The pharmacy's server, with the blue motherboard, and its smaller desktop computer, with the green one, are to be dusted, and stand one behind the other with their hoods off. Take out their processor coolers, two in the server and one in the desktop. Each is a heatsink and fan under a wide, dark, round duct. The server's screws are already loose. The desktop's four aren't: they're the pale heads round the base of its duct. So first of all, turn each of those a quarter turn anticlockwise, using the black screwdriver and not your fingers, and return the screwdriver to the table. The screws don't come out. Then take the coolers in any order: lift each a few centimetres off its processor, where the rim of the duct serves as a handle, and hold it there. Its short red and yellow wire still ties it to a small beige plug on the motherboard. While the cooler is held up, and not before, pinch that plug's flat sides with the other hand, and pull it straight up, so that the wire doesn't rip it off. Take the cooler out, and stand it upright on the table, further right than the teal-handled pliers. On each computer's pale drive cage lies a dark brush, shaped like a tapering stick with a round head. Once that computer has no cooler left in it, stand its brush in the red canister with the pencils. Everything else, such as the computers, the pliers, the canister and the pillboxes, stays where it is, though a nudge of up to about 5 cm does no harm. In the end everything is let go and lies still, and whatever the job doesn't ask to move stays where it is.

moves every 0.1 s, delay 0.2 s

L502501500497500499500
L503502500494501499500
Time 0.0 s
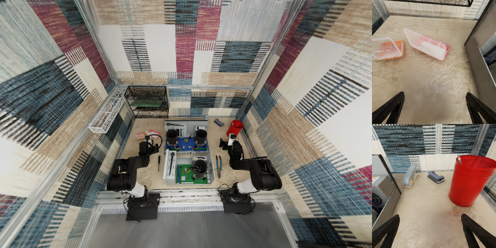C549 R590697385499525597600504500093 L433712378498555583600496506093

L507503501489501498500
L510500503485502497500
L513501503481502496500
L514506498477502495500
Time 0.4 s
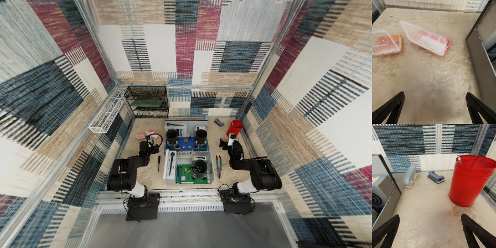C549 R590697385499525597600504500093 L434714378499562578600496505093

L515514491473502494488
L516522485470502494488
L517527478468501494481
L517526474468501495487
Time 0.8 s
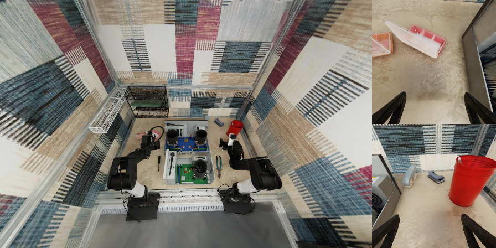C549 R590697385499525597600504500093 L438713381503576565600493504082

L517522471469501496479
L516518470469501496486
L515514468469500496479
L515511466469500497486
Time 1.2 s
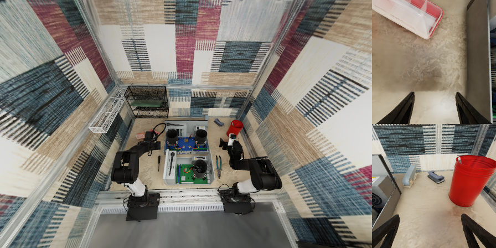C549 R590697385499525597600504500093 L443719376506590542600491504055

L514506463469500497483
L514502460469500498490
L512496458468499499491
L511494458469499499500
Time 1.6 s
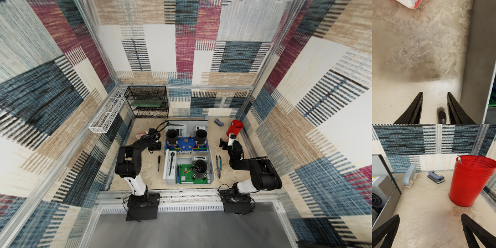C549 R590697385499525597600504500093 L447720370508598518599491505033

L508494463475499500500
L506494465477499500500
L506494467479498500500
L506493472481499500500
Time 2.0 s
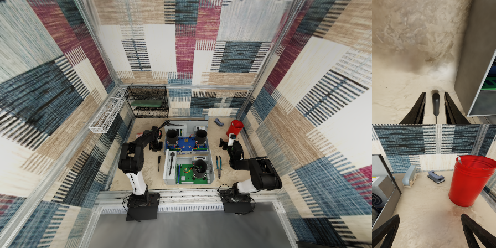C549 R590697385499525597600504500093 L449719365508600501599492506029

L505493475483499500500
L504494477485499500500
L504494478486499500500
L504494478486499500500
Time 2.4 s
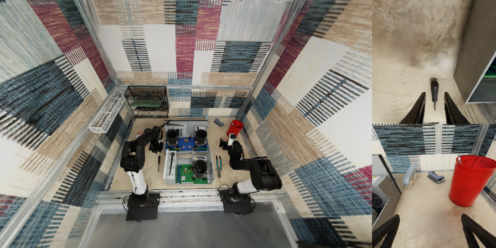C549 R590697385499525597600504500093 L450717360507599488599493508029

L505493479486499500500
L504494482488499500500
L503496484490499500500
L502497486491499500500
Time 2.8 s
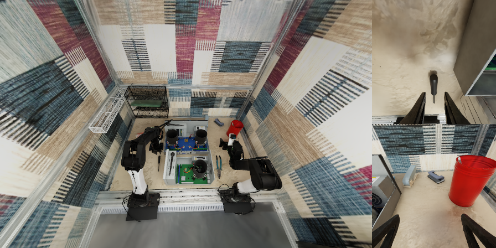C549 R590697385499525597600504500093 L451716358507598482600494508029

L502497487492499500500
L502497489493499500500
L502497489493499500500
L501498490494499500500
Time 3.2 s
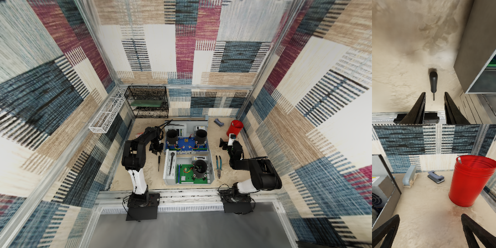C549 R590697385499525597600504500093 L451716356507598479600495508029

L501498492496499500500
L500499495
L500499497
hold
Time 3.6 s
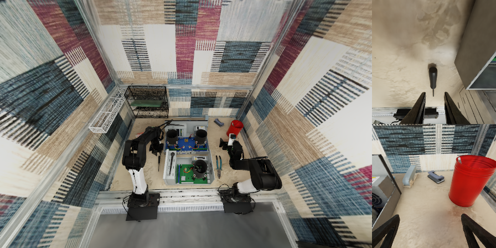C549 R590697385499525597600504500093 L451715354507596474599495510029

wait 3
L500503501
L500506501
L499509501
L499511501
L499513500
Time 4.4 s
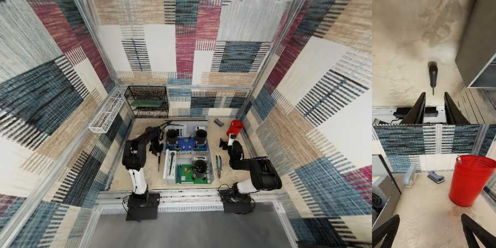C549 R590697385499525597600504500093 L451715354507596474599495510029

L499515500
L499516500
L499514500
L499514500500501500500
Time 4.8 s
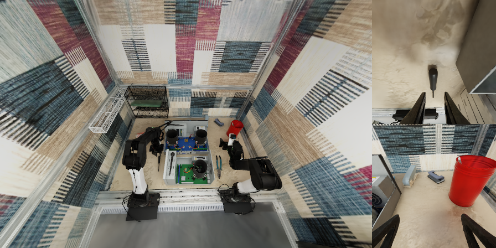C549 R590697385499525597600504500093 L451717354507596474599495510029

L499514501
L499514500
L499515500
L499515500
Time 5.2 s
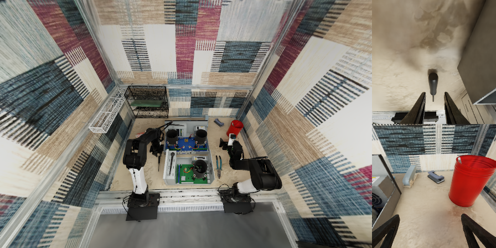C549 R590697385499525597600504500093 L451720354507596474599495510029

L499513500
L499514500
L499514499
L498513499
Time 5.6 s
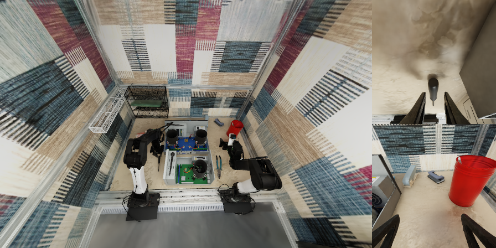C549 R590697385499525597600504500093 L451722354507596474599495510029

L498514499
L499514500
L499513499
L499514499
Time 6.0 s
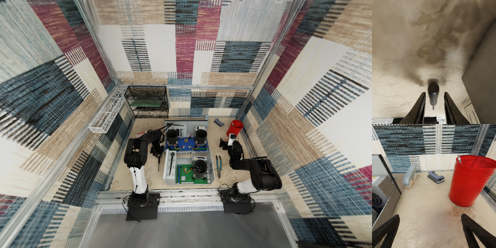C549 R590697385499525597600504500093 L451724354507596474599495510029

L498514499
L499514499
L499514499
L500500500
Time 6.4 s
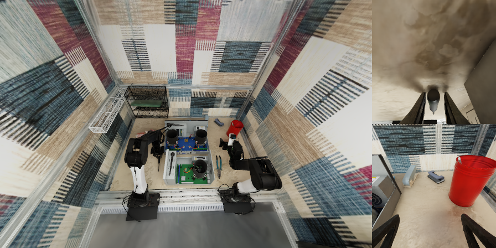C549 R590697385499525597600504500093 L451726354507596474599495510029

L500500500500500500500
L500499500
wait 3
L500499500500500500472
L500499500500500500472
L500499500500500500485
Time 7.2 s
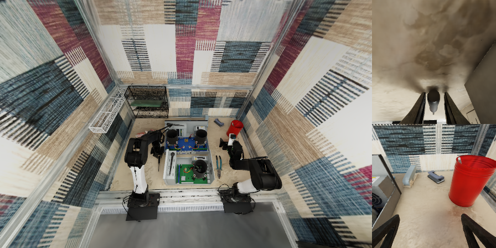C549 R590697385499525597600504500093 L451726354507596474599495510016

L500499500500500500485
L500499501500500500485
L500490501
L500482501
L503468498502501498490
L506457495504503496490
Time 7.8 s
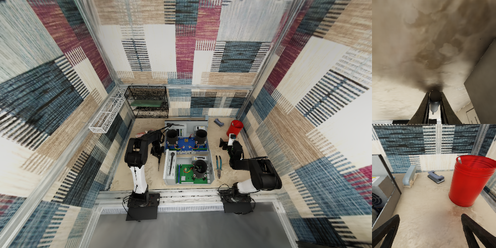C549 R590697385499525597600504500093 L451725354507596473599495510016

L512440490509506492490
L518429488513509489490
L521425485514512487490
L523426483514513486490
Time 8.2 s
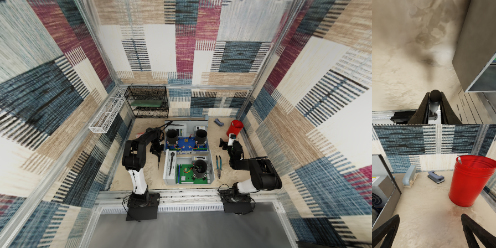C549 R590697385499525597600504500093 L453714353511597477599491508016

L524431482513513485490
L524435482512514485490
L525440484512515485490
L527443486513515485490
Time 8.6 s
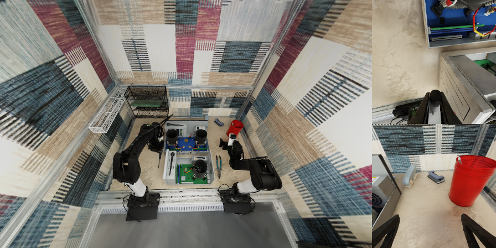C549 R590697385499525597600504500093 L460691349522597491597478495016

L528450488514516484490
L529454489514516484490
L530460492515517483490
L532464495516518483490
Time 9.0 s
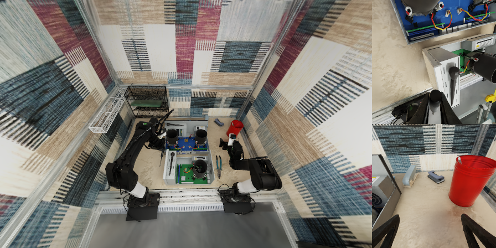C549 R590697385499525597600504500093 L468674346534594498592466480016

L534470498517519482490
L535472500518520482490
L535474502519520482490
L536474503521520481490
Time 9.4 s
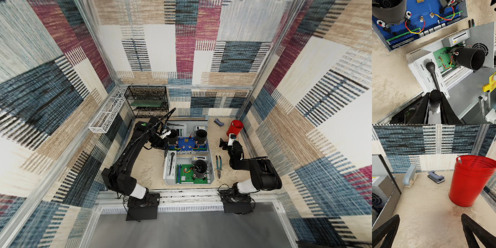C549 R590697385499525597600504500093 L477665342548588500580456461016

L536474502522521480490
L536475500523521480490
L534476498522521480490
L534475497522521480490
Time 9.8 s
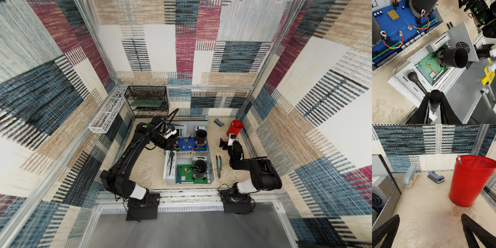C549 R590697385499525597600504500093 L486661341559580501567451444016

L533474496522521479490
L532473494523521479490
L530471492523521479490
L529470490523521479490
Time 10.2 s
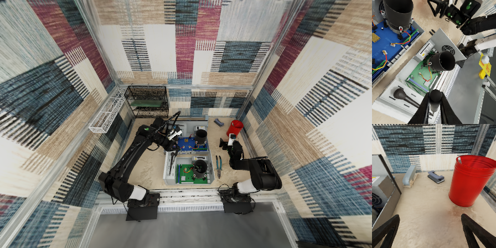C549 R590697385499525597600504500093 L494657338571570499548451427016

L528469488523521478490
L526470486523521478490
L520472484524521478490
L515474481525520477490
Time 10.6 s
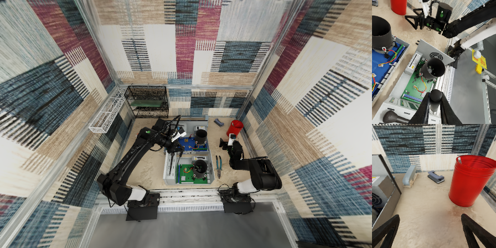C549 R590697385499525597600504500093 L503651333581558493523457413016

L506479478525519477490
L501482476525519477490
L500483484522515480490
L498486487520512482490
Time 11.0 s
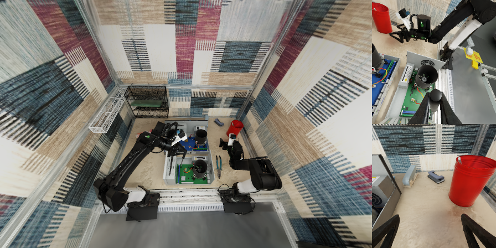C549 R590697385499525597600504500093 L504649327587547488505467406016

L496489491518510484490
L494492490517509485490
L494491491516508486490
L495491492515507487490
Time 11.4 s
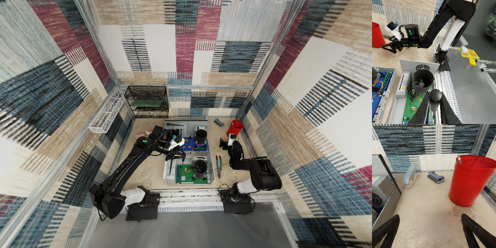C549 R590697385499525597600504500093 L503648322591538483492477403016

L496491493514507488490
L496492493514506488490
L495493493513506489490
L496493493512505490490
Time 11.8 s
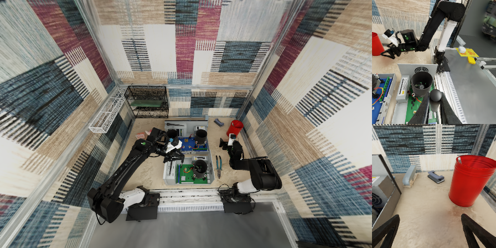C549 R590697385499525597600504500093 L501648319593533481485485402016

L498491496511505491490
L498493497508504492490
L499494498507503493490
L499494499506502494490
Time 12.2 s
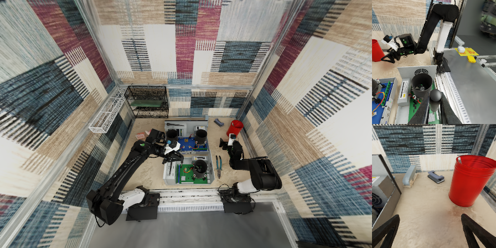C549 R590697385499525597600504500093 L500648318593530480482491402016

L499495499505502495490
L499494500505501495490
L500495500504501496490
L500497500503501498490
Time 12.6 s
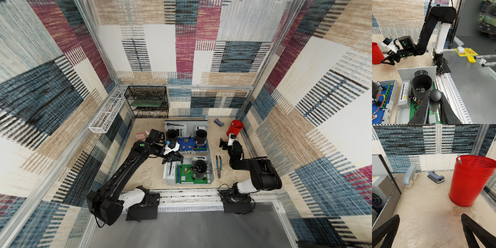C549 R590697385499525597600504500093 L500647318594528480481493402016

L500498501
hold
hold
hold
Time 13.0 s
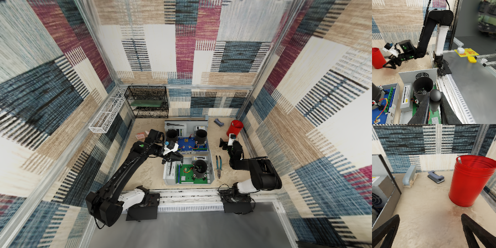C549 R590697385499525597600504500093 L500646317594526480479498402016

hold
L505505495500502500490
L509510489501505500490
L517515478502507500490
L522518468503507501490
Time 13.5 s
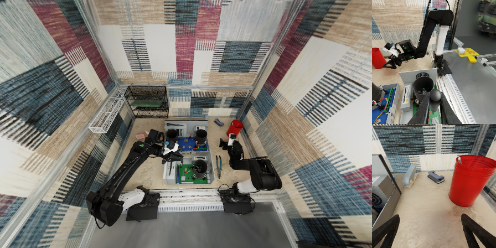C549 R590697385499525597600504500093 L501647317594526478478499402016

L517513475504504501490
L520509481505501501490
L526510486505500502490
L524513488503499502490
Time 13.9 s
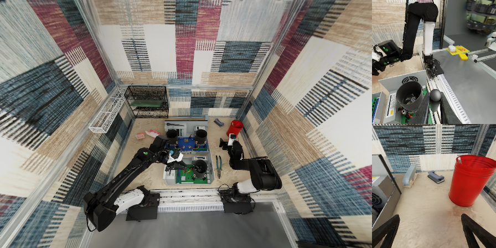C549 R590697385499525597600504500093 L506651306591526468467500405016

L529512491504498502490
L533511494505497502490
L532509495505498502490
L537513500504498502490
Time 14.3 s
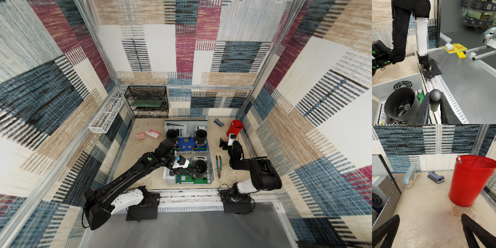C549 R590697385499525597600504500093 L514655298588529463461502408016

L541516506503497503490
L546516507504498503490
L534508507504497501490
L533501514506498499490
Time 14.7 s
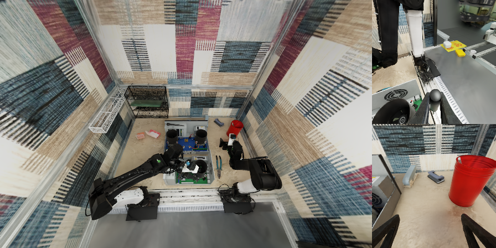C549 R590697385499525597600504500093 L524660296585533460457500410016

L535500519506499498490
L540503521505501498490
L534512522504502499490
L525512520504503499490
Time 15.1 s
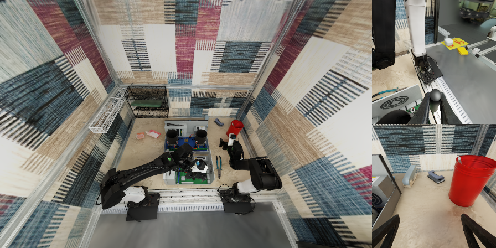C549 R590697385499525597600504500093 L534664299583536458456498410016

L519507519505504498490
L515503516504505497490
L510503512503504498490
L505506508502504499490
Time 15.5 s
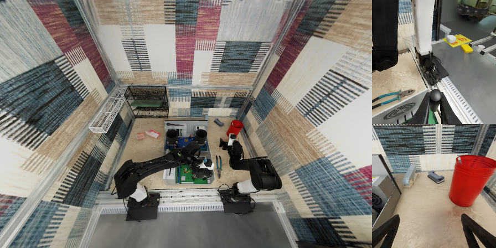C549 R590697385499525597600504500093 L542669304581538456452498412016

L502507506502504499490
L501507506502503499490
L500506506501503499490
L500506505501503499490
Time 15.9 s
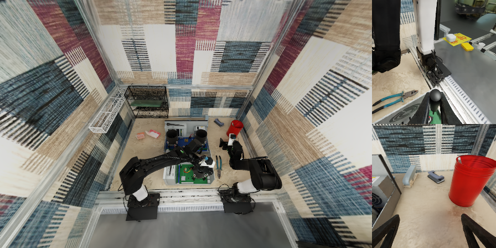C549 R590697385499525597600504500093 L543672307580538453449500414016

L501506505501503499490
L501505504
L501503503
L501501502
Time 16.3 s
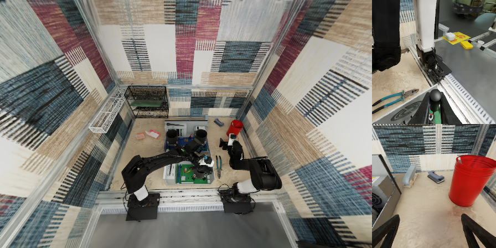C549 R590697385499525597600504500093 L543674309578538451447500415016

L502500502
L503500501
L503500502
L502500501
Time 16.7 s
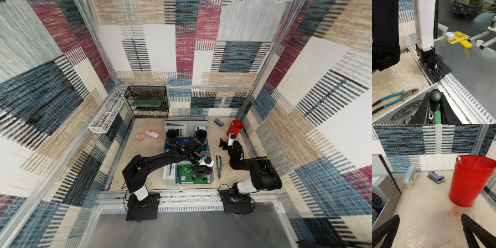C549 R590697385499525597600504500093 L543674309578538451446501416016

hold
hold
hold
L500500503
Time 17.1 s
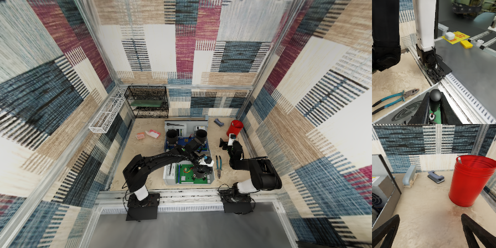C549 R590697385499525597600504500093 L543674309578538451446501416016

L499500505500499500490
L499502505
L499504504499499501490
L500507502499500502490
L501508502
L500505501
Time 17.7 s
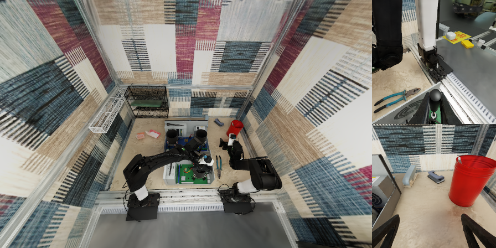C549 R590697385499525597600504500093 L543675311578538451447501415016

L500502501
L499500500
hold
hold
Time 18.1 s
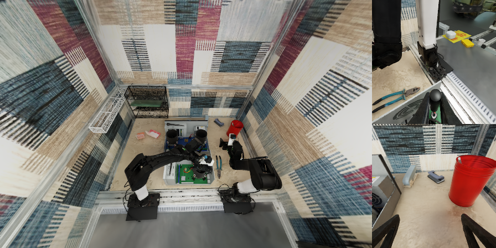C549 R590697385499525597600504500093 L543676311578539451447500415016

L498503500499500502490
L498505500
L499506500498499502490
L499507501498499502490
L500508501498499502490
L500510501498499503490
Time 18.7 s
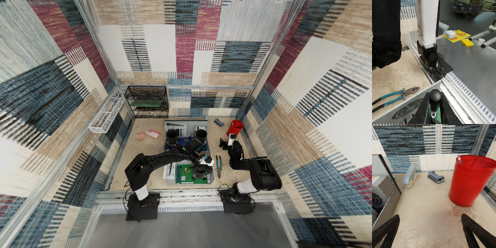C549 R590697385499525597600504500093 L543677311578539451446499416016

L500509501498499502490
L500506501
L500505500
L500505500
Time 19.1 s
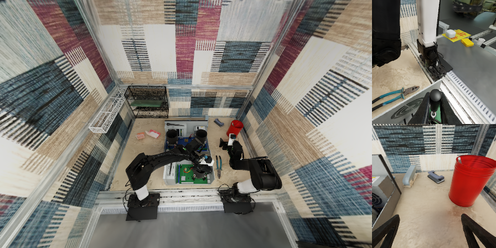C549 R590697385499525597600504500093 L543678311577540450447498415016

L500505500
L500505500
L500505500
L499505500
L499505500
L499505499
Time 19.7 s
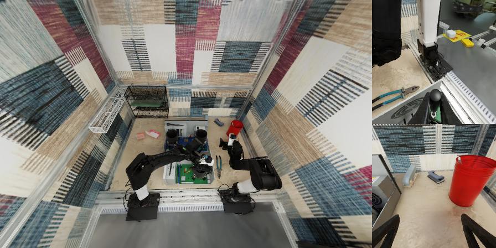C549 R590697385499525597600504500093 L543678311577539450447497415016

L499504499
L499504499
L499504500
L499504500
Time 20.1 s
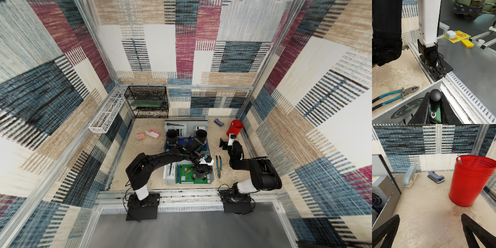C549 R590697385499525597600504500093 L543678312578539450447497415016

L499504500
L499504500
L499504500
L498505499
L498507498500500500490
L498507498500498500490
L497507499500495501490
L497506501500489502490
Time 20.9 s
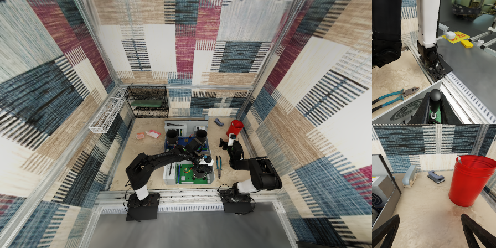C549 R590697385499525597600504500093 L543678311578537449446498416016

L498506501500485503490
L499506502500480504490
L501506504500476504490
L500506505499473504490
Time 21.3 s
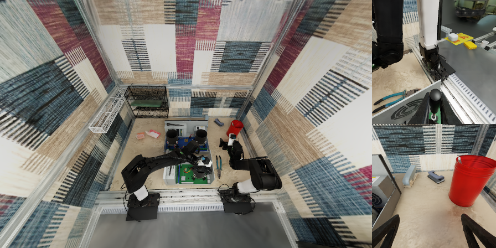C549 R590697385499525597600504500093 L543678310583534456452504413016

L500505507497472504490
L500505508496471503490
L499506509496470503490
L497507508495470503490
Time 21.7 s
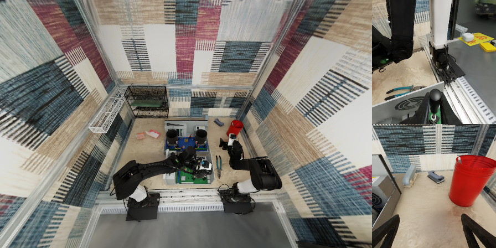C549 R590697385499525597600504500093 L543678310591534476471509405016

L496507508495470502490
L496507508495471502490
L495507508495471502490
L494507507495472502490
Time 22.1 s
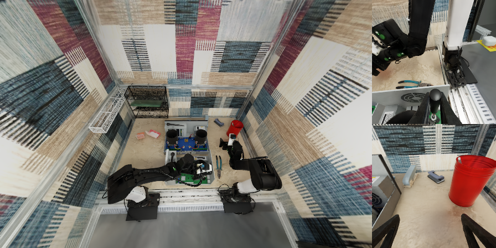C549 R590697385499525597600504500093 L543678310595532503500511401016

L493507507495472501490
L492508506496473501490
L492507506496473501490
L492508506496474501490
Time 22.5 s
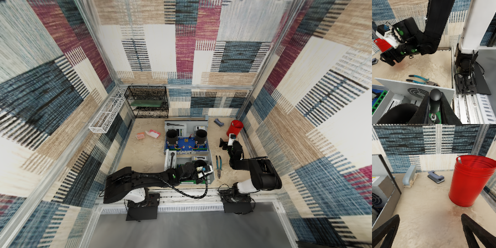C549 R590697385499525597600504500093 L544678311592531524521511403016

L492508506496474500490
L492507506496473500490
L492507505497473500490
L493507505497472501490
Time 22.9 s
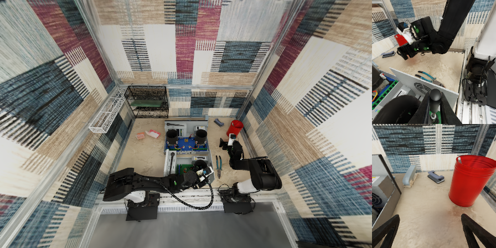C549 R590697385499525597600504500093 L543678311583528547546511412016

L493507505497473501490
L492507505497473500490
L492507504497473500490
L492507503498473500490
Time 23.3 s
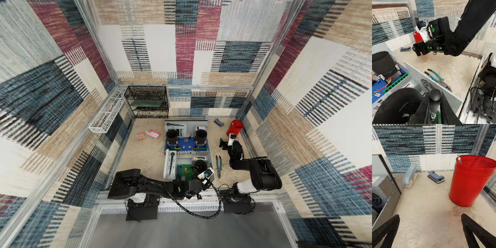C549 R590697385499525597600504500093 L543678312571526565565510425016

L492507502498473501490
L492507502498475501490
L491507501498478501490
L491507500498481501490
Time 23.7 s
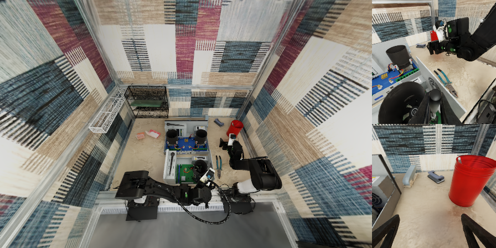C549 R590697385499525597600504500093 L543678313552525581583508444016

L492507499499484501490
L493508498499488502490
L494508498499491503490
L495507498498495503490
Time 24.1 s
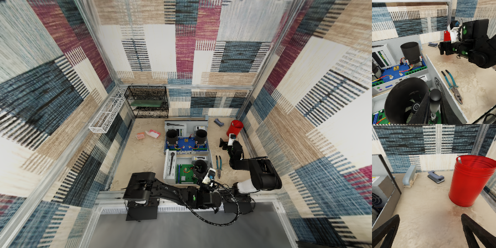C549 R590697385499525597600504500093 L542678313535524591593505463016

L496507498498498504490
L497502497498500504490
L499496497499501505490
L500493497499502506490
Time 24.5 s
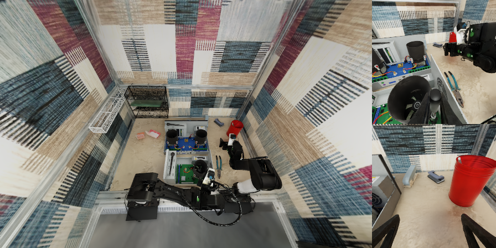C549 R590697385499525597600504500093 L541678314530523592595501469016

L501490497499502506490
L502487498500502505490
L502484499500501504490
L502485500
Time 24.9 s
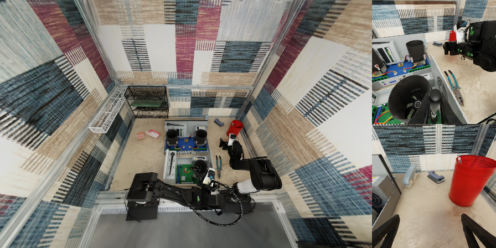C549 R590697385499525597600504500093 L541678313530525592595504468016

L501486500
L501488500
L501488500
L501489500
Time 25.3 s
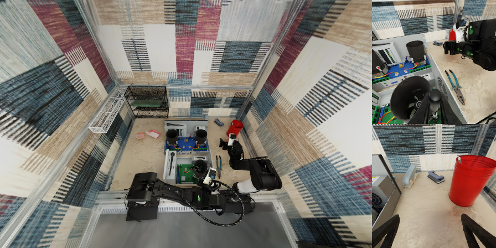C549 R590697385499525597600504500093 L541677313530526592594506467016

L501489500
L501490500
L501491500
L502492500500500497490
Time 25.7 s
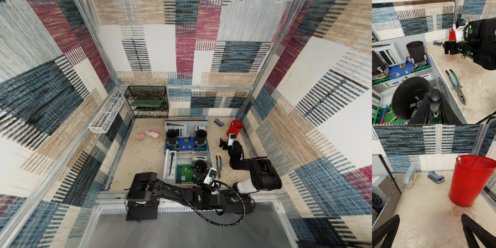C549 R590697385499525597600504500093 L541676313530527592594509467016

L502493500500500496490
L501494500500500496490
L501494500500500496490
L501494500500500496490
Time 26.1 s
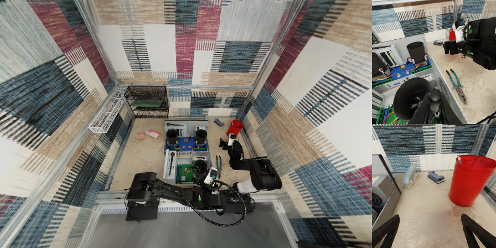C549 R590697385499525597600504500093 L541675313530527592594511467016

L500495500500500497490
L499496500
L498497500
hold
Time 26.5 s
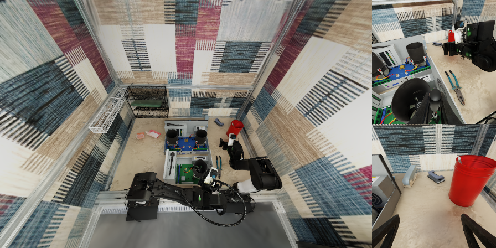C549 R590697385499525597600504500093 L542675313530526592594508467016

hold
L499503500
L499504500
L499503500
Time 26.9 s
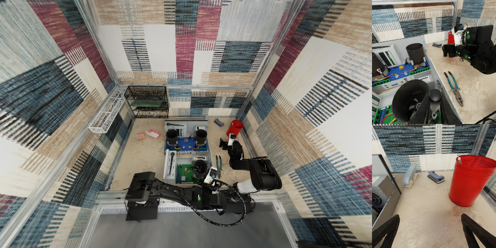C549 R590697385499525597600504500093 L542673313531526592594507467016

L499503500
L499503500
L499503500
L499502500
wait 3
L501499499500502500490
L501498498500505500490
L501495496499512500490
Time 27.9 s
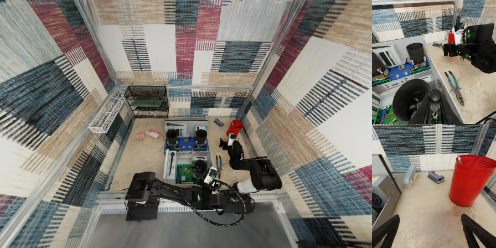C549 R590697385499525597600504500093 L542674313531526592594508466016

L503490493499518498490
L504485491498523497490
L506483490499526496490
L506484488499528496490
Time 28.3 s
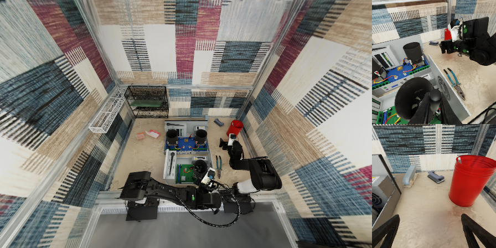C549 R590697385499525597600504500093 L539675312539528588590510457016

L505486488499529496490
L503486487499529496490
L501487486500530495490
L498488485500531495490
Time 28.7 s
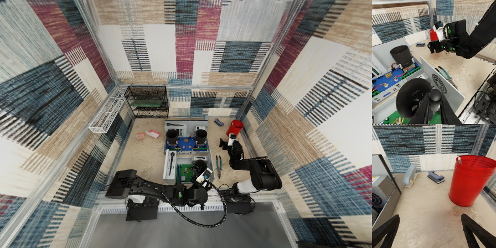C549 R590697385499525597600504500093 L536673309562529573574509434016

L496489485500532495490
L495489486500532495490
L494489486500532495490
L494491486500532496490
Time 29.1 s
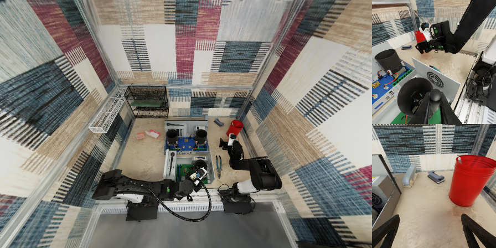C549 R590697385499525597600504500093 L531672308578529555556507417016

L494493485500532496490
L495496485500532498490
L495499485500532499490
L495500485501532499490
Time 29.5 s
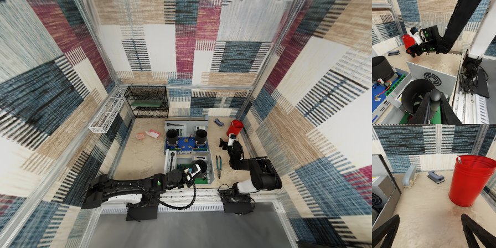C549 R590697385499525597600504500093 L526670310590526536536505407016

L494501485501532498490
L494500485500533498490
L494499485500533497490
L495500486501535497490
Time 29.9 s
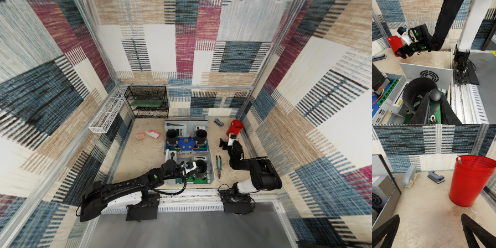C549 R590697385499525597600504500093 L522671312595527516515505401016

L497497487501535497490
L499490487502529496490
L501485487503528494490
L500487489503528494490
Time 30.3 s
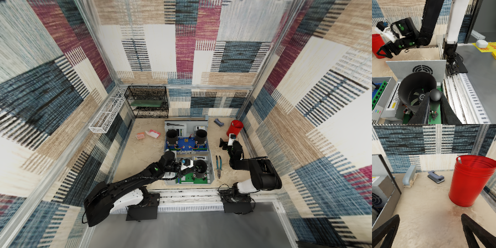C549 R590697385499525597600504500093 L519676313596529495495502400016

L500491494502525495490
L499494494501525496490
L499495492501526496490
L499495492500523496490
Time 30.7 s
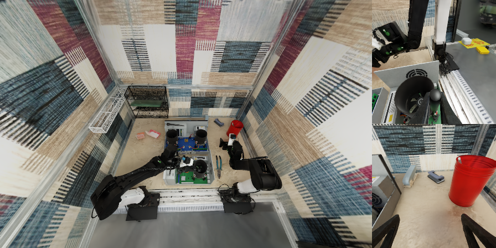C549 R590697385499525597600504500093 L520675313593528475472505404016

L499496492499519496490
L497496490498514496490
L497493492497510496490
L498491494497507496490
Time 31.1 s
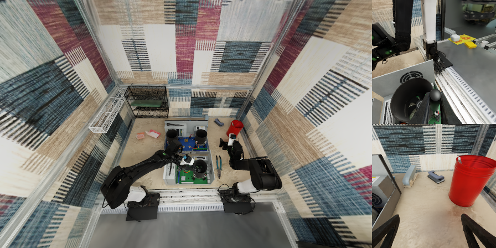C549 R590697385499525597600504500093 L520676313588529462458507409016

L499491495496505496490
L500491496495504496490
L500491497495504496490
L500492498495503497490
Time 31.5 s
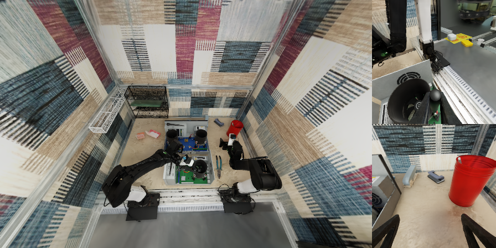C549 R590697385499525597600504500093 L519676312586529459455508411016

L500493499497503497490
L500494499498502498490
L500497499
hold
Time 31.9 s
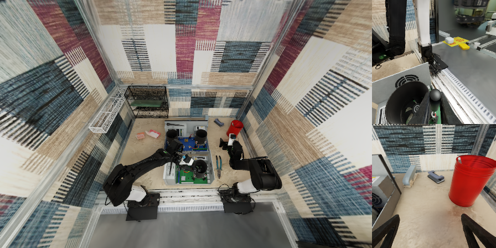C549 R590697385499525597600504500093 L519674311586525455453506412016

hold
hold
hold
L499501502
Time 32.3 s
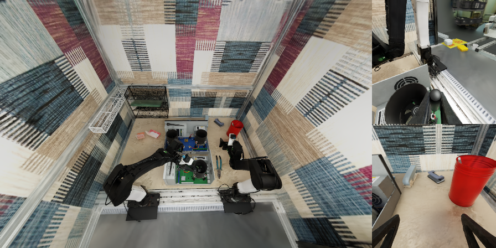C549 R590697385499525597600504500093 L519674311586524455452506412016

L499501503501498500490
L499502503500498501490
L500503503
L501505502
L501506502499499501490
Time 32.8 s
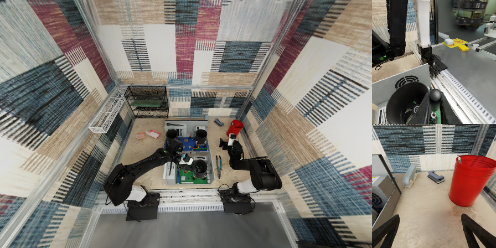C549 R590697385499525597600504500093 L519674312586524455453506412016

L501507503
L501508503498499502490
L501506502
L501504501
L500502500
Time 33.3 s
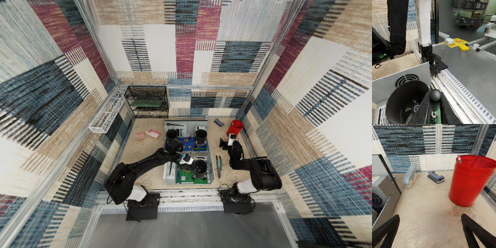C549 R590697385499525597600504500093 L519675312586525455453504412016

hold
hold
hold
hold
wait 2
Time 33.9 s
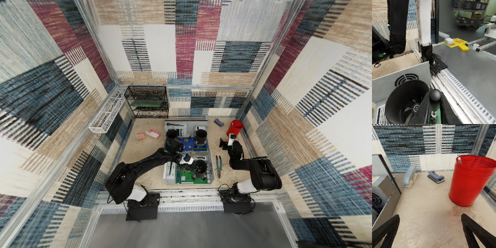C549 R590697385499525597600504500093 L519676312586525455453503412016

L500502500
L500502499
L500502499
L500502499
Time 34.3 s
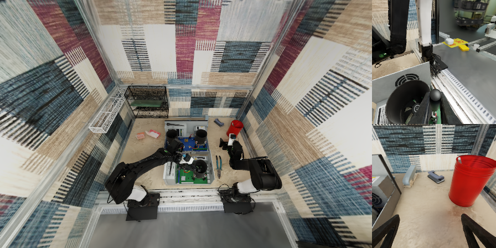C549 R590697385499525597600504500093 L520675313586525455453503412016

hold
hold
hold
L500502500
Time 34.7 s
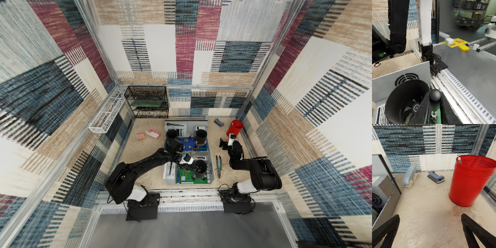C549 R590697385499525597600504500093 L520676313586525455453503412016

L500503501499500501490
L501505501
L501505502
L502507502498500502490
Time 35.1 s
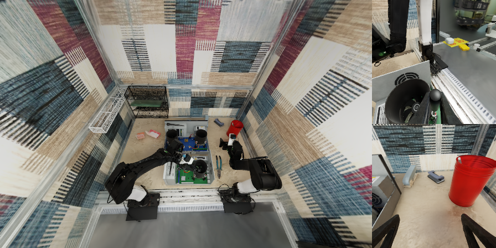C549 R590697385499525597600504500093 L520676313586525456454503411016

L502508502497500502490
L502507502
L501505502
L501505501
L501505501
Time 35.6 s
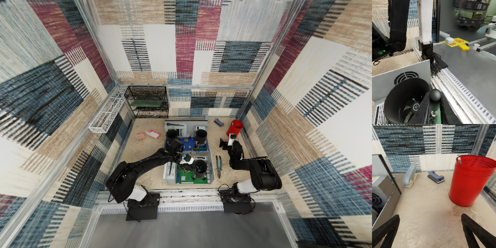C549 R590697385499525597600504500093 L520677313586525455454501411016

L501505501
L501504501
L500504501
L500503501
L500503501
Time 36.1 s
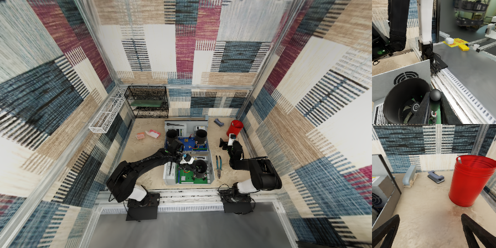C549 R590697385499525597600504500093 L520678313586525455453501412016

L500503501
L500504501
L500503501
L499505499
L498508498500500500490
L498508498500498500490
L498507498500496500490
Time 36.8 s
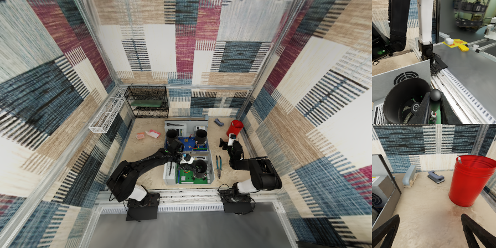C549 R590697385499525597600504500093 L520678313586524455453501412016

L498507499500492502490
L498507500500490503490
L499507500499486504490
L500506501498483504490
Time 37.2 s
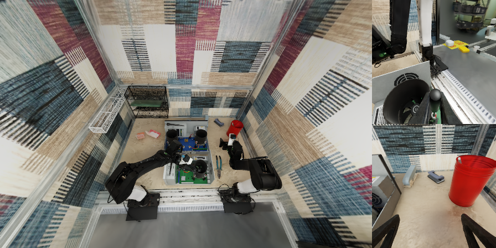C549 R590697385499525597600504500093 L519678312588521457455504411016

L500507502497479505490
L501506504495475504490
L500506505494473504490
L499507506493471503490
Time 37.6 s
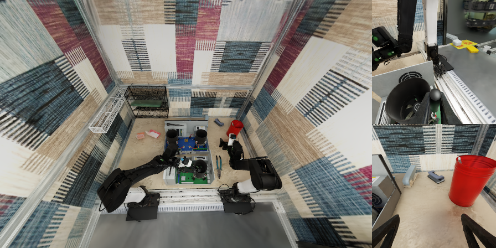C549 R590697385499525597600504500093 L519678311593521471469508405016

L499508507492471503490
L498508507492471503490
L498508507492472503490
L497508506493474502490
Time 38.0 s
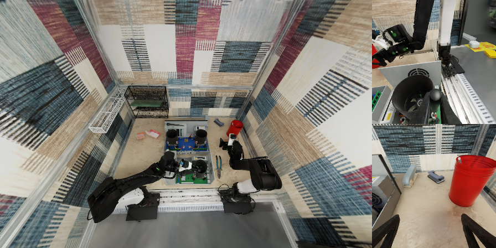C549 R590697385499525597600504500093 L520678311597521492490507401016

L496509506493475502490
L495509506493476501490
L495509505494477501490
L494509505494477501490
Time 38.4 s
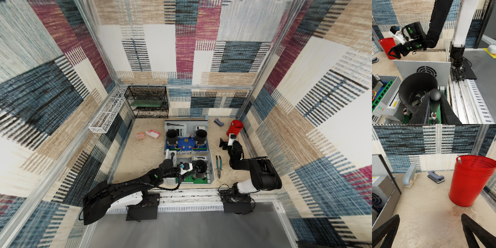C549 R590697385499525597600504500093 L521678312596521517516505401016

L494509504494478501490
L493509504495478501490
L492509504495479500490
L492510504495479500490
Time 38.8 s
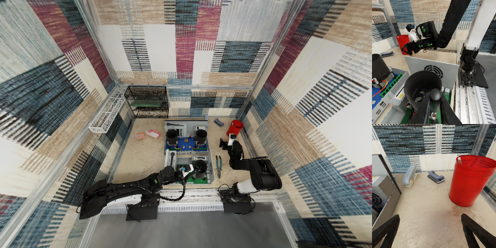C549 R590697385499525597600504500093 L521678312591521536536504407016

L492509504495478500490
L492509503495478500490
L492509503495477500490
L493509504495477500490
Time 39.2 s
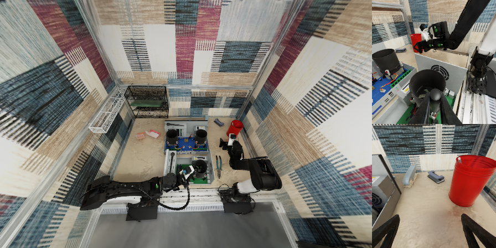C549 R590697385499525597600504500093 L520678312583520553553503415016

L493508503496476500490
L492507502496476500490
L492507502496475500490
L492509502496475500490
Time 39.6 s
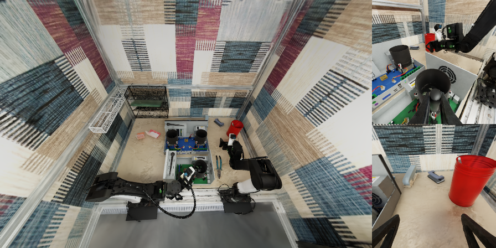C549 R590697385499525597600504500093 L520678312569519570571501430016

L492509501496475500490
L491509501496476500490
L491508500496480500490
L491509500497483500490
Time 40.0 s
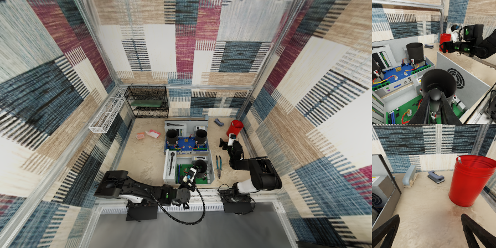C549 R590697385499525597600504500093 L520678313549519585587499450016

L492509499498487501490
L493508498498489502490
L493508498498491502490
L493508498498492503490
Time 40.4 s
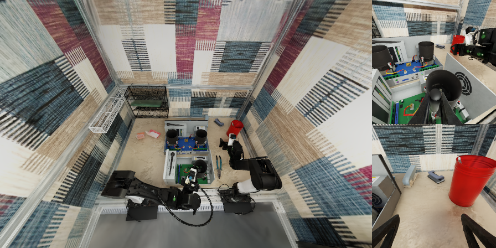C549 R590697385499525597600504500093 L520678313536519591593496464016

L494508498498494503490
L494508498498495503490
L494508498498498503490
L495508498498500503490
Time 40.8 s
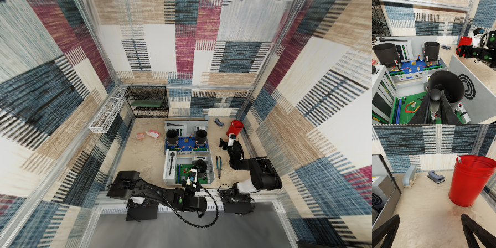C549 R590697385499525597600504500093 L519678313527519594596495474016

L496503498497501503490
L497497498497502505490
L498493499498502505490
L498491499498502505490
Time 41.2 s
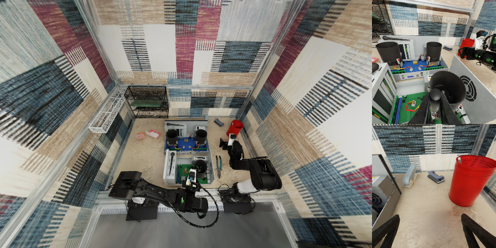C549 R590697385499525597600504500093 L519678313525520595597492476016

L498488500499501504490
L498485501500501503490
L497485501
L497486502
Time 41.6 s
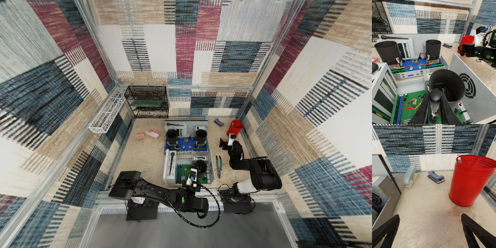C549 R590697385499525597600504500093 L519677313526523594597495475016

L497486502
L497486502
L497486501
L497486501
L497487501
L498490502
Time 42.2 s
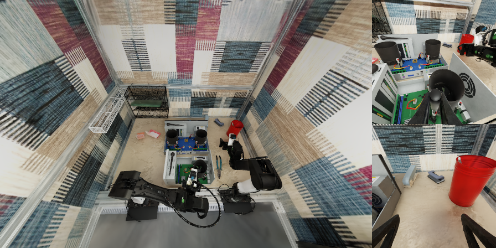C549 R590697385499525597600504500093 L519676312526523594596497474016

L500494501
L501495500501499497490
L501496500500499496490
L501497501500499497490
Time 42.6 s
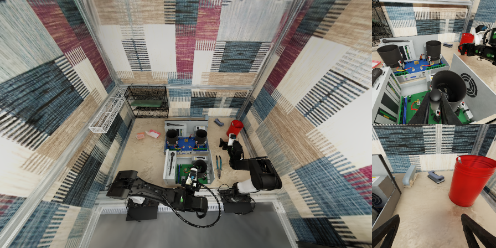C549 R590697385499525597600504500093 L518675313526524594596500473016

L500498501500499497490
hold
hold
hold
L499497500501501498490
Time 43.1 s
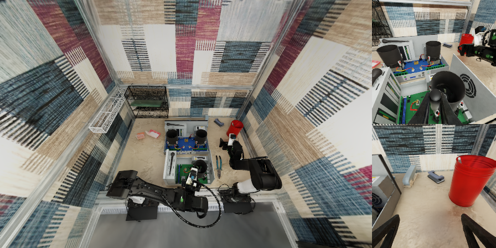C549 R590697385499525597600504500093 L518674313526523594596499473016

L499496499501503499490
L497496499501507500490
L495499499502511503490
L496501499502516505490
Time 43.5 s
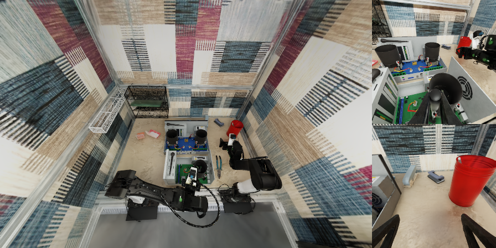C549 R590697385499525597600504500093 L518672313529522593596494472016

L500500499501521505490
L501498500501525504490
L502497502501528504490
L503497503502530504490
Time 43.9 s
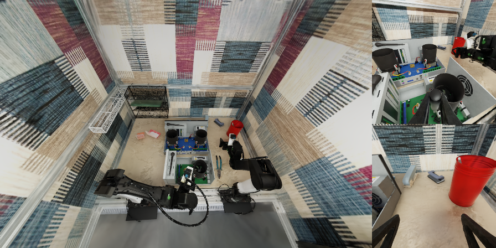C549 R590697385499525597600504500093 L513671314541521589591495459016

L505499503502531504490
L507502502503531504490
L509505500502531505490
L511507498502531505490
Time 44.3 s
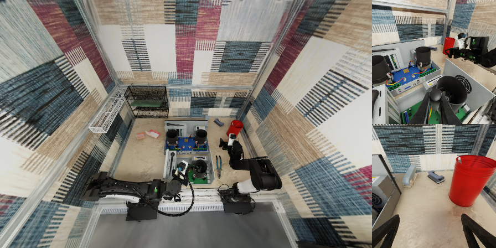C549 R590697385499525597600504500093 L509668318556520580582494444016

L512508497502531505490
L513512496501530505490
L514513494501530505490
L515513494501530504490
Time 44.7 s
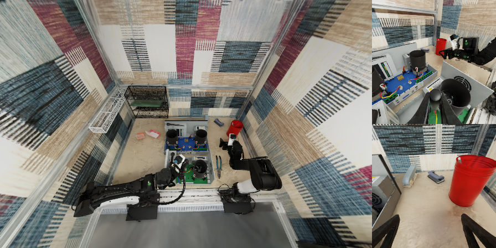C549 R590697385499525597600504500093 L507666324569520569571495430016

L514511494501530504490
L515510495501531503490
L517506495501532501490
L519500496502534499490
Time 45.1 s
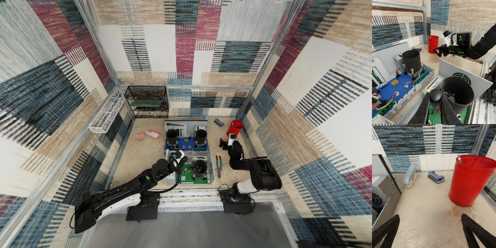C549 R590697385499525597600504500093 L507668329579523557559496419016

L521491497504535497490
L523485498506537495490
L524483497507538494490
L523487495507539494490
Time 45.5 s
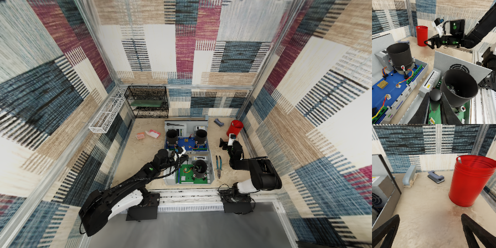C549 R590697385499525597600504500093 L509674334588530537541493409016

L520491491506538494490
L515492487506530494490
L512496485505529495490
L510499485504527496490
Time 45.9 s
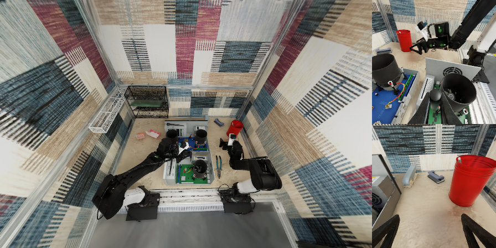C549 R590697385499525597600504500093 L515672338595528513515494401016

L508501489503525497490
L506505487502525497490
L505506485501526497490
L504505485500523497490
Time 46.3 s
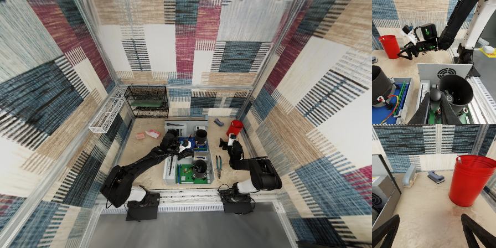C549 R590697385499525597600504500093 L518672338596526495496497400016

L502505484499520497490
L500506483498518496490
L499504485498514496490
L499503487497511496490
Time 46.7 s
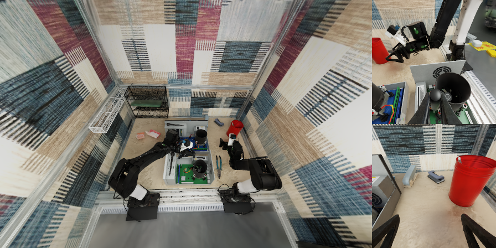C549 R590697385499525597600504500093 L520673337594528480479500402016

L498500488497509496490
L499498491497508495490
L500497492497507495490
L500499492496506495490
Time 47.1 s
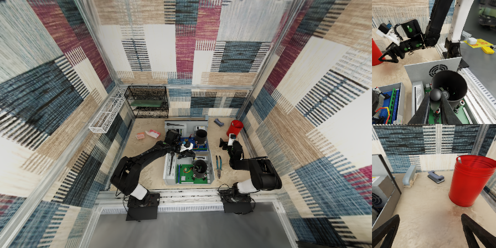C549 R590697385499525597600504500093 L519674335593529476475500403016

L500499493496505495490
L499498495497504496490
L499498496498503497490
L499500497
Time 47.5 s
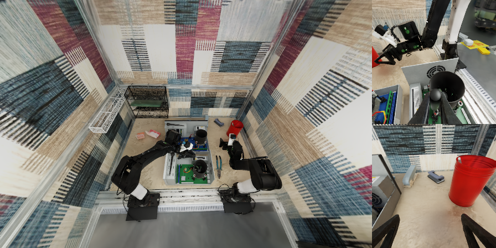C549 R590697385499525597600504500093 L520674334592525472471498404016

L500500498
hold
hold
L500502500
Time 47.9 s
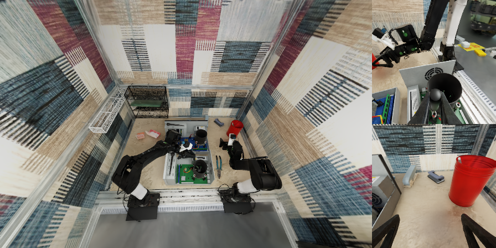C549 R590697385499525597600504500093 L519673334592523470469498405016

L500502500
L500502500
L500502500
L500502500
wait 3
L500503500
L500504500
L500505501499499501490
L500505502
L501505503498500501490
L501506503
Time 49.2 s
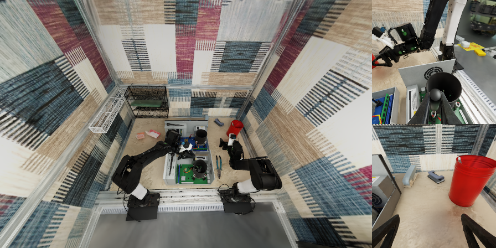C549 R590697385499525597600504500093 L519674333592523470469498405016

L501504503
hold
L500497501
L500497501
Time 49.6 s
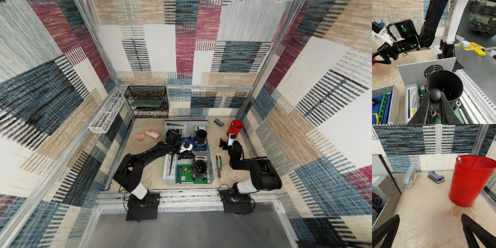C549 R590697385499525597600504500093 L519677334592524469469495405016

L500497501
L500497501
L500497501
L500497501
L500497501
L500497501
L500497501
L500497501
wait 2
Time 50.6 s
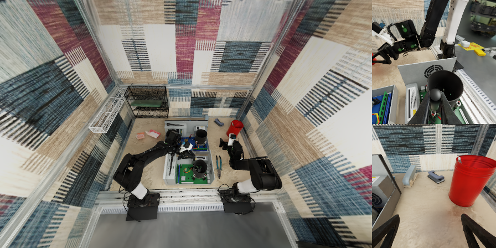C549 R590697385499525597600504500093 L519676334592524469469495405016

hold
hold
L500501500500500501490
L501503500
L501505501499500501490
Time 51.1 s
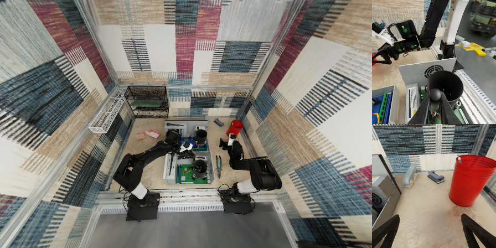C549 R590697385499525597600504500093 L519676334592524469469495405016

L501507501
L501508502498500502490
L502509502
L501508502
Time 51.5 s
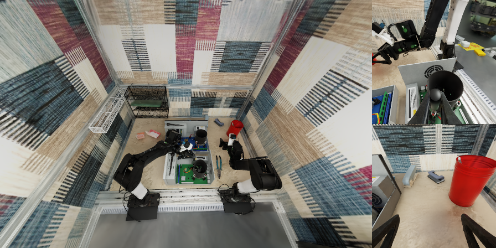C549 R590697385499525597600504500093 L519676334592524469469495405016

L501506501
L501504501
L501504501
L501504501
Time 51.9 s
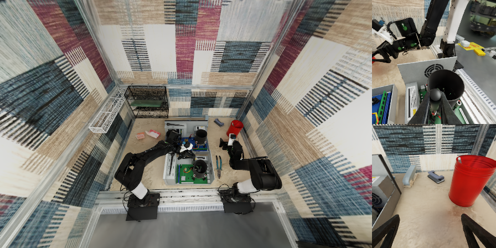C549 R590697385499525597600504500093 L520677335592524469469494405016

L501504500
L501504500
L500503500
L500503500
L500503500
L500503500
L500503500
L500503500
L500503500
L500502500
L500502500
L500502500
L500502500
L500502500
L500502500
L500502501
L500502501
L500502501
L500502500
L500502500
L499505499
L498507498
L498507498500498500490
L499507497500497500490
L499507497499494501490
L499507499499490503490
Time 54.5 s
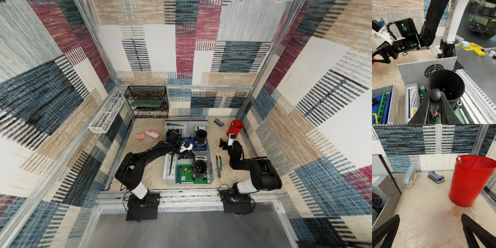C549 R590697385499525597600504500093 L520678335592523468469494405016

L499506500499486503490
L500507500498483504490
L500507502496479504490
L500507503495475504490
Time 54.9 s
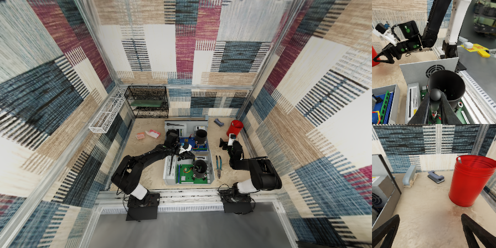C549 R590697385499525597600504500093 L519677333595522477477498403016

L500507504494473504490
L500507505493472504490
L499508505493471503490
L498508505493471502490
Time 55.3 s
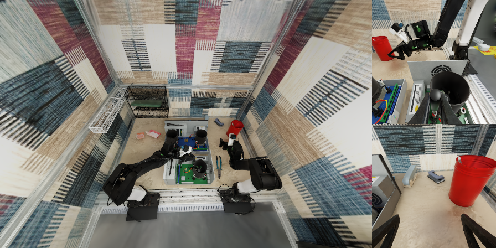C549 R590697385499525597600504500093 L519677333597523498498498400016

L497508505493472502490
L496508505493473502490
L495509505493474502490
L494509504494474502490
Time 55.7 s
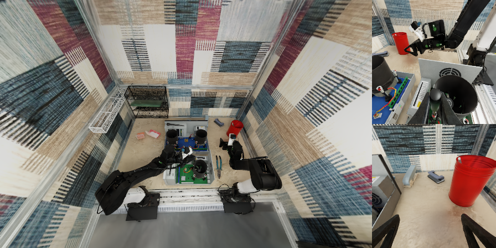C549 R590697385499525597600504500093 L520677333595524519520497402016

L493509503494475502490
L493509503495475501490
L492510503495475501490
L491509503495476501490
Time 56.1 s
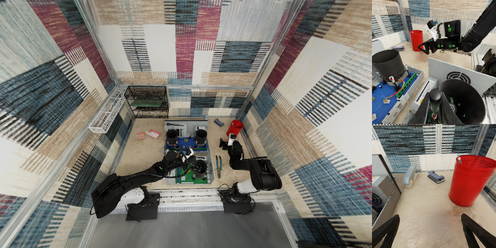C549 R590697385499525597600504500093 L521677334588525540543497410016

L490510503495476501490
L490510502495476501490
L490510502495476501490
L491509502495476501490
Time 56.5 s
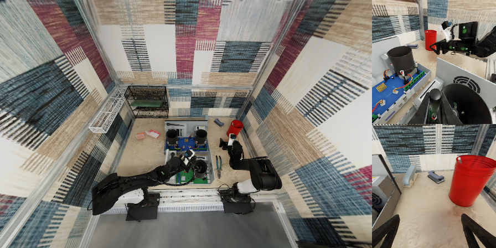C549 R590697385499525597600504500093 L521677334577526559562496421016

L491509502495476502490
L491509502495475502490
L491509502495474502490
L491509501495474501490
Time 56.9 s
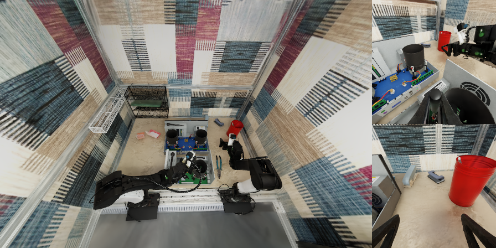C549 R590697385499525597600504500093 L521677334559526576580496440016

L491509501495474501490
L490509500496474501490
L491509500496476501490
L490509499496477501490
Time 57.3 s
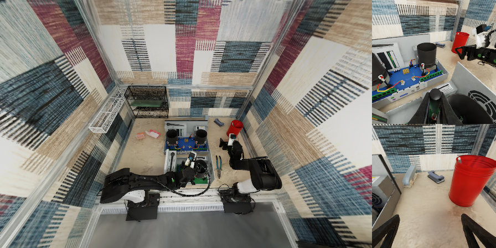C549 R590697385499525597600504500093 L520677335537527589593496462016

L491509499497480500490
L491509499497483500490
L491509498497487500490
L492509498496491500490
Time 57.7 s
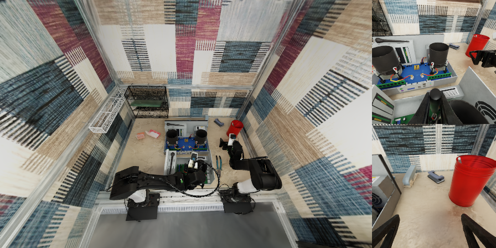C549 R590697385499525597600504500093 L520677335519528594598496481016

L493509498497495501490
L494509498497497502490
L495503498497499503490
L497497499497500503490
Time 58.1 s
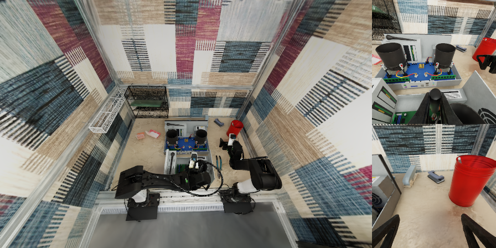C549 R590697385499525597600504500093 L519677335510528596599494491016

L497494500497501503490
L497491500498501502490
L497489502498501502490
L497486503
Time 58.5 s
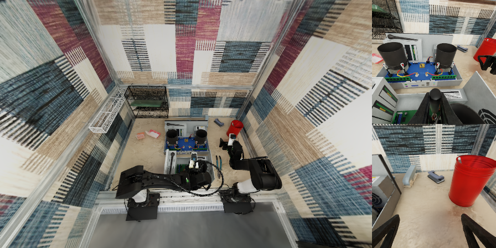C549 R590697385499525597600504500093 L519677335509529595600494492016

L497487503
L497489502
L496489501
L496489501
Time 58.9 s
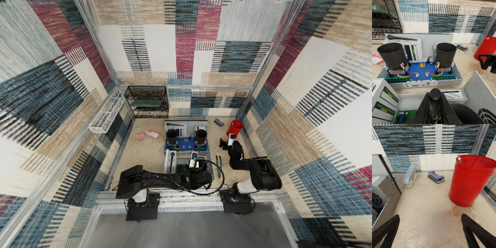C549 R590697385499525597600504500093 L519677336509530595600496492016

L496489501
L496489501
L496490501
L497491500
L500493500
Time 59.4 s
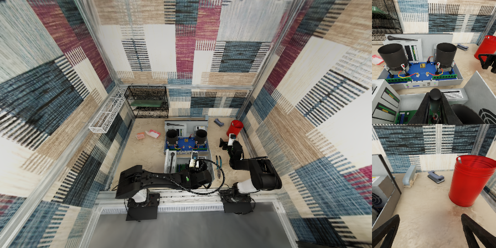C549 R590697385499525597600504500093 L518676336509531595600499491016

L502495500500500496490
L503497500500500496490
L503498500500500496490
L502497500500500497490
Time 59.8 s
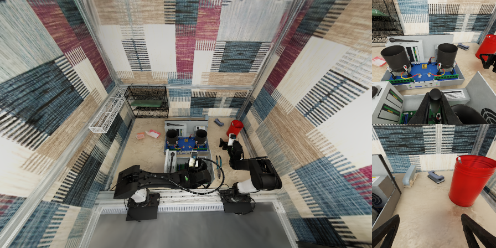C549 R590697385499525597600504500093 L518675336509531595600500491016

L502497500500500497490
L502498501501500497490
L501499500
hold
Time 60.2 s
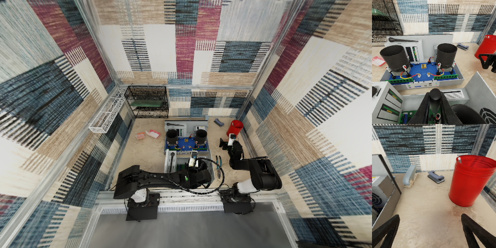C549 R590697385499525597600504500093 L518674336509531595600498491016

L499502500
L498503500
L498504500
L498504500
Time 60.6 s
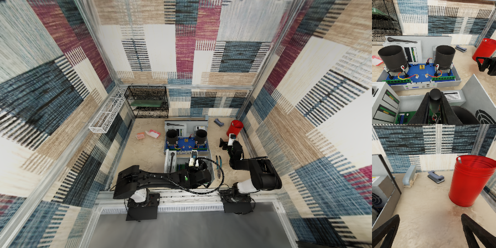C549 R590697385499525597600504500093 L519673336511530595599495491016

L498504500
L498503500
L498502500
hold
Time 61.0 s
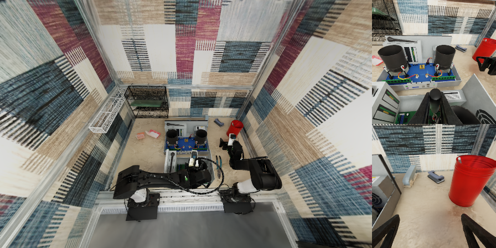C549 R590697385499525597600504500093 L519674336510530595599495490016

hold
hold
hold
L499498501500502500490
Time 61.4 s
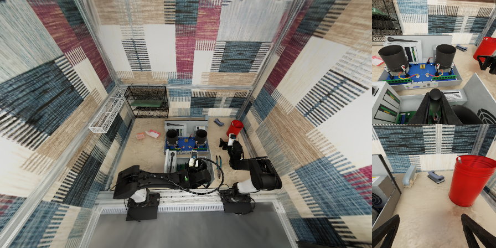C549 R590697385499525597600504500093 L518674336510530595599496490016

L498497501500505499490
L499494502500511498490
L502492503501517497490
L507490505501523496490
L513488506501527495490
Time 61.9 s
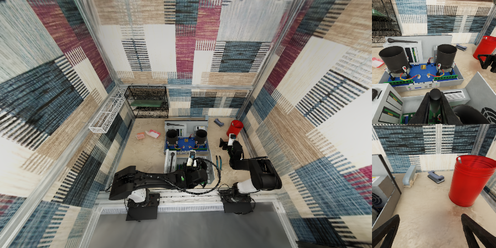C549 R590697385499525597600504500093 L515674337516530594599497484016

L519486507501530495490
L524486506502532495490
L528488505502534496490
L531489503502535496490
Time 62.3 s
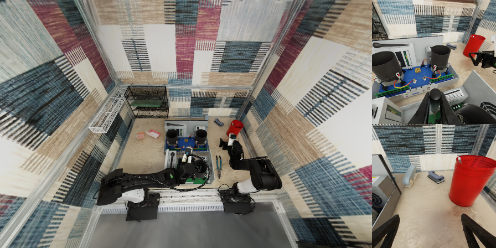C549 R590697385499525597600504500093 L513672340533530589594495467016

L534489501502536496490
L535488499502537495490
L537489496502537495490
L539490494502537495490
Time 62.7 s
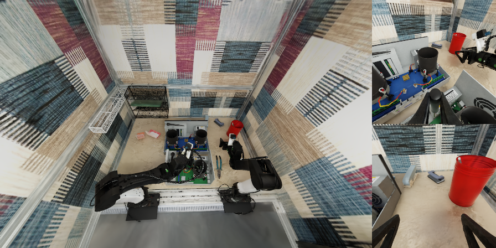C549 R590697385499525597600504500093 L517672345555531578583493444016

L542491492502537496490
L543486491503537495490
L542480489504536493490
L541479486505536492490
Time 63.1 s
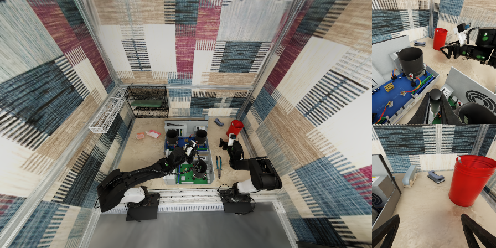C549 R590697385499525597600504500093 L524674347576533556561491422016

L538482484505536493490
L535484482505536494490
L531486480505535494490
L528487478505535494490
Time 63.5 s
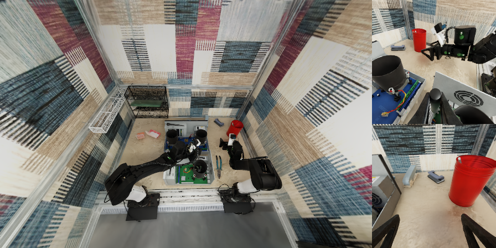C549 R590697385499525597600504500093 L532673345588531535540490409016

L524492476504535495490
L520495477503534496490
L514496481502527496490
L511498481501526497490
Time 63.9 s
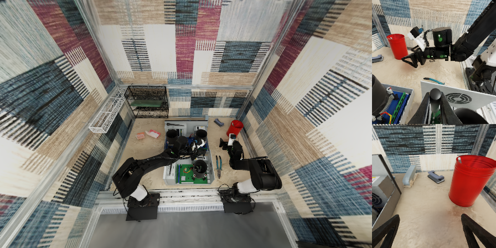C549 R590697385499525597600504500093 L539672341596527507509493401016

L508499481501526497490
L508498484500524497490
L505501484500525497490
L503503483499526497490
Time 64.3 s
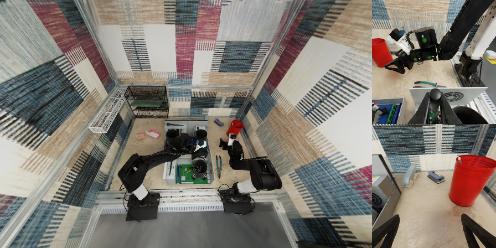C549 R590697385499525597600504500093 L541672338596526488489495401016

L502502485499522497490
L500503486498520498490
L499503486498518498490
L500501489498515497490
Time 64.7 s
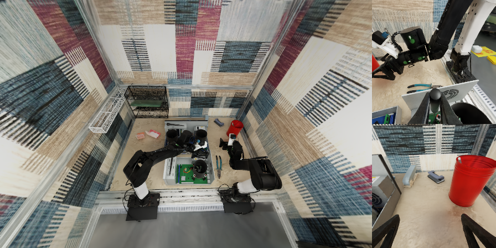C549 R590697385499525597600504500093 L541673336593526473473496404016

L500501491497511498490
L500500492497508498490
L501498495497507498490
L502497496497506497490
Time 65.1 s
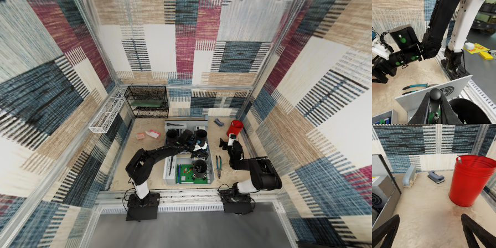C549 R590697385499525597600504500093 L541674335590526466466496406016

L502497496497506497490
L502498497497505498490
L501498497498504498490
L500498498
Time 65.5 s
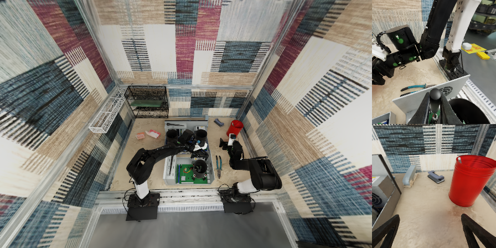C549 R590697385499525597600504500093 L541674334589524463462495407016

hold
hold
hold
hold
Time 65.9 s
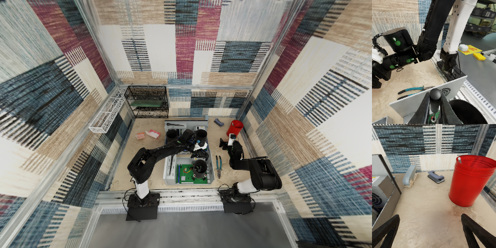C549 R590697385499525597600504500093 L541673333589522460460495408016

L500503502500499501490
L499504503
L499505503499498501490
L500506503
L500507502498499502490
L501509502498499502490
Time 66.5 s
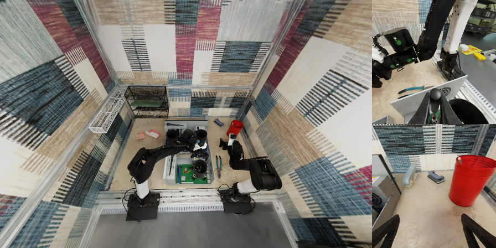C549 R590697385499525597600504500093 L541673334589522460460495408016

L501508502498499502490
L500505501
L500503501
L500502500
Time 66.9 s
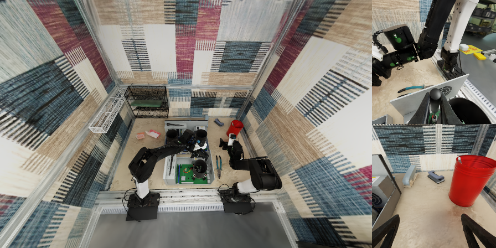C549 R590697385499525597600504500093 L541675334589523460461494408016

L500502500
L500502500
L500502500
L500502500
L500502500
L500502500
L500502500
hold
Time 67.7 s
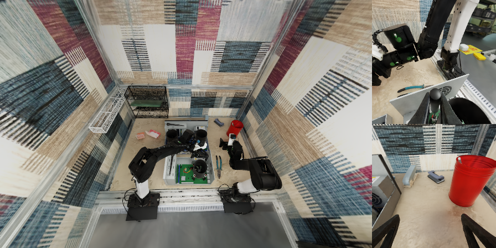C549 R590697385499525597600504500093 L541675334589523460461493408016

L500502500
hold
hold
hold
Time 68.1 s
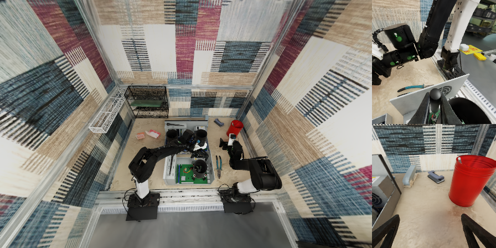C549 R590697385499525597600504500093 L541675334589523461461493408016

L500502500
L500503500499500501490
L500505501
L501506501
L501508501498500501490
L501509502
L501508501
L501505501
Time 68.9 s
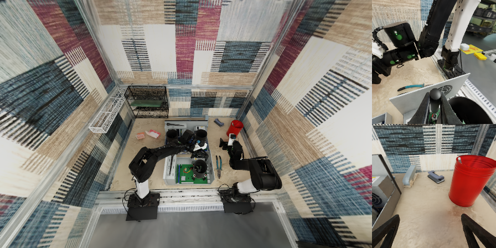C549 R590697385499525597600504500093 L541677335589523461462492408016

L500503501
L500503501
L500504501
L500503501
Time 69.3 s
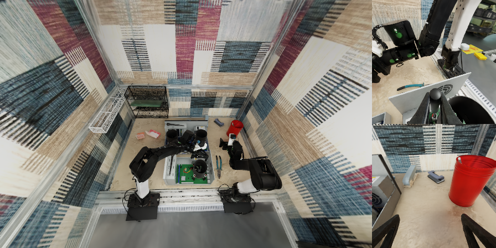C549 R590697385499525597600504500093 L541677335589523461462491408016

L500503500
L500503500
L500503500
L500503500
L500503500
L500503500
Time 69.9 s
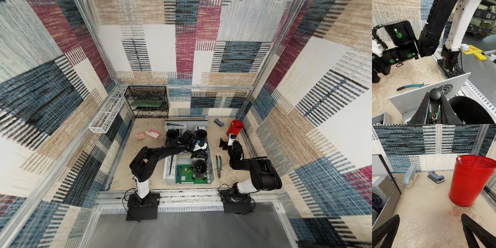C549 R590697385499525597600504500093 L541677335589523460461491408016

L501503500
L501503500
L500503500
L500503501
L500503501
L500503500
L499505499
L498507498500500500490
L498507498500498500490
L498507498500496501490
L499507499500490502490
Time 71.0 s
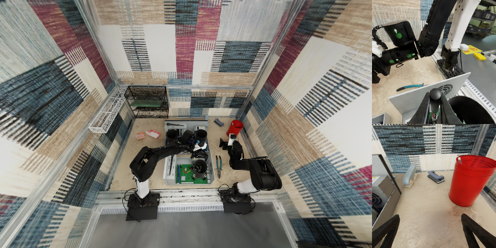C549 R590697385499525597600504500093 L541677335589522460461492408016

L499507499500484504490
L500507500500479505490
L501506503499475506490
L501506504497473505490
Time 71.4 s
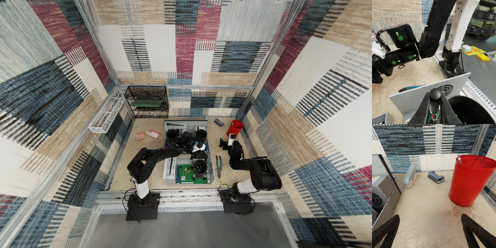C549 R590697385499525597600504500093 L540677334593520468468497405016

L500507505497471505490
L500507505496471505490
L499508505496471505490
L498508505496472505490
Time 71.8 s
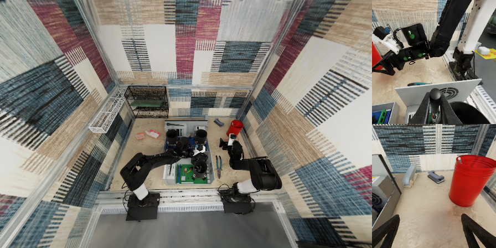C549 R590697385499525597600504500093 L541677333597522491491498400016

L496508505496472504490
L495508505496472504490
L494509504496472504490
L493509504496473504490
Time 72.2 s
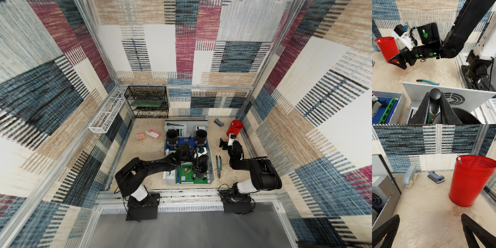C549 R590697385499525597600504500093 L542677333596524515516499401016

L492509504496473504490
L491509504496474504490
L490509503496474503490
L489509503496474503490
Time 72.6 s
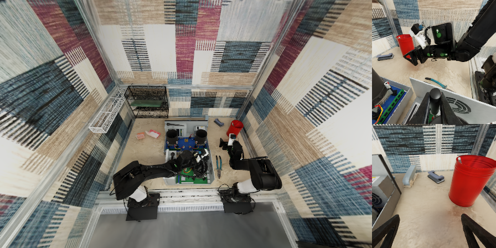C549 R590697385499525597600504500093 L543677334589525538539500408016

L488509503496474503490
L489509502496474503490
L490509502496475503490
L491509502496474503490
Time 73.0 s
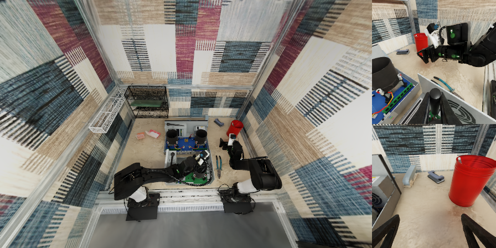C549 R590697385499525597600504500093 L542677334577525559560501420016

L491509502496474503490
L491509501496474503490
L491509500496475503490
L491509500497475503490
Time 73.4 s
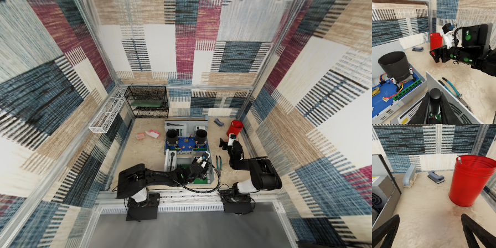C549 R590697385499525597600504500093 L542677335562525574576501435016

L491508499497475503490
L491508498497476503490
L491508498497477502490
L491508497498480502490
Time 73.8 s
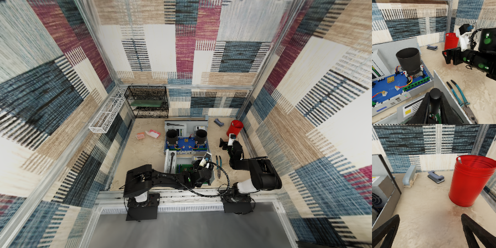C549 R590697385499525597600504500093 L542677335541525587590502457016

L491508497498483502490
L492508496498487502490
L493508496497491502490
L494509496497495503490
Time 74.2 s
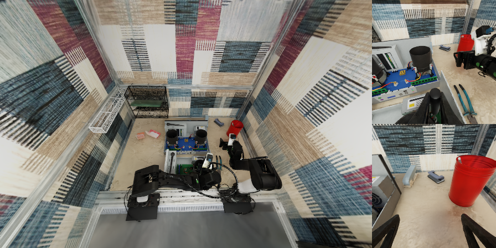C549 R590697385499525597600504500093 L541677335522525594597502477016

L495509496497498503490
L497502496497500503490
L498497496497502504490
L499493497497502505490
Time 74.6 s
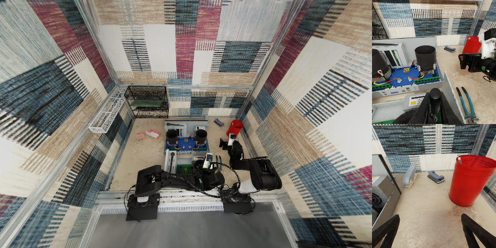C549 R590697385499525597600504500093 L540677336515525596599500484016

L500490498498503504490
L500487500498502504490
L501485502499502503490
L501485502
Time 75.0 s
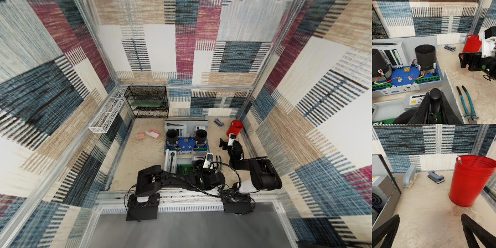C549 R590697385499525597600504500093 L540677335515527595599501484016

L500487501
L500488500
L499488500
L499488500
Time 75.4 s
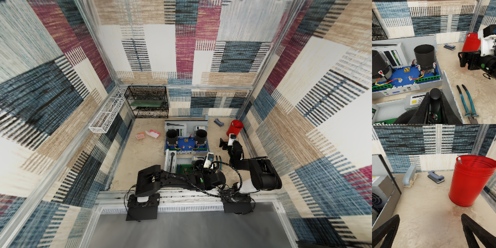C549 R590697385499525597600504500093 L541677335516528595598504482016

L498490500
L498490501
L498491501
L498491501
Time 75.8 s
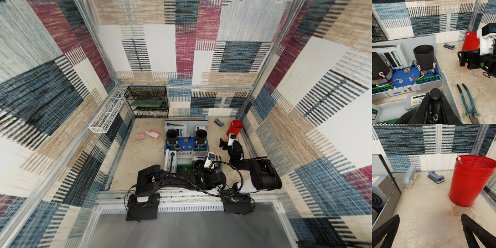C549 R590697385499525597600504500093 L541676335516529594598506481016

L499493501500499497490
L500494501500499496490
L501495501500499495490
L501496501500499495490
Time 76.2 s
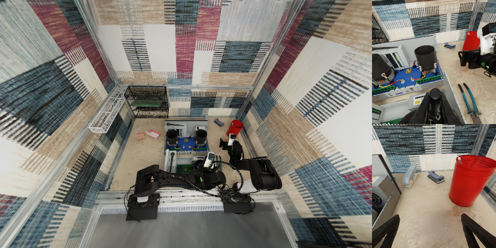C549 R590697385499525597600504500093 L540675335516529594598508481016

L502496501500499496490
L502497500500499496490
L502498500500499497490
hold
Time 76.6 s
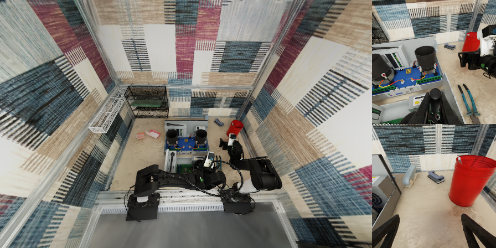C549 R590697385499525597600504500093 L540674335516529594598506481016

hold
hold
hold
hold
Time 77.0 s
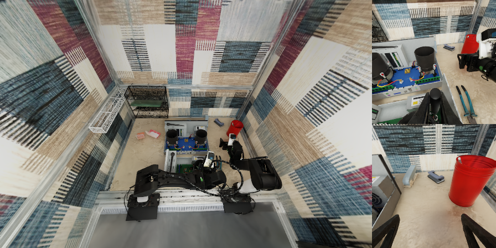C549 R590697385499525597600504500093 L541674335516528594598503482016

hold
L500502500
L500502500
L500502500
L500492500
L500483500
L501480509502500498490
L500482518504500496490
R499499500 L499490529505499493490
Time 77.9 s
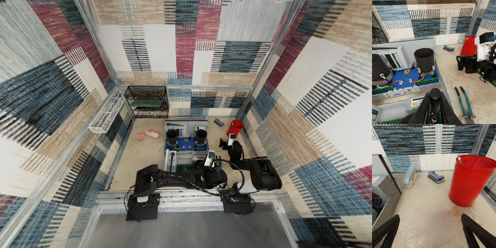C549 R590697385499525597600504500093 L542670336517528595598502482016

R498497500499499500500 L500494536506500490490
R497495500 L500497540504501492490
R496492500499497499500 L500496541502502495490
R495489501499497499500 L501497542500503497490
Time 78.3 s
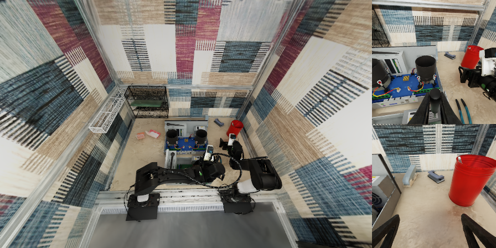C549 R590697385499526596600504500093 L540667347514522597599495487016

R495490501499497499500 L504501528500504500490
R493488501499496499500 L501501527497504503490
R491488500497495498500 L497501528494504506490
R490485501497494498500 L492501534491503509490
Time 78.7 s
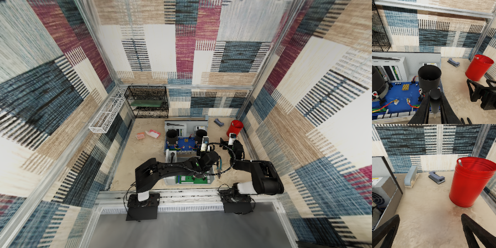C549 R589694385498527596600504502093 L537665359512521597599492490016

R491487501498495498500 L492506527492503509490
R489489500496494498500 L487511524490503510490
R488491498495493498500 L484515522488504512490
R486485499495492498500 L480511526487503512490
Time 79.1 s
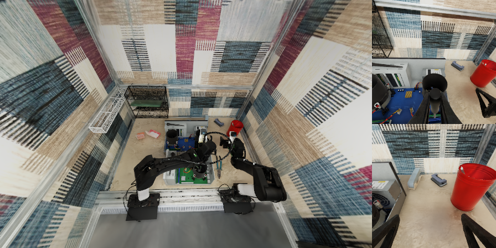C549 R588690385494528596600502505093 L532661370508526596600494493016

R488487499497493498500 L484507521489503509490
R487487498496493498500 L480508519488502508490
R486489497494492498500 L478511516487503509490
R484484497494491498500 L473509518485503508490
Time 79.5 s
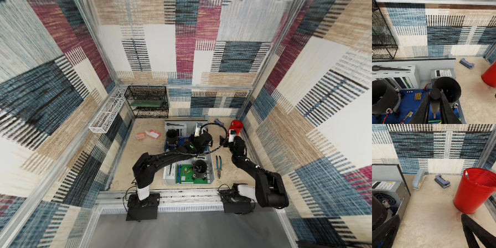C549 R585685385490530595599502510093 L524660379504535593600500495016

R487485498496493498500 L479509514488503506490
R485487496496492498500 L475507511487502506490
R483489495494491497500 L473508508486502506490
R481484495494490497500 L468504509485502505490
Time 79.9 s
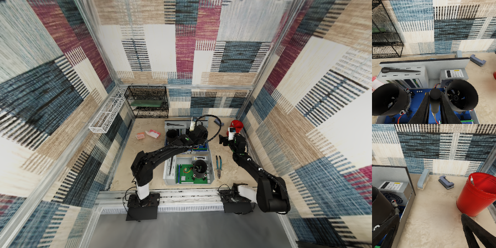C549 R582681385484534593599501516093 L515660385500545589600505498016

R484484496496492498500 L474504507488502504490
R482486494496491498495 L471505503487501503490
R478491491494490497495 L469505499485501503490
R474488491493488497500 L464501499484501502490
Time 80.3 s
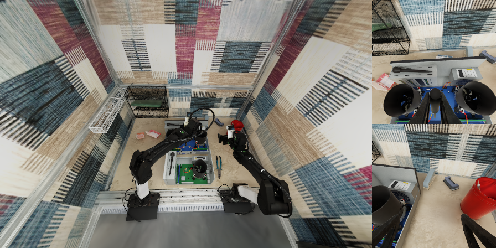C549 R578676385478538590597500523091 L504659389495554584600508501016

R479487492495491497500 L472500498487501501490
R478490490495491497493 L469503494486500501490
R476495487495490497493 L469505489485501500490
R471496486494489497500 L464502488483500499490
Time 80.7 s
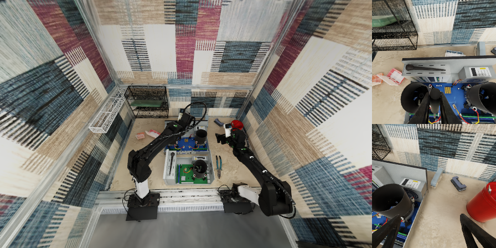C549 R572673384472542586595499532087 L494658391492562578600509503016

R478495489496491498500 L471500490487500499490
R477494488496491497492 L469500485487500498490
R476497485496490497492 L470505480484500497490
R470498483495489497500 L465505476482499496490
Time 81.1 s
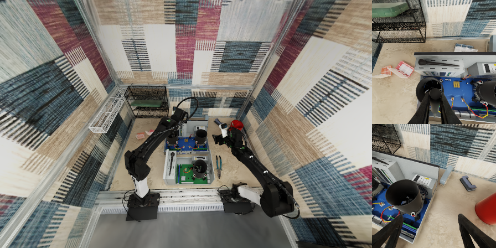C549 R564673380464548580591499541079 L481657391489572568599509507016

R479498487496492497500 L474500480487499496490
R478498485496492497492 L475503476487499495490
R476500483496491496492 L475508471484498494490
R473501481496490496495 L474508469484498493490
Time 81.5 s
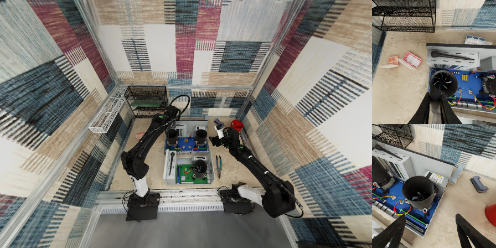C549 R556674376458551575587499549073 L471658387487580558599508511016

R472502478496489495491 L471512467483496492490
R473503476495489495491 L474516464482495491490
R476502478496490495495 L481518465483496491490
R477502476496490495491 L485527464481496491490
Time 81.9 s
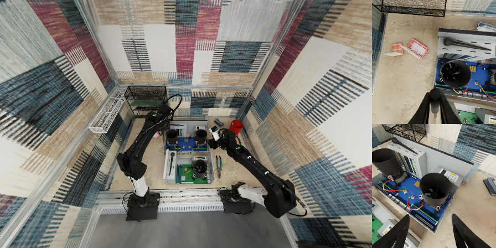C549 R546675370451556567581500559061 L461661381488588546599505515016

R477503474496489494491 L488534464480495491490
R479502475496490494495 L490534466482495492490
R481501474496490494492 L493537468483495492490
R484501473496490494492 L495538470484495491490
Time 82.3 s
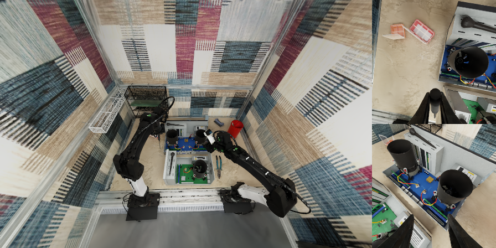C549 R538677363446561558573499568051 L454667373491595531598503521016

R484503473496490493500 L497538473485495491490
R486503472497490493493 L498540477486495491490
R488501472497490493494 L501541480487496492490
R490501471497490494500 L502544480487496492490
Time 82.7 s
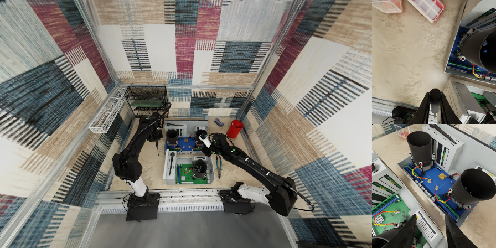C549 R531678354443566549564499577042 L450679365494599514596502527016

R495499479498493495500 L503533485490497493490
R497498478498492495495 L502535485490496493490
R497497476499491495495 L502539485488495493490
R495495471499489495500 L501549481485495493490
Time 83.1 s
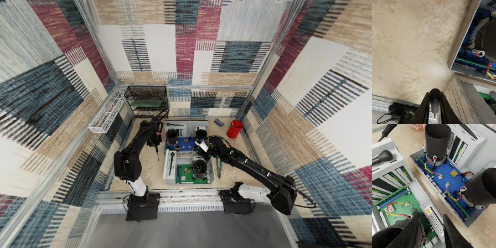C549 R527680346442571540556499583036 L449691361498600504595501530016

R497495476499492496500 L502541483486496493490
R500495475499492496500 L503542483486496493490
R502496472498491495500 L503543483487496493490
R502495469498489495500 L502547480486496493490
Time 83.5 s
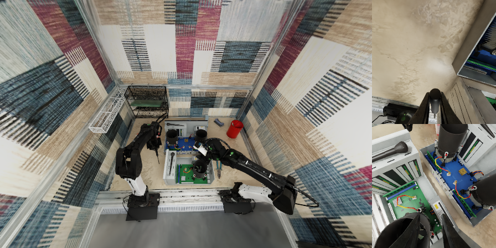C549 R525680339441574534548498588033 L448702359501600494594501534016

R503495464497487494500 L503547482488496494490
R504496464497487494500 L504542486491497495490
R504497467497488494500 L505533489494498496490
R505497470497490495500 L505527490495499496490
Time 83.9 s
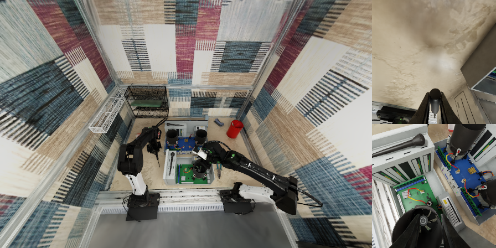C549 R524679329442577526538498593033 L447714356504599486593502537016

R505497474497491495500 L505523490495499496490
R505497477497492496500 L504520488494499497490
R504496480498493497500 L504519487493499497490
R504496484498494498500 L504516485493499497490
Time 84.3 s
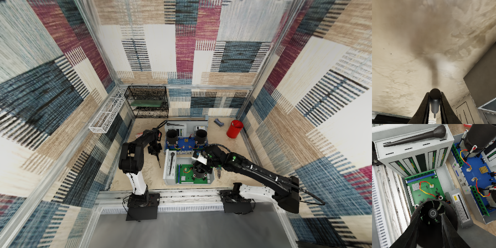C549 R525680322443580519529499596033 L447719357504599488593501537016

R504495485498495498500 L504516484493499497490
R503494486498495498500 L504516483492499497490
R503494485499495498500 L504516484492499497490
R503495485499495499500 L504517484492499497490
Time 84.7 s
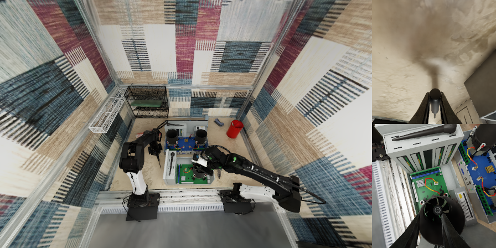C549 R525680319444582516526499597033 L447720357504599488593500537016

R503496488499496499500 L504515483492499497490
R504496492499497499500 L504514482492499497490
R503497494 L504512483492499497490
R503497495 L504511482492499497490
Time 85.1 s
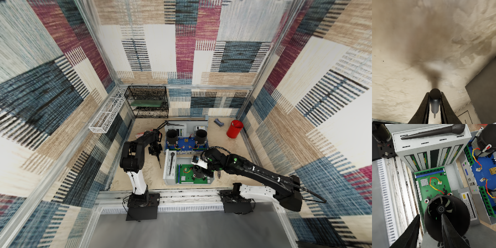C549 R525679316444582513523500597033 L447722357504599488593500537016

R502496495 L504511482492499497490
R502496495 L504510482492499497490
R502496495 L503509484493499497490
R501498496 L502504489495499498490
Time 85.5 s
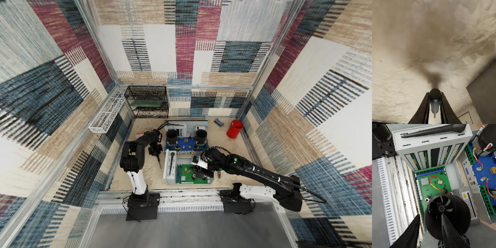C549 R525679316445583513522500598033 L448724356505599486593500537016

R501499498 L501501493497499499490
L500499496
L499499497
L499500498
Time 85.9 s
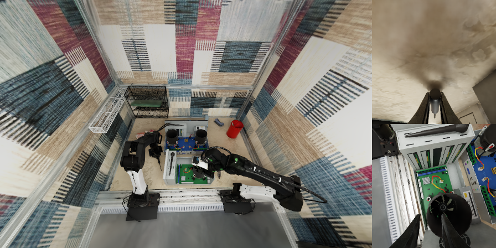C549 R526679315445583511521500598033 L448725354507598482593500538016

hold
hold
hold
L500500500500500500517
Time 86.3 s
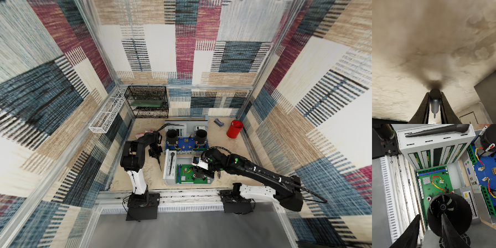C549 R526679314445583511521500598033 L448725353507598482592500538016

L500500500500500500517
L500500500500500500514
hold
hold
hold
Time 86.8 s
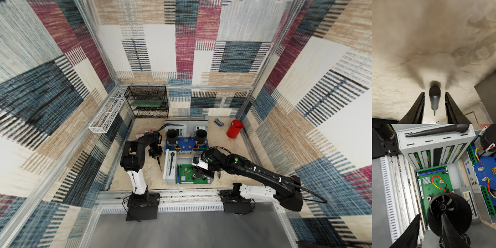C549 R526679314445583511521500598033 L448725353507598481592500538031

L500490501
L500480500
L501466499502500500500
L503453501506500500500
L504451501508500499500
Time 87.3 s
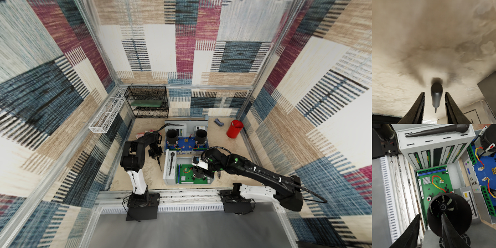C549 R526679314445583511521500598033 L448723351507597478592502538031

L507448498510501499500
L508449494511501499500
L510447491511501499500
L509458495509501499500
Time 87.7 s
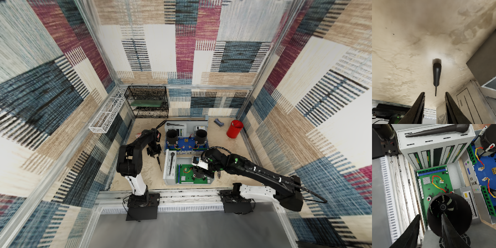C549 R526679314445583511521500598033 L448712350508598484592500539031

L510458495509501499500
L511457495509501499500
L514451493511502498500
R499502499 L519447494513504498500
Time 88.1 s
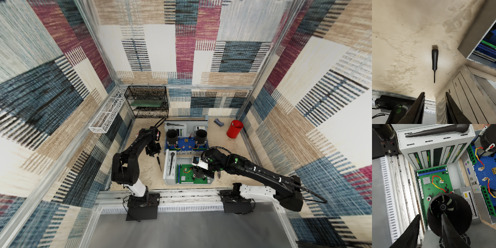C549 R526679314445583511521500598033 L450701347508599490592497539031

R499505498 L523448494512505498500
R499506499 L522457495509505498500
R499511497 L527464496507508498500
R499516496 L532468497506510498500
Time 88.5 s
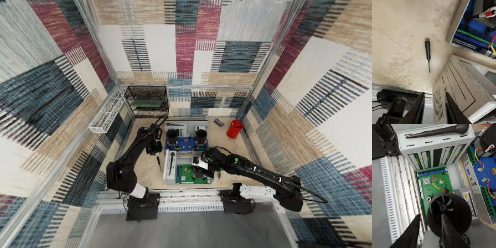C549 R525678315444582512520500598033 L456688345509600498594492534031

R500519495 L531471498506510498500
R501520497 L534477499505511498492
R501520498 L538485499503512498492
R501520498 L542489499502514498500
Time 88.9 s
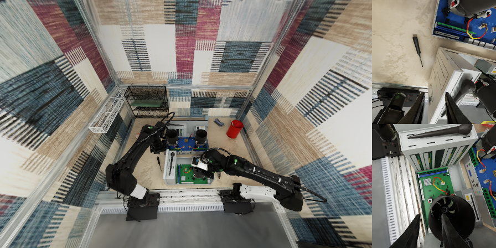C549 R524680314443582511519500598033 L466679343511599501597489523029

R501519497 L545491498502515498500
R501517498 L545491497502514497500
R502517499 L547491495502515497500
R502515499 L535492497502510497500
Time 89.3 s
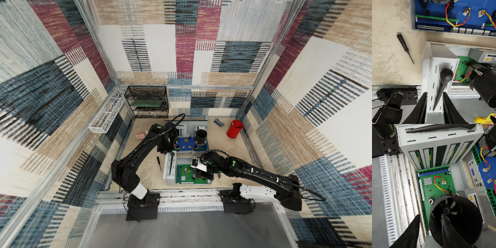C549 R524683313444582511519500598033 L478678341510599498599490509024

R502515499 L531497495501509498493
R502514499 L527500494501508498493
R503515499 L527502494501508498500
R504515499 L527501495502508498500
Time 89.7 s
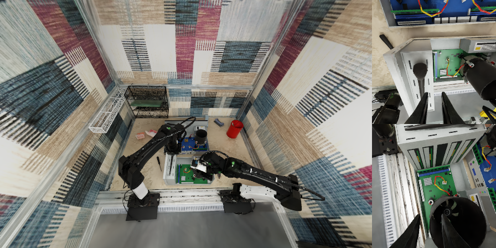C549 R524685313443581511519500598033 L488678338510599495599490497020

R504514499499501497500 L522499499503506497500
R504513499 L517500502503504497500
R503513499 L514501504504502496500
R503514499 L513503505504502497500
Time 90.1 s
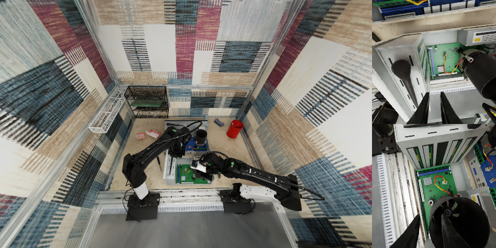C549 R524686313443581511519500598033 L494681334508599491599492489018

R504515499499501497500 L512505503503502497500
R504516499499501497500 L510507502502502498500
R504516499499501497500 L509508502502502498500
R504515499499501497500 L509507503502502498500
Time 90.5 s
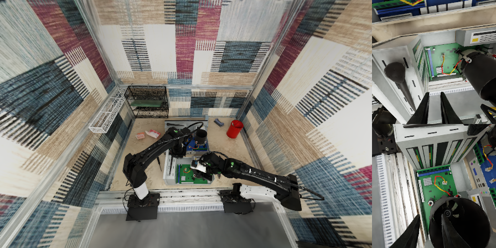C549 R523687313443581511519500598033 L495683334508599491599491489018

R504513499 L510504503503502498500
R504512499499501497500 L510501503503502497500
R504512499499501497500 L509500503503502497500
R504512499499501497500 L507500503503501498500
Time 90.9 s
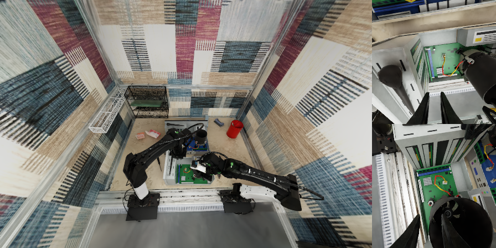C549 R523688313443581511519500598033 L495684334507599491599492488018

R504511499 L507499503503501498500
R502507499 L507499503503501498500
R501503500 L506499503502501498500
L504499503
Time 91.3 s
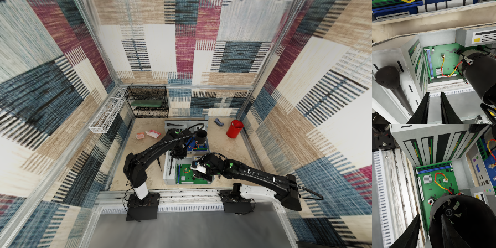C549 R524690313445582511520500598033 L496685334508599491599491488018

L502499502
hold
hold
hold
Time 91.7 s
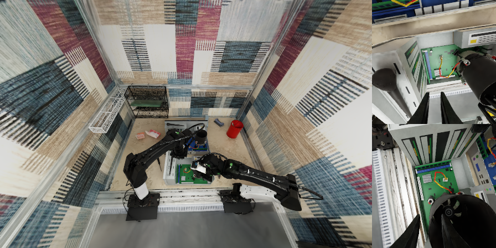C549 R525691313445583511521500598033 L497685335509599493599490487018

R500501499500500500468
R500500500500500500468
R500500500500500500488
R500500499500500500495
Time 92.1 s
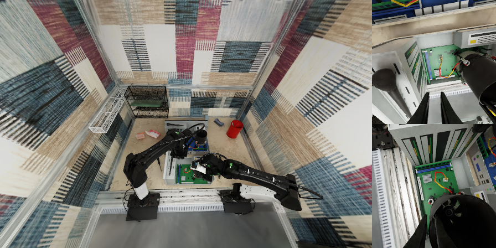C549 R524691313445583512521500598007 L497685335509599493599490487018

R500500499500500500495
R500500499500500500495
R500497499 L504505504
R500495499 L509510508
R501492499 L516520515500499500500
R501490498 L522527520500499499500
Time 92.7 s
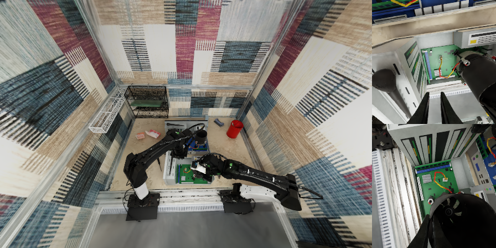C549 R524691313445583512521500598007 L498686335509599492599490487018

R501489498 L520521518
R501487497 L520522518501498498507
R501485498 L522523518501497497507
R501484497 L522524518501497497505
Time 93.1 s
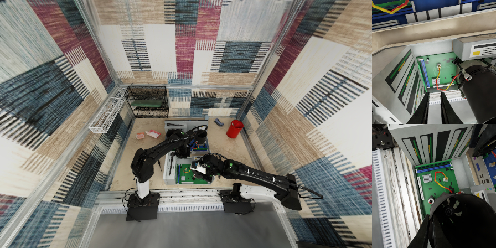C549 R525691313446583512521500598007 L502695340507599490599492488020

R502481494 L518531509499497500500
R503478491 L514532501498498501500
R503479492 L510523497
R504478491 L501520489497498503500
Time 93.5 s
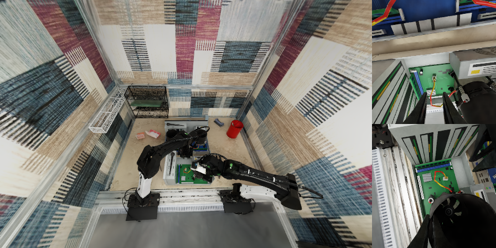C549 R525690312447584513521499598007 L508704343507599489599492489025

R504477490498499503495 L496517484496498504500
R503476489498499504495 L493516481495498505500
R501475489498498505495 L493515481495498505500
R500475490498498506495 L493511485496498504500
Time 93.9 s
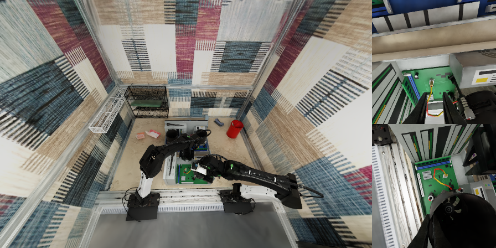C549 R527690311449585514522498597007 L508709340504599487599495490025

R499474489498498506495 L494509487497498503500
R499473489498498506495 L494508488497498503500
R498473488498498507495 L494507488497498503500
R498472488498498507495 L495506489498498503500
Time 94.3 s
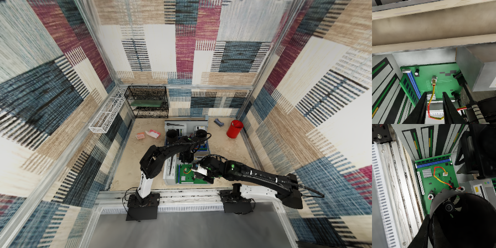C549 R528690310451586514523497597006 L507712336501599484600498490025

R497473488498498507495 L494506488498499503500
R497475490497498507495 L495505490498499502500
R496476492497499507495 L495503492
R496476492497499507496 L496500495
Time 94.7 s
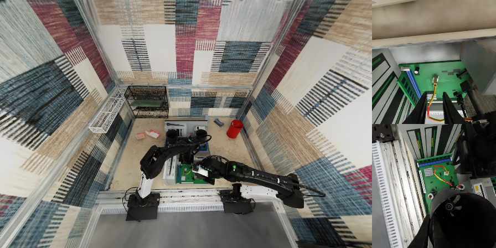C549 R528688309451586514521496598006 L506714334498598482600500490025

R495476493497499508496 L496500496
R495476493497499508496 L496499496
R495476493497499508496 L496500496
R494478493497499507496 L497499496
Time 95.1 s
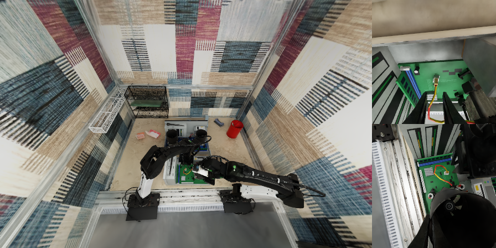C549 R529688309451586514522496598006 L506714333498598482600500491025

R493485500501499506496 L498498498
R493491507504501504496 L500496499
R494495509505501503496 L500496500
R494495509505501503496 L500496500
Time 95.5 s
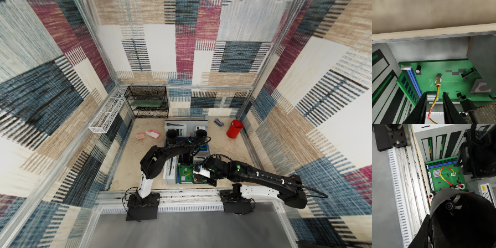C549 R528683304447584507520505598006 L505715333497598481600501491025

R494496509504501503496 L500497500
R495496507504501503496
R496497505503500502496
R498498503
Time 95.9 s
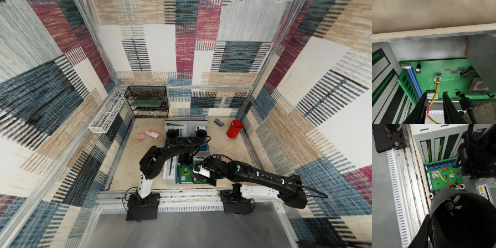C549 R528683305446584509520503598006 L505714333498598481600500492025

hold
hold
hold
hold
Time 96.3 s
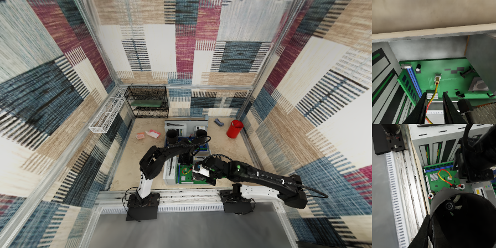C549 R527682306445583510520501598006 L505714333498598481600500492025

L500506500500503501500
L500511500500506501500
L500516500500506501500
L501518501500505500500
L502516502500504500500
L502516502500503500500
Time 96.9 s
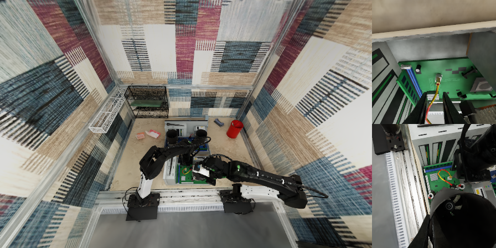C549 R527682306445583511520501598006 L505715332498598481599500490025

L502516501
L502516498
L503514497
L505512496499502501492
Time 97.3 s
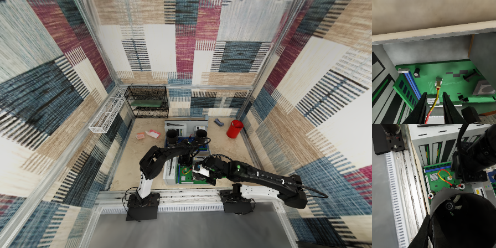C549 R527682306445583511520501598006 L504717332498598482599500489025

L505510496499502501492
L504510498499502501495
L502510499
L501510500
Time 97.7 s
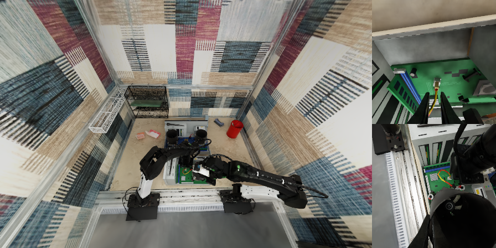C549 R527682306445583511520501598006 L505718331498598482599499487018

L501510500
L501510500
L501509500
L501507500
L501503500
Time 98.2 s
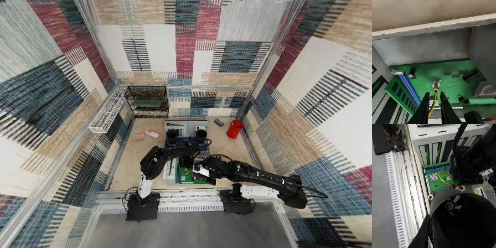C549 R527682306445583511520501598006 L506719331498598481599500487018

hold
hold
L501500500501500500483
L500500500501500500483
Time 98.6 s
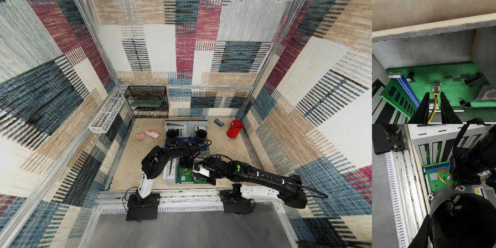C549 R527682306445583510520501598006 L506721331497598481599501487018

L499500500500500501495
hold
hold
hold
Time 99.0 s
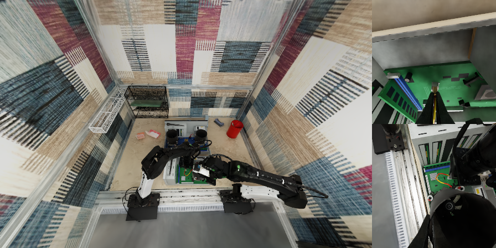C549 R527682306445583510520501598006 L506721330498598481599500486005

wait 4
L499498500
L499497500
L499495500
L499493500
L499491500
L499488500
L499485500
L499481500
L499478500
L499475500
L499475500
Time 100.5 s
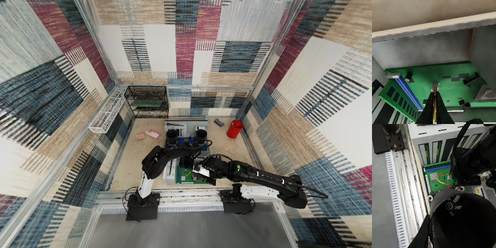C549 R527682306445583510520501598006 L506721330496598481599501485005

L499475500
L499476500
L499476500
L499476500
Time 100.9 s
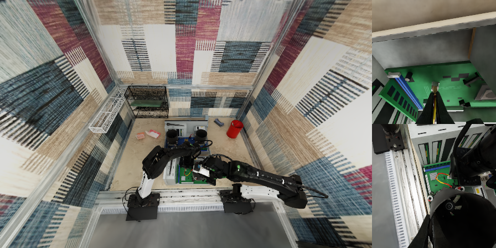C549 R527682306446583511520501598006 L506721331496598480599501485005

L499476500
L499477499
L499479499
L499487500
L496510497
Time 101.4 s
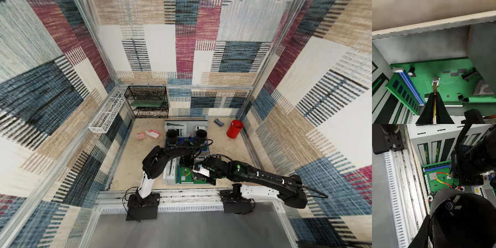C549 R527682307445583511521500598006 L507715331496598481599501485005

R503503499 L495526496496499504497
R504503499 L497528497497500504497
R504503499 L500523499498500502497
R503503499 L503513502
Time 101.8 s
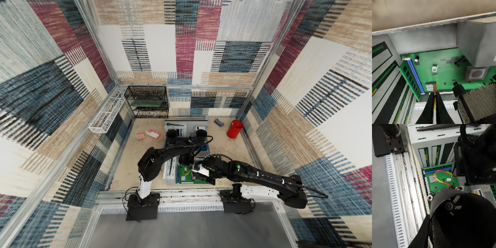C549 R526682307444582511520500598006 L506710330497598482599500486005

R503503499 L504503504
R503503499 L504500503
R502503499 L502499501
R502502499
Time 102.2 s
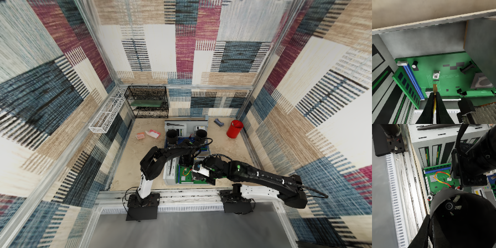C549 R526682307444582511520501598006 L506714330497598481599501486005

R502502499
R502502500
hold
hold
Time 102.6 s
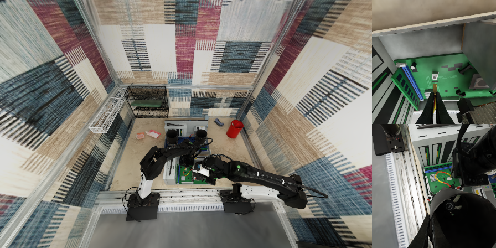C549 R527682306444582511520501598006 L506715331497598481599500486005

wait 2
L499499500500500500516
L499499500500500500516
L499499499500500500512
hold
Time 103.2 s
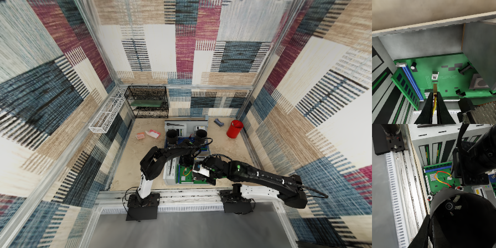C549 R527682306445583511520501598006 L506715331497598481599500486018

hold
hold
L499491500
L499484500
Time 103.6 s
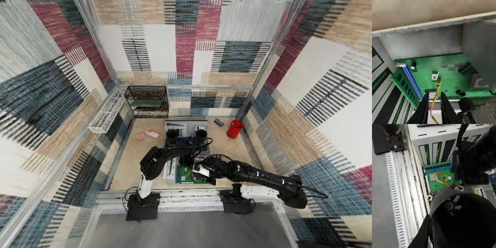C549 R527682306445583511520501598006 L506715331497598481599500486019

R499490500 L497472507501500499500
R499480500 L497461515504500496500
R498461500 L494452525507501493500
R497447500 L489447530508501492500
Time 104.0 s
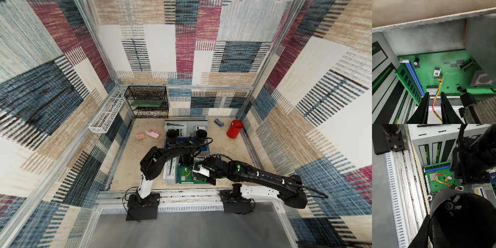C549 R527681306445583510520501598006 L506712331496598480599502486019

R498440499 L486444534509502492500
R501441498 L485445535510503492500
R505447498499501497496 L482448533510504492500
R508452498498501495496 L480449532510505493500
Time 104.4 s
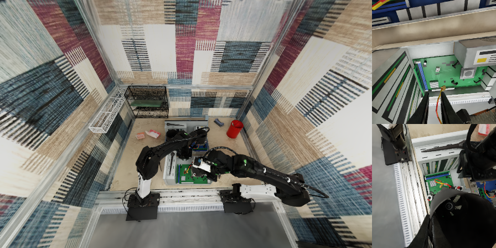C549 R525663307442581512520500598006 L503697341504599487599494489019

R515464508499502496496 L475451529511505493500
R521474519500504498496 L472453527512505494500
R525487526501504499496 L466460520512505495500
R524492526502503499496 L464463516512506496500
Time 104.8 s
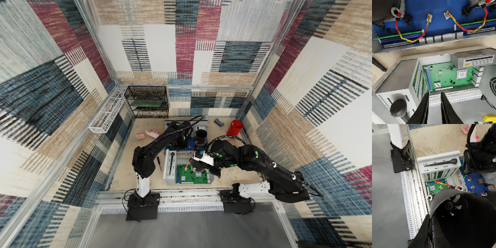C549 R526644311440579514523500597006 L495682353512599497598488488019

R515494517 L470470512511506497500
R512492513502497503496 L469475509512506499500
R510490515502497505496 L466479507513505500500
R508491514502497505496 L466482506512504501500
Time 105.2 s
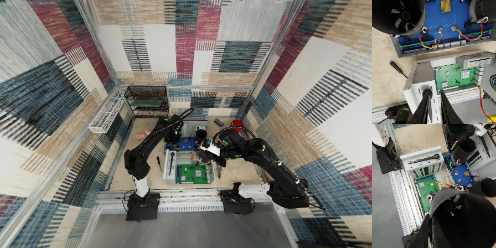C549 R534642321443580520530497595006 L485674356515599504598485485019

R511490516503498504496 L462483507514504502500
R512489516503498505496 L461485509515504503500
R510490513502498505496 L464489509515504503500
R512493516501499504496 L462488512517504503500
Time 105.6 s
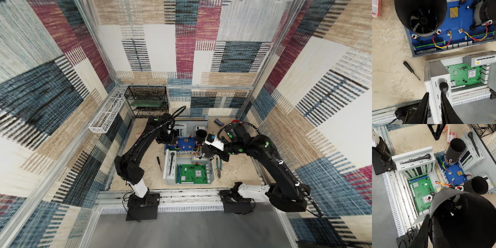C549 R539641327443578524534496594006 L474670355514598510598487484019

R513494517501498503496 L461488514518504503500
R510495514500497503496 L467488515517504503500
R514496517501498502496 L468488516518504504500
R518497517501499502496 L470488516518505504500
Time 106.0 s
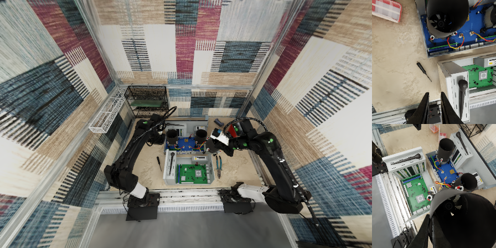C549 R547639336444577530541495591006 L459669355512597521598492484019

R513497511500498503496 L476490515515504504500
R515499515501499502496 L482489515514504503500
R516500517500498503496 L488490515513504503500
R514500517499498504496 L489492514511504502500
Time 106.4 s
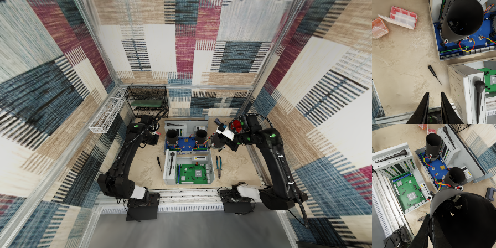C549 R555640343447578534546492589006 L451668356509595530598496482019

R516504522500500503496 L492491513510503502500
R514506522499499503496 L496490513509503501500
R514507524499499504496 L500491512508502500500
R513511529498499504496 L500491511507502500500
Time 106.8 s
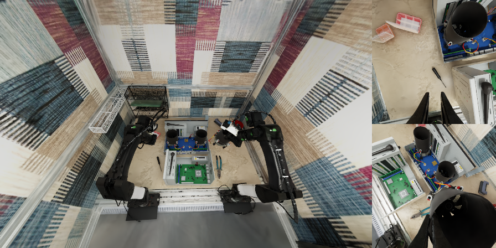C549 R564642351451579537551492586006 L448668357509594533598498480019

R511514531499499504496 L500492511507502500500
R508514532499499504496 L500492510507502500500
R506515534500499505496 L500492509506501500500
R505518535499499505496 L500494506505501500500
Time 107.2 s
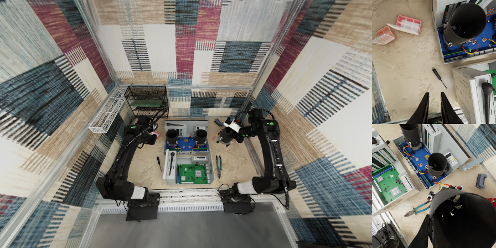C549 R571647359454582536555494583006 L448667358509594534598499479019

R504521536499499505496 L500496504
R500515526499498506496 L500498502
R500515526499499505496
R502517526499500505496
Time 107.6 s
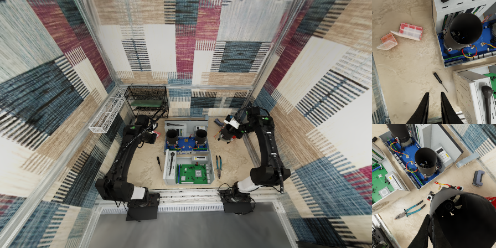C549 R577655372456583535557495582006 L448665360509592539598500478019

R504521531498501505496
R502516525498500505496
R503518524498500505496
R505519523499500504496
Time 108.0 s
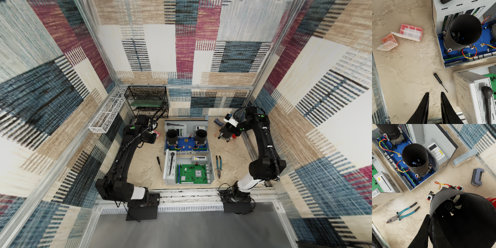C549 R580662380457584533559498581006 L448665360509591539598500478019

R506519522500501504496
R507527512500500504496
R506534500500499504496
R504536491499498505496
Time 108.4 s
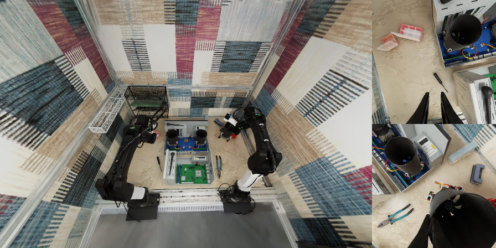C549 R584669387458584534561498579006 L448665360509591539598500478019

R502532486499498505496
R500520487502498505496
R498513489505498505496
R496508491505497505496
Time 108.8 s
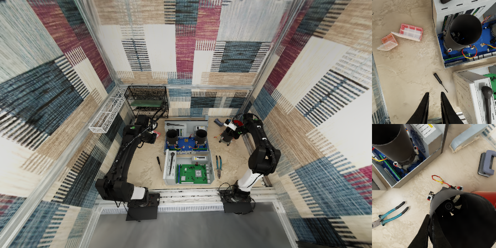C549 R589685385459586529562503579006 L448665360509592539598500478019

R494506491504497505496
R493505492503497506496
R491504492502498506496
R491502491502498507496
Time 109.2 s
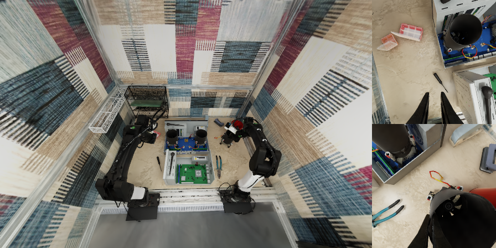C549 R591689384460586532561500579006 L448665360509592539598500478019

R489498491502498507496
R489498491501498507496
R489500491501498507496
R489503491500498507496
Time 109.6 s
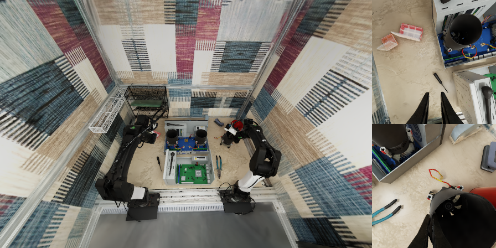C549 R592692383460585533561498579006 L448665360509592539598500478019

R489505491500498507496
R489505491499498507496
R489505491498498507496
R489505492498498507496
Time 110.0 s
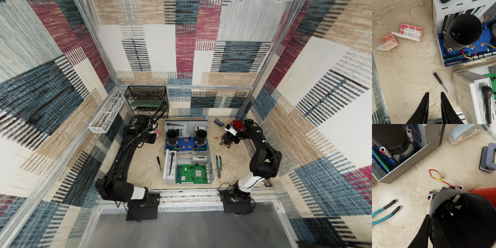C549 R592692383460585535561497579006 L448665360509592539598500478019

R488505491498498507496
R488505491498498507496
R488505491498498507496
R489505491497498506496
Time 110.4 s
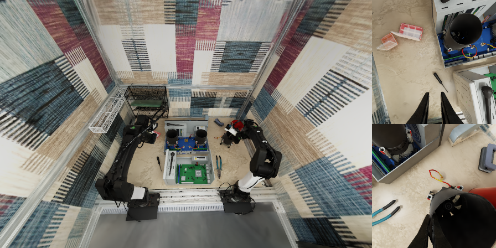C549 R592692383460584535561496579006 L448665360509592539598500478019

R489504492496498506496
R490505493496498505496
R491505493496499505496
R493505493495499504496
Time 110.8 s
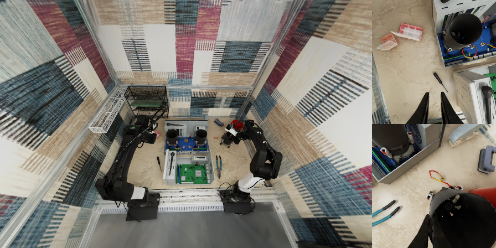C549 R591692383458583537561496579006 L448665360509592539598500478019

R494505493495500503496
R495505493495500502496
R497506494495500501496
R498505494495501501496
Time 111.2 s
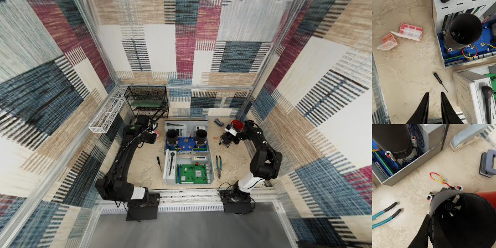C549 R590691383455582537560497580006 L448665360509592539598500478019

R498505495496501501496
R498505495496501501496
R502503498497501499496
R505502500499502497496
R505502500499502497524
R505502500499502497524
R506501501499502497517
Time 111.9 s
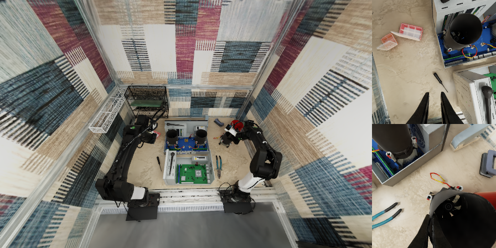C549 R590692383455582536560497580009 L448665360509592539598500478019

R512501502500503494500
R513501503501502494500
R513501503501502494500
R511492503501502494500
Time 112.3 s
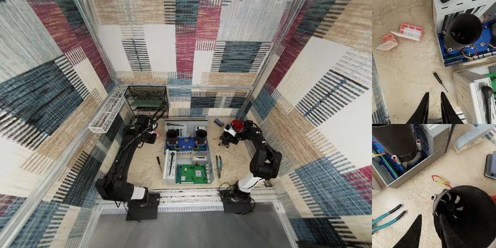C549 R588692382452581535559500581028 L448665360509592539598500478019

R510482503501501495500
R499471502498502498500
R486463503497503501500
R471467504494505504500
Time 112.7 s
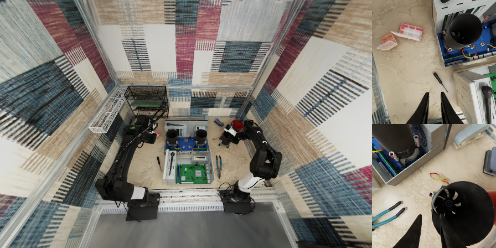C549 R589690382456583534560500580028 L448665360509592539598500478019

R459474502491506507500
R456481502488508508500
R457486504487510507500
R457487506488511507500
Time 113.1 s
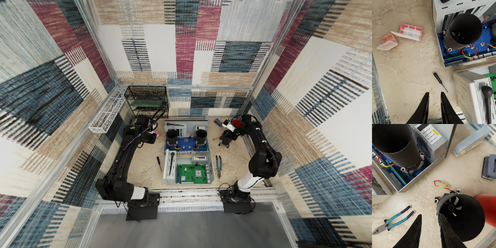C549 R581681383455584530563506577028 L448665360509592539598500478019

R456488507488510506500
R455488506489511506500
R455488505489511505500
R455488503489511505500
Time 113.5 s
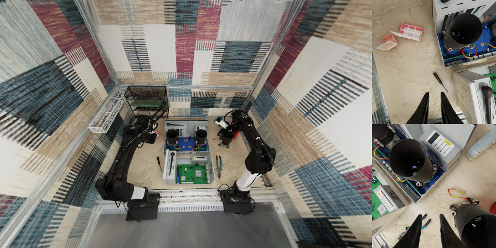C549 R565679384452585520568522570028 L448665360509592539598500478019

R469489503493509504500
R469490502493509504500
R466491499492509503500
R457489500491509503500
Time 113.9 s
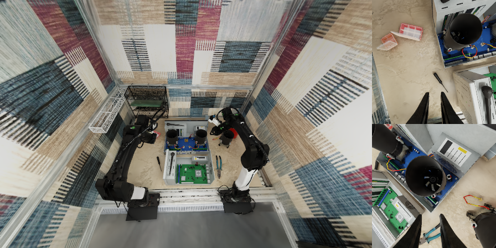C549 R554678384451586515572531562028 L448665360509592539598500478019

R464490500494506503500
R466491497494507503505
R466491495493509503505
R459490494492509503500
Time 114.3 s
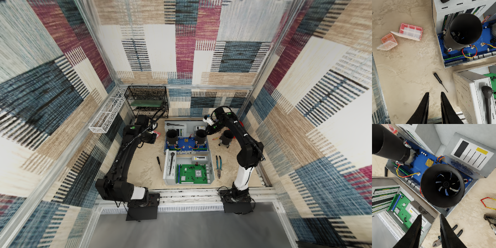C549 R542678382450586509575538554029 L448665360509592539598500478019

R464490496495506503500
R465492493494507502500
R465492492493508501500
R460491490492509501500
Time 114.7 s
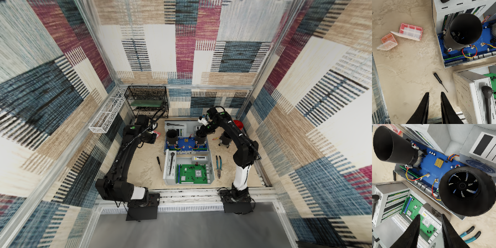C549 R530677379450587503579544544032 L448665360509592539598500478019

R466492492495506502500
R467494488494507501500
R467493487494508501500
R461492486493509501500
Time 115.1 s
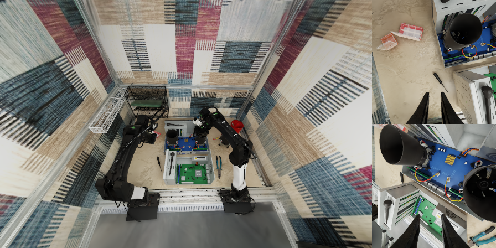C549 R520677374451587498582546534032 L448665360509592539598500478019

R468493488495506501500
R469494486495507501500
R469494484494508500500
R464494481493509500500
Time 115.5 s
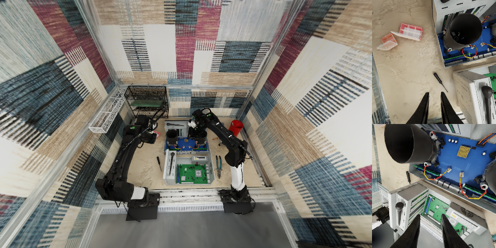C549 R510677368452588494584548525032 L448665360509592539598500478019

R469493485496506501500
R470495481495506500500
R471495481494508500500
R466495478494509500500
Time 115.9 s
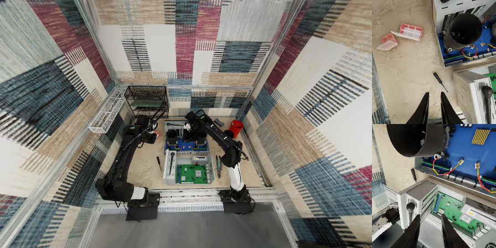C549 R501677362454588490586547517032 L448665360509592539598500478019

R472495481496506500500
R474496480496506500500
R477495483496507500500
R478495484496507500500
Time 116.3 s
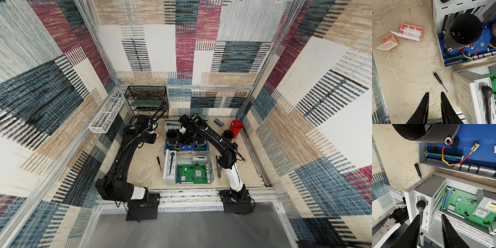C549 R492677354455588486589546508032 L448665360509592539598500478019

R478495484497505500505
R481496486498504501500
R484496489499504501500
R487496492499503501500
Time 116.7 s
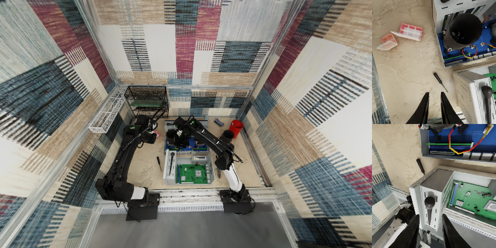C549 R487677349457589484590544501035 L448665360509592539598500478019

R488496494
R488496495501502502500
R489496494501502502500
R488495494501501502500
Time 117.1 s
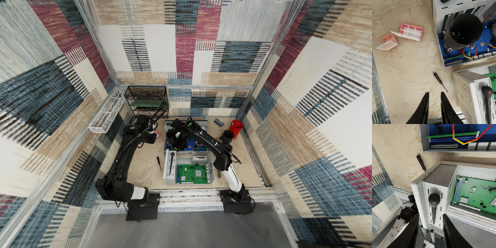C549 R485677345457589483590543497037 L448665360509592539598500478019

R488495495
R490495498501500503500
R492495500502500503500
R493495501502500503500
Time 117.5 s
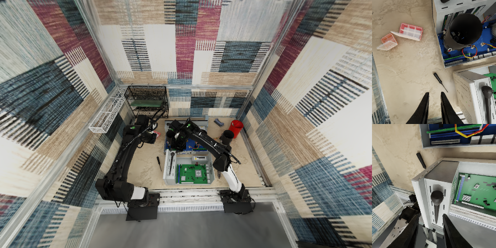C549 R483677343458589482591542494037 L448665360509592539598500478019

R493495501502499503500
R493495501502499503500
R493495502503499503500
R494496501502499503500
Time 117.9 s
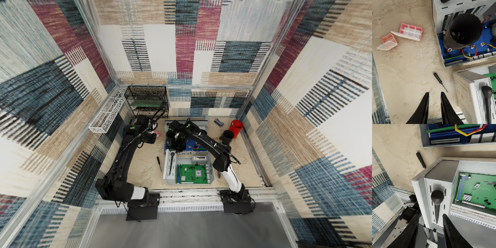C549 R483677343458589482591542493037 L448665360509592539598500478019

R495497501502499502500
R496497502
R497497502
R498499502
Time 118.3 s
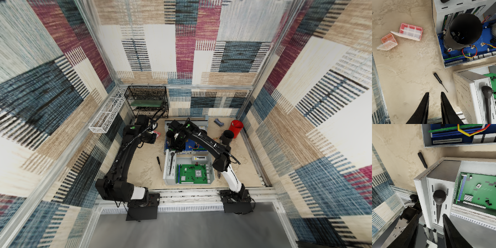C549 R482677343457589483590543494037 L448665360509592539598500478019

R499501501
hold
hold
hold
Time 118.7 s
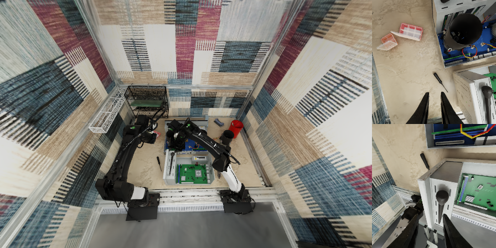C549 R481676343456588484590544495037 L448665360509592539598500478019

hold
R501507500499499498500
R502513501498498496500
R503520502497498495500
R504521502497498494500
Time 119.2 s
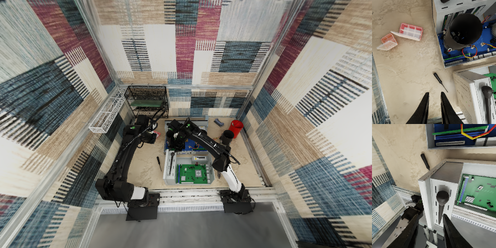C549 R481677344456588484590544496037 L448665360509592539598500478019

R506517501497498494500
R507514500497499495500
R507511500497500496500
R507509500498500496500
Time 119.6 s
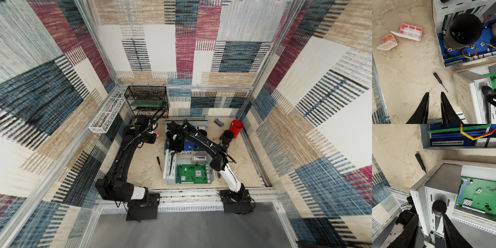C549 R480683344460590481592540497037 L448665360509592539598500478019

R506511501498501496500
R506512501498501496500
R506514501497501496500
R505511501498501497500
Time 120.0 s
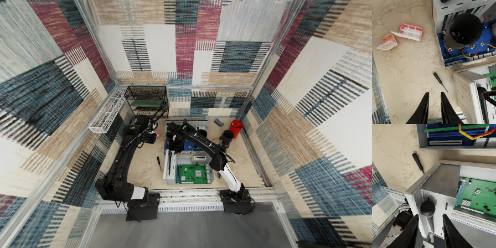C549 R481685344462590480592538498037 L448665360509592539598500478019

R504508502498501498500
R505507501498501497500
R506506500498501497500
R506505500498501497500
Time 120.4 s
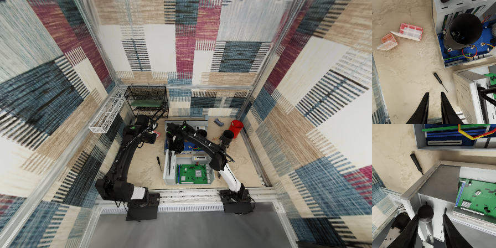C549 R481686344463590480593538498037 L448665360509592539598500478019

R506505500498501497500
R506505500498501497500
R506505499498501497500
R505505499498500497500
R504504499498500498500
R504504499
R504504498
R504504498
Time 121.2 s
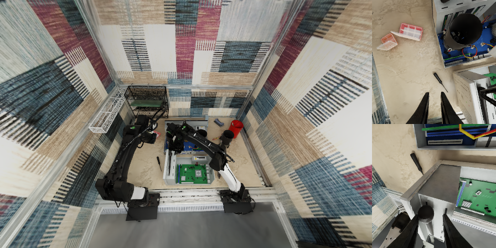C549 R480687344462590479592538497037 L448665360509592539598500478019

R504503498
R504503499
R504503498
R502501499
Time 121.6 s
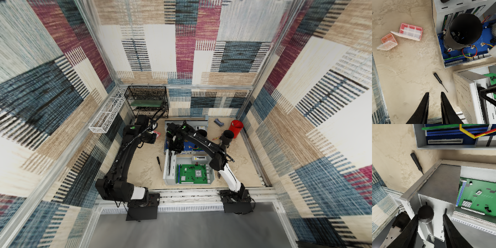C549 R480687344462590478592538497037 L448665360509592539598500478019

R501499500
hold
hold
hold
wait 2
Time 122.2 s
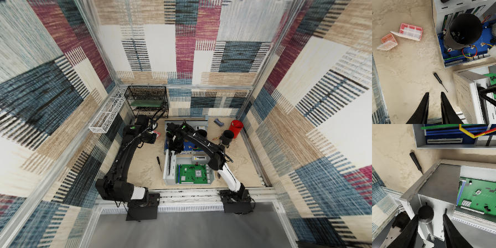C549 R480687344463590477593537497037 L448665360509592539598500478019

R501499500501500499492
R501499500501500499492
R502499500501501499495
hold
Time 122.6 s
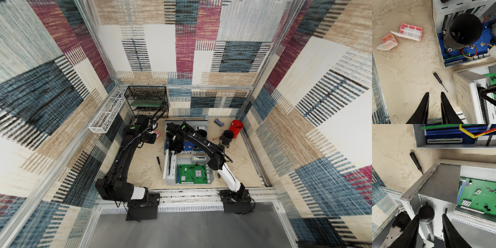C549 R480686344463590477593537497031 L448665360509592539598500478019

hold
hold
R502501501
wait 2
R502500501
R503499501
R505498501
R507497501
R509497501
R509497500
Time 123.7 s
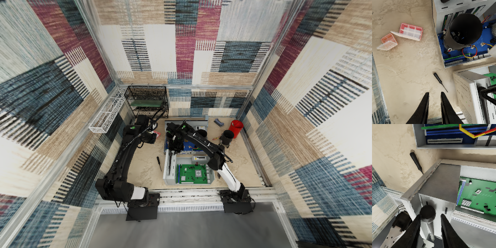C549 R480686344463590477593537497031 L448665360509592539598500478019

R509496500
R507496500500500498505
R505497500500500498505
R503497500
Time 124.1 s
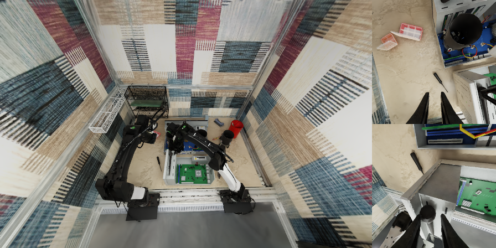C549 R480686344462590478592538497031 L448665360509592539598500478019

R498498501
R497498501
R497498501
R497498501
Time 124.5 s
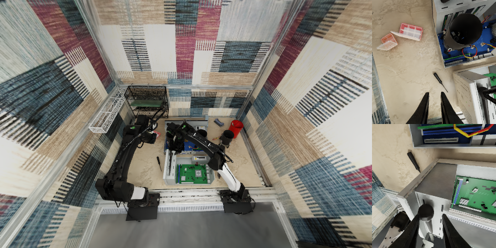C549 R482686344465591477594535497035 L448665360509592539598500478019

R497498501
R497498501
R497498501
R497499501
R497499501
R498499501
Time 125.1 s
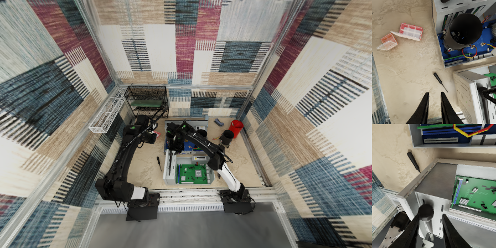C549 R482686344465591477594535497035 L448665360509592539598500478019

R498499501
R498499501
R498499501
R498498501
R499498500
R499498500
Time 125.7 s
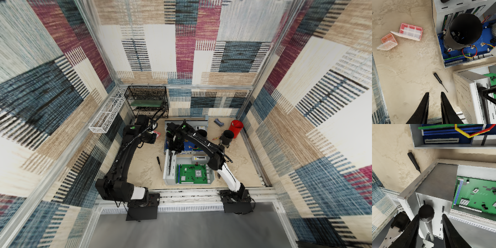C549 R481686344465591478593536497035 L448665359509592539598500478019

R499498500
R500498501
R500498501
R502497501
R505497500
R507495500
R511493500
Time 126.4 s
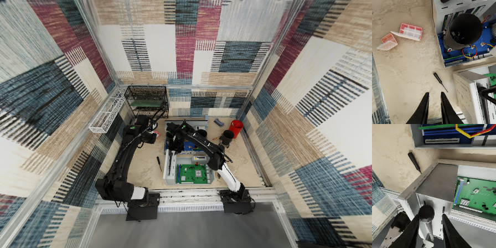C549 R481686344464591477593536497035 L448665359509592539598500478019

R511490500501501499500
R511487501502502499500
R508485501504502499500
R506484501505502499500
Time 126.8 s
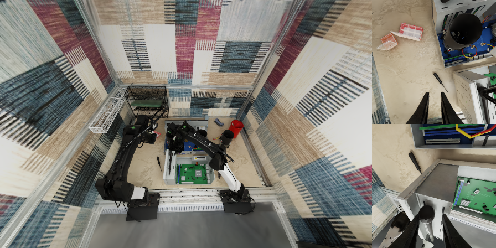C549 R482686344464591478593537497035 L448665359509592539598500478019

R503485500504502499500
R500486501504502500500
R498487500503502501500
R494490499502501503500
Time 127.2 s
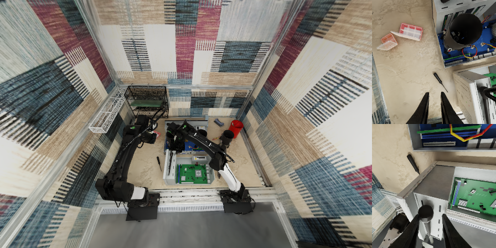C549 R483685345466592481594534497035 L448665359509592539598500478019

R492491498501500504500
R490490498501500505500
R490490497500500505500
R489490498500499506500
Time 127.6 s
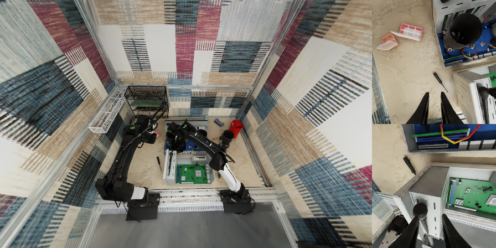C549 R485685345469593483595531496035 L448665359509592539598500478019

R490492498500499505500
R493497498500499503500
R495500499
R497501499
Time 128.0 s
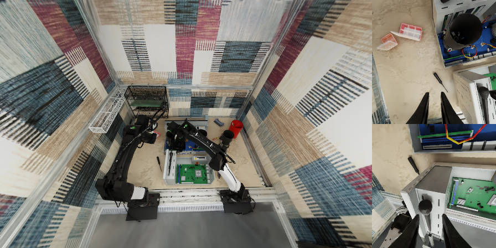C549 R484683345466593484594534496035 L448665359509592539598500478019

R497500501
R498499501
R499499501
hold
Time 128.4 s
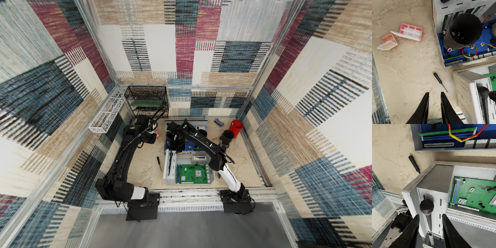C549 R483683345465592483594535496035 L448665359509592539598500478019

hold
hold
hold
hold
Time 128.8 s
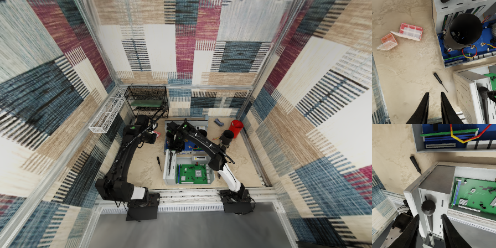C549 R482683345465592483594535497035 L448665359509592539598500478019

hold
hold
R501498500
R501497500
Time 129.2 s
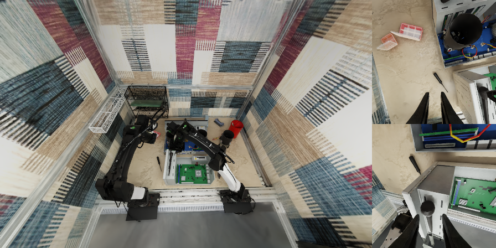C549 R483683345465592483594535496035 L448665359509592539598500478019

R501497501
R500496500
R500496500
R498498499
R497499498
R494501498
R493503498
R493506498498498500500
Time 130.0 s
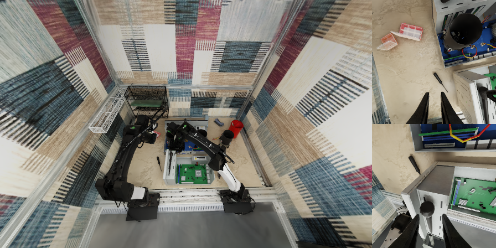C549 R482684345465592483594535496035 L448665359509592539598500478019

R493509499497495500500
R494510499496495500500
R498518497495496497500
R502520496495497496500
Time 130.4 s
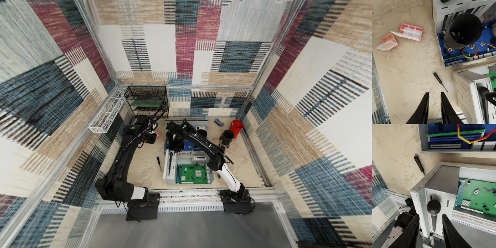C549 R479682345462591483592539499035 L448665359509592539598500478019

R501518498497498497494
R500518499498499497494
R499510501
R497501501
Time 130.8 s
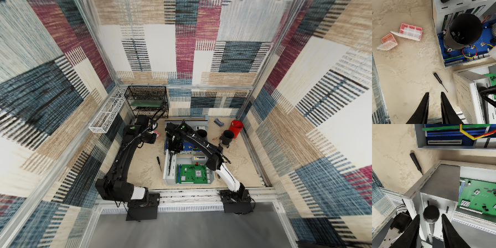C549 R480688344467592478594534499030 L448665359509592539598500478019

R497500502
R497500502
R497500502
R497500502
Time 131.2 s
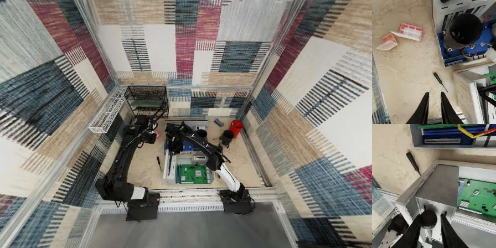C549 R480688344467592478594534499030 L448665359509592539598500478019

R497500502
R498500502
R498500501
hold
R502501498
R502501498
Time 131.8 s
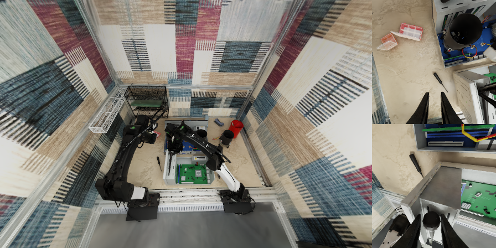C549 R479688344465591479593536500030 L448665359509592539598500478019

R502500498
R502500498
R502500498
R502500498
R502500499
R502500499
R502500499
hold
R501500499499500500471
R501500499499500500471
R500500500500500500478
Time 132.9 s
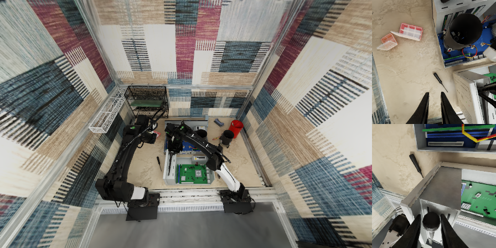C549 R479688344465591479594535500023 L448665359509592539598500478019

R500500500500500500478
R499500500500500500478
R503493500500500501490
R506485499501500502490
R513478501503500504490
R520471504504500505490
R527470514507501506490
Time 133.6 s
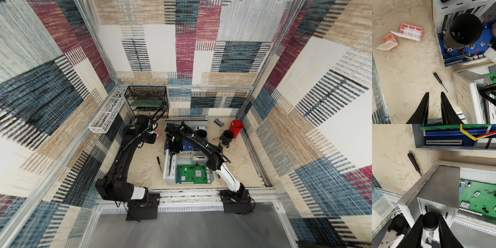C549 R480688343466592478594534500023 L448665359509592539598500478019

R527472527511501508490
R529481533512502507490
R529486536513501506490
R528487536513500506490
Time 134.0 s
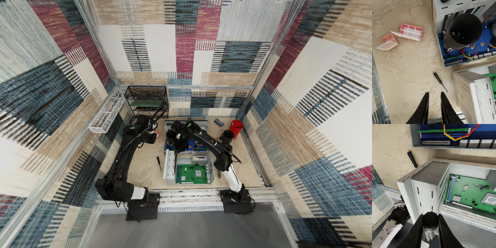C549 R491679346463591483593538501023 L448665359509592539598500478019

R528486536514500506490
R520488528512500505490
R521487527512500505490
R523487530513500506490
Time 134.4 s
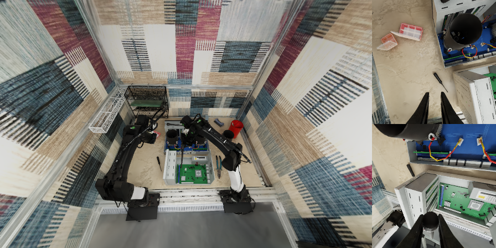C549 R502676355460591493591540503023 L448665359509592539598500478019

R528486532514500506490
R522487529512500505490
R521485530513500505490
R522487530513500505490
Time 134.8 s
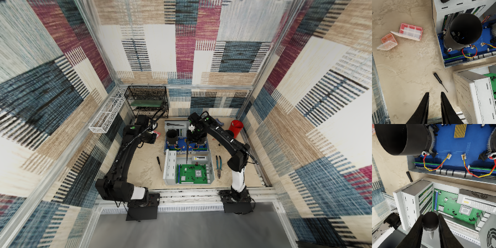C549 R510673361457590500590543505023 L448665359509592539598500478019

R528487532513500505490
R523488527511500504490
R522485529512500505490
R522485528513499505490
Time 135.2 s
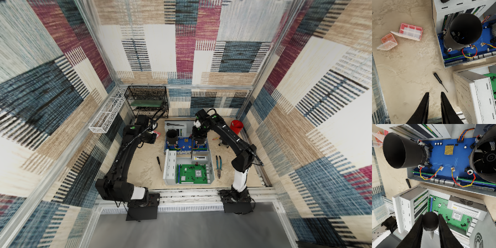C549 R519670369455589508589544508023 L448665359509592539598500478019

R526484530513499506490
R521486526511500505490
R522485528512500505490
R522485528513499505490
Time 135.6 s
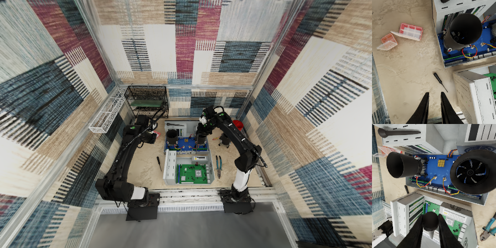C549 R528667376453587516588546511023 L448665359509592539598500478019

R525483531514499505490
R520484526512499505490
R521483527513499504490
R521480529514499504490
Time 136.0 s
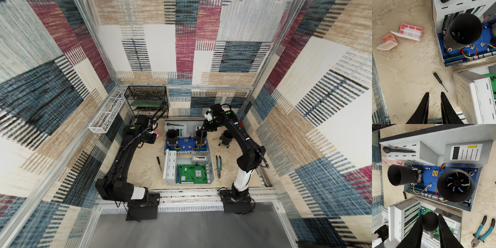C549 R538664385452584525588547513023 L448665359509592539598500478019

R525477534516499505490
R520478530515499505490
R520478532516499504490
R520479533516499503490
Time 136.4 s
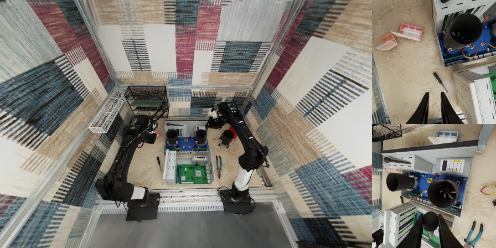C549 R545662390451581531587547516023 L448665359509592539598500478019

R524476537517499503490
R520480533514500503490
R522485534514500502490
R522489535513499501490
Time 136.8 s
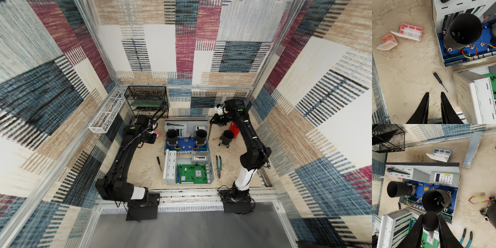C549 R553656397450576541587546520023 L448665359509592539598500478019

R526488539514500500490
R522489535513500500490
R524488533513500499490
R526487533514500499490
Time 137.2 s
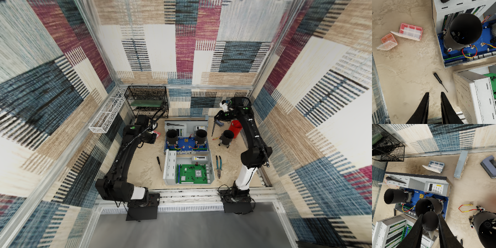C549 R562653404451572549587543523023 L448665359509592539598500478019

R531484538516500498490
R526488532513500499490
R527488531513501498490
R528488530514501497490
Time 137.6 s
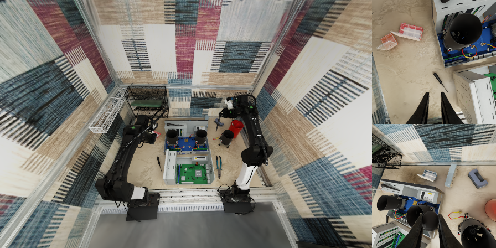C549 R573649411455568558589537526023 L448665359509592539598500478019

R534485533515501496490
R528487529513501497490
R532487529514501496490
R533488526513501495490
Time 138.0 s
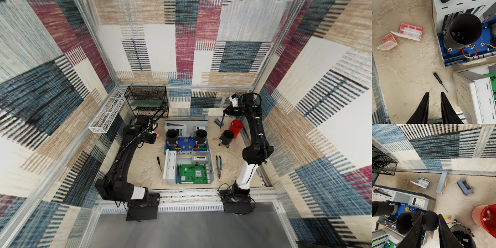C549 R580646416458565564591532527023 L448665359509592539598500478019

R538485529515501494490
R531487526513501495490
R533488524513502495490
R535488523513502494490
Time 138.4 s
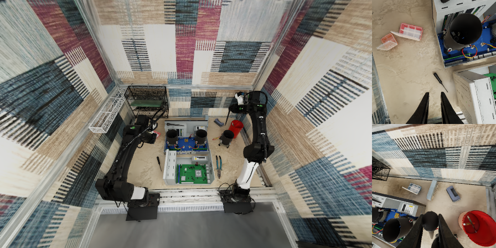C549 R591643421464560571593525527023 L448665359509592539598500478019

R541485524515502493490
R535487522513502494490
R534495520510501494490
R530500519508501494490
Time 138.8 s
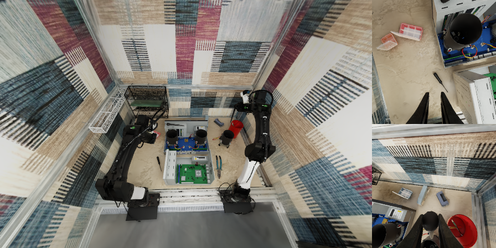C549 R603640424471555578596516525023 L448665359509592539598500478019

R529504518507501494490
R527505517506501495490
R525503516506501496490
R521505515506501497490
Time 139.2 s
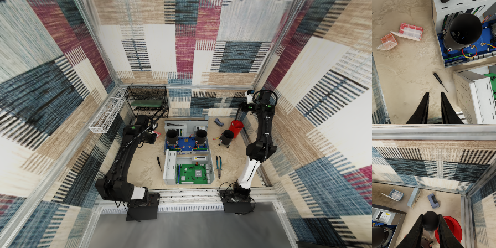C549 R611640426475555580597510524023 L448665359509592539598500478019

R517505515505500497490
R514505514505500498490
R513504512504500498490
R514505513504500498490
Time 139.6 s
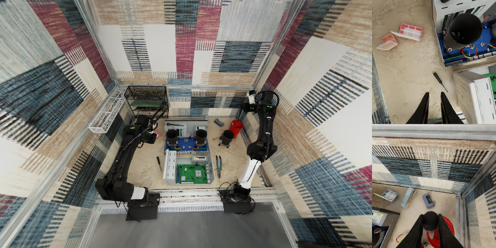C549 R615642427477555581597508523023 L448665359509592539598500478019

R514508513503501499490
R514508513503501499490
R511507513503501499490
R510506512503500499490
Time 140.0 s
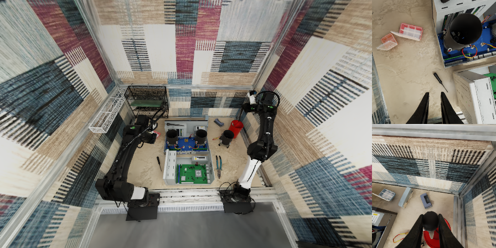C549 R617642427478554581597506523023 L448665359509592539598500478019

R509507512
R509507512
R508506512
R508506512
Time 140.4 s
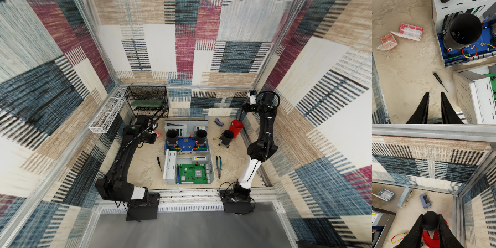C549 R617642427478554581597505523023 L448665359509592539598500478019

R507505510
R504501506
R501496503
R499495501
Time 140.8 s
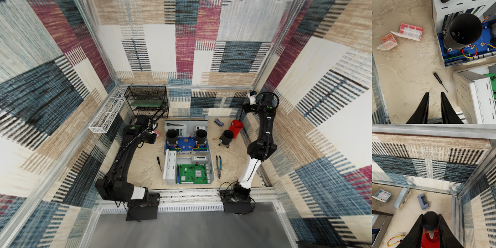C549 R620645430479554582597505522023 L448665359509592539598500478019

R498497500
R499498500
R499498500
hold
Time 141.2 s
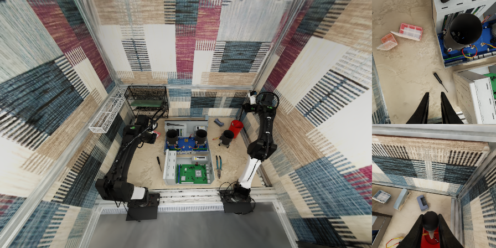C549 R620644430478553582597504523023 L448665359509592539598500478019

hold
hold
hold
hold
hold
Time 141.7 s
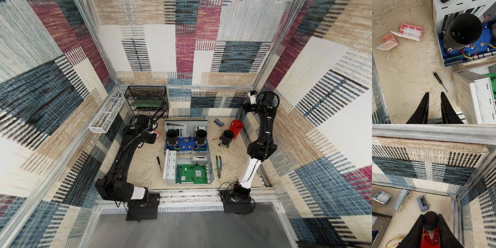C549 R619644430478552583597504523023 L448665359509592539598500478019

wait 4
R500507499
R500513499498500500490
R499526498496500499490
R498526497497500498490
R499526496499500497490
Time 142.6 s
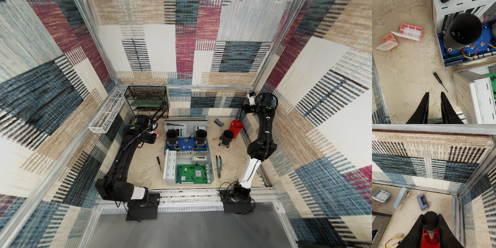C549 R620651431477556580597507523023 L448665359509592539598500478019

R499520495501500495490
R498513496504500494490
R498509497505500493490
R498508498505500493490
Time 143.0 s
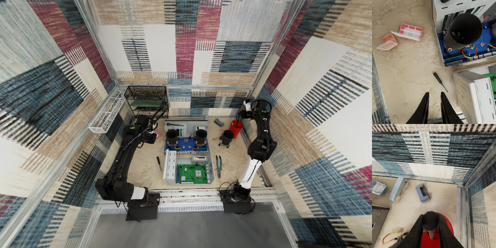C549 R620668430477563574597511521023 L448665359509592539598500478019

R498508499505499493490
R499508498505499494490
R499508497504499494490
R498506497504499494490
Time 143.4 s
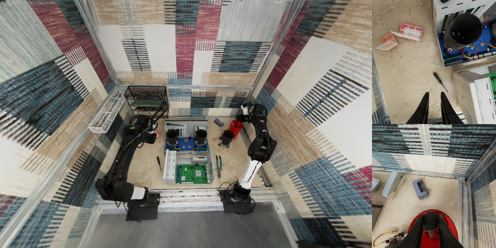C549 R620677429478565573597510521023 L448665359509592539598500478019

R498502497505499494490
R498496498505499495490
R498494497505499495490
R498492498506499495490
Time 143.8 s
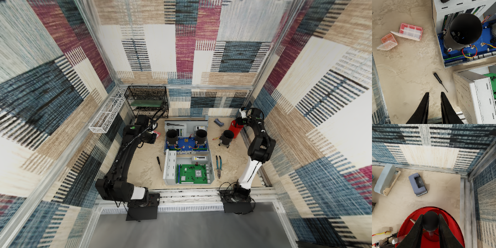C549 R620685429478566572597509521023 L448665359509592539598500478019

R498496497505499496490
R498495497504500496490
R497494497504500496490
R498494497504500496490
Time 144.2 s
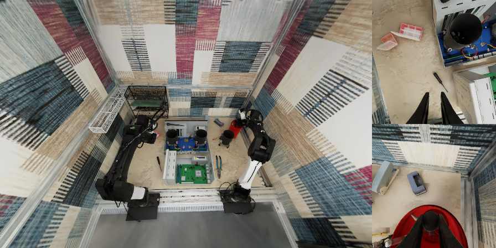C549 R620689428479566572597507521023 L448665359509592539598500478019

R497496496503499496490
R497496497503499497490
R497494497503499497490
R497493497503499497490
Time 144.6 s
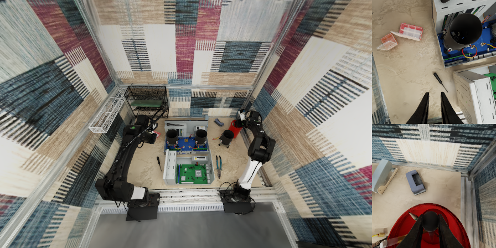C549 R620690428480565573597507521023 L448665359509592539598500478019

R497492497502499497490
R497492496502499497490
R497492496502499497490
R497492496502499497490
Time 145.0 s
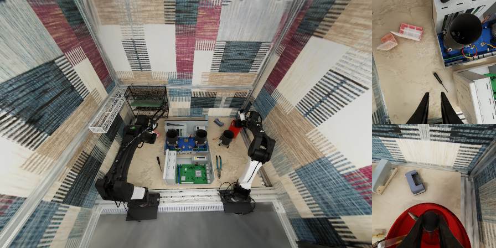C549 R620691428480565573597506521023 L448665359509592539598500478019

R497491497502500497490
R498489499503500498490
R500490500503500499490
R501495500
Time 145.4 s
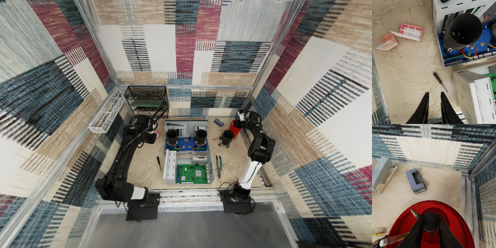C549 R619691427480565573597505522023 L448665359509592539598500478019

R501501500
R501505499
R501504499
R501504499
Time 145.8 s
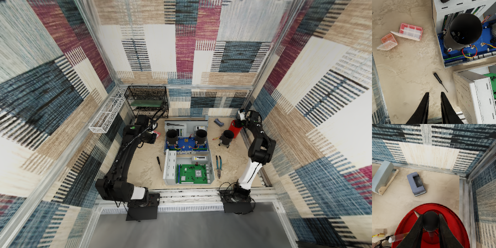C549 R619688428481563575597503522023 L448665359509592539598500478019

R501503500
R501503500
R500503500
R500502500
R499502500
R500502500
R499502500
R499502500
R499502500
R500502500
R500502500
R499502500
R499502500499500500514
R500502500499500500512
R501502500499500500510
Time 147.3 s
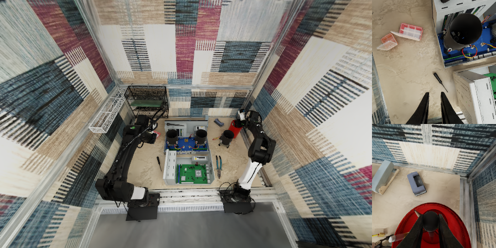C549 R619688427481563575597503523023 L448665359509592539598500478019

R501502500
hold
hold
R501494498
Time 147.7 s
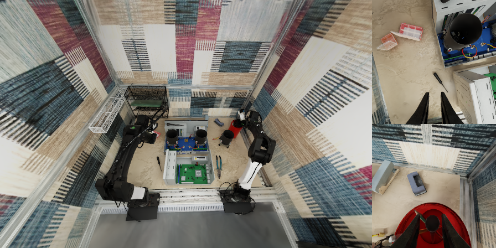C549 R619688427481564575597503523033 L448665359509592539598500478019

R502486495
R500476493
R499466492
R484466493500497499500
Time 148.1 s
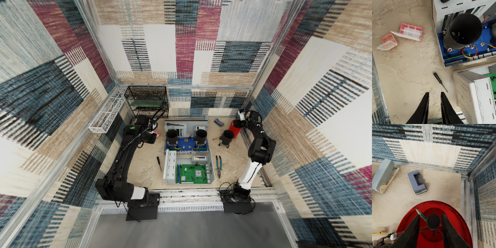C549 R618688426480565573597505522033 L448665359509592539598500478019

R470466494499495498500
R465468494499495498500
R456473493499494497500
R456478491498494497500
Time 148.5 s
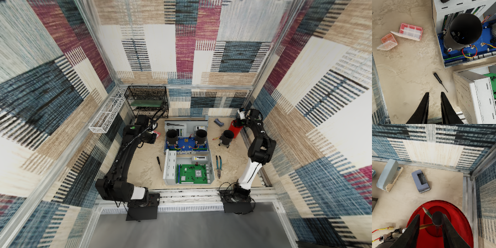C549 R613684426477568570596507526033 L448665359509592539598500478019

R459480491498495496500
R460481490497496496500
R460480489498496496500
R460479487498496496500
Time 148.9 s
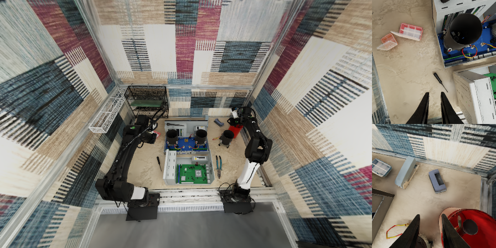C549 R597684424472572563594507534033 L448665359509592539598500478019

R460478485498496496500
R461478484498496495500
R462478483499496495500
R463478481499496495500
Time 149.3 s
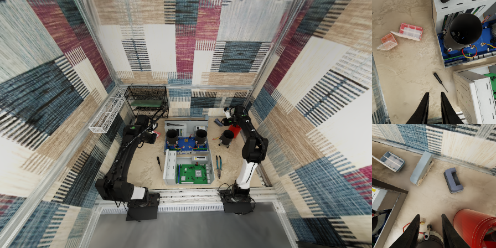C549 R583685421469577556591507541033 L448665359509592539598500478019

R464479479499496495500
R465479479499496495500
R465479478499495495500
R465479476499495495500
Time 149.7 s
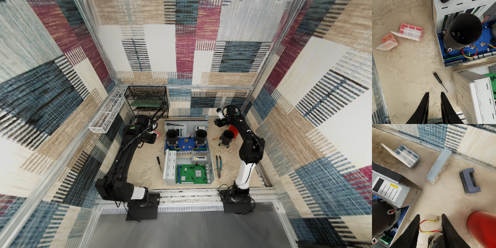C549 R570684417468581550588506546033 L448665359509592539598500478019

R467479475499495495500
R471479475499496495500
R477478478500497495500
R483479480501498496500
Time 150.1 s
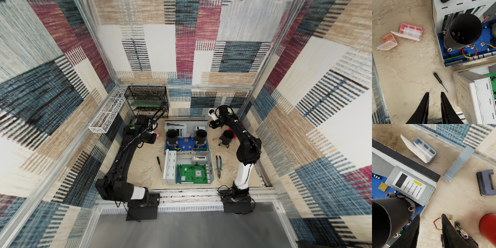C549 R556684409467585542584505555033 L448665359509592539598500478019

R488479483501499496500
R491479486502499497500
R493480488503499497500
R494481489503500498500
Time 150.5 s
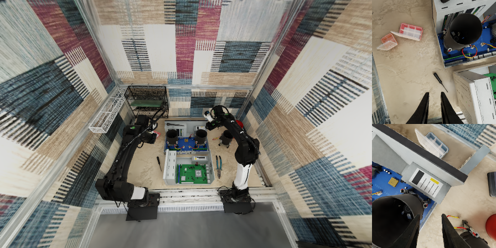C549 R549683405469587538581504558033 L448665359509592539598500478019

R495481490503500498500
R496481490503500498500
R496481490503500498500
R496480491503500499500
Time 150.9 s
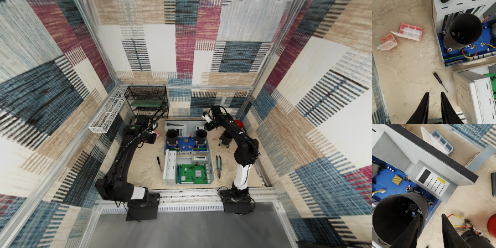C549 R547684402470588536580503559033 L448665359509592539598500478019

R497479493504500499500
R499478495504501500500
R501478497505501500500
R502479497505501500500
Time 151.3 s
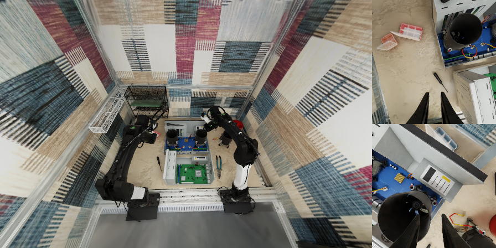C549 R545684401470589534580503560033 L448665359509592539598500478019

R502479497505501500500
R502480497505501500500
R501482498504501500500
R500490499
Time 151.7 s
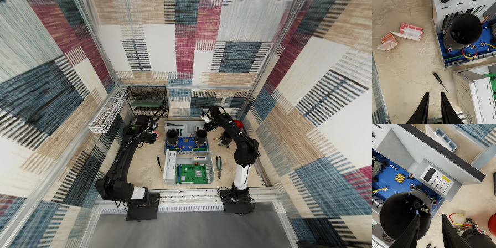C549 R545681400470588536580502560033 L448665359509592539598500478019

R500498500
R501504500
R501504500
R500504500
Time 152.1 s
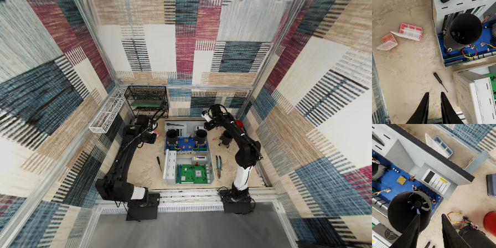C549 R545677400470587539580501560033 L448665359509592539598500478019

R500504500
R500503500
R500503500
R500503500
R500503500
R500503500
R500503500
R500503500
R500503500
R500503500
R500503500
R500503500
R500503500
R500503500
R500503500 L508502506499497499500
R500503500 L516505513498495499500
R500504500 L526508520497491498500
R500505500 L532511526497489498500
R499505500 L530510525498487498500
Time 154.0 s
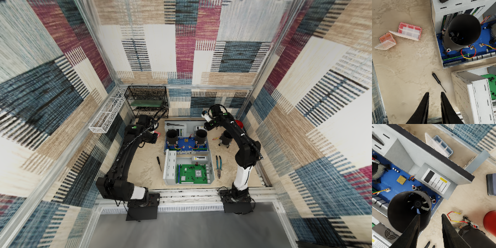C549 R545678400470587539580501560033 L451666361509592538598499479019

R499506502 L530509524500486498500
R498506503 L532508523501485499500
R497507503 L535509523501485499500
R497507504 L537511522501485499500
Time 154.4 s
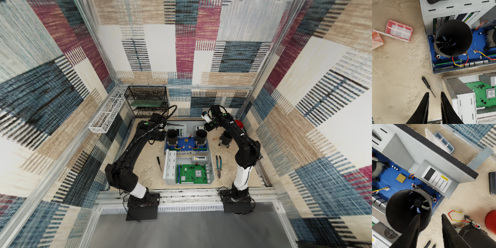C549 R546680399471588537580501560033 L462671366508594534599496486019

R497507505 L536513520501484499500
R496506505503500501500 L536514518502484499500
R496502505503500501500 L525509514502487499500
R496502505504500501500 L526510512503487499500
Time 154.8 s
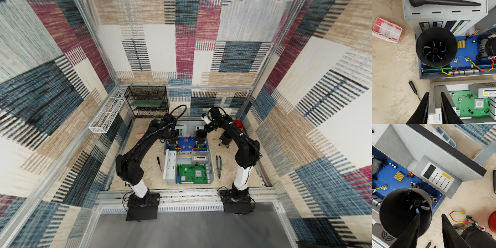C549 R546684399472589536580502559033 L477675371506594534600495498019

R496502505504500501500 L529510511503487499500
R496505504503500501500 L536513512503487500500
R496500505504500501500 L529512510503490500500
R496498505504500501500 L528514507503489500500
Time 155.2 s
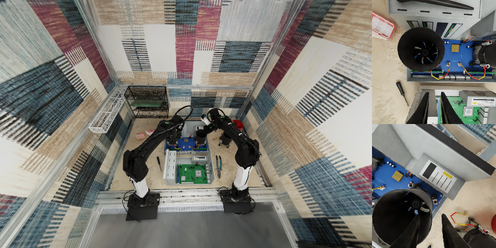C549 R546687399472589536580502559033 L486678372504594535600494506019

R497498505504500501500 L528513505503488500500
R497500504504500501500 L535515506504488500500
R497498504503500501500 L529514505503491500500
R497497504503500501500 L526515503503491500500
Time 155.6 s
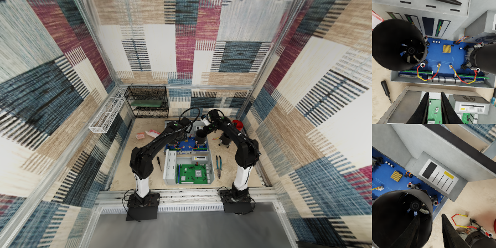C549 R545690399471589536580502559033 L498682373503593537599492513019

R497495505504500501500 L522512503503490500500
R497497505504499501500 L522511504504490500500
R497498504503499501500 L522511503504491500500
R498497503503499501500 L518511502503493501500
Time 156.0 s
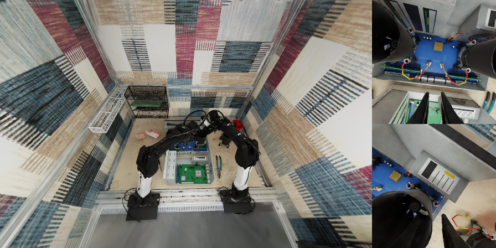C549 R545691399471589536581502559033 L506686372502593538598490518019

R497496504503500501500 L510508504503494501500
R497497503503500501500 L507507507503494501500
R498497503503499501500 L506507508502495502500
R498498503503499501500 L507508509502496502500
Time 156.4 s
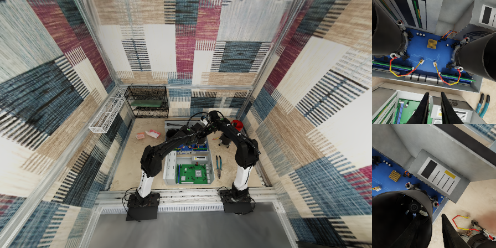C549 R545692399471589536581502559033 L512688371502592539597488523019

R498497503503499501500 L508509507502497503500
R497496504503500501500 L507509506501497503500
R497496504503500501500 L508508506502497502500
R497496504503499501500 L505508505501497503500
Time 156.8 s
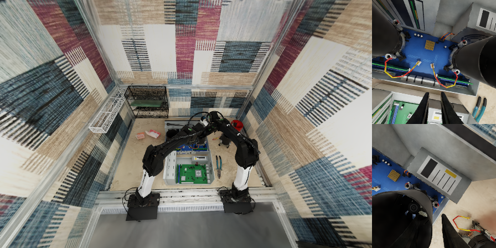C549 R545693399471589536581502559033 L515689373502591540596487525019

R498496503503499501500 L501508504501497503500
R498496503503499500500 L500507504501497503500
R498496503 L499506503501498504500
R498495503503500501500 L499506503501498504500
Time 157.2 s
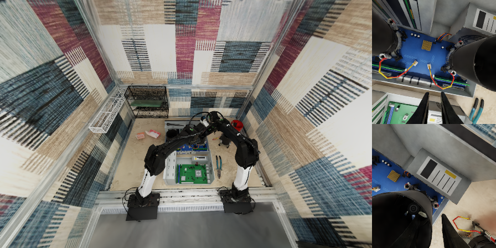C549 R545693399471589536581502559033 L516689373502591541596486526019

R498495503 L499506502501498504500
R498495502 L498506501500499503500
R499495501 L498504500
R499496500 L498502500
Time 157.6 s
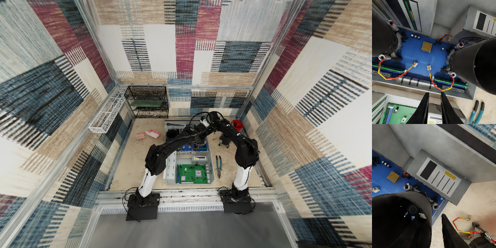C549 R545693400471588538580501559033 L517691374500591542595488527019

R500496500
R500496500
R501497499
R501497499
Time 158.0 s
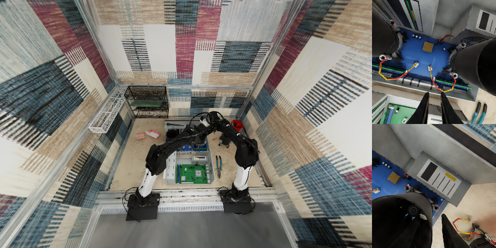C549 R544693400471588538580501560033 L516691374499591542596489527019

R501497499
R500496500
R500496500
R500497500
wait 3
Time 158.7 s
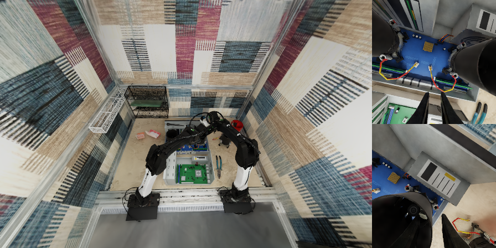C549 R545692400471587539580501559033 L516691374499591542596489527019

hold
R500500500500500500467
R500500500500500500467
R500500500500500500488
R500500500500500500494
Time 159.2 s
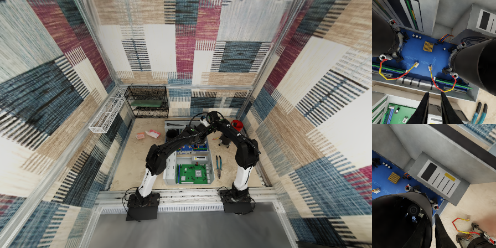C549 R544692400471587539580501559011 L516691374499591542596489527019

R500500500500500500494
R500500500500500500494
R500496500 L498507500
R500493500 L495515501
R501489501 L490528502
R501486501 L487534503
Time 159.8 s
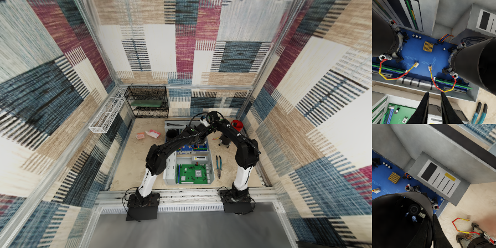C549 R544692400471587539580501559008 L516693374498591541596489527019

R500485502 L489525506502501498500
R499483505 L495514512504501495500
R499482508 L502506516506502494500
R499481509503499502495 L503505515505502494500
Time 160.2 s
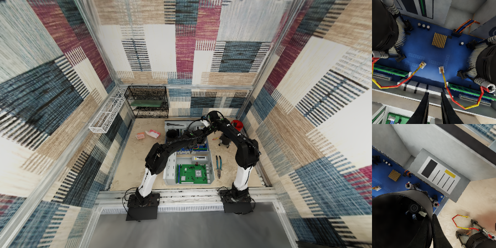C549 R545691399472589537581501559007 L511707373494593537596495528019

R498481511503499502495 L501507512504502496500
R498484511503499502495 L500508509503502497500
R497486512503499503495 L502508508502502498508
R497488513503499503495 L503508507501502499508
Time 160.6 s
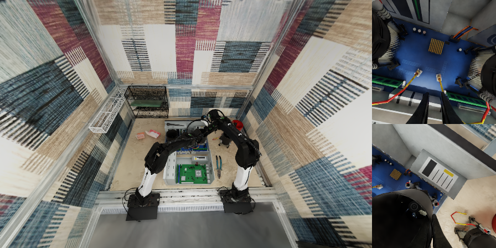C549 R546688398473589536580500559007 L511709377497591541596490528019

R497490513503499503495 L504508508500502499505
R497489513503499503495 L504508508
R497488513504500503495 L504505510
R497488514504500503495 L505501511
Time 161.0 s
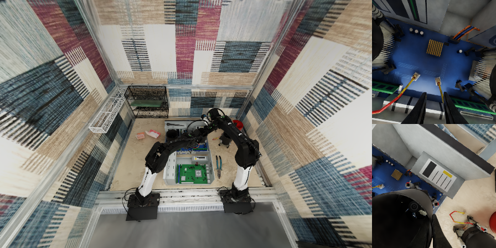C549 R546686398473590535580500560007 L511713378497592540596491527027

R498489514504500503495 L505498509502501498500
R497490513504500503495 L504497507
R497492513503499504495 L503497505
R497492513503499504495 L503497504
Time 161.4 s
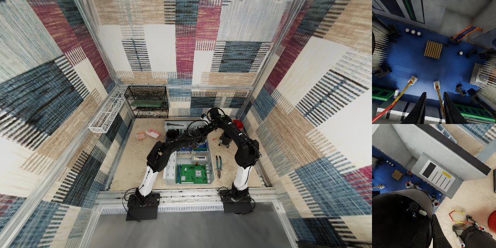C549 R546685399473590536580500560007 L512714380498591540596491527027

R497492513503500504495 L502497504
R496493511504500504495 L502498504
R496494506503499503495 L502498504
R495496504502499503495 L502498503
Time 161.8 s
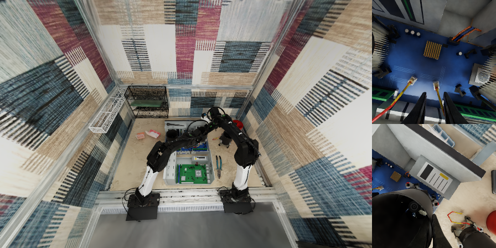C549 R547684401473589537581500559007 L512714380498591541596490526027

R496496504502499502495 L501499502
R497497503
R498497503
R499499502
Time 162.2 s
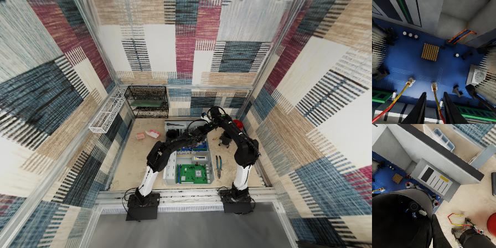C549 R546684401471588537580501560007 L513713381499591542596489526027

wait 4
L498507501
L497513502
L497514502
L496517499
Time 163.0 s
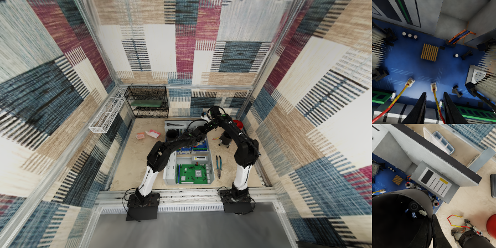C549 R545683402471588538580501560007 L513714382500591542596488526027

L497517497
L498514496
L499513496
L499513496
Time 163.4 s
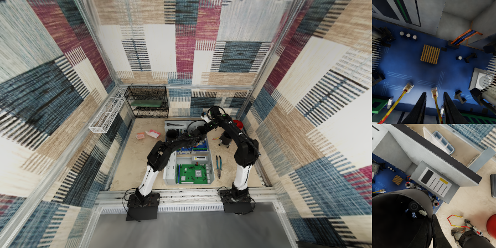C549 R545683402471588538580501560007 L513717382500591542596488526027

L501512494499501501495
L502511493499501501495
L503508492499501501492
L503507493499501501494
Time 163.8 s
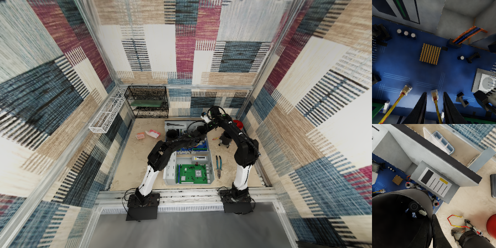C549 R545683402471588538580501560006 L513719383500591543596488526024

L502506493
L501507493
L501506493
L501506493
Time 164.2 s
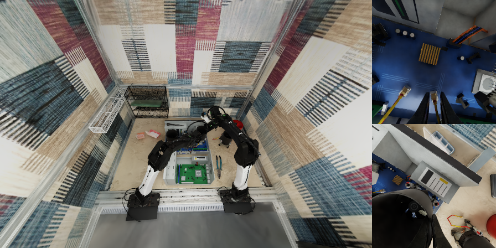C549 R545683402471588538580501560006 L513719383500590543596487526018

L501506493
L501506493
L500505495
L499502497
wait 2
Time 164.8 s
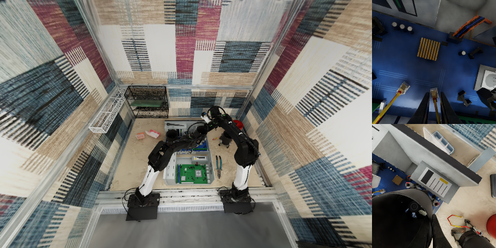C549 R545683402471588538580501560006 L514721381500591542596489525018

hold
L499499501500499500483
L499499501500499500483
L499499500500500500495
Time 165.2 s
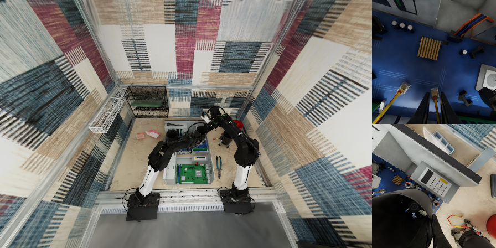C549 R545683402471588538580501560006 L513721381500591542596489525006

L499499500500500501495
L499499500500500501496
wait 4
L499498500
L500496501
L500494501
L500492501
L500490501
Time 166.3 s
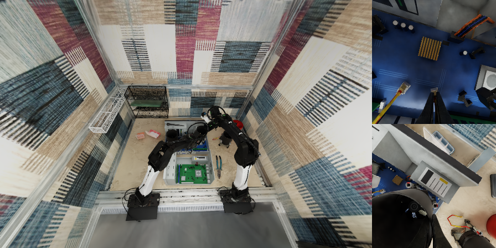C549 R545683402471588538580501560006 L513721381500591542596488526006

L500487501
L501484501
L500480502
L500477501
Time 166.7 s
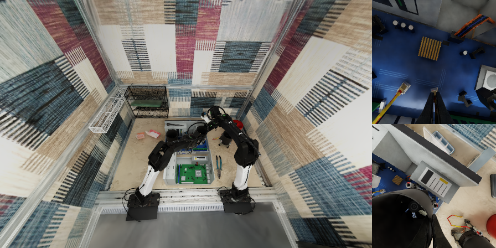C549 R545683402471588538580501560006 L513721381499591541596489526006

L500474501
L500474501
L500474501
L500474501
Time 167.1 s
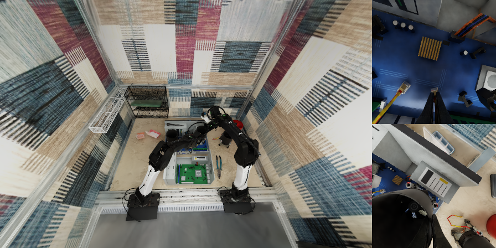C549 R545683402471588538580501560006 L513721381499591540596490526006

L500474501
L500474501
L500474501
L500474501
L500474501
L500471501
L500467501
L500464501
L500461501
L500458501503500498496
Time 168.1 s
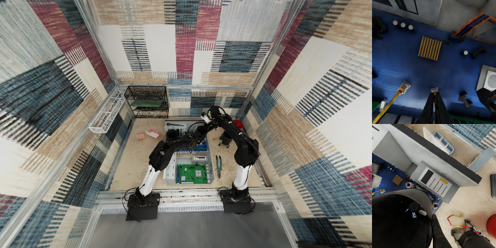C549 R545683402471588538580501560006 L513721381498592540596491526005

L500455501503500498496
L500455501503500497496
L500456501504500497496
L500456501504500497496
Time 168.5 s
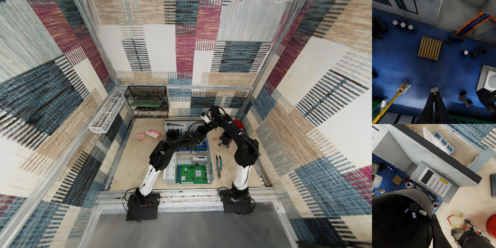C549 R545683402471588538580501560006 L513721381498592538596492526005

L500456501504500497496
L500456501504500497496
L500456501504500497496
L500456501505500498496
L500456501505500498496
L500452501505500498496
L500449502505500498496
L500445502505500498496
L500443501505500497496
L500441501505500497496
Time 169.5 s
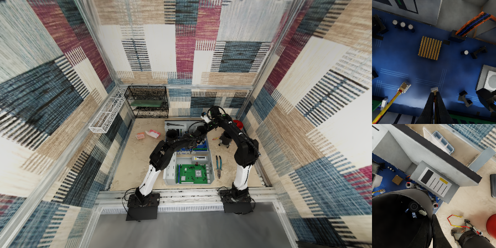C549 R545683402471588538580500560006 L513721381497593538596492526005

L500440501505500497496
L500441501506500497496
L500443502507500497496
L501448502507500496497
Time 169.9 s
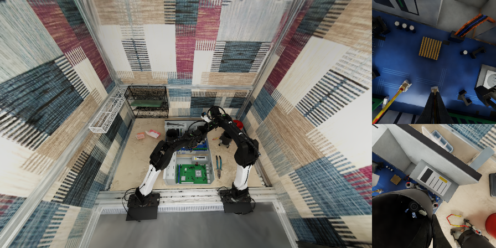C549 R546683402472588538580500560006 L513718381497593536596493526005

R498499501 L502463503506501496497
R498499501 L503477502504501497497
R498499500 L503481502504501497497
L504481503504500496497
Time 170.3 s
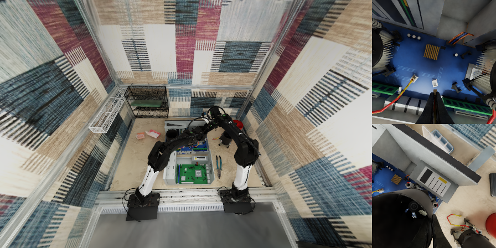C549 R546684402472588538580500560006 L512709380496592538596493526005

L504483503504500496497
L503488503503500497497
L503495502
L503500502
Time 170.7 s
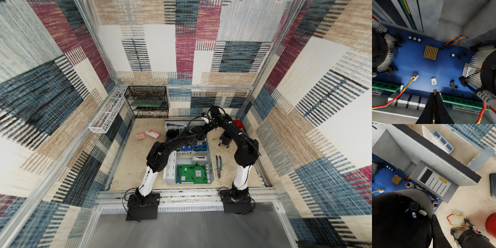C549 R546684402472588538580500560006 L513705381499591541596490526005

L502502502
L502502502
L501502502
L501502501
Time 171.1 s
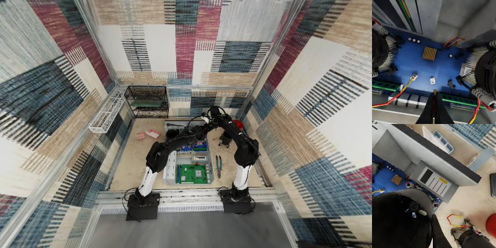C549 R546683402471588538580500560006 L513704381499591541596489526005

L500502500
L500503500
L500503500
L500503500
L500503499
L500503499
L499503500
L500503500
L500503500
L500503500
L499502500499500501516
L500502500499500501516
L499503499499500501512
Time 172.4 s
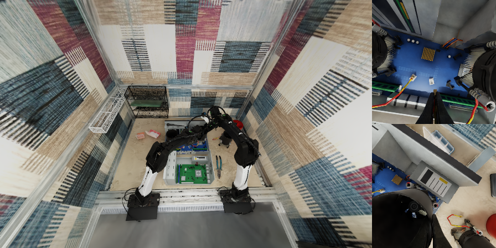C549 R545683402471588538580500560006 L514704381500591542596488525007

L498505498
L497507497
L497507497
L498498498
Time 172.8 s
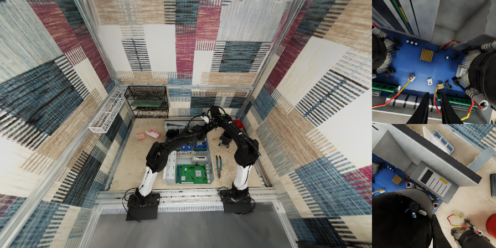C549 R545683402471588538580500560006 L514703382501590543596487525019

L498490498
R499491500 L493479501500502500500
R498483500 L489470504501504500500
R506468496500503500495 L480463506502508500500
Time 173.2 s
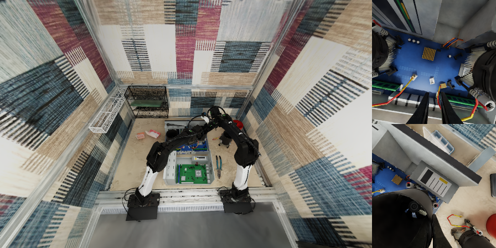C549 R545683402471588538580500560006 L513703381499591541596490525019

R515457492500506500495 L473453509502510499500
R529450486500511500495 L466444511504512498500
R541447479499514499495 L464437512505515498500
R553445473499517498495 L465436511506517498500
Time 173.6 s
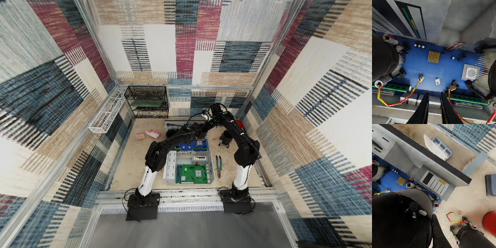C549 R546674401470587539582501558006 L506697384499592539598493519019

R559442468500519498495 L467439510505518498500
R556450466500518497495 L470451507505518498500
R551463464498516497495 L473461505504517499500
R545476465496514497495 L476468504504516499500
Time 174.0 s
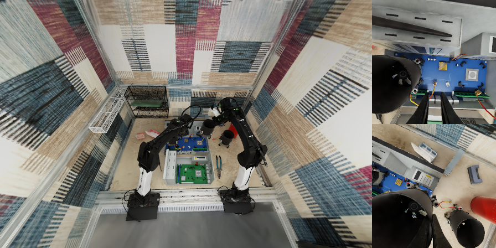C549 R559660399475585546589502545006 L496685389503591542599493508019

R544486466496513497495 L477474505505516499505
R546488468497514497495 L476477507507516498505
R547488468498514497495 L474479508509516498500
R534493473497510497495 L484480505509512497500
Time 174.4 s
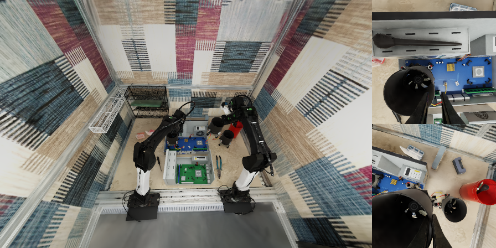C549 R572650392482585550595502532006 L487681391507591541600494495022

R533496474497510497495 L487482507510512498500
R535500475496511498495 L487485508511513498500
R541499472496513498495 L482487508511514498500
R534499476497510498495 L485484508510510497500
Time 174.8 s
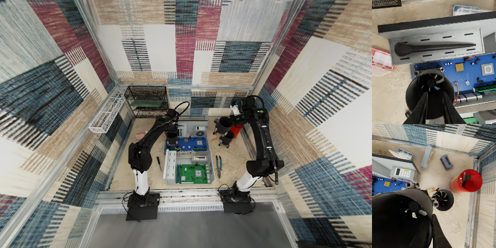C549 R584645387488583554598501521006 L479682393510590542599496486023

R533497475497510498495 L486481509512509497506
R533498473497510499495 L490480508512510497506
R538498472497511499495 L488482505512511498500
R542503469497513499495 L489480506512510498500
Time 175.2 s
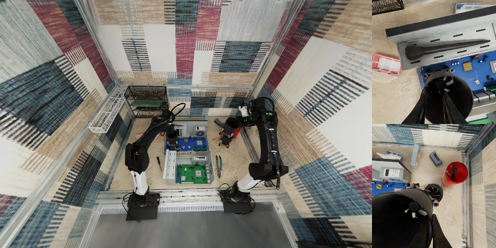C549 R596643382495582557600501508006 L472684394512589543597498477028

R541508467496513499495 L489479506511508498500
R532512470495511499495 L494478505511507498500
R528519474495510500495 L499478504510506497500
R525526477495510500495 L502478502509505497500
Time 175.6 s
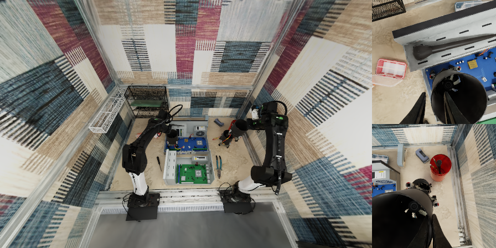C549 R609643375503583556600501493006 L467685395514588545596500471028

R525529477495510500495 L503478502508503496500
R525531479495511500495 L502479502508502496500
R525531481497511499495 L502479502507502496500
R524533482497511499495 L501481502507502497500
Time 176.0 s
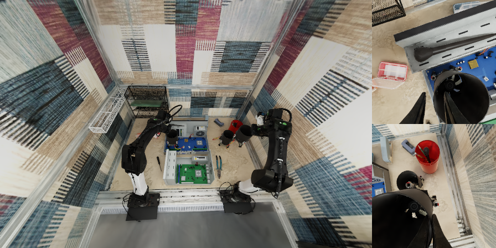C549 R618651368508586551598502481006 L467684396515587547595501468028

R521537486497509499495 L501487502505501498500
R518539492498506498495 L501496502
R514536496499504498495 L501503500
R513537498499502497495 L500505500
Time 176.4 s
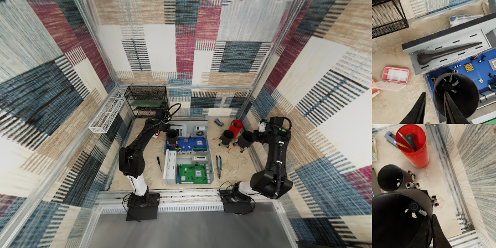C549 R624663363512587547596503472006 L467678396518583552594500467028

R513537499500501497495 L500505499
R512533499500501497495 L500503500
R511533499500500497495 L500504500
R510529500501499497495 L500503500
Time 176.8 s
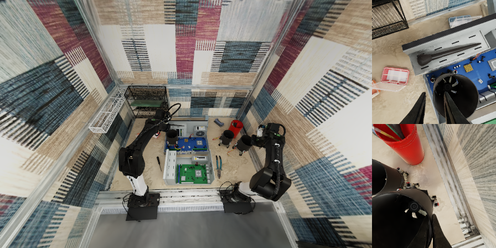C549 R628677363513588546595503468006 L468678396519583553594500467028

R509528500 L500503500
R507523499 L500503500
R504520499 L500503500
R503518498 L500503500
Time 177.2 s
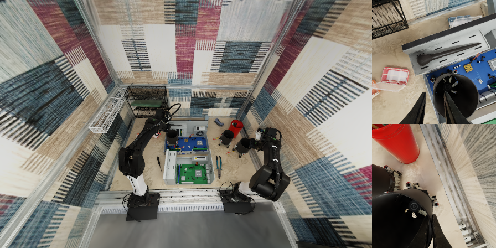C549 R631686364514587547595502468006 L468678396519583553594500467028

R502518497 L500503500
R502517495497499500495 L500503500
R501515495497499500495 L500503500
R501516495496499500495 L500503500
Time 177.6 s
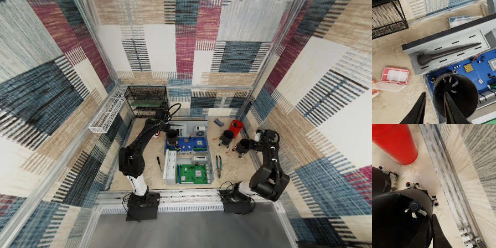C549 R632689365515586549595501468006 L468678396519583553594500467028

R500518494496499501495 L500503500
R500520493495499501495 L500503500
R499520493495500501495
R499517493495500501495
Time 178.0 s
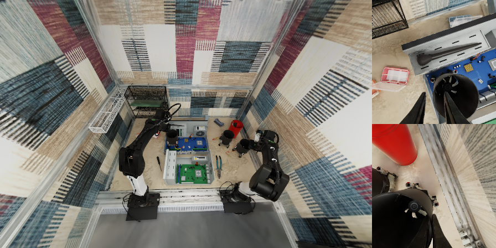C549 R632690365516585550595501469006 L468679396519583552594500467028

R499514493495500501495
R499512494495500501495
R499512493495500501495
R499513493495500501495
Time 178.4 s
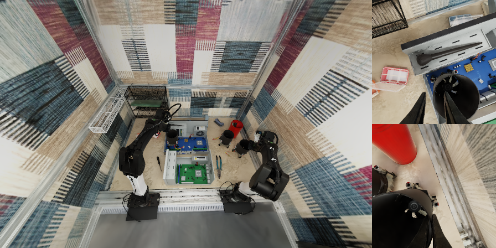C549 R632691365516585550595501469006 L468679396519583552594500467028

R499511493495500501495
R499509494496500500495
R500506495497500500495
R500506495
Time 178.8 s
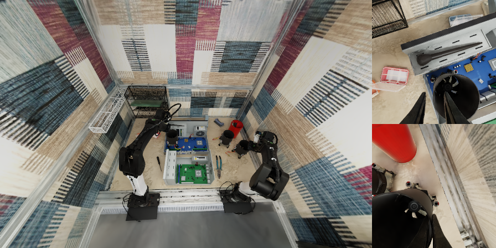C549 R632693365515586549595501469006 L468679396519583552594500467028

R500504497
R500502498499500500495
R500502498499500500523
R500502498499500500523
R500503498499500500517
R498505495497500501500
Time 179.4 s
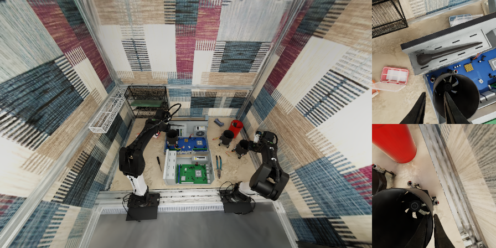C549 R632692365516585550595501469027 L468679396519583552594500467029

R498505494497500501500
R498505494497500501500
R498496494497500501500
R498486495497500501500
R489479496
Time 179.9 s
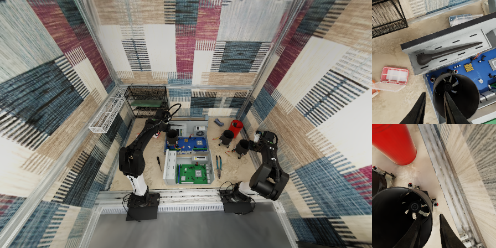C549 R632692365515585550595501469027 L468679396519583552594500467029

R481471499
R468476502500501501500
R458480505500501502500
R462484506501502503500
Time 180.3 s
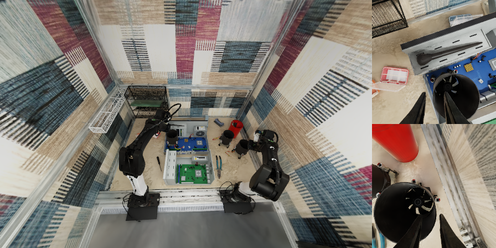C549 R627688365514587547596501471027 L468679396519583552594500467029

R467484513500504505500
R471482520500505507500
R470479528500505508500
R467485528499505509500
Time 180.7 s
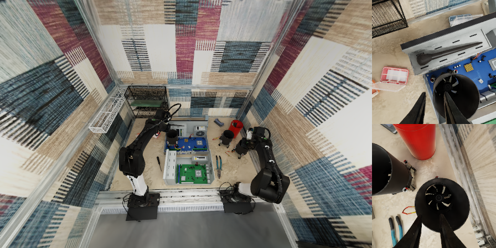C549 R615686368509588547596504473027 L468679396519583552594500467029

R465490524497505510500
R464490523497505510500
R475491516497504507500
R473492515497504507500
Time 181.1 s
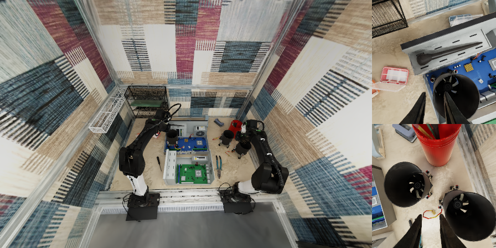C549 R603682378501589546595513472027 L468679396519583552594500467029

R468493514496504507500
R460492518496503508500
R469493514497503507500
R470495511497504506500
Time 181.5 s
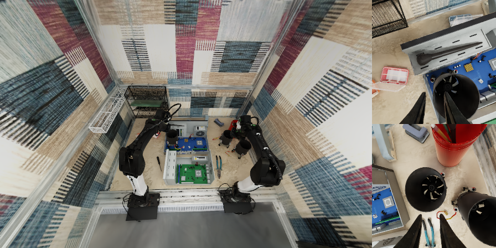C549 R593680384496590544594518471027 L468679396519583552594500467029

R467496510496504507500
R458495514495503507500
R466496511496502506500
R467497507495503506496
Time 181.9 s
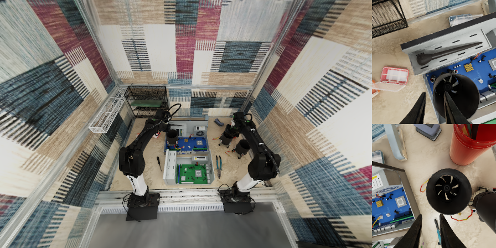C549 R583680389491591541593523470027 L468679396519583552594500467029

R465498504494504506500
R458497507494503506500
R465498505495502505500
R466501502495503505500
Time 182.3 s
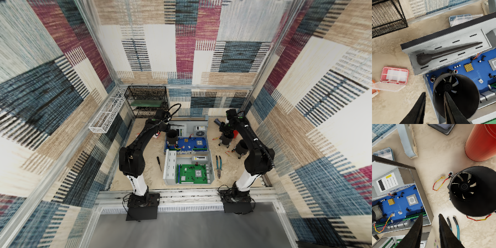C549 R574680391487592538591526469025 L468679396519583552594500467029

R465501500494504505500
R458500502494504505500
R464500501495502504500
R465502498494503503500
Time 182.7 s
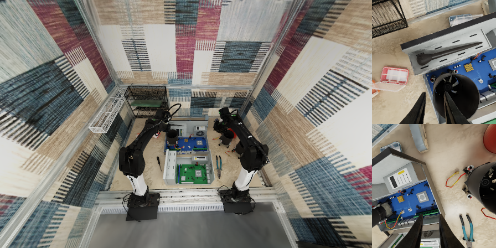C549 R560680394482592534590530467025 L468679396519583552594500467029

R465503495493504503500
R458503496493504504500
R465503495494503503500
R466504492493503502500 L500503499
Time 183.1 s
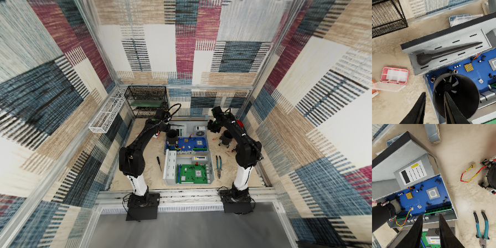C549 R549681394479593530588532465025 L468679396519583552594500467029

R466505491493504502500 L500506499
R459505491493504502500 L500509499
R466505490494502502500 L500504501
R467506488493503501495 L500503503
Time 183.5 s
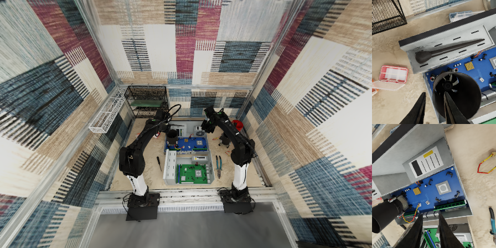C549 R537682392476594526587532463025 L467682395518585550594499467029

R468507486493504501495 L501503504503500499500
R462507486493504501500 L501505503503500499500
R469507486493503501500 L501501504504500499500
R468508484493502500500 L501501504504500499500
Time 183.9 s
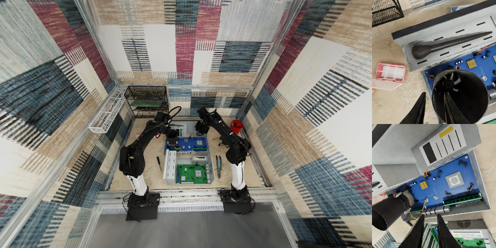C549 R527684390475594522586533461020 L467685394518586549594499467029

R469509482492503500500 L501500504505500499500
R463510480492503500500 L501501504505500499500
R470509481493503500500 L501498504505500499500
R472510479493503499500 L501495505505500499500
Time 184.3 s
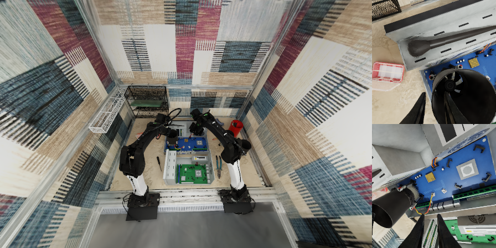C549 R517686387473595518585532459020 L467689394518586548594499467029

R477509480494504499500 L501493506505500499500
R478507483494504499500 L501494505505500499500
R479508482495503499500 L501495504504500499500
R482507485495502499500 L501496504504500499500
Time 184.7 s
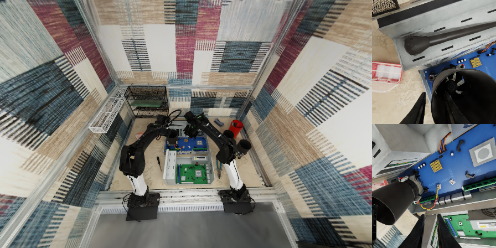C549 R506688381472595513585530456020 L467692394518586548594499467029

R487507486495502498500 L501495504504500499500
R489507489496502498500 L501496504504500499500
R491507489496502498500 L501496504504500499500
R491506488496501498500 L501495504504500499500
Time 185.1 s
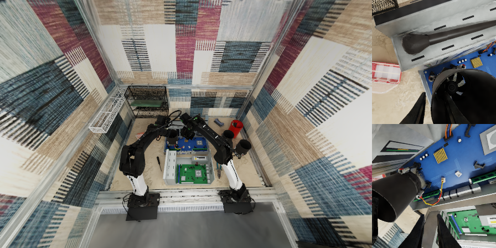C549 R501689378472595511584530455020 L467693394518586549594499467029

R491506489497501498500 L501495504504500499500
R491506490497501498500 L501496503503500499500
R493506490497501498500 L501497502
R495505492497501498500 L501496502
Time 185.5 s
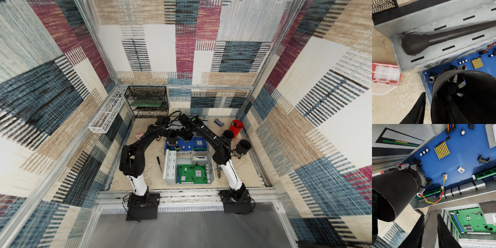C549 R499690376472596510584529454020 L467693394518585550594499467029

R497504494497501498500 L501496501
R498504495 L500496501
R499504494 L500496501
R500504494498500498500 L500496501
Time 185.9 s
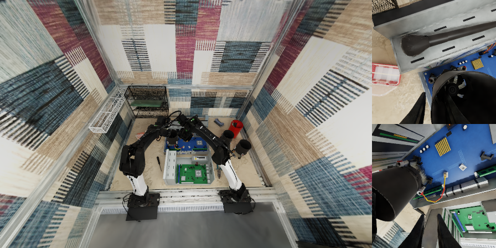C549 R498690375472596509584529454020 L467694395518585550594499467029

R500504494 L501496501
R499504494 L500496500
R499504496 L500496500
R500503498 L500496500
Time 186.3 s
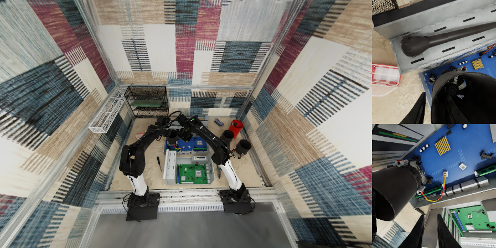C549 R497691375473596508584528453020 L467694395518584551594499467029

L500496499
L500496500
R501499502 L500496500
R500499501 L500496500
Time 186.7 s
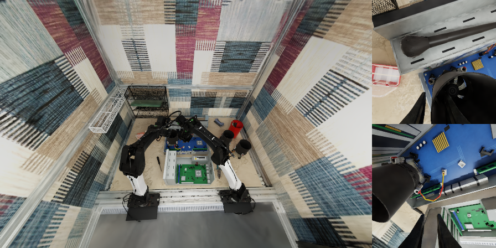C549 R497692373474596507584526453020 L467694395518584551594499467029

R500499501 L500497500
L500498500
hold
hold
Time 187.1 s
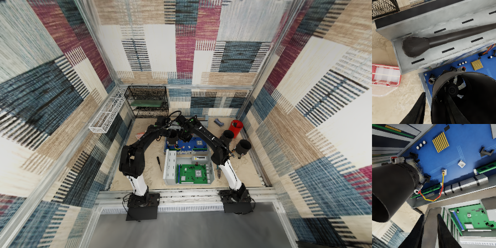C549 R497692373474596507584526453020 L467693395519584551594500467029

hold
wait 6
L500500500500500500471
L500500500500500500471
L500500500500500500489
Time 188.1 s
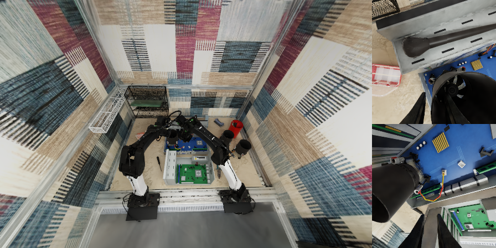C549 R497692373474596507584526453020 L467693395519584552594500467020

L503502500500501500492
L503502500500501500492
L502502500500501500492
R504503504 L501499500
R507506507501499500500 L501496500
R514515514 L501492499
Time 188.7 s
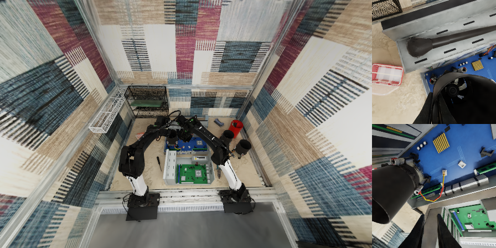C549 R497692374474596507584527453020 L467692395518584552595500468009

R519518521503497501500 L500489499
R522519521501497500504 L499486497
R519515517500497499500 L499484497
R512509510499496499500 L500483498
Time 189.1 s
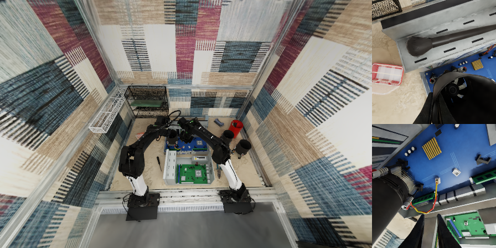C549 R504703377478598504585521452021 L467692394518584551595500467008

R505515502497496497500 L500480497
R499522497495496496500 L499477496
R498526496494497495500 L499476495
R498525496493497495500 L499475495
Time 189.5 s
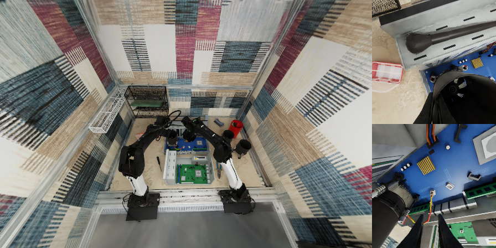C549 R507704381479598505585521452023 L467692394518585550595500467008

R499517495495497496500 L499475496503501499493
R498511494496497498500 L499474496503501499493
R497509493496498498500 L499473496503501499493
R494510494497498498500 L499472496504501499493
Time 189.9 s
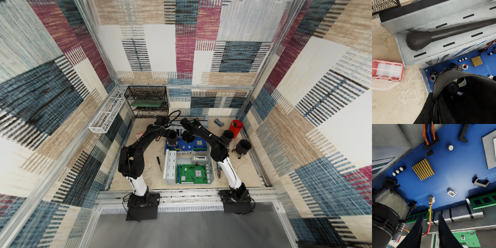C549 R506710382481598502586517452023 L466692393517586549595500467008

R493512494497498498500 L498470496504500499493
R493514493496498498500 L498470496505500498493
R495512493496498498500 L499470497505500498494
R497509494497499498500 L499472499505500498494
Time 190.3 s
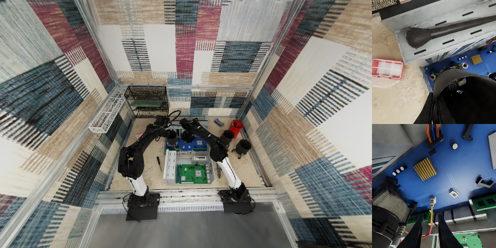C549 R504712382482598501587517453023 L466691391517586548594500467008

R499506493497499498500 L500473500505500498494
R499505493497499498500 L500473501505500498494
R500505493497499498500 L500473501505500498494
R500505494497499498500 L501475502506500498494
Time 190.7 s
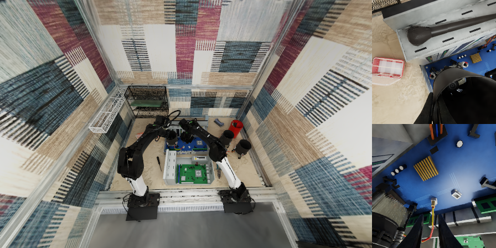C549 R504712382482598501587516453023 L466690390517587547594500467007

R500505495497499498500 L501479504506500498494
R500505496 L502486508506500498494
R501503497 L502493511505500499494
L502498510503500499494
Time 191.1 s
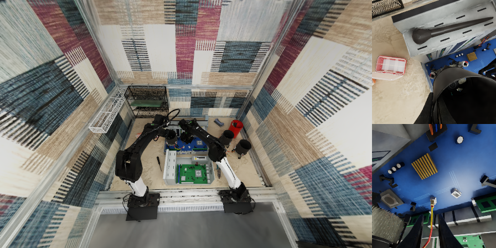C549 R503714381483599499588514454023 L465684388518586549594500467007

L501499509503500499494
L501499509
L501501507
L501503504
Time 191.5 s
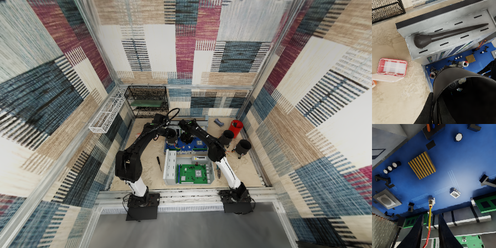C549 R504714380484599498588513454023 L465683390518584551594499467007

L501504502
L501505501
L501505500
L500506500
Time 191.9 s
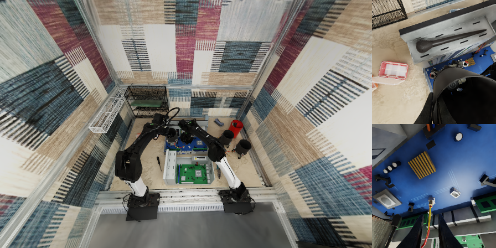C549 R503714380484599498588513454023 L465682391519583552594500467007

L500505500
L500503499
L500502499
hold
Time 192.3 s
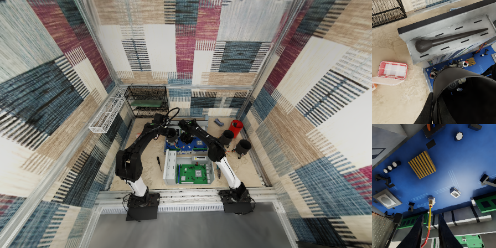C549 R503714380484599498588513454023 L466683391519584552594500467007

hold
R501506501500502500500
R501512501500504501500
R501510502501504501500
R498503505503503503500
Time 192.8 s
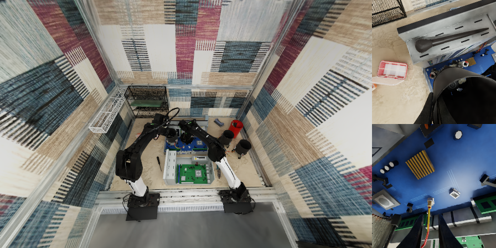C549 R504717379486599495588511453023 L466684391519584551594500467007

R495495508505502504500
R494494506504501504500
R494496505503501503500
R494499504503501503500
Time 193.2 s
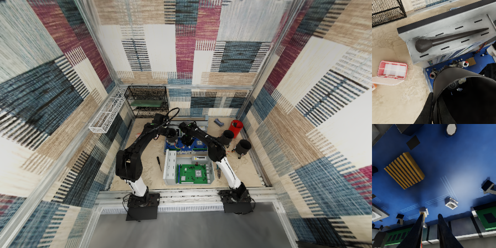C549 R505721379487599496587510451023 L466684391519584551594500467007

R493499502503501503500
R491500500502501503500
R490499500502501502494
R489499499502500502494
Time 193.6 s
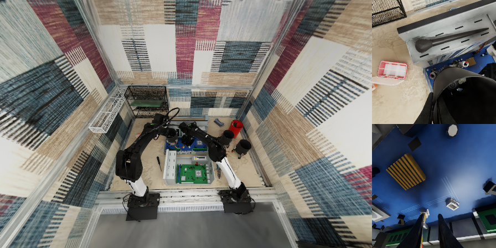C549 R505721380486599497586511451023 L466684391519584551594500467007

R489499499
R490499498
R491500498
R491500498
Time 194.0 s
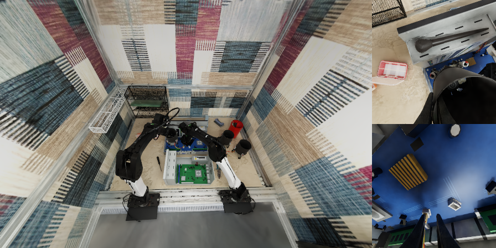C549 R505721380486599498586512450018 L466684391519584551594500467007

R491499498
R491499498
R491499499
R491500498
R492500498
R492500498
R495500498
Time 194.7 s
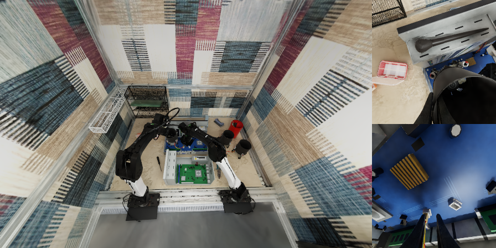C549 R504721380486599499586512450018 L466684391519584551594500467007

R501500502
R507501507
R507501507
R507500506
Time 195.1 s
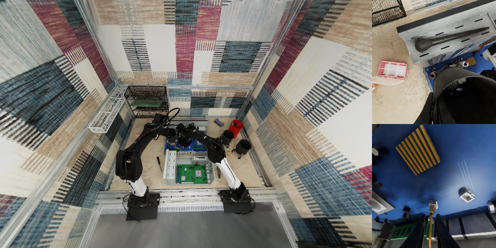C549 R500721377483599498587514453018 L465684391519584551594500467007

R505500505
R503500503
hold
hold
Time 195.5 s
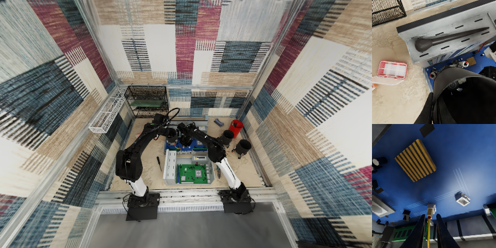C549 R502721379483599498586514451018 L465684391519584551594500467007

hold
hold
hold
hold
hold
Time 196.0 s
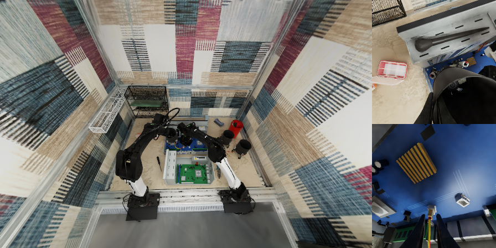C549 R502721379483599499586514451018 L465684391519584551594500467007

R499502499
R498503499
R498503499499500500483
R500503499499501500483
R500502499499500500495
R500502499
R500502499
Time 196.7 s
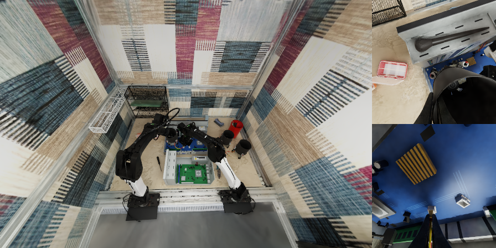C549 R502721379484599499586514451006 L465684391519584551594500467007

R500502499
R500502499
R500502499
R499502499
R500502499
R500502499
R500502499
R499502499
R499502499
R500500499
R500499499
R500497499
R500495500
R500492500
R500490500
R500487500
R500483501
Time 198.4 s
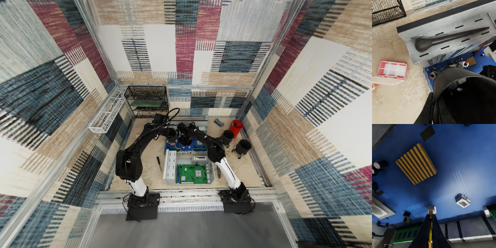C549 R502721379484599498586513451005 L465684391519584551594500467007

R500480501
R500476500
R500477500
R500477500
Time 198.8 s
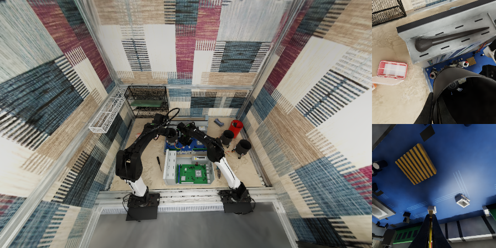C549 R502721379485599497586511451005 L465684391519584551594500467007

R500477501
R500477500
R500477501502501502496
R500478500502501502496
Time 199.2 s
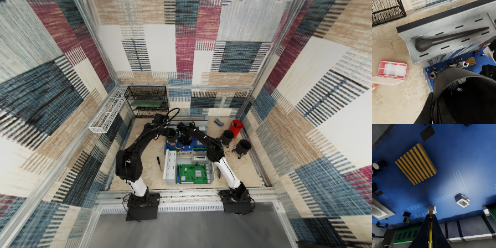C549 R502721379485599497586511451005 L465684391519584551594500467007

R500478500
R500478500
R500479501
R500477501
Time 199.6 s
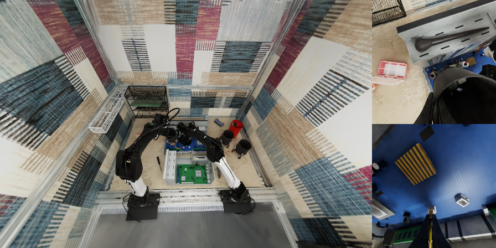C549 R502721379485599497586511451005 L465684391519584551594500467007

R500479500
R500494500
R501512499498499497497
R501522499496499496497
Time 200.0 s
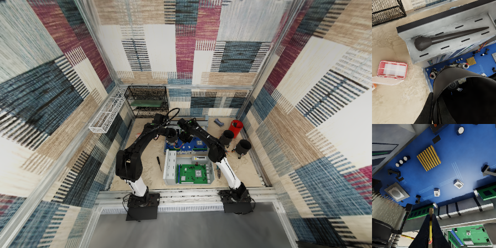C549 R501705380480598502585519451005 L465684391519584551594500467007

R500525500496499496497
R500532500496499495497
R500539500495499494497
R499543501495499494497
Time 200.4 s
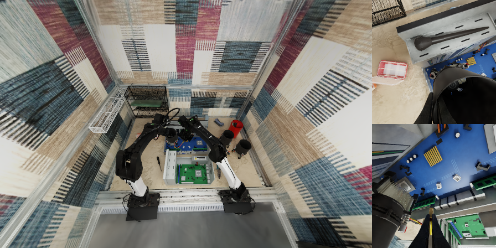C549 R501700379479598503585520451005 L465684391519584551594500467007

R498543502496499495497
R498545503496499495497
R498546502495499495497
R497541503496499495497
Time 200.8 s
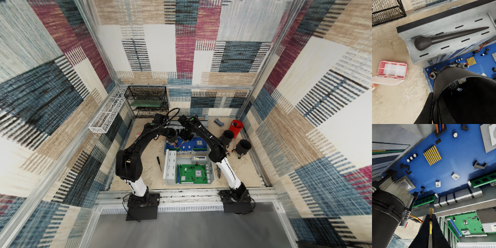C549 R502699379479598502585519451005 L465684391519584551594500467007

R497533503497499496497
R498521502
R499505502
R499495502
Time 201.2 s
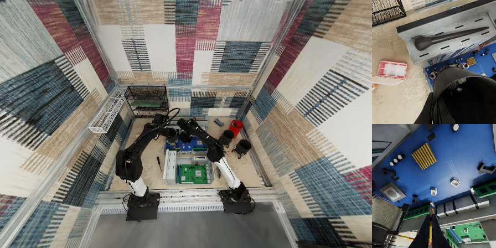C549 R502711379485599496586512450005 L465684391519584551594500467007

R500494501
R500495500
R500495500
R500495500
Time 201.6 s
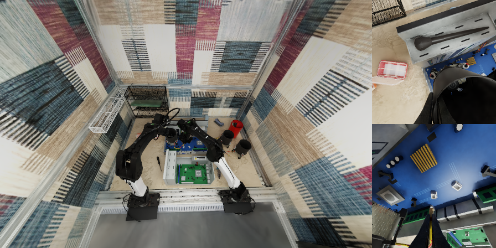C549 R502712379485599497586512451005 L465684391519584551594500467007

R499495500
R499495500
R499495500
R500497499
R500498499
R500498499
R500498499
R500498499
R500498499
R500498499
R500498499500501501516
R500498499500501501516
R500499500500501501512
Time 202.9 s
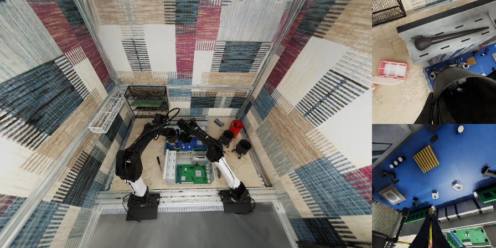C549 R501711379484599498586513451007 L465684391519584551594500467007

hold
R499502501
R500503500
R500496500501500501500
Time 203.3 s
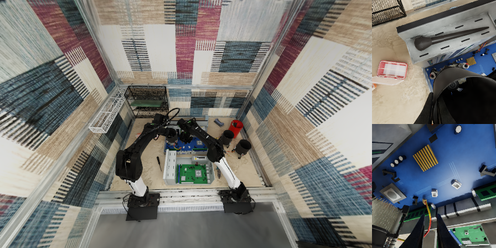C549 R502710379484599499586514451019 L465684391519584551594500467007

R500488500502500503500
R501478499505496505500
R501471499506493507500
R502471499507487507500
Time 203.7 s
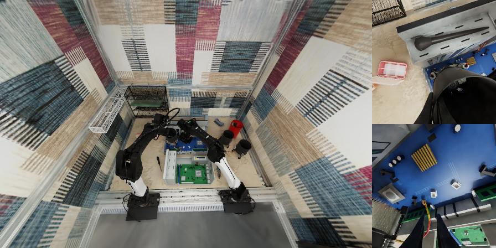C549 R502709378483599499586514451019 L465684391519584551594500467007

R501475500507483507500
R504482499506479506500
R505485498505477505500
R506484498506475506500
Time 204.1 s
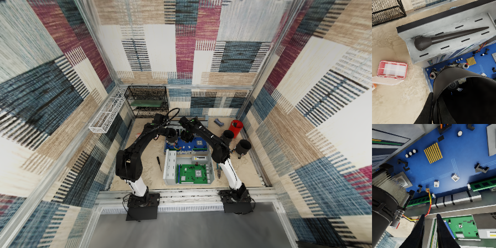C549 R502700377476597502591523464019 L465684391519584551594500467007

R506482499506475506500
R506481498507475506500
R504480497507474506500
R504482495506474506500
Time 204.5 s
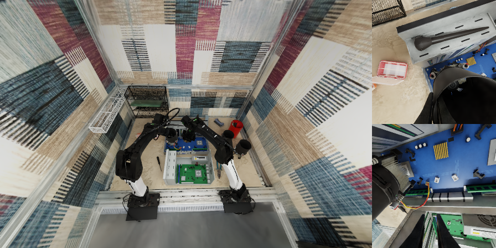C549 R504694375471596502595528487019 L465684391519584551594500467007

R504482495506474506500
R505483493506475505500
R506483491506475505500
R505483490507475505500
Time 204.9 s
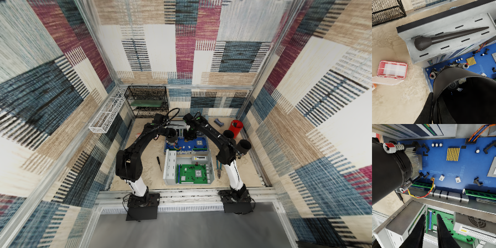C549 R505689374466594501594534508019 L465684391519584551594500467007

R505483490507475506500
R504483491507475506505
R504484491507475506505
R503484491508475506505
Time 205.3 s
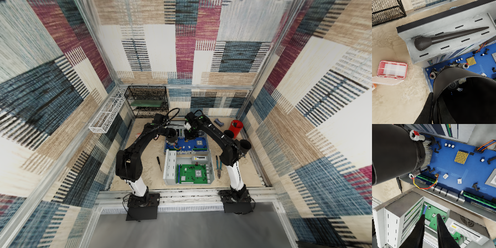C549 R506683371461592500586537535021 L465684391519584551594500467007

R503484490508475506500
R504483489509476506500
R504483490509476507500
R504483490509476507500
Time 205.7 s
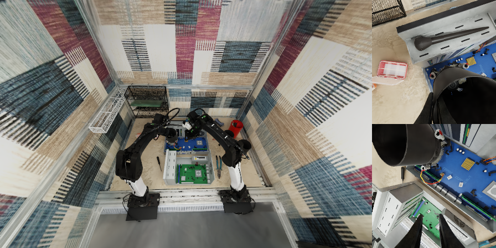C549 R506678369457590499576537554025 L465684391519584551594500467007

R503483491509476507500
R504485490510476507500
R504485488510476507500
R504484488510477507500 L507495497499503501494
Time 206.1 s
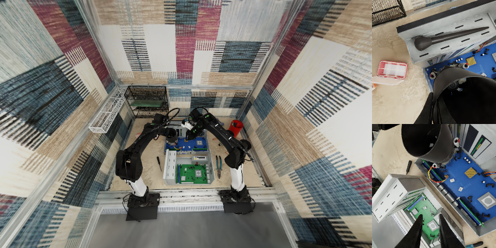C549 R507672366452588498558533575025 L465684391519584551594500467007

R503483490511477508500 L514491494498506502494
R503485490511478507505 L523483490496511503494
R504487490510479507505 L533475487496516504494
R502490492508483506500 L530477490496514503494
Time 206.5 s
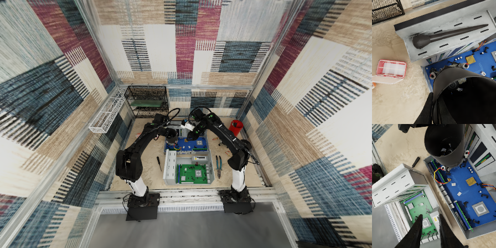C549 R508667363448585497539526588027 L468683389519585549593500463007

R502490493508483506500 L532486487493516504494
R502490493508483506500 L532496483489517506494
R502491493507485506500 L528503483489515507494
R503490492507484506500 L532508479488517507494
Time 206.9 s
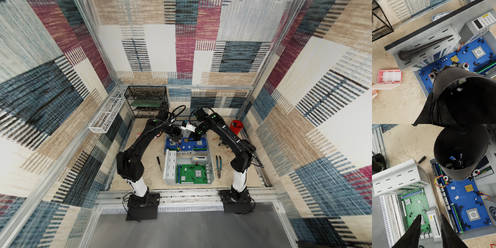C549 R509663360445583497523519595030 L478671387525585546586502450007

R503490492508484507500 L532512478488518506494
R502491493507486506500 L528514482489516506494
R502492493506487506500 L525513483490515505494
R500492495505488506500 L521510485491513505494
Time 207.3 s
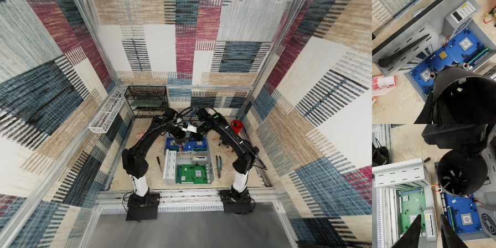C549 R510661358443582496511512599030 L487671382527589537578503437007

R500494496504489505500 L518507486492511505494
R500495497503491504500 L517506488492510504494
R500496496502492504500 L514508488492509504494
R500496496501494504500 L509511489492507504494
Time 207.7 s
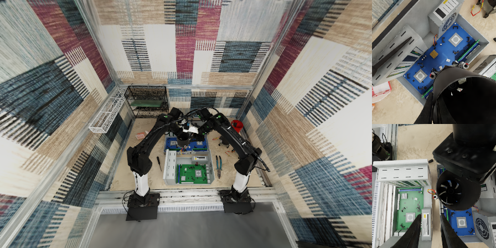C549 R511659357440580496501506600030 L494670379528591531570503429007

R500495496500495504500 L507512489492506504494
R501496497500495503500 L507511490492505504494
R501496497500495503500 L509509490493506503494
R501496497501494503500 L510509490493506503494
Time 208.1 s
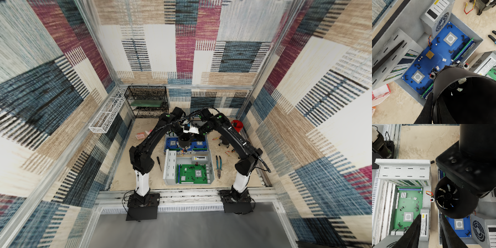C549 R511657356439579495496503600030 L497670378529592528566502425007

R500496497500495503500 L508510490493505503494
R500496497500496503500 L505511491493504503494
R500496498499497503500 L503512493493503503494
R500496498499498503500 L501513493493503503494
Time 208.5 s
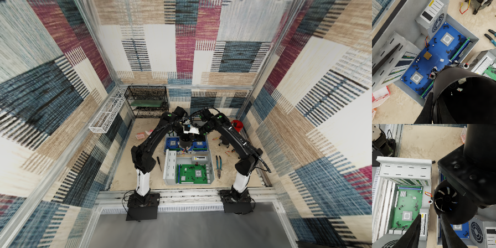C549 R511657355439579494492501600030 L500669377529592526563502423007

R500497499498498503500 L501512494493503503494
R500497499 L501512494494502503494
R499498499 L501511495494502502494
R499498499 L501508495496501502494
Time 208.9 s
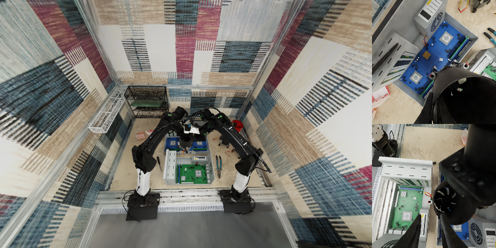C549 R512657355438578493490501600030 L500670376528593524562501422007

R498499500 L501503496
L500500498
hold
hold
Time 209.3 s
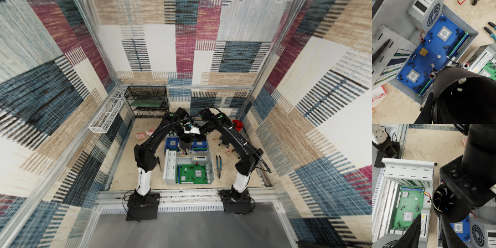C549 R512656354437577492489502599030 L500672375527594520561499421007

R499502501
R500502501
R500502501
R500502501
R499502501
R500502501
R500502501
R500502501
R500502501
R500502501
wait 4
R496507501
R493512500500501501500
R488521500499501502500
R486523499
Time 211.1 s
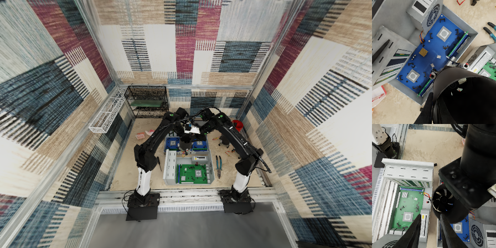C549 R511656355437577492490501599030 L500672375527594520561499421007

R487509499501500504500
R487502499503500505500
R488501499503500506500
R490504497502500505500
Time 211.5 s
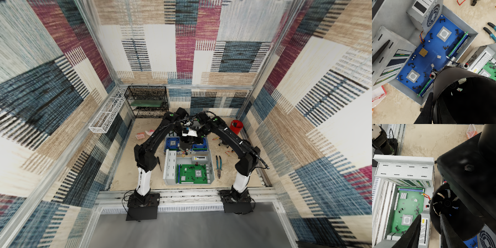C549 R508666356437577490490505599030 L500672375527594520561499421007

R491501495502500504500
R491496496503500505500
R493495495502500504500
R494496494502500503500
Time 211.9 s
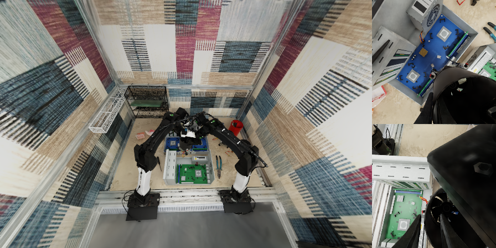C549 R506670356437577490491505599030 L500672375527594520561499421007

R495497494502500503500
R495499494502499503500
R498497494
R499496494
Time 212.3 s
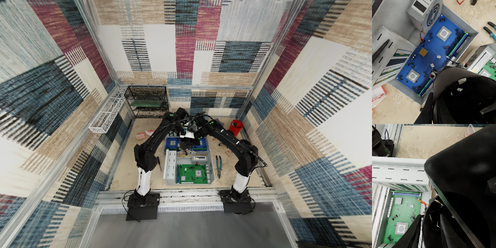C549 R504672356435576491490503599030 L500672375527594520561499421007

R501495493 L500498500
R501495493
R501495492 L500498500
R501495492 L500498500
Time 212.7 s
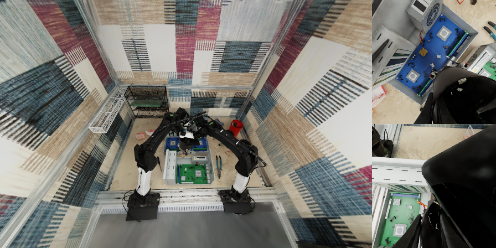C549 R503672356435575492490503599030 L500672375527594520561499421007

R501495493 L500498500
R501496495
R501497498
R501499499
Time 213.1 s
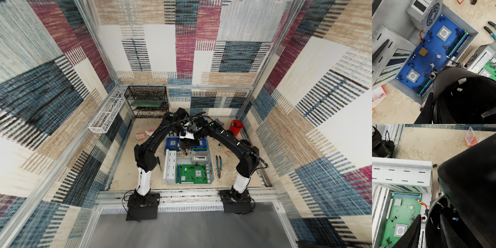C549 R503671355434575492490502599030 L500672375526594520561499421007

hold
hold
R500499499499500500470
R500499499500500500470
R501500499499500499489
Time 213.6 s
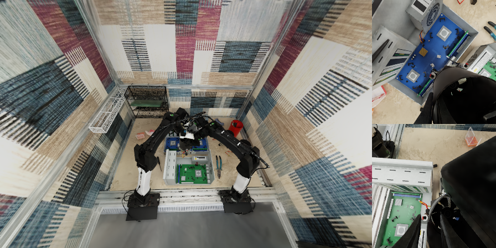C549 R503670355434574492490502599012 L500672375526594519561499421007

R502502501499501499495
R502501501500501499494
R502501501499501499494
R502502501
R502501501
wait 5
L500499500500500499522
L500499500500500499522
L500500500500500500517
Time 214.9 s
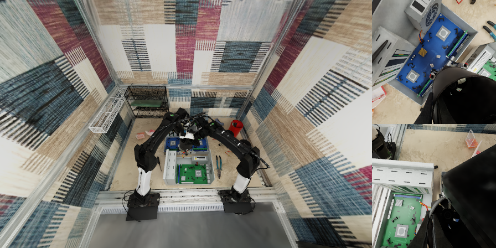C549 R503670354434574491489503599007 L501672375527594520561499421011

R493496506504499504494 L499510498497501502500
R491494509506499505494 L500516495495502504500
R490494509506499505494 L501517495495503504500
R491494509506499505494 L503516498491507499500
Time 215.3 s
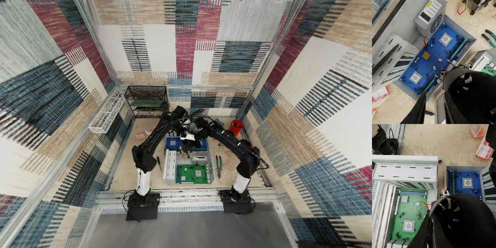C549 R506672352438577488491509599007 L500668376530592525563501422028

R492494509506499505494 L506514502487511495500
R494495507504499504494 L504507500485511488500
R496497504502499502494 L499502496485510483500
L487494492488507481500
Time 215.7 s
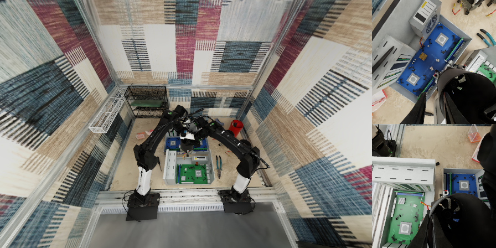C549 R504671354435576491491504599007 L502667377535592519559495419028

R500499498 L483484495493506478500
R506491497501502501494 L475483490498500486500
R512485497501505501494 L468482484502494494500
R514483496501506501494 L473482484506493499500
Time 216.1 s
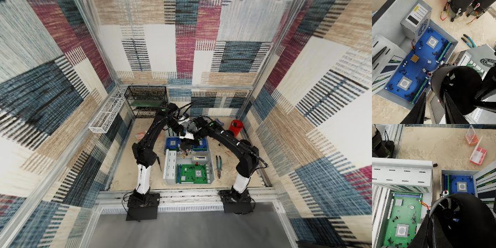C549 R503672355435575491491504600007 L497666377551586507554475420028

R523472495502510502494 L480485493507493500500
R531462494503514503494 L484494502506493502500
R533460494503515503494 L485504507504493504500
R535459493503516503494 L478508507504489506500
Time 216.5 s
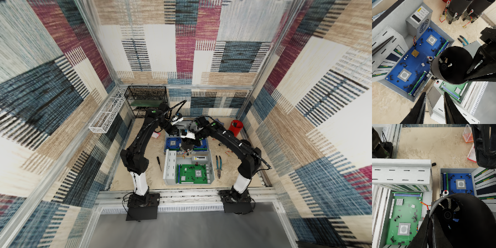C549 R507668355434575496498504600007 L489658370554583514557476422028

R535462493501517502494 L472504505505487507500
R536467492500517501494 L469498504508485507500
R538468493499518500494 L466495504509483507500
R539466493500519500494 L465498503509482507500
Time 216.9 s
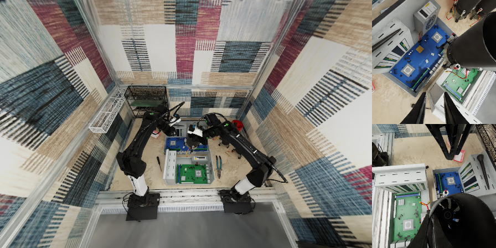C549 R517655354431572510514500599007 L483660369548585520565480427028

R539463493501519501494 L465500504509482507500
R538458494502519502494 L465502504509482507500
R538454494504519503494 L466502504509482506500
R537455494504519502494 L467502504509482506500
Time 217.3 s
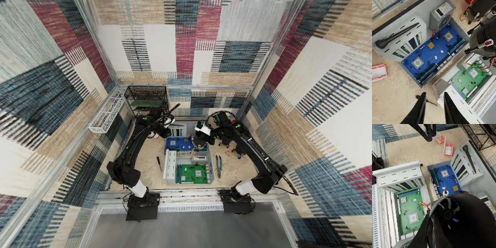C549 R528648353434572520531502595007 L475659366540585533576488437028

R539458493504519502494 L471501506508484505500
R540460493503519502494 L475501507507486505500
R539464493503519501494 L479502508506488504500
R541468491503520501494 L484504508504491504500
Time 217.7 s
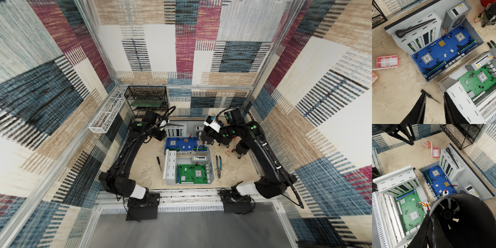C549 R538636352436570533547501588007 L467658364532584543585495447028

R543472488503521501494 L488503509503493503500
R540478488502518501494 L490502509503495503500
R542484486502519500494 L491503509503496502500
R543489485503520500494 L492503508502497502500
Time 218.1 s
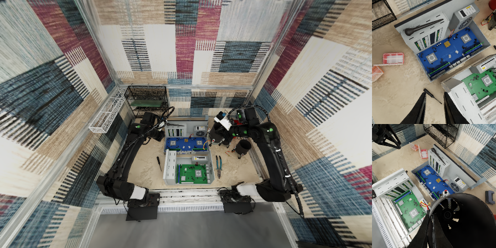C549 R550628350443569545563501578007 L465658365529584546587497451028

R538493487503518499494 L492503507502497502500
R539501485502518499494 L494502506502497502500
R540509486501518499494 L497502504
R538513489500517499494 L498501503
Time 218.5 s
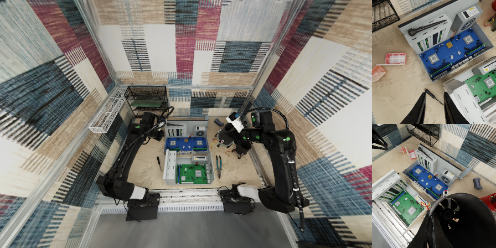C549 R560625346450567555574500567007 L464659366527584547588498453028

R536515488500517499494
R533516488500515499494
R525513491501511499494
R525516492501510498494
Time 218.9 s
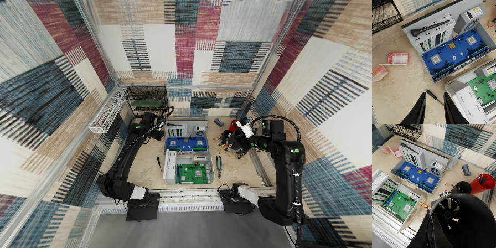C549 R573630341463569562587502550007 L463659367526583549589500454028

R526520492500510498494
R519516495500507498494
R520518495500508497494
R520522495500508498494
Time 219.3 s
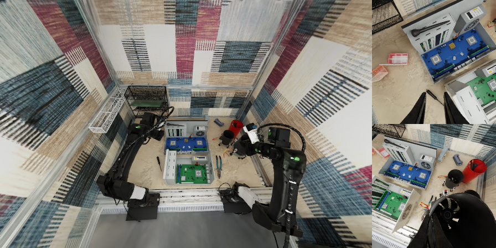C549 R583636338474571566594503535007 L463659367526583549589500454028

R520522495499509498494
R523524496499510497494
R522526498499509496494
R525531497498511497494
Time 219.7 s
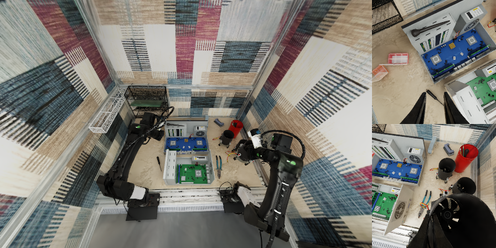C549 R590644335482574565597504522007 L463659367526583549589500454028

R527533497498511496494
R527532498499510496494
R526532499499510495494
R521534500500506496494
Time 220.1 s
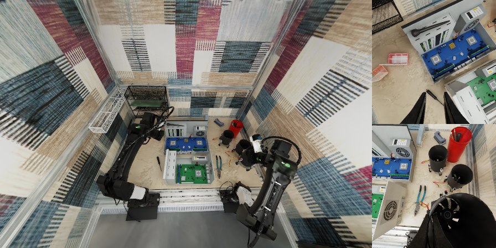C549 R597655332491577563599505509007 L463659367526583549589500454028

R518536501501502496494
R515533501502501496494
R513533502503499496494
R511534503504497496494
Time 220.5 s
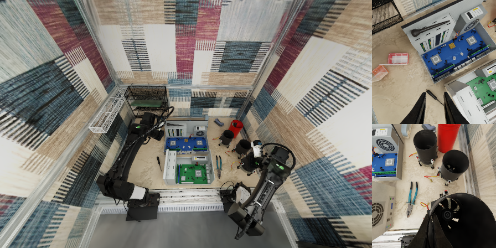C549 R604669330498579561600504498007 L463659367526583549589500454028

R509530503504497497494
R509529503503497497494
R507525503503496496494
R507524504504496497494
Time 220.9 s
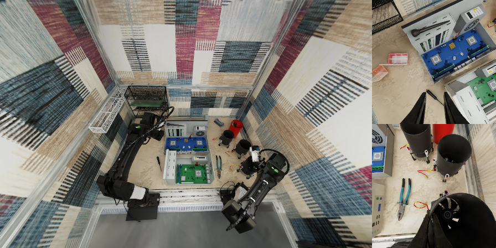C549 R606679329499579561600503498007 L463659367526583549589500454028

R506519503503497497494
R504515503503497498494
R503511503503497498494
R502511503503498499494
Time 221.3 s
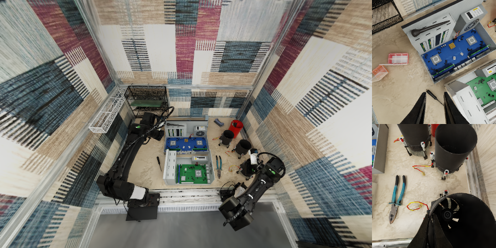C549 R608688329499579561600502499007 L463659367526583549589500454028

R501510502502498499494
R499507502502498499494
R499506502
R499507501
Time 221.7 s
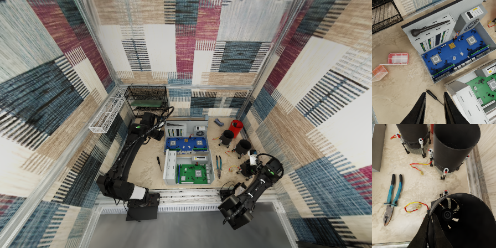C549 R609692330499579562600502500007 L463659367526584549589500454028

R499509501
R499508501
R498505501
R497505500
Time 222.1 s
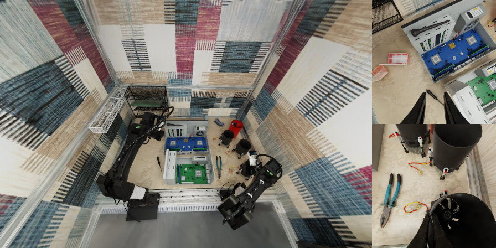C549 R610693330500578563600500500007 L463659367526584549589500454028

R497504499
R497504499
R497504499
R497504500
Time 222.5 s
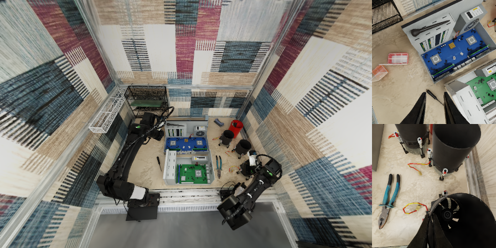C549 R610693330501577563600499500007 L463659367526584549589499454028

R497504500
R497504499
R497504499
R497504499
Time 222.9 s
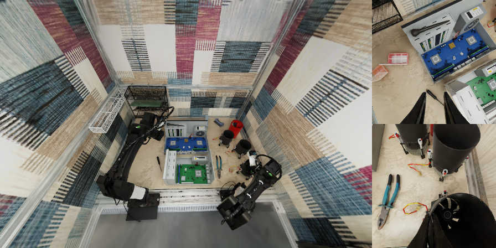C549 R610693330501577564600498501007 L463659367526584549589499454028

R497504499
R498504498
R498504498
R498504498499500502522
R497504498499500502522
R497504497498500503517
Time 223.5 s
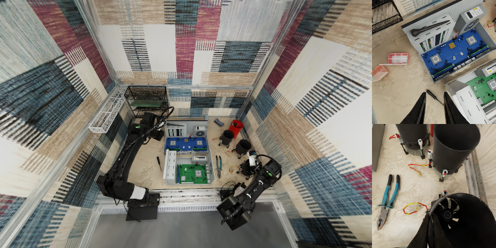C549 R610693330501576565600498501009 L463659367526584549589499454028

R498503496497501502500
R499502496497502502500
R499502496497502502500
R499492496497502501500
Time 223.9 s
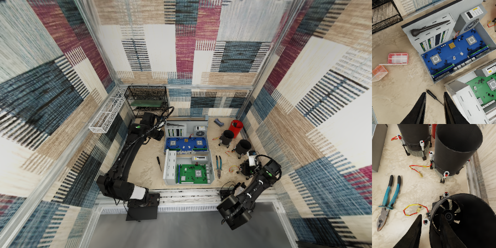C549 R609693331499575566600499503028 L463659367526584549589499454028

R500482497
R501469503499499500500
R502461509500496499500
R501457525501489499500
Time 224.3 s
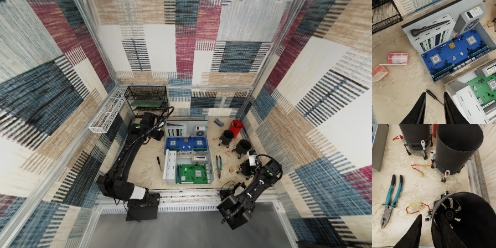C549 R609691331498576565600500502028 L463659367526584549589499454028

R498455538503482499500
R496455549504479498500
R495456554506479498500
R491461551507481497500
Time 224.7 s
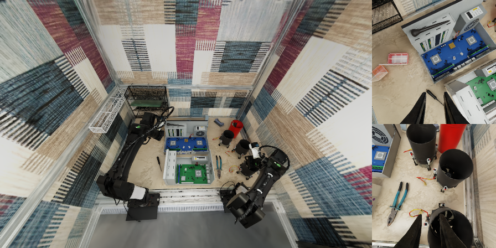C549 R609676341488576564598500519028 L463659367526583549589499454028

R490466547508484497500
R489470543508485498500
R493477532507490498500
R491479533507490499500
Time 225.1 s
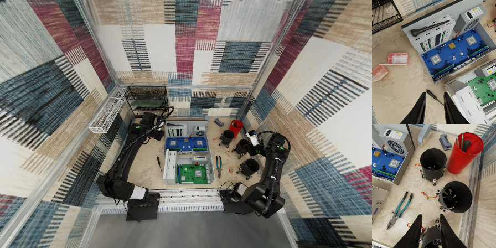C549 R606668356475574562592499538028 L463659367526583549589499454028

R486479535507489498500
R482476542507486499500
R487480534507490499500
R486483533507490499500
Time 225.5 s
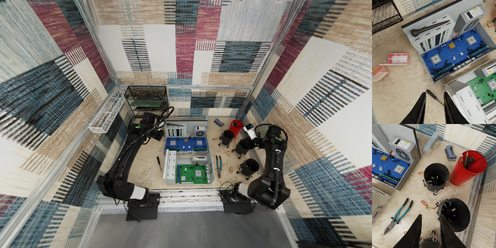C549 R602664366468573561587498549028 L463659367526583549589499454028

R481484533507489499500
R476482541507487499500
R482484533507490499500
R481486531507490500500
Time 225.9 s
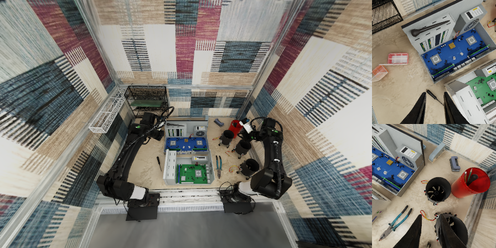C549 R597661376461571558581497558028 L463659367526583549589499454028

R477487531507490500500
R470486538508487500500
R476489531507490500500
R476490529506490500500
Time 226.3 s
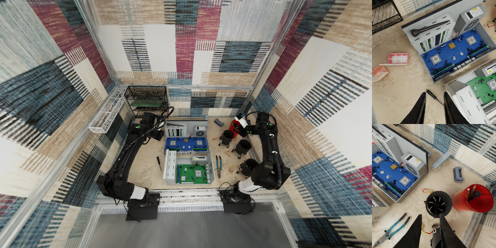C549 R592659384456570556576496565028 L463659367526583549589499454028

R473490529507490500500
R465489534507488500500
R471493526506490501500
R471494525506491501500
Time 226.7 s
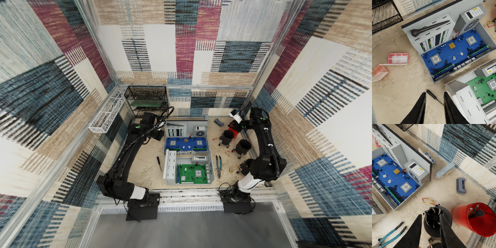C549 R582659394449568553567494574028 L463659367526583549589499454028

R469494525506490501500
R462493529507488501500
R468494524507490501500
R468497521506491501500
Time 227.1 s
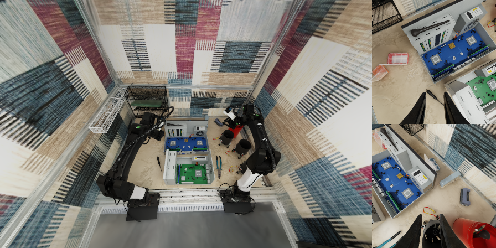C549 R575659400444567549561493579028 L463659367526583549589499454028

R466497520506491501500
R459496525507489501500
R466497520506491501500
R466500517506491502500
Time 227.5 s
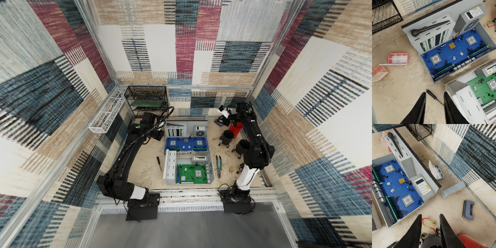C549 R564660405439565545553492584028 L463659367526583549589499454028

R464500516505491502500
R457499519507490502500
R463499516506491502500
R463502512505491502500
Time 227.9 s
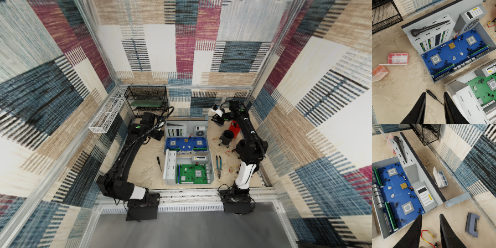C549 R552662411434563540544490589028 L463659367526583549589499454028

R463502512505491502500
R456502514506490502500
R463502510505491502500
R461504507505491503500
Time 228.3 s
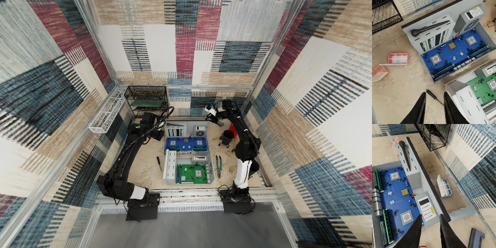C549 R543664413430562536538489592028 L463659367526583549589499454028

R461504506505491503500
R455505508506490503500
R461503507506492503500
R460505503505492503500
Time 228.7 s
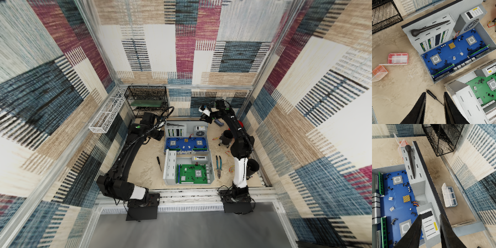C549 R530668415426561530528488595028 L463659367526583549589499454028

R460506502505492503500
R455507503505491503500
R462506503504492503500
R463507500504492503500
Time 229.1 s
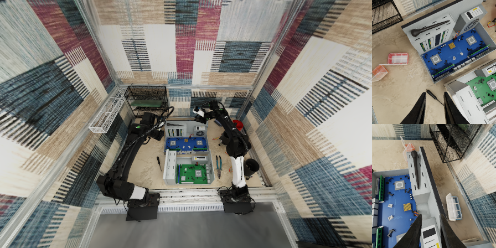C549 R519671415423559525521486597028 L463659367526583549589499454028

R467506499504493503500
R468504500505493503500
R467504499505493503500
R472503499504494502500
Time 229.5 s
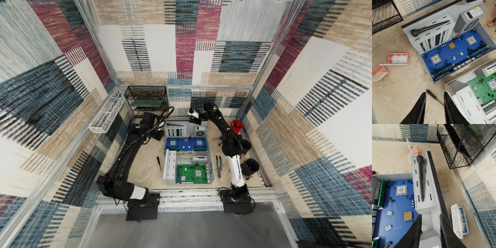C549 R510674414421558520515486598028 L463659367526583549589499454028

R477503499504495502500
R481501500503496502500
R484502499502497502500
R484503500502497502500
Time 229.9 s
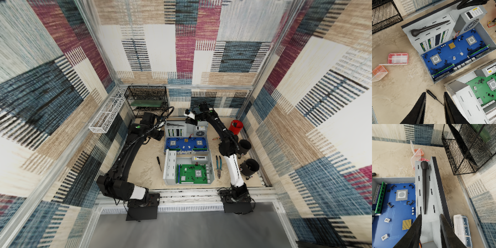C549 R503676413420557517510484598028 L463659367526583549589499454028

R484504498502497502500
R483504499502496502500
R483504499502496502500
R486504500502497502500
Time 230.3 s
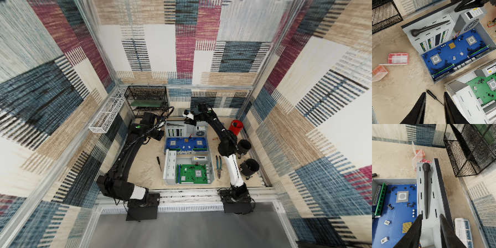C549 R500676412419557516508484598028 L463659367526583549589499454028

R489504499
R492501499
R492501500
R492501500
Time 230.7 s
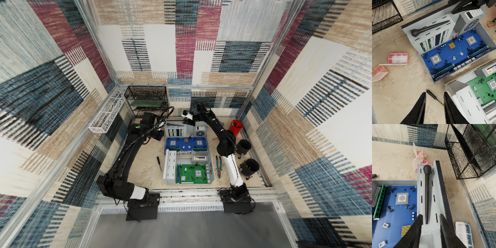C549 R499677412419556515507483598028 L463659367526583549589499454028

R492502500
R493501500
R495501501
R498501501
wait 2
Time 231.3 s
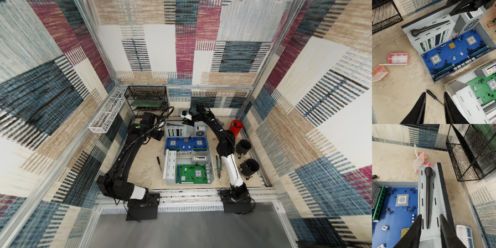C549 R497677412418555514505483598028 L463659367526583549589499454028

hold
hold
hold
R500503500499501499493
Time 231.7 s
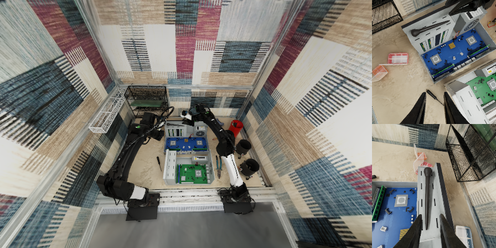C549 R497677412418555515505482598028 L463659367526583549589499454028

R500506500499501499493
R499509500498501499495
R499509500
R499508500498501498500
R498510500497501498500
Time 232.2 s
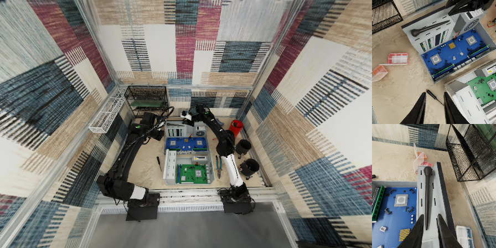C549 R497678412418555514505482598022 L463659367526583549589499454028

R498513500497502497500
R498513500496502497500
R498512499496502497500
R498513500496503497500
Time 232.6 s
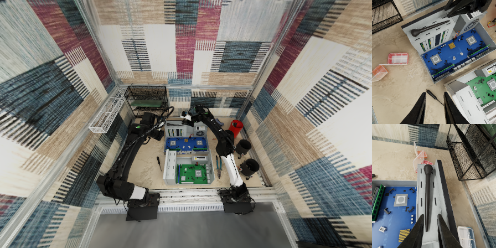C549 R496680412418556514505483598021 L463659367526583549589499454028

R499514500496503496500
R500512500496503497500
R499513500496503496500
R499514501496503496500
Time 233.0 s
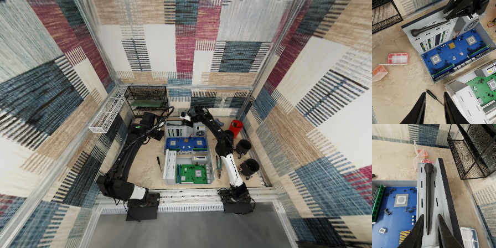C549 R495683412419557513505485599021 L463659367526583549589499454028

R499514501495503496500
R499514500495503496500
R500512499495503496500
R501510498496503496500
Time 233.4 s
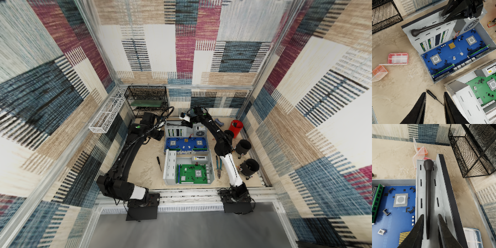C549 R494686413419558512506488599021 L463659367526583549589499454028

R501508499497503496500
R501508499497503497500
R502508499498502497500
R502509499498502497500
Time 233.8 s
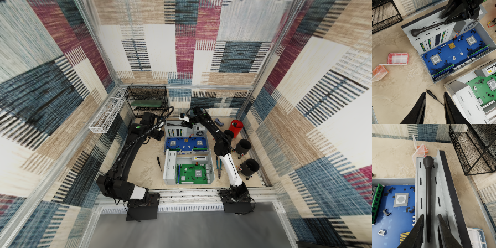C549 R494687413420559512507489599021 L463659367526583549589499454028

R502509499498502497500
R502507500499502497500
R502506500499502498500
R502507500499502498500
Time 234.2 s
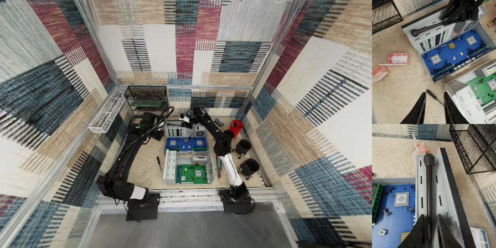C549 R494688412420559511507490599021 L463659367526583549589499454028

R500500500500500500500
R500500500500500500500
hold
hold
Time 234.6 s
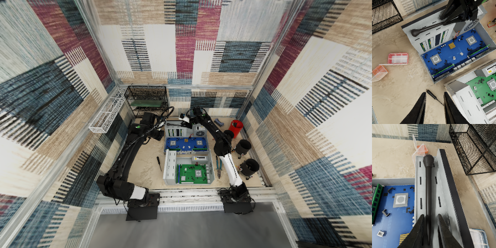C549 R494688413420558511507490599021 L463659367526583549589499454028

R502503499499501498493
R503506498498503496493
R503506498498503496500
R503506498498503496486
R503506498498503496486
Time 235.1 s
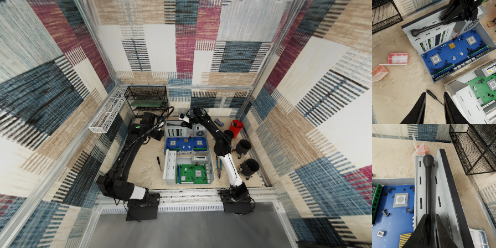C549 R494688413420558511507490599015 L463659367526583549589499454028

R503505499498503496495
R504505499498503496495
R503505499498503496495
R503505499499502496495
R503505498498502496495
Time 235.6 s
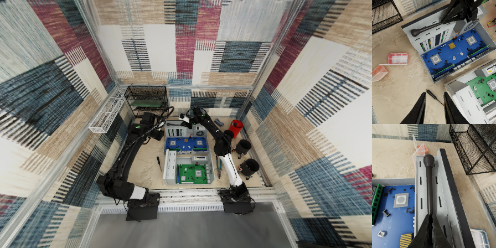C549 R493689412420558511507490599007 L463659367526583549589499454028

R503504498499502497495
R503504498499502497495
R503504498498501497495
R503504499
R503504500
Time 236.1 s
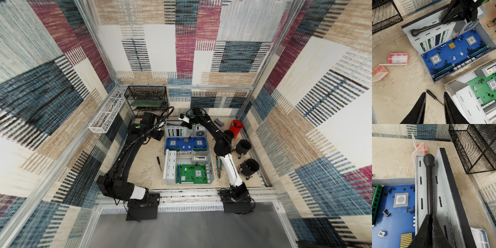C549 R493689412421560512508490599007 L463659367526583549589499454028

R502506502
R501506502
R500506501
R499505501
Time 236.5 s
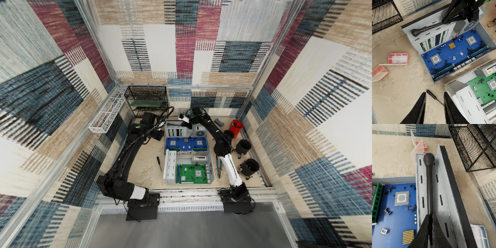C549 R494688412423562513509491599007 L463659367526583549589499454028

R499504500
R499504500
R499504500
R499504500
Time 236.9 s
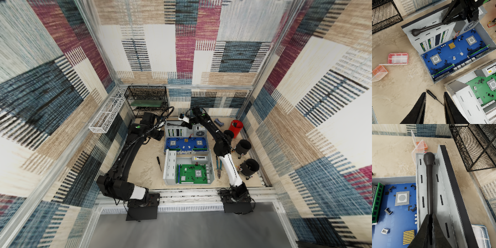C549 R494689412422562512509491599007 L463659367526583549589499454028

R499504501
R499504501
R499504501
R499504501
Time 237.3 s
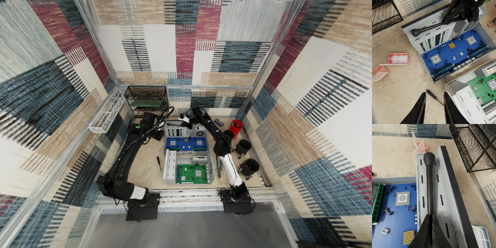C549 R494688412422561511508492599007 L463659367526583549589499454028

R500504502
R500504502
R501501502
R501499502
R502495501
R504491499
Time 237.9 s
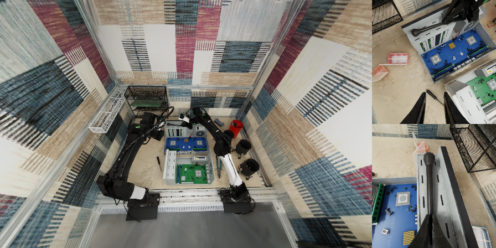C549 R494688412421561511508492599007 L463659367526583549589499454028

R506486497
R507480495
R506481495
R506481494
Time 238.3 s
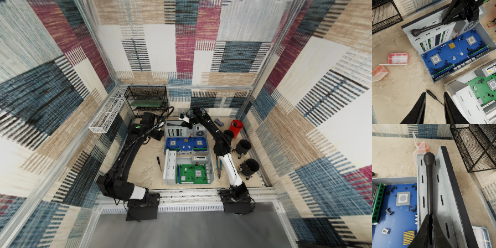C549 R494688412421561511507492599007 L463659367526583549589499454028

R505480495
R505480495
R505480495
R505480495
R505481496
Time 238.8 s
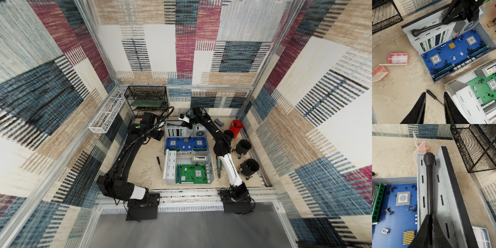C549 R494688411421561511507492599007 L463659367526583549589499454028

R504481496
R503481498
R501483500503501502495
R498484503505500503495
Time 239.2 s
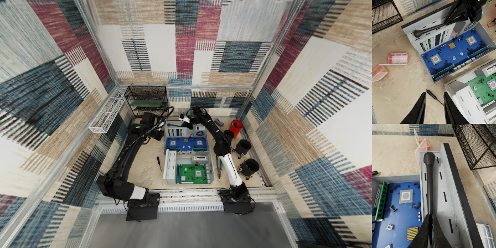C549 R495688410423563509508495600007 L463659367526583549589499454028

R497486504505500504495
R496490506505500504495
R496495505503500503495
R497498504
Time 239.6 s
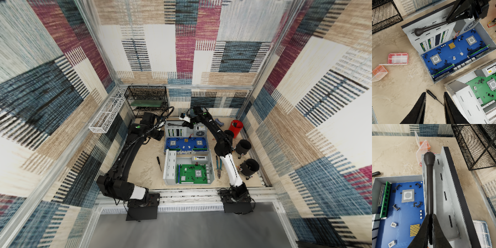C549 R496685409423563511508493599007 L463659367526583549589499454028

R498500502
R498501501
R499502500
R499503499
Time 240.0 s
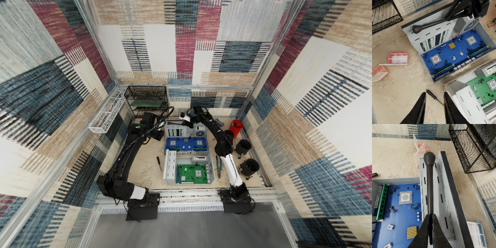C549 R496683410422562513509490599007 L463659367526583549589499454028

R499503498
R499503499
R500503499
R500503499
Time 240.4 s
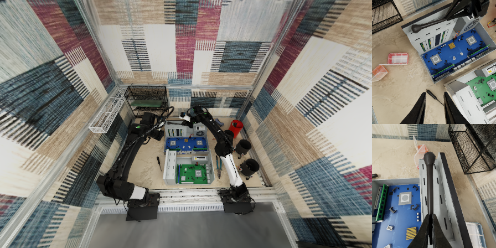C549 R496683410422561513509491599007 L463659367526583549589499454028

R500503499
R500504500
R506497503502501499495
R512489506505503498495
R524476514511505497495
R534462520517508496495
R541454524521509494495
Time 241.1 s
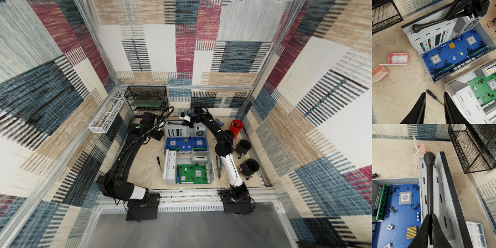C549 R497684411422562513509491599007 L463659367526583549589499454028

R543453525522510493495
R538463523519509492495
R538479520515509489495
R541490519512509486495
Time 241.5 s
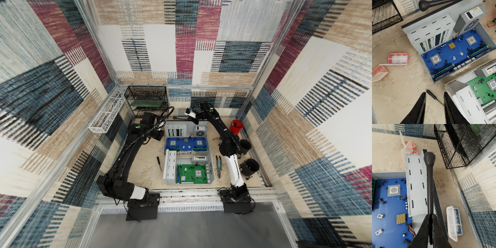C549 R509673417427562528517477596007 L463659367526583549589499454028

R543492518511510485495
R547489515510510484495
R550484513511510484495
R549481511510510484495
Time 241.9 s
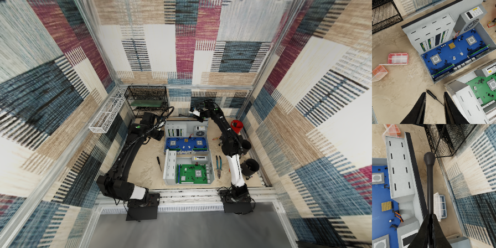C549 R522673424438567541523466591007 L463659367526583549589499454028

R550480509510509483495
R551482507509509483495
R551483506508509483495
R552480504508509482495
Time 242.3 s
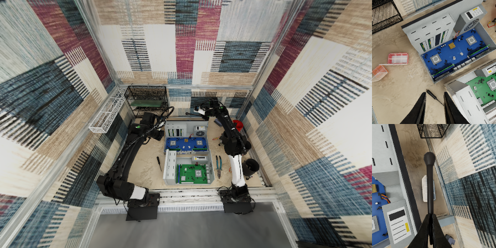C549 R536671428452572550525457587006 L463659367526583549589499454028

R553480501507509482495
R553480500507509481495
R553478498506509481495
R554478497506509481495
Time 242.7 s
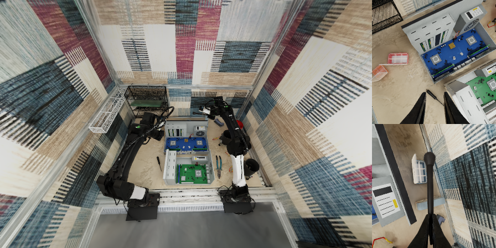C549 R549670429465575555526451583006 L463659367526583549589499454028

R554479496505508481495
R554478493504508481495
R554477491504508481495
R553476490503508481495
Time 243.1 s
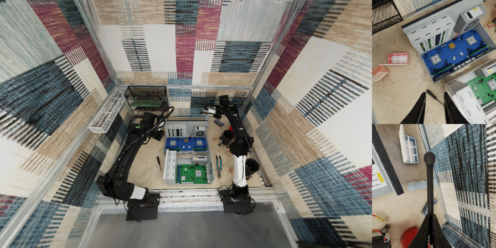C549 R563667430481578560524445580006 L463659367526583549589499454028

R552474488503508480495
R552475486502508480495
R552476484501508480495
R552474482501508480495
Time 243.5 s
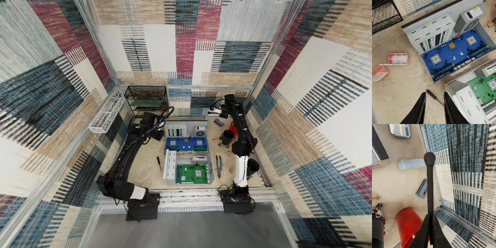C549 R580664428500580560521441578006 L463659367526583549589499454028

R553473480500508480495
R552473479500508480495
R551473477499508480495
R550473475498508480495
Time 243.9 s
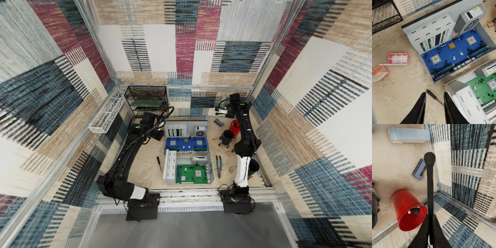C549 R594661424516580558517439578006 L463659367526583549589499454028

R549474474497508480495
R548475472496508480495
R547473471496508480495
R546471470496508480495
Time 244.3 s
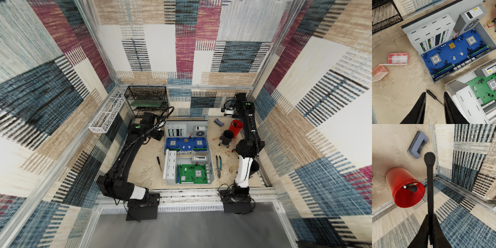C549 R608657419532578554514440579006 L463659367526583549589499454028

R534475475497506484495
R530479476496505486495
R527483477496505487495
R527485476495505487495
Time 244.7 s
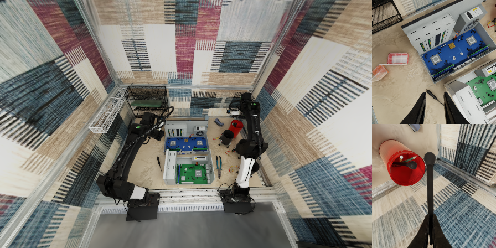C549 R617653413543575549511441580006 L463659367526583549589499454028

R526486477495505488495
R522487480496505489495
R516490484496504491495
R513494485496503492495
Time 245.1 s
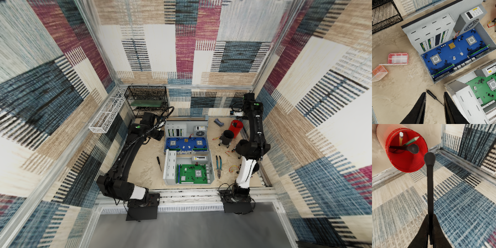C549 R623651409550574545510443582006 L463659367526583549589499454028

R512495486496503492495
R513496486496503493495
R514494488497503493495
R514494488498503493495
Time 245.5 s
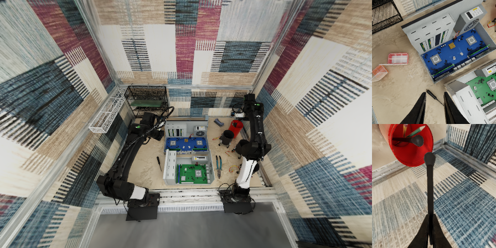C549 R626653407553574541510446584006 L463659367526583549589499454028

R512493488498502493495
R510491490499502493495
R508487494501502493495
R507487495501502494495
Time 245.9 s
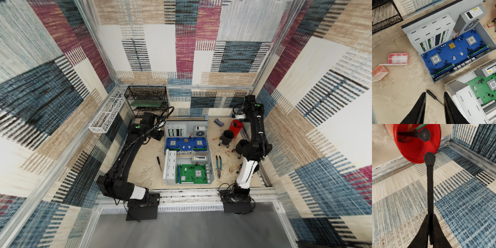C549 R628655405555575537510450586006 L463659367526583549589499454028

R507488495501502494495
R506488495501501495495
R505489495501501495495
R503491496501501497495
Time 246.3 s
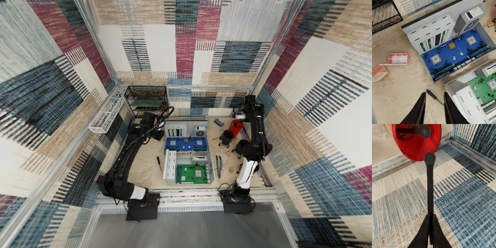C549 R629654405557574537509450586006 L463659367526583549589499454028

R502496498
hold
R500503501
R500503501
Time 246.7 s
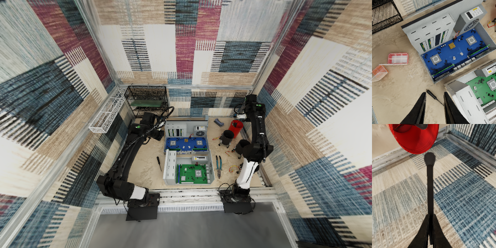C549 R630651403560571538508448585006 L463659367526583549589499454028

R500503501
R500503501
R500503501
R500503501
R500503501
R500503501
R500503501
R499503501
R499503501
R499503501
R499502501
R499502501
R500502501
R500502501
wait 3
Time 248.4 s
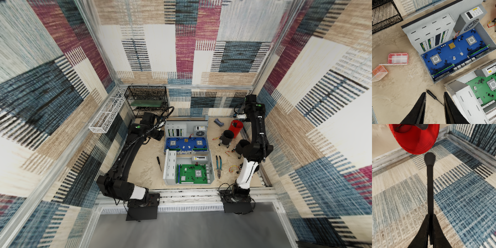C549 R630652403559571537508448585006 L463659367526583549589499454028

hold
hold
hold
hold
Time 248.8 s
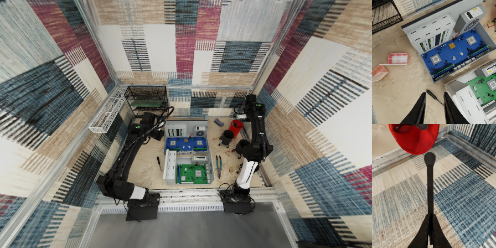C549 R630651403559571537508448585006 L463659367526583549589499454028

R499507503499500499495
R498515507497500499495
R496527512495500498495
R496538517493500497495
R496543518491501496495
R495542519492501496495
R495538518493501496495
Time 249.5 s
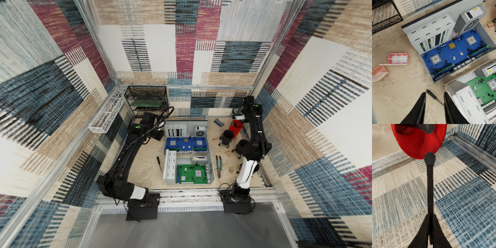C549 R630659406560573533508454588006 L463659367526583549589499454028

R496533516494501496495
R497530515495501496495
R496528515496501497495
R495524515497501497495
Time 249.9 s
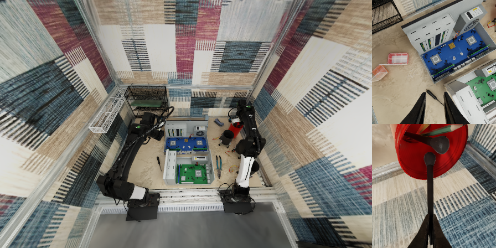C549 R629673411561576525507464593006 L463659367526583549589499454028

R494520514498501497495
R495513509499501497495
R494511505498501497495
R495509504498501497495
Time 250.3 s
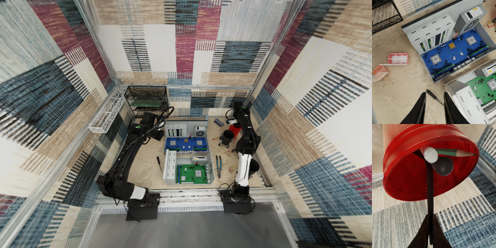C549 R628682415561576521507468595006 L463659367526583549589499454028

R495510504498501497495
R495511502497501497495
R495510501497501497495
R495508502498501497495
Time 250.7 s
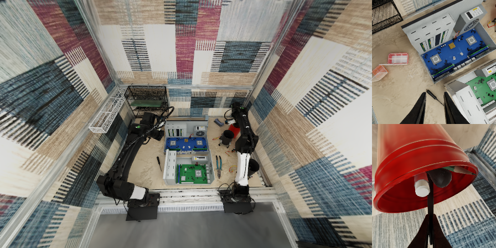C549 R627685417562576521506469595006 L463659367526583549589499454028

R495508502498501497495
R495508501497501497495
R496507500497501498495
R496505499498501498495
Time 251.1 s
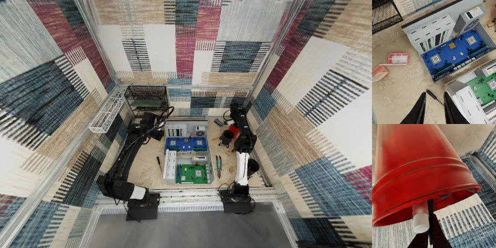C549 R626688419563575519506470595006 L463659367526583549589499454028

R497503497498501498495
R497501497
R497501497
R497501497
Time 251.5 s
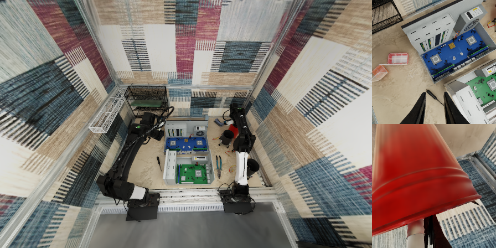C549 R626689419563576519507471595006 L463659367526583549589499454028

R497501498
R498502498
R500502498
R501502499
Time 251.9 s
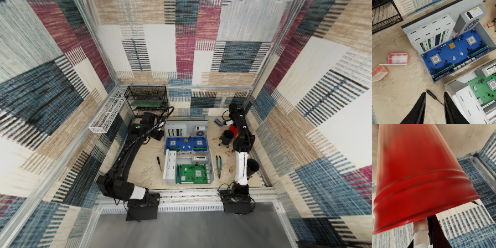C549 R625689419564575518506471596006 L463659367526583549589499454028

R501502499
R501502499
R501502500
R501502500
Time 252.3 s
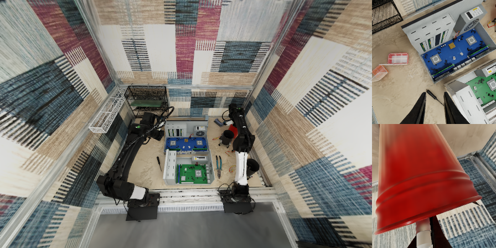C549 R625689419564574518507472596006 L463659367526583549589499454028

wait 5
R500501500500500500515
R500501500500500500515
R500500501500500500512
R500498501
R500498502
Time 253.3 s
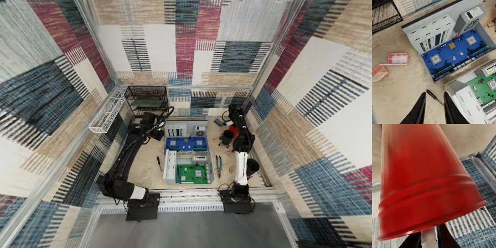C549 R625690418564575517507473596019 L463659367526583549589499454028

R500496501
R500488500503500500500
R501482499504500500500
R502472497506500500500
R502461496507500500500
R503447489510499500500
R505434482513499501500
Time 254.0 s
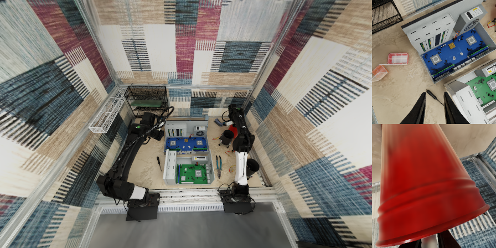C549 R625690418564575517507473596020 L463659367526583549589499454028

R506432474513500501500
R507429475516500501500
R505438479515499501500
R503448481513498502500
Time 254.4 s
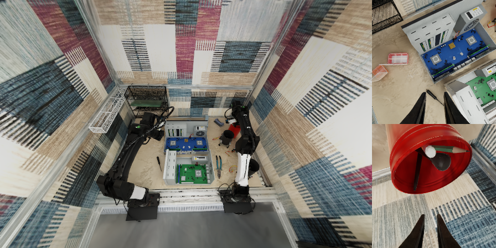C549 R627672412565572524507463593020 L463659367526583549589499454028

R502466489509498502500
R500479494506498502500
R499489498504499501500
R498491499503499501500
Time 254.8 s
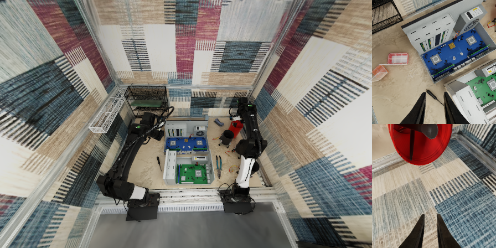C549 R628661408565570530507455589020 L463659367526583549589499454028

R499491498503499501500
R498491498503499501500
R499491499503499501500
R499491498503499501500
R500491499
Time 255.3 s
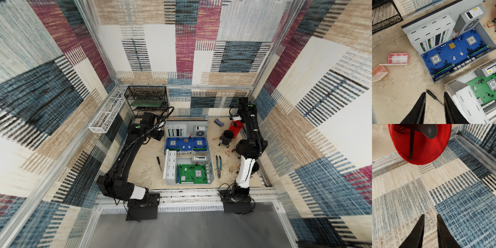C549 R628661408564570530507455589020 L463659367526583549589499454028

R500494499
R501498500
hold
hold
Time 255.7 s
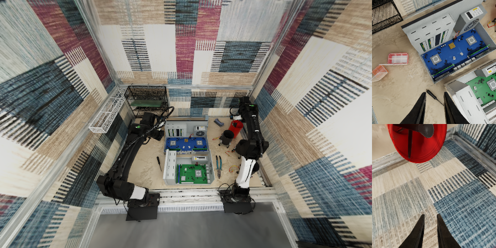C549 R628659407563570533507453588020 L463659367526583549589499454028

hold
hold
hold
hold
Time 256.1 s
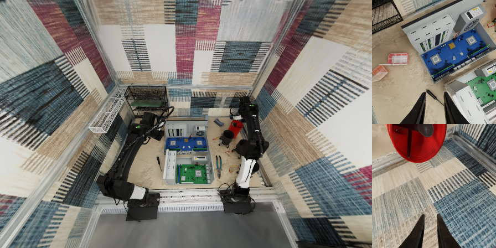C549 R628659407563570533507453588020 L463659367526583549589499454028

hold
hold
hold
hold
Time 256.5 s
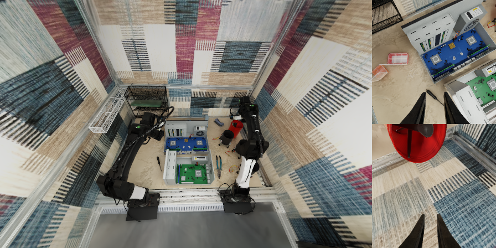C549 R628659407563570533507453588020 L463659367526583549589499454028

hold
hold
hold
hold
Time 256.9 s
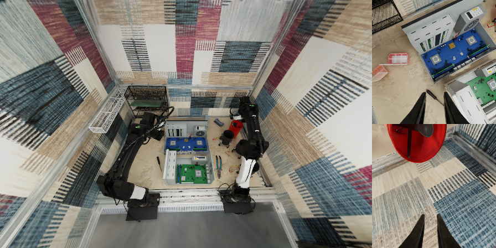C549 R628659407563570533507453588020 L463659367526583549589499454028

done
